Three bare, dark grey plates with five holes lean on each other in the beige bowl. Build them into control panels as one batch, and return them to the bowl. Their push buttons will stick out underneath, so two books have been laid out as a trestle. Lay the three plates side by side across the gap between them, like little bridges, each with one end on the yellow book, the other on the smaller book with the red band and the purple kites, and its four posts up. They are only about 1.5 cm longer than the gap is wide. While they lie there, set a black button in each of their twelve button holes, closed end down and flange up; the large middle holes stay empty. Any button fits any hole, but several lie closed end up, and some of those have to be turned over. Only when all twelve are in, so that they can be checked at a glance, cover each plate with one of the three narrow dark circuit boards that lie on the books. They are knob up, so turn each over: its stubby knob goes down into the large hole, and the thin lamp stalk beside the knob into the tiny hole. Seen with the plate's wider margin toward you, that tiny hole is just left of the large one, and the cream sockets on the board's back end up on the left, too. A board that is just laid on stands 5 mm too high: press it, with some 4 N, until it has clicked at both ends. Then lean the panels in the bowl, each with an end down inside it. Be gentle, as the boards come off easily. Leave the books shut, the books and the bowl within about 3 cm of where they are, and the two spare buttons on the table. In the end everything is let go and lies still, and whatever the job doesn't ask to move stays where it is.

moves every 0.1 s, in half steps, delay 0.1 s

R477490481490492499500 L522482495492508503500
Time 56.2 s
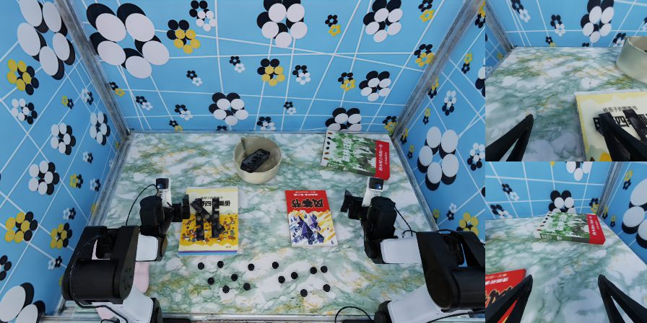C551 R596699373515537592599499484093 L440702374505543590600497496094

R453482462479484497500 L543466490483514506500
R418464432465472495500 L571432487471526510500
R398458413453464492500 L591410486463534513500
R391470395436460490500 L593422471452536517500
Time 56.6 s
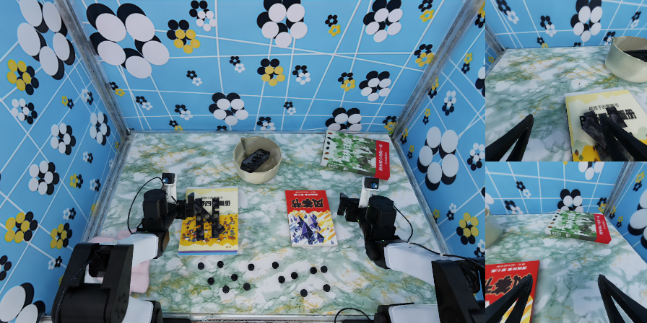C551 R588692367507543590600497493093 L448694374512547587599498487094

R394488383426460488500 L591454454440534520500
R404508372419462485500 L577486443434532523500
R411514365419464483500 L565492441438528522500
R429510372427470483500 L547496447446524519500
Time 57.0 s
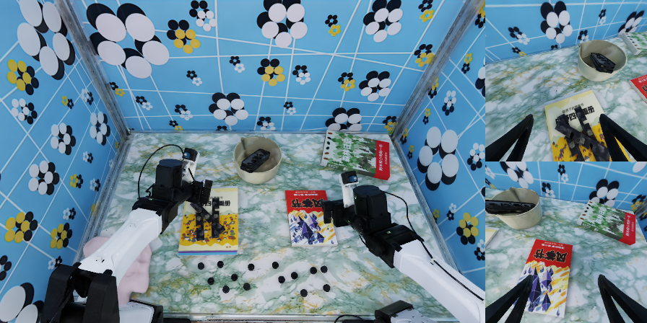C551 R567682355488564576598495520093 L464677373524562575595501469094

R438500383436474486500 L540496450454520518500
R452502399444480487500 L529498458462516515500
R460500411450484490500 L526496464469514512500
R472498427460488491500 L513500474479510509500
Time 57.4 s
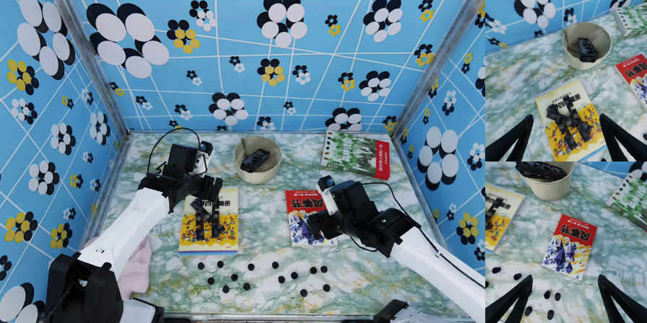C551 R554680341482582554593496537093 L472674369526576559591501459094

R478494440469492494500 L506504481487506506500
R490496459479496497500 L500504486490504503500
R498498472486500498500 L501500492494504501500
R504498483492502499500 L503496496
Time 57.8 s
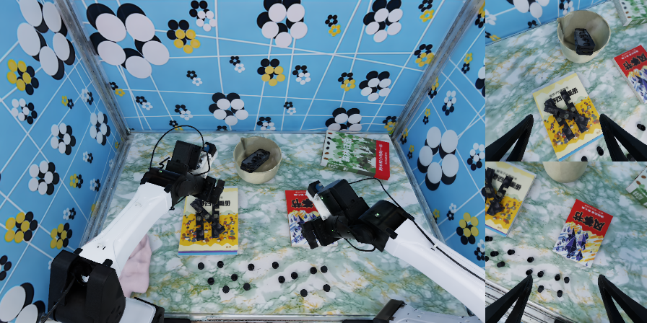C551 R550679334482589541590499543093 L472675366525581554591500458094

R501494490 L504494497
R499492492 L504494499
R499492494 L504494501
R499492496 L502498500
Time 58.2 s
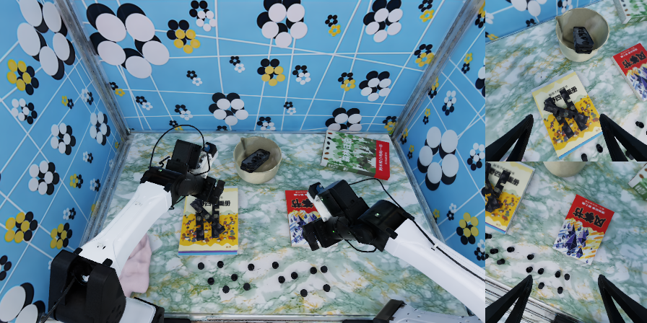C551 R551680333483590539591499542093 L473674366525581552590500456094

R499496496
hold
hold
hold
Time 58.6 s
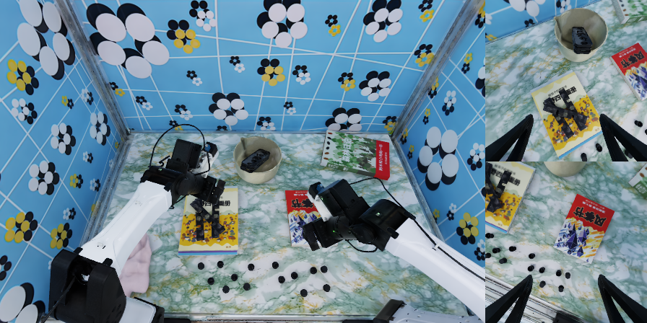C551 R551679332482591539591500542093 L473674366526581552590500456094

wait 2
L517504518
L531508536498500502500
L556516569496500503490
L570520589495498505490
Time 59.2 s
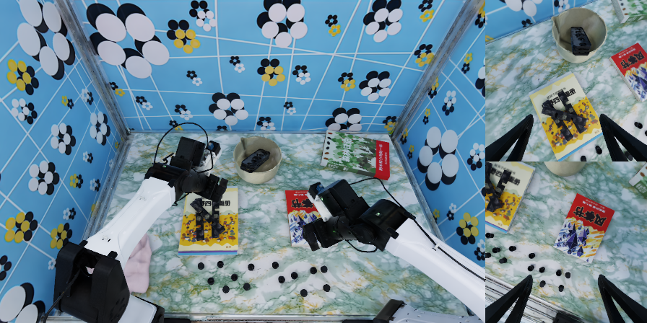C551 R551679332482591539591500542093 L476675369527582550589499454091

L578524599495496505488
L576526601495494505493
L568526590493494505491
L561526583493492505495
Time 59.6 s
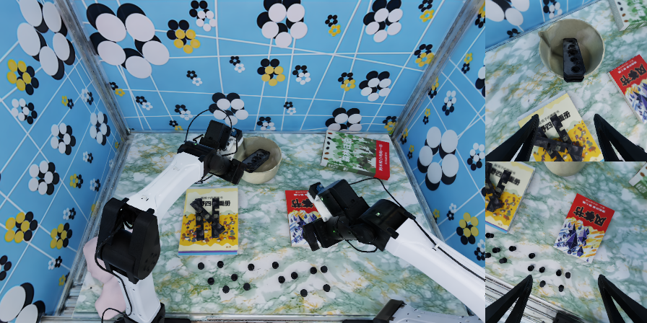C551 R551679332482591539591500542093 L491679385527584547587499452076

L552526570491492507493
L544526559491492507495
L534526546491494507495
L527528537489494508500
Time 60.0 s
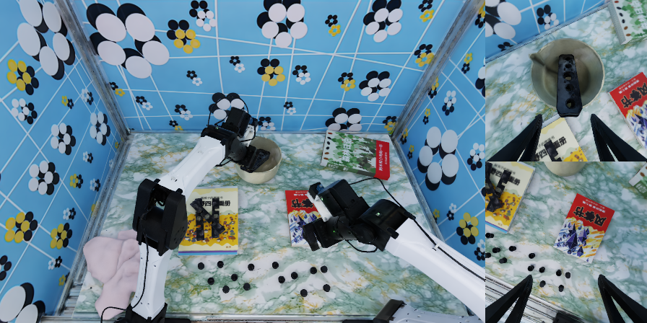C551 R551679332482591539591500542093 L502682399527585546588498452068

L518528526489494508500
L513526519491494507500
L500526502491494507500
L496522497493494507500
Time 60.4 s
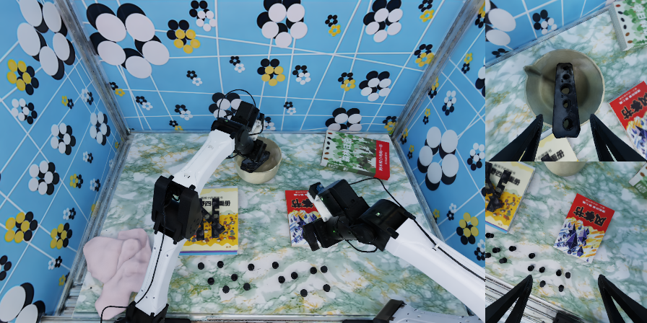C551 R551679332482591539591500542093 L507683405527586544588498452067

L491518495495494507500
L494514499497494506500
L494514501497494504500
L496514501497494504500
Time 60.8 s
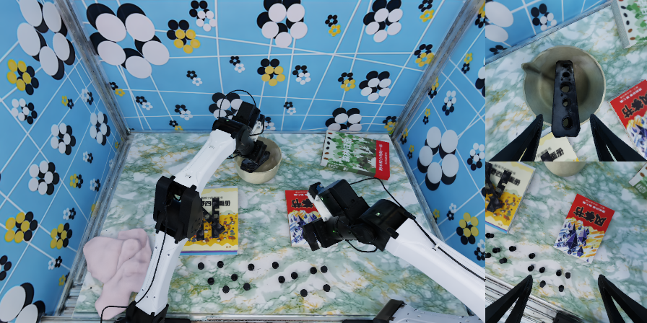C551 R550679332482591539591500542093 L506684404525587543588498452067

L496514501497496504500
L496512501
L498506500
hold
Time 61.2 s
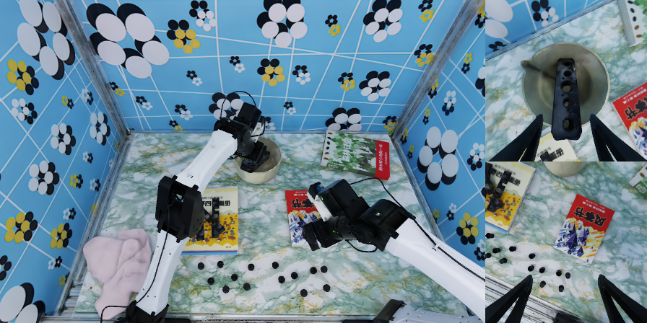C551 R550679332482590539591500542093 L506686404523588542589499454067

hold
hold
hold
L500496500
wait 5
L505510507
L510524515
L515538524
L518554530
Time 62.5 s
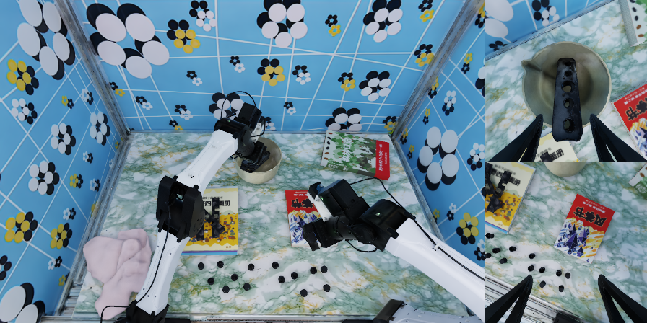C551 R550679332482590539591500542093 L506687405522588542589499454066

L518556530
L516548526
L513532522
L513518520506500497500
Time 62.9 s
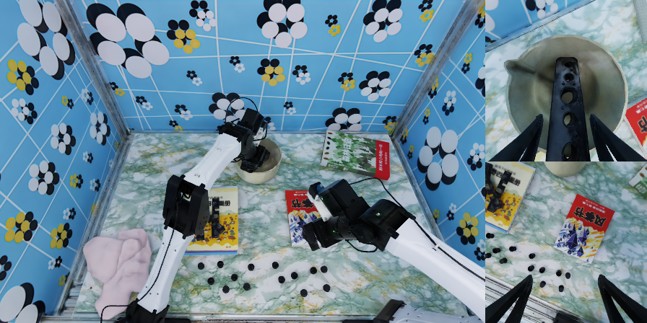C551 R550679332482590539591500542093 L508696408521589540589499454066

L510508517508500497500
L510506513506500497500
L507510509
L503512506
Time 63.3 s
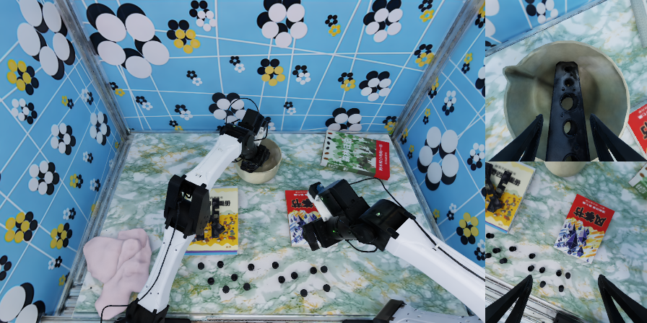C551 R550679332482590539591500542093 L509696410523588542589499454066

L503514504
L503514504
L502514502
L500514500
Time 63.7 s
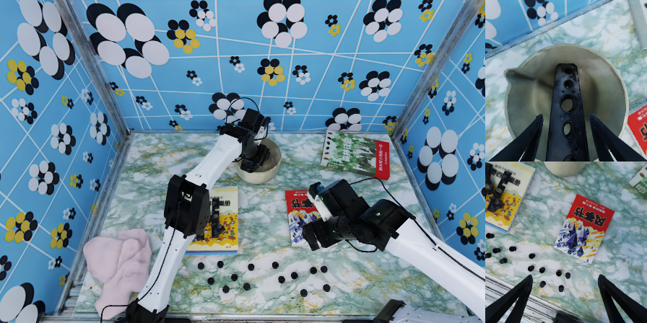C551 R550679332482590539591500542093 L509695411523587543589499454066

L500516498
L500512498
L498506498
hold
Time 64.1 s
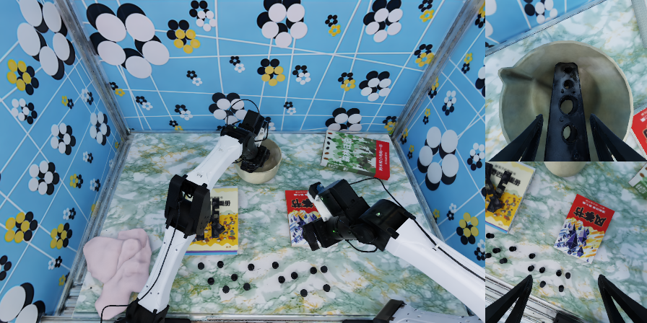C551 R550679332482590539591500542093 L509697411523588542589499454066

hold
L500496500
L500496500
L500496500
L500496500
L500496500
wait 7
L500496500500500500478
L500496500500500500478
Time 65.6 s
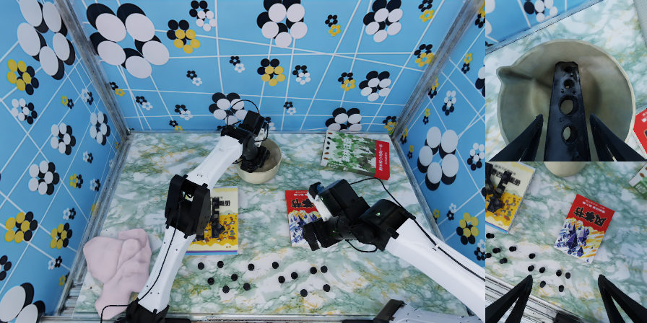C551 R550679332482590539591500542093 L509698411523588542589499454062

L500496500500500500488
L500496500500500500495
L500496500500500500495
L500496500500500500495
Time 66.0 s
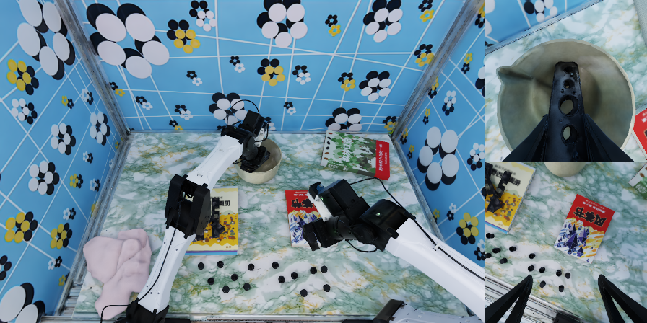C551 R550679332482590539591500542093 L509698410523588542589499454050

L500498500500500500505
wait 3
L495480491
L491462481502502500500
L486452474521502491500
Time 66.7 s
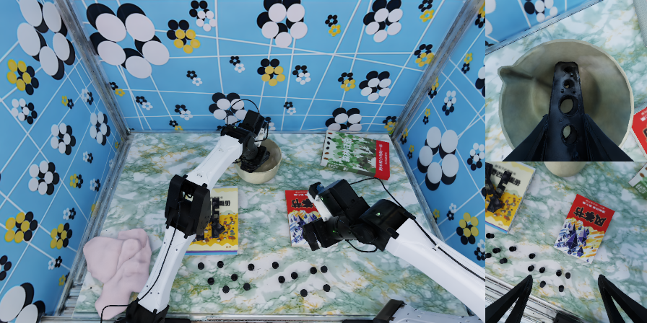C551 R550679332482590539591500542093 L509697410522588542589499454050

L484444468540502481500
L484430470555500473500
L494426487563502469500
L506412511557510470500
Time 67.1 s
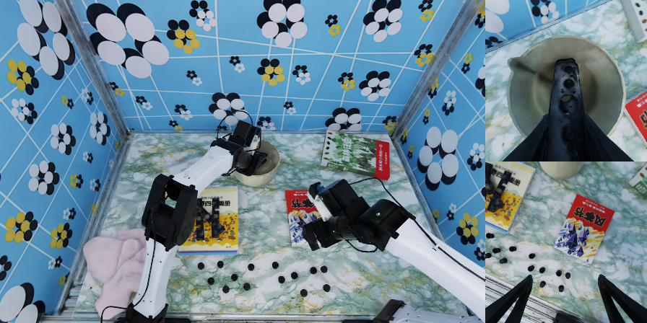C551 R550679332482590539591500542093 L504695402527581551589499454050

L507396519545518474500
L510390511534526479500
L509392493526532482500
L505424461522542485500
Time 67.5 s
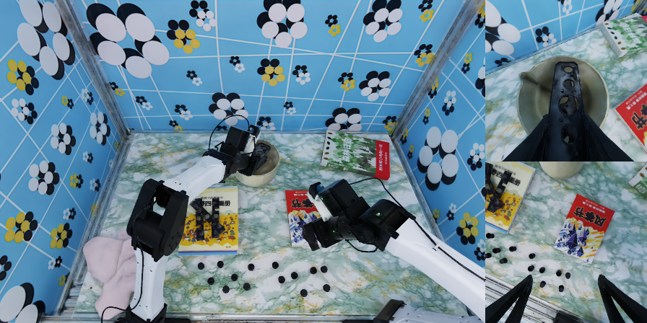C551 R550679332482590539591500542093 L506687402538570561586499449050

L507458434517552488500
L513502397515562488500
L520524378516570486500
L522532366518574483500
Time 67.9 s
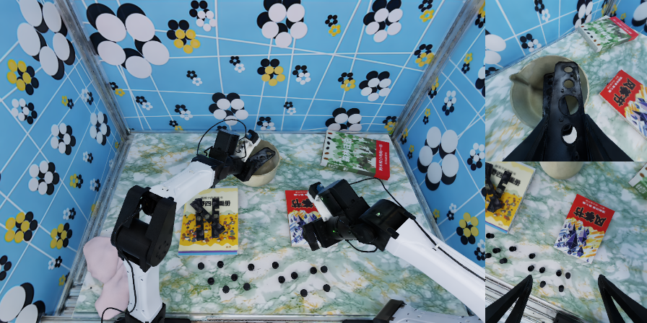C551 R550679332482590539591500542093 L505687391553567552573496432050

L526524365522576481500
L529532357518576481500
L530550347512578484500
L527544357514574484500
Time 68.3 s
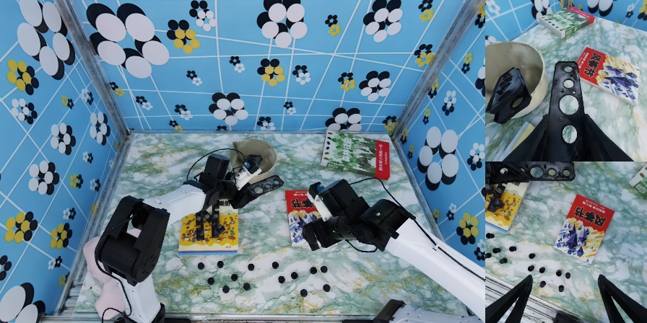C551 R550679332482590539591500542093 L507697370570563534548495412050

L527522373519568479500
L528506391521564477500
L525502402521558477500
L520498423519546479500
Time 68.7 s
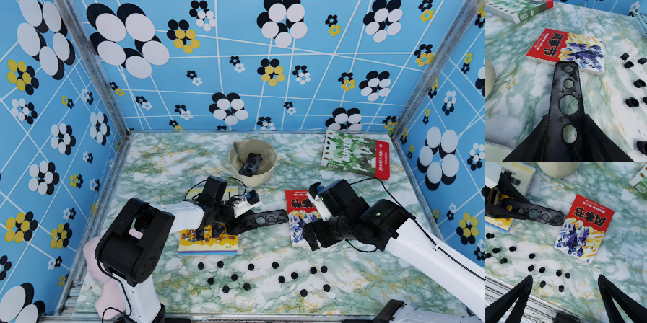C551 R550679332482590539591500542093 L508707352579560513521494402050

L516506435514536482500
L512510454510524487500
L508512469508518487500
L505510477505512489500
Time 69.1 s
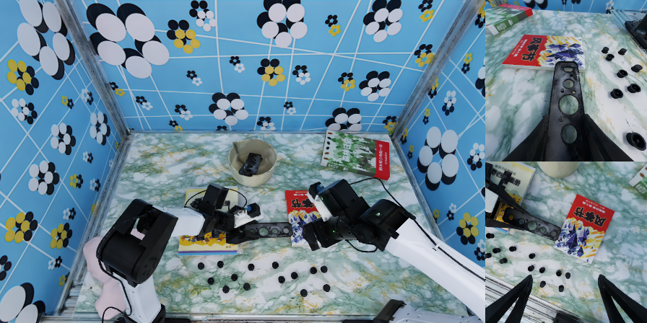C551 R550679332482590539591500542093 L510709345583556505507498400050

L503504479503510490500
L504496481503510492500
L504494481501510492500
L503496479501510492500
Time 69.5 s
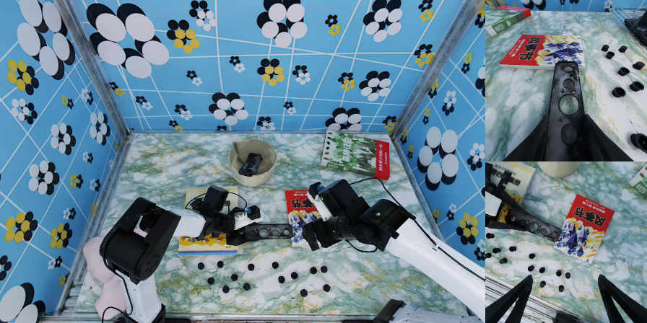C551 R550679332482590539591500542093 L510711345583555505506500400050

L503496479499510492500
L502498482499508494500
L500498486499506496500
L501498494
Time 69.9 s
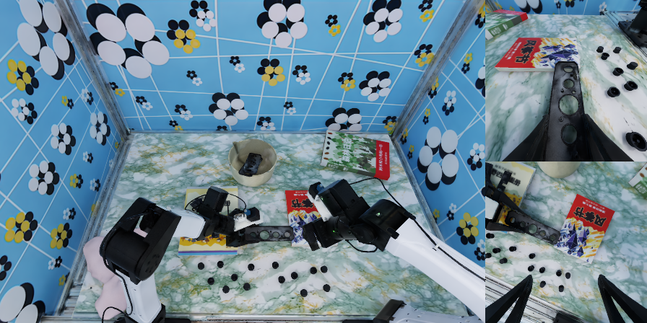C551 R550679332482590539591500542093 L511710343585553502503500400050

hold
hold
hold
hold
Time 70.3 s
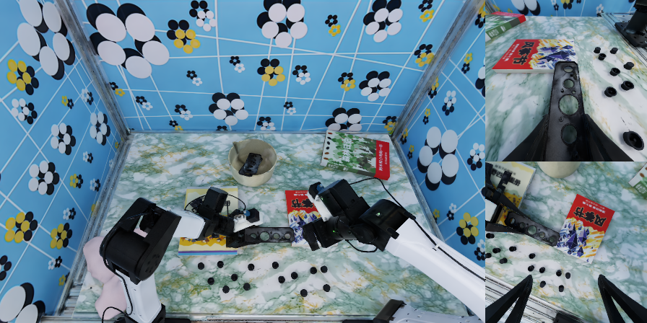C551 R550679332482590539591500542093 L511710342585552501501500400050

L500508498
L499518496500498498500
L499522496
L499524494
L502514500
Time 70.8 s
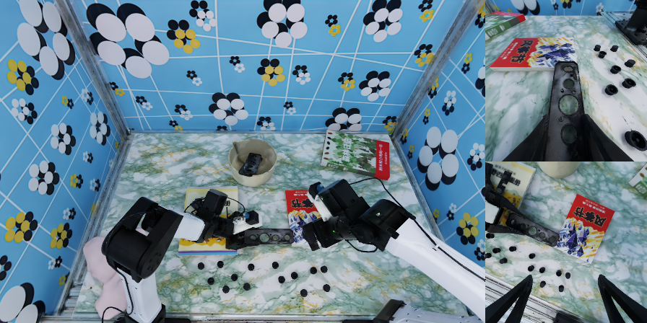C551 R550679332482590539591500542093 L510712341585552501501500400050

L502504502
L502506500
L500506498
L500506498494498501500
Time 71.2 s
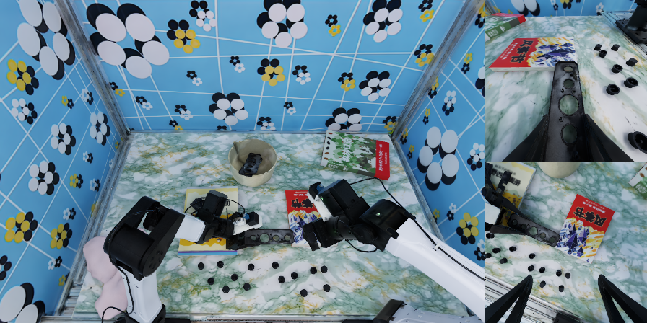C551 R550679332482590539591500542093 L511713342586551502501502400050

L500506498494496501500
L500506498494498501500
L500506498
L498506498
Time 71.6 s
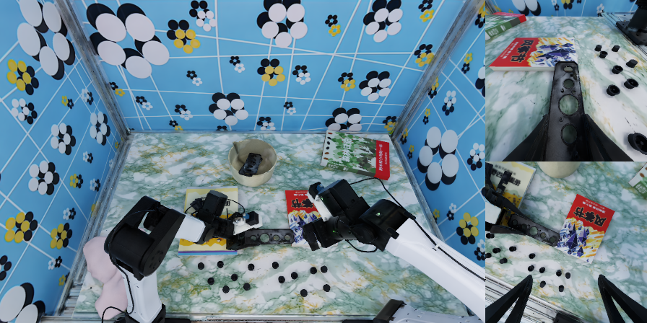C551 R550679332482590539591500542093 L511713342586551502502500400050

L498504498
L498504498
L498504498
L498504498
L498504498
L498504498
L498504498
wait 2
L500502498498500502514
L500502498498500502508
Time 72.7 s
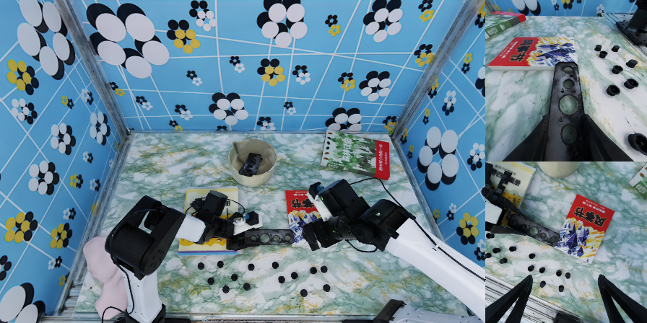C551 R550679332482590539591500542093 L511713341586551501502499400052

hold
L503492508506498497500
L503488510508498497500
L503488510508498497500
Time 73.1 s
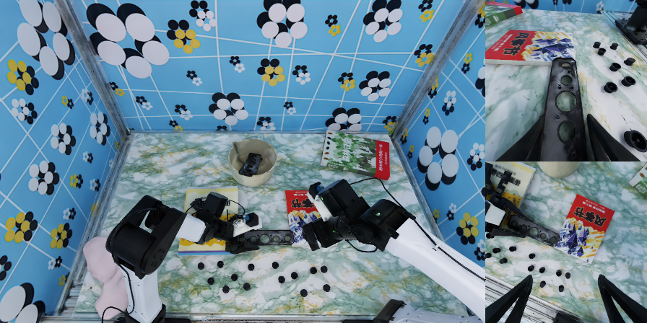C551 R550679332482590539591500542093 L510715340585553499502496400058

L503490510508500497500
L503490508508500497500
L503492506
L501494504
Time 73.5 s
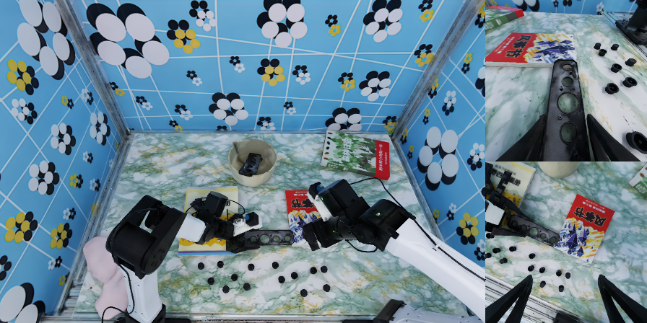C551 R550679332482590539591500542093 L511714341586552501502498400058

L500496502
L498488500
L498478500500498502500
L498452500496492503500
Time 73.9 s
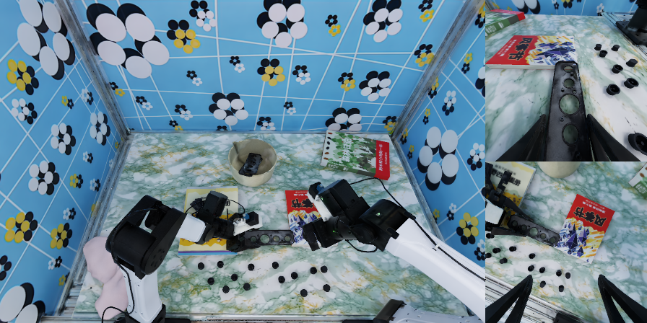C551 R550679332482590539591500542093 L511713341586551501502499400058

L498430498495488505500
L497418510491482507500
L497414521489478510500
L495434551482460517500
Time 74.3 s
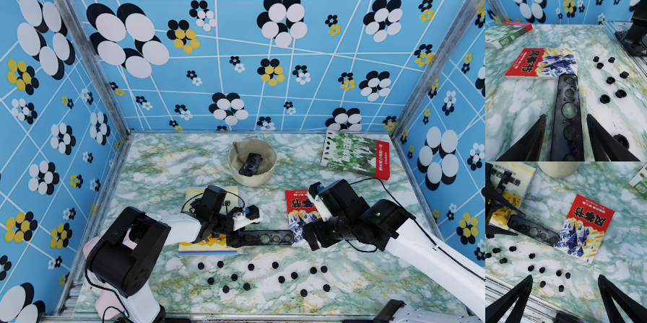C551 R550679332482590539591500542093 L511701342586550506507501400058

L489454570475446522500
L485474599469432526500
L482482619467424529500
L480486636469418528500
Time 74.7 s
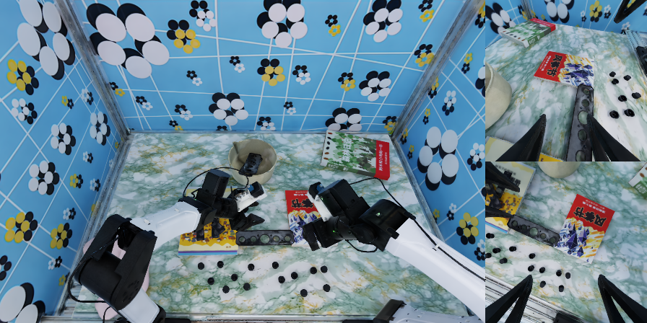C551 R550679332482590539591500542093 L512690354579557523530496405058

L476500638466416531500
L470510635464414531500
L467510633464414531500
L464508624466416531505
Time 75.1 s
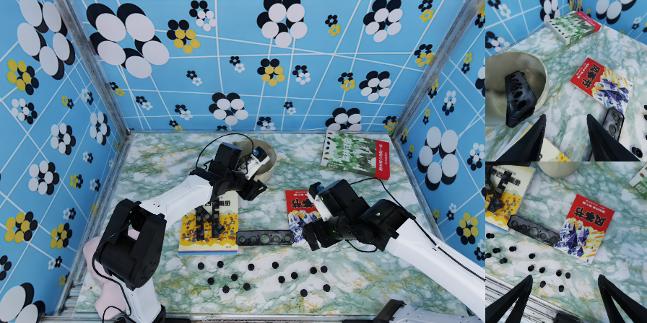C551 R550679332482590539591500542093 L512684378560567543564491424058

L463510614468420531505
L461520586470428530500
L460530564469434528500
L461540538471446526500
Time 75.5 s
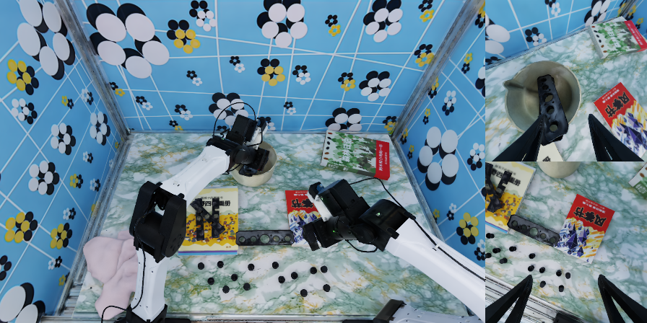C551 R550679332482590539591500542093 L511679399537576553587491451062

L463542527475456524500
L465552513477464521500
L471558506480468519500
L473560497482472519500
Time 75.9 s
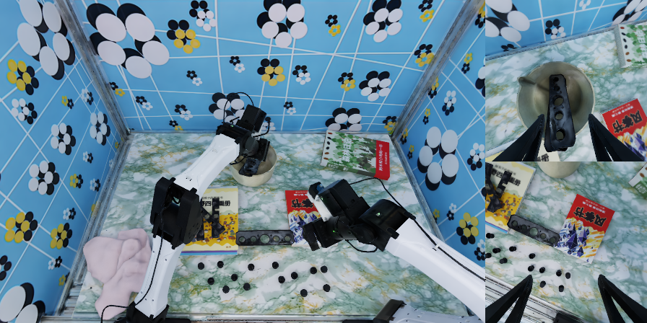C551 R550679332482590539591500542093 L509682405522582552595494470062

L479558495486476516500
L483542496490482513500
L486528498493488511500
L486520502497492508500
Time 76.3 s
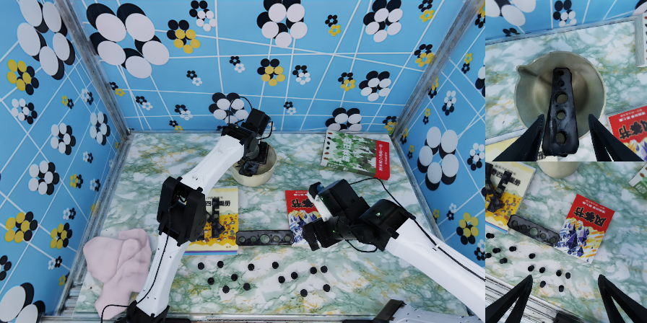C551 R550679332482590539591500542093 L507687404514586549598496479062

L488518502497494508500
L488520502497494508500
L488518502497494508500
L490518501497496508500
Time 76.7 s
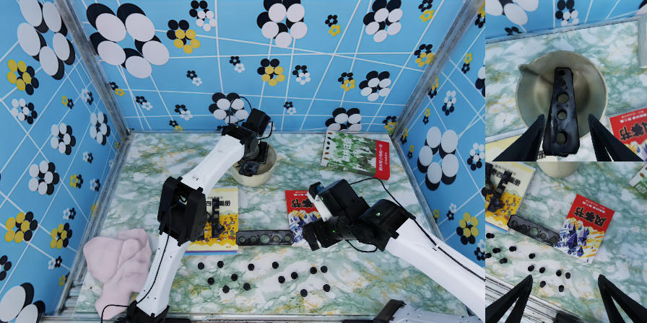C551 R550679332482590539591500542093 L507687405512586549598497481062

L494514499497498506500
L498508498
hold
hold
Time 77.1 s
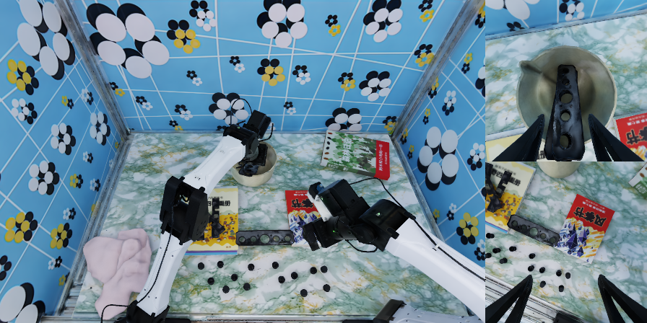C551 R550679332482590539591500542093 L506690404509588548598500482062

hold
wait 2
L499516510
L501532520500500502500
L502548530499502504500
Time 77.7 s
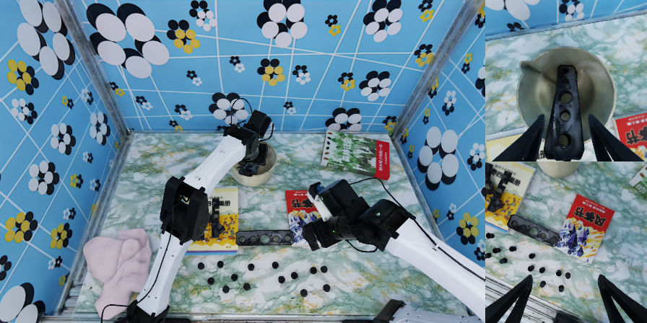C551 R550679332482590539591500542093 L506690405508588547598500482062

L507556535
L504550534
L502540530
L500522530
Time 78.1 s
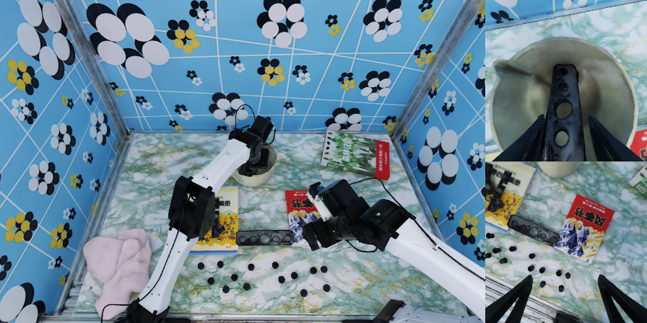C551 R550679332482590539591500542093 L508700408507589545598502481062

L500510530508502499500
L495502525508500499500
L492498519506500499500
L492496517
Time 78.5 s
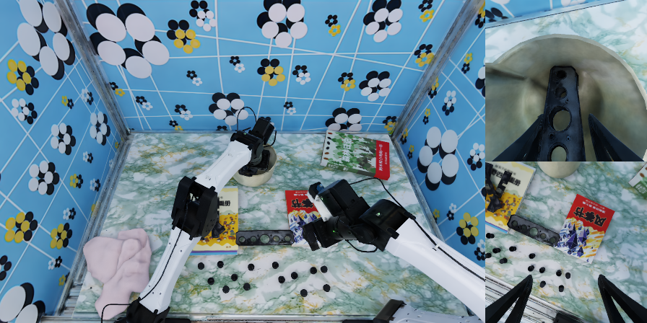C551 R550679332482590539591500542093 L509703409507589545598502481062

L492498515
L492498515
L492500515
L492500513
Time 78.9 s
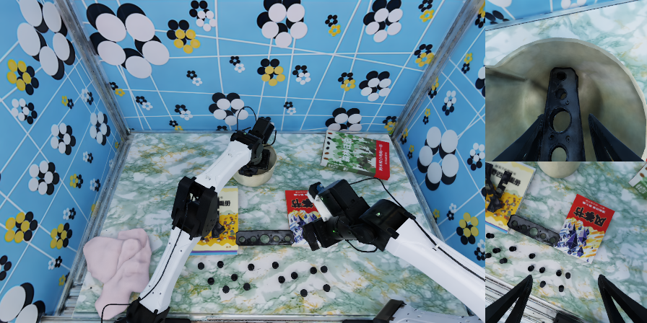C551 R550679332482590539591500542093 L509703410507588546598502481062

L493500511
L497498504
hold
hold
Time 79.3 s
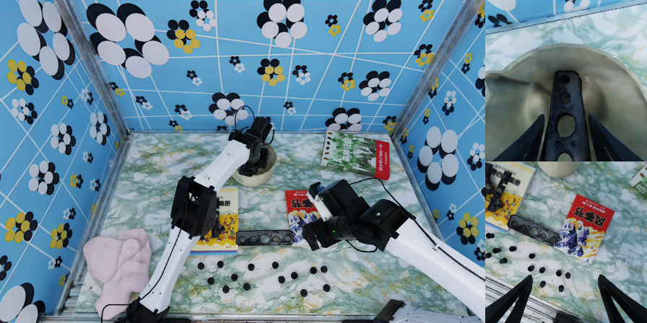C551 R550679332482590539591500542093 L507703412507588547598502481062

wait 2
L505502495499504504500
L509504493499506508500
L507504493499504508500
L503506490497504508500
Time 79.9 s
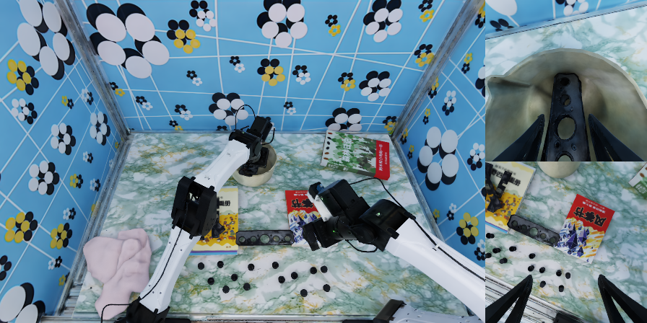C551 R550679332482590539591500542093 L507702413507587548598503480062

L500506488495502507500
L504506487495502505500
L504506487
L504508485
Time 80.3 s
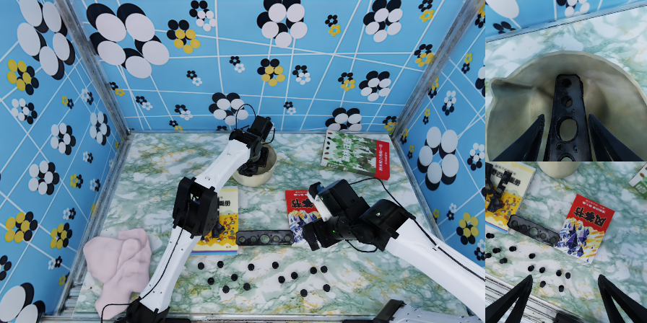C551 R550679332482590539591500542093 L507702413505587549598505480062

L504508487
L505504491
L501502496
hold
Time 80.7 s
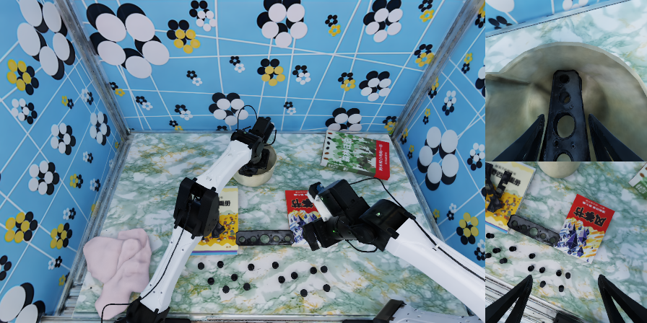C551 R550679332482590539591500542093 L508703411504588546598506479062

hold
hold
L498498502502500498482
L498498502502500500482
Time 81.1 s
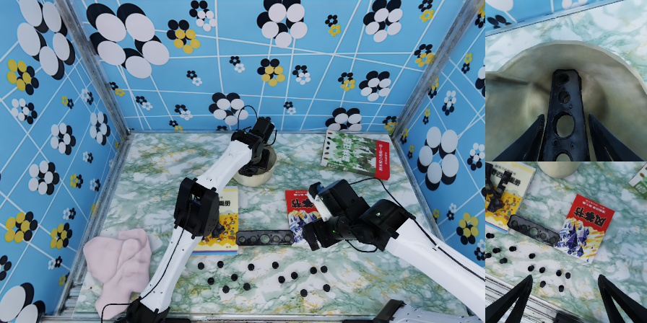C551 R550679332482590539591500542093 L508703411504589546598506479059

L500498500502500500489
L502498500502500498494
L500498500502500498494
L500496502502500498494
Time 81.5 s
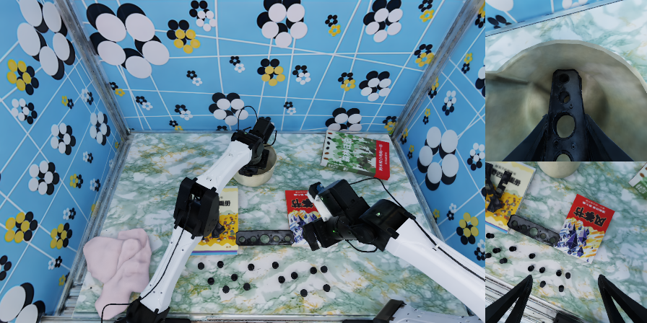C551 R550679332482590539591500542093 L508703411504588547598507479050

L502498500500500498504
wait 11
L496472497501496494500
L493446491500492488500
L496424484510494485500
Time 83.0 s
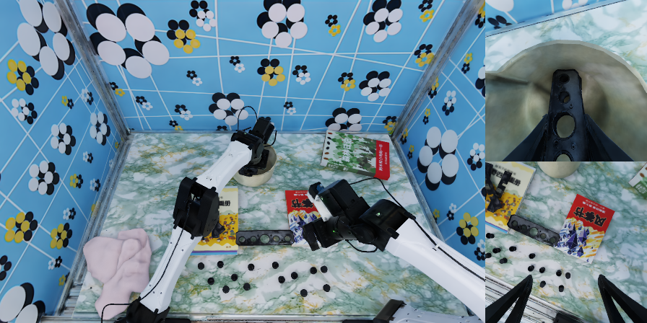C551 R550679332482590539591500542093 L508703411505588547598506479050

L497402478520494483500
L496386484534496485500
L504376499548496483500
L504374516546508484500
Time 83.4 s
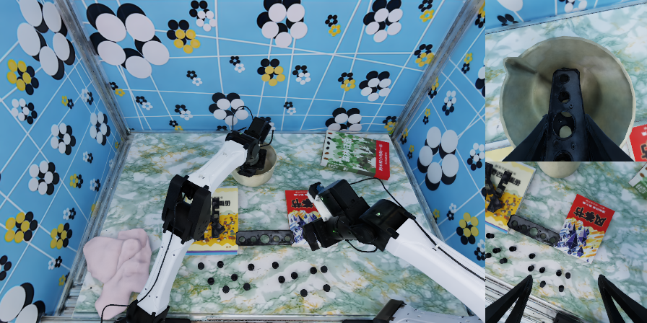C551 R550679332482590539591500542093 L506696405508587549598501481050

L505378520538520485500
L507392509531530488500
L508412487523536489500
L506442457519548489500
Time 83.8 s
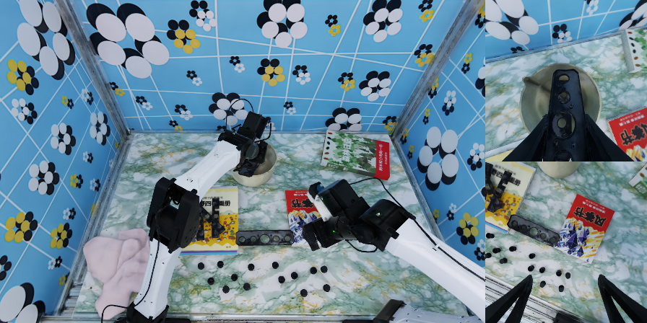C551 R550679332482590539591500542093 L508682405519578560596498472050

L512460440520558487500
L524480410522570485500
L540488392526578480500
L547492381529582476500
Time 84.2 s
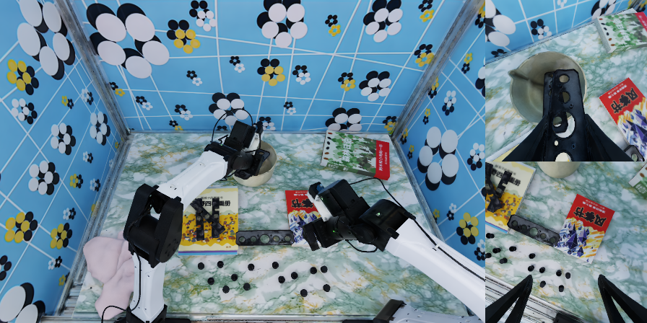C551 R550679332482590539591500542093 L508683391537576552585494448050

L552490376533584473500
L552494388533586471500
L547498401533584471500
L543514418533580473500
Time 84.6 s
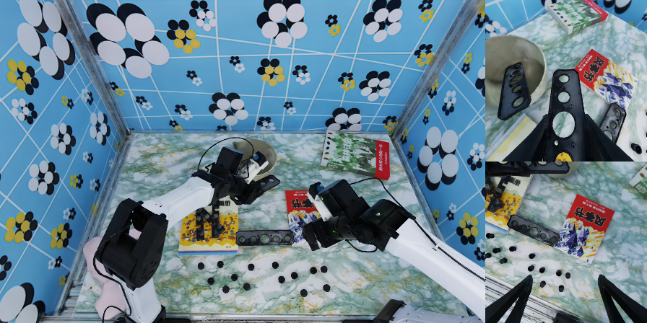C551 R550679332482590539591500542093 L511690371561570537559490420050

L538534424531576474500
L530548450527568476500
L523560475525560478500
L513568492520550481500
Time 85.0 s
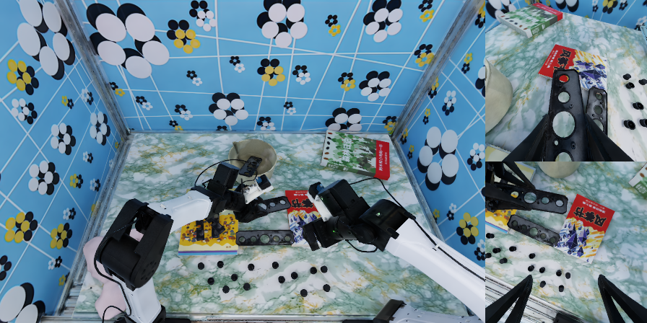C551 R550679332482590539591500542093 L516698359577561517527493404050

L505566493516542484500
L505544493514536486500
L505528495514530486500
L506506499513520488500
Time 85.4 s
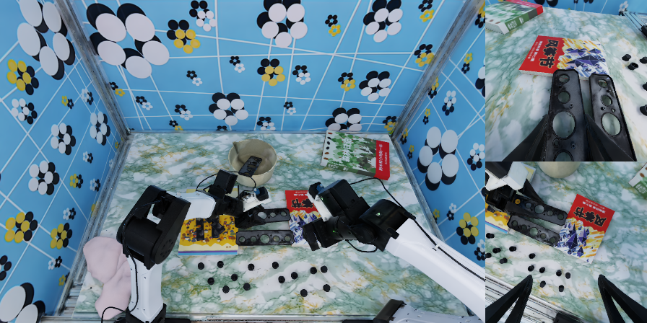C551 R550679332482590539591500542093 L516710358581558505509495401050

L507492505511514489500
L505486507509508491500
L505488507507506491500
L503492506505504493500
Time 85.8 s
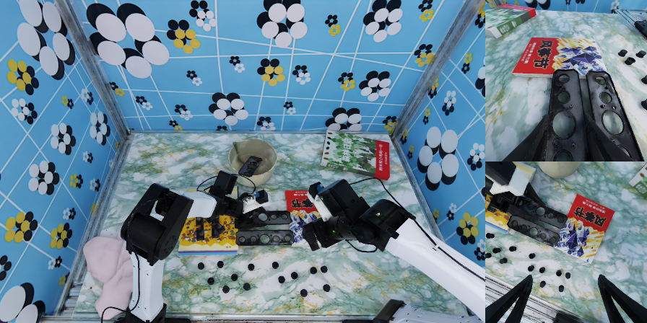C551 R550679332482590539591500542093 L517711357583556502504498400050

L503492504505504493500
L501496504503504494500
hold
hold
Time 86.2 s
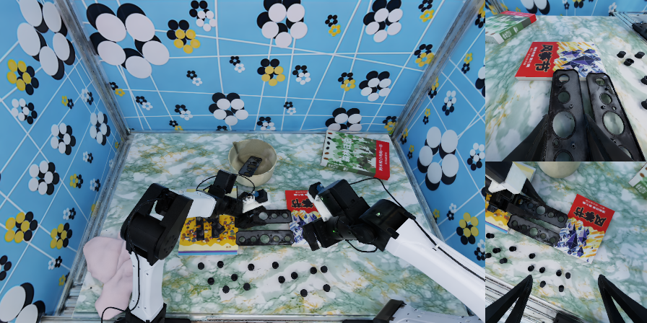C551 R550679332482590539591500542093 L517710358584554502502500400050

hold
hold
hold
hold
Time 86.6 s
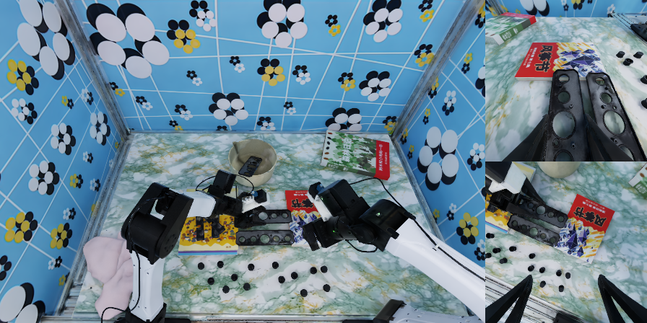C551 R550679332482590539591500542093 L517710358585553501501500400050

hold
L500506500
L502512500
L502514500
L500518498
L500516498500500500500
L500512498
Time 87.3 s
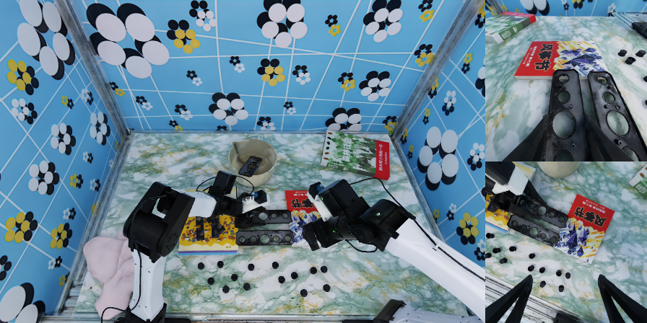C551 R550679332482590539591500542093 L517712358585552501501500400050

L499510496
L499508494
L499508494
L497508494
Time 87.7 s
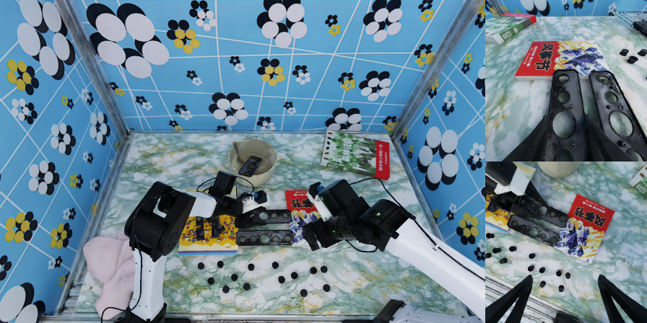C551 R550679332482590539591500542093 L517712359585552502501501400050

L497508492
L497508492
L497508492
L497508492
L497508494
L499504496
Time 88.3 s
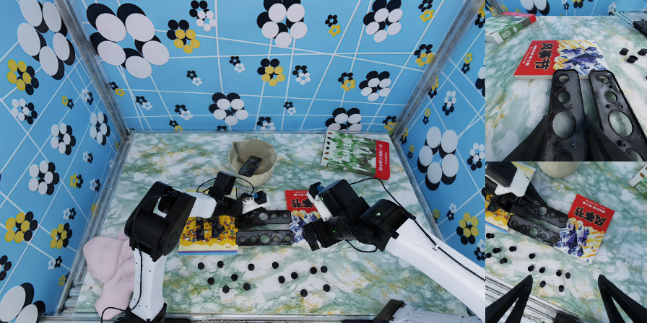C551 R550679332482590539591500542093 L517713359585552502501501400050

hold
hold
L500502498500500502514
L500502498500500502507
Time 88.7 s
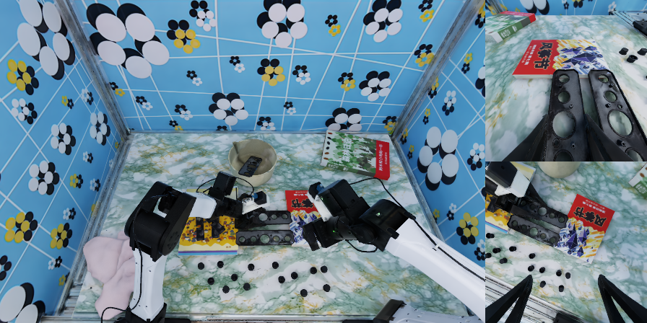C551 R550679332482590539591500542093 L517713358585552501501501400052

hold
hold
hold
hold
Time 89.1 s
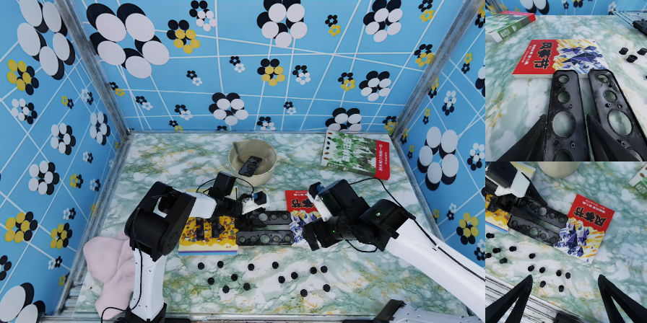C551 R550679332482590539591500542093 L517713358585552501501501400057

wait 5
L500490500
L500480500
L500452500498494502500
L502422502498490502500
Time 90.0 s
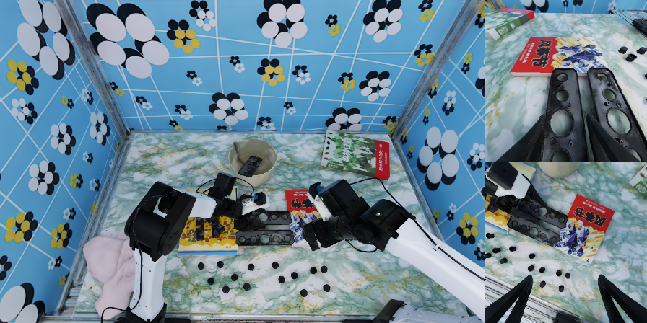C551 R550679332482590539591500542093 L516714358584554501501499400057

L500390518501482504500
L498374533499476504500
L494388559491460511500
L488410576484446518500
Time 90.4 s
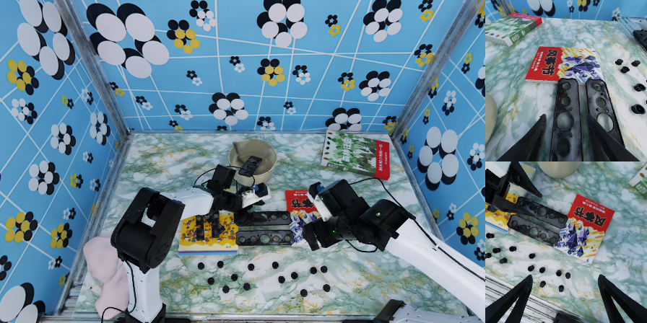C551 R550679332482590539591500542093 L516701360583556506509498400057

L475432598477432523500
L465442614475422527500
L458444627475418527500
L457458629472416530500
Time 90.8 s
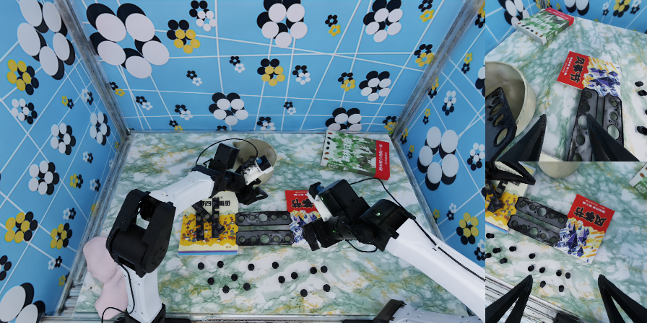C551 R550679332482590539591500542093 L514688375572565525537494407057

L455478619468418531500
L452492607466418531500
L451502583467422529500
L452508565471428526500
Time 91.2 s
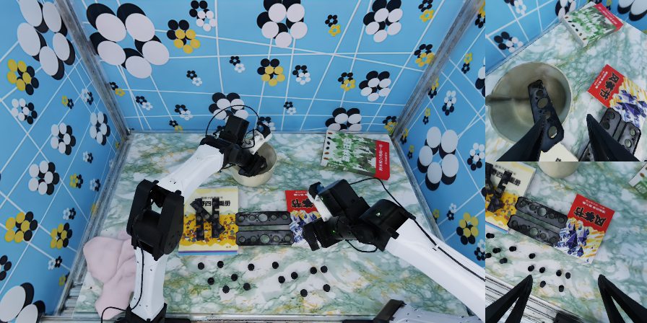C551 R550679332482590539591500542093 L512681395551576540569492428057

L457526542473436524500
L462538533477442523500
L470552516481450521500
L478558505484456518500
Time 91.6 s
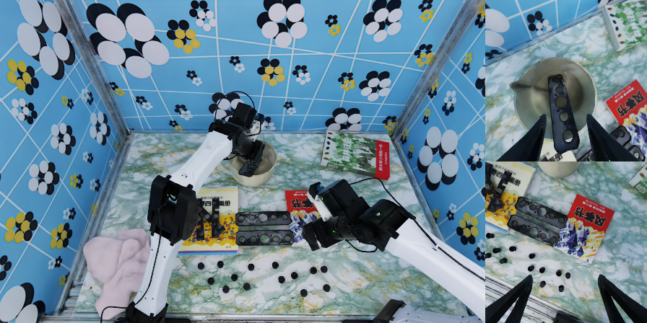C551 R550679332482590539591500542093 L507684404530585543587494451057

L484548498488464514500
L488532504495470509500
L491510509501478506500
L494496513504484503500
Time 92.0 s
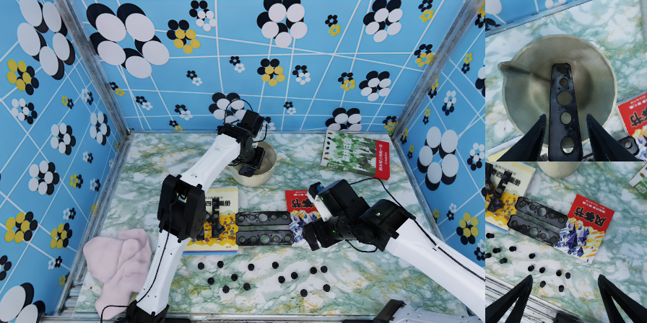C551 R550679332482590539591500542093 L505693403518590539593497464057

L495494511504488501500
L498494512504492501500
L499494510504494501500
L499494510504494501500
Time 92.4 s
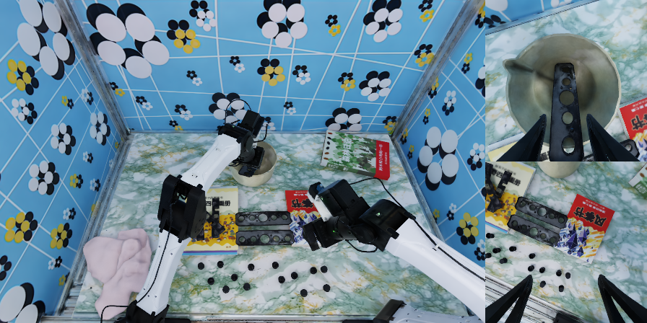C551 R550679332482590539591500542093 L505693403516591539595498468057

L501496508504496501500
L501498506
hold
hold
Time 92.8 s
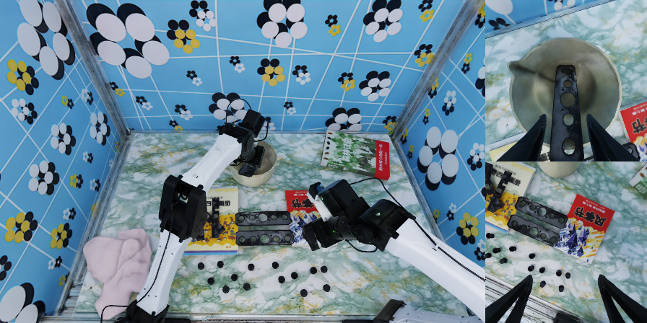C551 R550679332482590539591500542093 L505693404514590541595499470057

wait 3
L501514508
L500528516498498500500
L503544524
L506552527
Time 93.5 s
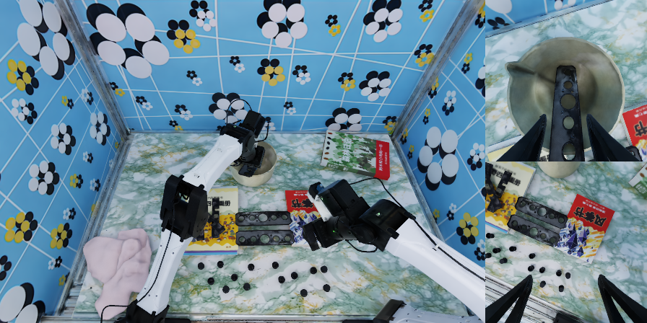C551 R550679332482590539591500542093 L505695405514590541595499470057

L505548522
L505536524
L505518524
L505508524505500495500
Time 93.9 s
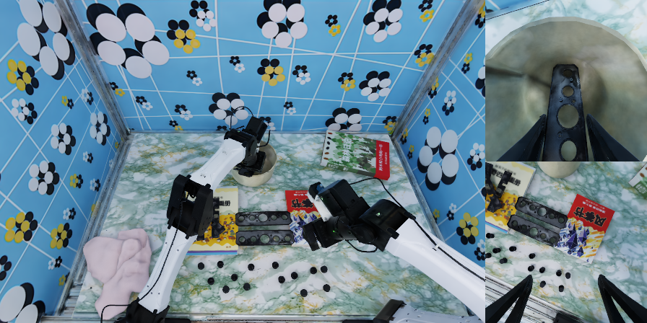C551 R550679332482590539591500542093 L506704407512592538595500470057

L502502518
L500498514
L497498510
L497498508
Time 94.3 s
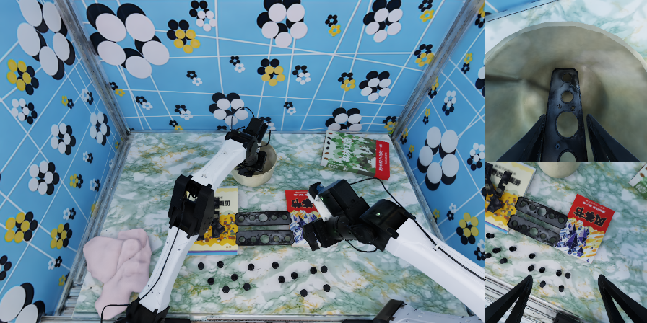C551 R550679332482590539591500542093 L507705409513591539595500470057

L497498508
L497498508
L497500506
L497500504
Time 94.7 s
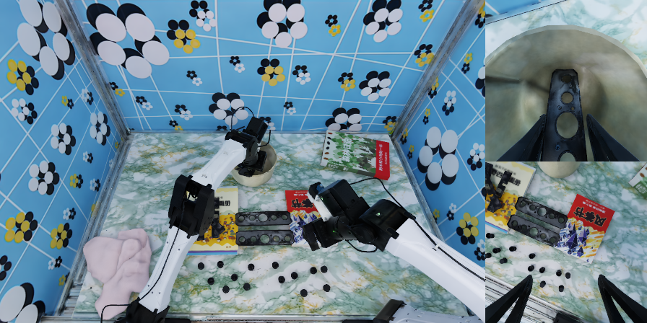C551 R550679332482590539591500542093 L507705409513591540595499470057

L496502503
hold
hold
L501504496
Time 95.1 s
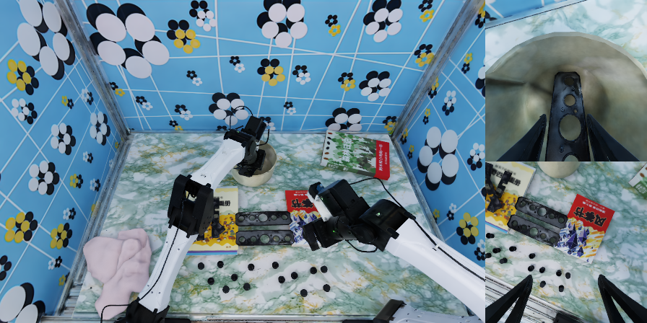C551 R550679332482590539591500542093 L506704410513590541596499471057

L501504496
L501504496
L499504496
L499504496
L499504496
L499504496
L499502496
L499502496
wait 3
L503502496498502502500
L505504493498504502500
L505502495
L506502497
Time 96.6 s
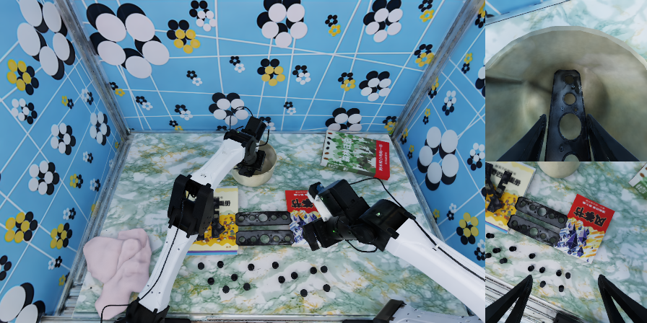C551 R550679332482590539591500542093 L506705410513591540595499470057

L506502497
L506500499
L506500499
L506500499
L506500501
L504498501
hold
L502496502
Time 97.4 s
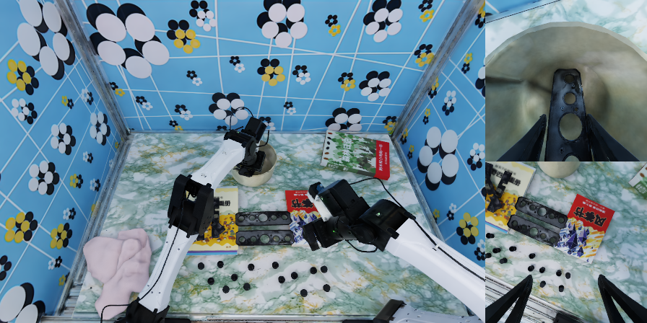C551 R550679332482590539591500542093 L506706409513591539595500469057

L503494504
L503492504
L502492502
L502496502
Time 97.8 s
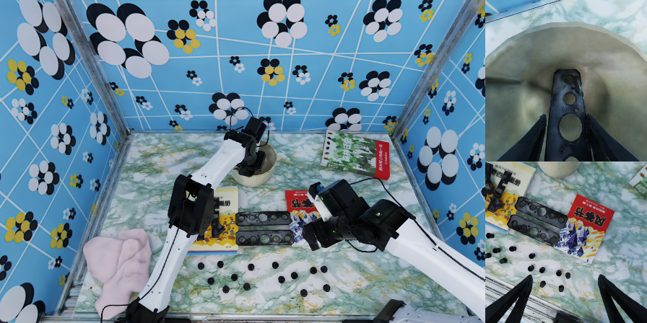C551 R550679332482590539591500542093 L506705410513591540595500469057

hold
hold
hold
hold
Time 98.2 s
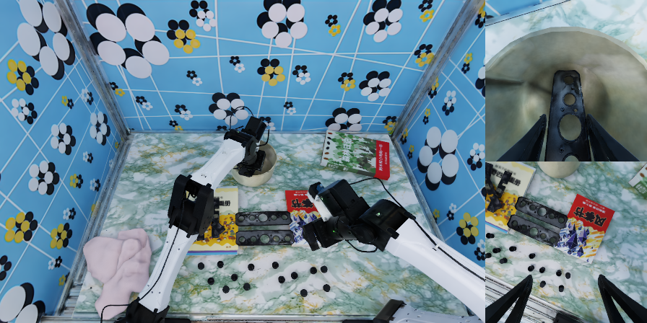C551 R550679332482590539591500542093 L506705410513591540595500469057

hold
L500502498500500500487
L500502498500500500487
L500502498500500500493
L500502498500500500494
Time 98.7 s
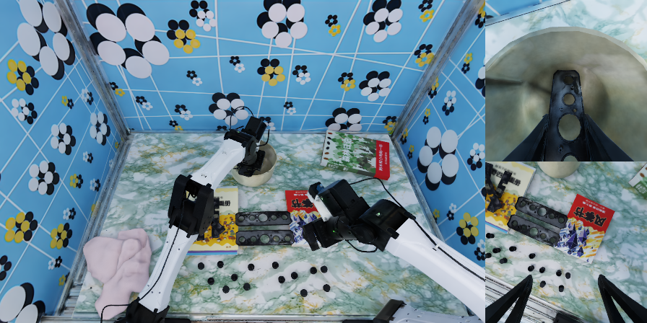C551 R550679332482590539591500542093 L506705410513591540595500469050

L500500498500500500494
L500502500500500500494
L500500500500500500505
L498500500
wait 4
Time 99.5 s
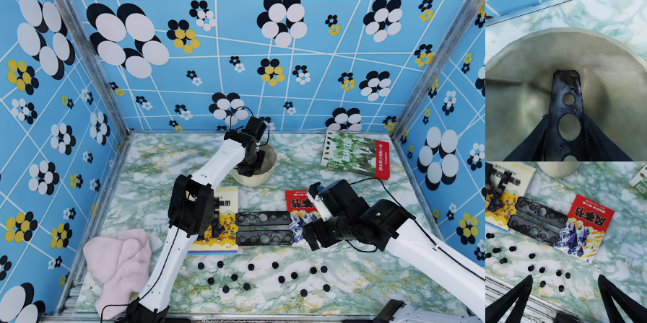C551 R550679332482590539591500542093 L506705410513590540595500469050

R496516482500494500493 L497476492502500500500
R492532467502486502493 L496450486
R484558438504476503484 L494424483514500496500
R476568423509468507488 L493398479521500493500
R467572420511464511482 L493364481537504487500
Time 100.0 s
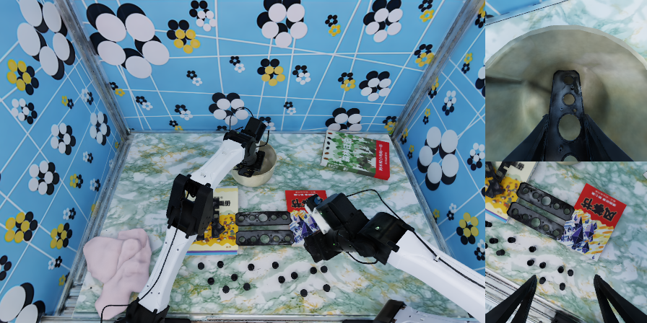C551 R550686324479591537587500550078 L506704408513591540595500469050

R462568424514464512487 L502336498550506481500
R461562435514468512484 L506322515549524477500
R462554443514474512490 L506316529545540476500
R468546456514478512486 L515350520535550477500
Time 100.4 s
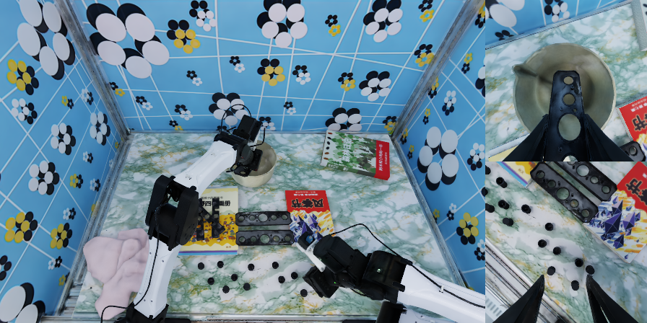C551 R545699308468589532572501569057 L505688402521584550593499462050

R473540465514482512490 L511386505528552480500
R477534481511490511495 L516428484524560481500
R480530489507498509500 L526458466523570479500
R484520502507504509500 L535500447525578476500
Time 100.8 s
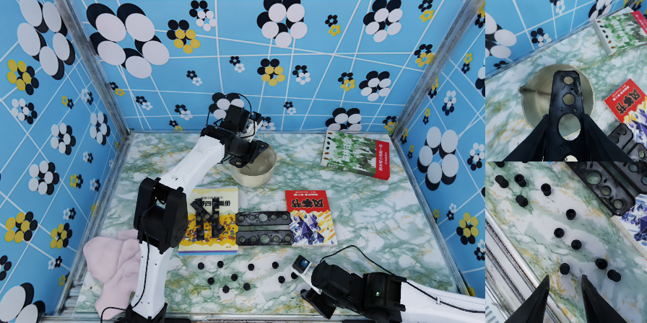C551 R543708300461587531562500578045 L506679401540578548580495440050

R489516508505508507500 L541522442529580474500
R493508511505508505500 L546536437531582472500
R495502511504506503500 L553534441534584467500
R497500508504504501500 L553532441534582467500
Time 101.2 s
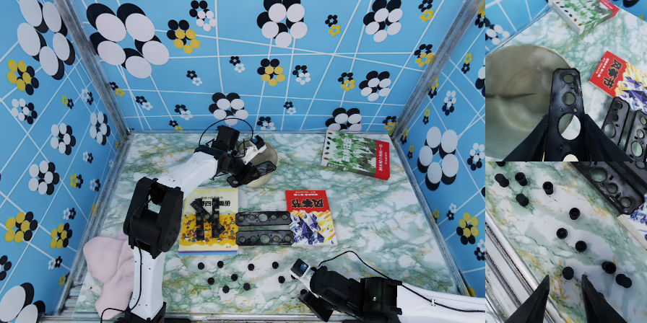C551 R541710300459586532563501578045 L509693390561573531554491416050

R499502508 L549544431528580470500
R501502506 L545556427517574478500
R501504506 L540572424506568483500
R501504504 L531584433497550490500
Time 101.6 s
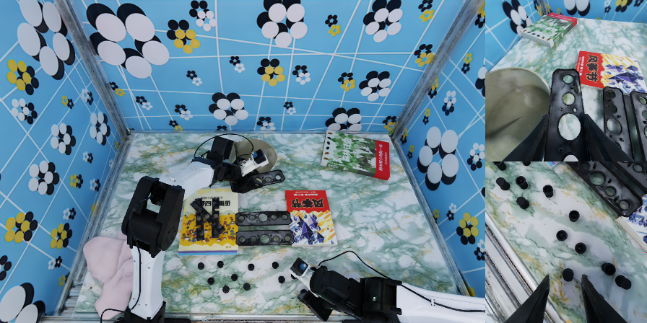C551 R541710300459585533563501577045 L514695384579559519521504402050

R501502504 L526594436489536495500
L517600447484522502500
L510602456481512507500
L504596467479506511500
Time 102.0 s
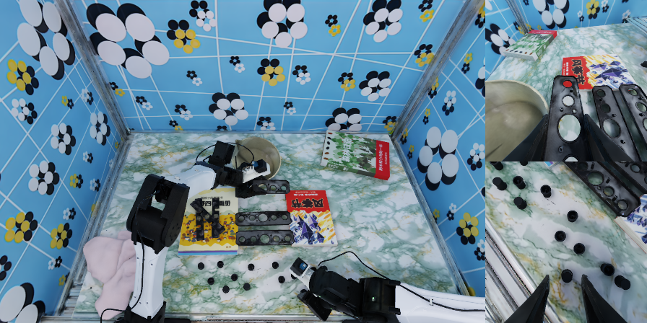C551 R541710301459585534564500577045 L518697379586550508503511401050

L496592470476500513500
L496592470474500516500
L496592468472500516500
L496592468470500516500
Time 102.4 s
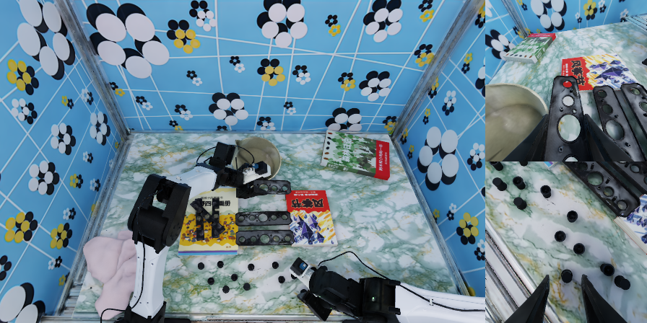C551 R541710301459585534564500577045 L518698380587549508502514401050

L496592468470498516500
L494592469470498516500
L496592468470498516500
L496584470472498514500
L496578472474498514500
L497570476477498511500
L497560478479500511500
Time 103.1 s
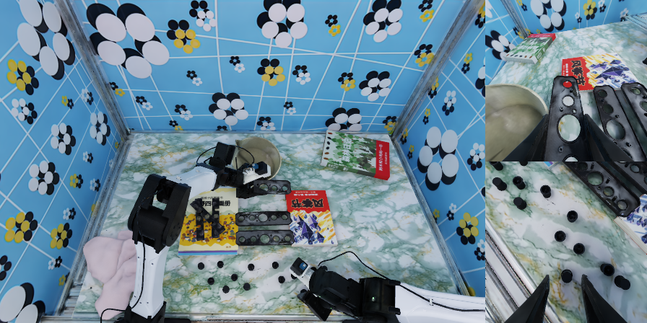C551 R541710301460585534564500577045 L518698380587549509501515401050

L497552480481500511500
L498544482483500508500
L498536486487500508500
L498530488489500506500
L497530490487500506500
L497530490487500506500
L495528495487500506500
L494528497487500506500
L492526499487500506500
L492524503487498506500
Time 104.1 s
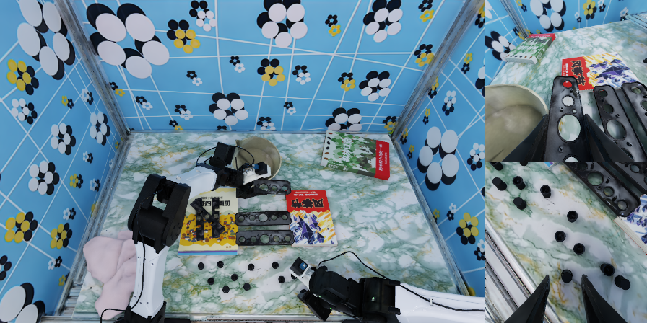C551 R541710301460585534564500577045 L518698380587549509501515401050

L493524505487498506500
L493524505487500506500
L491524507487500506500
L489522510488500504500
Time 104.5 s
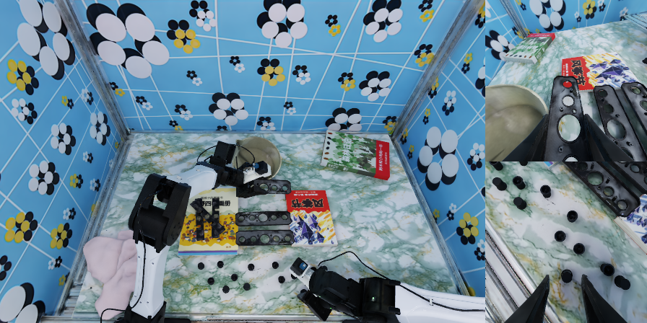C551 R541710301460585534564500577045 L518697380586550508500515401050

L489524508486498504500
L487526508486498504500
L489520510488498504500
L489516510492498503500
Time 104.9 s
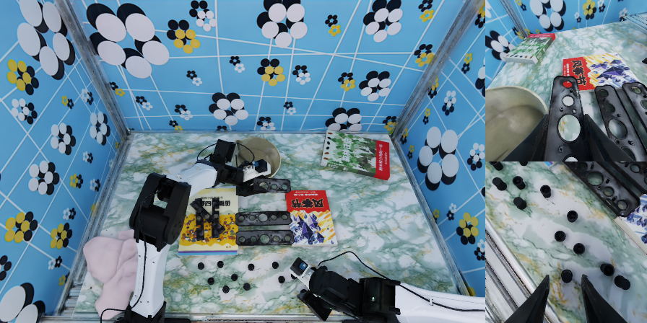C551 R541710301460585534564500577045 L518697381587550507500514401050

L489512510492498503500
L489508510494498503500
L489502511
L492496513496498501500
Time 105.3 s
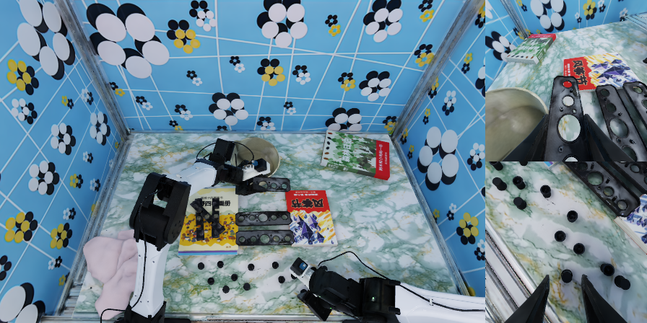C551 R541710301460585534564500577045 L518697382587550507500515401050

L493490511
L495484509
L497478506
L497472506
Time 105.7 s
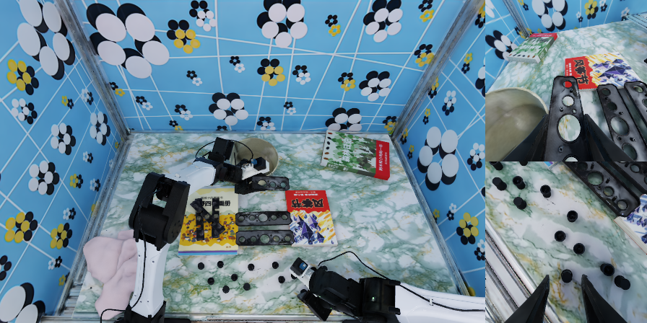C551 R541710301460585534564500577045 L517696383586550508501515401050

L497474506
L499478504
L499480504
L499480504
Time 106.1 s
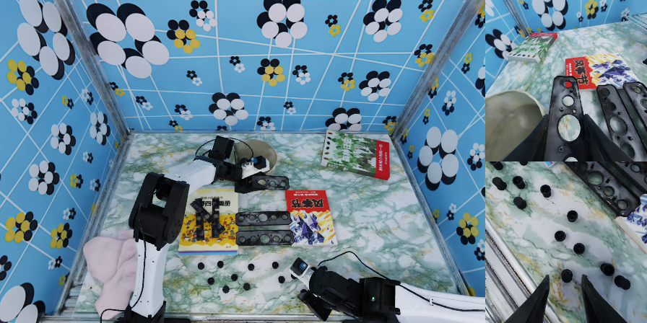C551 R541710301460585534564500577045 L517695383586551508501514401050

L499480504
L499480504
L499480506
L499482506
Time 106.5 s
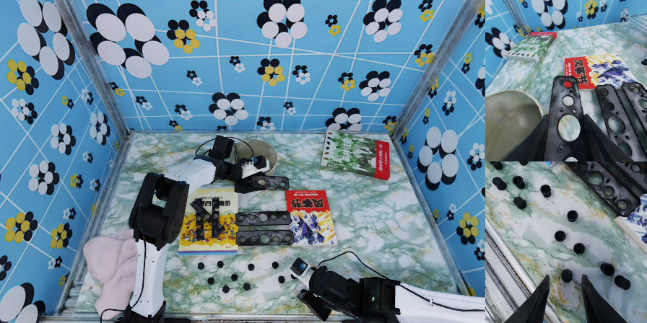C551 R541710301460585534564500577045 L517695383585551507501512401050

L499484506
L499490504
L500490502
L500492502
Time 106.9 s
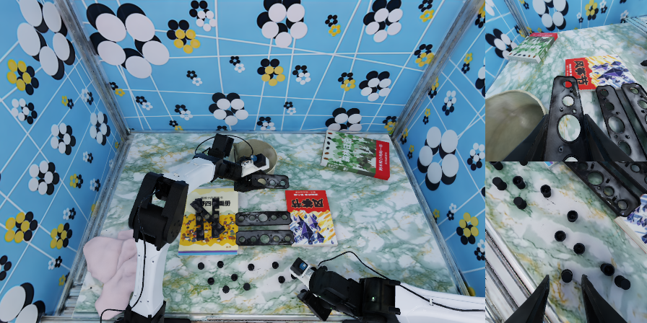C551 R541710301460585534564500577045 L516694383586551507501512401050

L502492502
L502494502
L500494502
L500496502
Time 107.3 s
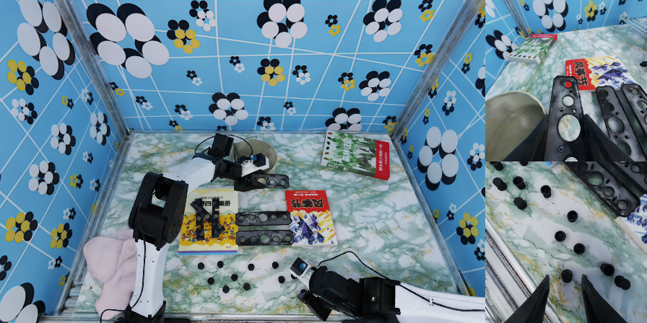C551 R541710301459585534564500577045 L517693383586550507501512401050

L500496502
hold
L500496502
L500496502
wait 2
L500496486
L498496472
L498498456
L499504446
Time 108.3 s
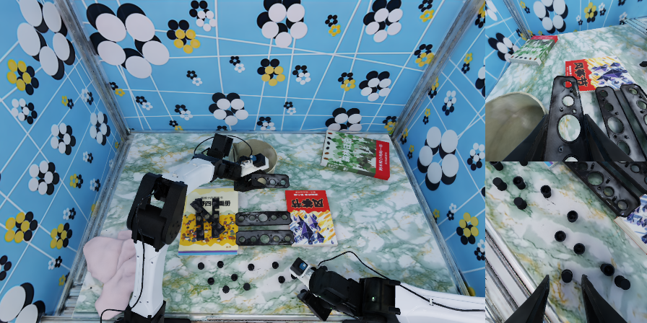C551 R541710301459585534564500577045 L516692382586550508501514401050

L504520451496500499500
L507534461492500497500
L508548473487502494500
L510552481483502492500
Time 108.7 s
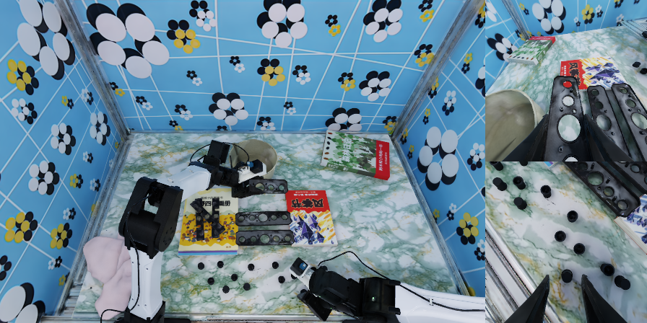C551 R541710301459585534564500577045 L515693377587548508502513401050

L510560485481502492500
L510576483477504493500
L509590477473504494500
L507592477473504494500
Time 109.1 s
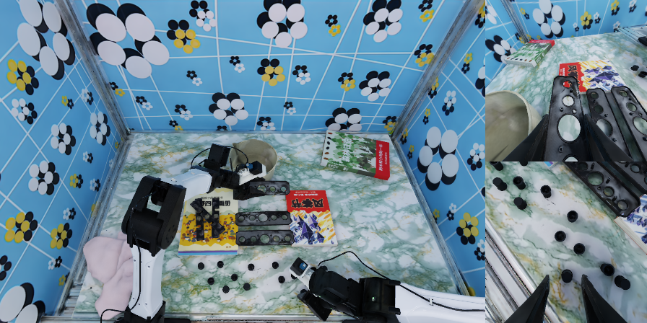C551 R541710301459585534564500577045 L516696376590544506502510400050

L505580477475504495500
L506570481479502495500
L504556481484502498500
L500548482486502500500
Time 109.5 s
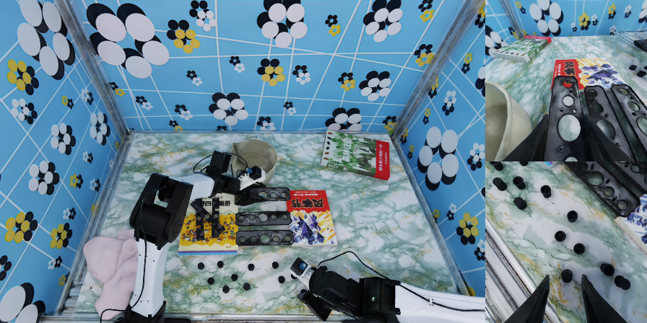C551 R541710301459585534564500577045 L517703376591540502501503400050

L500544482486502502500
L498544482486500502500
L498544482486500504500
L498546482486500504500
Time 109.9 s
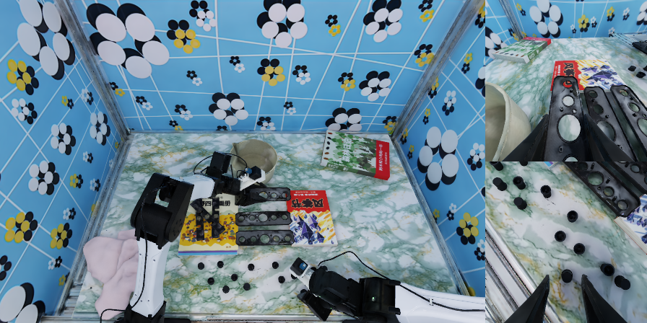C551 R541710301459585534564500577045 L518703375592539501500503400050

L498542484486500504500
L498528488490500503500
L501510494
hold
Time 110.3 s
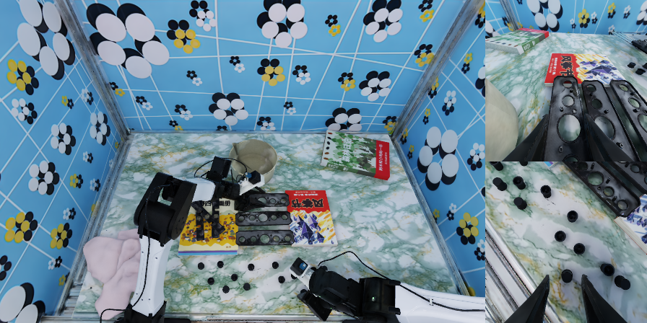C551 R541710301459585534564500577045 L517709374591541499501497400050

L502496498
L502496498
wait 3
R502510502 L503502504
R504522503500502500500 L503506508500502498500
R504528501 L502510512
R506536501 L502516516
R508534499 L504516514
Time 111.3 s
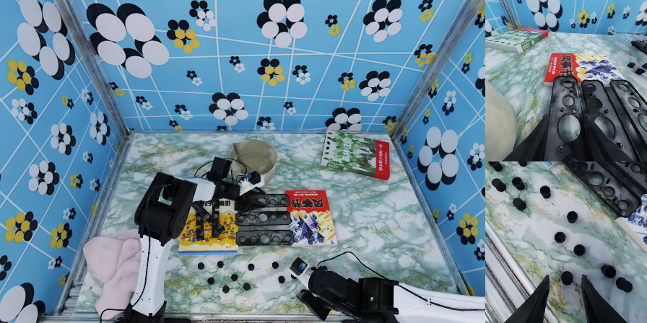C551 R541712301459585534564500577045 L517709374591540498500496400050

R504528501 L502514512
R504520499 L501508510
R506516499 L502502512
R508514499 L502500512506500497500
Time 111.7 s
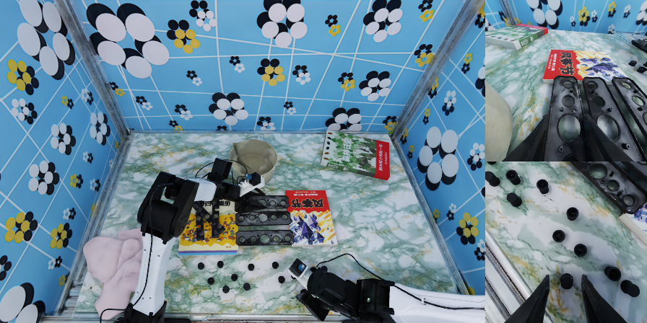C551 R540714301459585534564500576045 L517712374591541498500494400050

R508516499 L502500512506500497500
R510516497 L502500512506500497500
R508514497 L501500510
R504508499 L501500510
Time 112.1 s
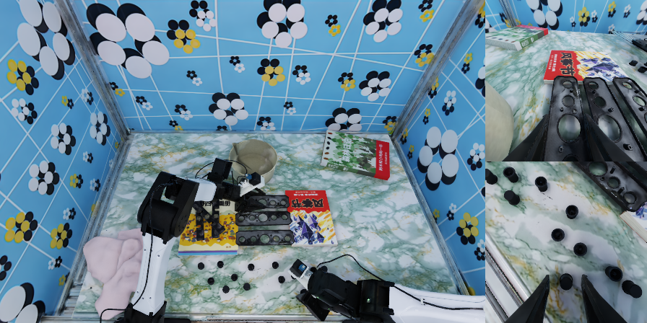C551 R541715301460585534565500576045 L517712374592540498500495400050

L499498508
L499498508
L499498504
L499498504
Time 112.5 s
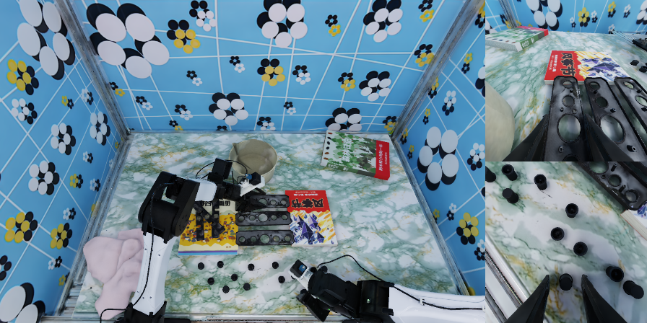C551 R541716301459585534565500576045 L518712375592540498500496400050

hold
hold
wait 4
R500500500500500500467
R502500498500500500467
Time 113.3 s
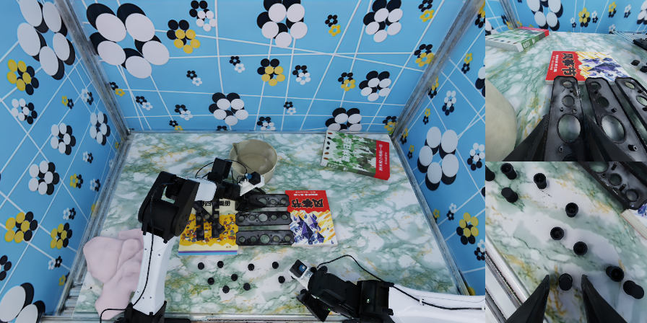C551 R541716301460585534565500576037 L518712375592539498500496400050

R500500498500500500482
hold
R502500500
hold
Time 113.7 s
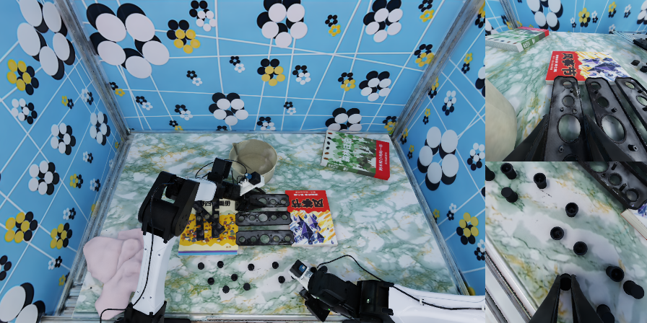C551 R541716301460585534565500576015 L518712375592539498500496400048

R502500500500500500507
hold
hold
hold
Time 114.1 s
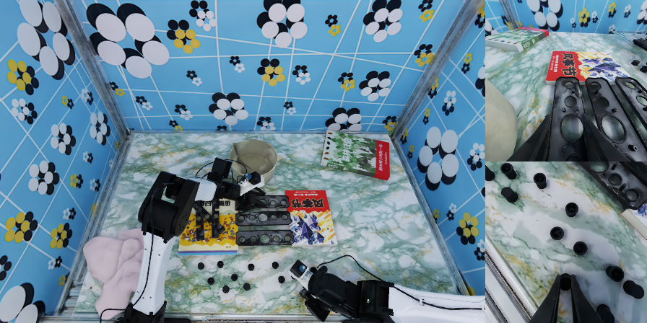C551 R541716301459585534565500576015 L518712375592539498500496400045

hold
hold
R500486500 L500490500
R500470500 L500480500
R493456509502498498500 L501466480
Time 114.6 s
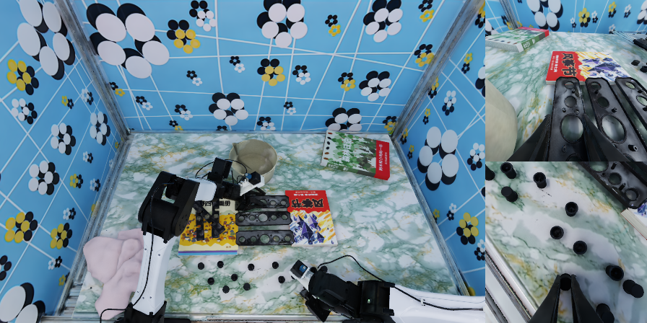C551 R542716301460585534565500576015 L518712375592539498500496400045

R482442519506498499500 L502454457
R471446528524484497500 L501436431494496503500
R470458532539472491500 L499422419489492506500
R469468542555464487500 L501430435474482514507
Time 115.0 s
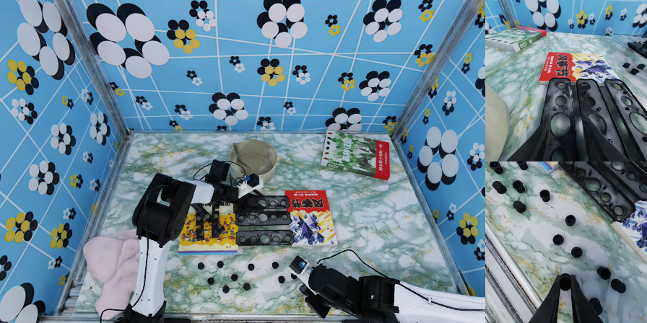C551 R540710303459584536562496579015 L516708369592540498500493400045

R457464554565458487500 L498450454457470522500
R450460565571458489500 L491476463441462528500
R450464567573458488500 L483494460430458534500
R450462567573458490500 L480498456426456536507
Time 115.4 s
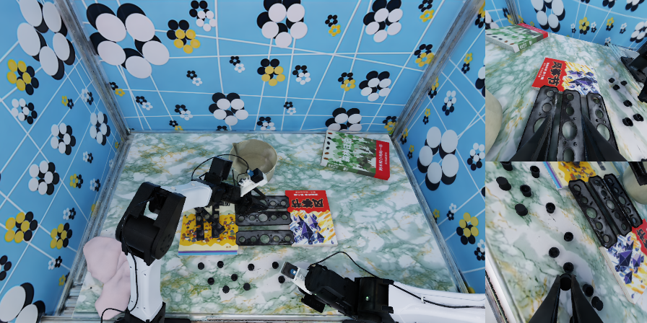C551 R536707309457576549543470585015 L517698363589545500511478403042

R448456567572458492500 L480492456426456536500
R446450566570460495500 L481484460428456536507
R444448562566460497500 L481476466432456535500
R445448556564462497500 L480474468432456535507
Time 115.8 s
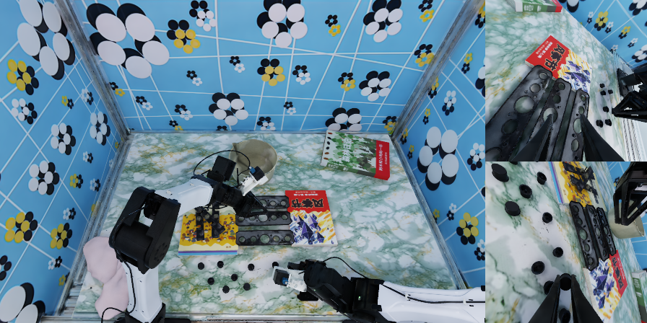C551 R532707317451564560521442579015 L515697358581558498534450420039

R446446552563462500500 L477476465432456535500
R444444546561460500500 L475480467430456538500
R444444546561460502500 L475482465430456538500
R441442544561458502500 L474486469430456538500
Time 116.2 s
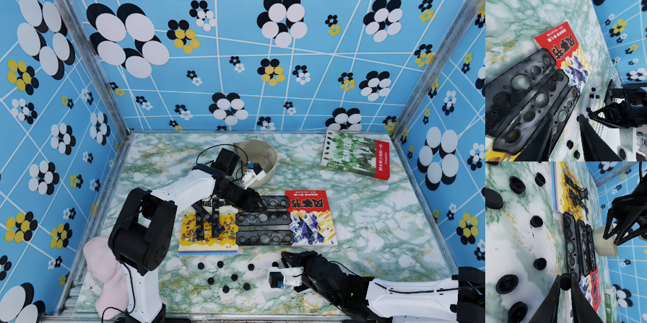C551 R527705324444551565504423564015 L513693356574567493555435448037

R443442542563458502500 L470496472426456538500
R439436544567454501500 L468510472423456541500
R437432545571450501500 L468514470421458541500
R437428545573448500500 L467512468421458541508
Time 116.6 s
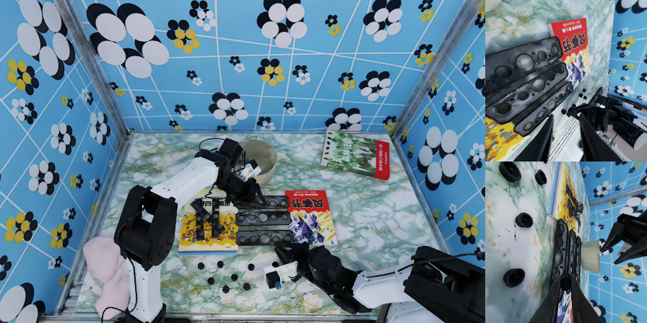C551 R523704331435540565488411544015 L512689356567573484570431480037

R431420545577446502500 L466508470423458541500
R431420540573448504500 L464506473425460540500
R438428533569452503500 L464506471427462540500
R447440523561458502500 L467504468432466535500
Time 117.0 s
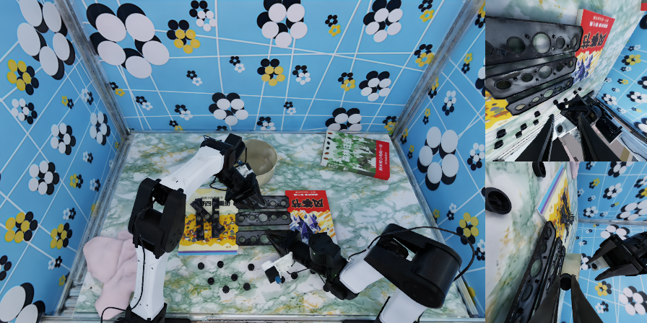C551 R516700339423526558478403514015 L510690356561574472579440514035

R454448520555462501500 L471502466438468533500
R464458515546468500500 L475500465445472529500
R469466512538474499500 L480498468449476525500
R476474505526480501500 L483504466460482519500
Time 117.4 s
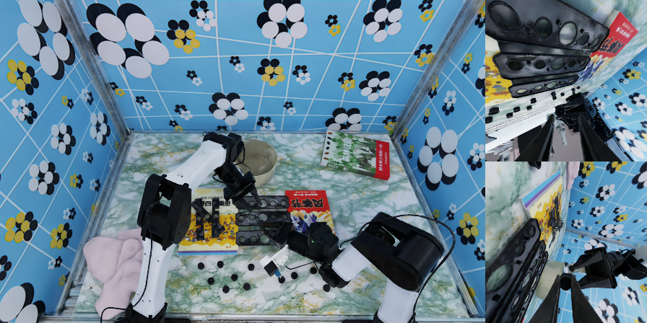C551 R511695343415515550476404488015 L508690355557574463582456537035

R482482502518486502500 L487510461468488516500
R488488502512492502500 L490514459476492513500
R490490503508494503500 L492520459477494511500
R491490505506496503500 L495514464483496510500
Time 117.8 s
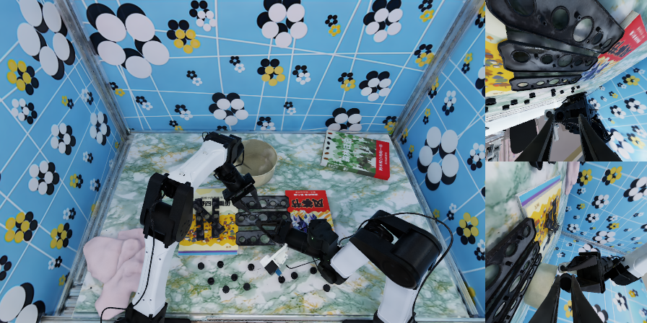C551 R510694343412513546476405480015 L508692354556572459581464546035

R493488505507498505500 L496504472489498508500
R493490505504498503500 L497498478491498505500
R497494504 L495496478491498505500
R498494502 L495496476491500505500
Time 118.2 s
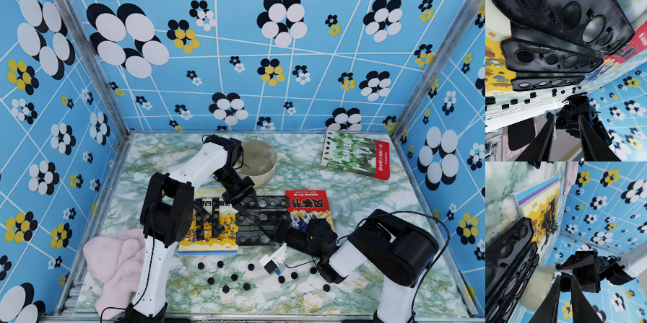C551 R509693343411511545477405478015 L507693353555572458581465548035

L495496476491500507500
L495496478491500505500
L495494480493500505500
L496494484495500505500
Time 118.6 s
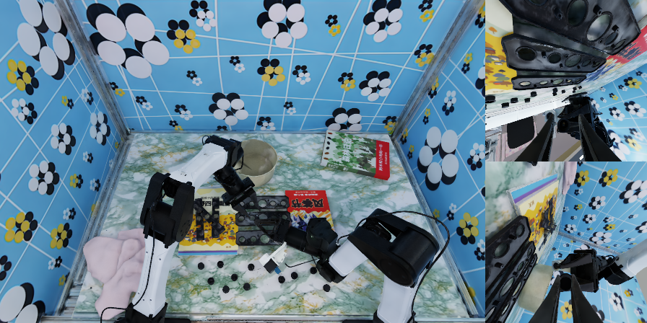C551 R508692344411510544478405477015 L507694352555572457581468549035

L497492490
L497492496
L498492500
L498494500
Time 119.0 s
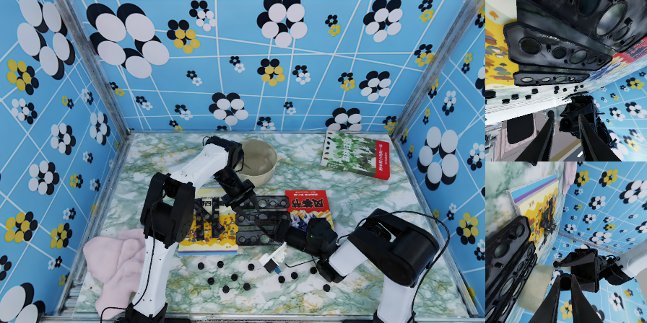C551 R508692344411510544478405477015 L507693350554571455581470550035

hold
hold
hold
L498504502
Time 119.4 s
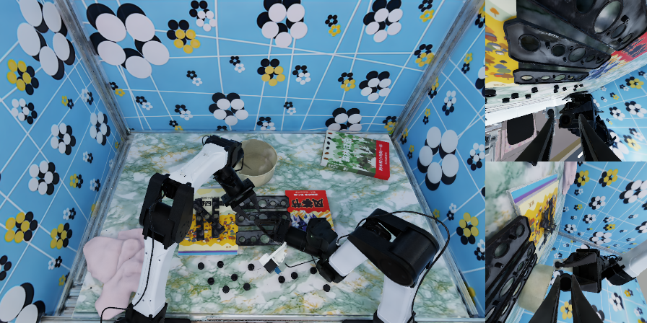C551 R508692344411510544478405477015 L507692350554571455581470550035

L498504502
L498504502
L500504502
hold
L505504493
L512504484
L515504480
L516498486504498497500
L512494498505498495500
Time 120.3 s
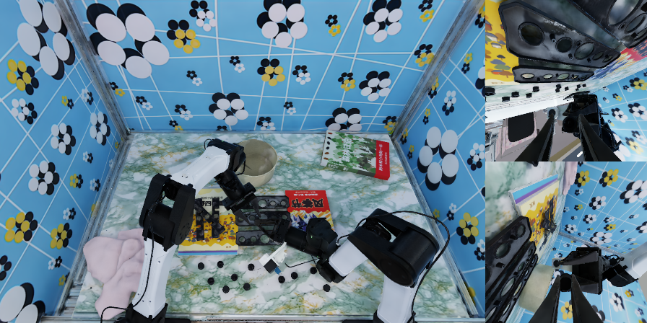C551 R508692344411511544477405477015 L507694346552571453582472550035

L509494507505498495500
L507498509505498495500
L507498507503498496500
L505498507503498496500
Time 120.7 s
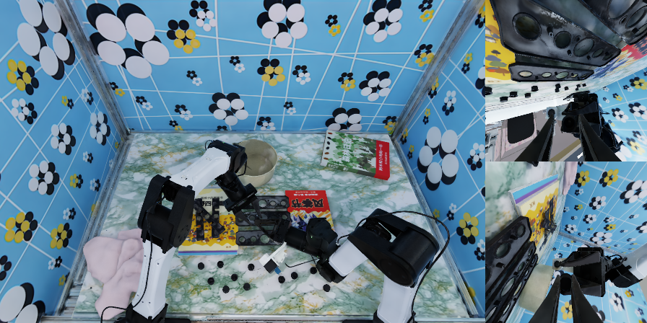C551 R508692344411511544477405477015 L508694346553572454582472550035

L505496507
L505496505
L504496503
L504496501
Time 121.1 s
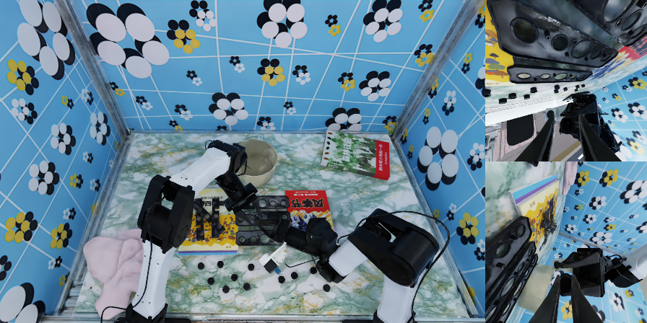C551 R508692344411511544477405477015 L508694346553572455582470549035

hold
hold
hold
hold
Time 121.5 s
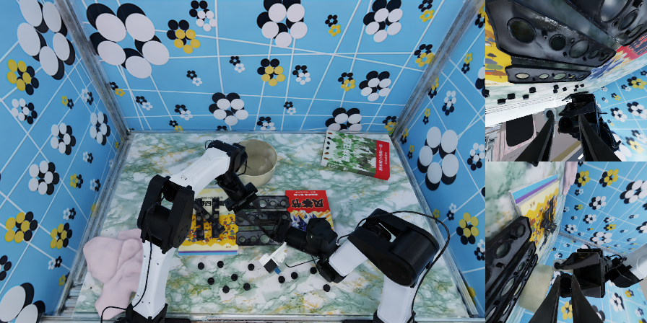C551 R508692344411511544477405477015 L509693347554572456581469550035

hold
hold
L498500498500500500490
L498500500
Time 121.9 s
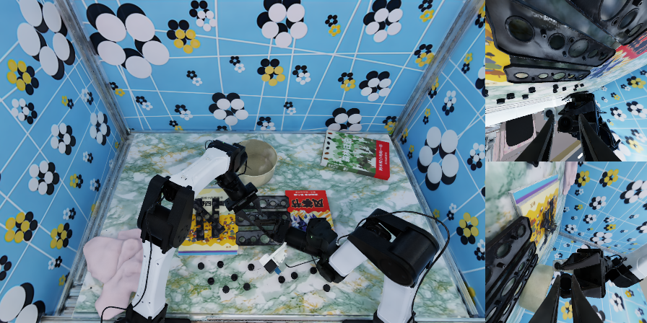C551 R509693344411511544477405477015 L509693347554571456581469550033

L500500500500500500485
L500500500500500500490
L500500500500500500494
hold
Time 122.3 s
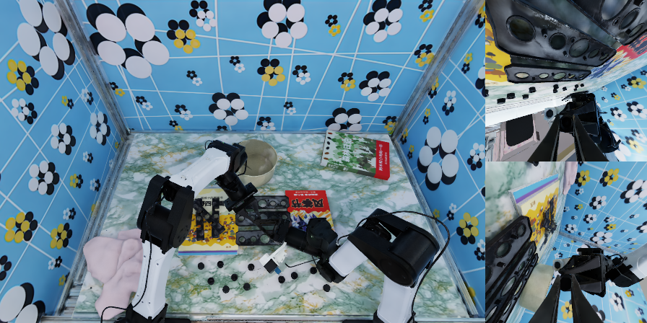C551 R509693344411511545477405477015 L509693346554571456581469550020

hold
hold
L500500500500500500506
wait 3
R500500500500500502518
R500500500500500502518
R500500500500500502511
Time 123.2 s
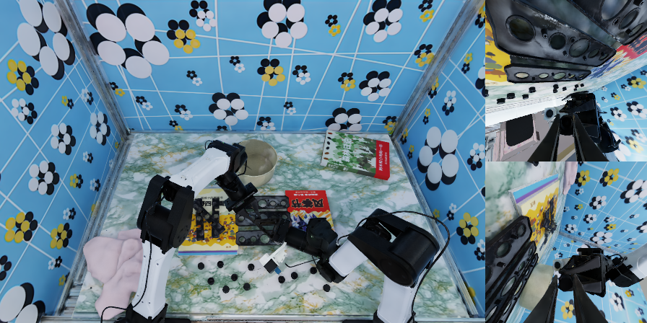C551 R509692344411511545477405477027 L509693346554571456581469550020

hold
hold
hold
R500506500
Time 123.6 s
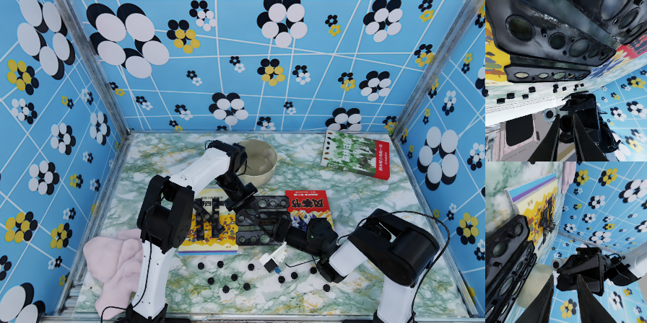C551 R509692344411509545478405477032 L509693346554571456581469550020

R500506500
R500508500
R500508500
R500508500
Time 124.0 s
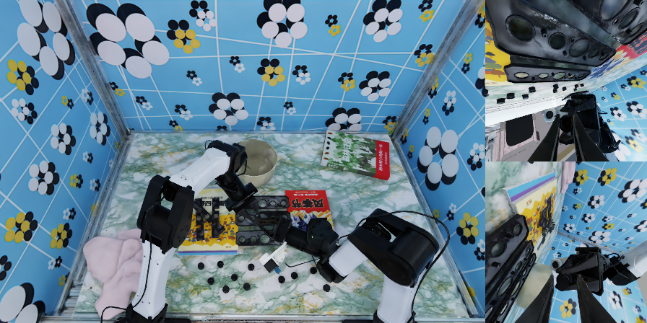C551 R509692344411509545479405477032 L509693346554571456581469550020

hold
hold
hold
hold
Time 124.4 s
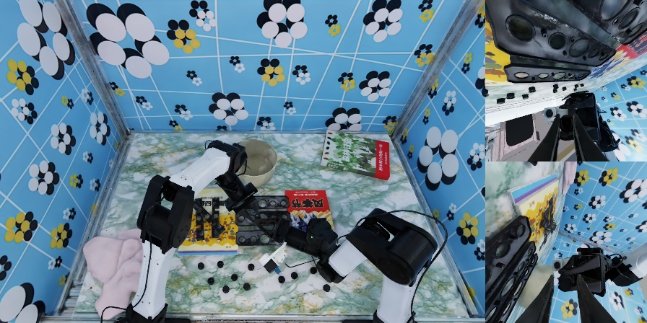C551 R509692344411510545478405477032 L509693346554571456581469550020

R513502478 L490500517
R527504458 L482502535504500499500
R541508456480512505500 L485504538520514497500
R542494466465526513500 L487518536536526499500
R544480480454538518500 L488534530547538502500
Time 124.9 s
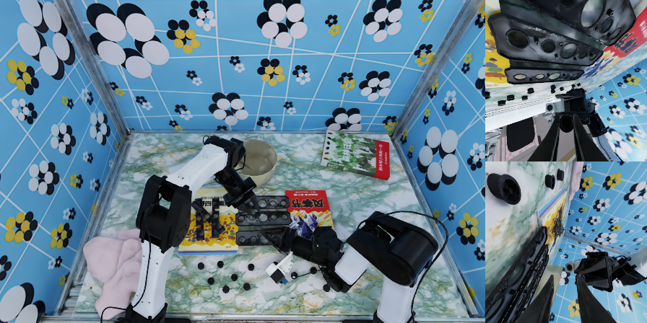C551 R514697337412516545475404485032 L508690350556573460581463546020

R551486487446546519500 L493538535559544500500
R558506494438550516500 L493536541566546499500
R561526492431550513500 L496530543572548496500
R559534492433548511500 L498522549578550496500
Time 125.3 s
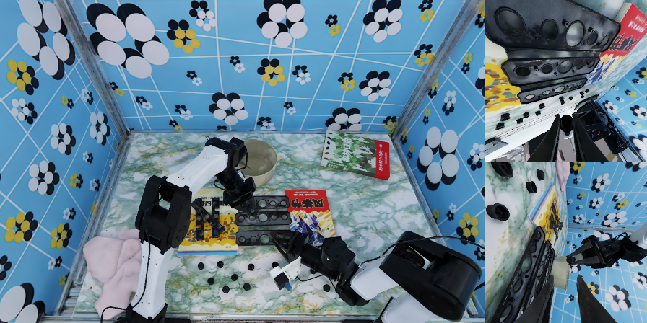C551 R520693333420519556485402512032 L507695354550580468587455521020

R559540490435544509500 L501518554580550493500
R557544488436542506500 L504518558580550493500
R557548486438540504500 L504520560580550493500
R554548483440538502500 L506518562582550495500
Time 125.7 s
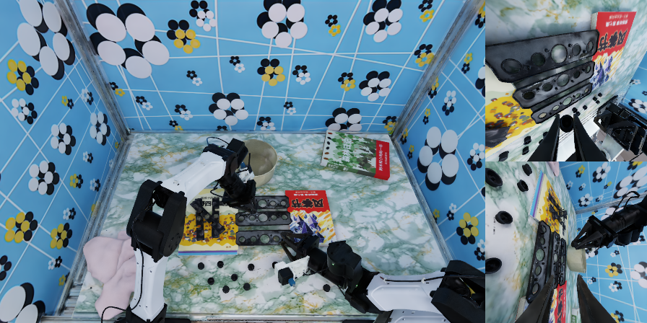C551 R527694331429529564499408540032 L506697357548586484585450486020

R554546481440536502500 L506516564584550495500
R556542478440538504500 L509510567586548493500
R556534480440540506500 L508506572586548493500
R556526480439542508500 L510502571586548493500
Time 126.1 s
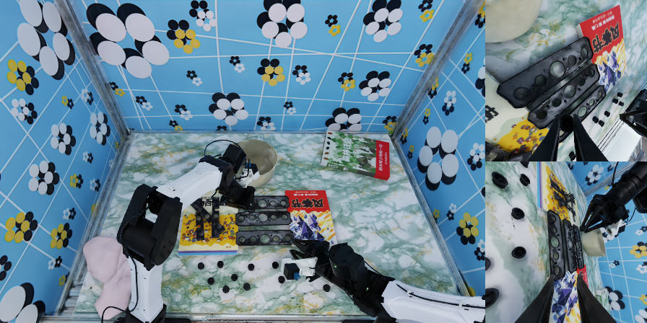C551 R535699328439545565511423563032 L506701361549587501576457452020

R558524480437542508500 L511498571586548491500
R563526475433544509505 L513494565584546491500
R567528471431546509505 L512490563582542491500
R564528463429544511500 L510486561576536492500
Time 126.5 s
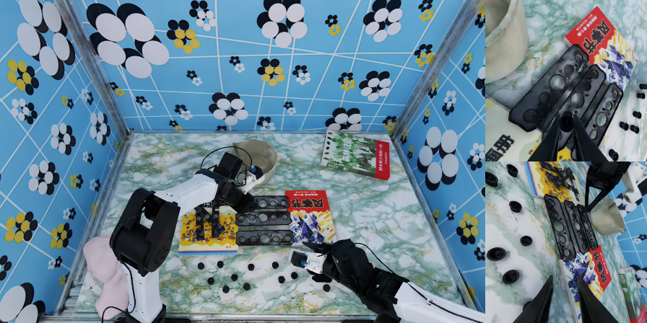C551 R543702326450560562530445578035 L507705364555582515560473424020

R559524458427542514500 L508482561569532491500
R551518459431538515500 L508492561554522493500
R541514458436536517500 L508504561539514493500
R527510462444528516500 L509512551527508494500
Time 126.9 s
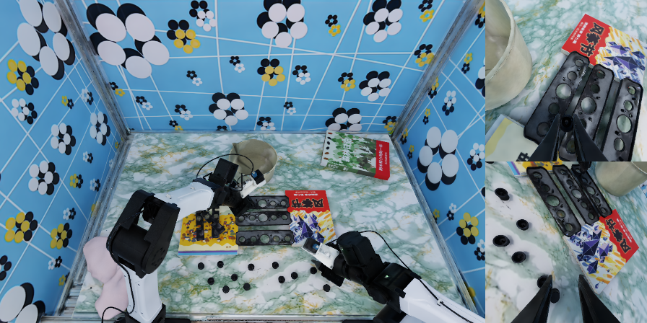C551 R553706323459576550552474581037 L507705368560575526548492413020

R520506465450524515500 L507530537518506496500
R516508470463516511500 L503532526510504499500
R516510472475508507500 L501526520508502499500
R511512476487502506500 L500518518508502499500
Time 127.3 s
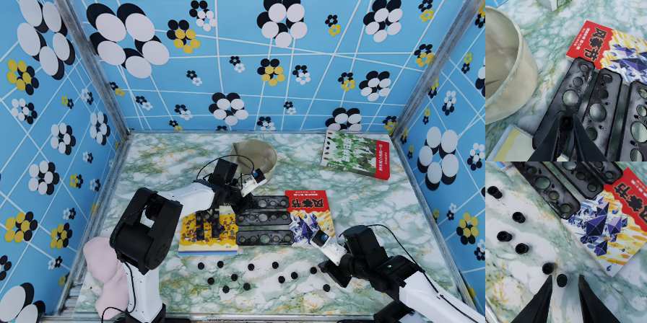C551 R558709320462584538564495576037 L508706372562573529545497411020

R504512483493498505500 L500516518506500499500
R500510484496496503500 L498516518
R497504490 L500516516
R497498494 L500514514
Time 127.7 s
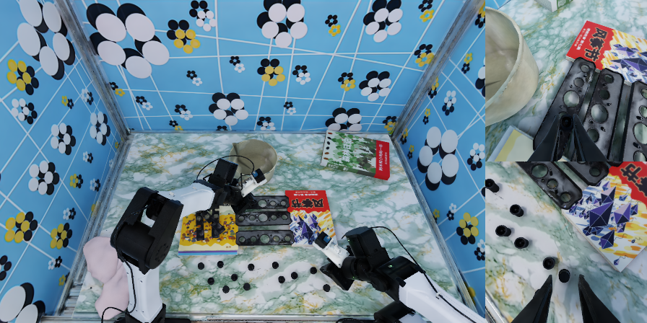C551 R559711318461585535566500575037 L508707372562572530545498411020

R497496496 L499508510
R497498494 L499502508
R497498494 L499498504
R497498494 L500500502
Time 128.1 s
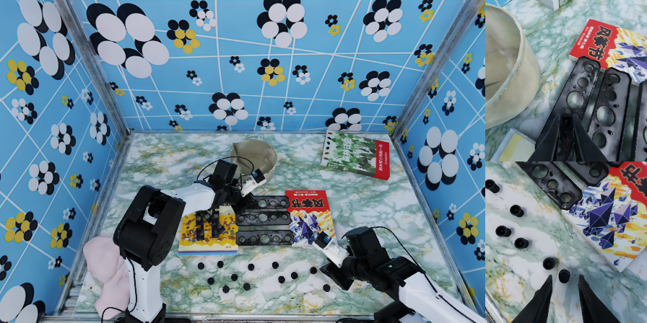C551 R559711318461585535566500575037 L508708374562572531545500411020

R499498496
R499500496
R501502496
R501502496
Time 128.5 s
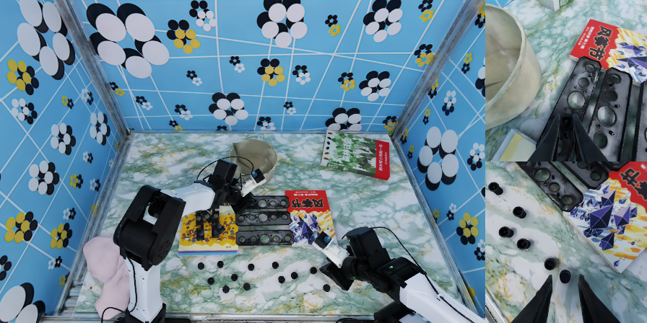C551 R559710318460585535565500576037 L508708374562572531545500411020

hold
hold
hold
hold
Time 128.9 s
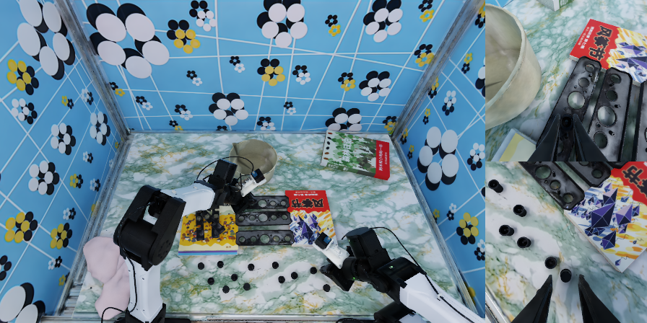C551 R559711318460585534565500576037 L508708374562572531545500411020

hold
R500508502 L501508496
R500518502 L503516492
R498524502 L503514492
R497522506 L501512492
R495514511 L501508494
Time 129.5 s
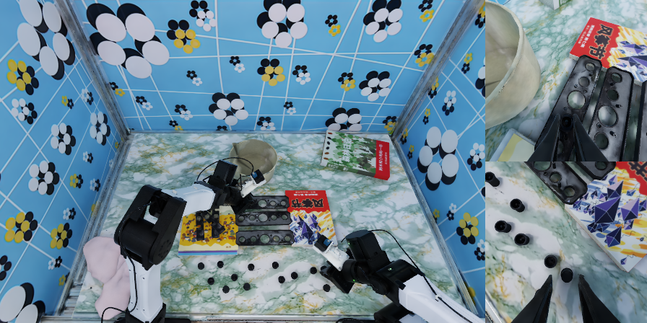C551 R559713317460585534565500576037 L508709374562572531545500411020

R496510513 L501506494
R496504513 L503506494
R495500511 L503506494
R495498509 L501506494
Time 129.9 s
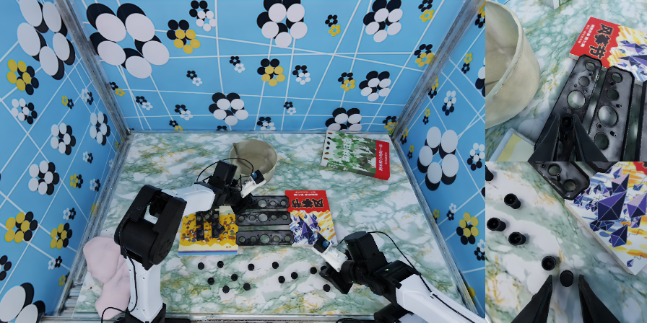C551 R559716317460586533565500576037 L508710374562572531545500411020

R497498506 L500504498
R499500506
R499500506
R499500504
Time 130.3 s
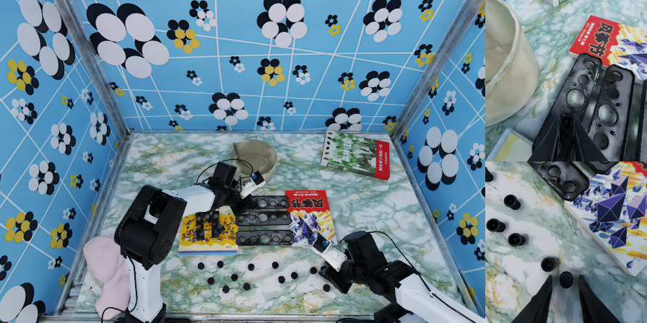C551 R559716317460585534565500576037 L507710373562572531545499411020

hold
hold
hold
hold
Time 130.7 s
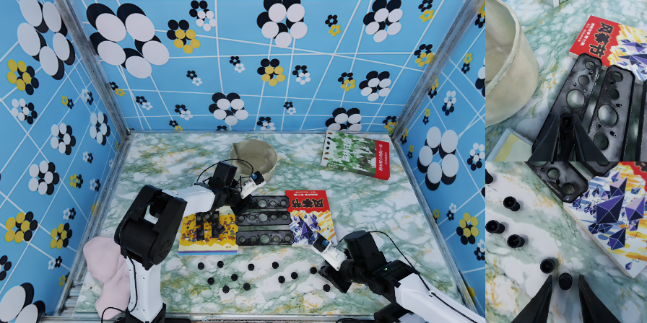C551 R559716318460585534565500576037 L508710373562572532546500411020

R500500500500500500475 L500500500500502500514
R500500500500500500475 L500500500500502500508
R500500500500500500486
hold
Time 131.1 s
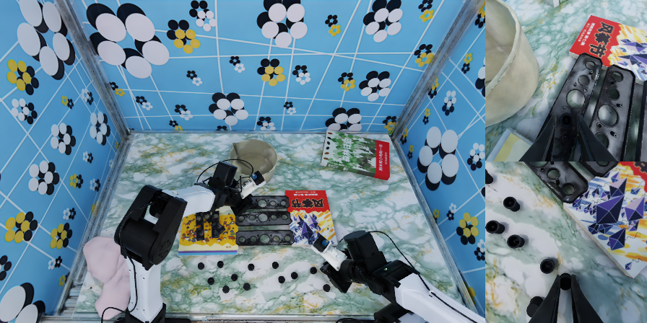C551 R559716318460585534565500576015 L508710373562572532546500411029

hold
hold
R500500500500500500507
hold
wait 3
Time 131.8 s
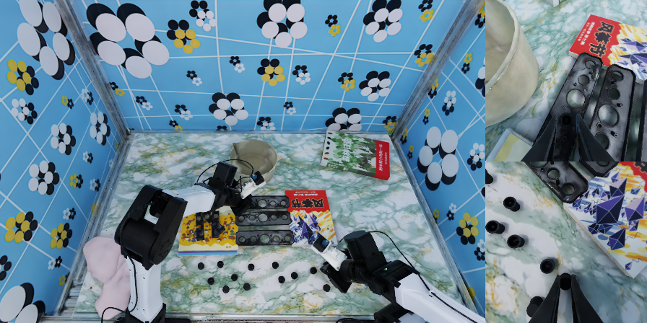C551 R559716318460585534565500576015 L508711373562572532545500411028

R500486500 L500472500
R500470500 L500446500
R491456505504496499500 L501424490496496499500
R480442513508494499500 L501404480492494499500
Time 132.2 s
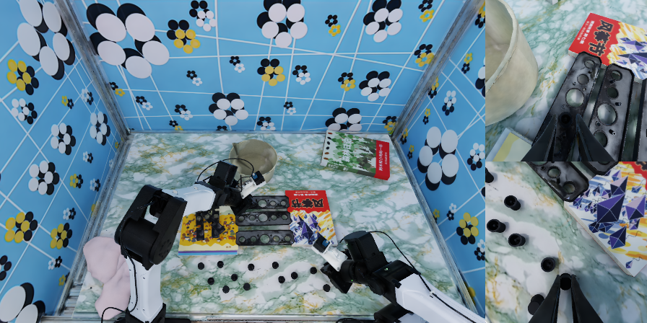C551 R559715317460585534565500576015 L507710373561573530545498411028

R469446522526482497500 L500406472476480499500
R465454525543470492500 L500422470458466502500
R462462533557464490500 L497448462442456504500
R455464542567460489500 L487468451431450509500
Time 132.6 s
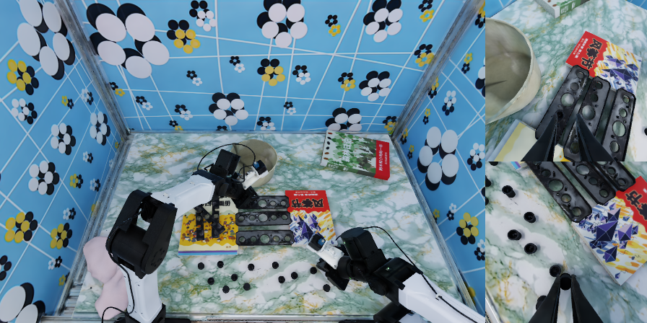C551 R554708319456581538555491583015 L509697371560575526551488415028

R452468547569458489500 L480476444425448512500
R447462554573458490500 L480482440423446512500
R443456558576458492500 L480492440421446513500
R441454556576458494500 L480500438417448513500
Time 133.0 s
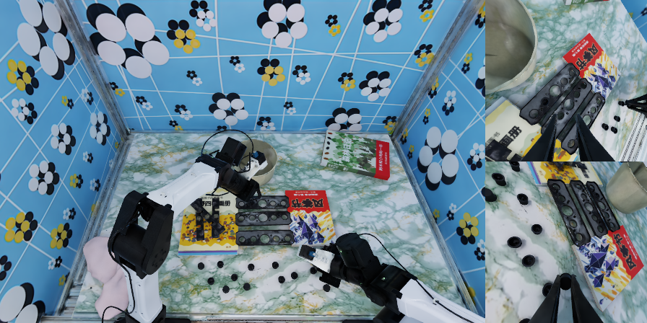C551 R547706323449570550534464587015 L509691366555583514568466435028

R441450554574458496500 L482500442417448513500
R440444552574460498500 L483494446417448511500
R438438551573460500500 L485492448419448511500
R438436547573458500500 L487492447419448511500
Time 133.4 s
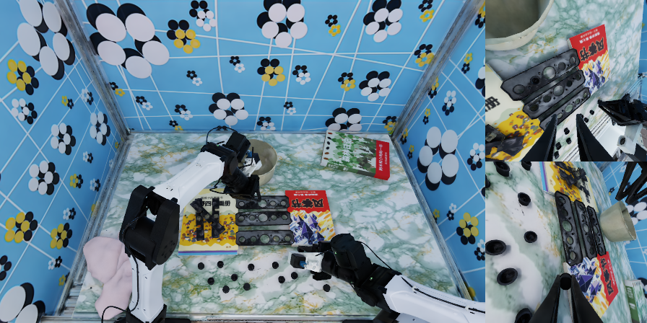C551 R540706329442559556514439578015 L509690361550587496582452468028

R435436543573456500500 L484492454417448511504
R435436541573456500500 L483492460417446511500
R435434539575454502500 L481492464417446511500
R433430541579452502500 L483492462417448511500
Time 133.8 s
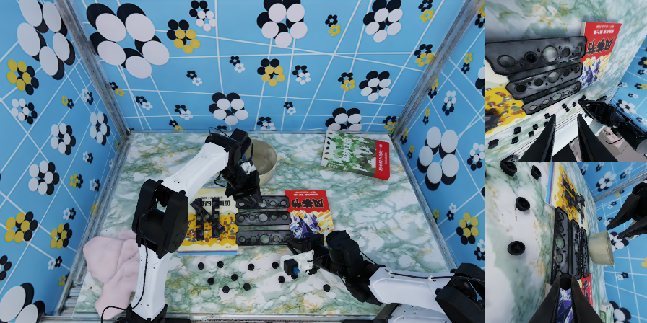C551 R532704334431547556495420560015 L509689359550584478586449504031

R429422544581450503500 L485492464421452511500
R425416544583448505500 L487494465423454510500
R429418540579452506500 L490498469431458509500
R436428531573454504500 L492500471437462508500
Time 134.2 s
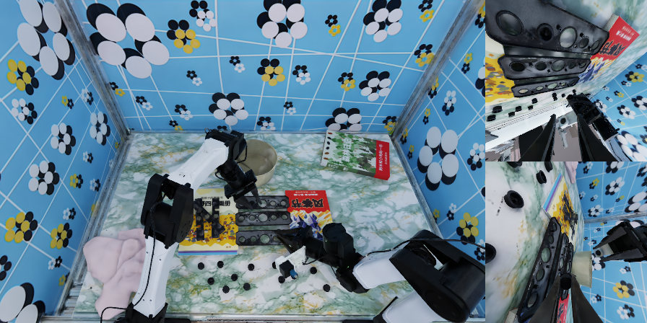C551 R524700339419532550482407531015 L508690356554575463583459538031

R447440523563460502500 L500502470451470509500
R454450520555466501500 L510504466461478507500
R464462515544472500500 L512506466471486506500
R469472512538476499500 L511510464476490505500
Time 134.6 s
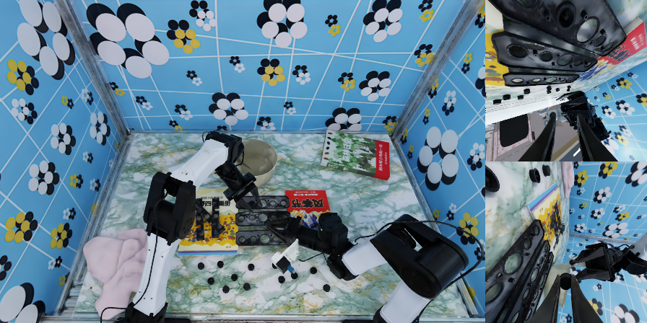C551 R516694343411520540479402501015 L509691355558569457577469555031

R479480509526486501500 L508506473482494504500
R487482506516492502500 L505502477486496504500
R491486505510496503500 L500494484490496503500
R493488507508498501500 L498496484490496503500
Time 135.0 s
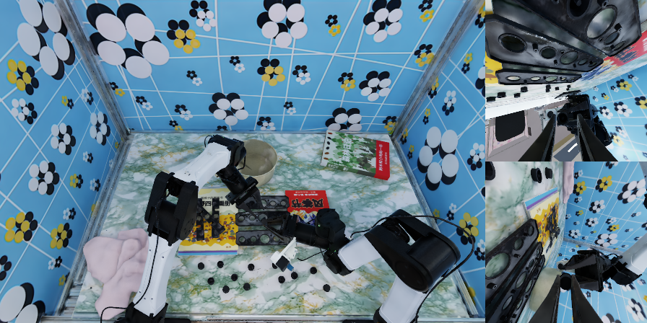C551 R514693343408516535479403489015 L511693353559567455577472558031

R493488509506500501500 L496496484490496503500
R495488511 L496496482490496503500
R495490509 L496494484492498503500
R497496506 L496490488
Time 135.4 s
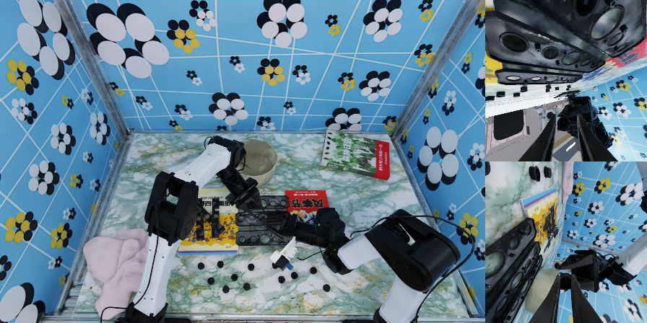C551 R513691344407515534479403486015 L511694352559567454576474559031

L499488492
L499488492
L497488494
L497488496
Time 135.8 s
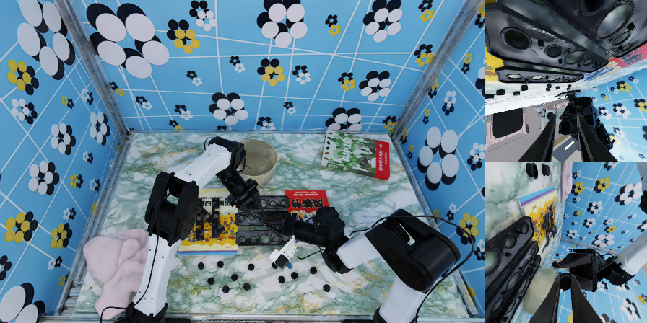C551 R513691344407514534480403485015 L511694351558566453576476560031

L498490498
L498494500
hold
hold
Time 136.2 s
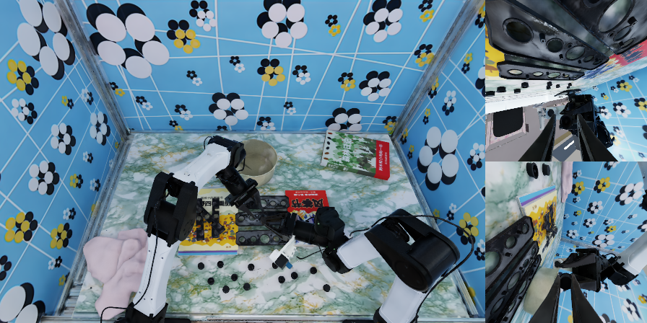C551 R513691344407515535479403486015 L510692350558566453576476560031

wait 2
L507502495
L514500486
L516500482
L518500485
L514502496
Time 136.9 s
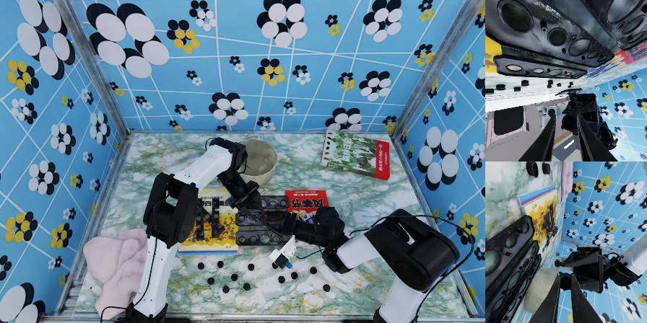C551 R513691345407515535479403486015 L511692348557566452577477560031

L509504505
L505506507
L505506507
L505506505
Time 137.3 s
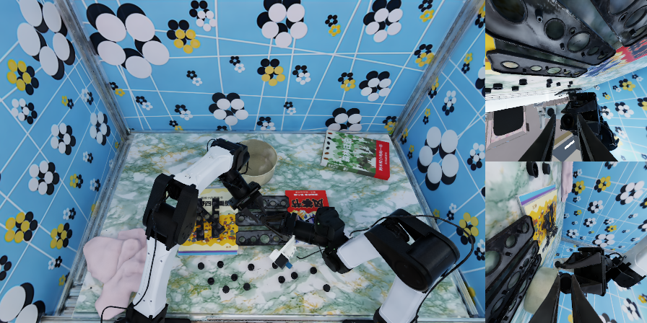C551 R513691345407515535479403486015 L512692347558566452577476560031

L505506505
L503504504
L503502504
hold
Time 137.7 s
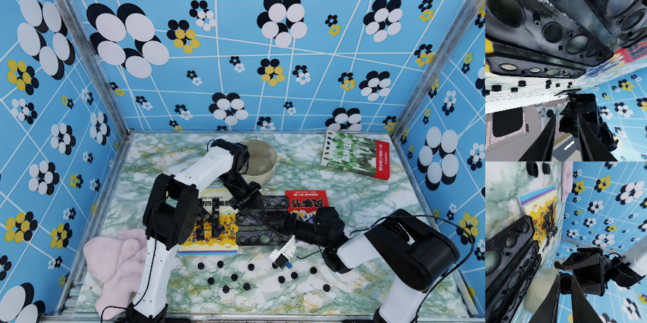C551 R513691345407515535479403486015 L512692348558566453576476560031

hold
hold
hold
L500500498500500498484
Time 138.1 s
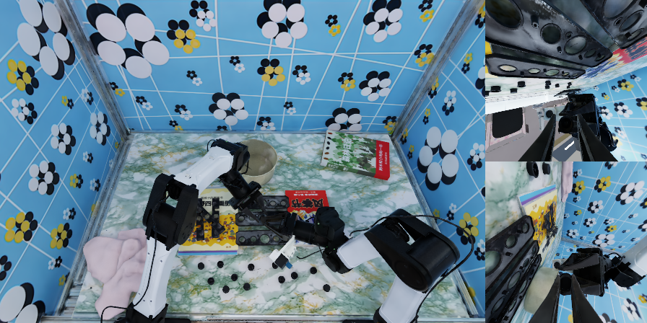C551 R513691345407515535479403486015 L513692348558566453576475560031

L500500498500500498484
L500500500500500500491
hold
hold
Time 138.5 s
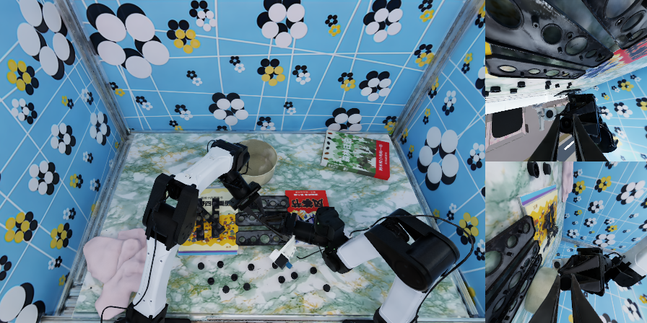C551 R513691345408515535479403486015 L513693348559566453576475560020

hold
L500498500500500500506
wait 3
R500498500500500502518
R500498500500500502517
R500498500500500502510
hold
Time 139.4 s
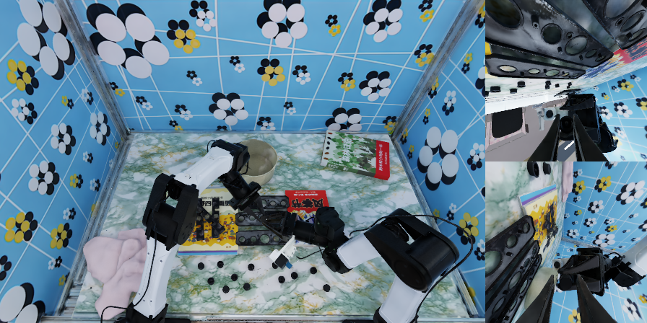C551 R513691345408515535479403486031 L513693348559566453576475560020

hold
hold
hold
hold
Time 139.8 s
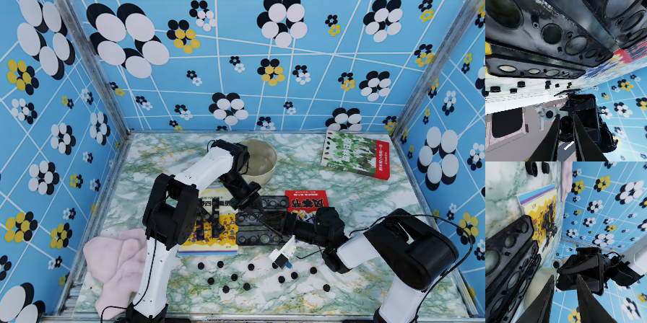C551 R513691345407514535480403486031 L513693348559566453576475560020

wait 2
R513502480 L490496513
R525504460 L477496525
R526508454484510502500 L479494525514510498500
R519502459469520506500 L480504517522518499500
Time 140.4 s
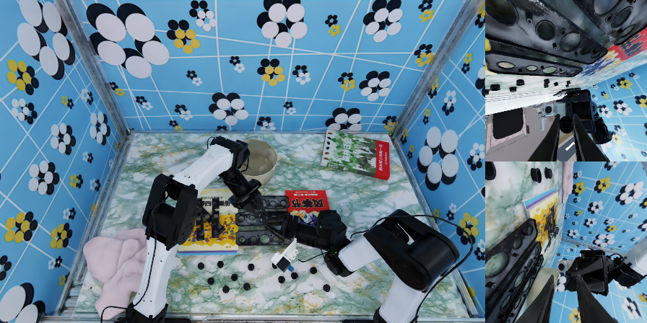C551 R515693342408516535479403488031 L513689349559566455576472559020

R511494474457534510500 L478524517534528501500
R510500483447542511500 L475530524549536502500
R517514488439550508500 L476530529561542500500
R521528491432554507500 L476528535570544499500
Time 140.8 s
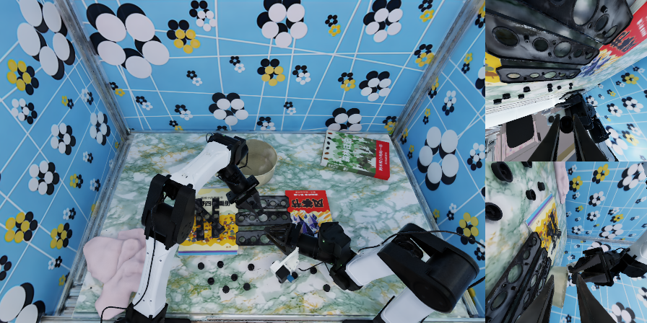C551 R515692336411519542483402509031 L511689351556571458581463545020

R523534491428556506505 L479530537576546498500
R527540490428558506505 L480536543578548498500
R529544488426558504500 L482540549580550497500
R529542488428558504500 L483542555580550497500
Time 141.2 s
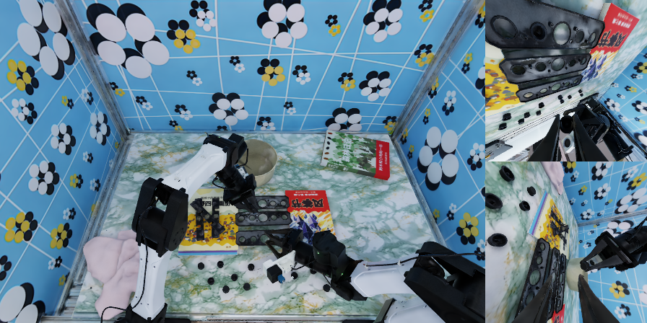C551 R516694332421531553493409542036 L507690354551581471586450514020

R527536490428558506500 L482542559582548497500
R525528491430558505500 L480538565582548497500
R526530486430558505500 L481534569584548497500
R526530482430556505500 L485530571586548495500
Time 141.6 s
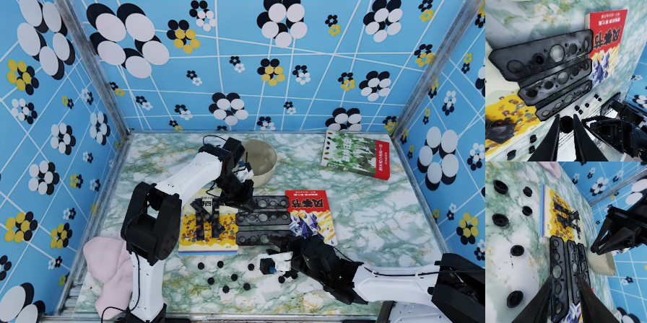C551 R517698329434548557509429570036 L505695357549586487583449478020

R527530478430556505505 L485528571586548495500
R527528476432556505505 L484526575588546494500
R527524476432554507500 L484520577588546494500
R525522476434554507500 L484518577590546494500
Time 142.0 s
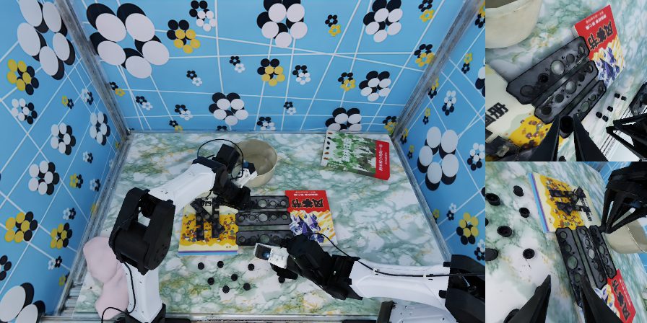C551 R518702327446565554531456584040 L502699360552585503572458444020

R523522477436550504500 L487512572586544495500
R521524477438546504500 L491508570584540495500
R519524475444540503500 L494502563578536494500
R519522475448534503500 L496498557572534492500
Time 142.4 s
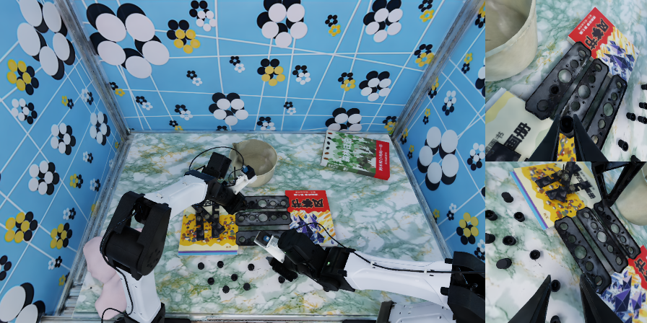C551 R520704325455577545553483583040 L500703365557580518556478420020

R514524472462524501500 L495506555556524495500
R512528468474516499500 L495516555540516495500
R509528475486508500500 L498524547527508494500
R508528481492504499500 L499538534518504496500
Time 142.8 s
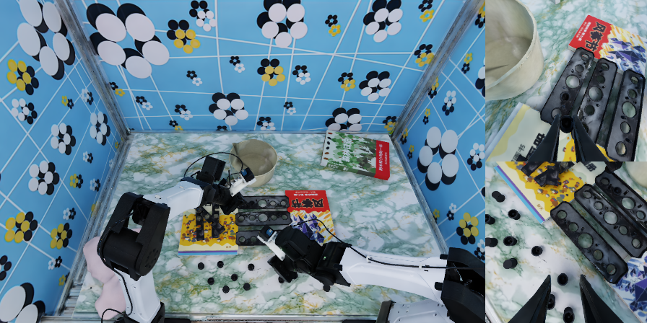C551 R521707323459583537564498577040 L499704370561574528546494412020

R508524485494500497500 L497540523512502498500
R505514489 L496534515508502499500
R503506492 L496526515508502499500
R503504492 L496524517508500499500
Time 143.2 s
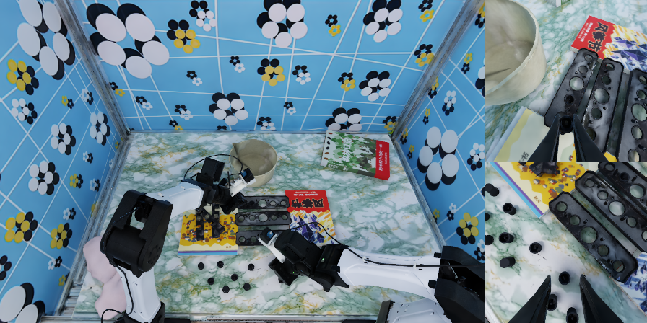C551 R522710321460585535566499576040 L500705371562572529545497411020

R503504494 L494526515508500499500
R503504494 L494526515506500499500
R503504494 L496524513
R503504494 L497512510
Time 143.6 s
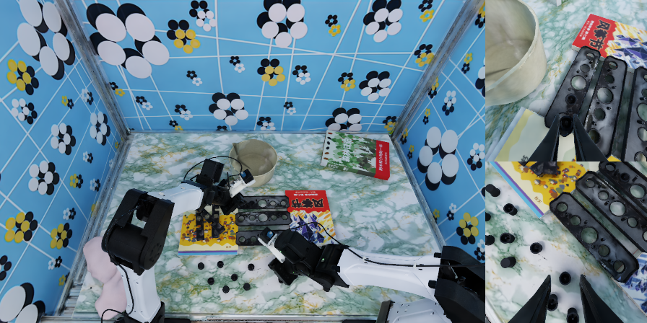C551 R522710321460585535565500576040 L499708372562572530545498411020

R503502496 L501500508
L501494506
L501496504
hold
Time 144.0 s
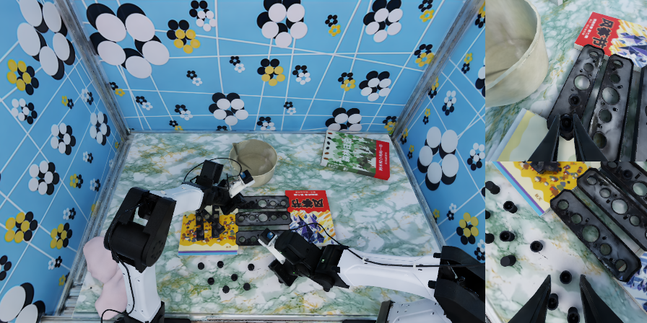C551 R522710321460585534565500576040 L499709373563571531545500411020

hold
hold
R502512500 L500506498
R504526503 L500514498
R503532504 L500514498
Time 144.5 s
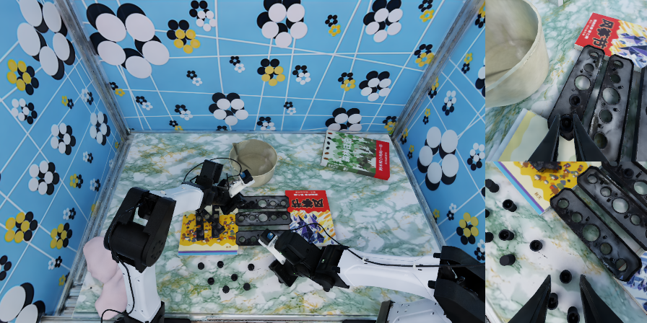C551 R522711320460585534565500576040 L499709374563571532545500411020

R497530506 L498514498
R493516509 L498510498
R491504511 L500506498
R491498511 L500506498
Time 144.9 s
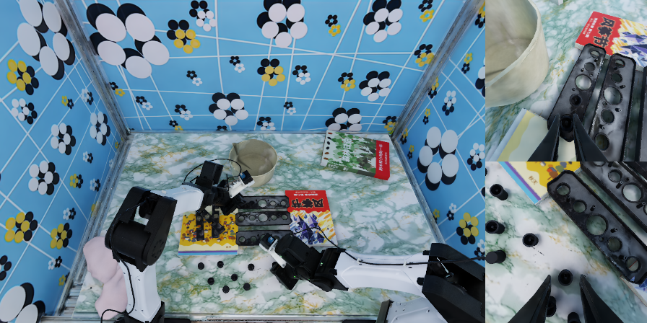C551 R523716320461586533564499577040 L499710374563571532545500411020

R493500509 L499506496
R495502507 L499506496
R497502506 L500506498
R499500504
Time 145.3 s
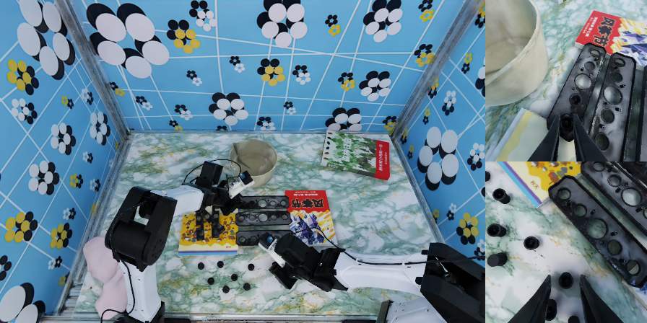C551 R522716320460585534564500577040 L499710373563571531545500411020

hold
hold
hold
hold
R500500502500500500475 L500498500502500500514
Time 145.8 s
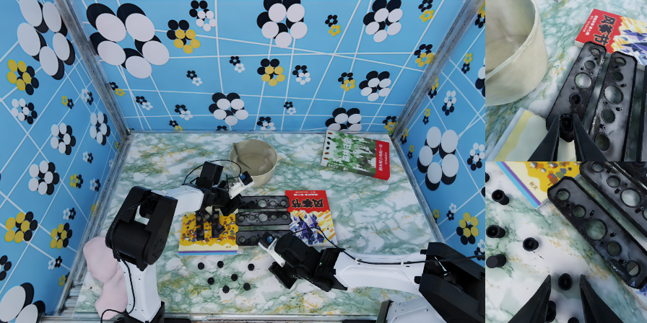C551 R522716320460585534564500577040 L499711373563571531545499411020

R500500502500502500475 L500498500502500500508
R500500500500500500487
hold
hold
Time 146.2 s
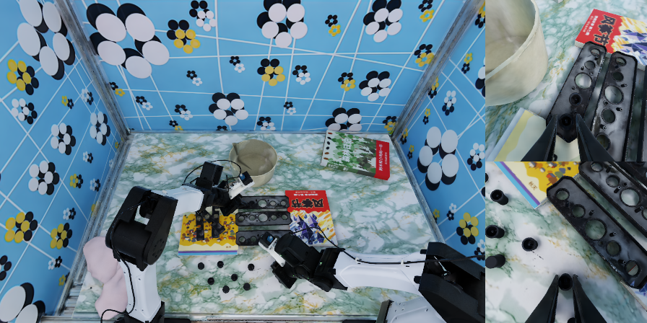C551 R522716321460585534564500576020 L499711373563571531545500411028

hold
R498498500500500500507
hold
hold
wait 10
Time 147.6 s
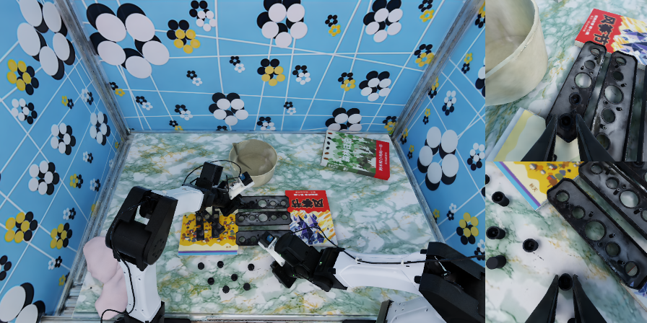C551 R522715321460585534564500576020 L499711373563571531545500411028

hold
R500482498 L502472500
R497462496 L502448500
R501444508 L502432488
R504430518 L507422479
R515442552502494502500 L509446444497496504500
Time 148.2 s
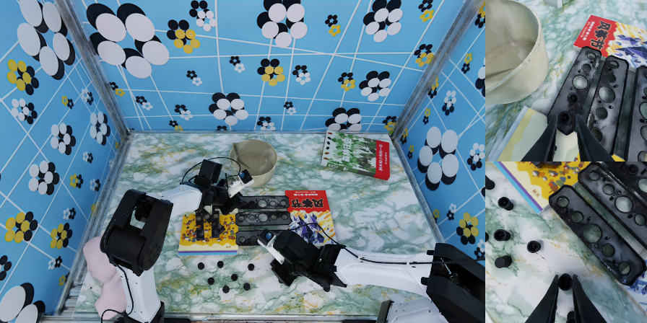C551 R522711322460585534565500576020 L498705372563571532545500411028

R527462579500486500500 L508474412491490509500
R533482609500478498500 L507508370484486514504
R528496619499470496500 L502530350480480517500
R520502620499462496500 L496534351482476517506
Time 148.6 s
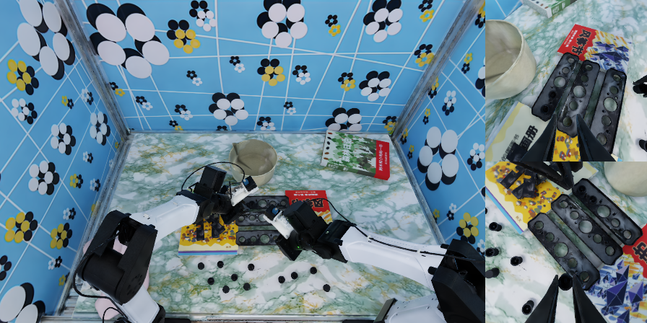C551 R526704338460584535565499576020 L501699357562572532545501411030

R516498617500460498500 L495530359484472516500
R512496603500460500500 L492526368486470516500
R510496591500462502500 L491524374488468516500
R509502569498464502500 L487526385488466518500
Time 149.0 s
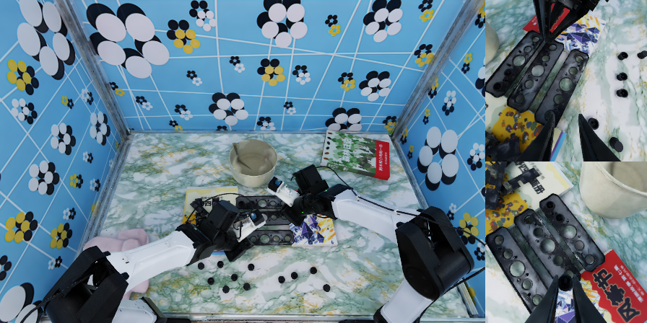C551 R531703362458585531556498583020 L504702331556577530548499412034

R507508556496468501500 L484528395488466518500
R504520534494474501500 L479528416490464517506
R500528518494482501500 L477530430490464517506
R498534498494486503500 L474530453494468515500
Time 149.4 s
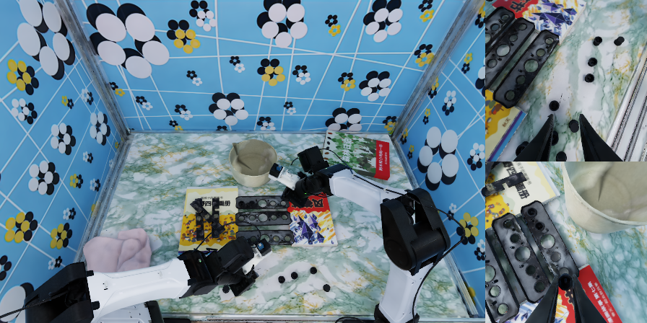C551 R533704374455585527547497588020 L506704311550582529553497415038

R497534490494490503500 L475532467498472512500
R495522491497494504500 L476532489499478510500
R495514493497496504500 L478530503501482510500
R497512490 L485522510503486508500
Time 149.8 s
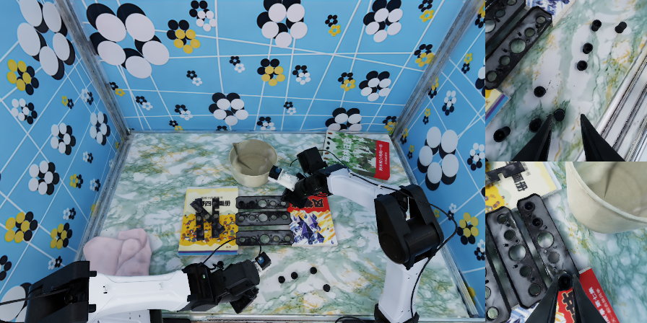C551 R533707375454585525544497590020 L504708303545584530559497419040

R498514488496496503500 L489516510503490506500
R498514488 L493510509503492504500
R498514488 L493506509503492504500
R498514488 L495506507503494504500
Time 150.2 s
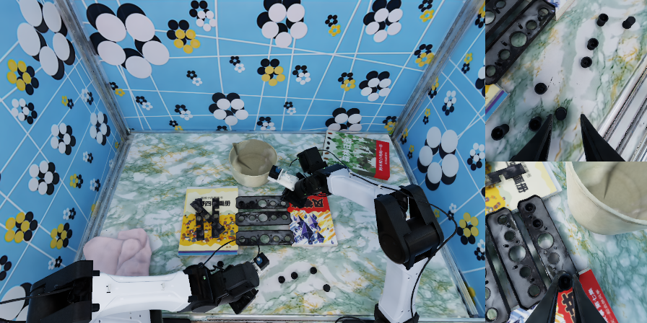C551 R532707375454585525543497590020 L503709304543585530561497421040

R501512492 L495506507503494504500
R501508496 L495506507503494504500
L495504507503496504500
L497502504
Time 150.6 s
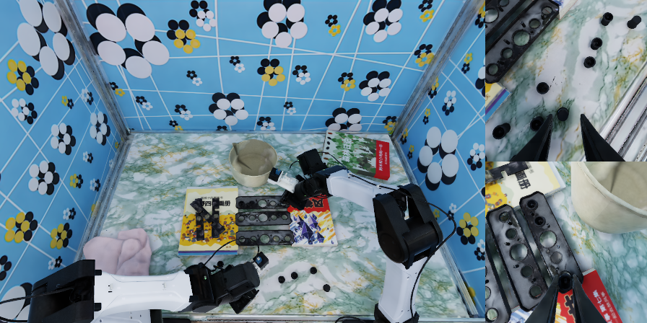C551 R532709374453585523542499591020 L503710304542585532563499422040

hold
hold
hold
hold
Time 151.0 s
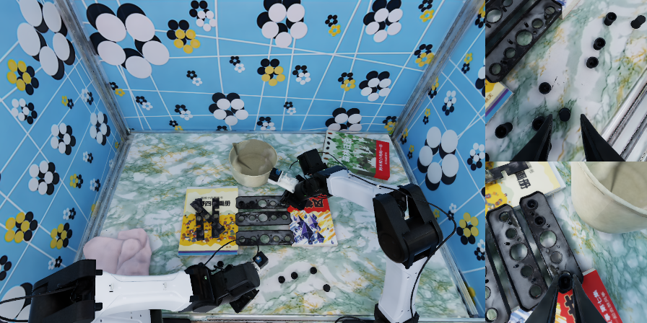C551 R532709374453585523542499591020 L503710305541585533563500423040

R500508498 L500510502
R502516498 L499520504500498500500
R502514498 L499526504
R500508502 L500524502
L505516505
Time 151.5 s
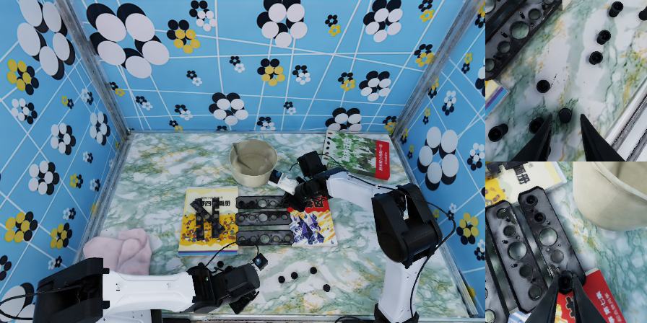C551 R533711373453585522542500591020 L502714305539586533563500423040

R499498504 L507508505
L505504505
L503500506
L503500504
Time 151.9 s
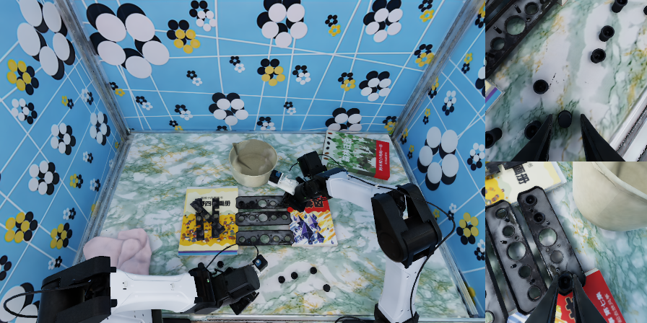C551 R533711373453585523542499591020 L502715305540586533563500423040

L501500504
L499502504
L499502504
hold
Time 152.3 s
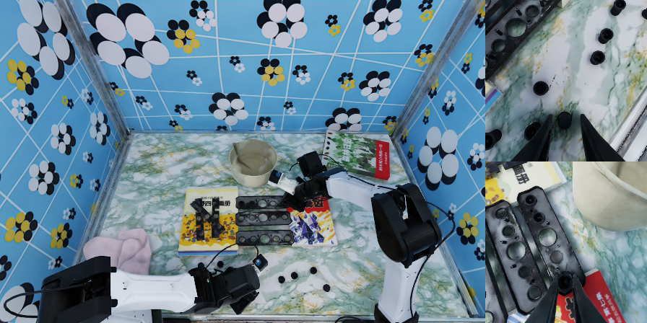C551 R533711373453585523542499591020 L503715305541585533564500423040

hold
hold
hold
L500500498500502500471
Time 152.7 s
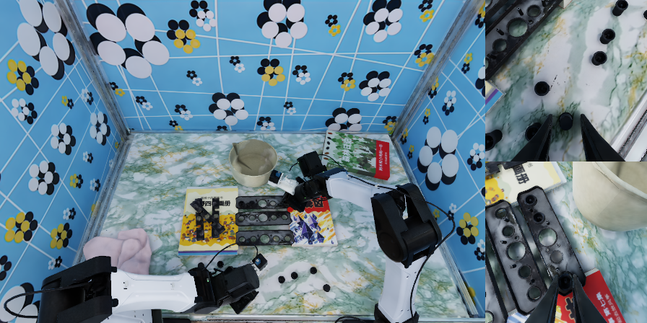C551 R533711373453585523542500591020 L502715305541585534564500423040

L500500498500502500471
L500500498500502500484
hold
hold
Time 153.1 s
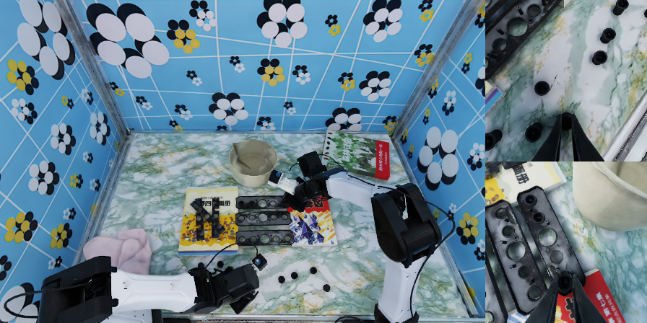C551 R533711373453585522542500591020 L502716305541585534564500423015

hold
L500500500500500500507
hold
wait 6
R500500502500500500514
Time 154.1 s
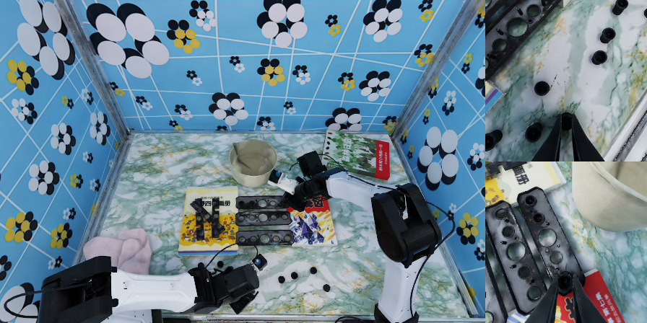C551 R532711373453585523542499591020 L502716305541585534564500423015

R500500502500500500508
hold
hold
hold
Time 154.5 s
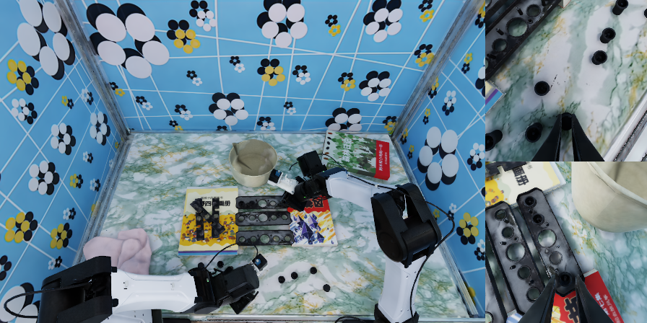C551 R532711374453585523542499591028 L502716305541585534564500423015

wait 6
R500474498 L500482500
R502448498 L500468500
R495430491494504501500 L503452510504502499500
R491418481490508499500 L509440521508506499500
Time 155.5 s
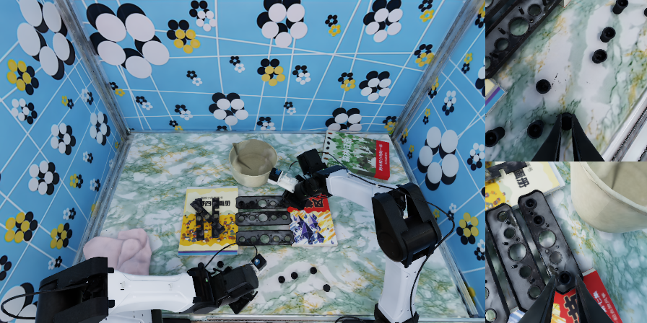C551 R532709374453586522542500591028 L502714305540585534564500423015

R490426473472524500500 L512448533525520503500
R492438469458540500500 L511460535541534507500
R491454463445550499500 L511468541554544509500
R494476454437554498500 L515466552563548506500
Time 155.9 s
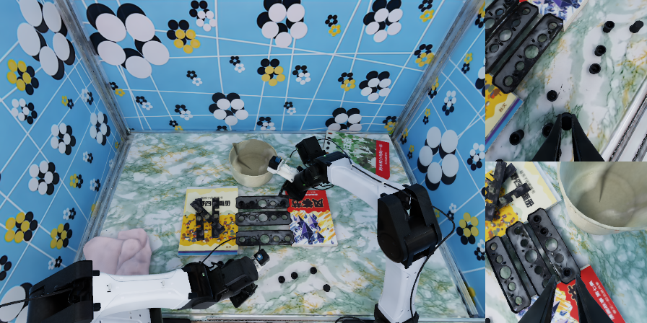C551 R531698375454587518552510585028 L503708309544581538557508418015

R495500446427556496500 L518464562567548505500
R494508440423558496500 L525458565571550503500
R492502441423558496500 L533452566573552500500
R490494443425560498500 L537450564573556500500
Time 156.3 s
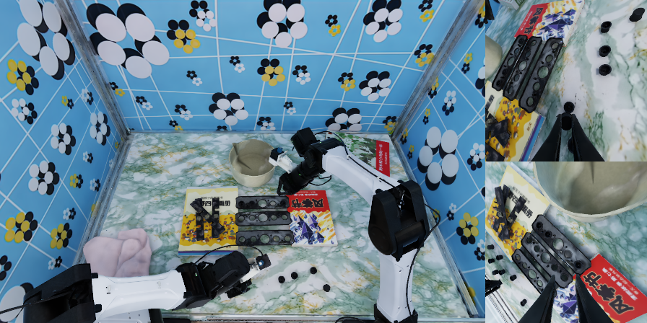C551 R530696372458591505573531561028 L503706317550571550537535414015

R489490447425560498500 L540448559573558500500
R489490447425560498500 L544448555573560500500
R489490447423558498500 L545446552574562498500
R489490447423558498500 L547442550574564498500
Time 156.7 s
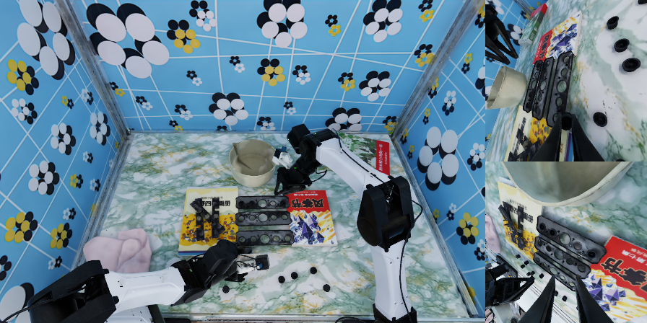C551 R527694369457589489585545527028 L504704328559557557516561422015

R487488449423558498500 L549438548576564496500
R490486453423560498500 L550434544576566496500
R489486459425560498500 L548434540578568496500
R489486461425560498500 L548430540578568496500
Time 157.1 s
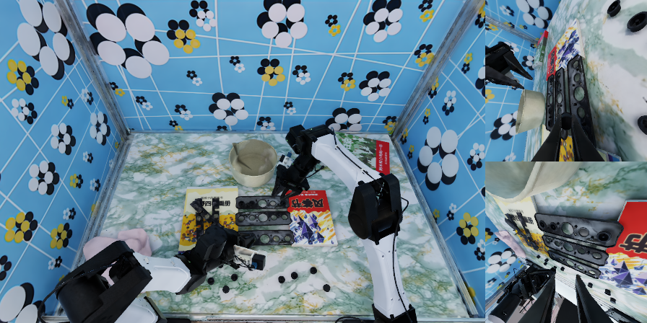C551 R525693366451583474587547488028 L506702337571544554495581441015

R487486465429556497505 L552424542578568494500
R486486468431554499505 L551424538578566494500
R486486472437548498500 L546434528572562494500
R488486473441544500500 L537448521564556497500
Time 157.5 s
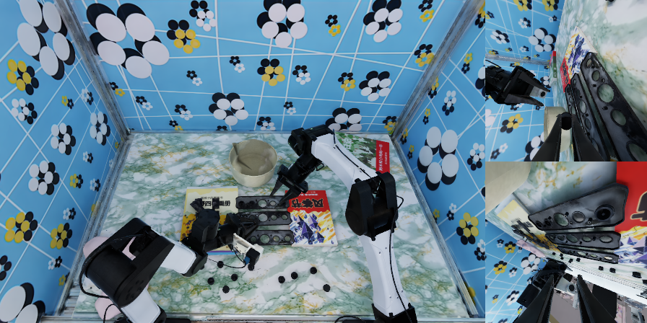C551 R523692363443574465579538452032 L510697346584529545483594472015

R482490468453532498500 L532458514556550499500
R473496463464522499500 L528464512548544500500
R472502459471514498500 L523472507540538499500
R473500461482508498500 L519478504532534500500
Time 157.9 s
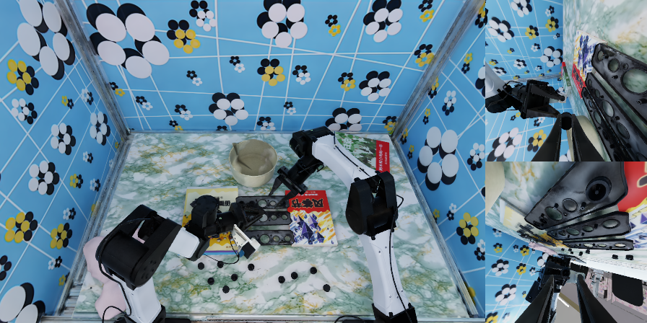C551 R522692362437568461570527434032 L513692351592519534479598500015

R478490469490504501500 L514486498522524499500
R485482476494502503500 L513490494514518500500
R492474483 L511496492506512499500
R496472484 L509498495504510499500
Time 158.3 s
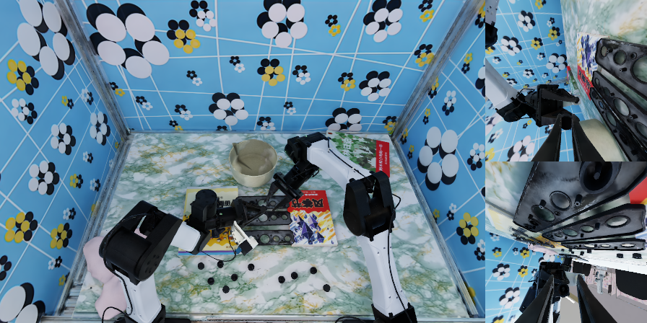C551 R519695359437566459569523431032 L514690352595516527480597512015

R496472482 L510498497502508500500
R498472482 L508498497500508498500
R498474482 L506500499
R498478486 L504502497
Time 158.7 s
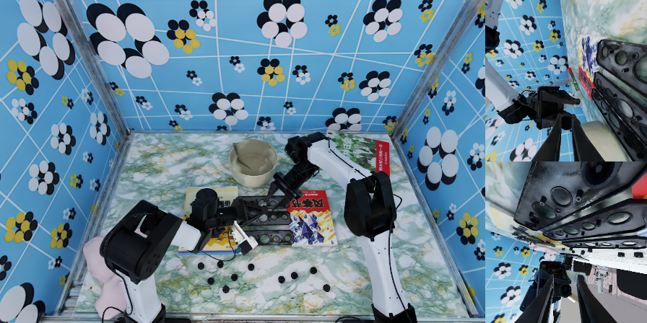C551 R519694359436566460568524431032 L515690352596516525481597514015

R498488488
R501498492
R501504496
R502504498
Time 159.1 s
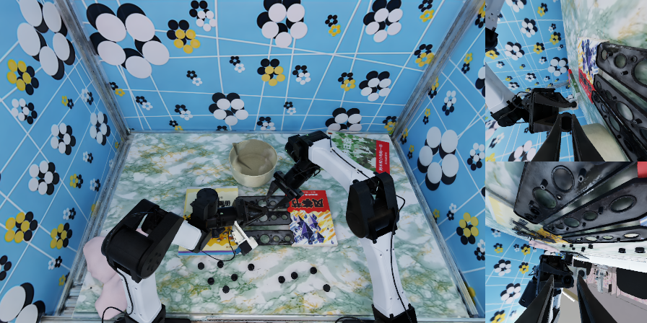C551 R518691357436565459568524431032 L515690351596515523481597514015

R502504500
R500504502
R500504502
R500504502
R500504502
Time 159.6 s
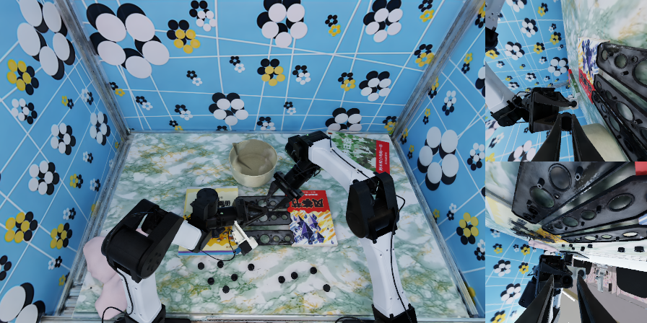C551 R518691357436565459568523431032 L515690351596515523481597514015

R500504502
R500504502
R500504502
R500504502
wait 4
R493504493
R488502483
R483502480
R481492482
R487480492506502503500
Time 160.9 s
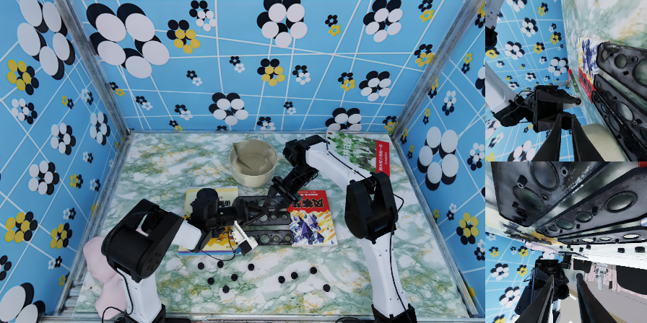C551 R517695354438565456569520430032 L515690351596515523481597513015

R492474499506502503500
R496476503506502503500
R496478503506500503500
R496478503506500503500
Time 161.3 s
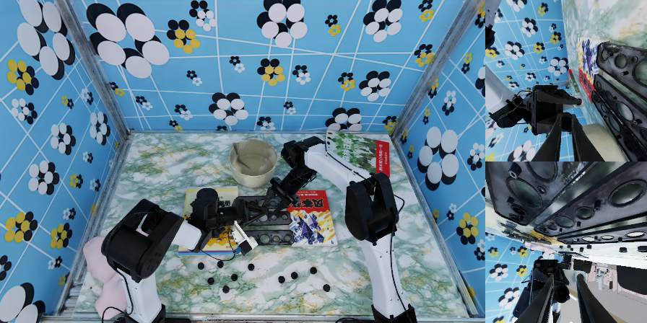C551 R516694354438565457569519430032 L515690351596515523481597513015

R496478503506500503500
R496480503506500503500
R496484503504500503500
R498490502
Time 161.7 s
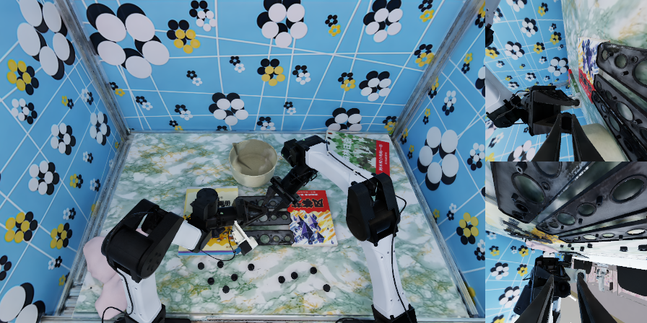C551 R516692354437565458568521430032 L515690351596515523481597513015

hold
hold
hold
hold
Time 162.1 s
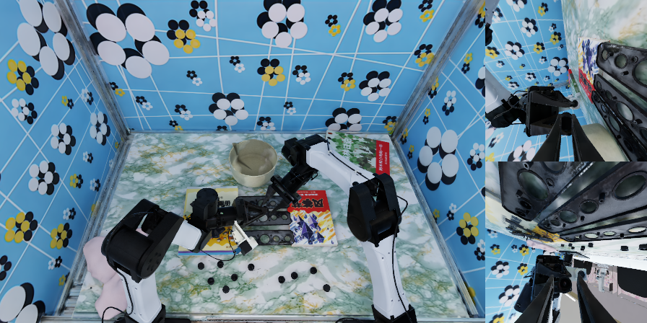C551 R516691354437565459568522430032 L515690351596515523481597513015

hold
hold
hold
R500504498500500500483
R500504500500500500483
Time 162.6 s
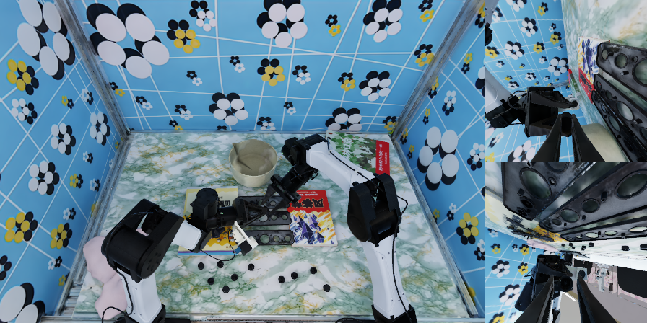C551 R516691354436565459568523430029 L515690352596515523481597513015

R500504500500500500491
R500504498
hold
R500504498
R500504498500500500506
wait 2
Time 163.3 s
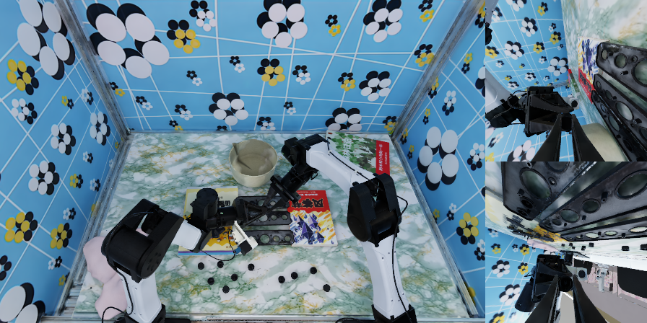C551 R516691354436565459568523430020 L515690352596516523481597513015

hold
hold
hold
hold
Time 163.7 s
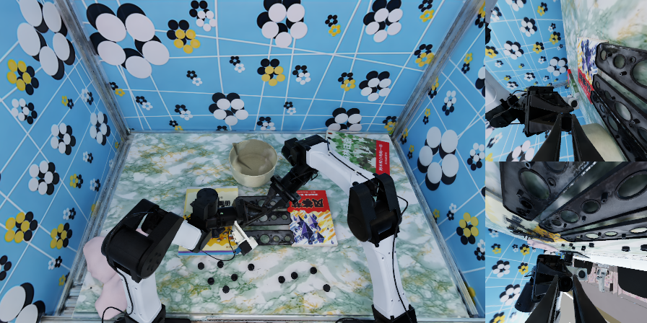C551 R516692354436565459568523430020 L515690351596516523481597513015

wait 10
L500498500502500500517
L500498500502500500517
L500500500500500500511
L500508498
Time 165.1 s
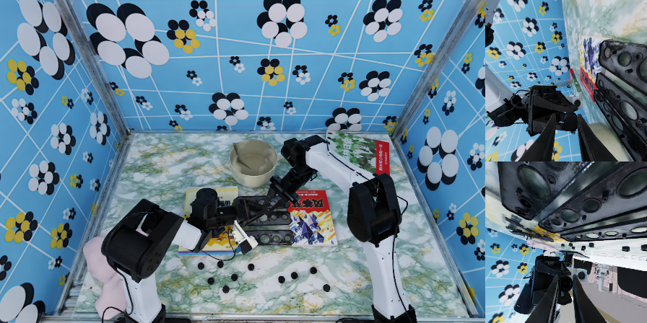C551 R515692354436565459568523431020 L515689352596514524482597515031

L500508498
L500508498
R502500502 L500508498
L500508498
L500508498
L500508498
L500508498
L500508498
L500506498
hold
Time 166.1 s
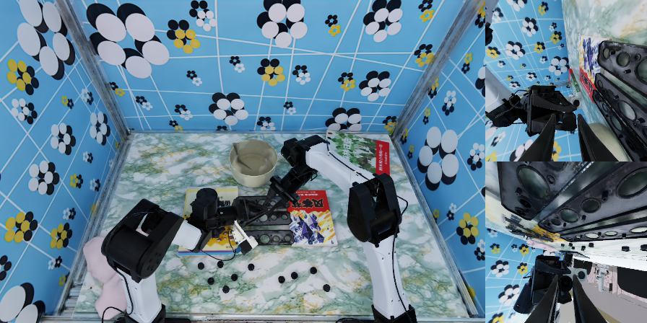C551 R515692354436565459568523431020 L515689352596515524482597514032

hold
hold
hold
R514502516 L483502482
R526506531504498499500 L467502464
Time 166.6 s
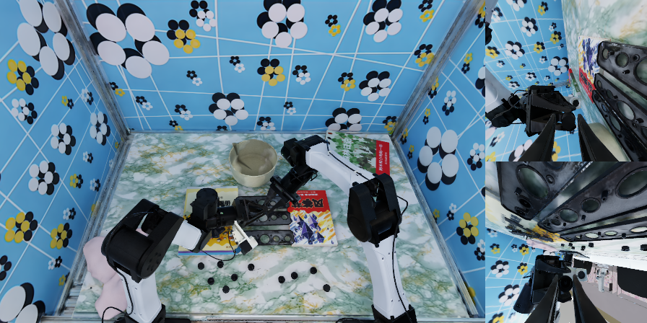C551 R516691353436565458568523431020 L515690352596515524481597514032

R523510533520486501500 L461506449480486499500
R518522528534474501500 L462500444465472497500
R510534517546462500500 L469498448453460492500
R506536515556454499500 L474502453444452491500
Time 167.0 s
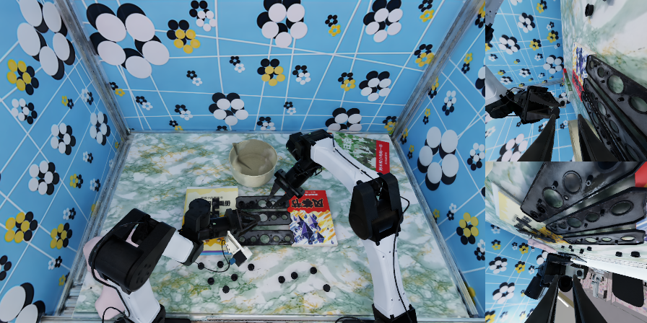C551 R519690358438569463572532438020 L509692344594520529479598500032

R503534520565450501500 L470512458436448492500
R501528524569448503500 L465520462432444493500
R502516530575448504500 L461524465430442493505
R499506536580448508500 L459532463428440493505
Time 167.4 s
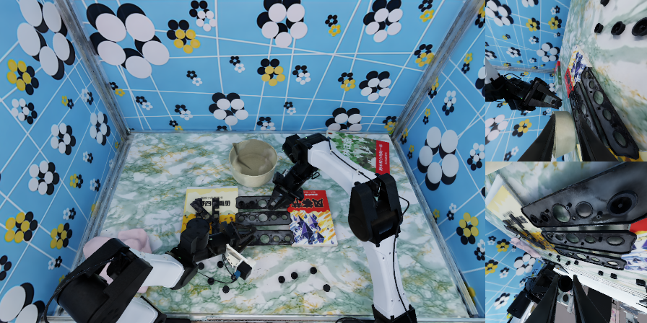C551 R521696359446578468583544466020 L506692334587526542486594470033

R499504538580448508500 L457540463427440496500
R497506541580448508500 L455544464427442498500
R496510543580448508500 L453550464427442500500
R494510543580448508500 L450554460430444501500
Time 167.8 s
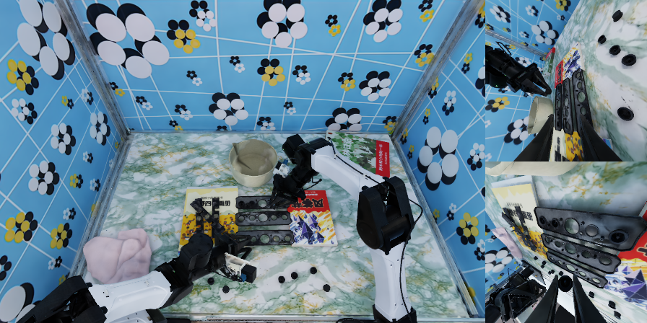C551 R522698361450585482586551503020 L503693327577538552501580441036

R490506546580448508500 L450552458430442501500
R488502550582448509500 L450544458430442501500
R487498550584448509500 L454534458429440499500
R486496548584448509500 L456526457431438497505
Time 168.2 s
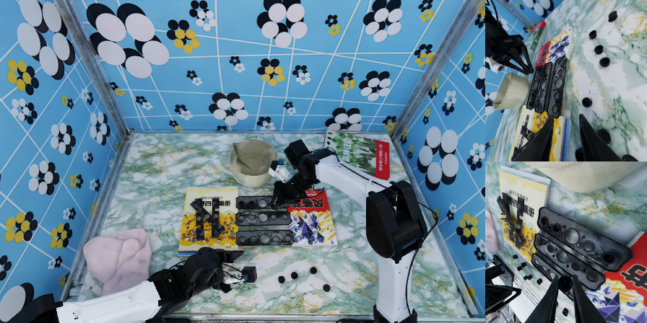C551 R524702363451587497580546539020 L498700318564557552516556419036

R487492550584448511500 L455526453431438497506
R487490552584448511500 L453528452433438497500
R485486550582450511500 L458524457437442498500
R485484550580454510500 L463518463443446497500
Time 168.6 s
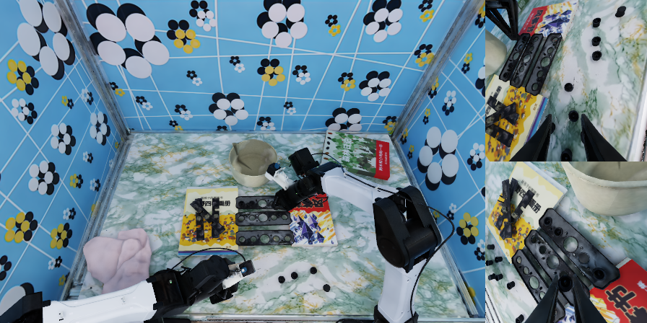C551 R524705365448584512564530570020 L493704310551573545539527412042

R484478547574458510500 L472512471451452496500
R486474546568462511500 L480508474455458494500
R488488548552474511500 L486512472467472494500
R490500548538484511500 L490516469477482495500
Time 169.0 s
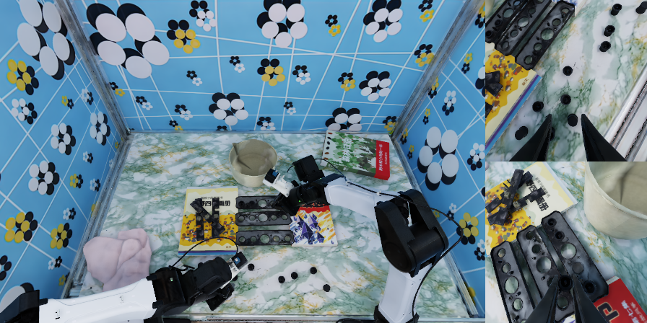C551 R524707368443579523548509587020 L488706306542583538559507419042

R487508538526490511500 L495516476487490496500
R487520526515494510500 L496522484492496497500
R488526514509494507500 L495518493
R489524510505496505500 L501510496
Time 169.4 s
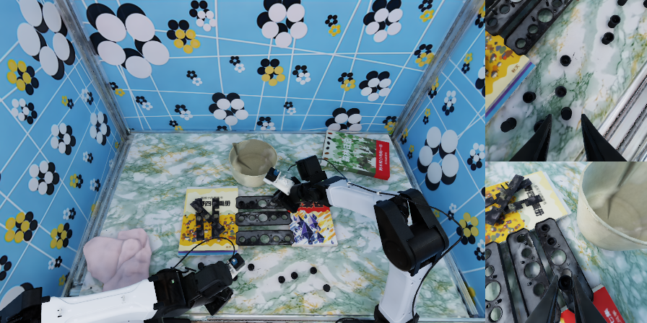C551 R524706372440574530544499590020 L487709303539586533563501423042

R489516510503498506500 L508500497
R489510510503498508500 L508498499
R491512507503498506500 L508498499501500494500
R491512507503498506500 L508498499
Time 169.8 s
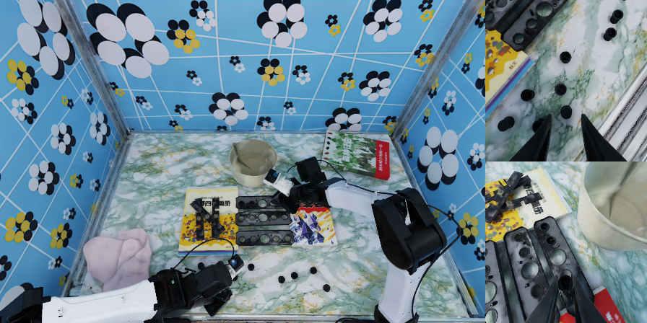C551 R524707373440574530543499590020 L486710303539586533564501423042

R493512505 L506500499
R494508503
R496502503
hold
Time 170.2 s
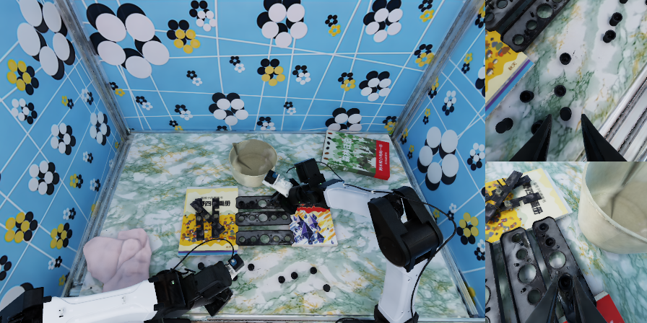C551 R523709373438573530542499591020 L487710303540585533564500423042

hold
hold
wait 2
R504508497 L498510502
R506516497 L499518504
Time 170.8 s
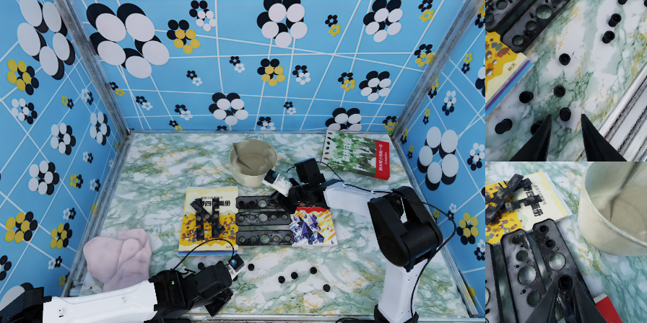C551 R523709374438572530542498591020 L487710303541585533564500423042

R504516497 L499524504
R502512500 L503522506
L505516507
L505512509
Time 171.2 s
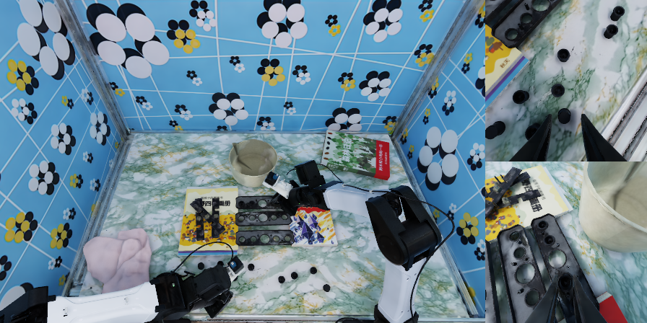C551 R523711373438573530542499591020 L487714303541585533564499423042

L503506510
L503500508
L501500506
L499500506
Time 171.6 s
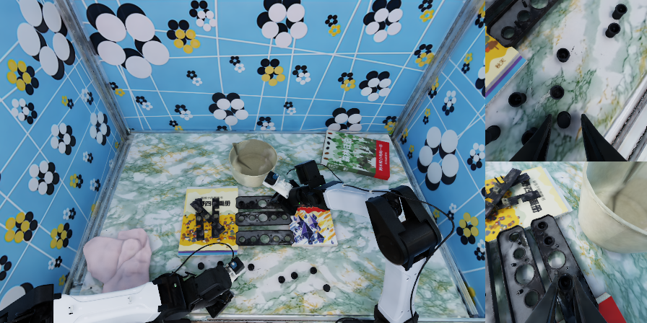C551 R523711373438572530542499591020 L488715303542585533564498423042

L499502506
L499502504
L498500502
hold
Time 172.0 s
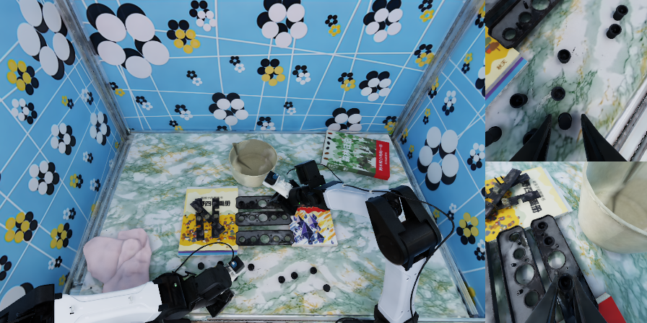C551 R523711373438572530542499591020 L488715303542585533564499423042

hold
hold
R500500500502500500514 L498502500
R500500500500500500508 L496502501
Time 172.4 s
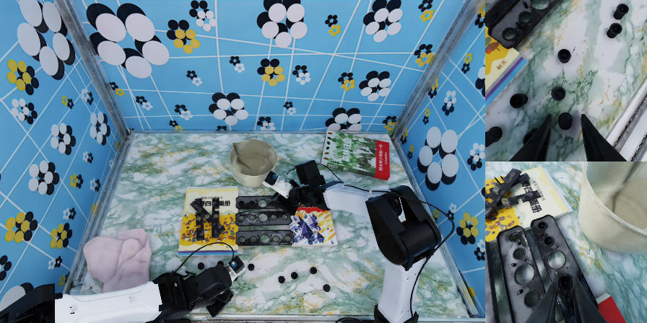C551 R523711373438572530542499591022 L488715304542585533563499423042

L496502501
L496502499
L496504499
L496506497
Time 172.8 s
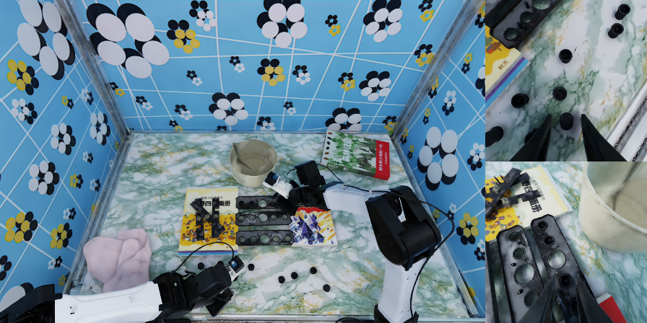C551 R523711373438572530542499591028 L487715304541585534564499423042

L498504498
hold
hold
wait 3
L500500500500500502469
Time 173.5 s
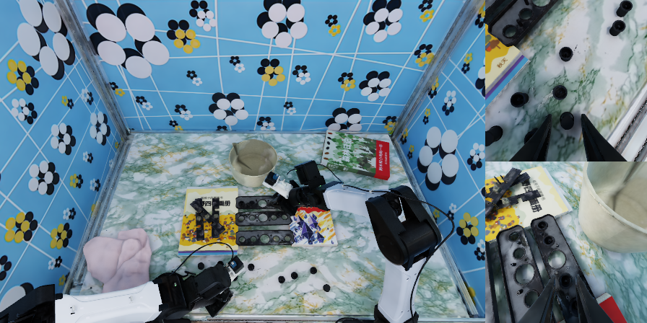C551 R523711373438572530542499591028 L487715304541585533564500423042

L500500500500500502469
L500498500500500500484
hold
hold
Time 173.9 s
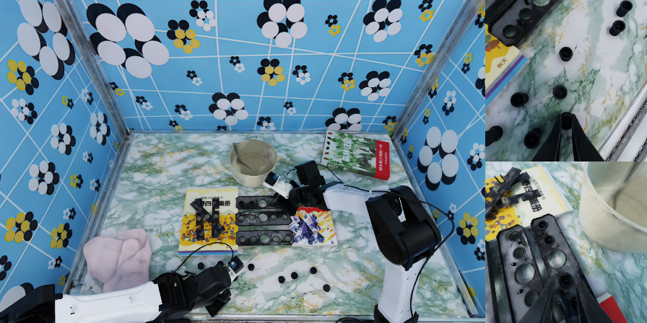C551 R523711373438572530542499591028 L487715304541585533564500423015

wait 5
R500474500 L502484498
R500446498 L504468497
R497428490494504501500 L509454507504502499500
R495416478488508502500 L515446520508502499500
R496422472472522500500 L518454530524518501500
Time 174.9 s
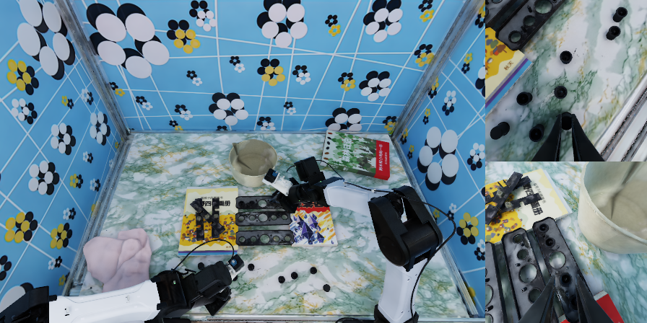C551 R523707373439574528543501590028 L488711304541585533563500423015

R498440470453536498500 L519466536541532505500
R499460464439544496500 L521472550557540506500
R504476457430550493500 L531468564567544505500
R510490450426552492500 L534468574573544504500
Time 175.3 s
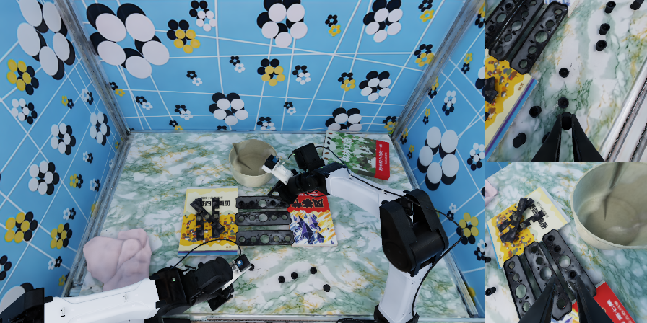C551 R522696372441577523555518581028 L490707308545580539550514415015

R511504446422552488500 L541464577575546502500
R513514444418552489500 L544460575575548500500
R511512446418552489500 L546458571575550500500
R509508446418552491500 L551452566572552498500
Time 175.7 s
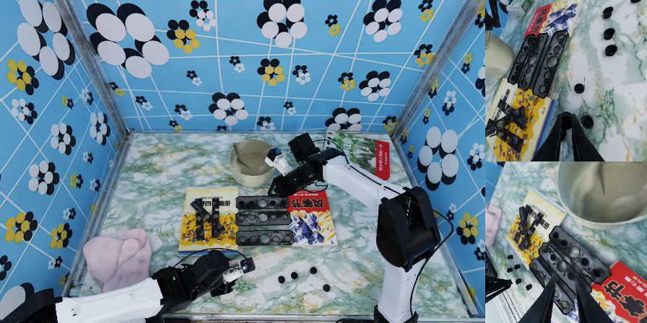C551 R522693369447584510573540556028 L493706318551568552530543415015

R507502449418552491500 L554448559572552496500
R505500449418552493500 L556442557572554494500
R503498449418552493500 L556440553572554492500
R506498453418552493500 L554436553574556492500
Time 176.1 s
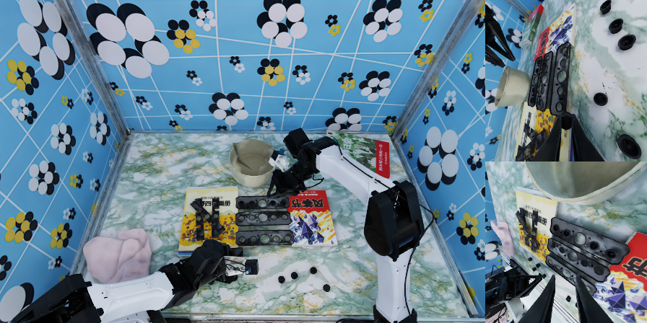C551 R521692366449586493583551521028 L498705328560557556508566425015

R506498457416552493500 L555434551576558492500
R507498461416552493500 L557432551580560493500
R505498463416550493500 L559424551582562493500
R503498463420548492505 L562414554586562491500
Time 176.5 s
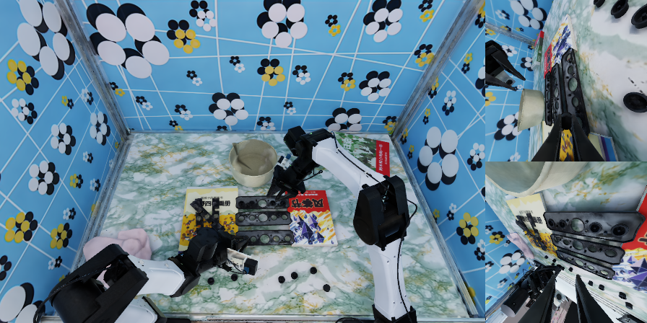C551 R521691364446581477584551481028 L502704336572545553489583445015

R501496464424546492505 L559412553585562489500
R499494466430540493500 L554424541578558492500
R498494470437536494500 L546436530572554494500
R492498467449528495500 L539444519562548496500
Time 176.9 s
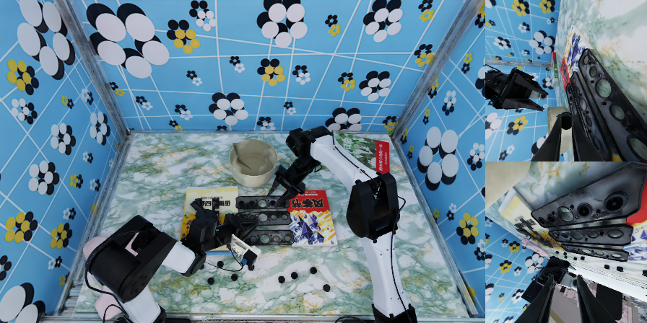C551 R521691362441573465577539450032 L509698347585528545480596479015

R485504462459520495500 L530456516554542497500
R481506460471512496500 L524468511544536498500
R481512462477506495500 L519476508536530499500
R484508468485502496500 L512482500524520499500
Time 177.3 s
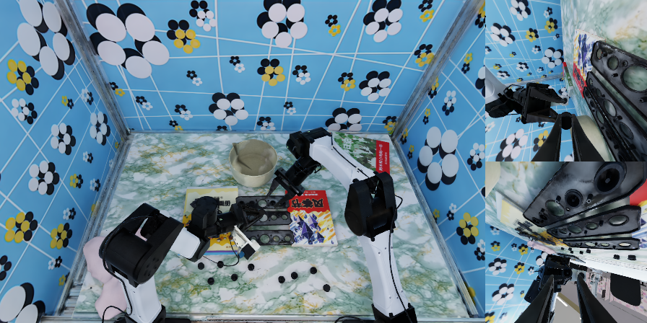C551 R520692360438568461572529436032 L514693351592518534479598506015

R489500475490500499500 L507488495516514498500
R495500478492500499500 L503494494508508497500
R499498480492500497500 L501496496504506497500
R501500480492500497500 L502494498
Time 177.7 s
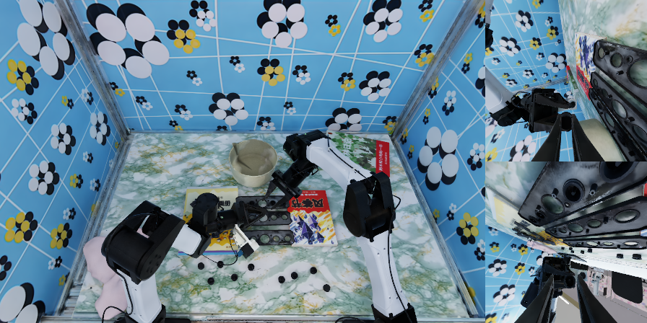C551 R518693359437567460571528435032 L515691351594516529479597514015

R501498480492500497500 L500494500
R502498482494500497500 L500494502
R498492486 L500496502
R499490490
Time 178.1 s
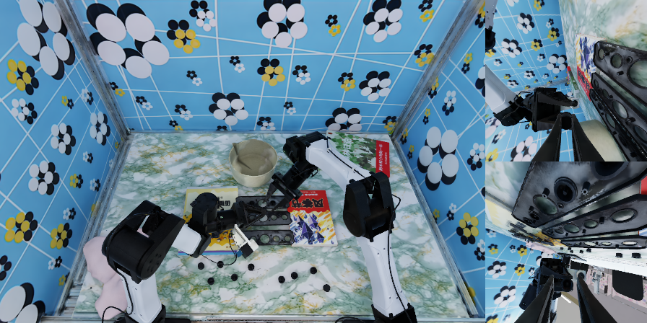C551 R518694358438566458571525434032 L515691351595516528480597515015

R499488494
R502488498
R502488498
R502490500
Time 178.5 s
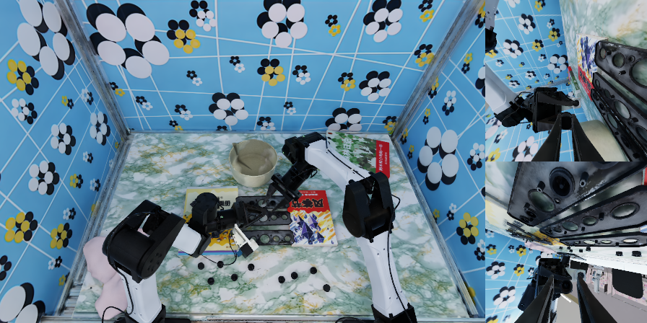C551 R518693357439566457572524434032 L515691351595515528480597516015

R502496500
hold
hold
hold
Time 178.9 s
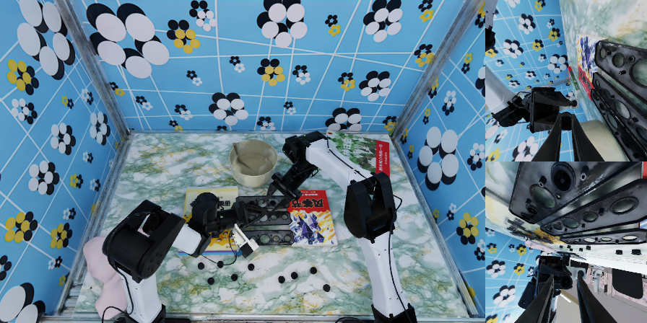C551 R518692356438566458571524434032 L515691351595515528480597516015

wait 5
R493502495
R488502485
R483500482
R480492485
R483490494506500503500
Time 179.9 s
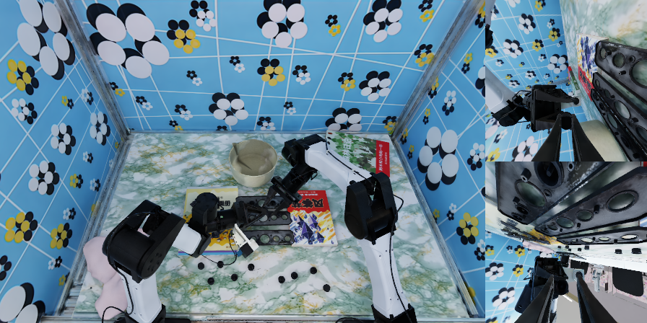C551 R517694354439566456572522434032 L515691351595515528481597515015

R490492501504500503500
R492494503
R494496503
R494496503
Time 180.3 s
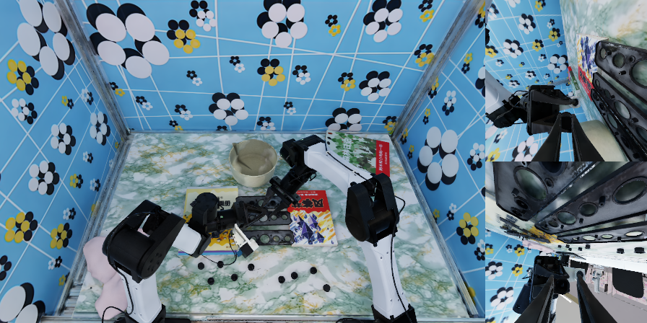C551 R516693353439567457572523434032 L515691351595515528481597515015

R495496505
R494496503
R496498503
R496498503
R496498503
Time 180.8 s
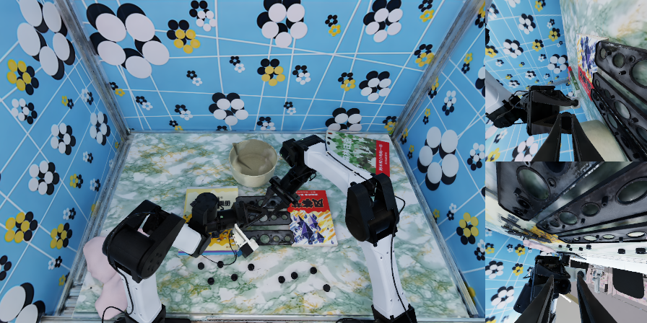C551 R516693353438566457571524434032 L515691351595515528481597515015

hold
hold
hold
hold
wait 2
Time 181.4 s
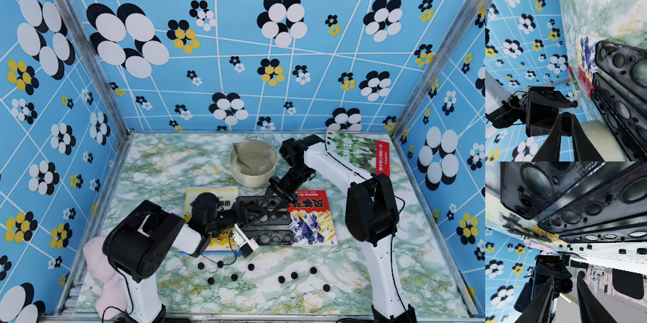C551 R515692354438566458571525435032 L515691351595515528481597515015

hold
hold
R502502498500500500483
R502502498500500500483
R502502498500500500491
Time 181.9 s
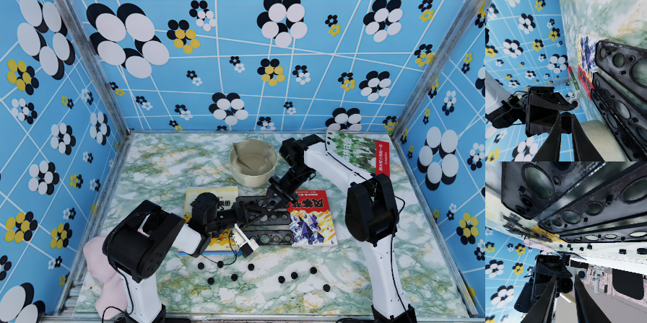C551 R515692354438566458571525435022 L515691351595515528480597515015

hold
hold
hold
R502502500500500500506
hold
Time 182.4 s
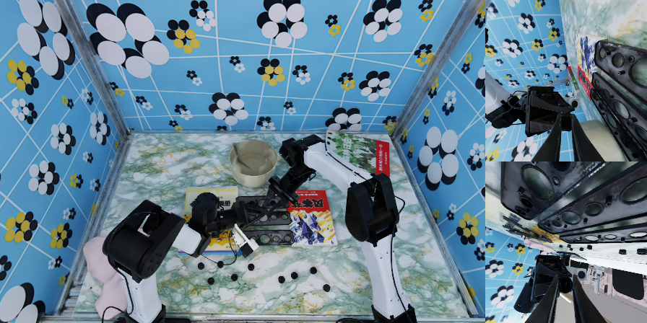C551 R515692354438566458571525434020 L515691351595515528480597515015

hold
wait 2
L500498500502500500517
L500496500502500500517
L500496500502500500511
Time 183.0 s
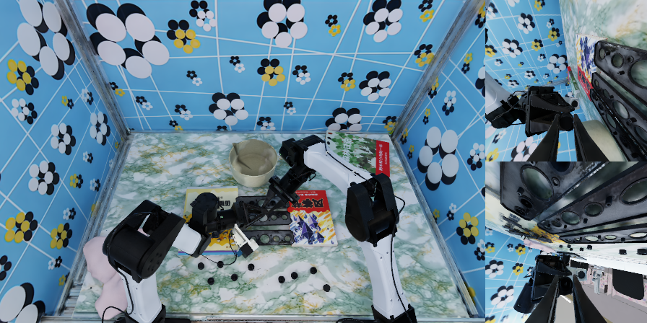C551 R515693354438566458571525434020 L515691351595515528480597515026

hold
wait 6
R511502511 L485500482
R525506523 L473500465
R521508521516490500500 L472504455484488498500
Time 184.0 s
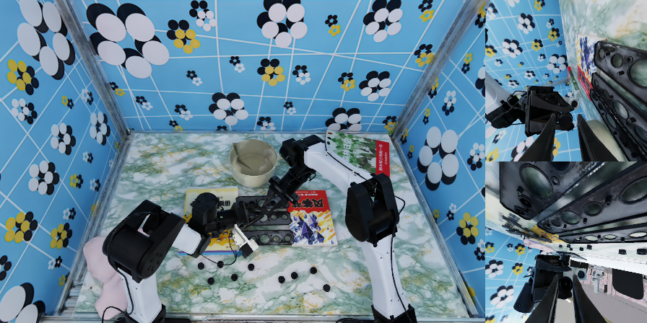C551 R516692354438566458571525435020 L514691350595516528480597515031

R517516520531478502500 L478504458469476494500
R509528509544466500500 L487504465455464492500
R507528507559456500500 L492512469442456490500
R505524509567452501500 L488518471434450491500
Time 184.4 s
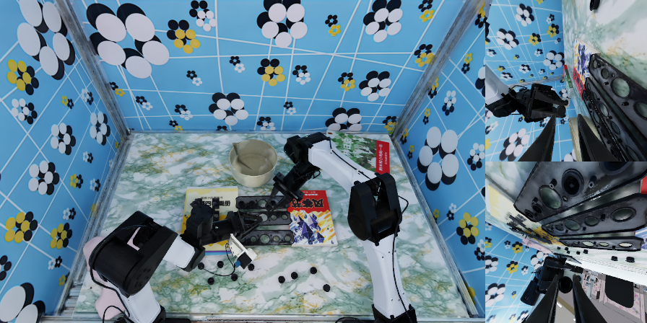C551 R519693356440570461576534444020 L511692343592519535480598500031

R502520516573450502500 L485528476428446491500
R503520522577450504500 L481536476425444494505
R503526526577450502500 L477544477423442494505
R502526530577450502500 L473552475421442496500
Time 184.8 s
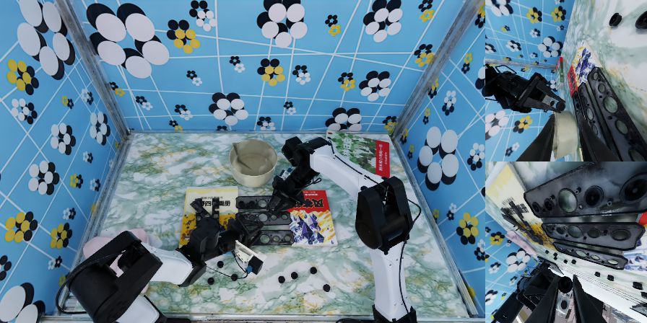C551 R520694354446579471584548476020 L512691338584526548489594469035

R499526534579450504500 L470558474421442496500
R499524534579448504500 L468562472419442499500
R497520535581448503500 L470556472421440498500
R493516539581450505500 L474546473423440498500
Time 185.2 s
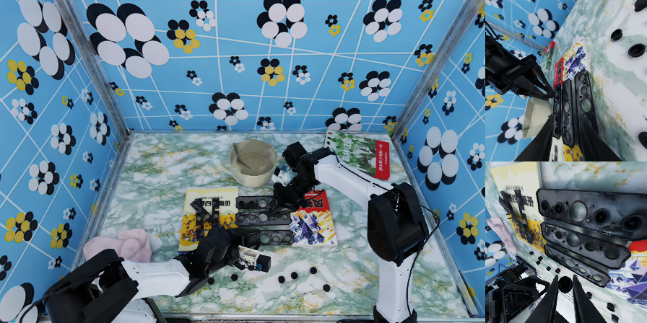C551 R522698354450585485585552513020 L511696333572542555503577437036

R493514539581450505500 L476538473425440496500
R491512541582450507500 L474540471427440496505
R490510544584450507500 L471542466427442498505
R486506544584450507500 L473540463427442498500
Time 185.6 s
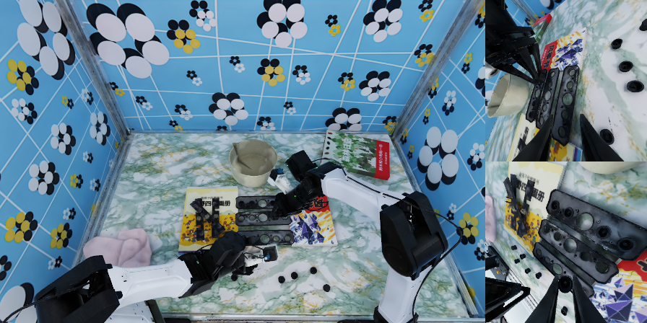C551 R524701354449586501576544548020 L510699328560559554524551418039

R484502545584450507500 L475536465429444497500
R484498547582452507500 L478532469433446497500
R486494546578456508500 L478534471435450499500
R486490544572462507500 L480536470441458500500
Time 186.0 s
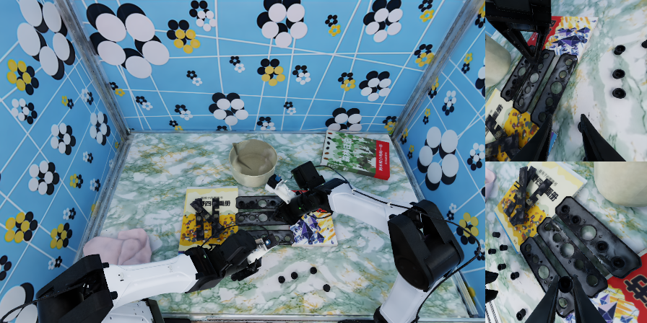C551 R524704355445582515559526576020 L508702325549573547547523415041

R485488542568466507500 L482532470445462499500
R487502542551476505500 L487534463460474499500
R491516540539484505500 L489538463470484502500
R491522536527492504500 L492538471482490502500
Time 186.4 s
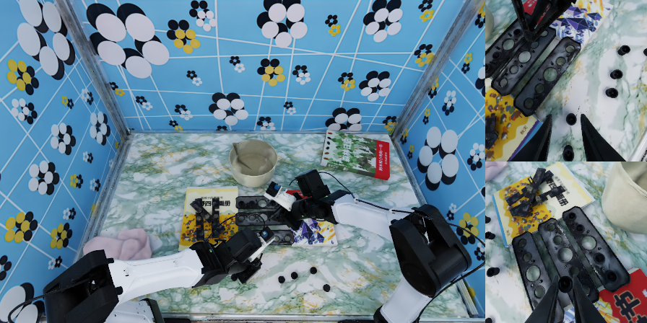C551 R524705356440576524545507589020 L507705322543582538561505421041

R494530529517496504500 L493540477486496504500
R493528525510500503500 L491534481490498503500
R495524521506500501500 L494526487494500503500
R494520519 L496518488
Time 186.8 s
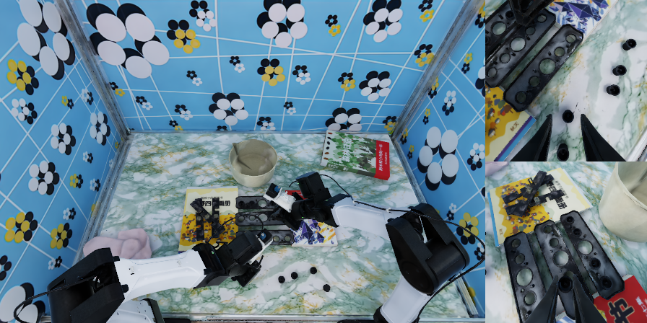C551 R523706358438573528542501591020 L506708320540584535564501423041

R496520517 L499514490
R496520517 L497516490
R496520517 L496516488
R498516512 L497514490
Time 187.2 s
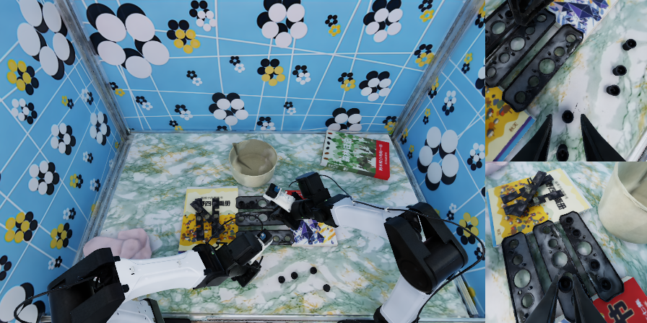C551 R523707359438573528542500591020 L506709320541584535564501423041

R497506510 L499510492
R497498508
R499498504
hold
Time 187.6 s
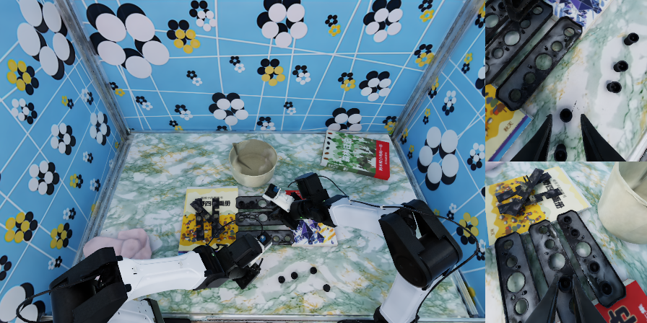C551 R523709360437572529542500591020 L506710319540585534564501423041

hold
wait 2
R502510498 L498514502
R504516497 L499526504498498500500
R504516497 L499530506
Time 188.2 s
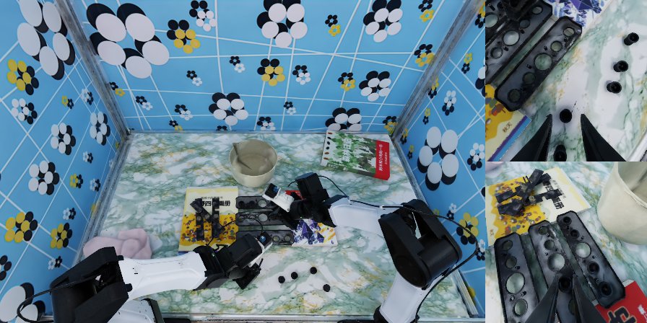C551 R522709360437572529542499591020 L506711319540585534564500423041

R503512496 L501524506
R504506497 L505508507
R502502498 L505498509503500496500
R504504497 L505494509
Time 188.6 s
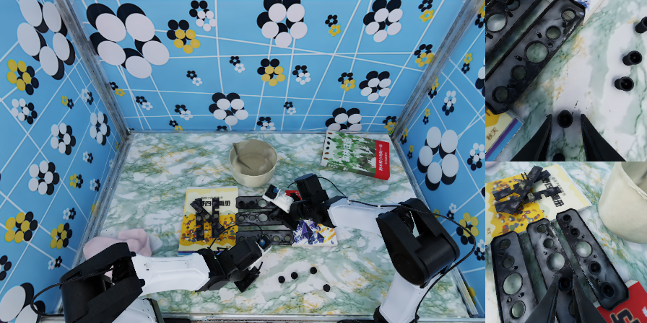C551 R523710360437572529542500591020 L505716318539586532563500423041

R504504497 L501496508
R504504497 L499498506
L499498506
L499498504
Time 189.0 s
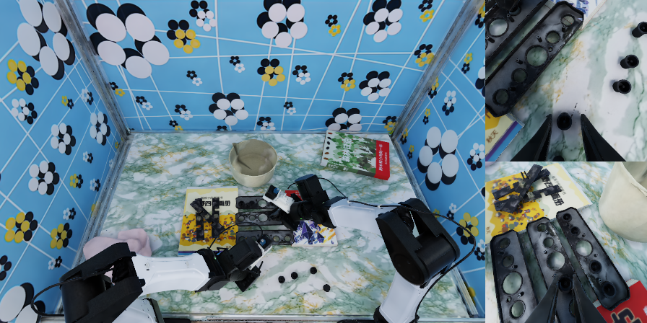C551 R523711360438572529542500591020 L506715319541585533563500423041

L499498504
L499498504
hold
hold
hold
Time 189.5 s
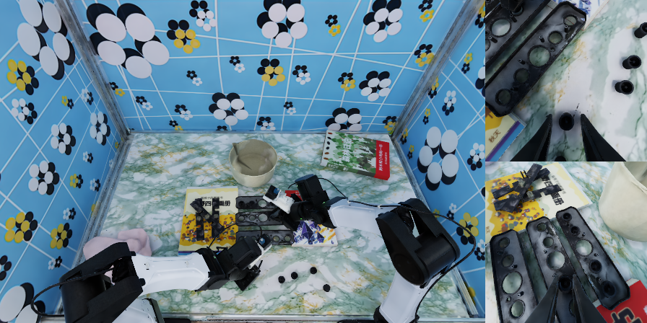C551 R523711360438573529542500591020 L506715319540585533564500423041

hold
R500498500500500502514 L500500500500500498475
R500498500500500502508 L500500500500500498475
R498498498 L500500500500498498486
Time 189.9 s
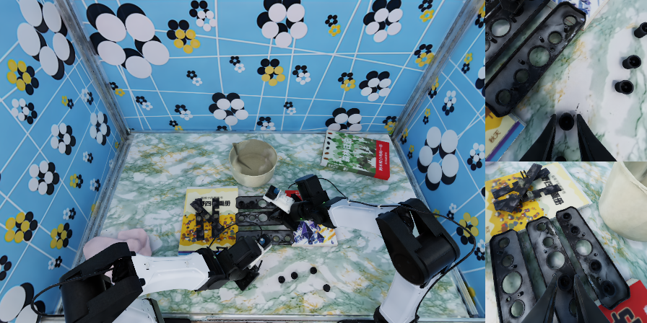C551 R523711360438573529542500591027 L506715319541585533564500423025

R498498498
R496498499
R498498498
R498496498 L500500498500500500506
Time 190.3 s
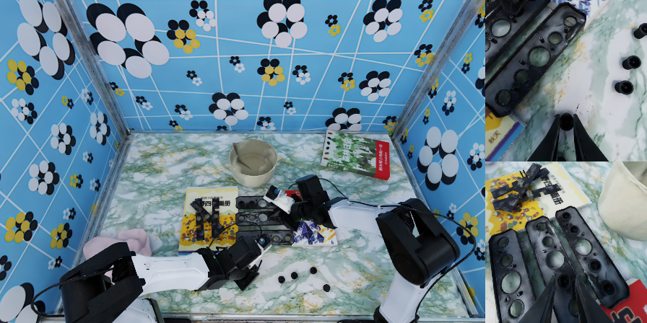C551 R523711360438572530542500591028 L506715319541585533564500423020

R498498498
R498498498
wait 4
L500480500
L500460500
L499442508
L503430520
L495442555500506502500
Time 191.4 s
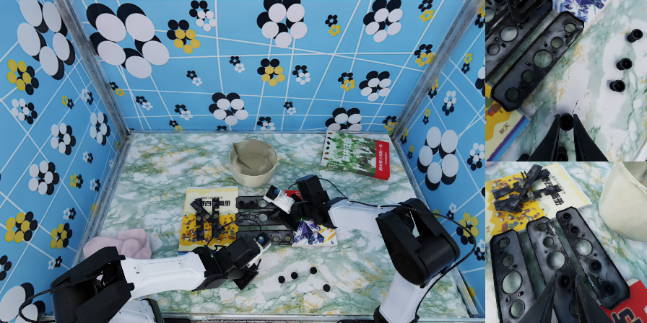C551 R523711360437572529542500591028 L505710319542584534564499423020

L483462583501514504500
L472482611499524506500
L477494618499534506500
R498476500 L487498613499538504500
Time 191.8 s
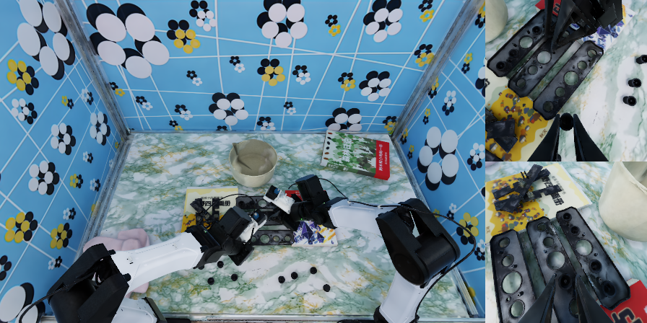C551 R523711360437572529542500591028 L501704335541584535565500424020

R498454498 L495494602500540502500
R497436490 L501494583502540500500
R494418487504498501500 L500498573500538500500
R496434458502506498500 L500512548500530500500
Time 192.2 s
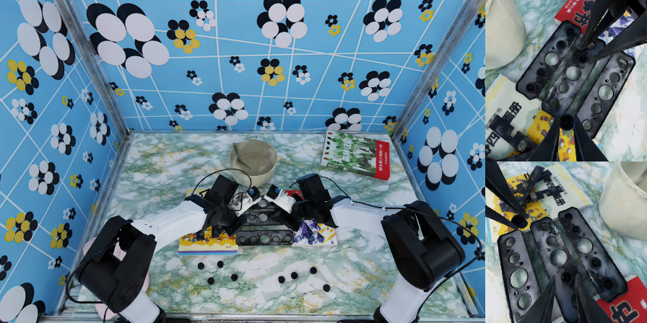C551 R524707359438573528542501591028 L498704353544585530555501417020

R498462426497512492500 L503522534498522498500
R505496388490520485506 L506528511498516498500
R517522367485526480506 L509526509498512498500
R523530370487532480507 L510512511501508496500
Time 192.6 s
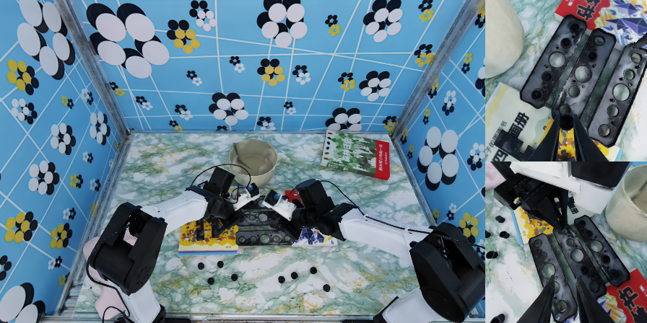C551 R521700345439574529543501590032 L497708358545586525548500412020

R526528379489536479500 L510506511501506496500
R527524400491538481500 L507504509501506496500
R527520414494538483500 L505504507
R529520430496536484505 L505506505
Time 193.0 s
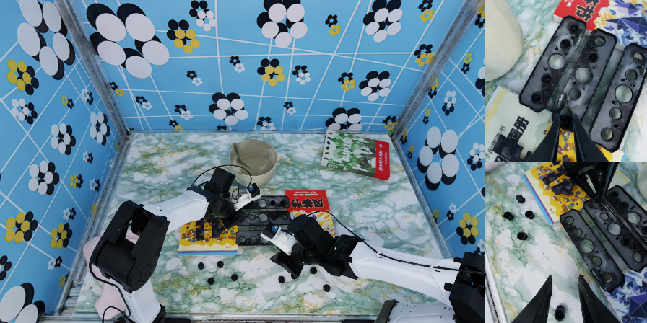C551 R522704322447580528550503586036 L498708359546585525547501412020

R528520440496536484505 L504506503
R527522460498530486500 L504504503
R525524474501526490500 L504500503
R524524495503520494500 L503496506
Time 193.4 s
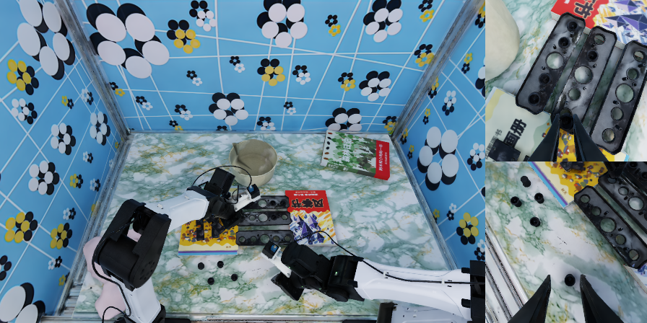C551 R523707310455584529558503581041 L498710358547585524545500411020

R519522506505514495500 L503494506
R510508513508510497500 L503494506
R504502514508508499500 L503496504
R502500514508506499500
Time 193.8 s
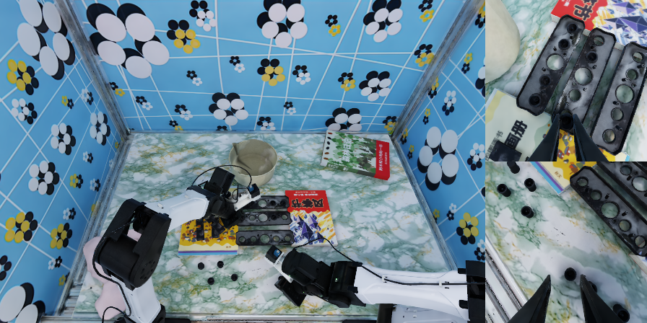C551 R525710308458586530562503578041 L498709359548585524545500411020

R504500512508506499500
R503502510508504497500
R505502509506504497500
R503502508506504497500
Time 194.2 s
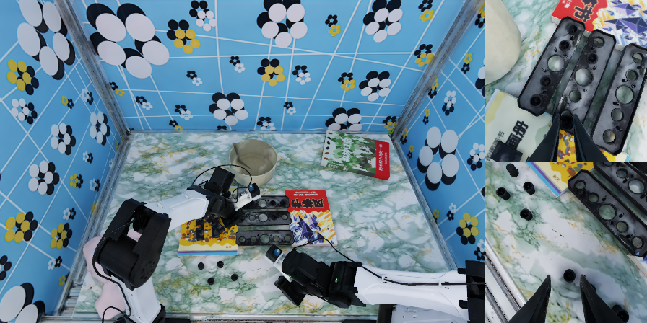C551 R525710309458585532563502578041 L498709359548584524545500411020

R503502506
R503502504
hold
hold
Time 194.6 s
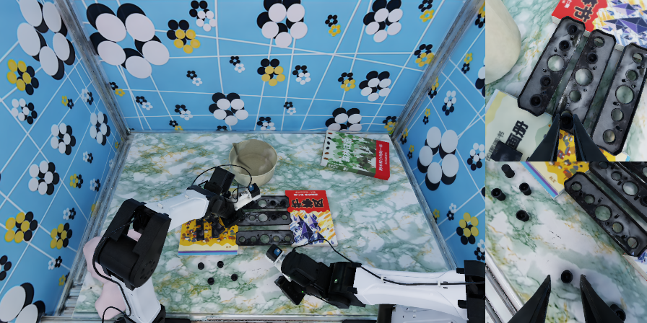C551 R526710310459585534564500577041 L498709359548584524545500411020

hold
hold
R502510500 L500508500
R502520502 L500514500
R503526504 L498514500
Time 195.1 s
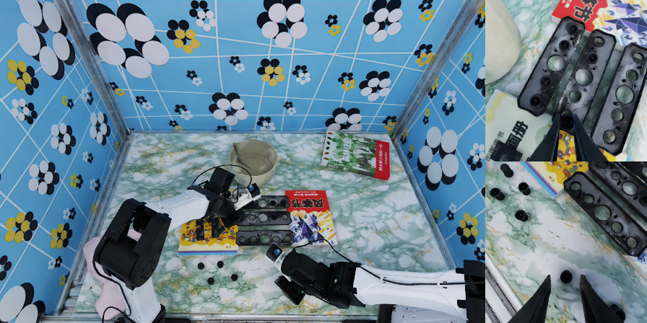C551 R526711310460585535564499576041 L498710359548584524545500411020

R499524504 L498510498
R495514505 L497506496
R493508505 L497506494
R493500505 L495506495
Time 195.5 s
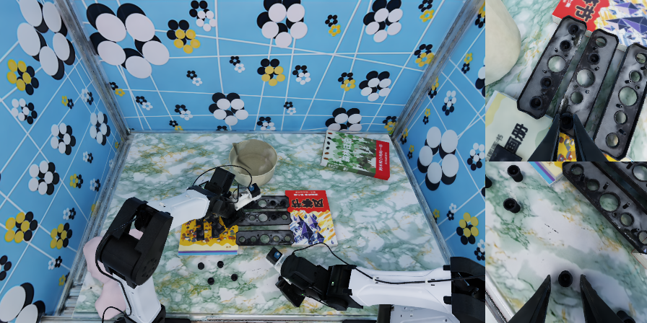C551 R527716309461586534564499576041 L499710360548584524545500411020

R495498505 L495508495
R495496505 L495508493
R496498503 L495506495
L497504496
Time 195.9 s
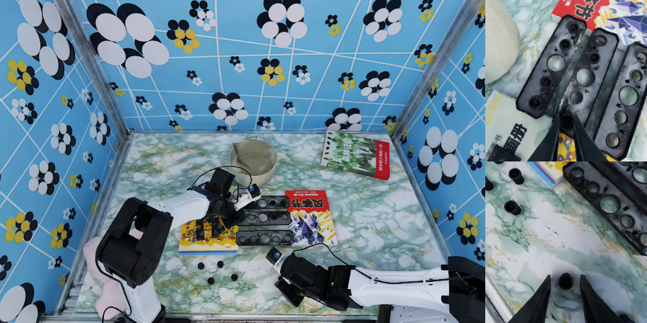C551 R526716310460585535565499576041 L498711359548584524545500411020

hold
hold
hold
hold
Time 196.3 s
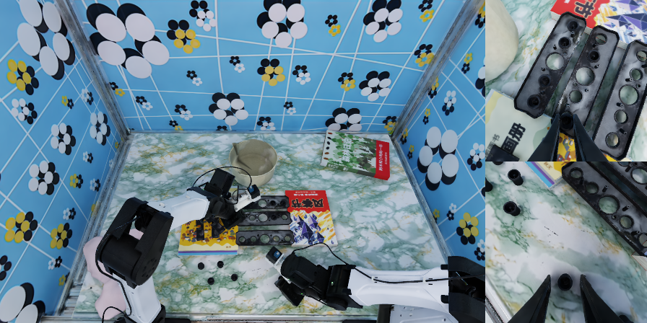C551 R526716310460585535565499576041 L498711359548585524545500411020

hold
R498498500500500500475 L500498500500500500514
R500498500500502500475 L500498500500500500508
R500498502500502500486
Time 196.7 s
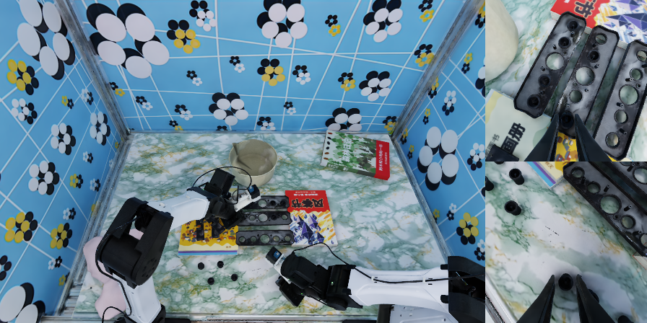C551 R526716310460585534564500577025 L498711359548585524545500411027

hold
hold
hold
R500498500500500500506
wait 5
R498480502 L500478500
R498462502 L500454498
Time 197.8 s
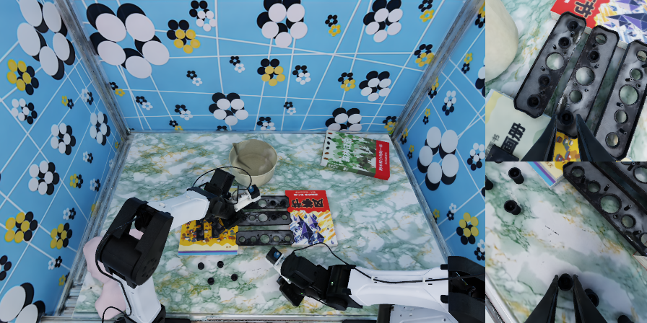C551 R526716310460585534564500577020 L498711359548585524545500411028

R499444508 L501436490
R502436514 L504418487
R511452541500494498500 L500434458504496497500
R519470564499486496500 L496458428502490500500
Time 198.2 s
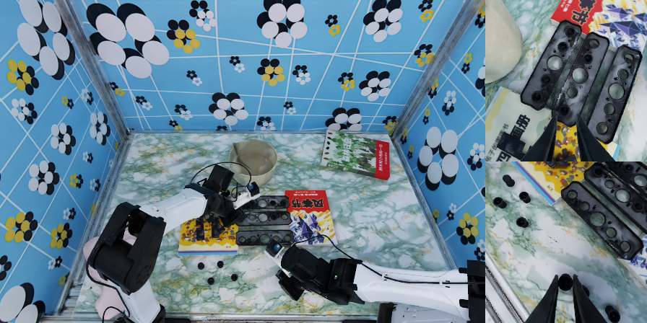C551 R525707313458584536565500576020 L498704358548585524545500411028

R523488598499476494500 L491492388498484500507
R517498613499466494500 L486516367496480503507
R509504616497460496500 L485520371498476502508
R501502613500454500500 L487514389502472500500
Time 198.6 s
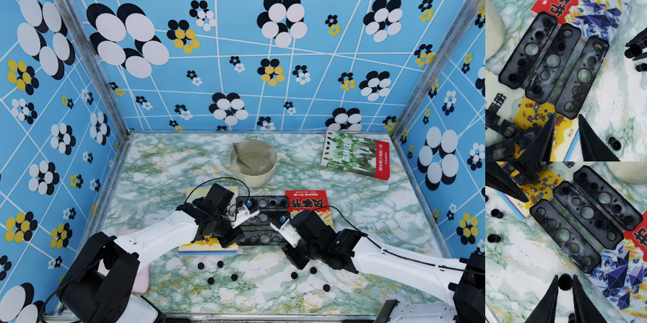C551 R531704332461585535565499576020 L496703338546586524548498412035

R495498600500454502500 L490506409506470497505
R494498588500456502500 L489506421506470497500
R493502568500460502500 L490508437504470497500
R495508555498464502500 L489510445504470497500
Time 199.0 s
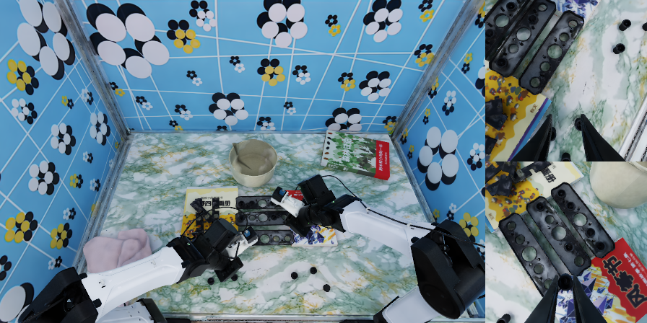C551 R533703353457585530555497584020 L495706319544586527554498416040

R496522533496472503500 L487516463502474500500
R494532519494480503500 L486520474502480500500
R492536499494484503500 L489520493504484501500
R489534493496488503500 L492518503506488499500
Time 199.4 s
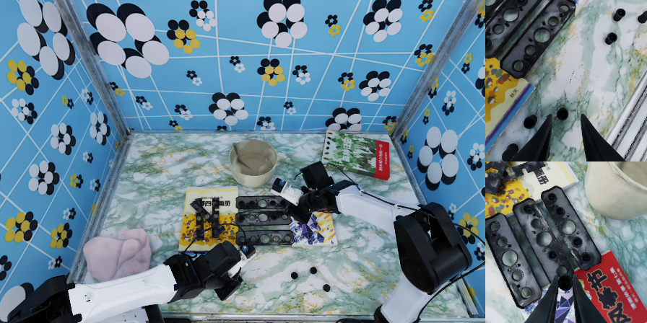C551 R534706361455586526547498588020 L493709310542586529560498420040

R487520494499490504500 L501506510506492497500
R489514495499492504500 L506498511506494497500
R491514491497494504500 L506496511506494497500
R493516491497494504500 L505496509506496497500
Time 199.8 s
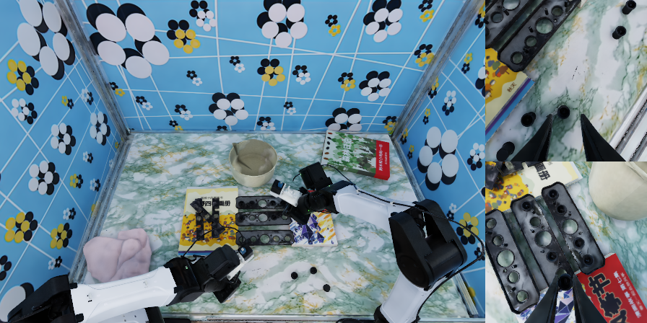C551 R533708361455586525544497590020 L493711310541586530562498422040

R493514491497494504500 L505496509506496499500
R492514489496494503500 L503496508506496499500
R496514488496496503500 L503498506506496499500
R499512490 L503496504
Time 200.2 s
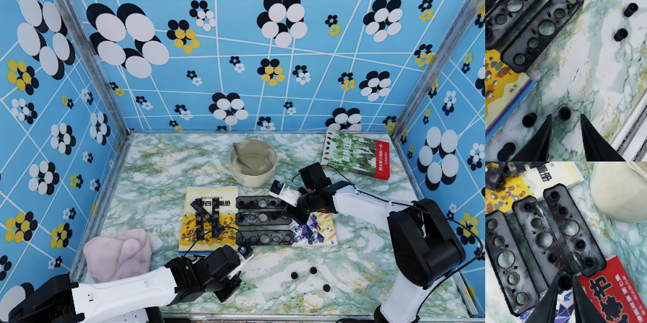C551 R533708361453585524543498590020 L493710311540586532563499423040

R499508492
R499504496
hold
hold
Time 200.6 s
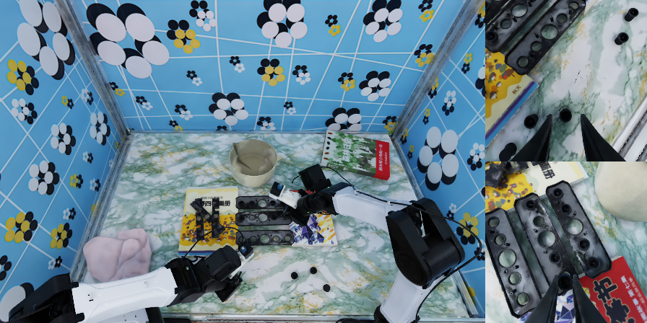C551 R532709360452585523542499591020 L493710311540585534564500423040

hold
R500508500 L498510502
R500516500 L499518504
R502514500 L499524504
R502510500 L503526504
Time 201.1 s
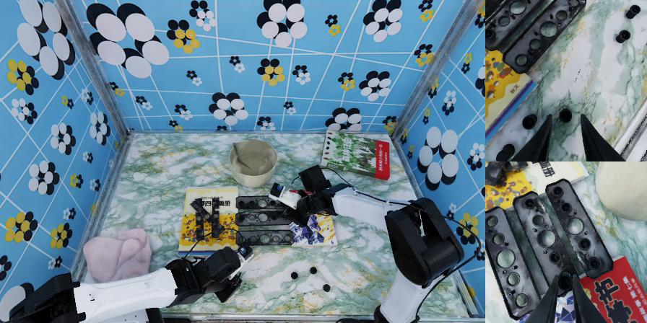C551 R533711360452585523542499591020 L493712311540585534564500423040

L505518505
L505512507
L505506505
L503504506
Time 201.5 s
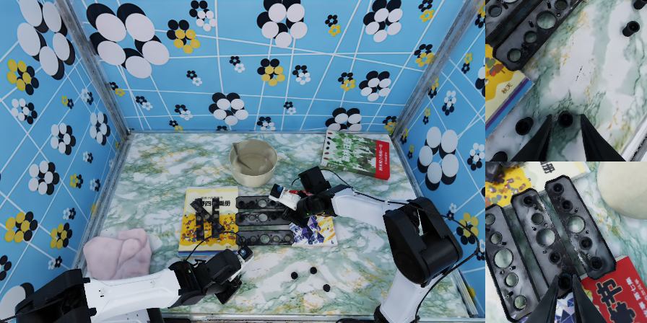C551 R533712360452585523542499591020 L493715311540585534564500423040

L501504504
L500504502
L498504502
L498504502
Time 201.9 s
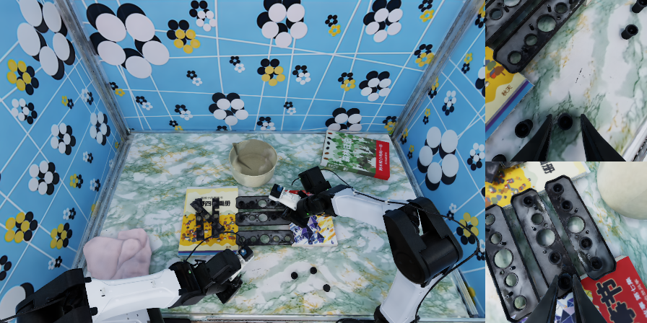C551 R533712360452585523542499591020 L493715311541584534564500423040

L498504500
hold
hold
hold
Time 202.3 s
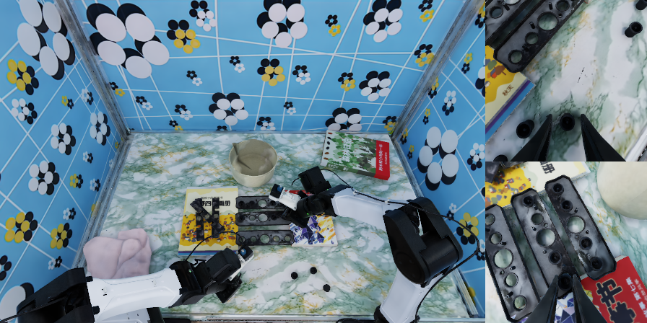C551 R533712360452585523542499591020 L493715312540585534564501423040

R500498502500500500514 L500500500498500500475
R500500500500500500508 L500500500500500500475
L500500500500500500486
hold
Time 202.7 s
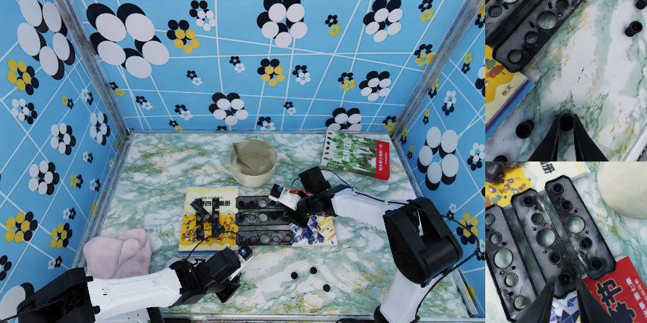C551 R533712360452585523542499591030 L493715312540585534564500423020

hold
hold
L502498500500500500506
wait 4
R500478500 L502482500
R500454500 L502466498
R499438492 L503446504
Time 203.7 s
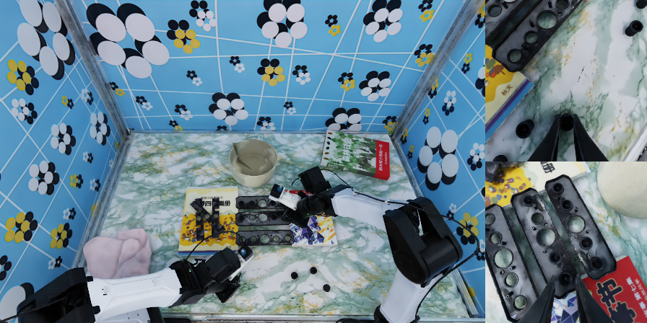C551 R533712359453585522542500591028 L493715312540585534564500423020

R494418489 L504432512
R497424460506506503500 L509444539500504500500
R499442436506512503500 L512460563498510502500
R502474395502518502507 L519482598499516504500
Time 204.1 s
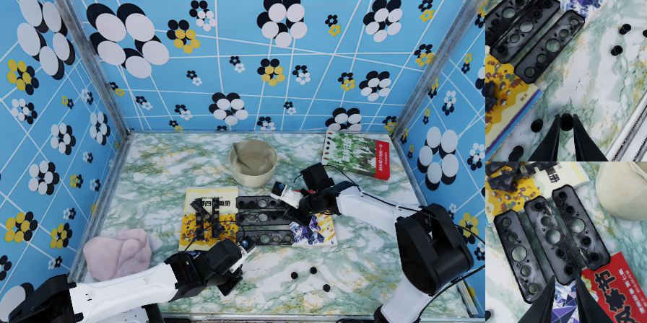C551 R533704356452585523543500590028 L495706316542584535564500423020

R508500376500524500507 L536490616499524504500
R510508380500530500508 L547488625502530500500
R510502394504534501500 L557480628505534493500
R507496414507534505505 L554476618509532491500
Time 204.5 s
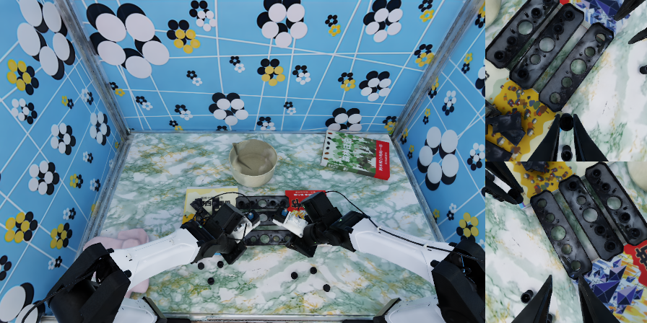C551 R534706333455587522547502588037 L498706335539587530561500421020

R508496424509534505500 L551478608507530491500
R508498440507534505505 L542486589507528493500
R508500451506534503500 L536492576503526496500
R508504471504530503500 L523508549502520498500
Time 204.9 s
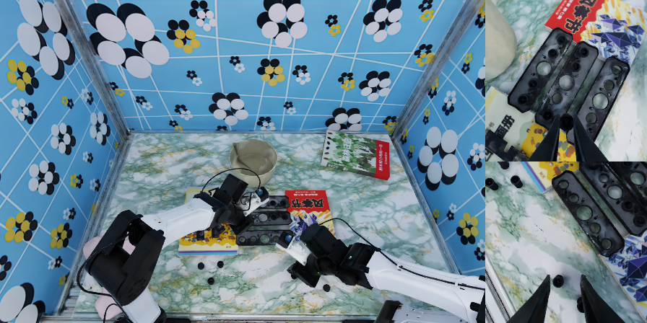C551 R535708316457586527555501584043 L505704354545585528551501414020

R508508481506524503500 L516520532498514498500
R506508499506520503500 L508526511498508498500
R501504508507514505500 L507524509497506496500
R496494517507512507500 L507510509501504496500
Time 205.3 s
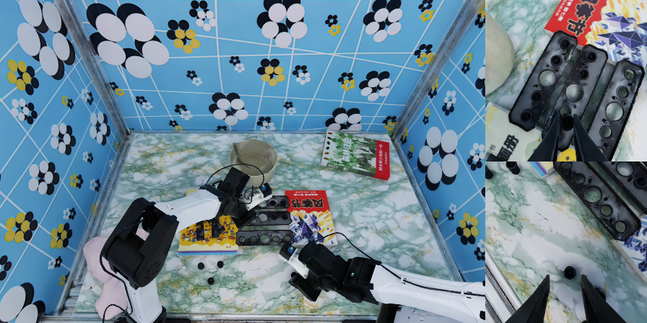C551 R536711310460587529561501579044 L507708358546585525546501411020

R496490515509508507500 L505504507
R496490515507506505500 L503502506
R498490512506506503500 L503504504
R498490512506506503500 L502504502
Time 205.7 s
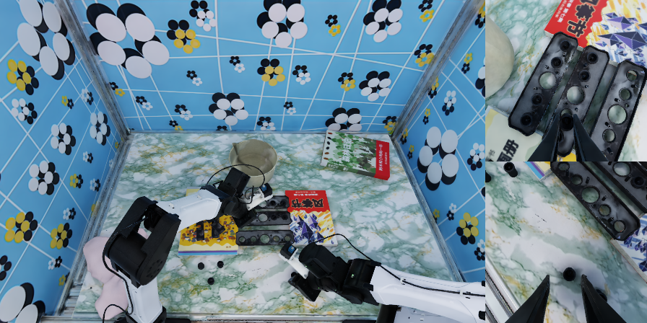C551 R536712311460586531562501578044 L507709359546585526546502411020

R497490510506506503500 L502504502
R497490510506504503500 L500504502
R497492508
R499494504
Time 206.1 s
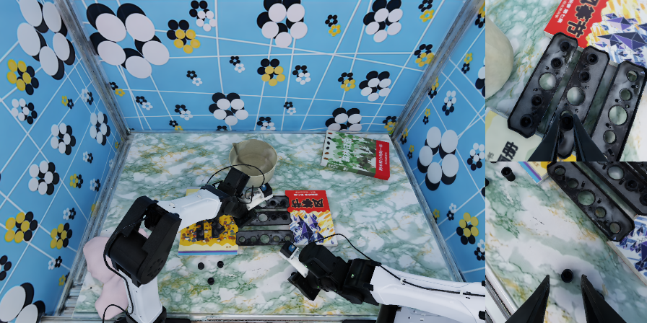C551 R536711312460585533564500577044 L507709359547585525545501411020

R498496502
hold
hold
hold
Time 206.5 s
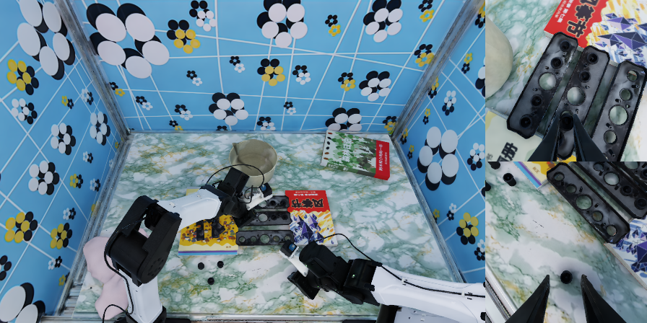C551 R535710313459585534564500577044 L507709359548584525545501411020

hold
R502510500 L500506500
R502520502500502498500 L502514500
R502526502 L502514500
R501528504 L500512498
R501522504 L497508494
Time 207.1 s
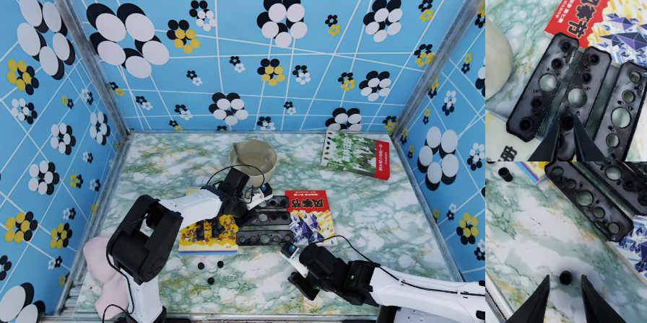C551 R536713313460585535564499577044 L508710360548584525545501411020

R499516504 L497506494
R497510504 L497506492
R499508504 L497504496
R501506504
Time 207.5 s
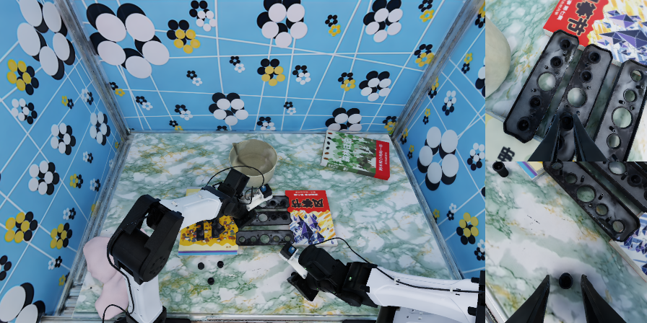C551 R536715313459584535564499577044 L507711360548584525545501411020

R502506502
R502506500
R502508500
R504506501
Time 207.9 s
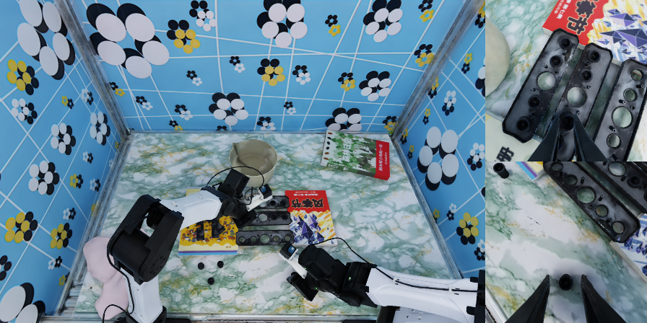C551 R535715313459584535564499577044 L507711360548584525545501411020

R502504502
hold
hold
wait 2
R500500500500500500472 L500498500500500500514
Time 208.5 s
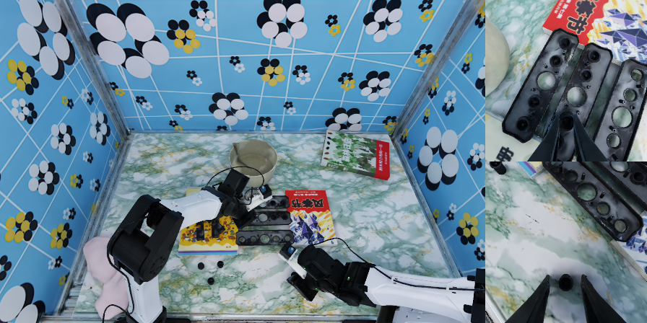C551 R536715313460585535564499577044 L507711359548584525545501411020

R500500500500500500472 L500498500500500500508
R500500500500500500485
hold
hold
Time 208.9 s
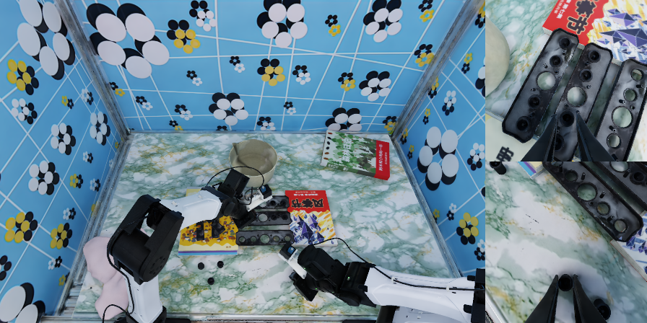C551 R536715313460585535564499577020 L507711359548584525545501411028

hold
R500500500500500500506
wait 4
R500482500 L500478500
R502464500 L500456498
R499444508 L497438492
R494428517 L497418492
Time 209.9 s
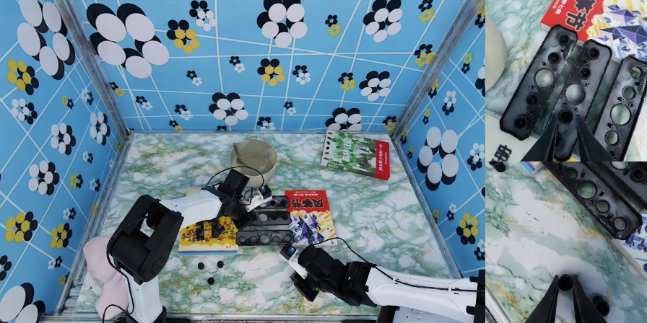C551 R536714313461585534565499576020 L507711358547585523545500411028

R492436549500488502500 L482430468504496497500
R493454572500474498500 L468454444502490498500
R492474590497464496500 L446488410498484500504
R480486589497452496500 L429516390494480503500
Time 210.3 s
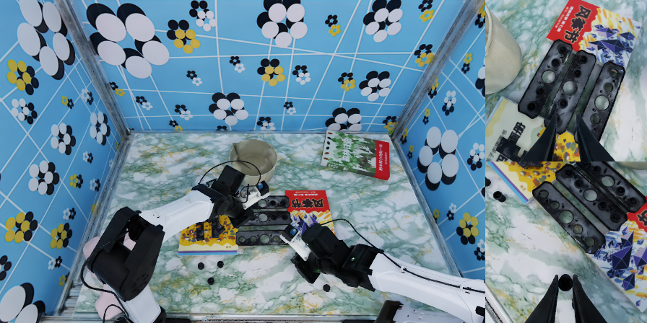C551 R537706324461585536566498575020 L503701354548584526547501412028

R470488577500448500500 L429522392496478503505
R469488567501448504500 L435516408502476500500
R471496542503458506500 L444508425506476499500
R475508526501468506500 L449506434506478497500
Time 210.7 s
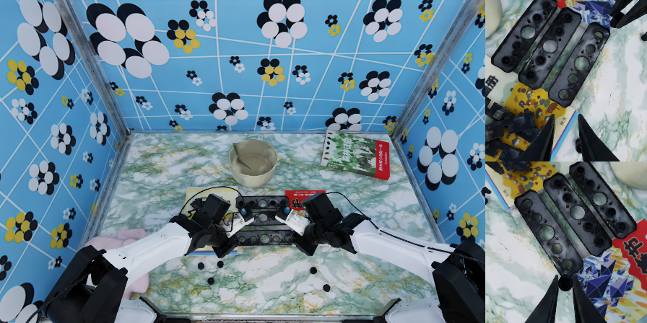C551 R536706339458586528553498585020 L491705333544586527554498416033

R479514507501478506500 L457508447504478499500
R480512505501486506500 L459512451502480500500
R480500505501490508500 L467520462498484502500
R484496502501492508500 L470528470499488504500
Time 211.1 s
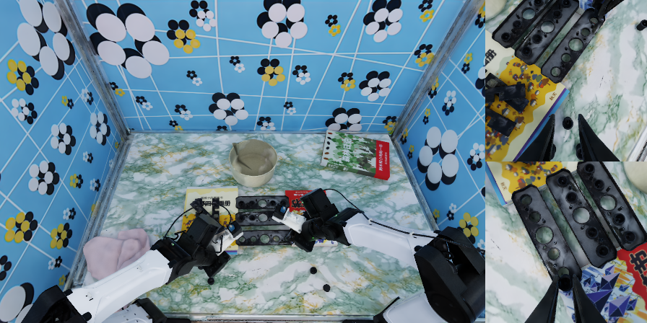C551 R534710341456587524545498589020 L485706324544584532560500420033

R488496498499494506500 L480528485499492504500
R489496495499494506500 L489524493499494504500
R491496493499494504500 L496512503
R491498493497494504500 L501504508
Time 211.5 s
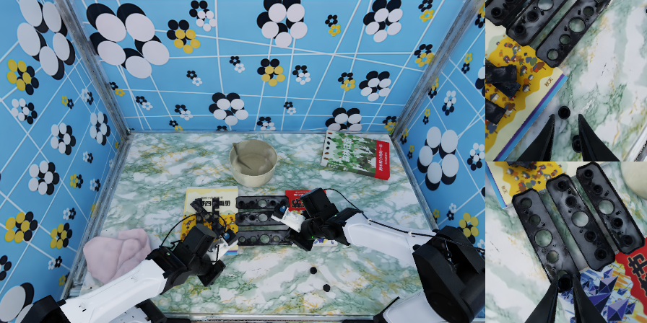C551 R534710342455586525544497590020 L482710320541586532563499422033

R493498493496496503500 L501502506
R495498495 L501502506
R498498498 L499502504
L499502504
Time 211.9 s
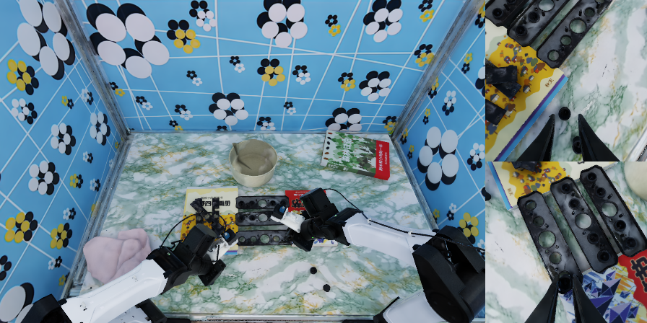C551 R533709341453585523543499590020 L482710320541585532563499422033

L499502504
hold
R498496502
R498496502
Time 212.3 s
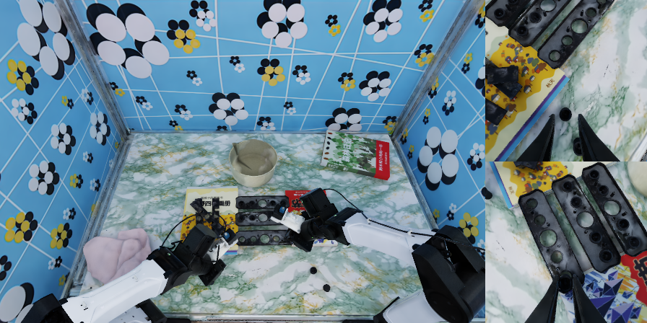C551 R533710341453586522542499591020 L482710321541585533564500423033

hold
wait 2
R500506502 L500510500
R502514500 L500520502
R502514500 L500526502
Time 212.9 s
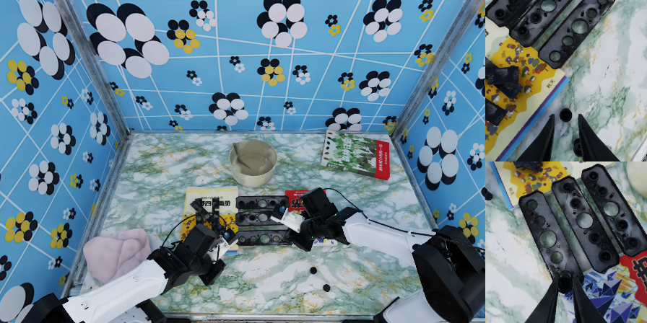C551 R533709341453586522542499591020 L482711321540585533564500423033

R502512500 L501522506
R504510497 L503512510
R503510496 L506506511506498497500
R503512496 L505500509506500497500
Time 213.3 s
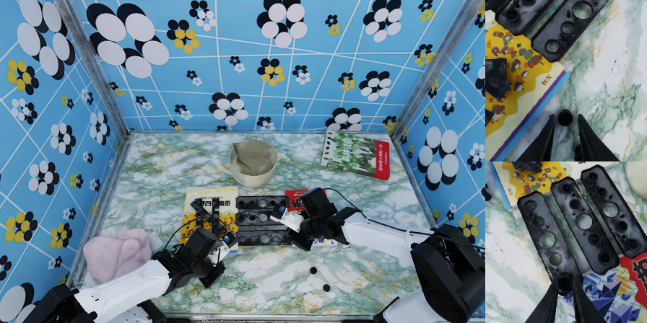C551 R532710341453585523542499591020 L482715320539586532564499423033

R503512496 L503498508
R505512495 L501496506
R505510495 L501498504
R504504497
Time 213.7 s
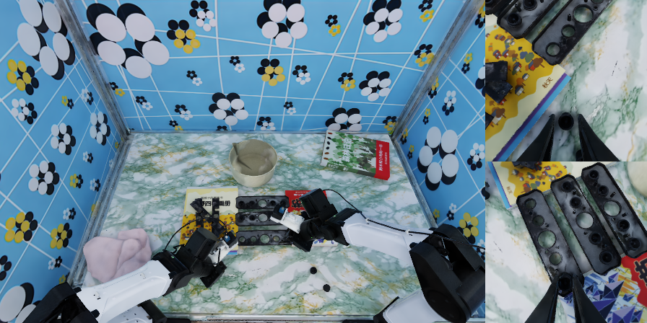C551 R533711341453585523542499591020 L482715321540585533564500423033

hold
hold
hold
R502500500500500500514 L500498500500500500482
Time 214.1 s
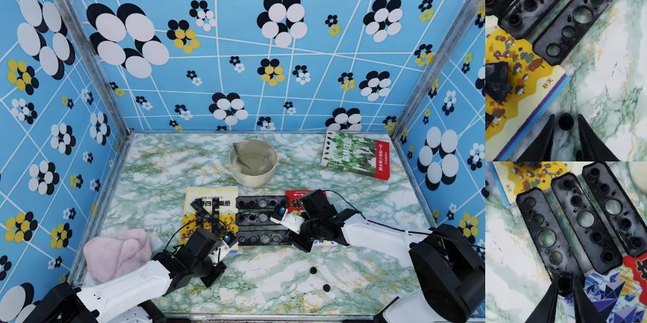C551 R533711341453585523542499591020 L482715321541585534564500423033

R500500500500500500508 L500500500500500500482
L500500500500500500490
hold
hold
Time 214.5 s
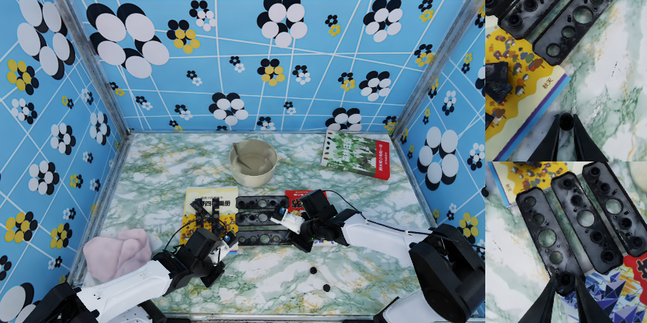C551 R533711341453585523542499591028 L482715321541585534564500423020

hold
L500500500500500500506
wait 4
R500476500 L500484500
R500454500 L500468500
R505438493 L504450501
R507420491 L511434507
R525440462502510502506 L529438520500506500500
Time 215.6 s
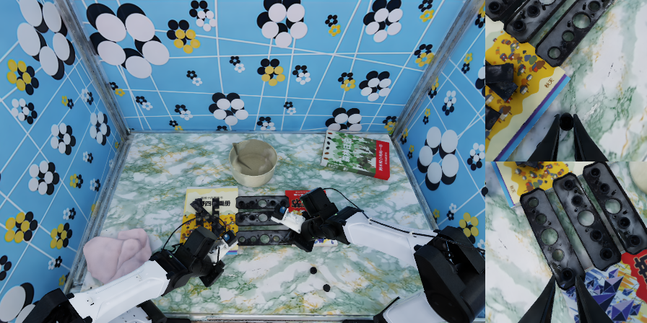C551 R533708340454586522542500591028 L482711321541585534564500423020

R544468434500520502506 L544452530498512500500
R563502409498530500509 L567474546496520503500
R569524400496534499505 L586484557496526501500
R561526415496534499507 L593488558498528498500
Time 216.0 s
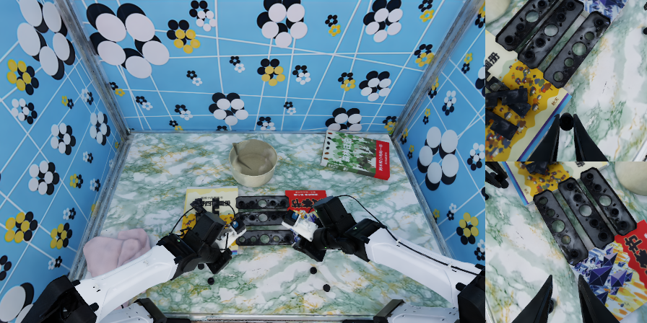C551 R540703330454584527550499587037 L489706328540586532561501421020

R556522432498534500505 L597476562503528492500
R544522452498528500500 L590476553505526489500
R535526461498522498500 L581484546505526489500
R521526479498514498500 L560500528503520492500
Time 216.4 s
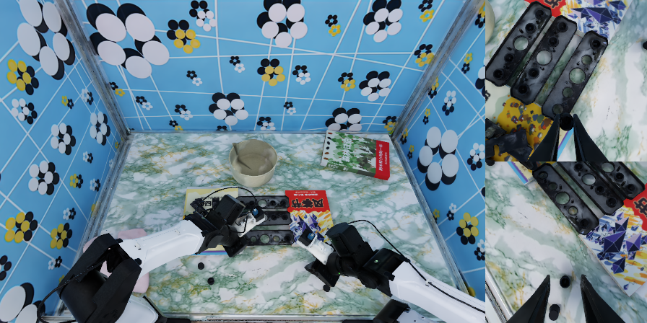C551 R548707318457584533560500580043 L501706337543586527552501414020

R513524490500510498500 L545510518501514492500
R506512499502506500500 L531512508501508494500
R501500506 L525510507501506492500
R497494506 L521502505501506492500
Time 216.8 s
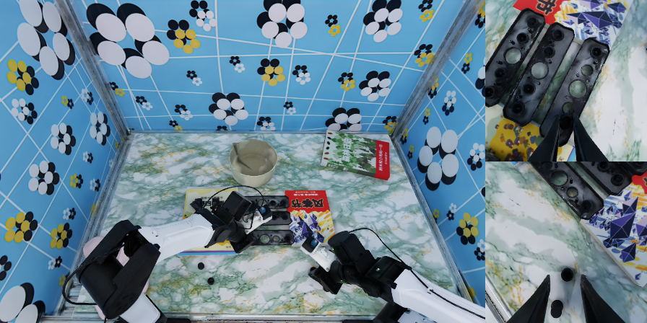C551 R551711315460586532563500577043 L505709340545586525548501412020

R497494506 L516500502501506494500
R499494504 L512500498499504496500
R499496504 L509502495497504496500
R499496504 L507504495496504497500
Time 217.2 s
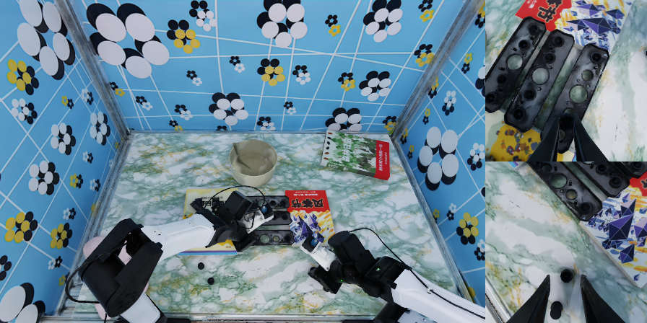C551 R550711316460585533564500577043 L507709341547584526547501412020

R498496502 L507504493496504499500
L507504495
L506502497
L504498497
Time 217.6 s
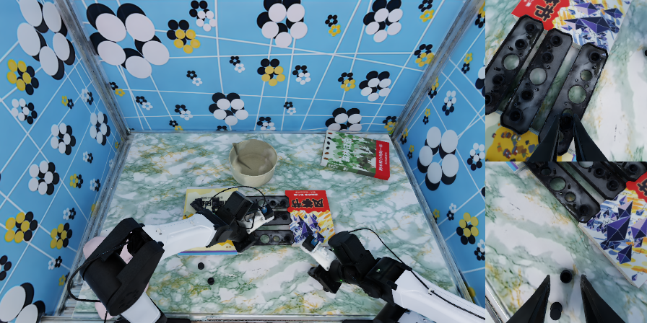C551 R550710316459585535564499577043 L507710341547585525546500411020

L504496499
L504496501
L502496502
L502496502
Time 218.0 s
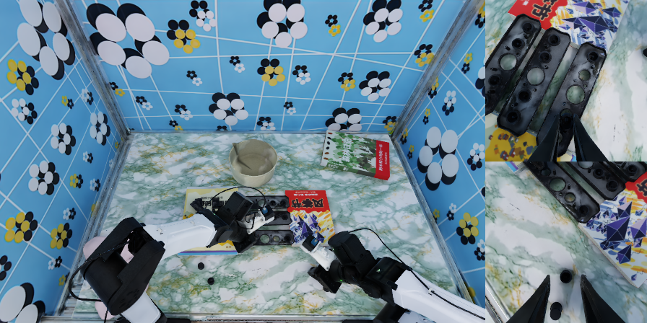C551 R550710316459585535564499577043 L508710340548585524545499411020

L502496502
L502496502
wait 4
R502510502 L498508500
R502520502498502500500 L498516500
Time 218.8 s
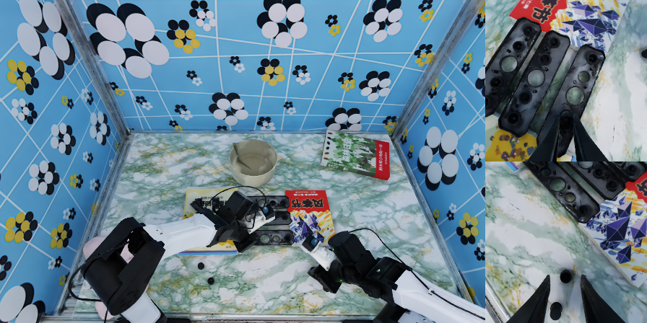C551 R550710316459585535564499577043 L508709341548584524545500411020

R503526504 L498514500
R501526504 L498512500
R497518506 L498508500
R497512508 L498506500
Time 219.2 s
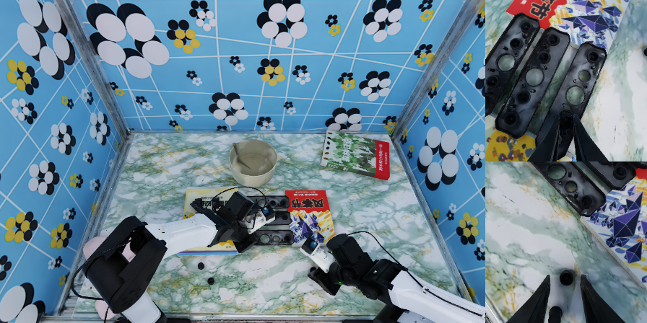C551 R551714316461586533564500577043 L508710340548585523545499411020

R497506506 L498506500
R497502506 L498506500
R499500504 L498508498
L496508499
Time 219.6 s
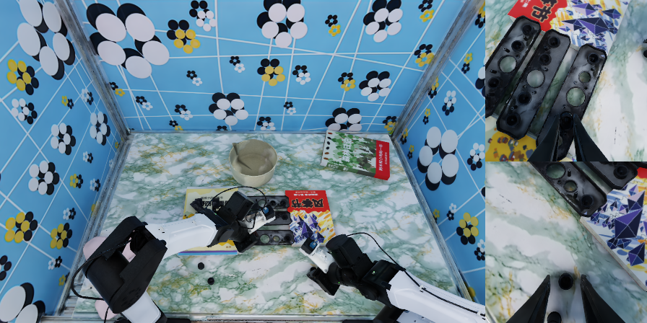C551 R550715316460585534564499577043 L508710341548584524545500411020

L496508497
L498504498
hold
hold
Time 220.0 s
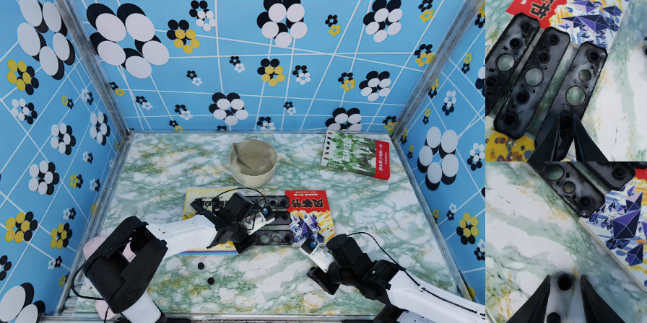C551 R551715317460585535565499576043 L508711340548584524545500411020

hold
hold
R500500498500500500473 L498500500500500500514
R500500500500500500473 L498500500500500500507
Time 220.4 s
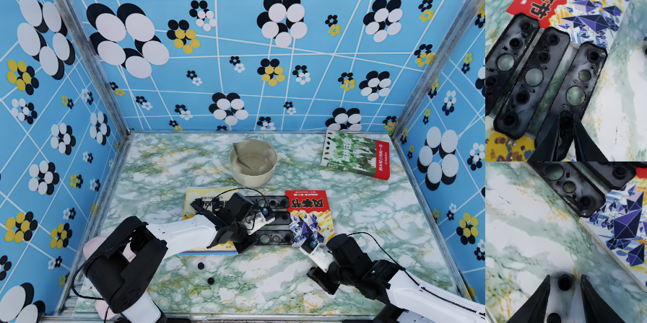C551 R550715317459585534565500576037 L508711340548584524545499411022

R500500500500500500485
hold
hold
hold
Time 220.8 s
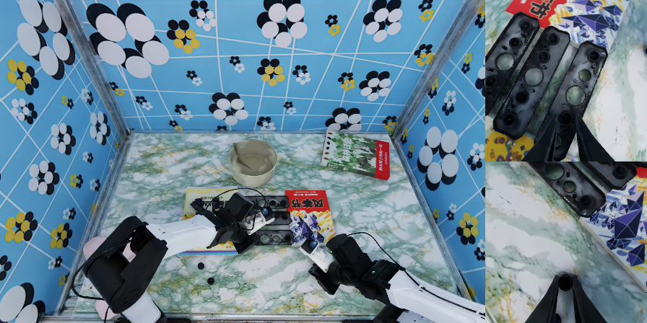C551 R550716317460585534565500576020 L508711340548585524545499411027

R500500500500500500506
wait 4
R500484500 L498476502
R500468500 L498454502
R494448503 L491436495500498500500
R487430510502498500500 L489416491
R468436531502492500500 L463434463504492497505
R453450545500484498500 L439462437502486500505
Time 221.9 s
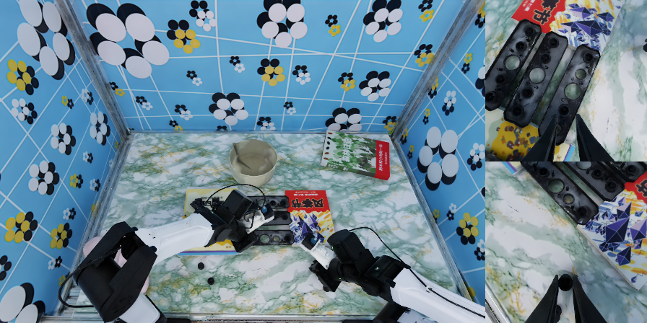C551 R549709318459584535565500576020 L506704339548584524545500411028

R430472562499476496500 L409498409496480503507
R413484576499472496500 L393520395495476505505
R406482581504470501500 L396524401495474505507
R404470585511470507500 L404520412497474504500
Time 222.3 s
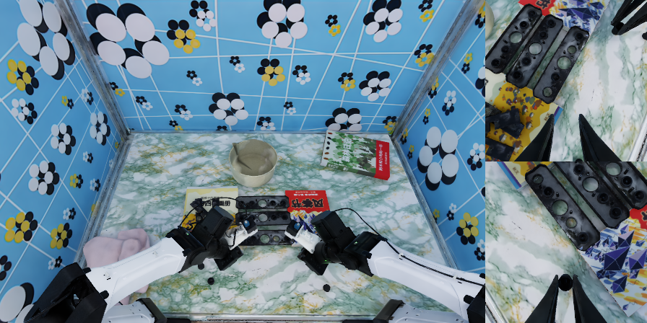C551 R540708327460588526557501582020 L493703325547584528551500414036

R415472574511472509500 L418516430497474504505
R426482562507474505500 L423520438495476505500
R445498542504480503500 L437526448493480507500
R459510526504486503500 L444532457493482507500
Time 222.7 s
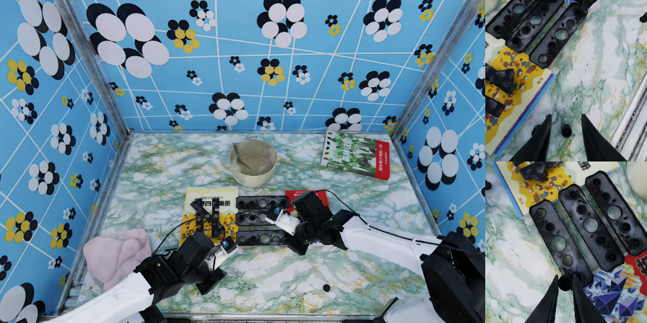C551 R528706338456586524547500588020 L482704313546582533559500419042

R475516511503490504500 L462532473493488507500
R483516508503494504500 L474534485493490507500
R487508506 L485520494497492506500
R490504501 L492508501499494504500
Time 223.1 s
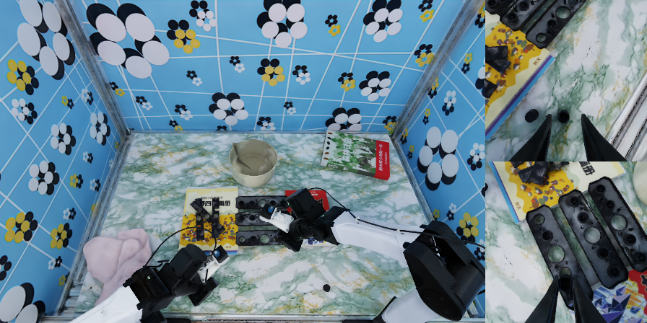C551 R525709341454586523543499590020 L477709308543584533562499421042

R494504499 L495500505
R496504497 L495500505
R497506494 L497498504
R497506494 L497496504
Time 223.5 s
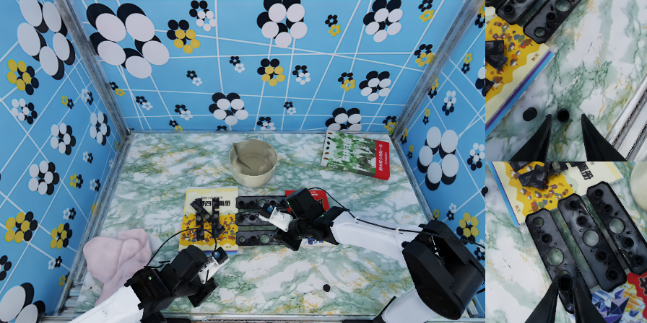C551 R524708341453585524543499590020 L477710308542585532562499421042

R497506494 L499496504
R497504496 L498498502
R497502496
hold
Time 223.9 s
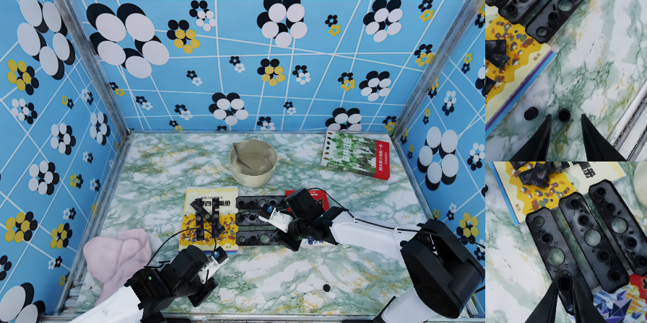C551 R524709341453585523543499590020 L476710308541585533563500422042

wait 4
R502508502 L500508502
R504516503 L499520504500498500500
R504514503 L499528504
R504508503 L499534504
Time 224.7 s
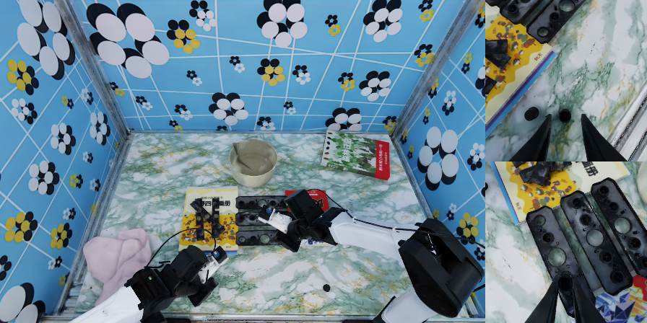C551 R524711340453586522542500591020 L476711308541585534563500423042

R503500506 L501526504
R501498506 L503518508
R503498506 L505510507
R503498506 L503508506
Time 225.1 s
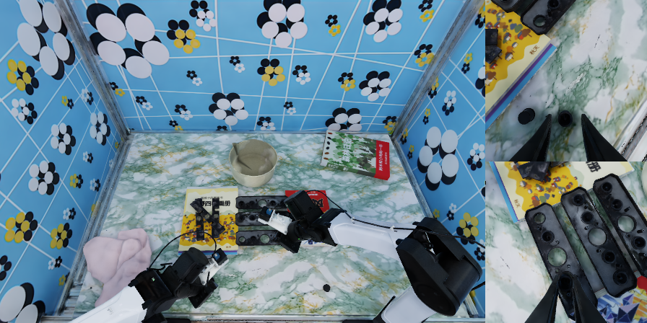C551 R524711340453586522542500591020 L476714308540585533564500423042

R503498504 L501508504
L500508502
L498508500
L498510500
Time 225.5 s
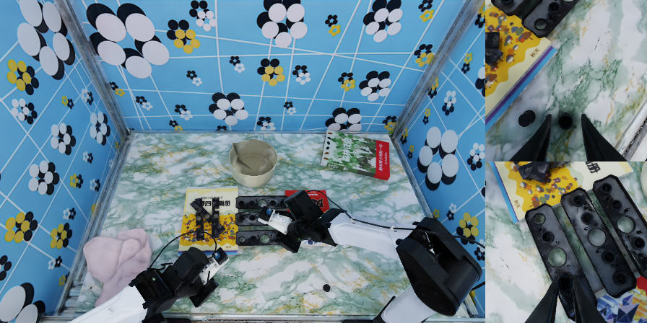C551 R524711340453585522542500591020 L476714309541585534564500423042

L498508500
L500504502
hold
hold
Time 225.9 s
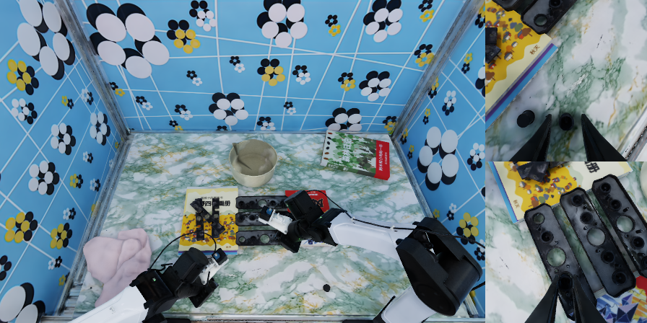C551 R524711341453585522542500591020 L476715309541585534564500424042

hold
hold
hold
R500500500500502500514 L498502498500500502473
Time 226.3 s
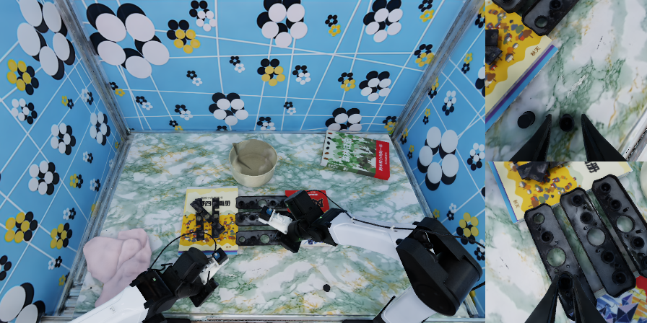C551 R524711341453585522542500591020 L476715309541585534564500423042

R500500500500502500508 L498502498500500502473
L498500498498500502485
hold
hold
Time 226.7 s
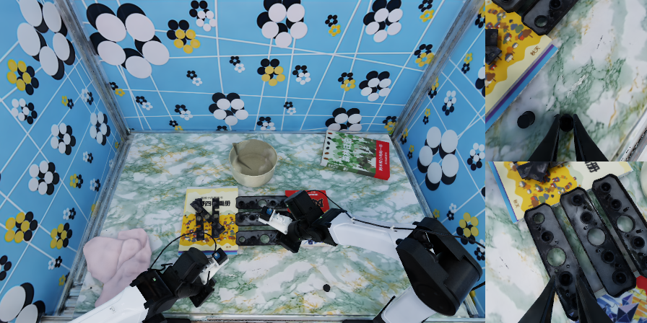C551 R524711341453585522542500591028 L476715309541585534564500423020

hold
L500500498498500500506
hold
hold
hold
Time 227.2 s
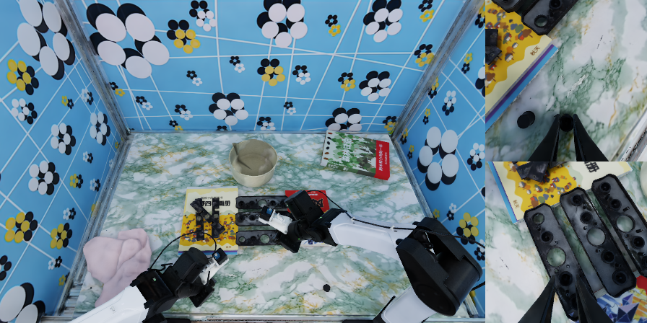C551 R524711341453585522542500591028 L476715309541585534564500423020

hold
R500476500 L500480500500500500500
R498454498 L500460500
R510440501 L505440507
R519430506 L512428517503500496500
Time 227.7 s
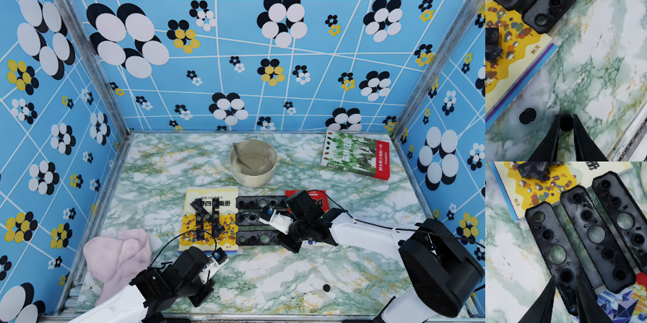C551 R525710340454586522543500590028 L476713309539586533564500423020

R537450505 L532442542503508496500
R553474501 L547462564502516498500
R548492496 L570482587502524498500
R539502487498492498500 L593478607507530489500
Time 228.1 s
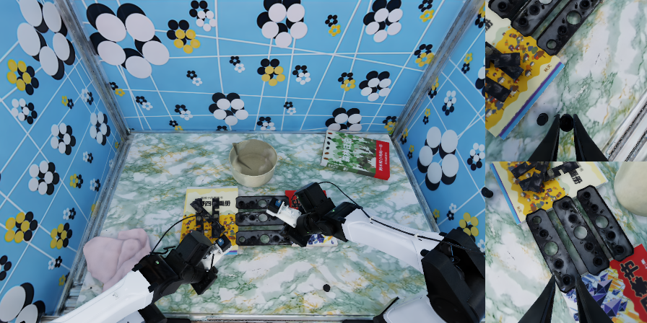C551 R530702342454585526546498589028 L479707315537588530563500423020

R520504483496490499500 L602466614516532482500
R506500485498490500500 L600458612519530477500
R499496490498492502500 L590460597519528477500
R499496490498494502500 L578472582516526482500
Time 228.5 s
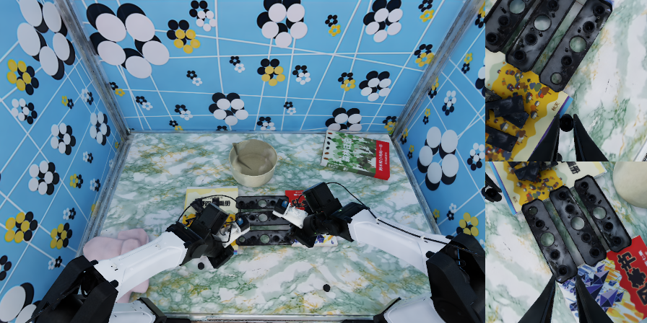C551 R534703342455586524545498589028 L490707331540588524554498416020

R499494492498494502500 L558490557512520486500
R499494492498494502500 L544500541508514487500
R499496494 L529506524509508489500
R499496496 L523504519509506489500
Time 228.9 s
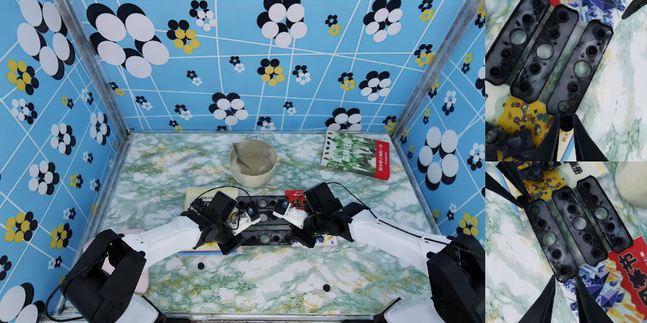C551 R534703341454585523543499590028 L496709338544587522547499412020

L520494515509504489500
L515492510507504489500
L513494506505504491500
L511496505503504492500
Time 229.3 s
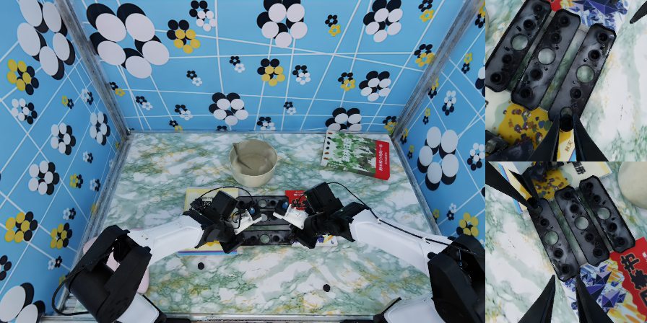C551 R534703340453585522542500591028 L498710340546586524546500411020

L508496503501502494500
L508496501501502494500
L508496501501502494500
L506498499
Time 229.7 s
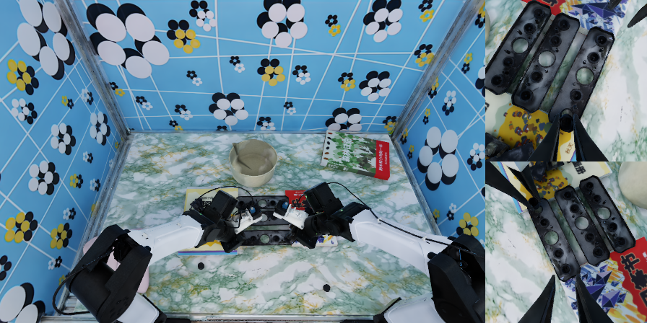C551 R534703340453586522542500591028 L499709341547585524546500411020

hold
hold
hold
hold
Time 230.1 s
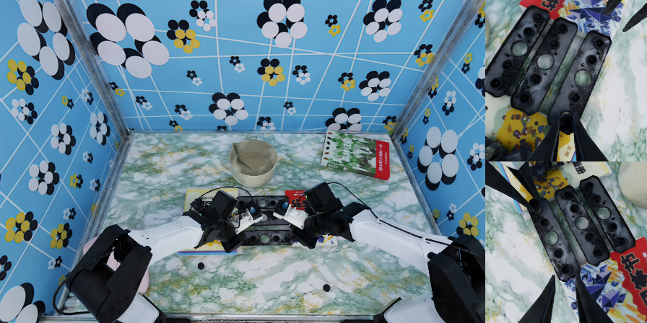C551 R534703340453585522542500591028 L499709340549584524545499411020

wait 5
L498506500
L498512500
L498514500
L500510502
L502506502
L503502504
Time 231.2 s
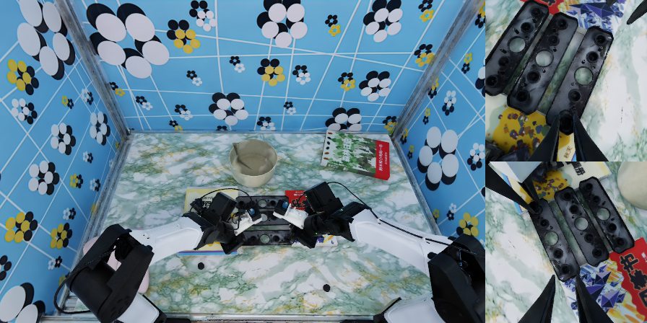C551 R534703341453585522542500591028 L499711340549584524545499411020

hold
hold
hold
hold
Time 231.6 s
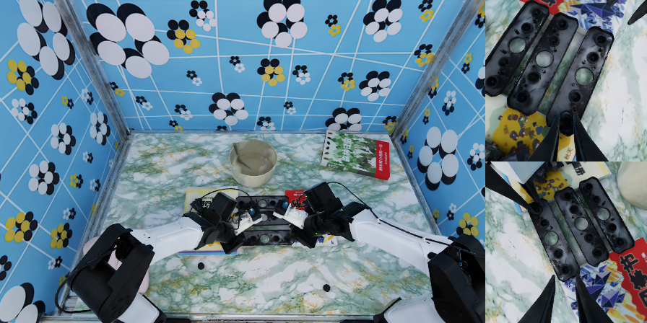C551 R534703341453585522542500591028 L499711340549584524545499411020

hold
hold
hold
L500500502500500500514
L500498500500500500507
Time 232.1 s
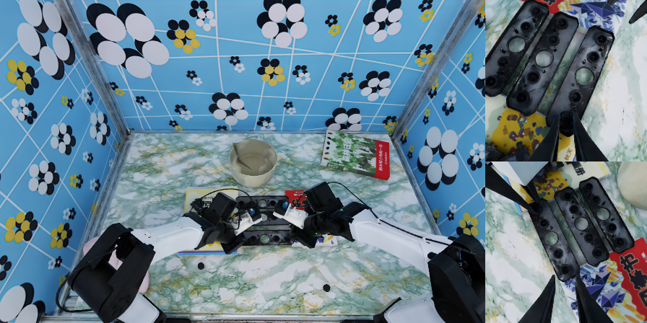C551 R534703341453585522542500591028 L499711340549584524545499411022

L500498502
hold
hold
hold
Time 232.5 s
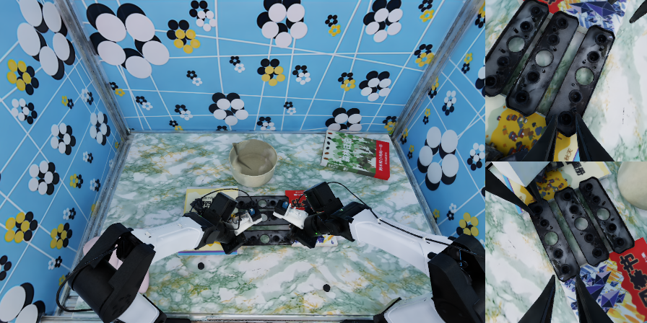C551 R534703341453585522542500591028 L499711340549584524545499411027

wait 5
L502476500
L502454500
L495436505
L483426506
L476444503500480500500
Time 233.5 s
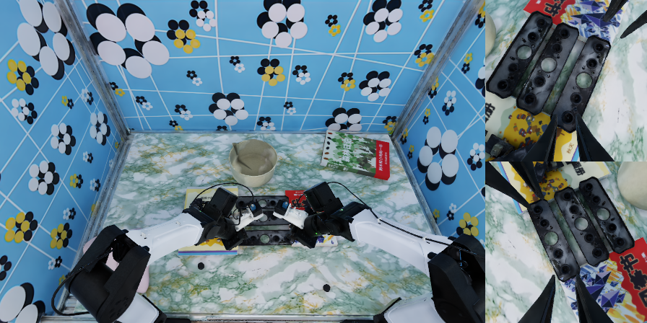C551 R534703341453585522542500591028 L499705342549584525546500411027

L473468497496462503500
L469488496495442505500
L462496505493428505500
L453502510495420507500
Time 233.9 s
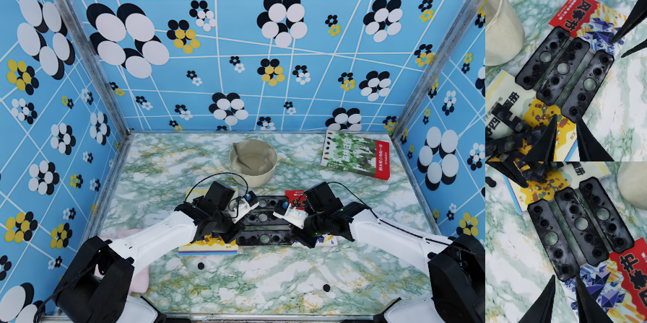C551 R534703341453585522542500591028 L497698345545583533560500420027

L444506516495414507500
L440506518497412506505
L438502520499410506505
L438500522501410506505
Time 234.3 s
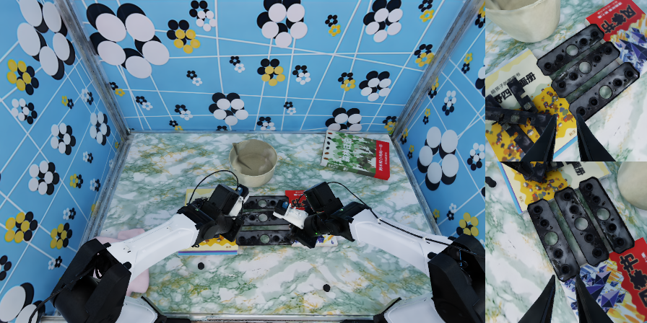C551 R534703341453585522542500591028 L491699347528585545585500447030

L441496526501410506500
L441496528501410506500
L439498524501410508500
L436498521501408508500
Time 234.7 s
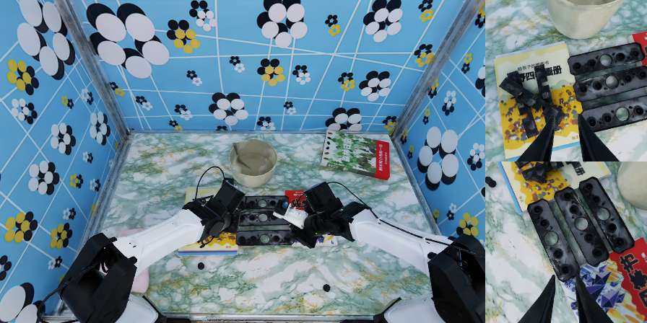C551 R534703341453585522542500591028 L485698352508586551599500485033

L432498519501408510500
L433498515501410510505
L433500511502412512505
L434500505500418514500
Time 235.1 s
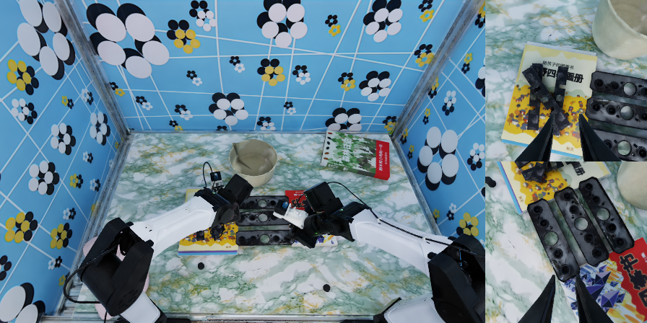C551 R534703341453585522542500591028 L480698357487586549597501525036

L434500501500422514500
L439498494500430514500
L444498489500436516500
L444500491500452516500
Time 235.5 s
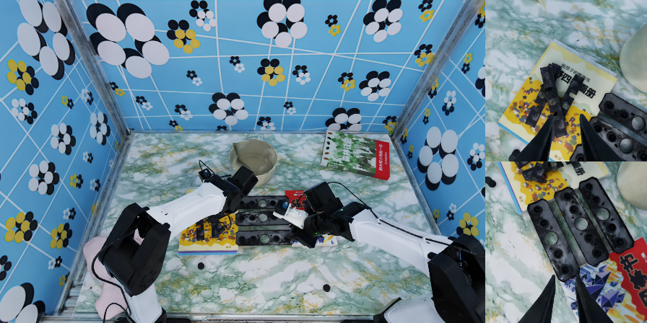C551 R534703341453585522542500591028 L476698360471587540582501557038

L443504494498464516500
L449510493498476516500
L459514493500486516500
L473510492500492516500
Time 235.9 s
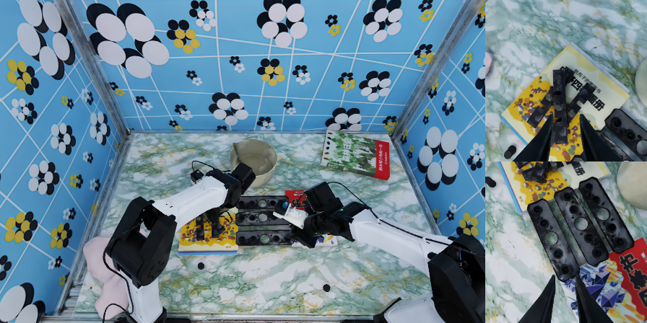C551 R534703341453585522542500591028 L471699361464587534572502570038

L475506491500494514500
L474504489500496514500
L476504489500496514500
L476504489500496514500
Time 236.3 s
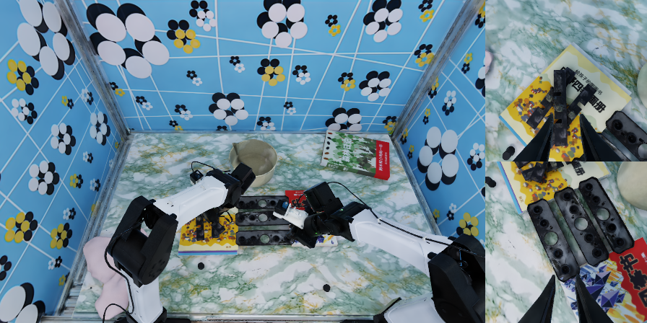C551 R534703341453585522542500591028 L471700361464587534571502571038

L476504489500496514500
L478506489498498514500
L482506488497498510500
L489504491497500508500
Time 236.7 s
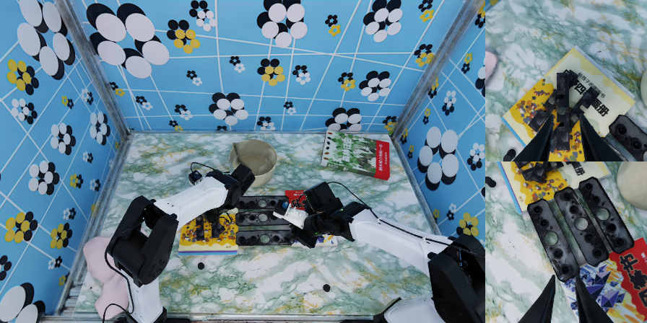C551 R534703341453585522542500591028 L469700361460585534570504572038

L493502493
L497500496
hold
hold
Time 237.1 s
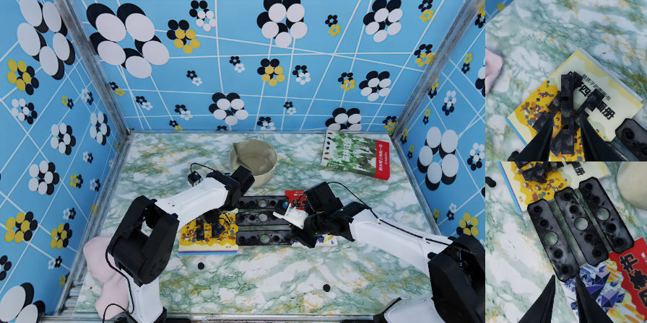C551 R534703341453585522542500591028 L467700360457584534569506572038

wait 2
L486504514
L470508530
L456512546
L451514559
L463520555
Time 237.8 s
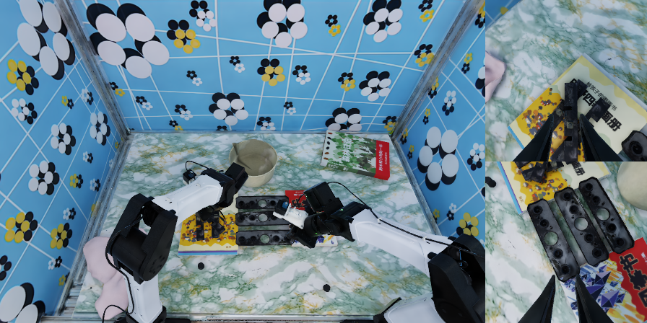C551 R534703341453585522542500591028 L462701363456584532568508573038

L476524548503506496500
L493532535505506495500
L501538526505506495500
L507536521505504493500
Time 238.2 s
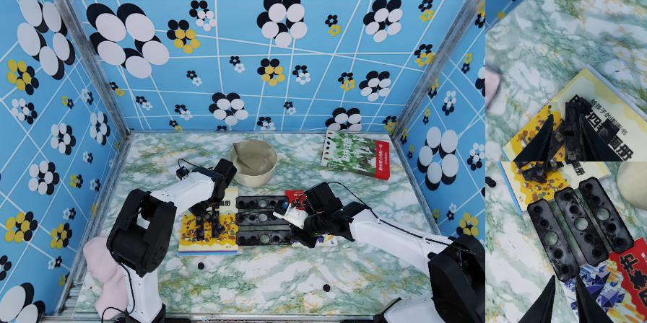C551 R534703341453585522542500591028 L456706367455584531568510573038

L507528521505502493500
L509514521507502493500
L507506519507500493500
L506502515505500493500
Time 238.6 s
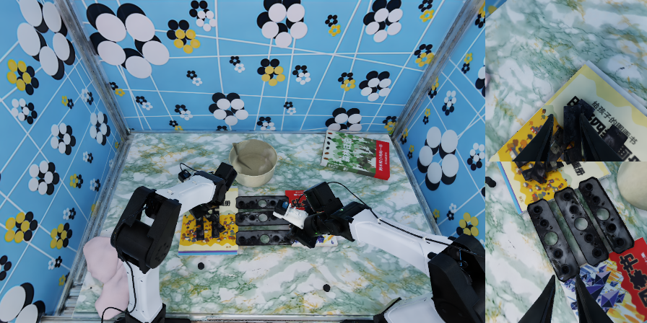C551 R534703341453585522542500591028 L457710368455583532569509572038

L504502514503500494500
L504502512503500494500
L504502512503500496500
L505502509
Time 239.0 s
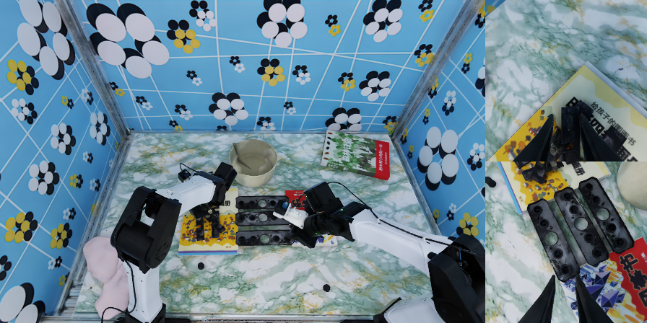C551 R534703341453585522542500591028 L457710369455583533569508572038

L505502507
L504500503
L503498504
hold
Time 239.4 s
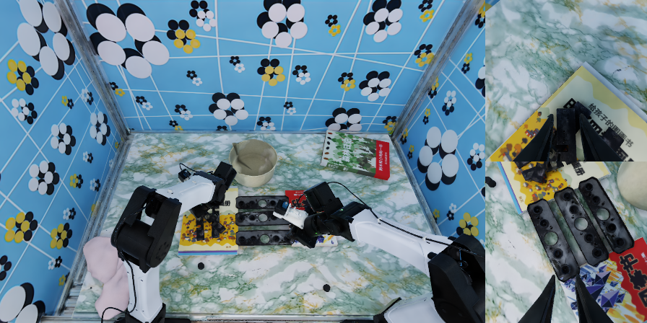C551 R534703341453585522542500591028 L457710370457584533569507572038

hold
hold
hold
hold
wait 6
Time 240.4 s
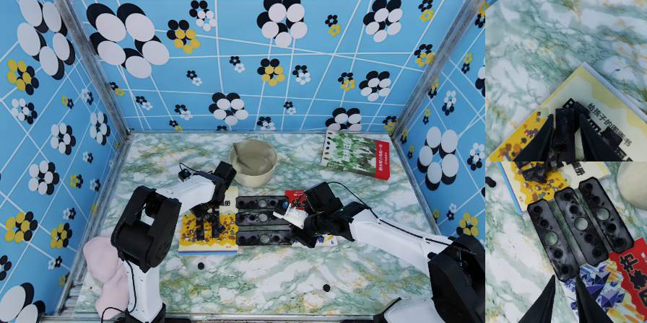C551 R534703341453585522542500591028 L457710370457584534569506572038

hold
hold
L498500498
L497502496
L497502496
L497502496
L497502496
L497502496
L497502496
L497502496
L497502496
L497502496
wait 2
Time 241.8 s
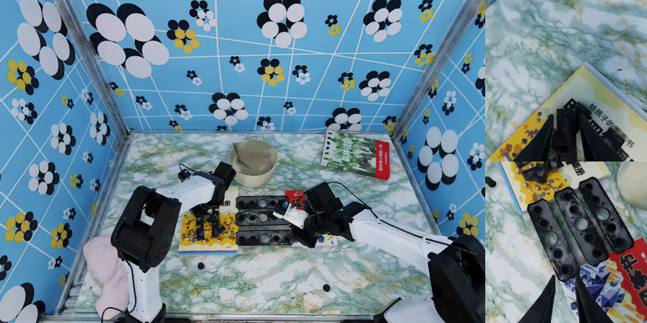C551 R534703341453585522542500591028 L457711370457584533569507572038

hold
hold
hold
hold
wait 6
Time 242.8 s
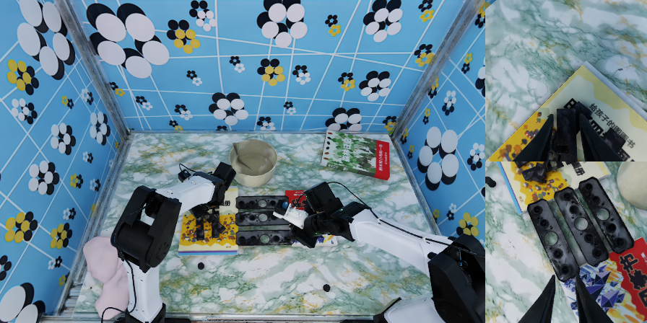C551 R534703341453585522542500591028 L457711370457584533569507572038

L500498500500500498481
L500498500500500498481
L500498500500500498490
L502500500500502498495
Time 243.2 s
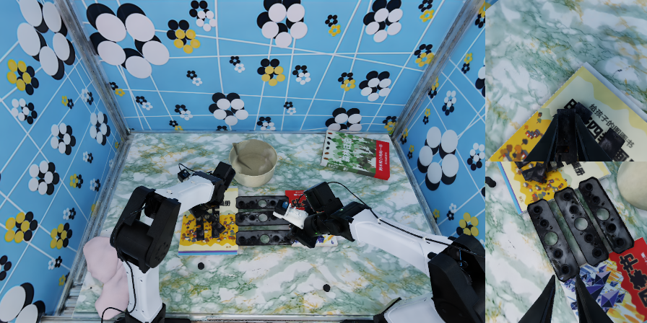C551 R534703341453585522542500591028 L457711370457584533569507572024

L504502499500502500495
L504502499500500500495
L502500502500500500505
L502500502
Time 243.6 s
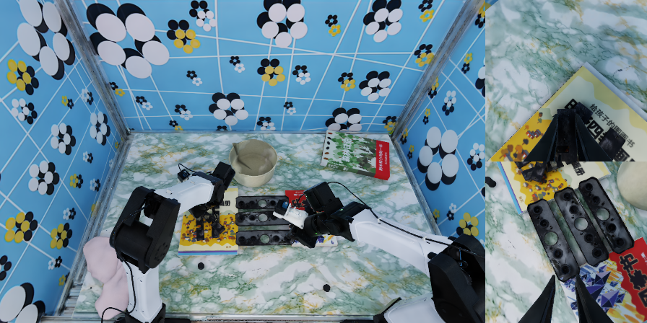C551 R534702341453585522542500591028 L456711370457584533569507572024

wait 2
R498486500 L504488501
R498470502 L504478501
R493464509493504509500 L504466501
R490466513484508516500 L504456501
R489478510466514531500 L508450499
R486490504449518541500 L512450496
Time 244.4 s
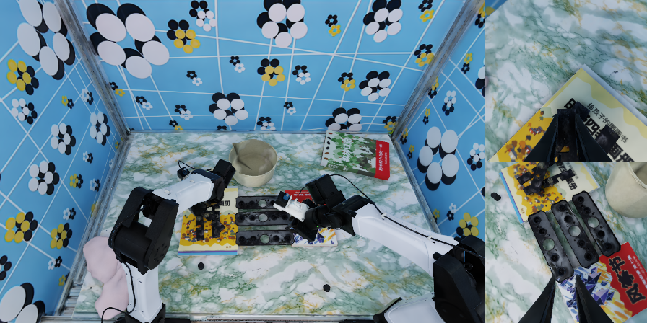C551 R533696345449583524545502589028 L457707370457584533569507572024

R482502498438518549504 L526458497507504489500
R475504493432518553500 L536466495513506478500
R469496494433516559505 L556472495525510460500
R466488499436518561500 L568478497533512447500
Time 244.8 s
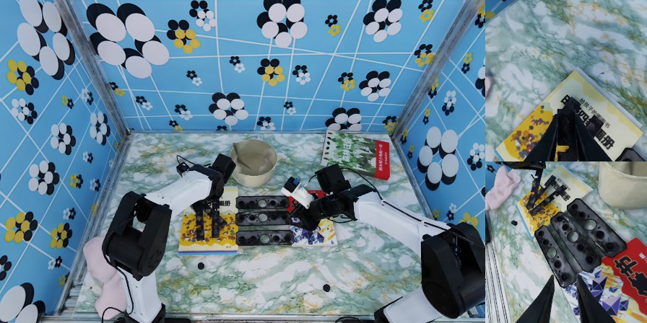C551 R533695348435575512552532579032 L459701370463585538570499571024

R462482505438518563500 L583482501540514438500
R463476509438518565500 L595480514546514433500
R463476513440518563500 L602476521548514433500
R469476512443518560500 L604470524547514431500
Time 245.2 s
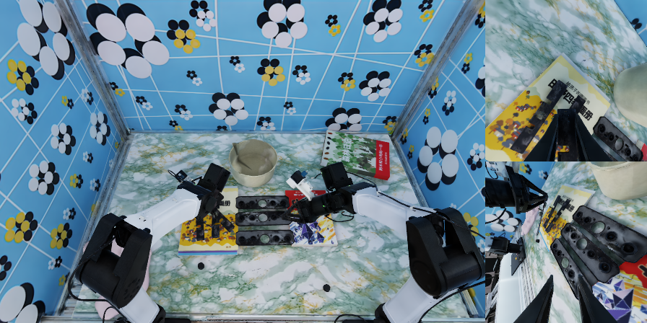C551 R530694351417556503547566559033 L467699366487584553570470565024

R473482508449514553505 L600464525546514433500
R478490501452512547505 L596460526546514435500
R482494500457508540500 L592456524544512438500
R486494502462508535500 L588452523544512440500
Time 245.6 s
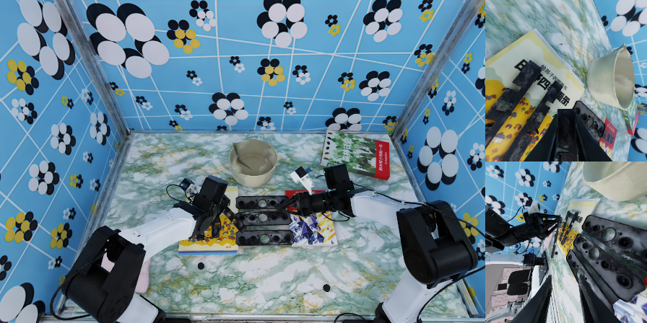C551 R526691354407536503534586538038 L479699366513573567561441553024

R488496502468506533500 L584448521543512442500
R490498499470506530500 L579442520543512442500
R492500499473504526500 L577442518543512444500
R494498499475504524500 L573448517540510448500
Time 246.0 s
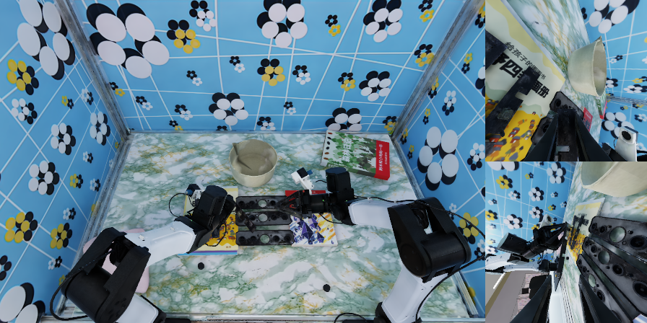C551 R525690355403522505523595523038 L488697367531557576547421540024

R494496497479502523500 L570456513536510451500
R491500495479502523500 L566456509536510451500
R493502493479502521500 L562452508536510453500
R493502493479504521500 L557450506536510453500
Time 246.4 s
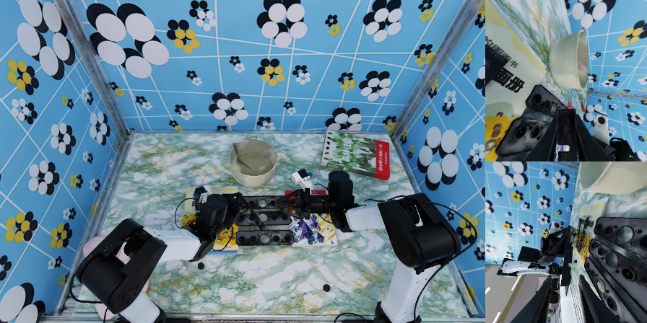C551 R524689357401513507513598512038 L496695368543539581532409527024

R495498493481504521500 L553448505534510455500
R495500495482504519500 L549448502533510457500
R495500495484504516500 L542452498529510462500
R495502493486504514500 L538454495527510464500
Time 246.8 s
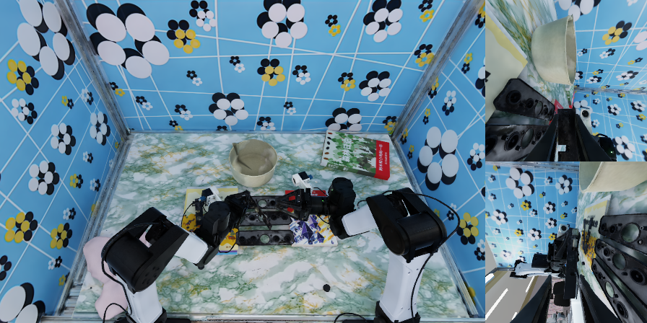C551 R524688358400504509504600503038 L502693369550523584517403516024

R483502494489504510500 L531458494524508469500
R471504496491502507500 L529464492521508473500
R467506492492502503500 L521468493515508480500
R469510492494502501500 L516472496512506484500
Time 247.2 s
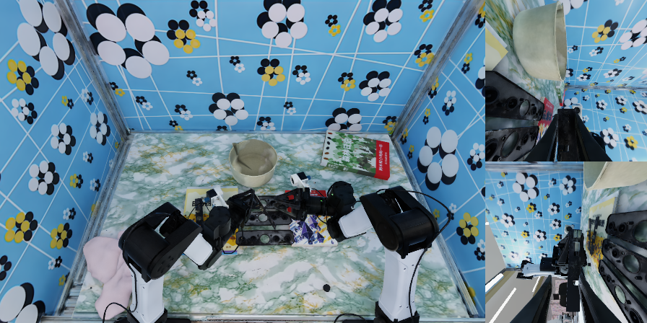C551 R521686357400499509499600500038 L506691369553511584507401508024

R479512497 L514476496511504489500
R488514500 L512482496509504491500
R494514501 L512486496507504491500
R496514501 L512488496507504493500
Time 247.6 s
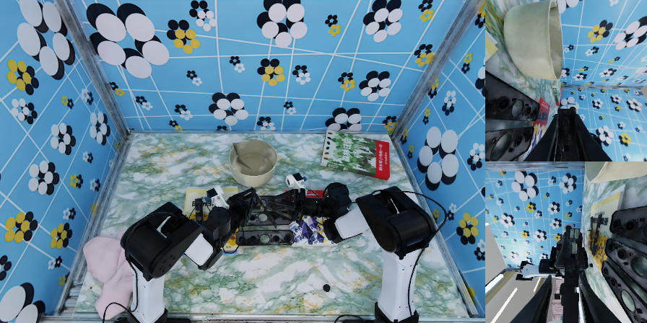C551 R518686356400499509499600499038 L506689369554507584504400506024

R496514501 L512490496505504493500
R496514499 L508488497505504495500
R496514499 L506490499503504496500
R496512499 L504492499
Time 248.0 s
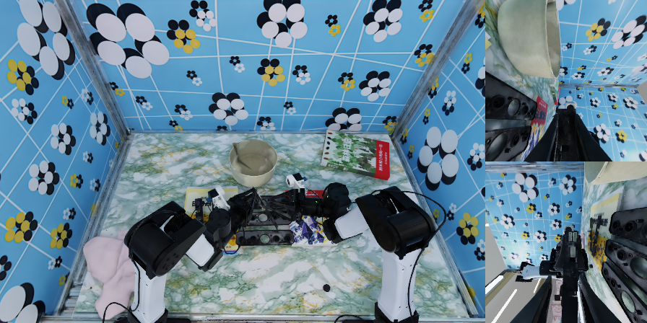C551 R518686357401499510499600498038 L507688369555504583502400504024

R498508498
hold
hold
L498504502
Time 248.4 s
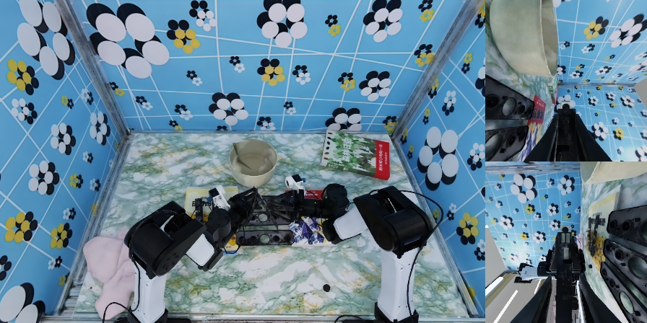C551 R518688357401499510499600497038 L508687368556503583501400503024

L498504502
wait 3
R493500493
R484498488498502498500
R480498487
R482494488
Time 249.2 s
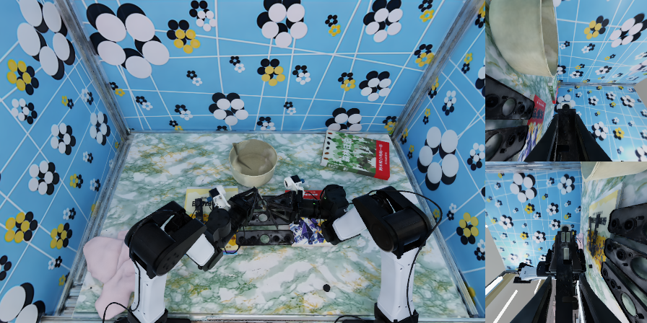C551 R516688355400500510499600497038 L508687368556503583501400503024

R492490497
R500488502
R502486502
R502486502
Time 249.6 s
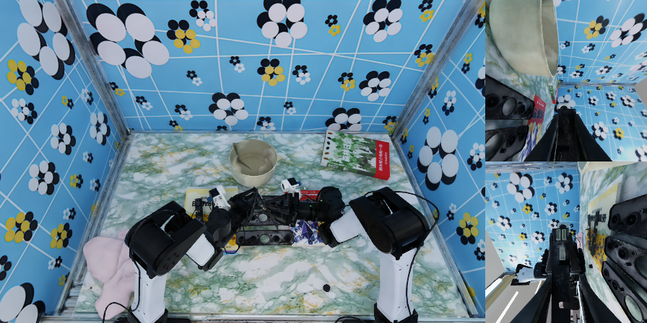C551 R514689354401500510500600495038 L508687368556503583501400503024

R502486500
R502486500
R502486500
R502486500
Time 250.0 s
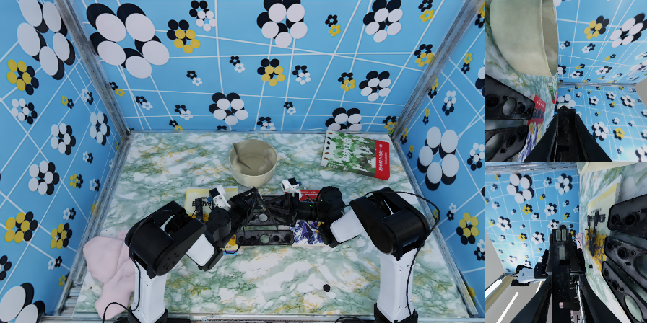C551 R514689354401501511500600495038 L508687368556503583501400503024

R502492500
hold
hold
hold
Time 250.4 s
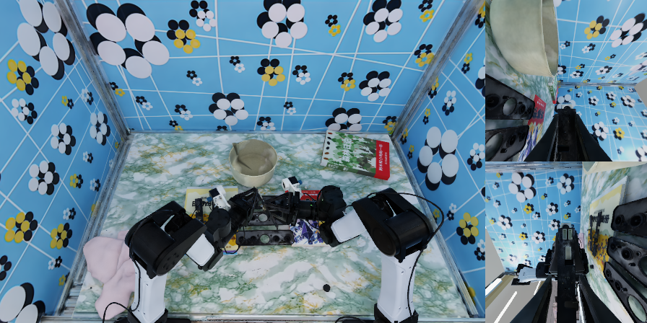C551 R515687354401500511500600497038 L508688368556503583501400503024

R503502504
R505502505
R504502503
hold
hold
R502502502
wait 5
R500502500502502500481
R500502500502502500481
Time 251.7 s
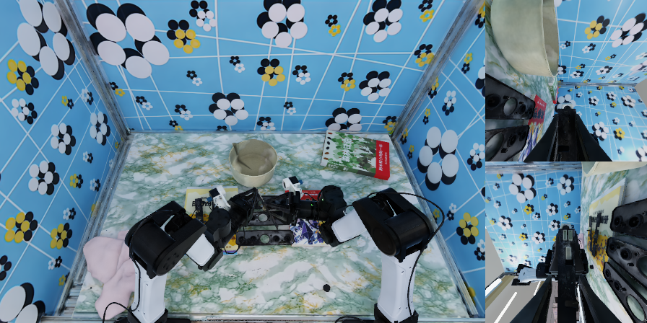C551 R515687355401500512500600497034 L508688368556503583501400503024

R500502500502500500490
R498502500502500500495
R498500500502500500495
R498500500502500500495
R500500500502500500505
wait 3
L500502498500498502518
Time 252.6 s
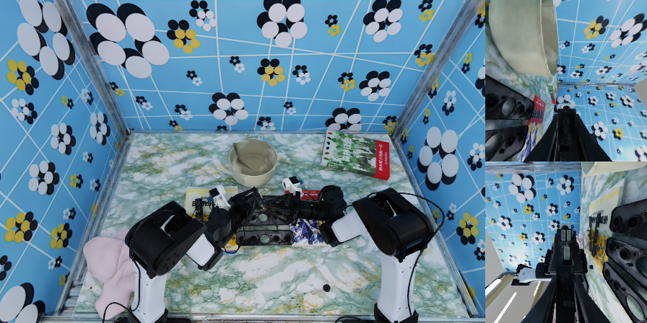C551 R515687355401501512500600497025 L508687368556503583500400503024

L500502498500500502518
L498500500500498502512
hold
hold
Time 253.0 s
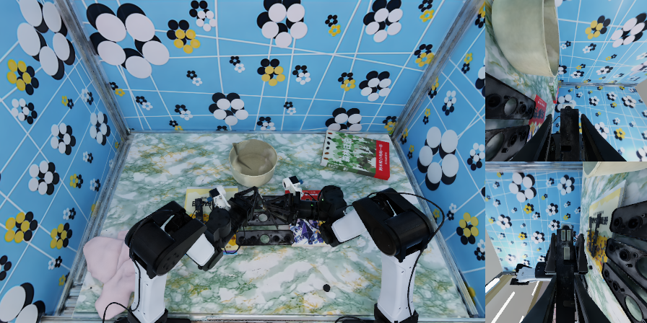C551 R515687355401501512500600498024 L508688368556504583501400504041

L498496500
L498496500
L498496500
L498496500
L498496500
L498496500
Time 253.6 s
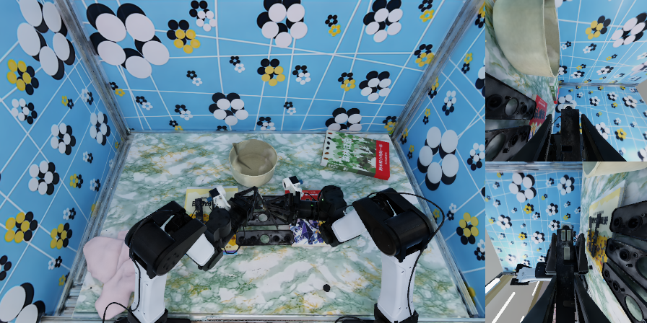C551 R515687355401501512500600498024 L508688369556504583502400503041

L500496500
L500496500
L500496500
L500496500
L500496498
L500496500
L500496500
hold
R511502507 L476498489
R520506513 L453498480
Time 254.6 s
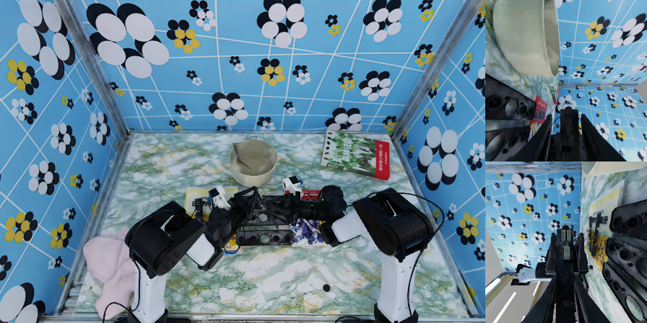C551 R515687355401501512500600497024 L508688368556504583502400503041

R518508512506496497500 L452500476498504512500
R511510509511492492500 L460494485497506523500
R500510502520484487500 L476496487494512533500
R498512498526480482500 L481520482486514544500
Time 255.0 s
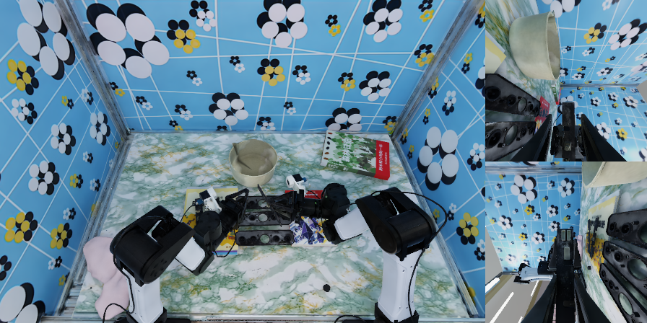C551 R518688357401501512501600501024 L501685366555505583506400502041

R497508496528478482500 L481550480479514551500
R501502496528480482500 L479566477473514556500
R501498494528480484500 L477572477471514556500
R501498492526480484500 L475566477471514556500
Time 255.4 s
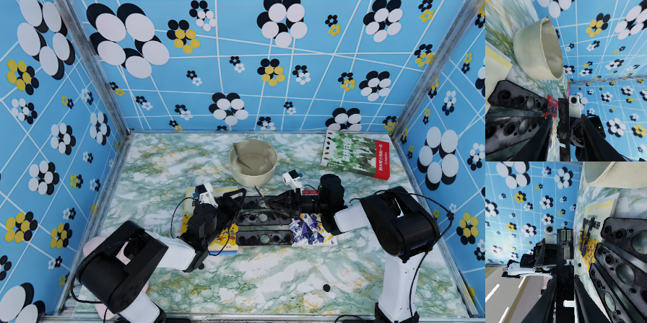C551 R517690358400509504509599513024 L498685364556519580526403505041

R501500490524480485500 L473556479473514556500
R502500488524480485500 L473548479475514556500
R502500486524480487500 L471546478475516558500
R500498484524480487500 L466548474474516560500
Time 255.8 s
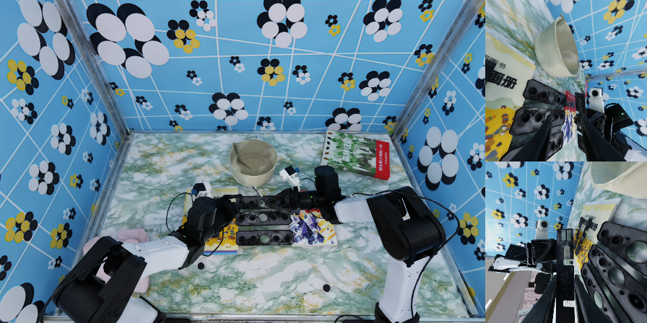C551 R516691358401517498516595526024 L494689361553539575549413511041

R500496482522478487500 L464550471472516562500
R500494482522478487500 L459550467473516566500
R500494484526478484500 L453550464471516570500
R502500482528478482500 L446548461472514574500
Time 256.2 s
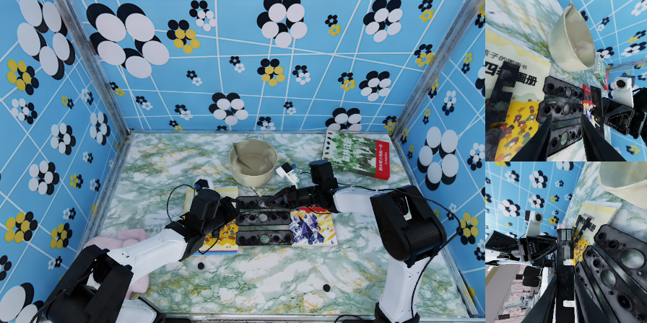C551 R516691359403524493520590540024 L491693359546559567571431513041

R502506482530476480500 L442546459472516578500
R499512480531472476500 L440544458470516581500
R497520478536468471500 L442544459470514581500
R497532476540466464500 L442546461470512579500
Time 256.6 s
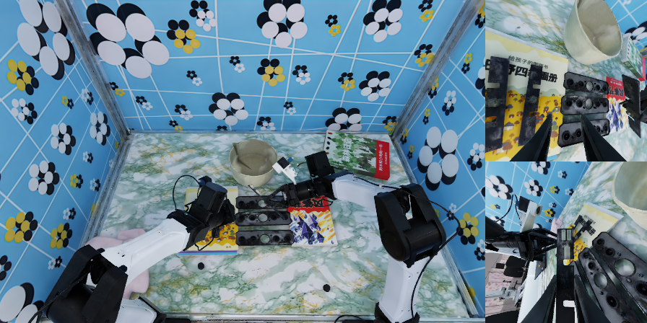C551 R516689361407534489522578559024 L486696356528576558590459511041

R500540472543462460500 L445544463473510572500
R503540473545460458500 L447536467474510566500
R505538477549460457500 L448532471481506551500
R507538479549460455500 L448530473485502538500
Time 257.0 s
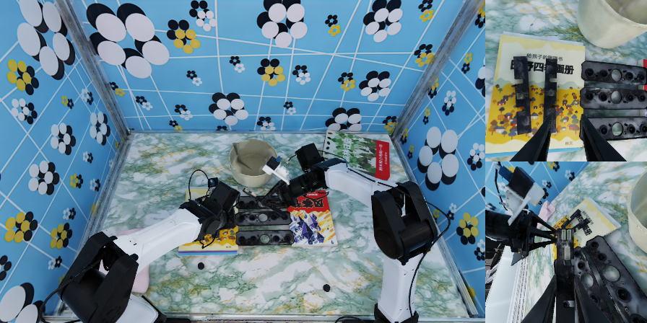C551 R514691360416553487522554581025 L482701353507587549599488507041

R510538481549460455500 L454532476487500526500
R508532485550460455500 L465536478489498520500
R510530487549462457500 L471534480490498515500
R511526489547464459500 L476528483490498513500
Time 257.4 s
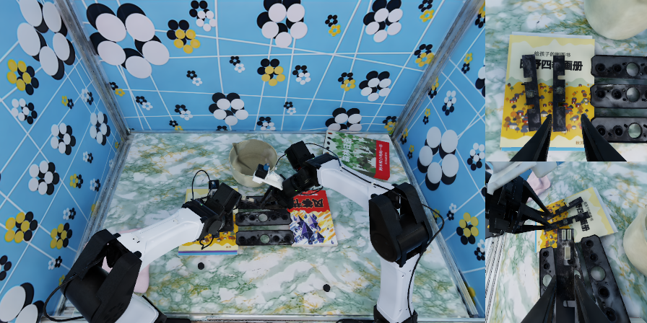C551 R513695360431571491513525596025 L479703351500588547600497505041

R511524490540470466500 L478522487491498511500
R507518495534474471500 L482518488493498511500
R505528495522482481500 L482518488493498509500
R505540495513488488500 L482518488493496509500
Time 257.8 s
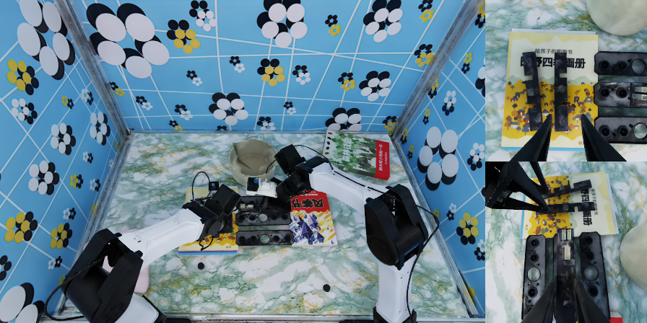C551 R513700360444583498501503600025 L478704351499588547600498505041

R507544491503494494500 L484516488493496509500
R506544487497496494500 L487512490495498507500
R504532485496496497500 L489506491495498505500
R502526484494496497500 L493504495
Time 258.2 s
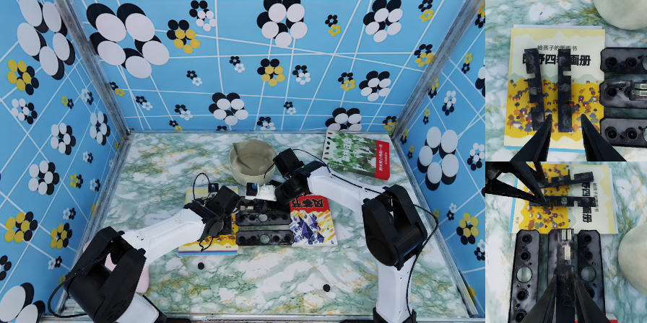C551 R513703361446584502499497600025 L477705350496589545600502506041

R504524481491498495500 L497500496
R505522479491498495500
R505522479489498495500
R507522477489498495500 L503498504
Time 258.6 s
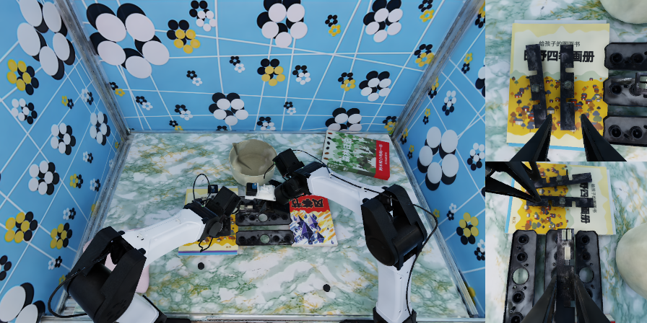C551 R513704362445584503499495600025 L476706349495590543600503506041

R505518479489498495500 L503498504
R504514481492498497500 L503496504
R502508486494498499500 L503496504
R501502492 L503496504
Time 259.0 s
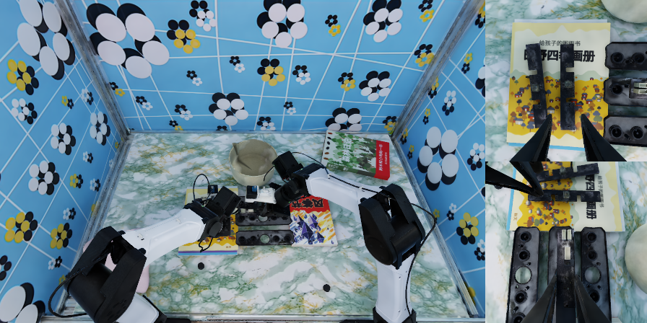C551 R514706360447585500498499600025 L476706349495590543600503506041

R499498496 L503496504
R498496498 L503496504
R496496501 L503496504
R496496501 L503496504
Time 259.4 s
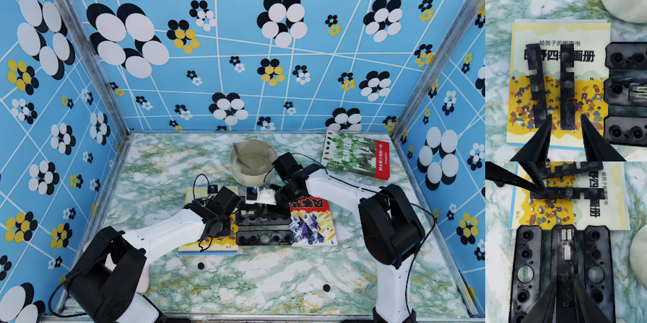C551 R514707359448585499498500600025 L476706349495590543600503506041

R498496500 L503496504
L503496504
hold
hold
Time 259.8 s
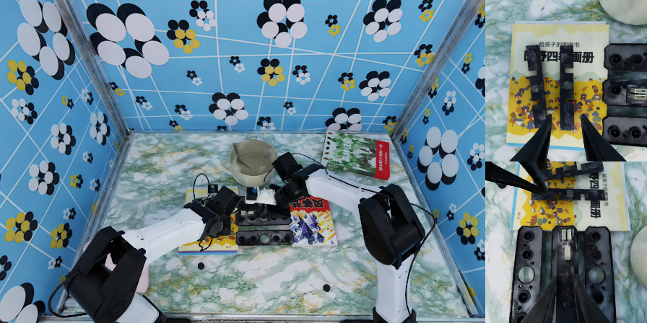C551 R514707358447585498497500600025 L476706349495590544600503506041

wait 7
R498502502 L500514500
R499506504500502498500 L500526500502500498500
R498510502 L502536502
R500516502 L500544498
R500520502 L497540496
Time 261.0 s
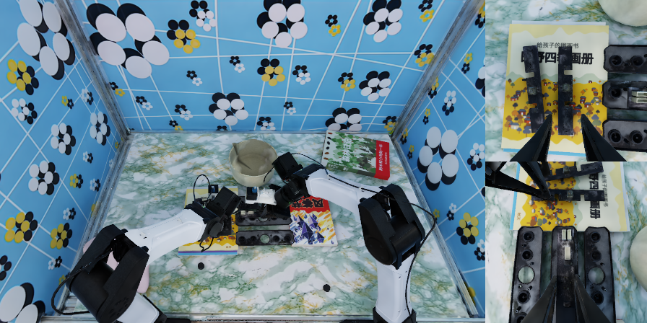C551 R514706359447585499497500600025 L476708350496589545600502506041

R500526502 L497532496
R502528500 L499520496
R502528498 L499516496
R502522498 L497514492
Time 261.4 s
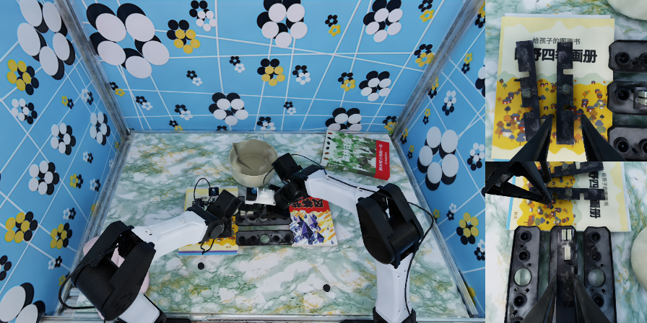C551 R514708359447585499497500600025 L477711350496589545600501506041

R502518500 L495514491
R502514500 L494516489
R502514500 L494516489
R502514498 L495512491
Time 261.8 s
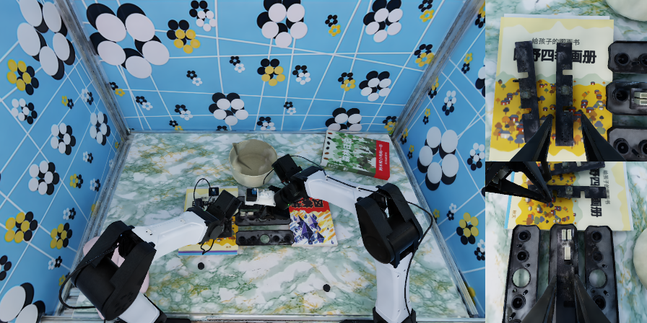C551 R514709359447585499497500600025 L476712350496589545600501506041

R502514498 L499506496
R502512498
R502508500
R502504500
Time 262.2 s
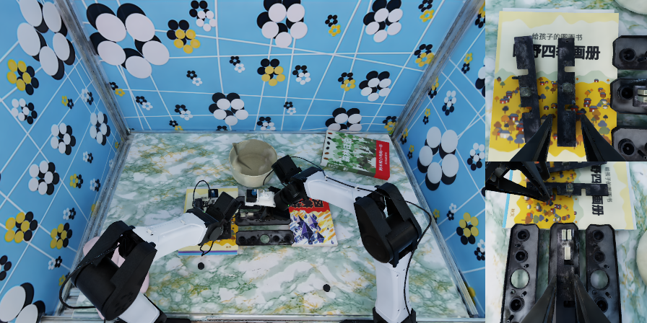C551 R514710359447585499497500600025 L476713350496589545600502506041

R502504500
hold
hold
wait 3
R502506500 L500500498500500498477
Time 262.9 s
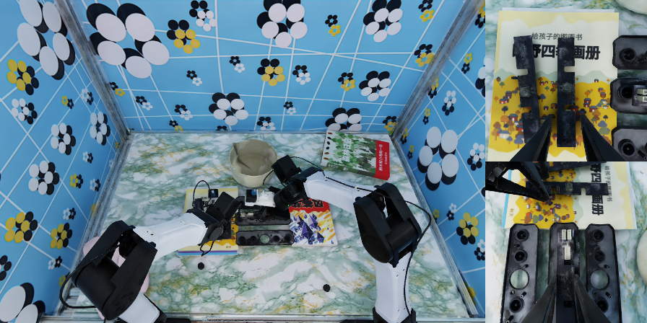C551 R514710359447585499498500600025 L476713350496589545600502506041

R502510500 L500500498500500498477
R502512500 L500500500500500498488
R502514498 L500498500500500498495
R502518498 L500498500500500498495
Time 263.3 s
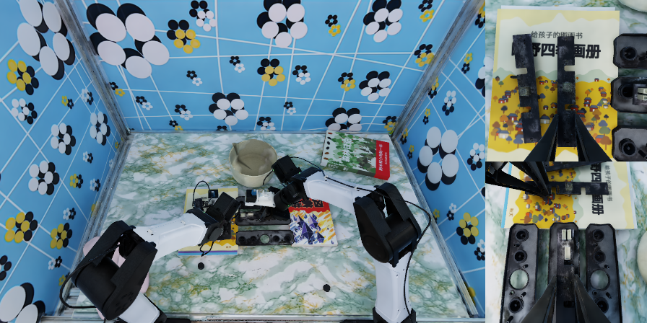C551 R514711359447585499498500600025 L476713349496590544600501506024

R502520498 L500498500500500498495
R502522498 L500498500500500500505
R502526500
R502524498
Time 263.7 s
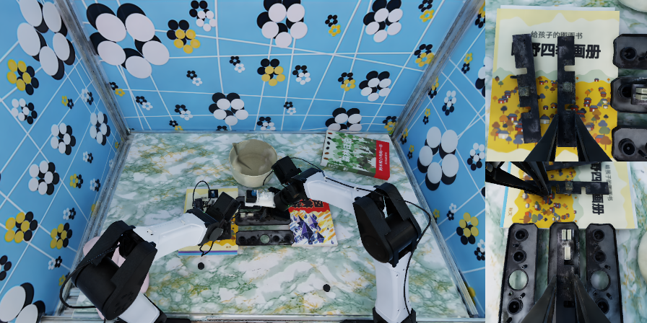C551 R514711359447585499498500600025 L476713349496590544600501506024

R502524500
R502522498
R502522498
R502522498
R502522498
R502522498
R502522500
R502526498
R502530498
R502530500
R502528498
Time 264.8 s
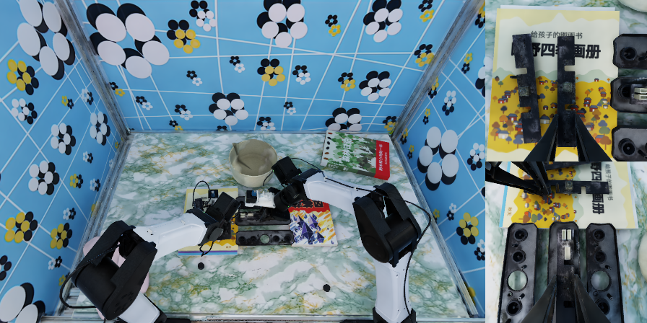C551 R514712359447585499498500600024 L476713349496590544600501506024

R502526498
R502526500
R502526500
R502526500
R502526498
R502526498
R502518500
R502510500500500500500
R500504500
R500498500
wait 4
R500498500500500500514 L500476502
R500498500500500500507 L502456500
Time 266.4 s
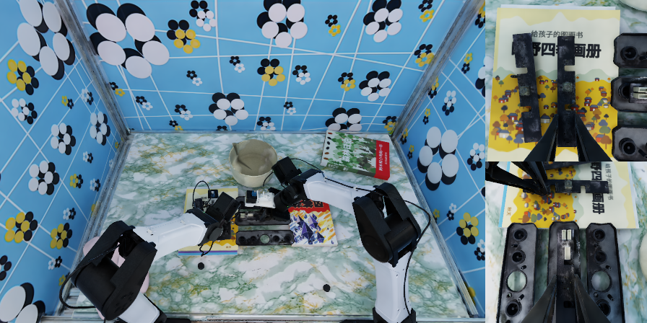C551 R514712359447585499498500600026 L476713349496590544600501506024

L514438500501500494500
R500496500 L526432501505498489500
R500494500 L536448497506490469500
R500494500 L541464492506484453500
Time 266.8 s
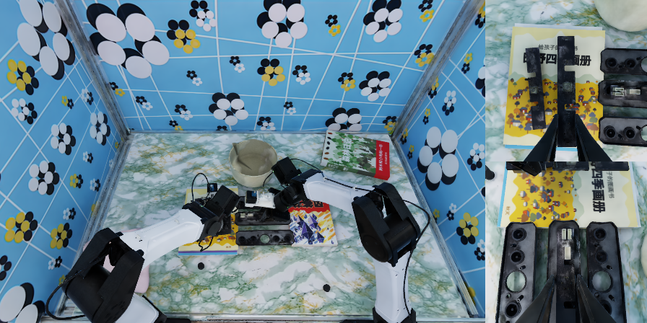C551 R514712359447585499499500600032 L477704350498589546600498507024

R500484500 L551476489508478436500
R500474500 L565482489509478428500
R500450502 L576482492512476422500
R497426506 L585474501515474417500
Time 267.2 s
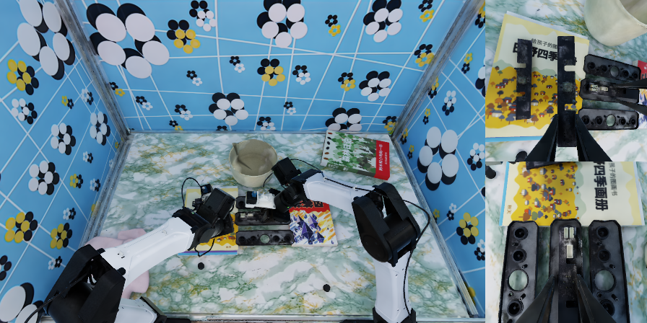C551 R514712358448585498499502600032 L482700347516585549595473517024

R503410510495508509500 L589466504517474415500
R511406511488516514500 L590458508519474413500
R513416506470528520500 L586454511519474415500
R513428504457538526500 L582450511519474417500
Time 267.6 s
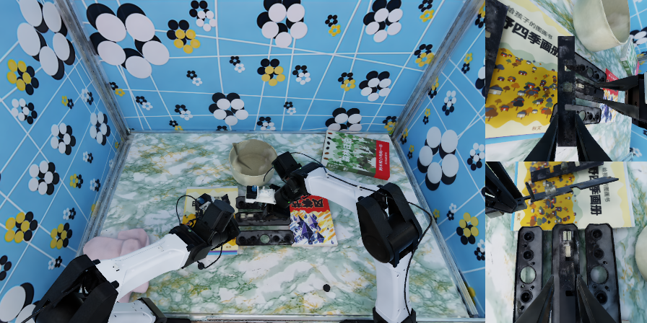C551 R515706358447585495502507600032 L492699345536574557577442527024

R508436501447544529500 L577446514519474419500
R502444498442546532500 L571444515522474420500
R500446498440546532504 L563448516520474425500
R498450500438546533500 L556452515519474429500
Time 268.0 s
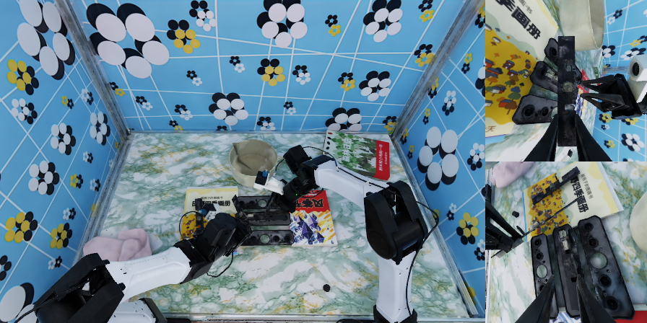C551 R518701359438577488522532592032 L502696343551556566550419530024

R500454500436546533500 L552446515519474431500
R500458502436546535500 L548442514519474431500
R504464499434548533500 L544442512519474433500
R506468497434548533500 L538444509517474433500
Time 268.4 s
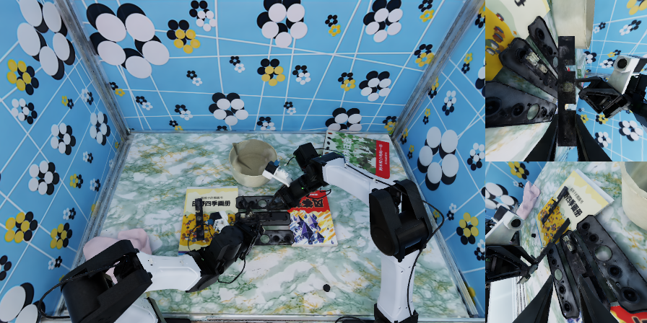C551 R520697359426565484537560571035 L510694343556538573524408530024

R504464501436548533500 L533446508518476437500
R501452506440546536500 L527446506516478439500
R500442512446546535505 L521448505515480444500
R498432514452546537505 L519448506515482448500
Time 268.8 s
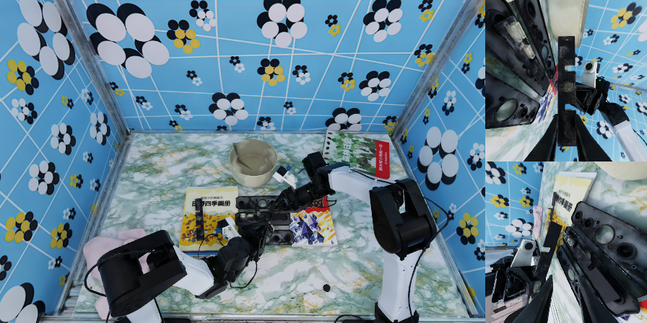C551 R522699357416551483544583533036 L516692343555522580500404527024

R496428519460542536500 L517448506514484454500
R497430521466538533500 L517452506513486458500
R495434525474530530500 L509456505510490466500
R497438525479526527500 L504466503509494477500
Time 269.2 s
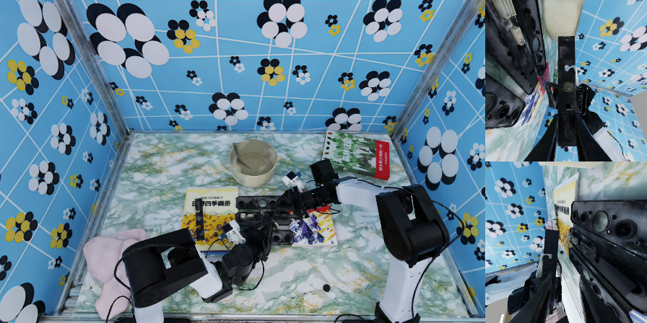C551 R522697356408539491539592499039 L519689344552511585483404522024

R497442523487522524500 L500476502506496483500
R498442518491518521500 L502482500506498487500
R496438513498512518500 L504486499505500489500
R493436507504508516500 L504488497505500491500
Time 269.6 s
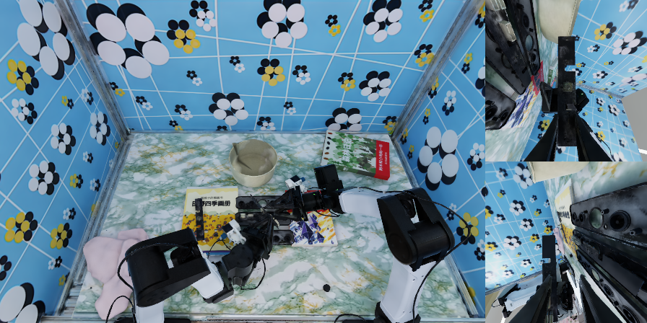C551 R522696357406533497532592480039 L519687344550507586478405520024

R484442498510504513500 L504490497503500492500
R477450493511502511500 L504490497503500494500
R473460492513500508500 L502492500
R473464496515500508500 L500496500
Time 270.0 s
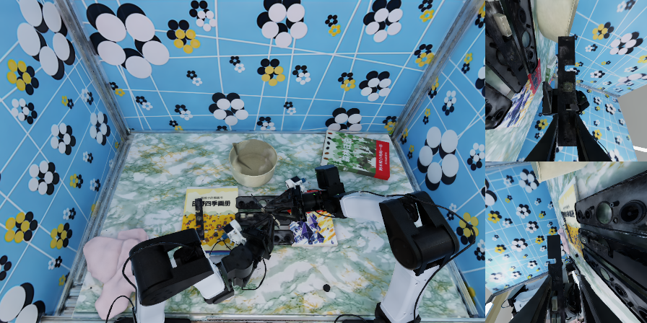C551 R520693356404529499529593475039 L519686344551504586475405519024

R484464504517502506500
R493462511517502506500
R498462512517502506500
R500462512517502506500
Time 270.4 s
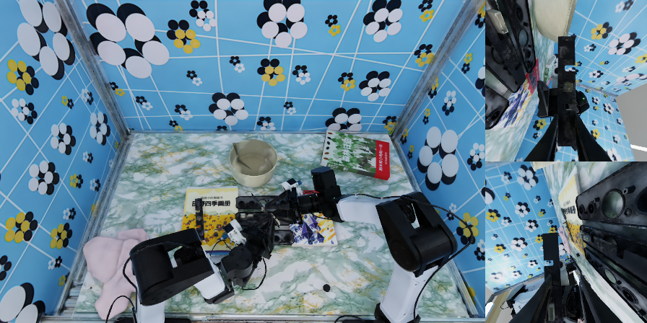C551 R517694354404529498528592475039 L519685344550503586474405518024

R500464512519502506500
R499464510519502506500
R499468510517502504500
R501480506510500503500
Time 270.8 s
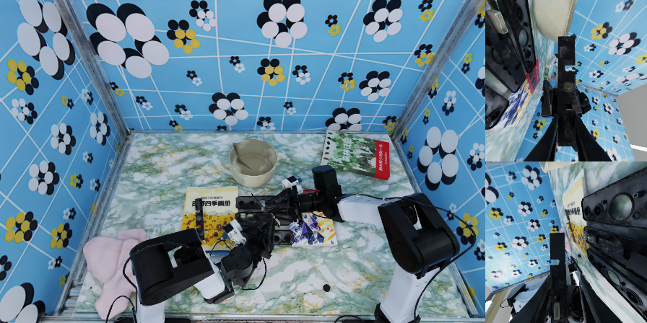C551 R517691355404527500527594479039 L519685344550503586474405518024

R501494504
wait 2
R492502497
R483504492
R481504490
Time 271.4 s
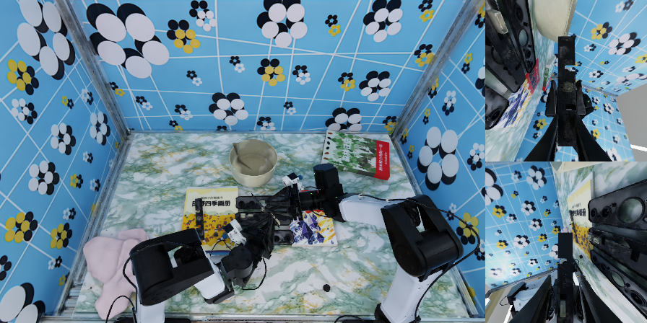C551 R517689355404527501526595482039 L519685344550503586474405518024

R480504487
R487506490
R493506495
R497504496
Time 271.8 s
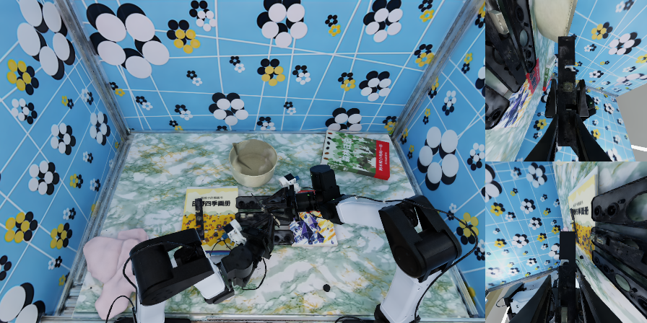C551 R514689354404526501526595484039 L519686344550503586474405518024

R497506496
R497506494
R497506494
R497506494
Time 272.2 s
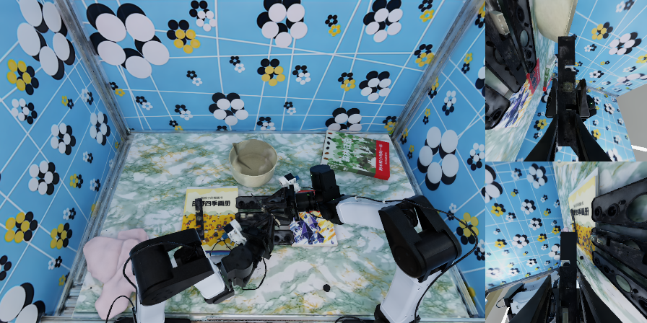C551 R514689354404526501526595483039 L519686344550503586474405518024

R499504496
hold
hold
hold
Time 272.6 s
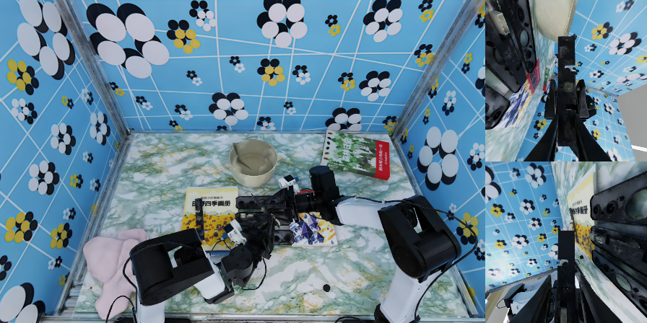C551 R514689354404527501526595482039 L519686344550503586474405518024

hold
R500500500500500498480
R500500500500500498480
R500500500500500498489
R500498500500498500495
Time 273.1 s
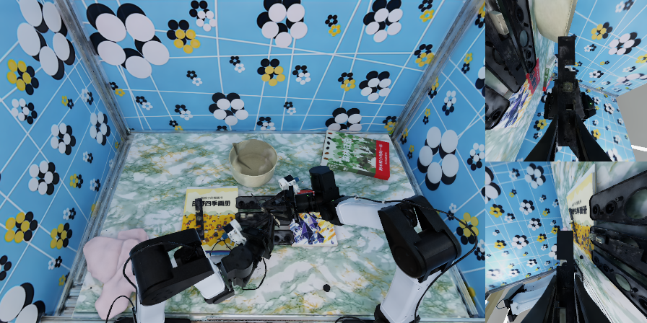C551 R514689354404527501526595482025 L519686344550503586474405518024

R500498500500498500495
R500498500500500500495
R500498500500500500505
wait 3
L500500500500500500518
L500500500500500500518
R498496502 L500500502500500500512
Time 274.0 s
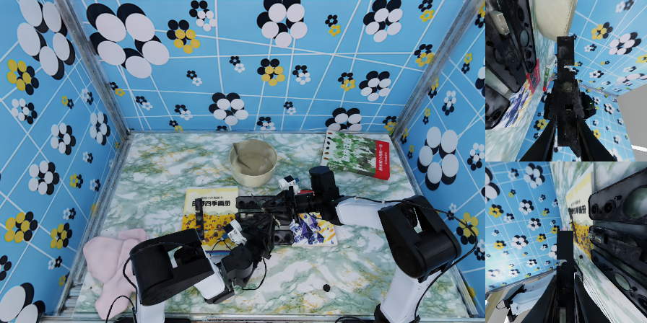C551 R514690353404528501527594481024 L519686344550503586474405518035

R499494504
R499494504
R499494504
R499494504
R499494504
R499494504
R498496502
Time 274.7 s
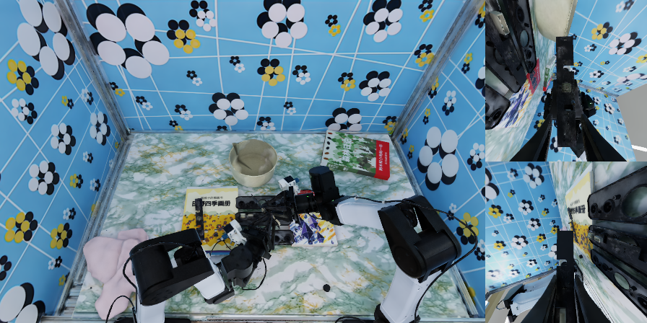C551 R514690353404528501527594481024 L519686344550503586474405518041

hold
hold
hold
hold
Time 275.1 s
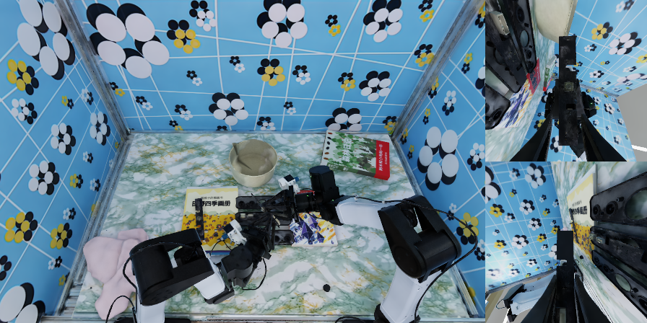C551 R514689354404527501526595482024 L519686344550503586474405518041

R511500507 L481504490
R524500513 L459508481
R523502509505494495500 L447510483498504512500
R520506499511488494500 L451496494499506520500
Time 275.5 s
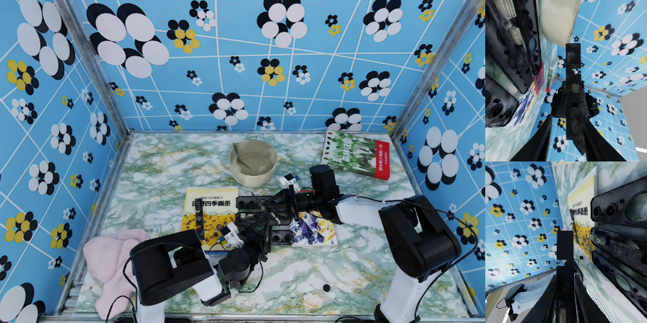C551 R515689355404527502527595483024 L516689342550507586478405520041

R510512485521478489500 L457484508500510528500
R505516475526472486500 L457500512495512539500
R504520471534466483500 L457530508491516552500
R504526467538462481500 L458546504486518558500
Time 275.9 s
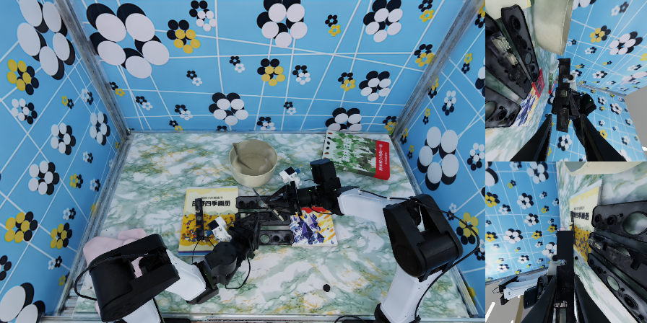C551 R516687357405532499532595499024 L508684344551510585487403520041

R503536461541458476500 L456554502484520563500
R504548455545454472500 L456554502484520565500
R506558455546454470500 L454550502484520565500
R508564453546452468500 L454542506484522565500
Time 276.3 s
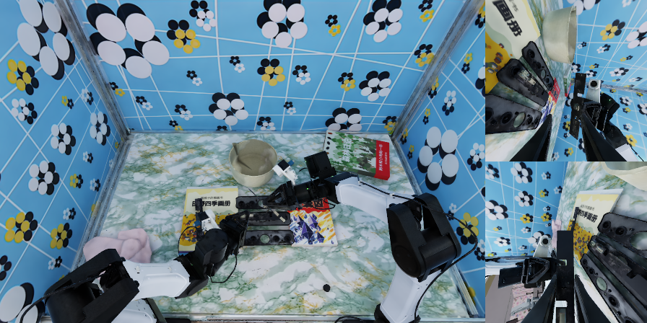C551 R515685354409541491536587532024 L500688346551529581514404525041

R510564454546452466500 L450536507485522567500
R511560458548452465500 L444534507485524569500
R511556460550452465500 L438536506484526575500
R511556462550454465500 L432538505482526579500
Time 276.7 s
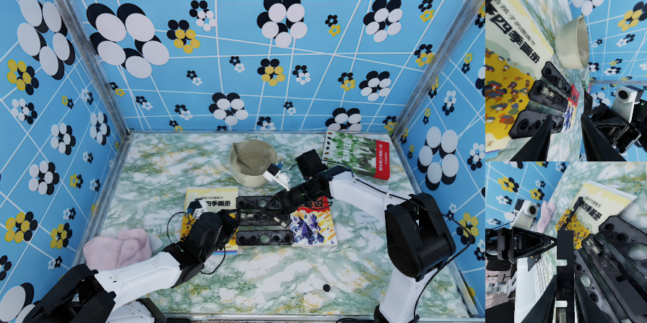C551 R514688350418556486535568564024 L492691349545548575544415528041

R514552466552454467500 L426538506481526583500
R514544470554454467500 L422536504481528583500
R515534476556454468500 L416538505481528585500
R515526476557454470500 L414542505479526587500
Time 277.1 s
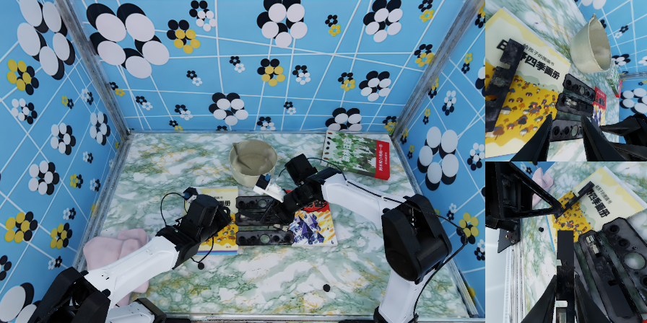C551 R513694346430571487526541587024 L482694353531568567575439527041

R515522480555456471500 L416538505481524583500
R519526479551460471500 L418528507485522581500
R521536477539466475500 L428520508487518572500
R521546473531472476500 L438514506491516566500
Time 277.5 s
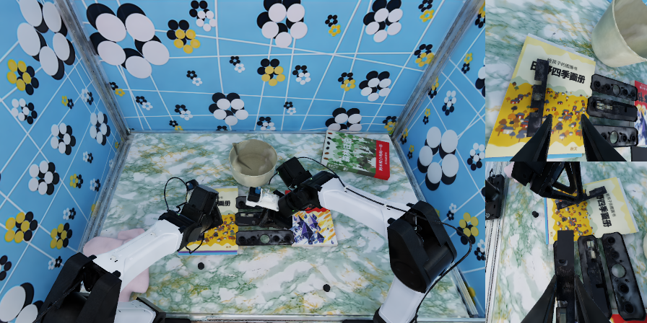C551 R512694344440580496508510599024 L472699354511582557594474520041

R517558478518482481500 L443512510493510551500
R515568480508490487500 L443512510495506539500
R514562486501496492500 L455512510499502526500
R513556488497500494500 L467514510500498516500
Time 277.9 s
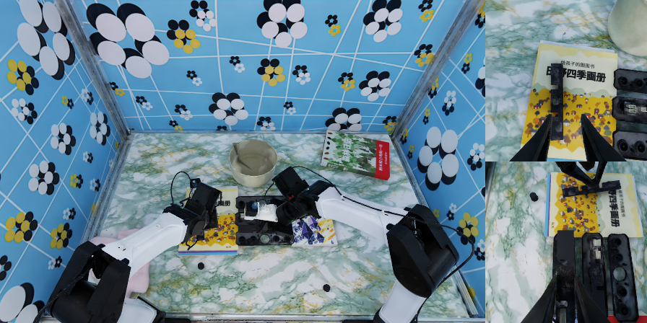C551 R513700342445584501498498600024 L466702355496585553599496514041

R509544491495500495500 L479512507502498512500
R511538489493500493500 L483510506503496508500
R512536484491500491500 L483504506503496506500
R514538482489500491500 L482504504503496506500
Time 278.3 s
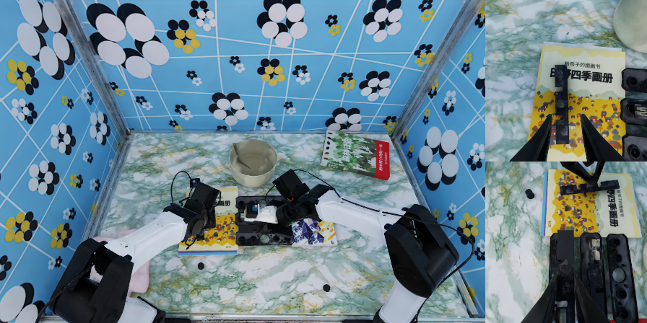C551 R513702343444583503498495600024 L464703355494585553599500512041

R515538480489500491500 L484504504503496506500
R515538480489500491500 L484504504503496506500
R513536480489500491500 L486504502501496504500
R510526487491500493500 L490502501
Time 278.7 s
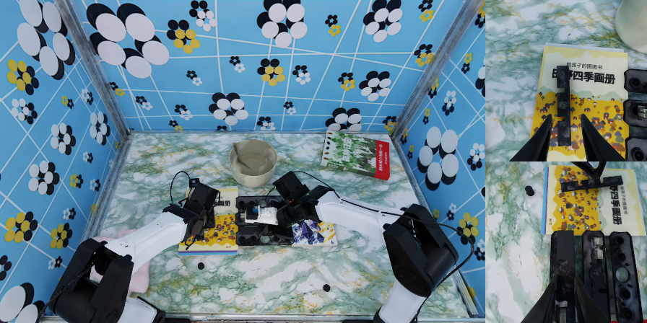C551 R513704342445584502498496600024 L463704356493584553599501513041

R507514491493500495500 L496502501
R505506493
R501502496
hold
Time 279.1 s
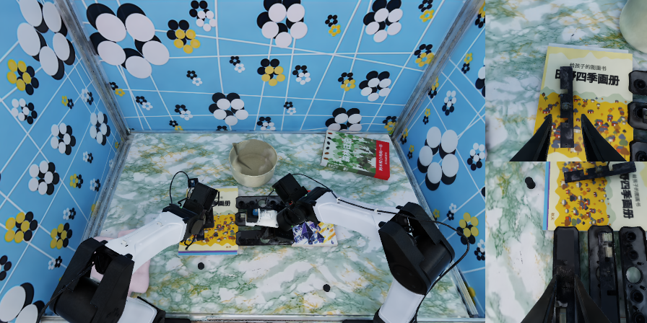C551 R514706341448585500498499600025 L462704356491584553599502514041

hold
hold
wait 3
R500500502 L497502523
R500504502 L494504547502500498500
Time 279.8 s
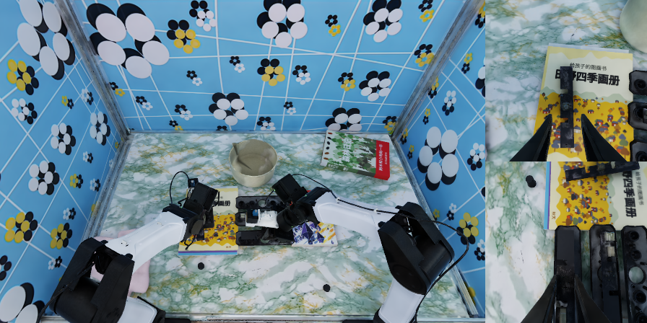C551 R515707340448585499498500600025 L462704356491584553599502514041

R500508502 L493502570503500496500
R500512502 L501492585507502491500
R501516504 L510490577509506489500
R500518502 L513498565509508489500
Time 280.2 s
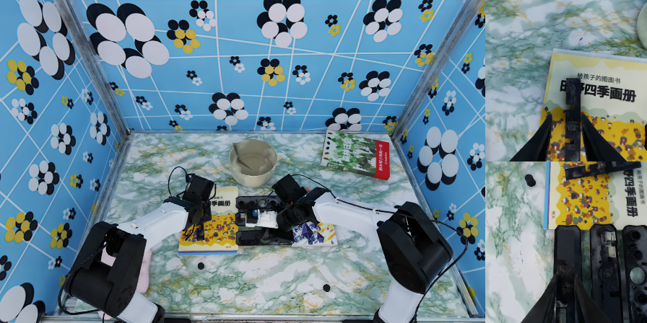C551 R514708340448586499498500600025 L459707364488585551598503517041

R500518502 L514510543507508491500
R500518502 L514520530505506493500
R500512502 L515518522505506493500
R500508502 L512516517505504493500
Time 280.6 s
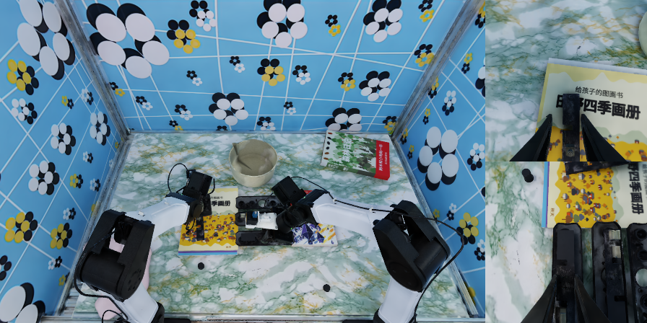C551 R514710340448586499498501600025 L459711369490585552599502516041

R500504502 L510510511505504493500
R500504502 L507506507503504496500
R502504502 L507504505
R502504502 L506502503
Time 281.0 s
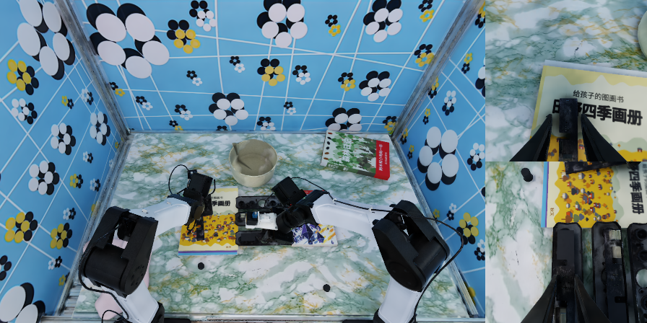C551 R514710340448585499498500600025 L459712370491584554599500515041

L506502501
L506504499
L504504499
L502504500
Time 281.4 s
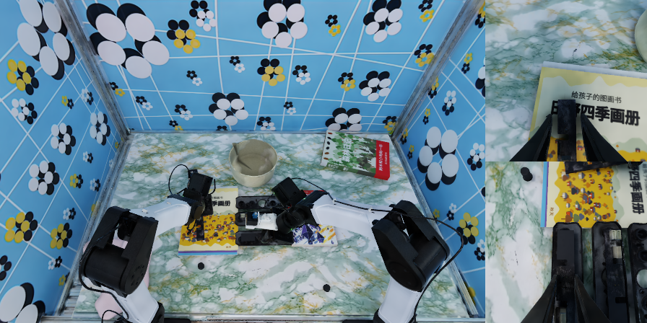C551 R514711340448585499498500600025 L460712371493583555599499514041

hold
hold
hold
hold
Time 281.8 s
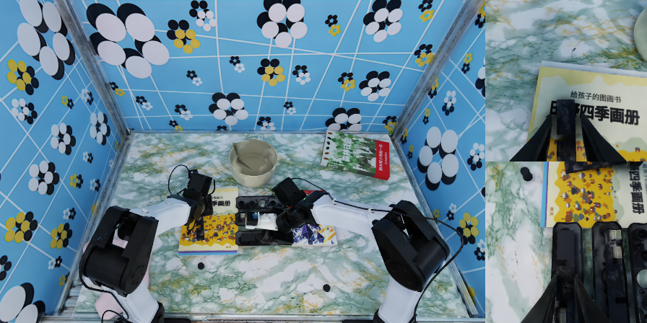C551 R514711340448585499498500600025 L460713371494584554599499514041

R500504498 L500500500500500500477
R500508498 L500500500500498500477
R500512498 L500500500500498500488
R500514500 L500500500500498500495
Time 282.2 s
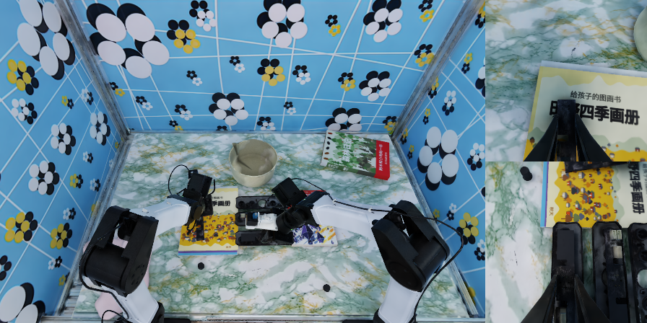C551 R514711340448585499498499600025 L460713371494584554599499514024

R500516500 L500500500500498500495
R500516500 L500498500500500500495
R500516500 L500498500500500500505
R502514500
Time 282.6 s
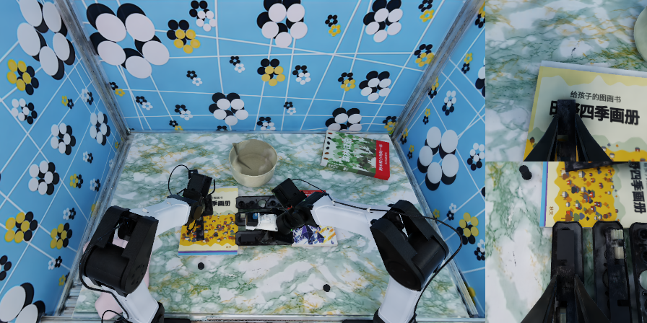C551 R514712340447585499498500600025 L460713371494584554599499514024

R502514500
R502514500
R502514500
R502514500
R502514500
R502514500
R502514500
R502514500
R502506502
R502498502500502500500
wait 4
R500498502500500500514 L500478500
R500498502500500500507 L500454498
L514436496497502494500
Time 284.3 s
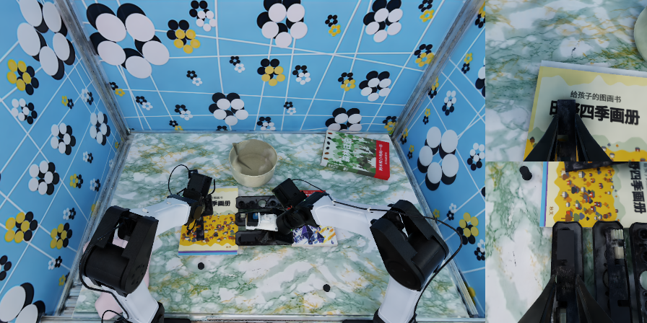C551 R514712340447585499498500600031 L460712370493584553599499514024

L528416498498504488500
L548422498494508467500
L561438490485512448500
R500488500 L576452480477518434500
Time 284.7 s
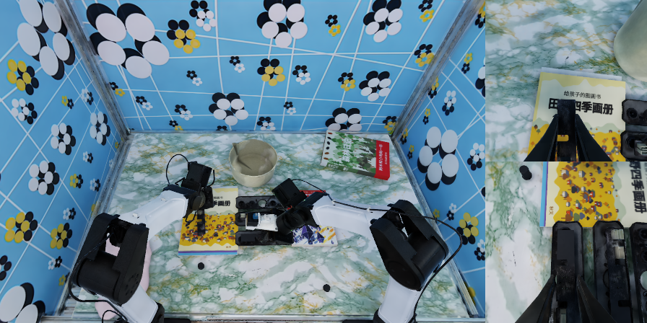C551 R514712340447585499498500600032 L464702371501585552599492512024

R500478498 L584456477472520427500
R500454500 L598450475474522423500
R501428504 L606446476473524419500
R497416510522492517500 L608448476473526419500
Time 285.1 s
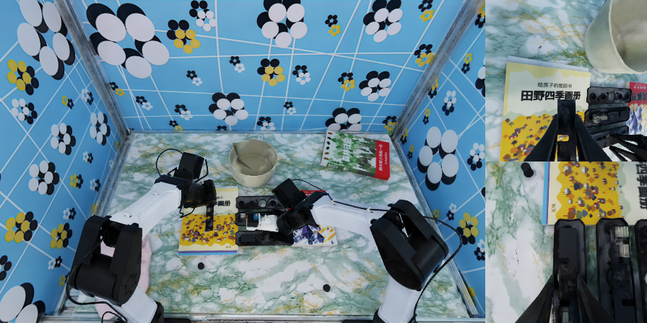C551 R515711339449586497498502600032 L473697369531586541592462509024

R497416510542482531500 L606450476473526419500
R499424508556474541500 L604450476471526417500
R493430511561470546500 L604444478473524417500
R486424518565466552500 L605434486477524416500
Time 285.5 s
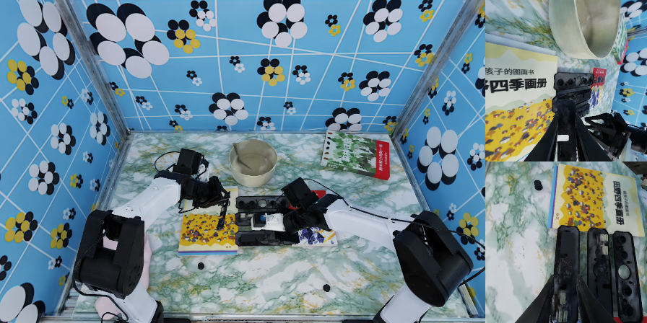C551 R517704339440580506492486599032 L487692365563573524574433510024

R481414523570466555500 L605428488481524416500
R479402523574464557505 L597430487483524421500
R478398519576462558505 L587436484484524427500
R480396517576462556505 L574446478486524437500
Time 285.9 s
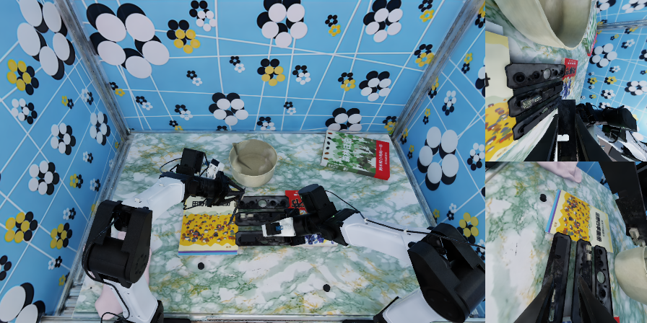C551 R518699341423562516484458589035 L499686365586548513546413515024

R483398512574464555500 L564452479486522443500
R485398508572466553500 L552456483492518453500
R486402504569466549500 L544458484495518460500
R488410502565468546500 L538460485499516466500
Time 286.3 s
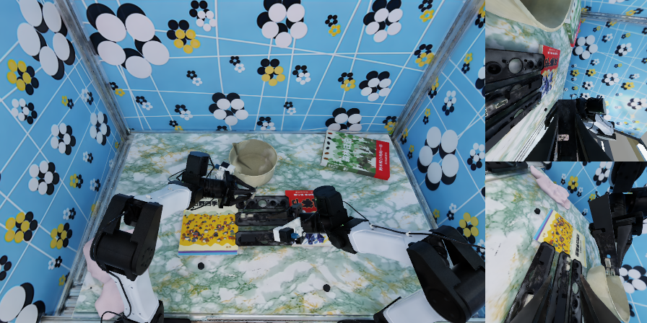C551 R517690343409538518486431571038 L507682364596528506526406522024

R492424499560470542500 L532464486500516470500
R494436497553472537500 L528472482501514474500
R495440495549474536500 L526476482501514476500
R495442495547478532500 L522478483501514480500
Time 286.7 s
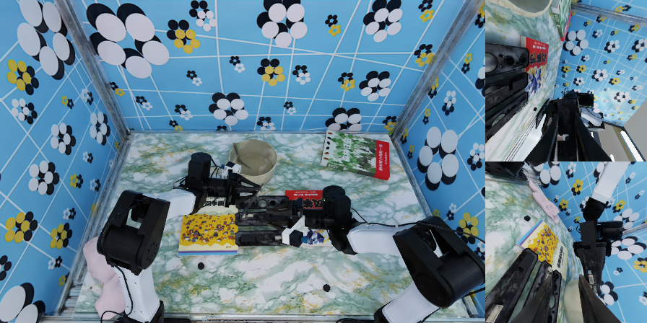C551 R516683344402516513492414550038 L511679364599516503515404524024

R497446492544480530500 L520478483504512481500
R499452492538482527500 L514482482504512487500
R501458494534484526500 L512486482505510491500
R497456496529488520505 L508492483505510493500
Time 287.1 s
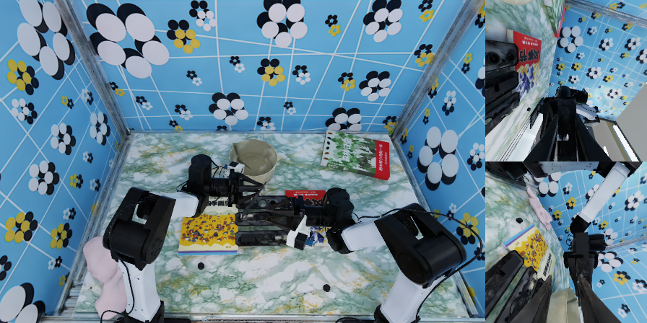C551 R515680344400502505500406534038 L513677364600509501509404526024

R494450499525490519505 L508496483505510495500
R479448511520494513500 L508500483505508495500
R468456520513496510500 L508502483504508497500
R467472523507498505500 L506504485502508498500
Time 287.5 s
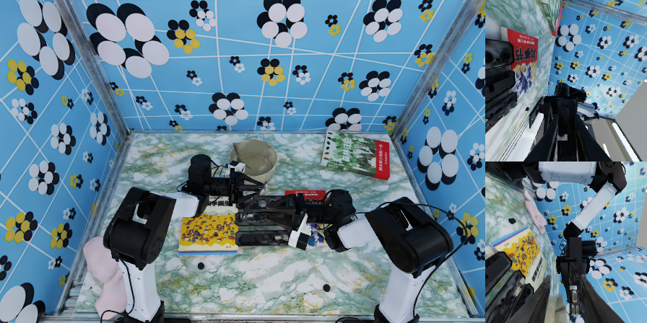C551 R514676344400495500505403524042 L513676363600507500507403524024

R468484518 L503500492
R480494515 L501500496
R487496512
R491494511
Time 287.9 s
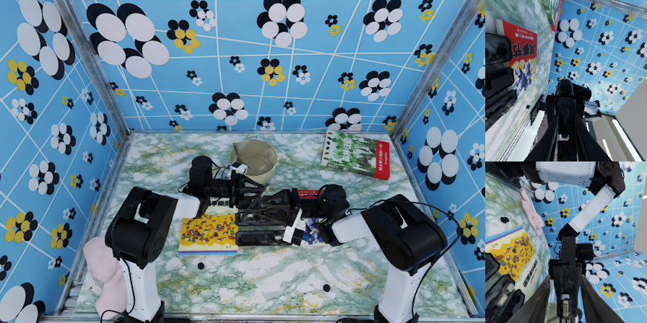C551 R511674346400494497506403522042 L514676362600506497507403523024

R493492511
R493492511
R493490511
R493492509
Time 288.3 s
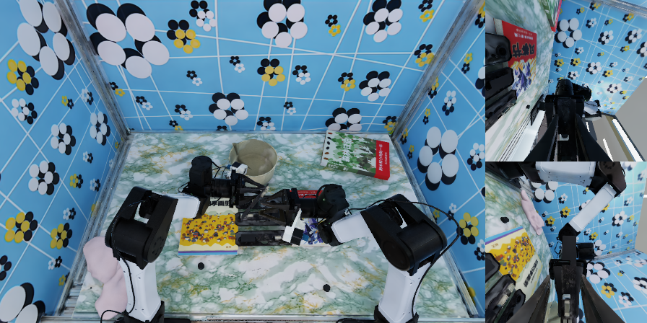C551 R510674346400494498506403522042 L514676362600506496507403523024

R497496506
hold
hold
hold
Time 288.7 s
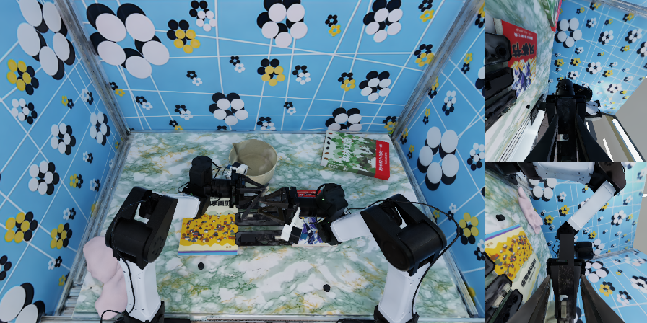C551 R510673347400493499507403522042 L514676361600506496507403523024

hold
hold
R491500505498500500500
R480500513
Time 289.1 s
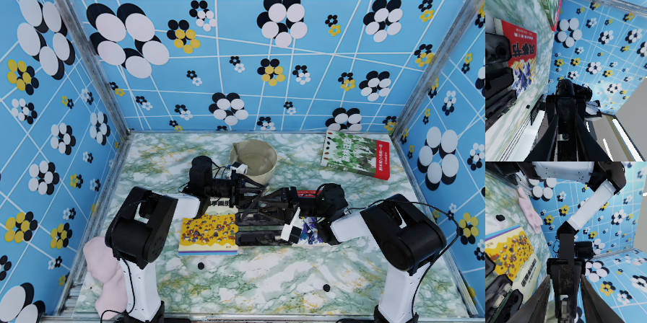C551 R510673347400493499507403522042 L514676361600506496507403523024

R478500515
R480502513
R489502508
R494502503
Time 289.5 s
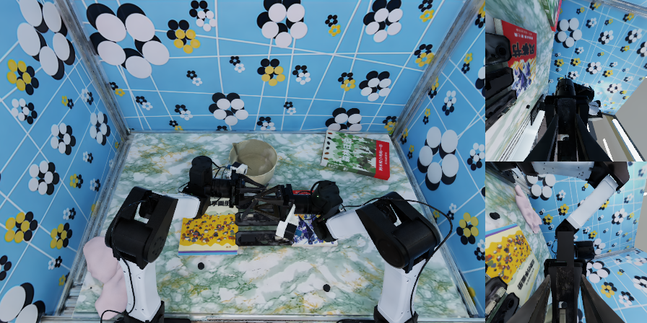C551 R506673349400493499507403523042 L514676361600506496507403523024

hold
hold
hold
R500500498500502500477
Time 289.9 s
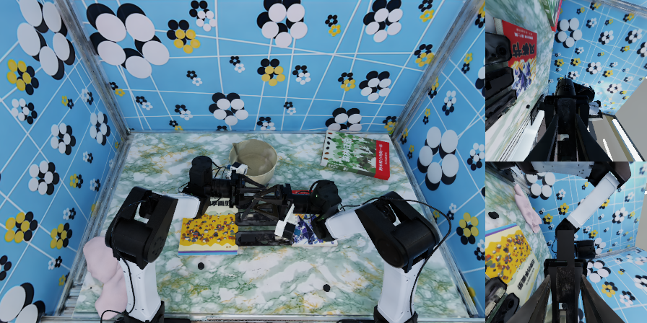C551 R506673350400493499507403523042 L514676361600506496507403523024

R500500498500502500477
R500500498500502500488
R502500498500500500495
R502500498502500500495
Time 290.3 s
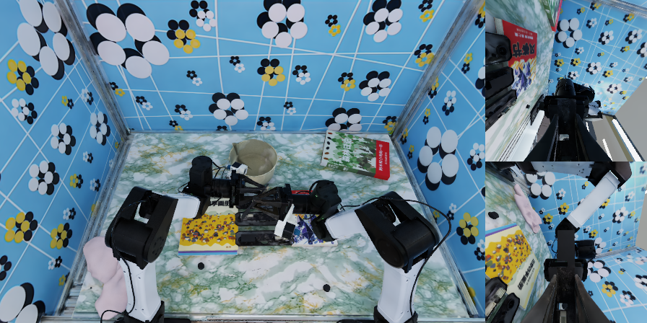C551 R506673350400493500507403524025 L514676361600506496507403524024

R502500498500500500495
R502500498500500500505
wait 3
L498500500502498500518
L498498502502498500518
L498498500502498500512
hold
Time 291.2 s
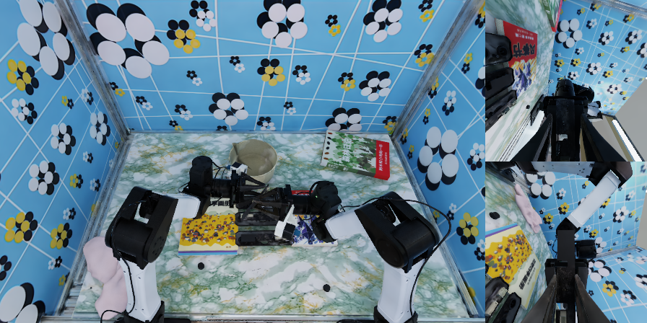C551 R506674349400493500507403524025 L514677362600507497507403524041

hold
hold
L500496500
L500496500
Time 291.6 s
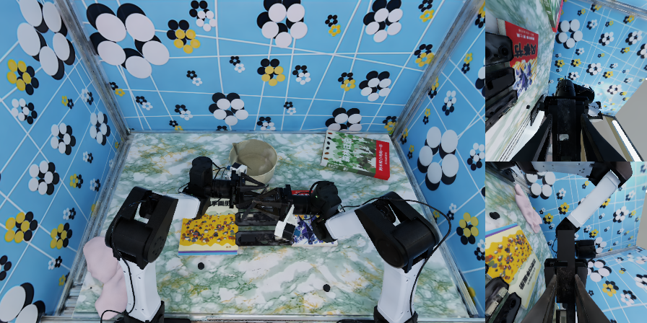C551 R506674349400493500507403524025 L514677362600507497507403524041

L500496500
L500496500
L500496500
L500496500
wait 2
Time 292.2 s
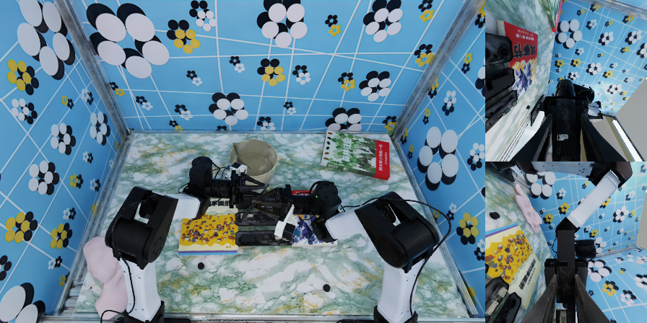C551 R506674349400493500506403524025 L514677362600507497507403524041

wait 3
R514498496 L479500511
R525498493502502502500 L458502522
R526502495496504497500 L446504515509498505500
R522506499489508491500 L439508510515494508500
R513512506480510485500 L428512493528490516500
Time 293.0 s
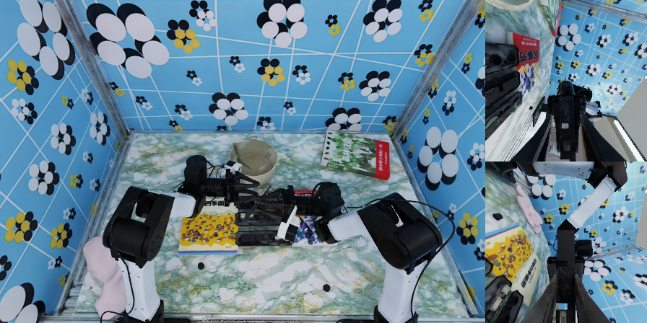C551 R508674349400494500506403525025 L508678364600508500507402521041

R510522513471514480500 L418514479539486521500
R509538519464518473500 L414524475544484526500
R507548523460522469500 L416534479546482530500
R506552527457522467500 L429542479545486538500
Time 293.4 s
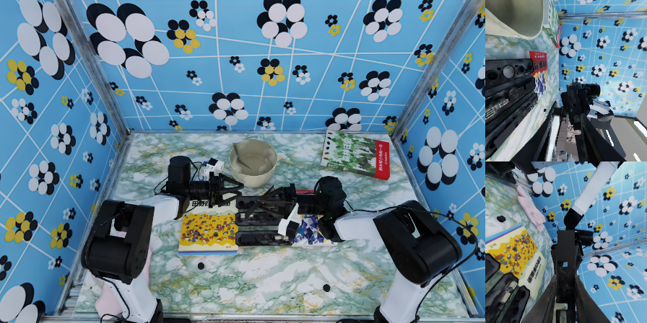C551 R509673349400502505500406534025 L496677363598515511515401501041

R504550534455524468500 L434544476546488544500
R507550535455524466500 L440542474547492550500
R506550531453524464500 L440544472548494554500
R508550527453524462500 L442546471544500559500
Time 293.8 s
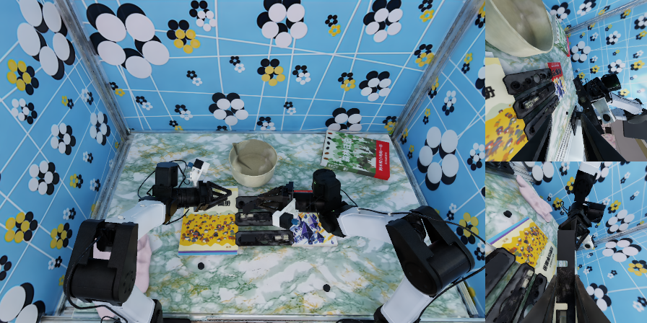C551 R510678354403519514491415553025 L487681360592530525535410476041

R507550525450526460500 L444550471541504563500
R509552523448526458500 L445550469537510566500
R511554523444526459500 L445548469533514568500
R513560522440528458500 L447544467529522569500
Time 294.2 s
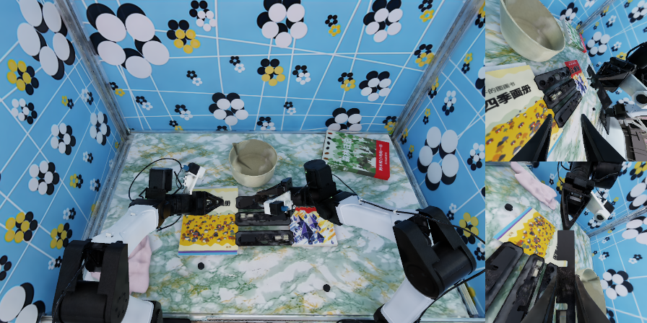C551 R510682359410538520485430570025 L480685357581548533558432456041

R515572522435530454500 L449540468528528571500
R517588518431530453500 L450532470525534569500
R518592514429530451500 L452526472525536569500
R519586508431530453500 L458522471519540564509
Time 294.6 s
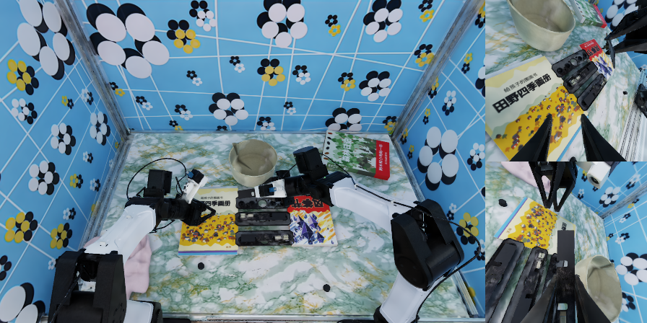C551 R510685366421558519485451586025 L472691353566568533570462439041

R521580503433530454500 L462520471512544559509
R520572497438526458500 L466518472507542552509
R519568493442524461500 L470518472502538546505
R519564487449520466500 L474522471497532539506
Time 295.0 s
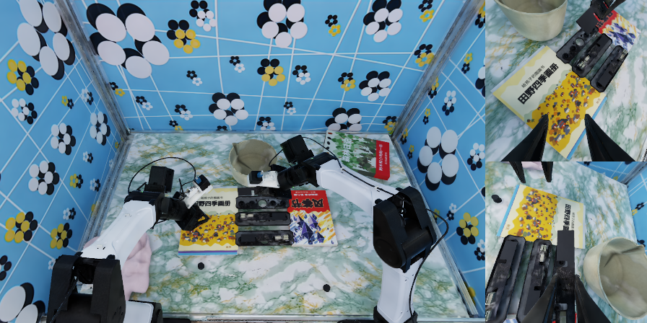C551 R511691370436576512491477597025 L467693351550581530563489423053

R518560483456516470500 L478520475494528533500
R517562490467512476500 L483514480495522525500
R516566500476508485500 L487510481495518521500
R513572504483506490500 L492506485494512513500
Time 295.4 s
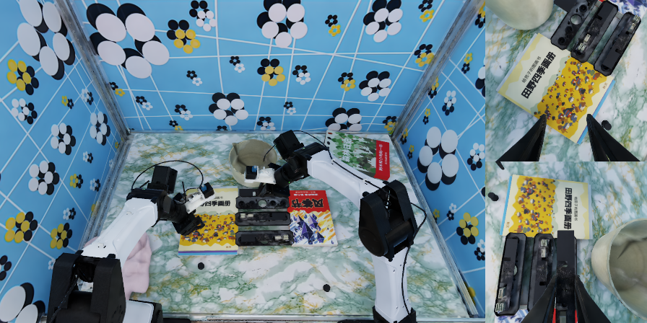C551 R513695371445584504496493600025 L464696348541588526553500416057

R509574509485504492500 L496502488493506507500
R506568511489502495500 L499500492492504503500
R506562515492502497500 L501500492492502501500
R506546513496502499500 L501498494492502501500
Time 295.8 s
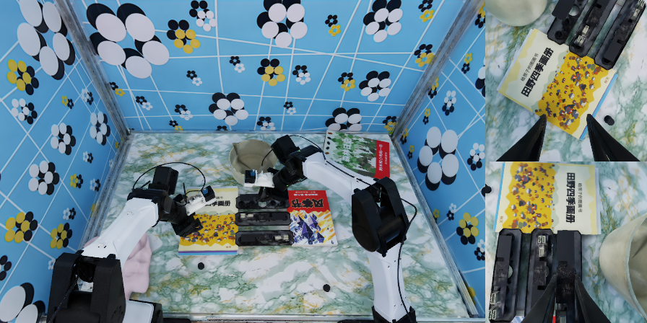C551 R513702371448585500497498600025 L463696347538589525550503414057

R503534510 L501500494492500501500
R503530504 L501502494494500501500
R504532501494500497500 L501502494
R504532499492500497500 L499502496
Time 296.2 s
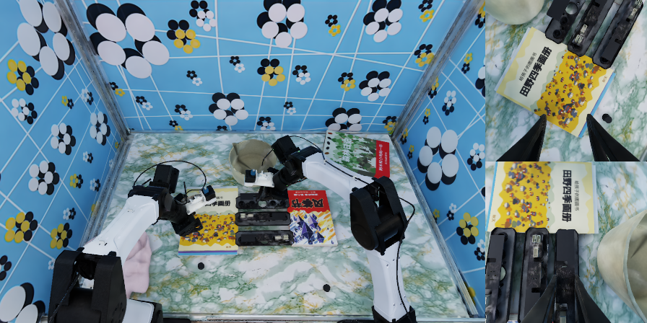C551 R513703373447585502498496600025 L463696347538590522549501413057

R504532499492500497500
R504528499494500497500
R504514499
hold
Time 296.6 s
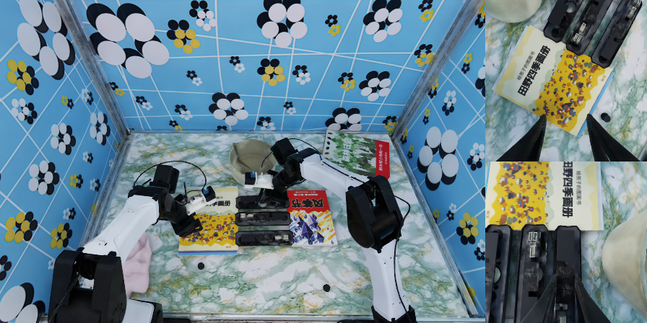C551 R514707373449586499498499600025 L463696346537590521549500413057

R500496500
hold
hold
hold
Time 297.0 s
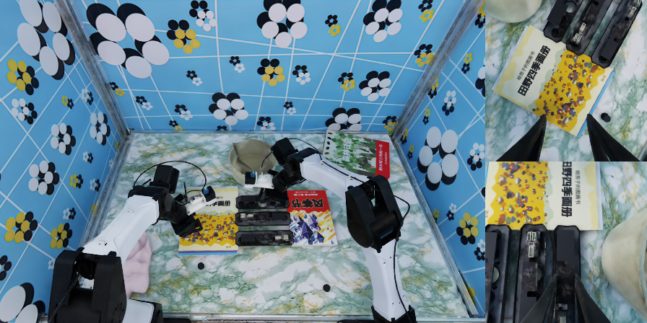C551 R514707373449586500498499600025 L463696346537590521549500413057

R500504498
R500508498
R500512498
R500518498
R499522496
R501528496
R501532494
R503534492
R503530492
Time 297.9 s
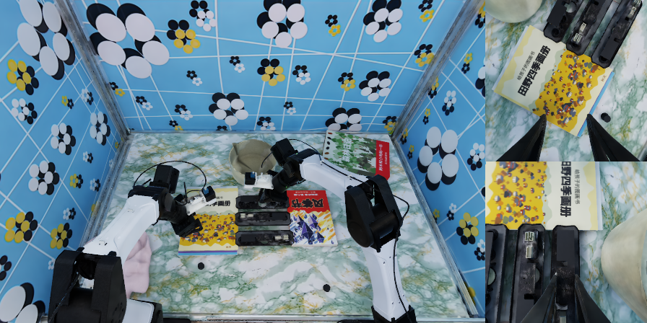C551 R514708374448586500498498600025 L463696346537590522549500413057

R503524492
R503518494
R501518494
R503518494
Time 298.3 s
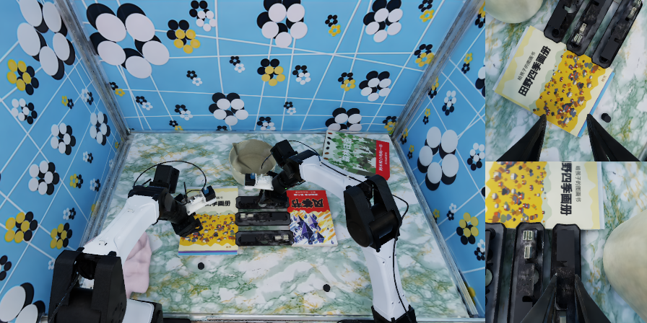C551 R514710374448586500498498600025 L463696347537590522549500413057

R503516494
R501510496
R499506496
R501504496
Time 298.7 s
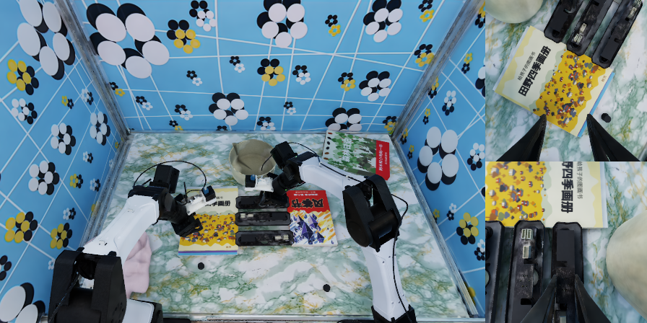C551 R514711373449586500498499600025 L463696347537590522550500413057

R501504496
R499504496
R501502496
R501502496
R501502496
R499502496
R500506498
R500508500
R500510500
R500514498
R500516498
R502518498
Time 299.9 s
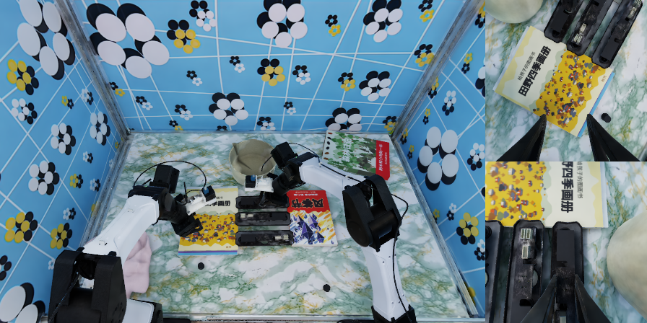C551 R514712373448585500498499600025 L463696347537590522550500413057

R502520500
R502518500
R502518500
R504518497
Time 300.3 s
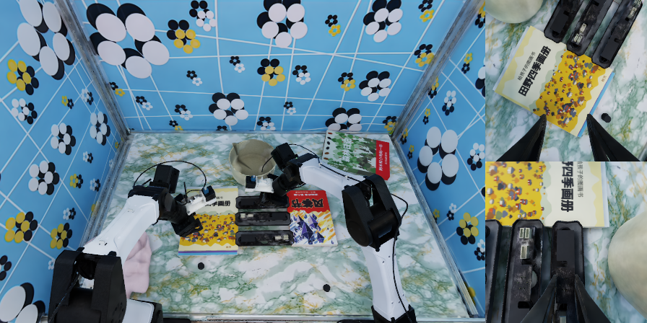C551 R514712373447585500498499600025 L463696347537590522550500413057

R504518499
R504518499
R504518499
R504518499
R504518499
R504516499
R502510500
R500504500500500498500
R502500502
R503496504500500500500
R503496504
R501494504
R498496502
R498496502
R498496502
R498494502
R500496502
R498494502
R498496502
R498496502
R500496502
R500496502
R498496502
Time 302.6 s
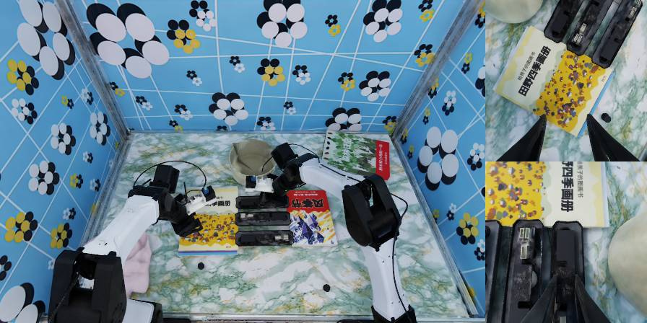C551 R514712373447585499498499600025 L463696347537590522550500413057

R498496502
R498496502
R500496502
R500496502
hold
R498496502
hold
hold
R498496502
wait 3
R498496502502502502514 L522504497498506502500
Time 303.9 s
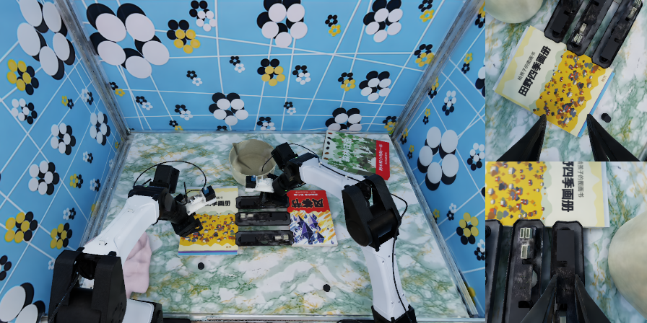C551 R514712373448585499497499600025 L463696347537590522550500413057

R498498502502502502507 L544506496499510504500
L562508494499516506500
L564506499501516508500
L563502506503514508500
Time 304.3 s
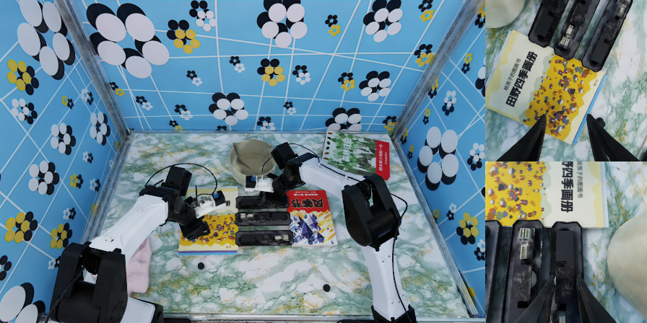C551 R514712373447585500497499600032 L471699344537592516542498409057

L564496514505514507500
R503492496 L567492515505514507500
R503482494498500498500 L567490517507514507500
R505470493 L566494513505514507500
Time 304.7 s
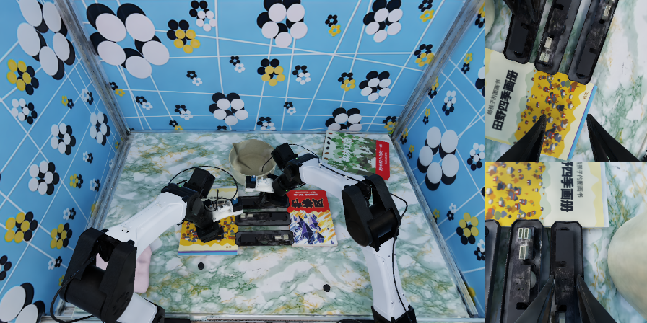C551 R514713373447585500498499600032 L482701342534593510532498405057

R505460495 L566496511505514507500
R519438487 L568496511505514507500
R530416480 L568496509505514507500
R555404473506506501500 L568494507503514506500
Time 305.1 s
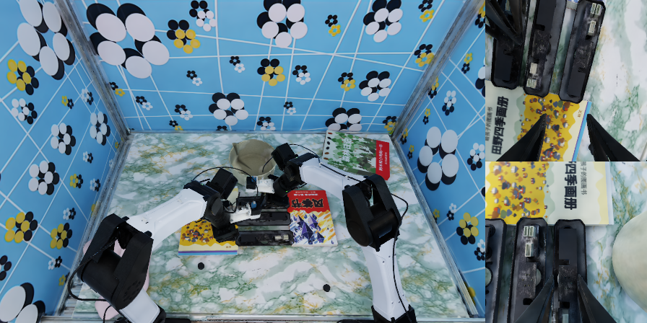C551 R515711372448586498498501600032 L493703342531595507522499403057

R578408467504510501500 L567496505503514508500
R607438470502522502500 L567498503501514508500
R626462475502532500500 L565500501499516510500
R636478476500538500500 L563502500499516510500
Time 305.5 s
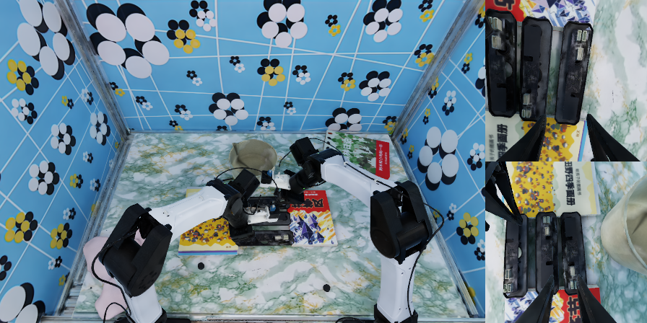C551 R528700367448585503507500600032 L505704342529596504512500401057

R633476484504540501500 L560502498500518512500
R622474492508538503500 L550506497499514510500
R616474495508536501500 L542510496499512508500
R602476494506532501500 L520514499499506506500
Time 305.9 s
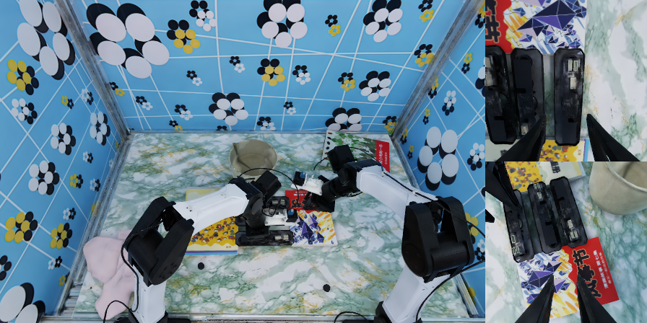C551 R551699363450585513529502596032 L515706341526597501503500400057

R590480494506528499500 L508514501
R575484490504524499500 L503506504
R565484489504520499500 L503500506
R552484493504516499500
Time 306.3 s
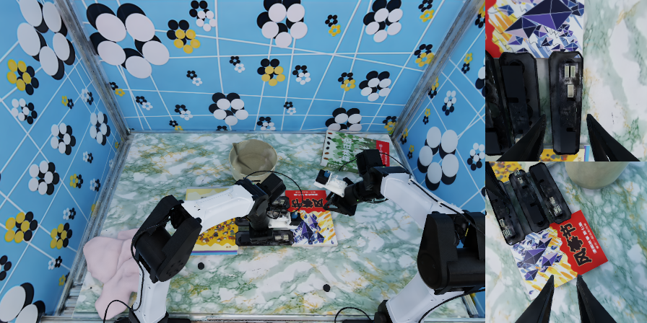C551 R566697362453585522544501590032 L517708341524597500502499400057

R541486492504512499500
R523488493504506499500
R509490493 L501498504
R501488496 L503498504
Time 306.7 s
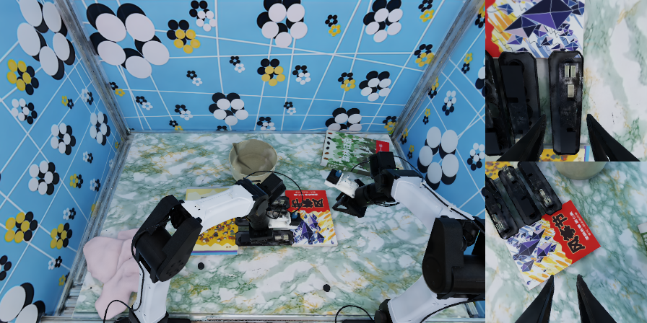C551 R572697361454585526550501586032 L516709341524597500502499400057

R500488498 L503496504
R500488498 L503494504
R500488498 L502496500
R500490498
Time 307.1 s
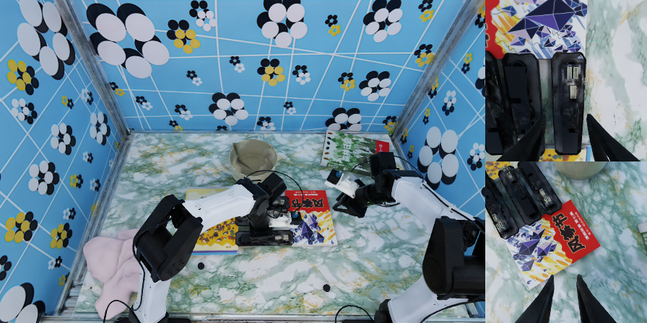C551 R573696361454585526550501586032 L517708342524597501502500400057

R500494498
hold
hold
hold
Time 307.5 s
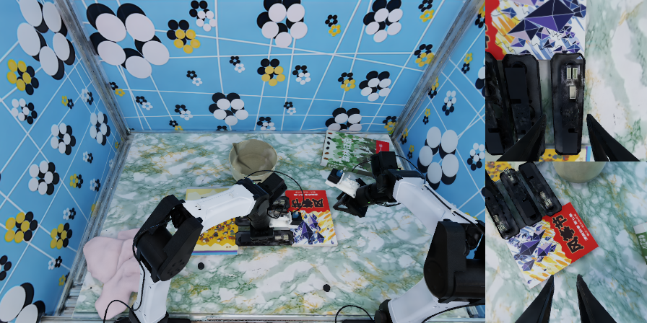C551 R573695361454585527550499586032 L517708341523597500502500400057

L498510498
L497520496
L497528496
L497536494
L497538496
L500536498
L500528498
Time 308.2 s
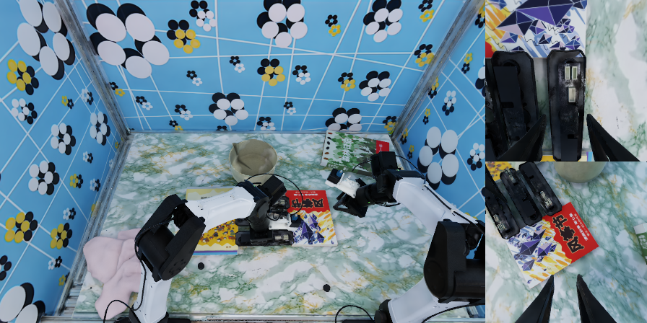C551 R573695361454585527550499587032 L517712341523597500501500400057

L500520498
L498514498
L497514496
L496514497
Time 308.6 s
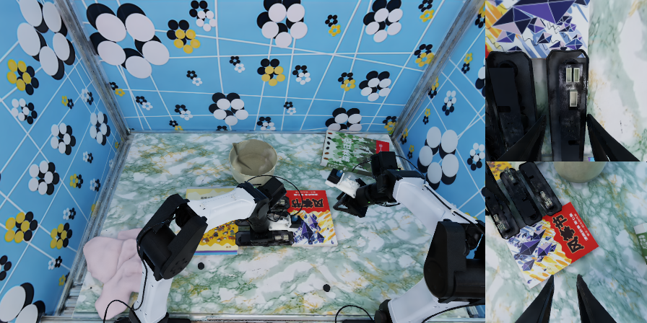C551 R573695361454585527550499587032 L517713341523597500501500400057

L496512497
L498506498
hold
hold
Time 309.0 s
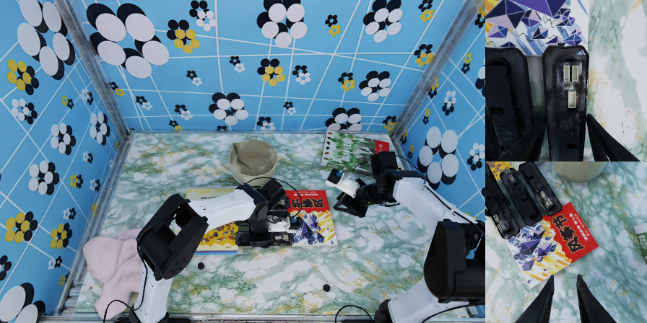C551 R573695361454585527550499587032 L517714341523597500501500400057

hold
hold
L500500498500500502486
L500500500500500502486
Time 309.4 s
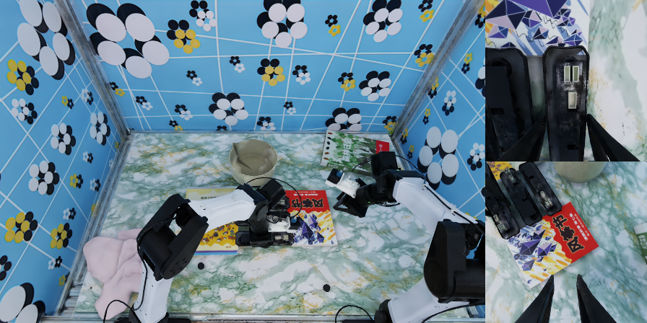C551 R573695361454585527550499587032 L517714341523597500501500400055

L500500500500500502492
L500500500498500502494
L500500500498500502494
L500500500500500500494
L502498502500500500504
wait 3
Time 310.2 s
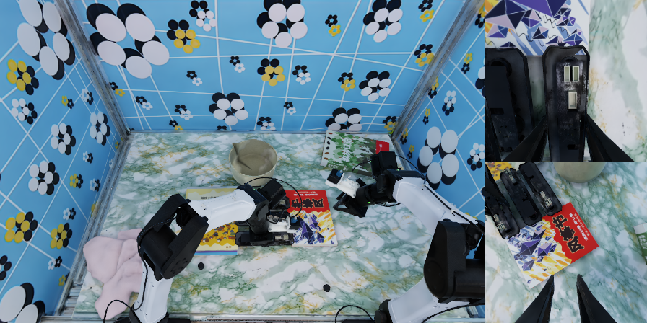C551 R573695361454585527550499587032 L517715341523597500501500400050

L502478500
L502456500
L499434504
L497416508502496498500
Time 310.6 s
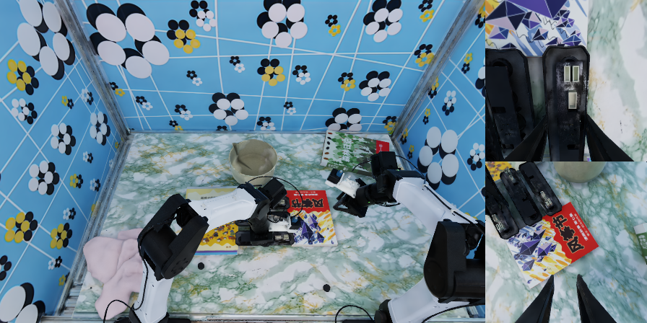C551 R573695361454585527550499587032 L517713341522598500501499400050

L496404517504480485500
L495394523505466475500
L495378537507450463500
L497368553508438455500
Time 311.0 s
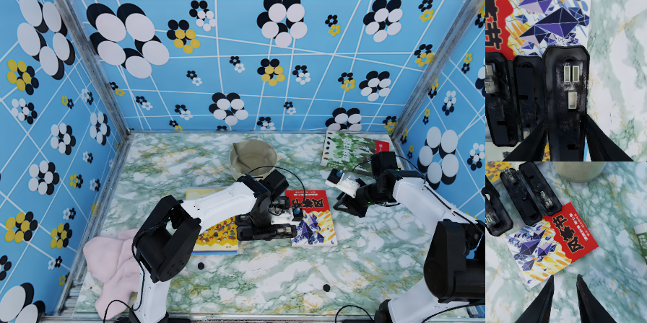C551 R573695361454585527550499587032 L518703343525597503509500400050

L496374577508434451500
L499382595509432448500
L498396623509438448500
L497400644513442450500
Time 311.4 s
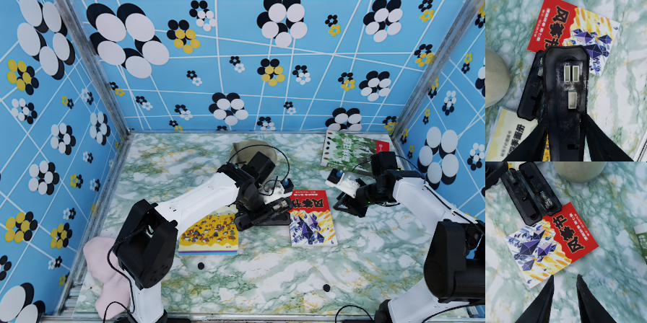C551 R573695361454585527550499587032 L515691353537592515540499408050

L497406658516450451500
L497424662514454456500
L496444654509458459500
L493446646509462460500
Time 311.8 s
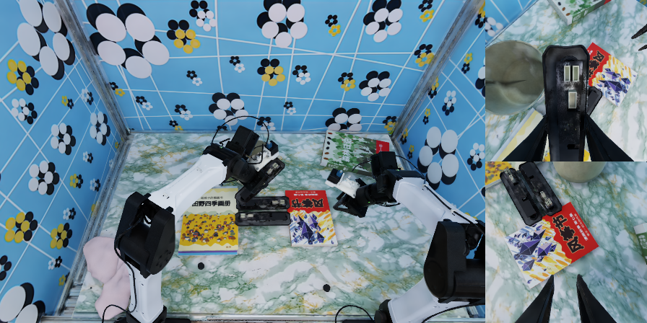C551 R573695361454585527550499587032 L512681377546583532564495423050

L494440634511466462500
L494434624514468466500
L500440609514474468500
L507450596512476472500
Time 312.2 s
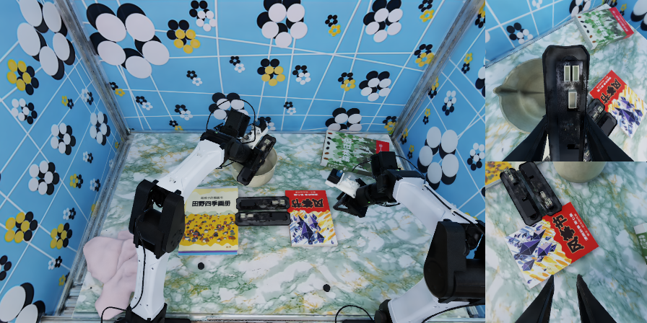C551 R573695361454585527550499587032 L510679397548577542576487436050

L513470583511484478500
L518482574510492483500
L525490565510496487500
L528492557511498489500
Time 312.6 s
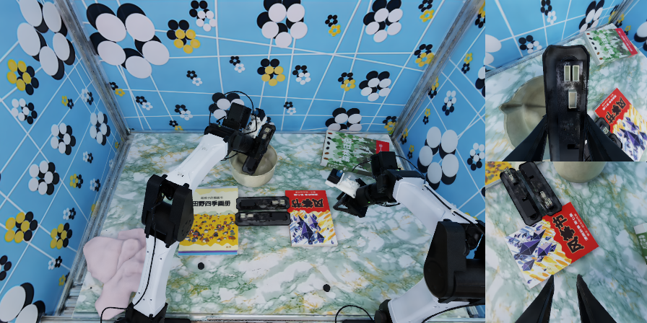C551 R573695361454585527550499587032 L513680408549573547580483442050

L522488545509500491500
L519482536509500491500
L511474523509500493500
L506470513507500493500
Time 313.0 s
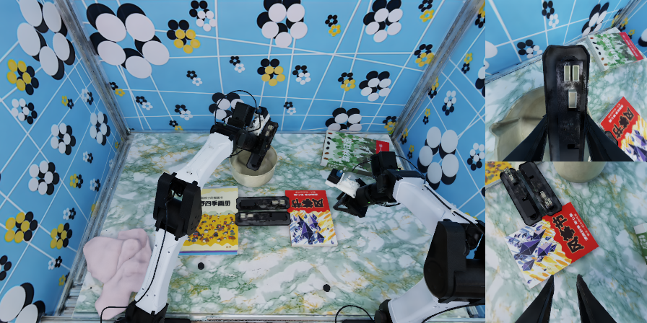C551 R573695361454585527550499587032 L516683414550572548580482443050

L501468510507500493500
L502468512507500493500
L503470510507500493500
L503470510507500493500
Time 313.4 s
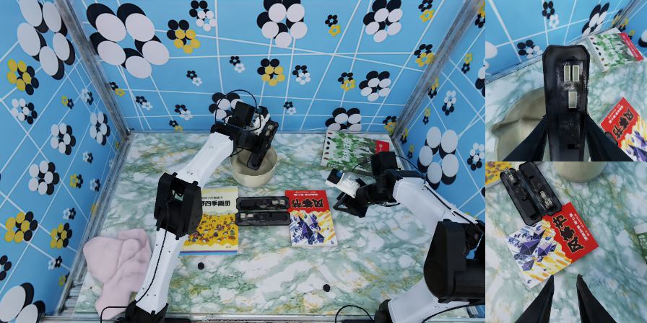C551 R573695361454585527550499587032 L516683415550572548580482443050

L503474510507502493500
L505476507507502495500
L503480508507502495500
L501482506505500495500
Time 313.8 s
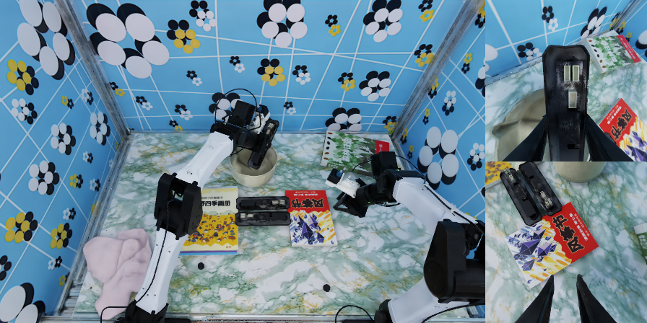C551 R573695361454585527550499587032 L517682415551571549580482443050

L501486504
L498490502
L496494501
L496494501
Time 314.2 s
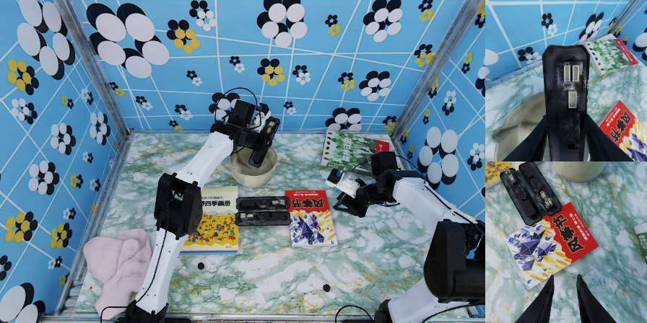C551 R573695361454585527550499587032 L518680416553569550579481442050

L496496499
L496496499
L496496499
L496496499
L496496499
L496496499
L498496498
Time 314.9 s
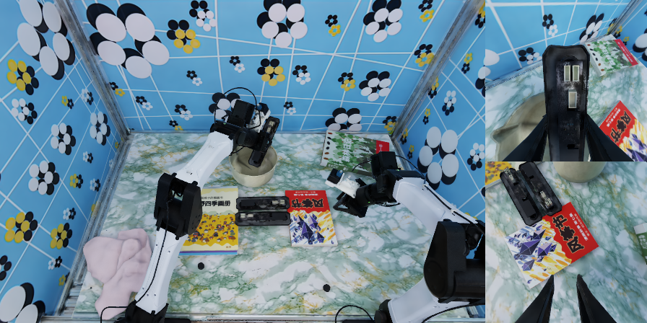C551 R573695361454585527550499587032 L517680416553569550579481442050

L499498496
L499496496
L500496498
L500494500
L500494500
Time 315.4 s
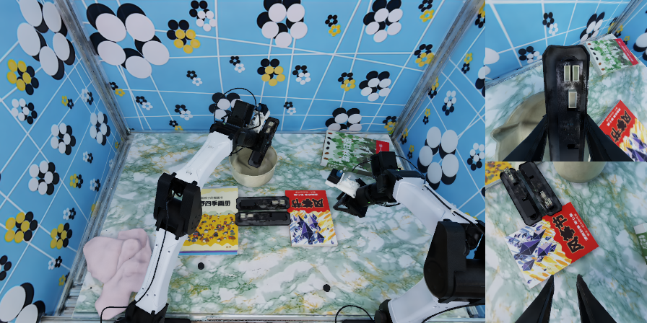C551 R573695361454585527550499587032 L517681416552569550579481442050

L500494500
L500496500
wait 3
L500514502
L499530504
L504546503
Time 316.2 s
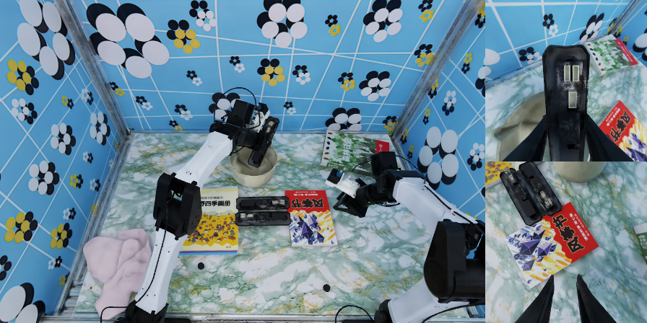C551 R573695361454585527550499587032 L517681416553569550579481442050

L510556503
L515556506
L517554508
L519550508
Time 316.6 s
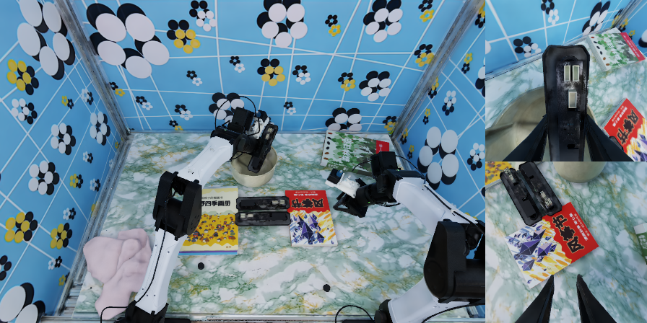C551 R573695361454585527550499587032 L517688415552570549580481443050

L519556506
L515556504
L512554502
L512552498
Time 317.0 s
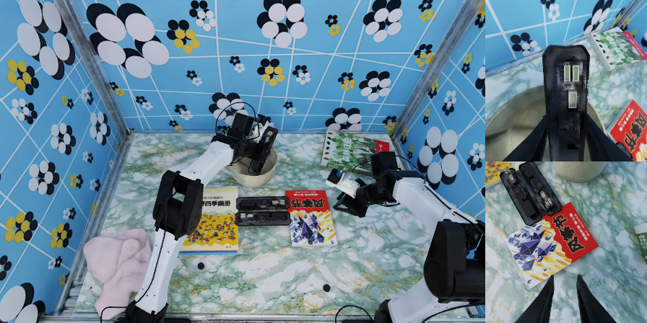C551 R573695361454585527550499587032 L517693416553569550580481443050

L512552496
L512548496
L512540496
L514534498
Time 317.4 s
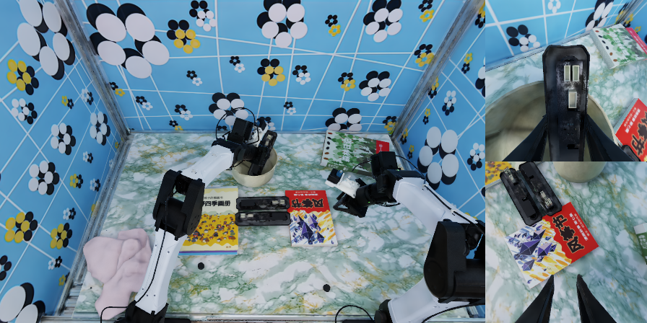C551 R573695361454585527550499587032 L517697415553569550580480443050

L514538496
L512534496
L510532497
L510530497
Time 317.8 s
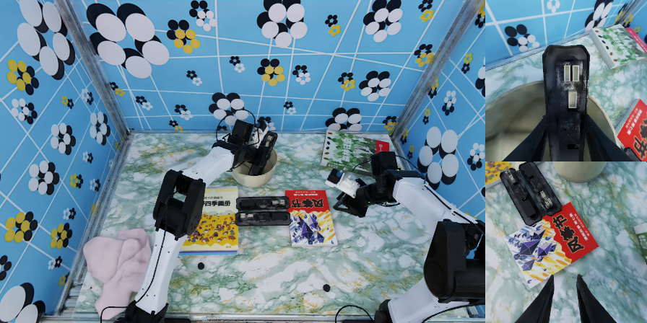C551 R573695361454585527550499587032 L517698415553568551579481442050

L509530495
L509530495
L507530495
L506524497
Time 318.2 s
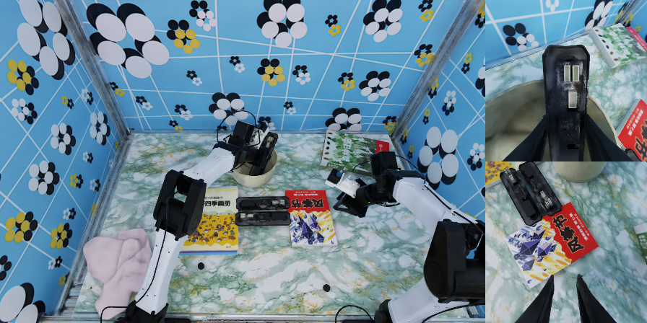C551 R573695361454585527550499587032 L518699415553568551579481442050

L500522500
L496522501
L496520501
L498520500
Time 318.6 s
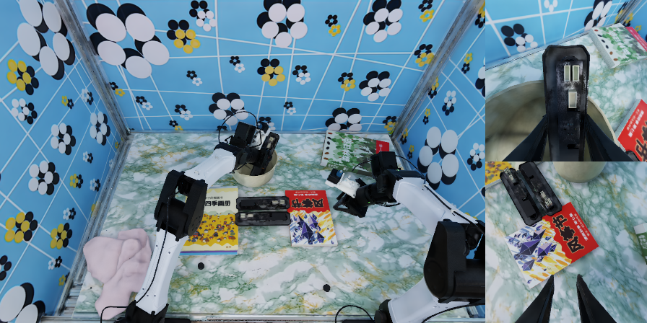C551 R573695361454585527550499587032 L519699415553568551580482442050

L498516500
L498508500
hold
L500494500
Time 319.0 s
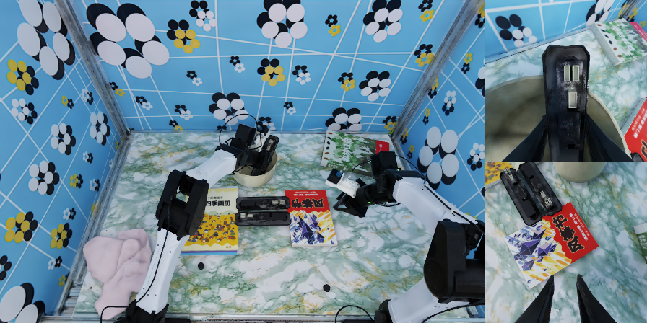C551 R573695361454585527550499587032 L519702415552569550580481443050

L500494500
L500494500
L502494500
L502494500
L500494500
L500494500
L500494500
L502494500
L500496500
L500494500
L500494500502500500514
L502494500500500500508
L500494500
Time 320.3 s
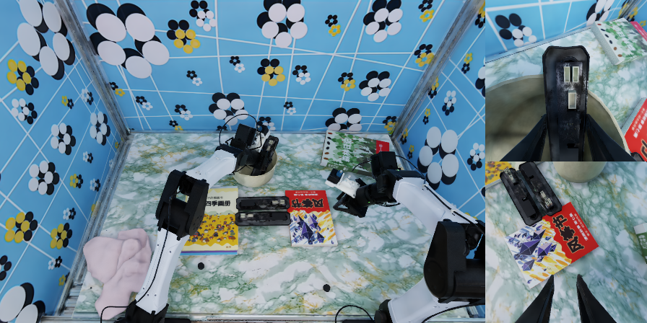C551 R573695361454585527550499587032 L519702415552569550580481443057

L500494502
hold
hold
hold
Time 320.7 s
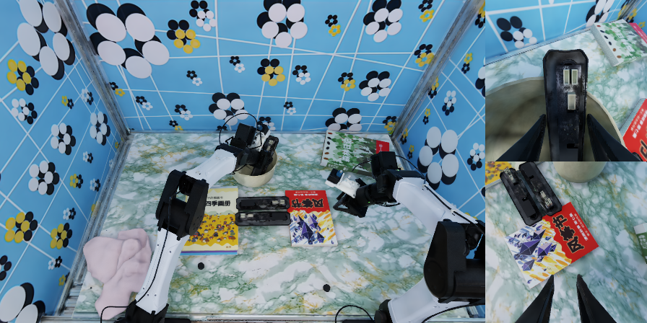C551 R573695361454585527550499587032 L519701415552569550580481443058

hold
hold
hold
hold
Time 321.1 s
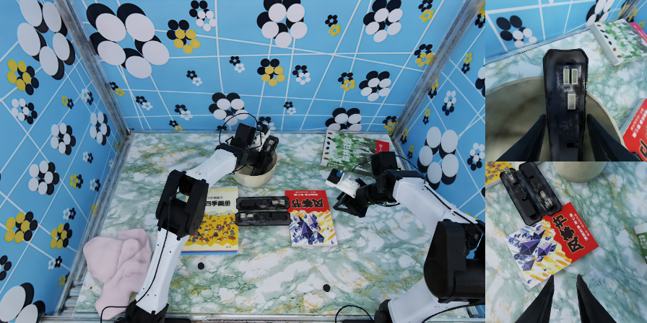C551 R573695361454585527550499587032 L519702415552569550580481443058

L492492497
L485482494
L485468490
L486452484
L486420474
L489394465
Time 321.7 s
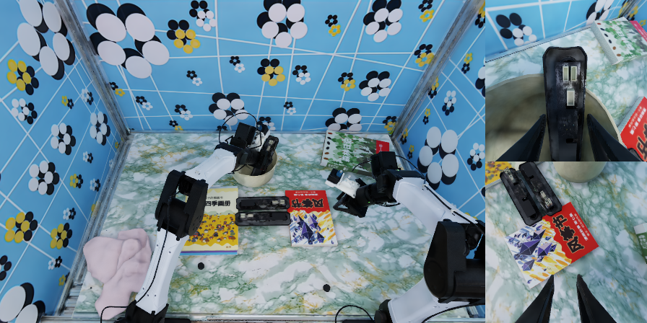C551 R573695361454585527550499587032 L518700413552570549580481443058

L489398445503512506500
L490418427500522512500
L490456394497540525500
L496492363493554535500
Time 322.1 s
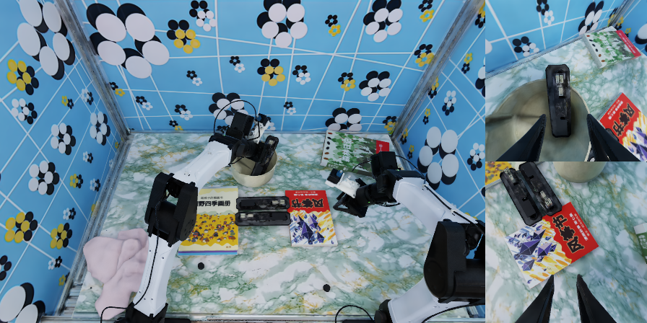C551 R573695361454585527550499587032 L516685408552570549578484439058

L498514337490566544500
L499520325488572546500
L496528331488574546500
L489536338488574546500
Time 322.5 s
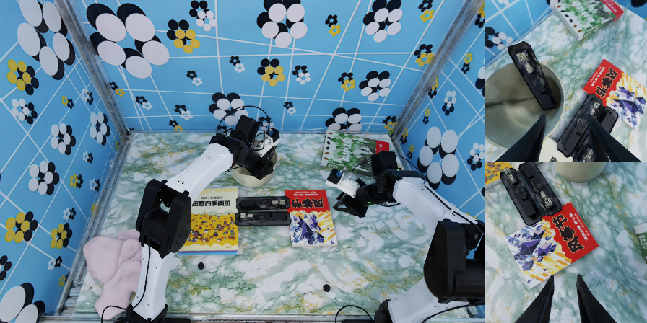C551 R573695361454585527550499587032 L517684387549581532559496420058

L486556365490570546500
L484576383490566544500
L482584410491558541500
L480590428493552537500
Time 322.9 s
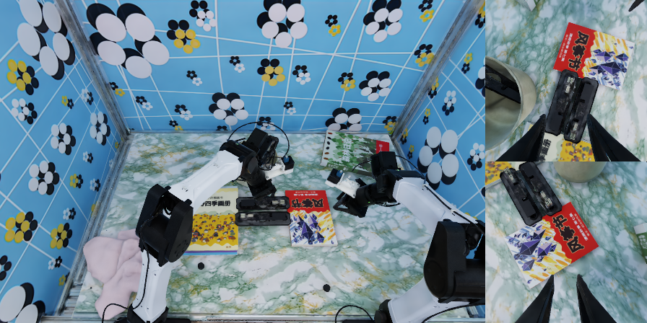C551 R573695361454585527550499587032 L519689368540591514530501404058

L480588444492544533500
L481594450490538534500
L481586460490528528500
L481576464491522521500
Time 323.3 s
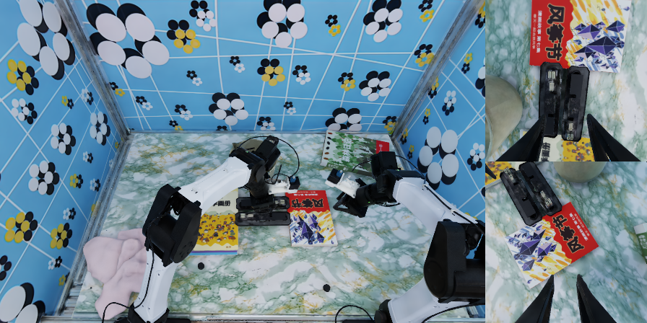C551 R573695361454585527550499587032 L519698362530595507509504400058

L480568472490514515500
L483566478491508511500
L488564483493506509500
L490562485493504507500
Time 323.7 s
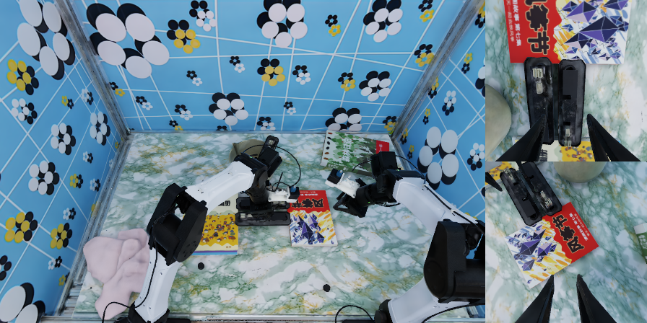C551 R573695361454585527550499587032 L518704360526596503503503400058

L490550487495504507500
L492542487495504507500
L490534487495504507500
L490532485493504507500
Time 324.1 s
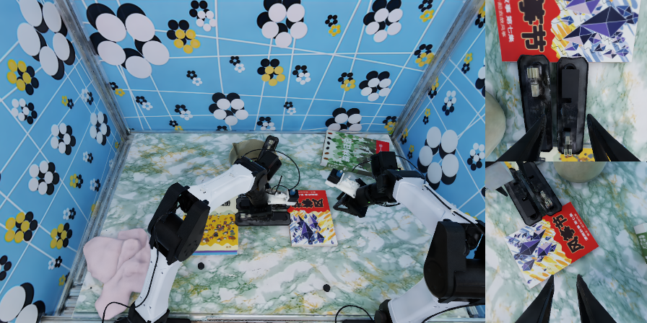C551 R573695361454585527550499587032 L517707360526597504503503400058

L490534483493504507500
L490534483493502507500
L490530485493502507500
L492520489495502505500
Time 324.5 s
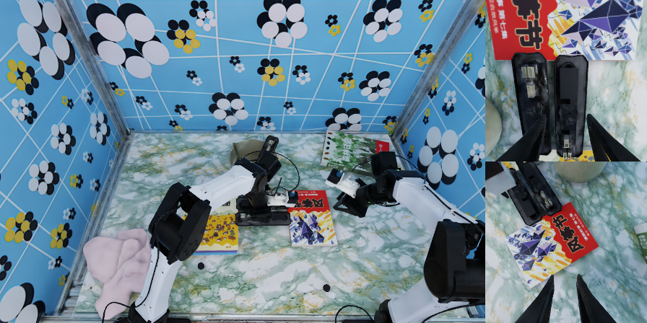C551 R573695361454585527550499587032 L517709359524597502502502400058

L497506494
L497498496
L498498498
L500498498
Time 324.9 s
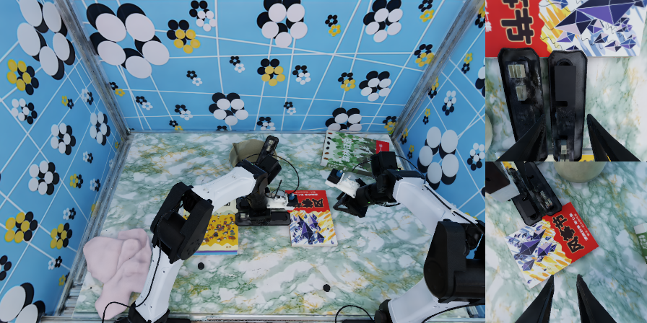C551 R573695361454585527550499587032 L516711358523597501501500400058

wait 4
L499500496
L499504494
L499504494
hold
L502494502
L503492504
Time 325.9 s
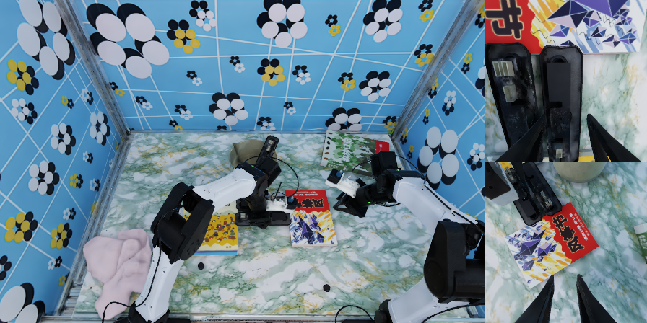C551 R573695361454585527550499587032 L516713357522598499501499400058

L503492504
L504492503
L503492504
L503492504
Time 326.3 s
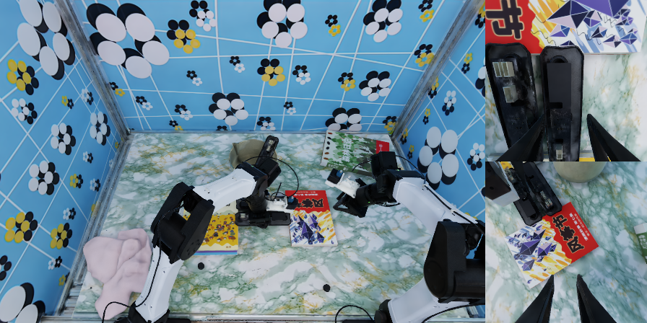C551 R573695361454585527550499587032 L516713357522598499501499400058

L502492502
L500492502
L500492502
L500492502
L500492502
L500494500
hold
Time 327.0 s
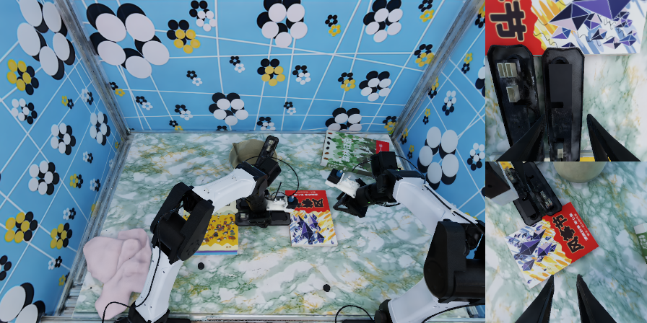C551 R573695361454585527550499587032 L516712357523597500501500400058

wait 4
L500506500
L500508500
L500512500
L500514500
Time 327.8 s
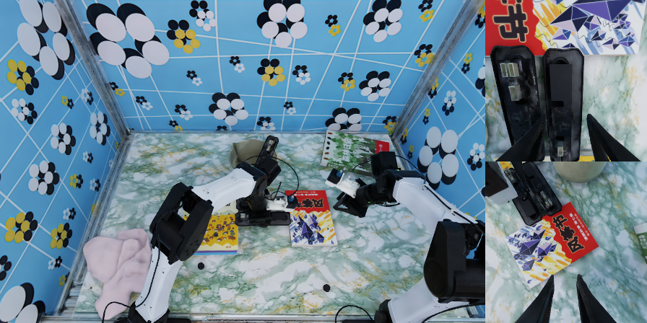C551 R573695361454585527550499587032 L516712357523597500501500400058

L500516500
L502516502
L502514502
L502512502
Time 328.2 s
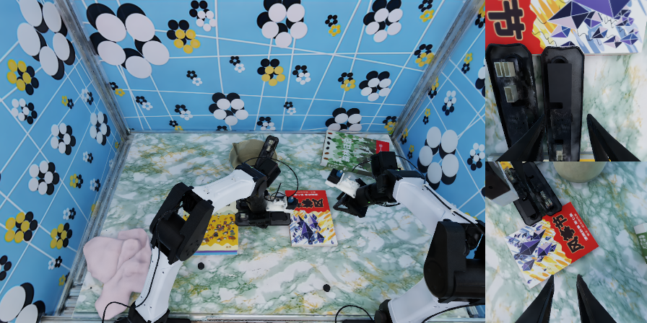C551 R573695361454585527550499587032 L516713357523597500501500400058

L500512500
L500512500
L500512500
L500510500
L500510500
L500510500
L500510500
L500510498
L500510498
L500510498
L500510498
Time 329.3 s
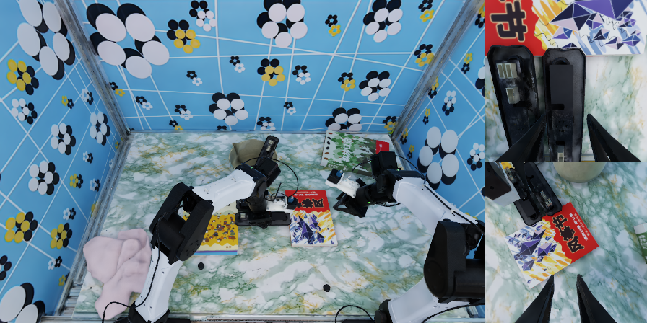C551 R573695361454585527550499587032 L516713357523597501501501400058

L498506498
hold
hold
hold
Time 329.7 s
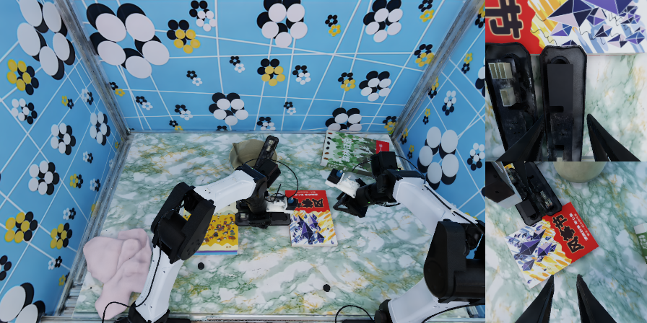C551 R573695361454585527550499587032 L516714357523597500501500400058

L500500500500500500486
L500500500500500500486
L500498500500500500492
L500500500498500500494
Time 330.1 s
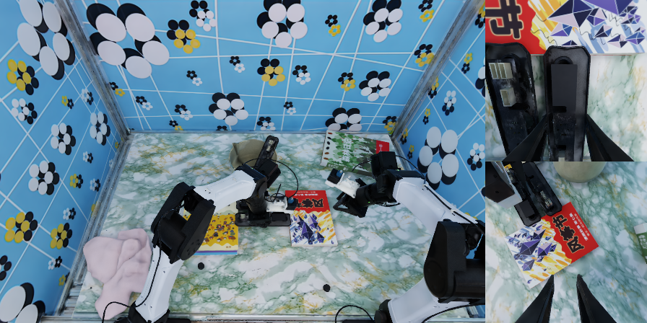C551 R573695361454585527550499587032 L516714357523597500501500400050

L500500500500500500494
L500500500500500500494
L500498500500500500504
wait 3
L502480498
L501460494500498500500
L501440490
L502422488
L503408496509488493500
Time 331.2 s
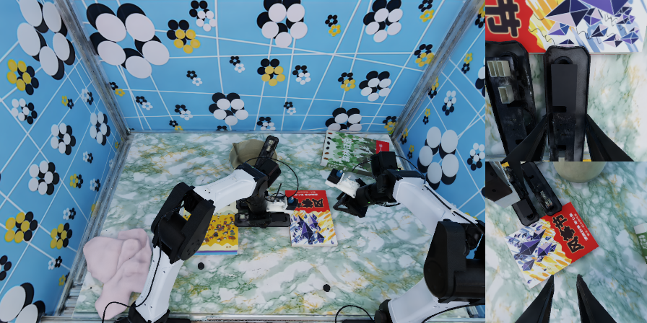C551 R573695361454585527550499587032 L516713356521598498501498400050

L504396499515478488500
L504378514524460481500
L501370520531446478500
L494380533533434475500
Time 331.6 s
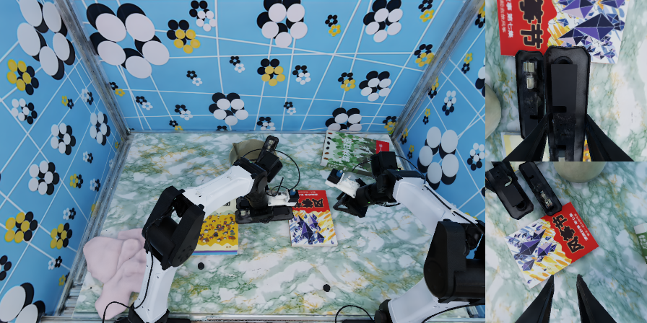C551 R573695361454585527550499587032 L516701356525597506513503401050

L495386551537428473500
L486396591538426471500
L476404620538424471500
L467416648538428471500
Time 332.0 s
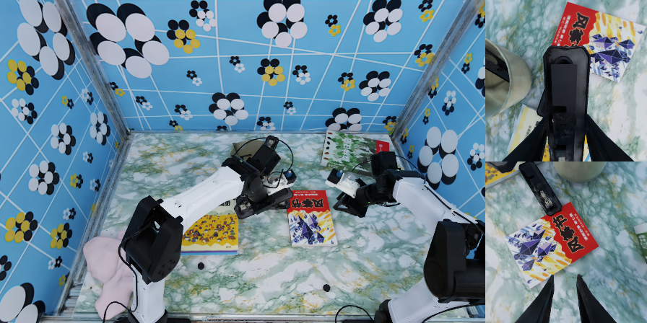C551 R573695361454585527550499587032 L515688361529592527543513411050

L456416671540430470500
L458420681543434472500
L459434677539440475500
L464446656535446477500
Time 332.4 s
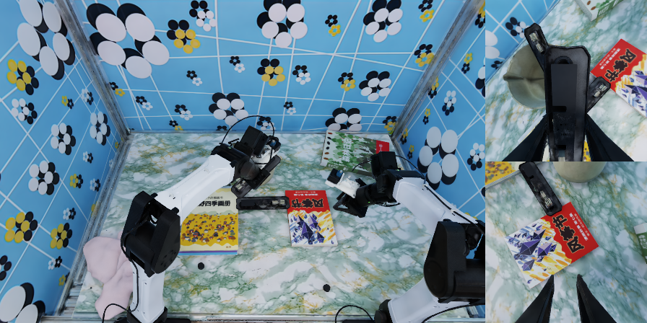C551 R573695361454585527550499587032 L509680383526583549571518432050

L465444644534450479500
L471446627532456482500
L479448618530460482500
L489462602526472486500
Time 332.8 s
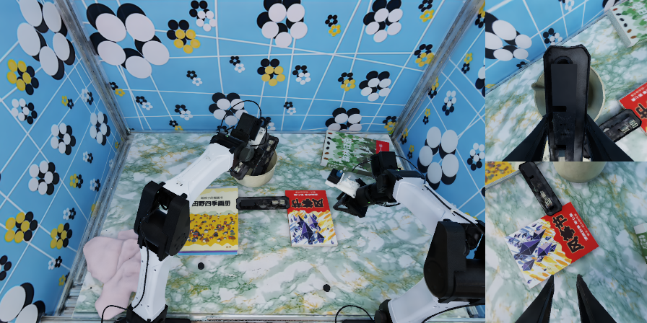C551 R573695361454585527550499587032 L505679402519577561585518451050

L498478591521482491500
L505490580517488494500
L508494574516490496500
L504490562514492496500
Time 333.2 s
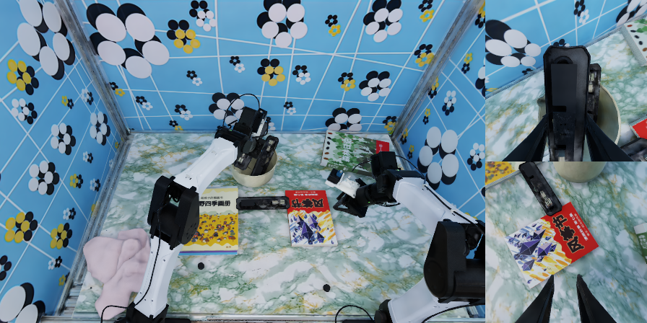C551 R573695361454585527550499587032 L506681414517573566589517458050

L499486551512492498500
L491478536512492498500
L485474526510492499500
L485472520510492499500
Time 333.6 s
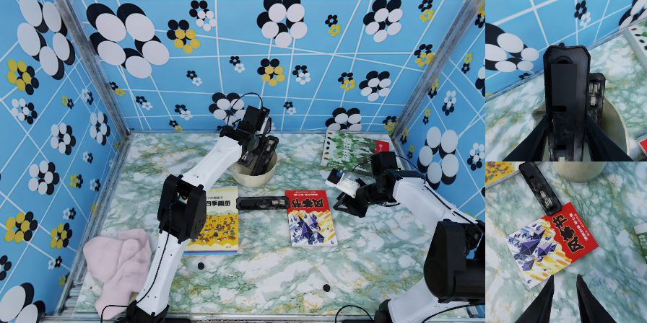C551 R573695361454585527550499587032 L509683419517572567589517459050

L485472520510492499500
L485472522510494499500
L485472522510494499500
L487476520510494499500
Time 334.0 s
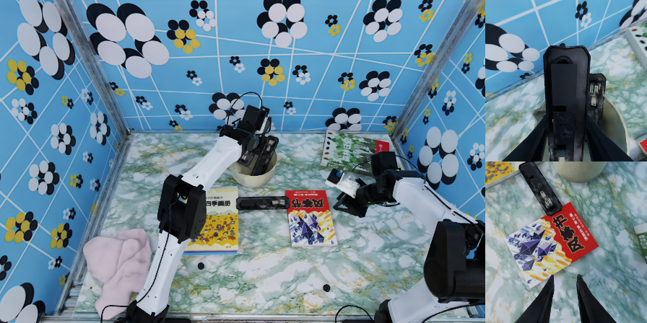C551 R573695361454585527550499587032 L508682419517572568590517459050

L492486513508496499500
L499494506
L504494503
L504498501
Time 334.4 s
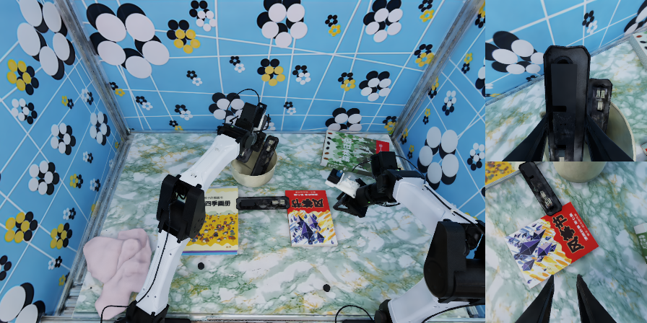C551 R573695361454585527550499587032 L506680421515569570591518462050

hold
L501502496
L501502496
L501496496
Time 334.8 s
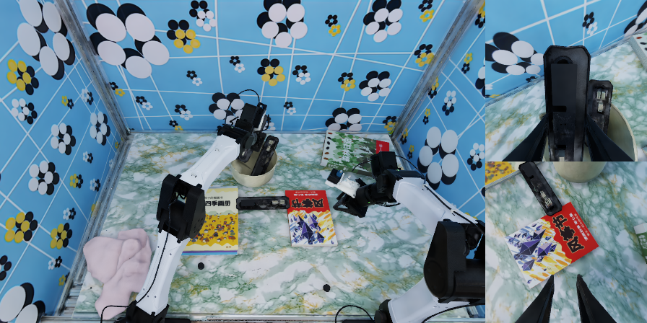C551 R573695361454585527550499587032 L506681422515569571591518462050

L502490498
L502490498
L502490498
L502490498
L502490498
L502490498
L502490498
L502490498
L502492498
L502492498
L500506500
L499522504
L499538506
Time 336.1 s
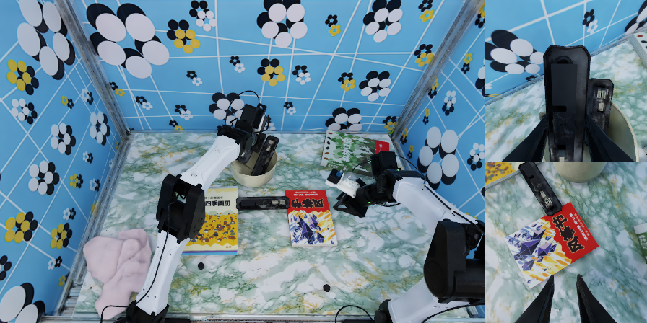C551 R573695361454585527550499587032 L506682421515569570591518462050

L499546510
L500548514
L500546518
L498548518
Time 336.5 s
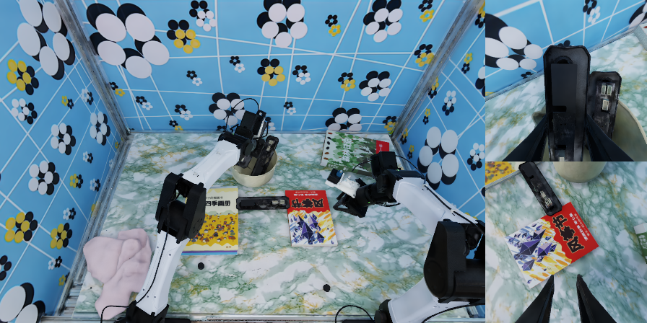C551 R573695361454585527550499587032 L506688421515570570591518462050

L496558519
L494560515
L492560513
L489560510
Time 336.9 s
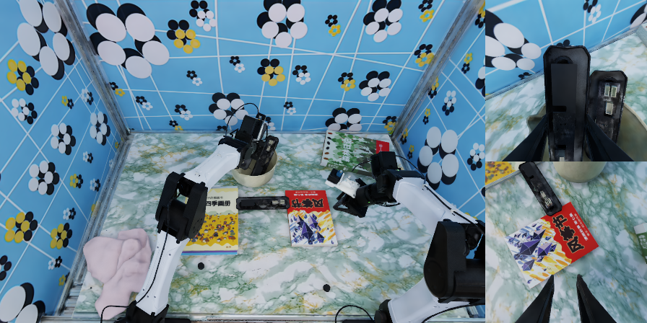C551 R573695361454585527550499587032 L506691422516568572591518463050

L489562508
L491556505
L493548507
L493544507
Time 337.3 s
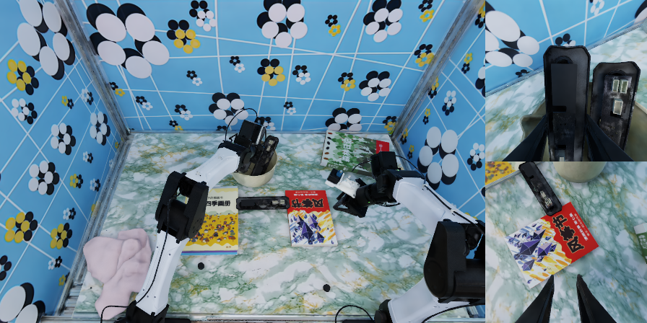C551 R573695361454585527550499587032 L506696422516568572591518463050

L491544507
L491542505
L491538505
L491536505
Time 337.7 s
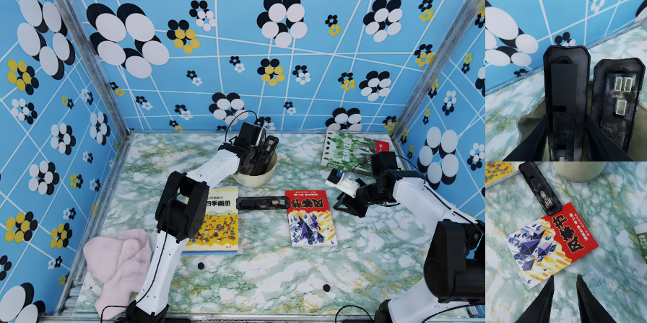C551 R573695361454585527550499587032 L506697422516567572591518463050

L493532507
L493532507
L491534505494500503500
L493532505
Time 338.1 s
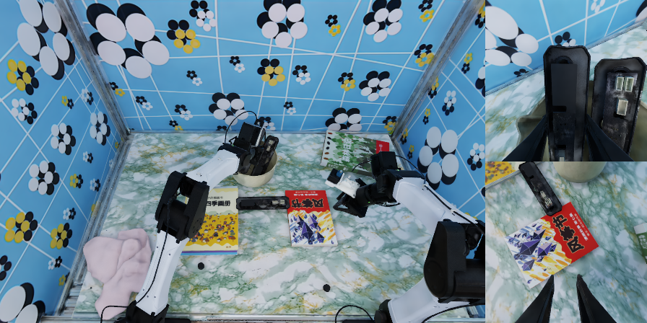C551 R573695361454585527550499587032 L505697422516567572591518463050

L497532504
L500528502
L504516499
L504498501
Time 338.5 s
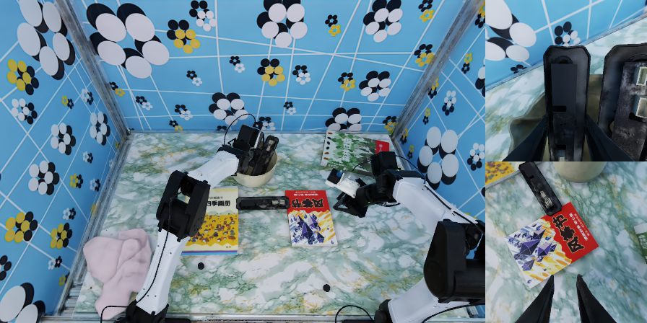C551 R573695361454585527550499587032 L504702422515569571591518463050

L504492501
L502492502
L502494500
hold
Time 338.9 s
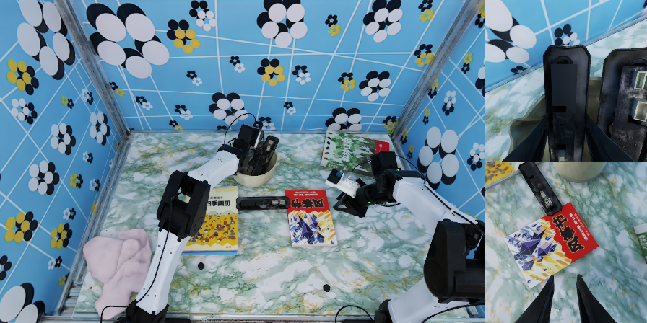C551 R573695361454585527550499587032 L505701423516569571591518463050

L499502496
hold
hold
hold
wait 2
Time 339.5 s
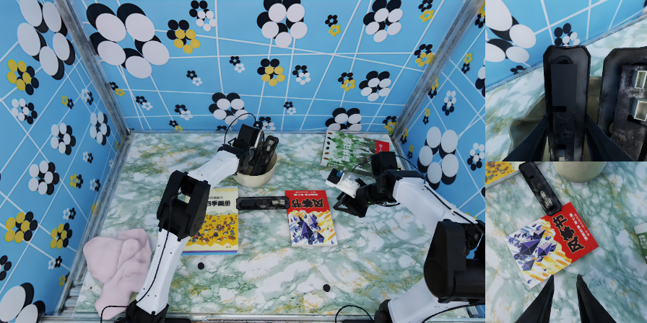C551 R573695361454585527550499587032 L504701423515569571591518463050

hold
L502502498
L502506498
L502506498500500500514
L502506498500500500506
L502506498
L502506498
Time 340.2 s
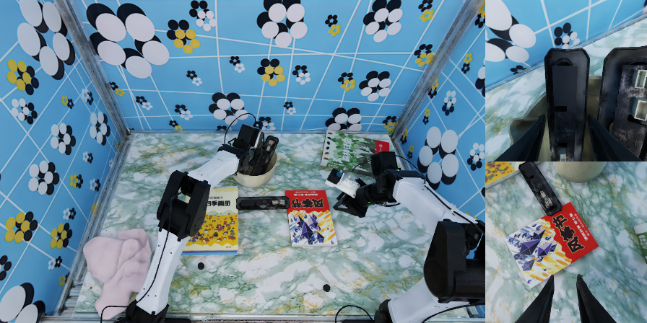C551 R573695361454585527550499587032 L504701423515569571591518463058

L502506498
L502506498
L500504498
hold
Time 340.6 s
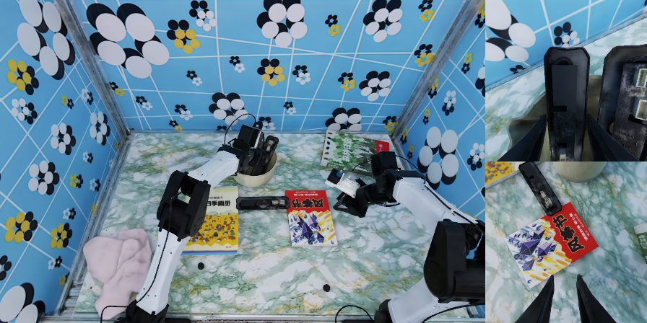C551 R573695361454585527550499587032 L504702422515569571591518463056

hold
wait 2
L501488494
L504478487
L500462484
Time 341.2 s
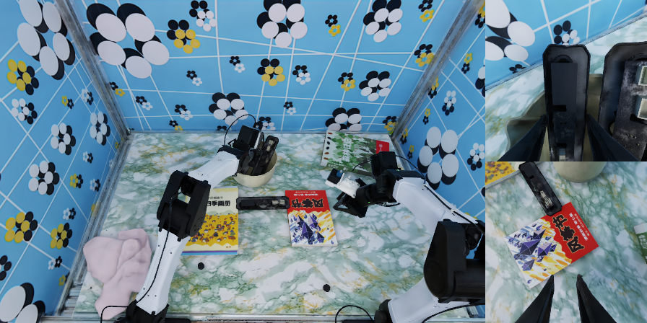C551 R573695361454585527550499587032 L504703422515569570591518463056

L498444482
L493410477
L488382471
L492378457500508500500
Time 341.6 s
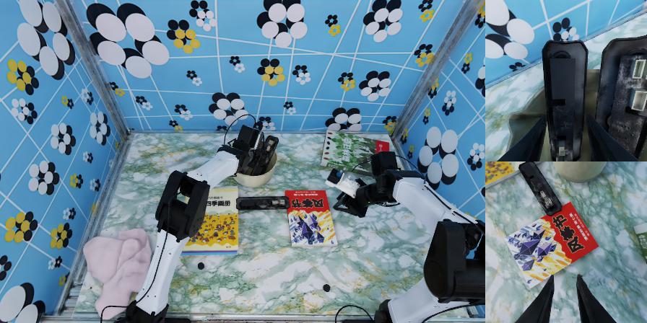C551 R573695361454585527550499587032 L504700420515571569591518462056

L501390443497516504500
L520424411485534512500
L536460380476550519500
L549486352469564524504
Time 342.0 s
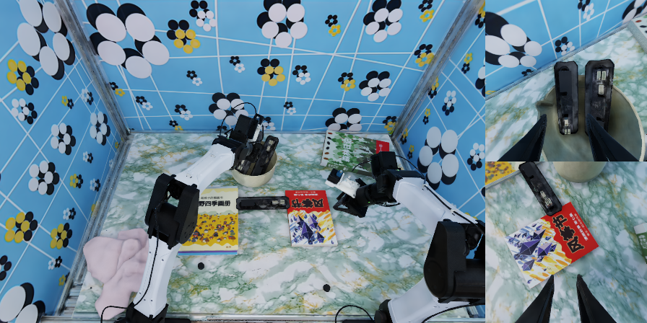C551 R573695361454585527550499587032 L504686413519571568587519455056

L551498338466570529500
L549498338466572529505
L545498339466572529500
L532512359465572527500
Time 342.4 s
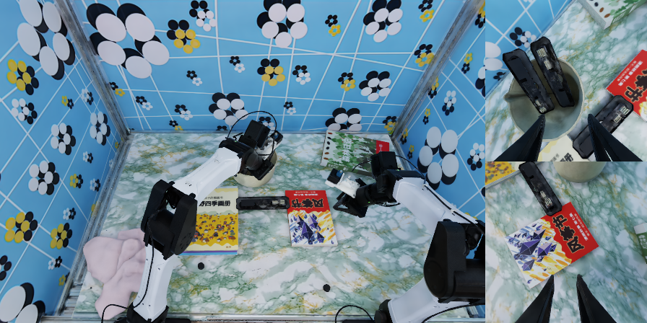C551 R573695361454585527550499587032 L514687392529583548565520427061

L520522380465572527500
L508528412469566524500
L506540437471562522500
L499562448471556522500
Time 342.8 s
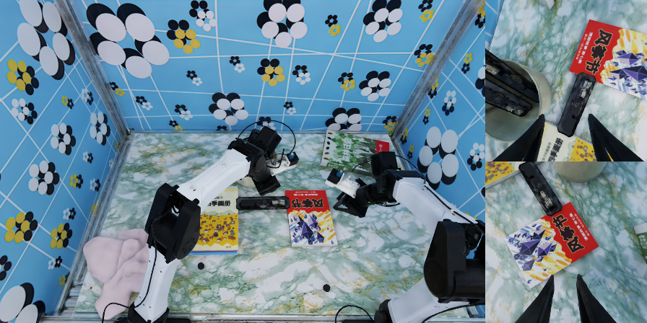C551 R573695361454585527550499587032 L520689377531591526535515407062

L493570450469552522500
L490556459472542520500
L490536469478536513500
L491526479483524508500
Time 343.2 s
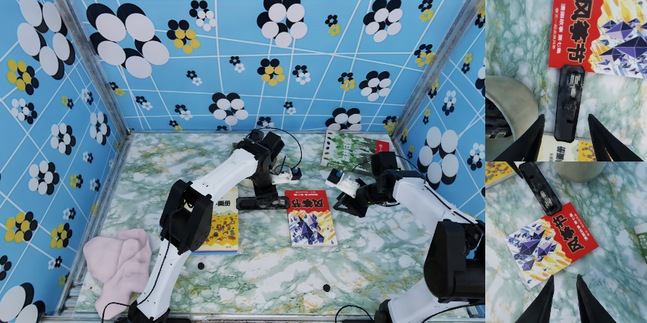C551 R573695361454585527550499587032 L520700373525596510512507401062

L490524483487516506500
L491528491488510504500
L492530497488506504500
L490530501488502502500
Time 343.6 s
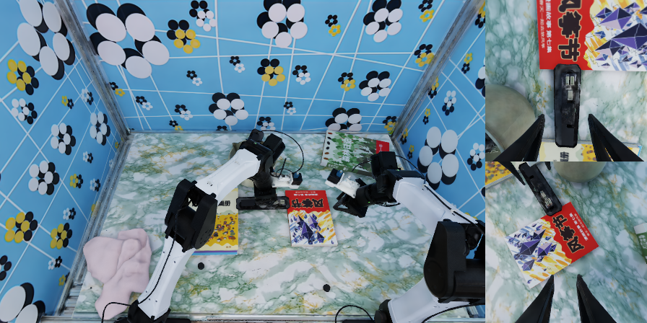C551 R573695361454585527550499587032 L521703373524597505504505400062

L490528503490502501500
L490516501492500501500
L494506501494500499500
L496502497494500499500
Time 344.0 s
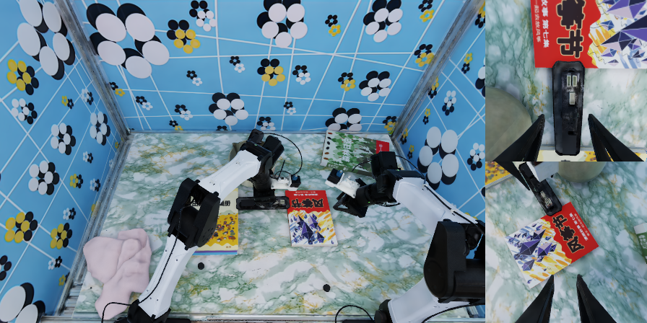C551 R573695361454585527550499587032 L520707373523597504503503400062

L494502497494500499500
L493502495492500499500
L493504495492500501500
L493504495492500501500
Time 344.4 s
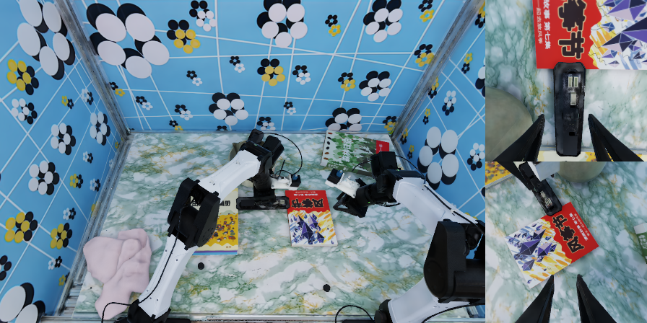C551 R573695361454585527550499587032 L520707374524597504503503400062

L493502493494502501500
L495502491
L497500492
L497500496
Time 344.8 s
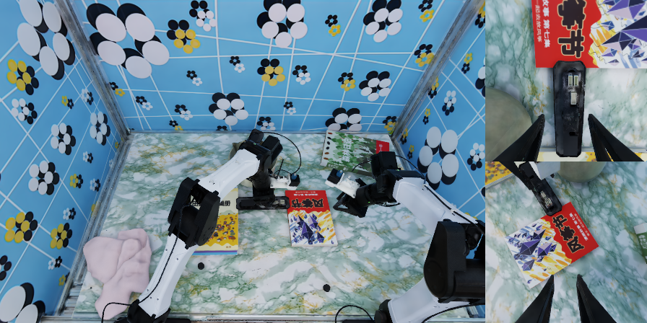C551 R573695361454585527550499587032 L520707374524597502503501400062

hold
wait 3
L500508498
L499518496500500502500
L499518496
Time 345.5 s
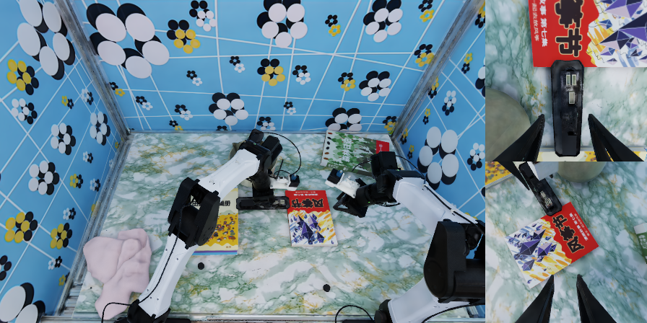C551 R573695361454585527550499587032 L519708373523597500502500400062

L502518498
L506518499
L506518499
L506518499
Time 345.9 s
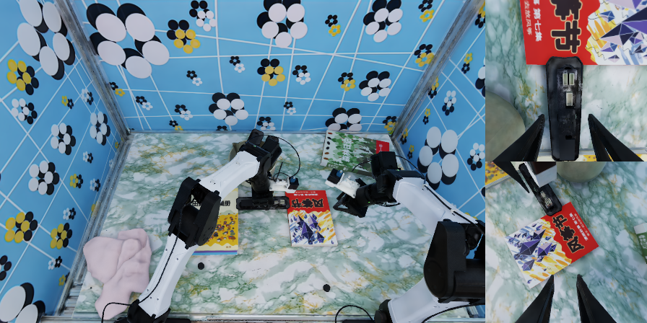C551 R573695361454585527550499587032 L519710372522597499502499400062

L508518501
L506522499
L506524499
L506518499
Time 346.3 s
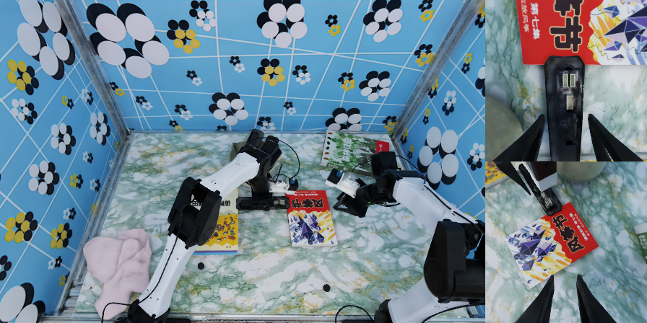C551 R573695361454585527550499587032 L519712372523597499502499400062

L506512501
L506510499
L506510497
L504510497
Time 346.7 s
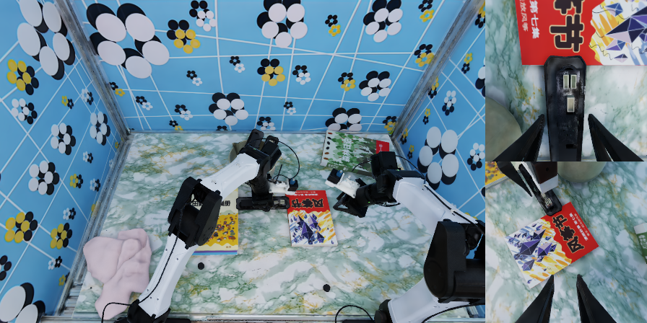C551 R573695361454585527550499587032 L519713373523597500502499400062

L504510497
L504508497
L502506500
hold
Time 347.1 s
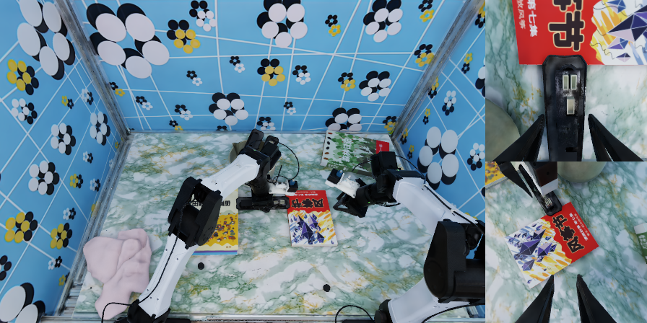C551 R573695361454585527550499587032 L519714372523597500502499400062

hold
hold
hold
hold
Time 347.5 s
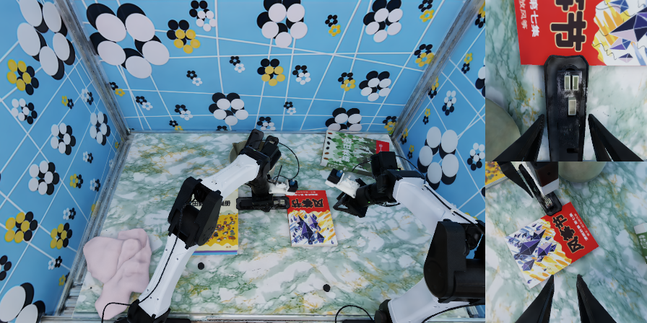C551 R573695361454585527550499587032 L519714373523597501503500400062

L500502498498500500482
L500500498498500500482
L500500498498500500490
L500500500500500500495
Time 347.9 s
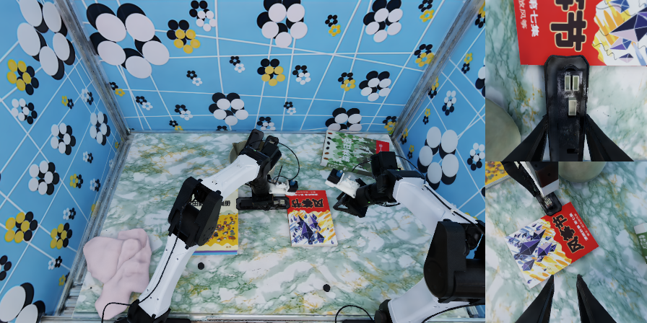C551 R573695361454585527550499587032 L519714373523597501503500400050

L500500500500500500495
L500500502500500500495
L500500500500500500505
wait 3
L501490496
L501482492
L500472488
L500464484
L501444480
L501426474
L497402478503492494500
L497380490508482487500
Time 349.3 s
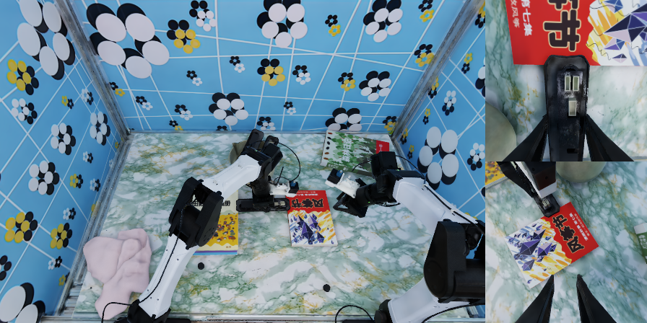C551 R573695361454585527550499587032 L519713370521598498503498400050

L497352510519462475500
L500340518524448467500
L498348529525438462500
L498358547527430460500
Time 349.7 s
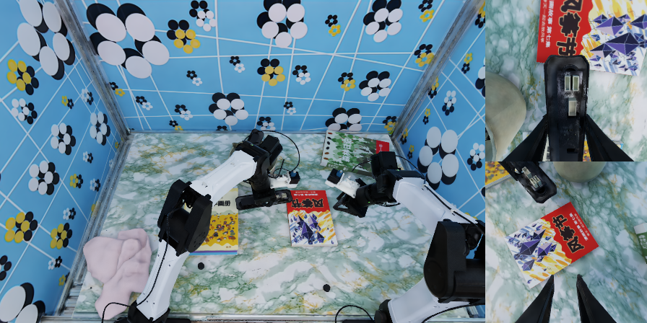C551 R573695361454585527550499587032 L519698369527596507519502402050

L486374579529426458500
L470386605529424458500
L455398631531424458500
L447404644531426460500
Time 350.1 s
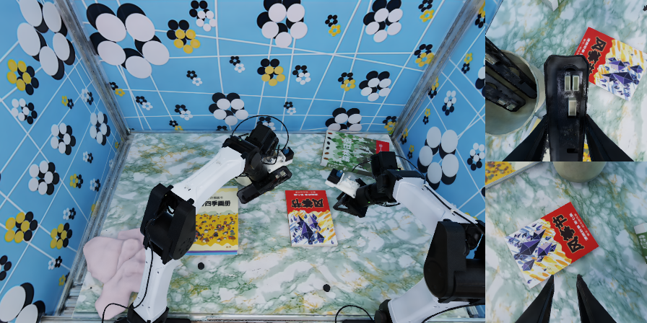C551 R573695361454585527550499587032 L517686378536590526551504414050

L450406640533432461500
L455406633533438463500
L472416621532446466500
L481432612530452470500
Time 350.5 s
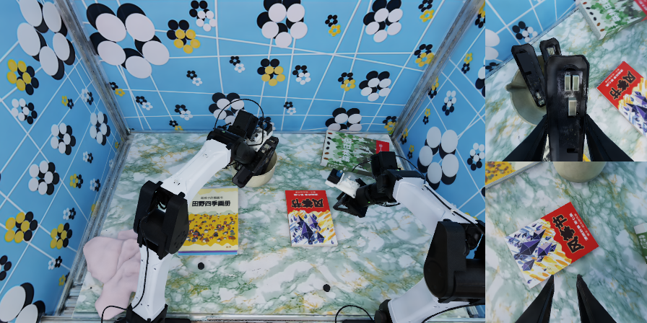C551 R573695361454585527550499587032 L509679396536581546577502436050

L495456600523466479500
L504470590518478485500
L513476583517488490500
L515482571515494492500
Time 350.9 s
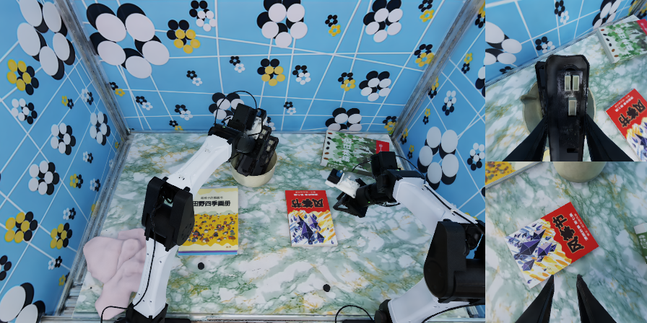C551 R573695361454585527550499587032 L510678408535576556586499448050

L509480555513494494500
L504480544512496496500
L498472531510496497500
L493468523510496497500
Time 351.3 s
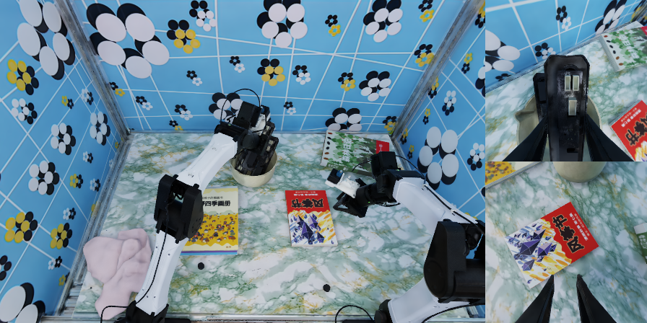C551 R573695361454585527550499587032 L513681415535574557586498449050

L490464517510496497500
L490464515512496496500
L490464515512496496500
L490464517512496496500
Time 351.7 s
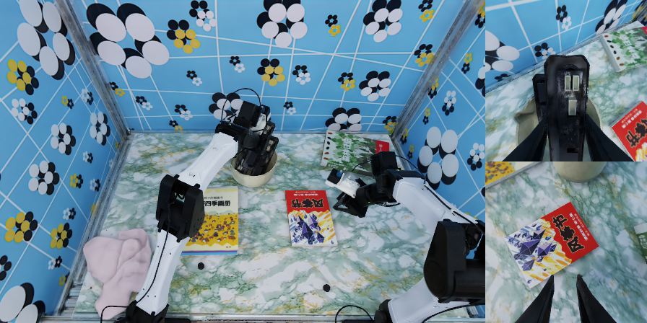C551 R573695361454585527550499587032 L513681415535574557586498449050

L490464515512496496500
L492466515512496496500
L495466511510498497500
L501472506508500497500
L502476502
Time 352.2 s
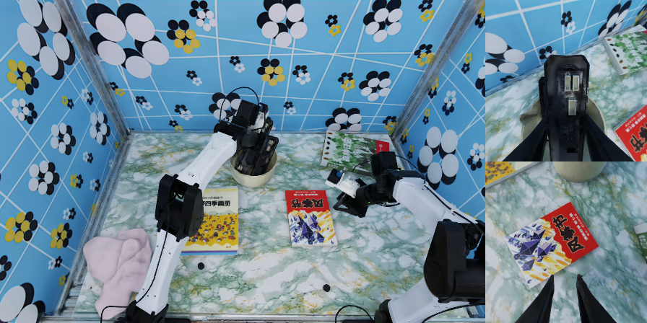C551 R573695361454585527550499587032 L512680417534573560587499451050

L502476500
L502478498
L502480498
L502484498
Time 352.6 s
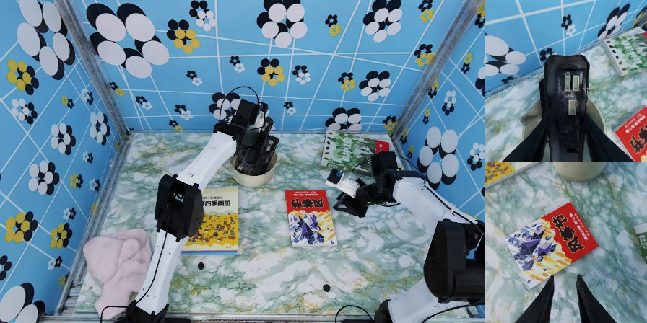C551 R573695361454585527550499587032 L512679418535572560587499451050

L502492498
hold
hold
hold
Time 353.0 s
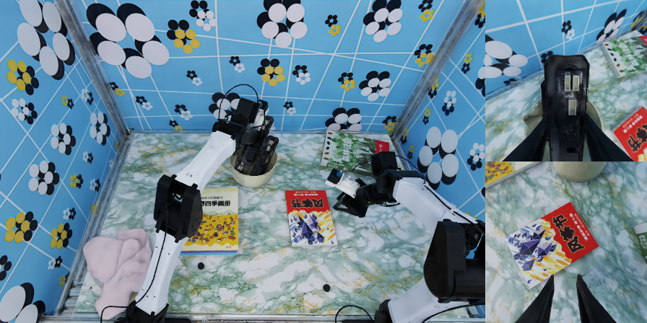C551 R573695361454585527550499587032 L512677418535571561587499451050

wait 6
L496518503498498500500
L492532503
L492548503498496500500
L492562499
L492560501
L493552505500494498500
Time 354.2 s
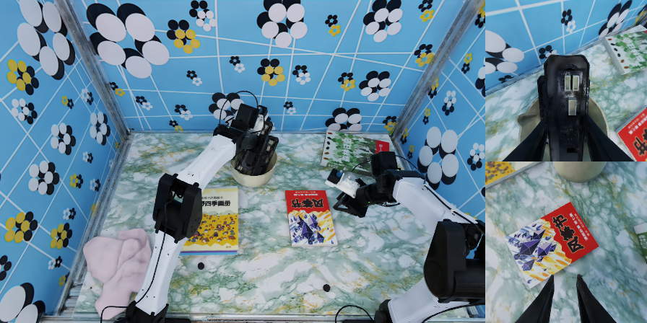C551 R573695361454585527550499587032 L512684417535572560587499451050

L495542507501494496500
L493538507503494496500
L493536505503494496500
L492534503502494498500
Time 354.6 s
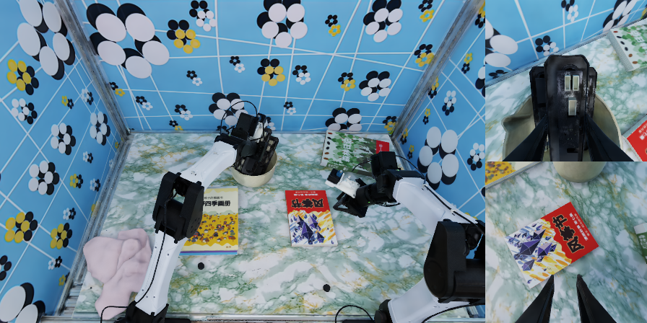C551 R573695361454585527550499587032 L512692417535572560588498452050

L492526501
L492524501
L490526499
L492526497
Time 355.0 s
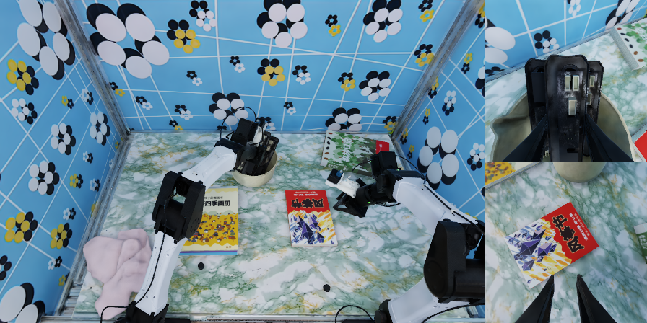C551 R573695361454585527550499587032 L511695417535571561588498453050

L492522497
L492520497
L490518497
L490518497
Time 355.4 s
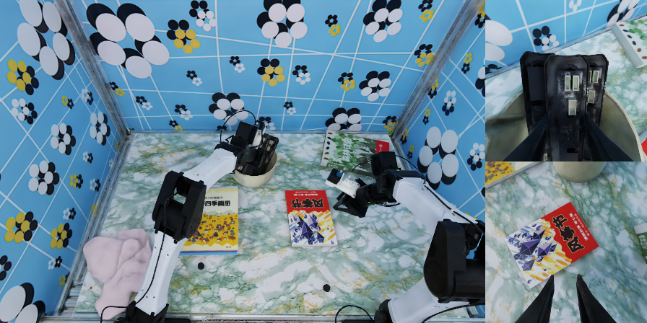C551 R573695361454585527550499587032 L511698417535571561588498453050

L489516495
L491514495
L489514495
L489514495
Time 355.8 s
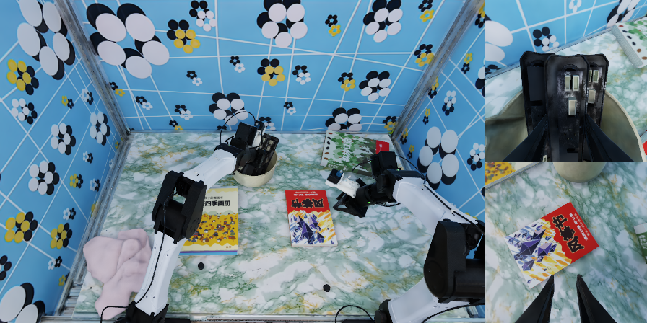C551 R573695361454585527550499587032 L511698417535570562588498453050

L489516495
L489514495
L492514497
L492512497
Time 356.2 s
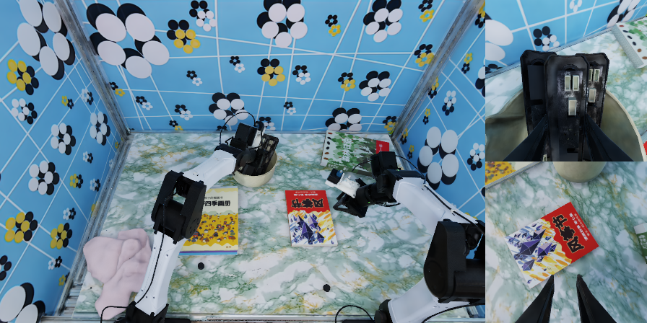C551 R573695361454585527550499587032 L511698416535570562588498453050

L494512497
L494512497
L496510499
L498508498
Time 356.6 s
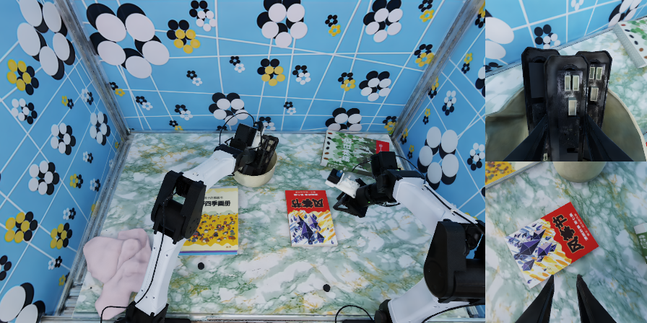C551 R573695361454585527550499587032 L510699416534570562589498454050

L500504500
L502504498
L502504498
hold
hold
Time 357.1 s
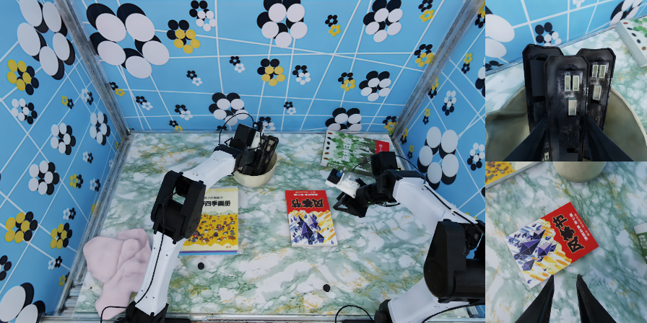C551 R573695361454585527550499587032 L510700416533571562589498454050

hold
L502502500500502500514
L502500502500502500506
hold
hold
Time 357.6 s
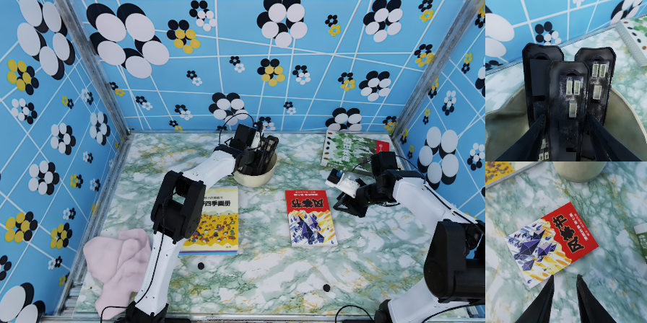C551 R573695361454585527550499587032 L510700416533571562589498454058

hold
hold
hold
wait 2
L500504500
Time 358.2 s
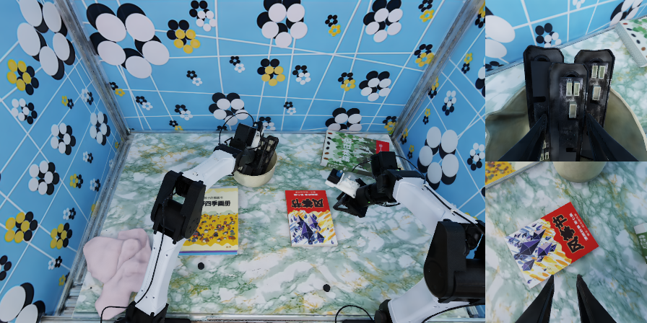C551 R573695361454585527550499587032 L510699416533571562589498454056

L500506498
L497498494
L496490488
L494476485
L491464481
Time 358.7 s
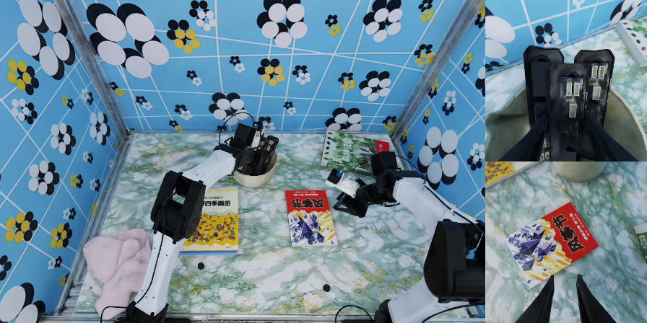C551 R573695361454585527550499587032 L510699416533571562589498454056

L489436475
L486410472
L481400462
L476404453
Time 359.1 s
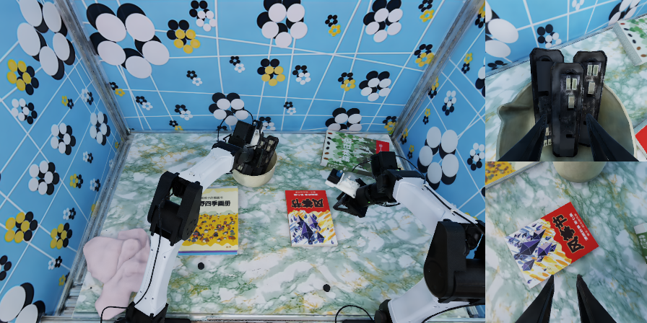C551 R573695361454585527550499587032 L508694414533572561589498454056

L468428440
L462456426
L462478428
L468484440
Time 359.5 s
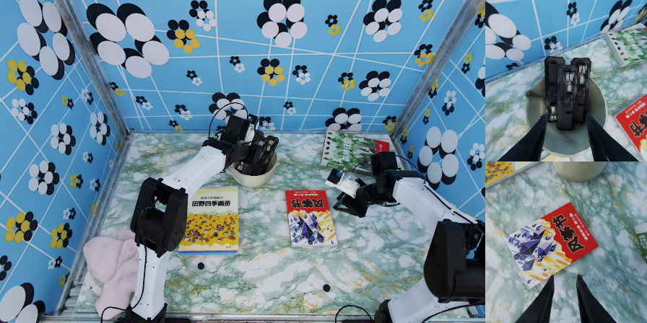C551 R573695361454585527550499587032 L504682406533571562589499454056

L478482455
L483482464
L491482477
L496484486
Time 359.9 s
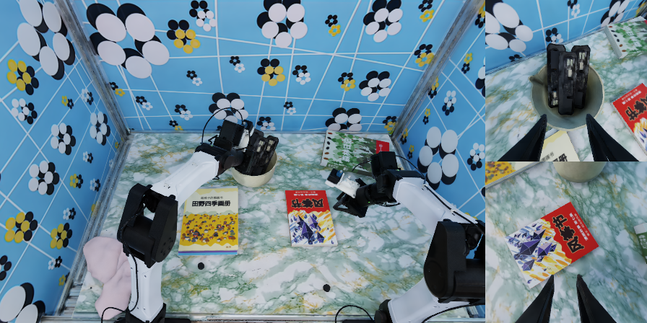C551 R573695361454585527550499587031 L500682399532573561589499454056

L499486494
L501486494
L501486494
L501486494
L501486496
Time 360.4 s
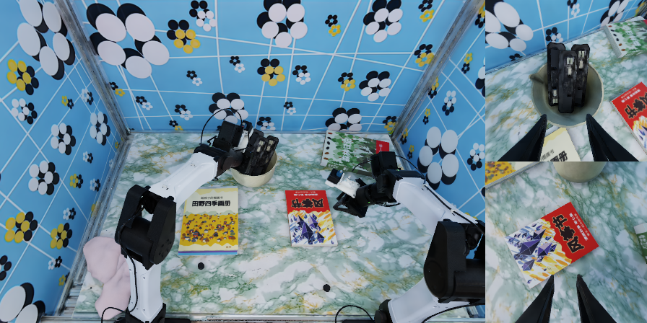C551 R573695361454585527550499587031 L499681398532573561589499454056

L502486498
L502492500
hold
L500504500
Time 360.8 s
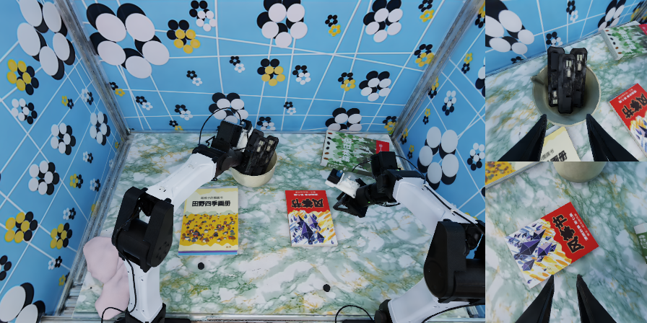C551 R573695361454585527550499587031 L500679398534571562589498454056

L500504500
L500504500
L500504500
L500504500
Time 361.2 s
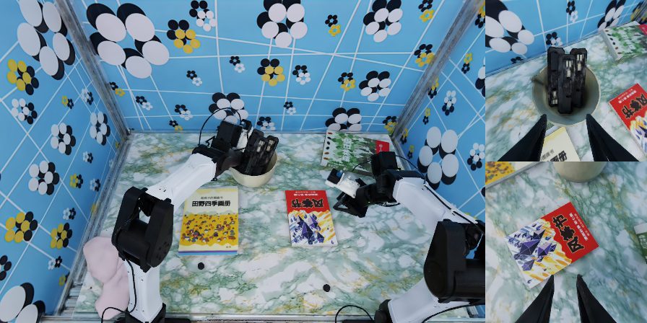C551 R573695361454585527550499587031 L500679398534571562589498454056

hold
hold
hold
hold
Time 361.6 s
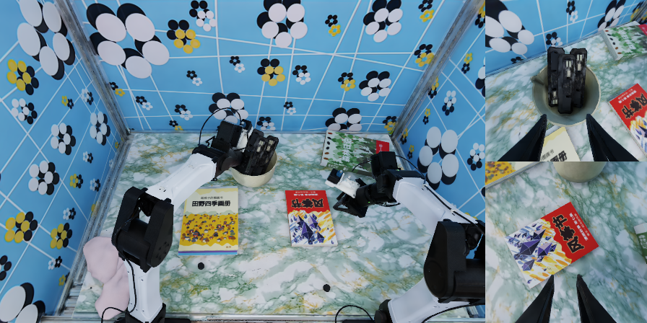C551 R573695361454585527550499587031 L500679398534571562589498454056

hold
hold
hold
hold
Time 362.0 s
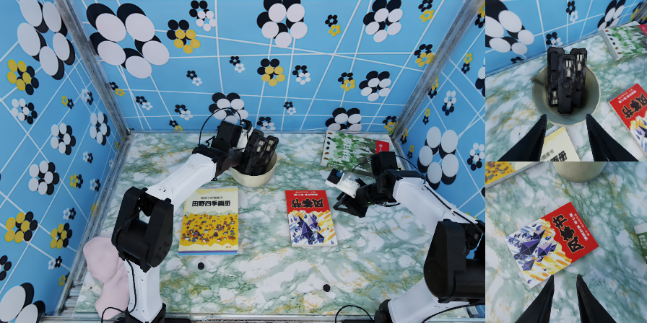C551 R573695361454585527550499587031 L500679398534571562589498454056

done
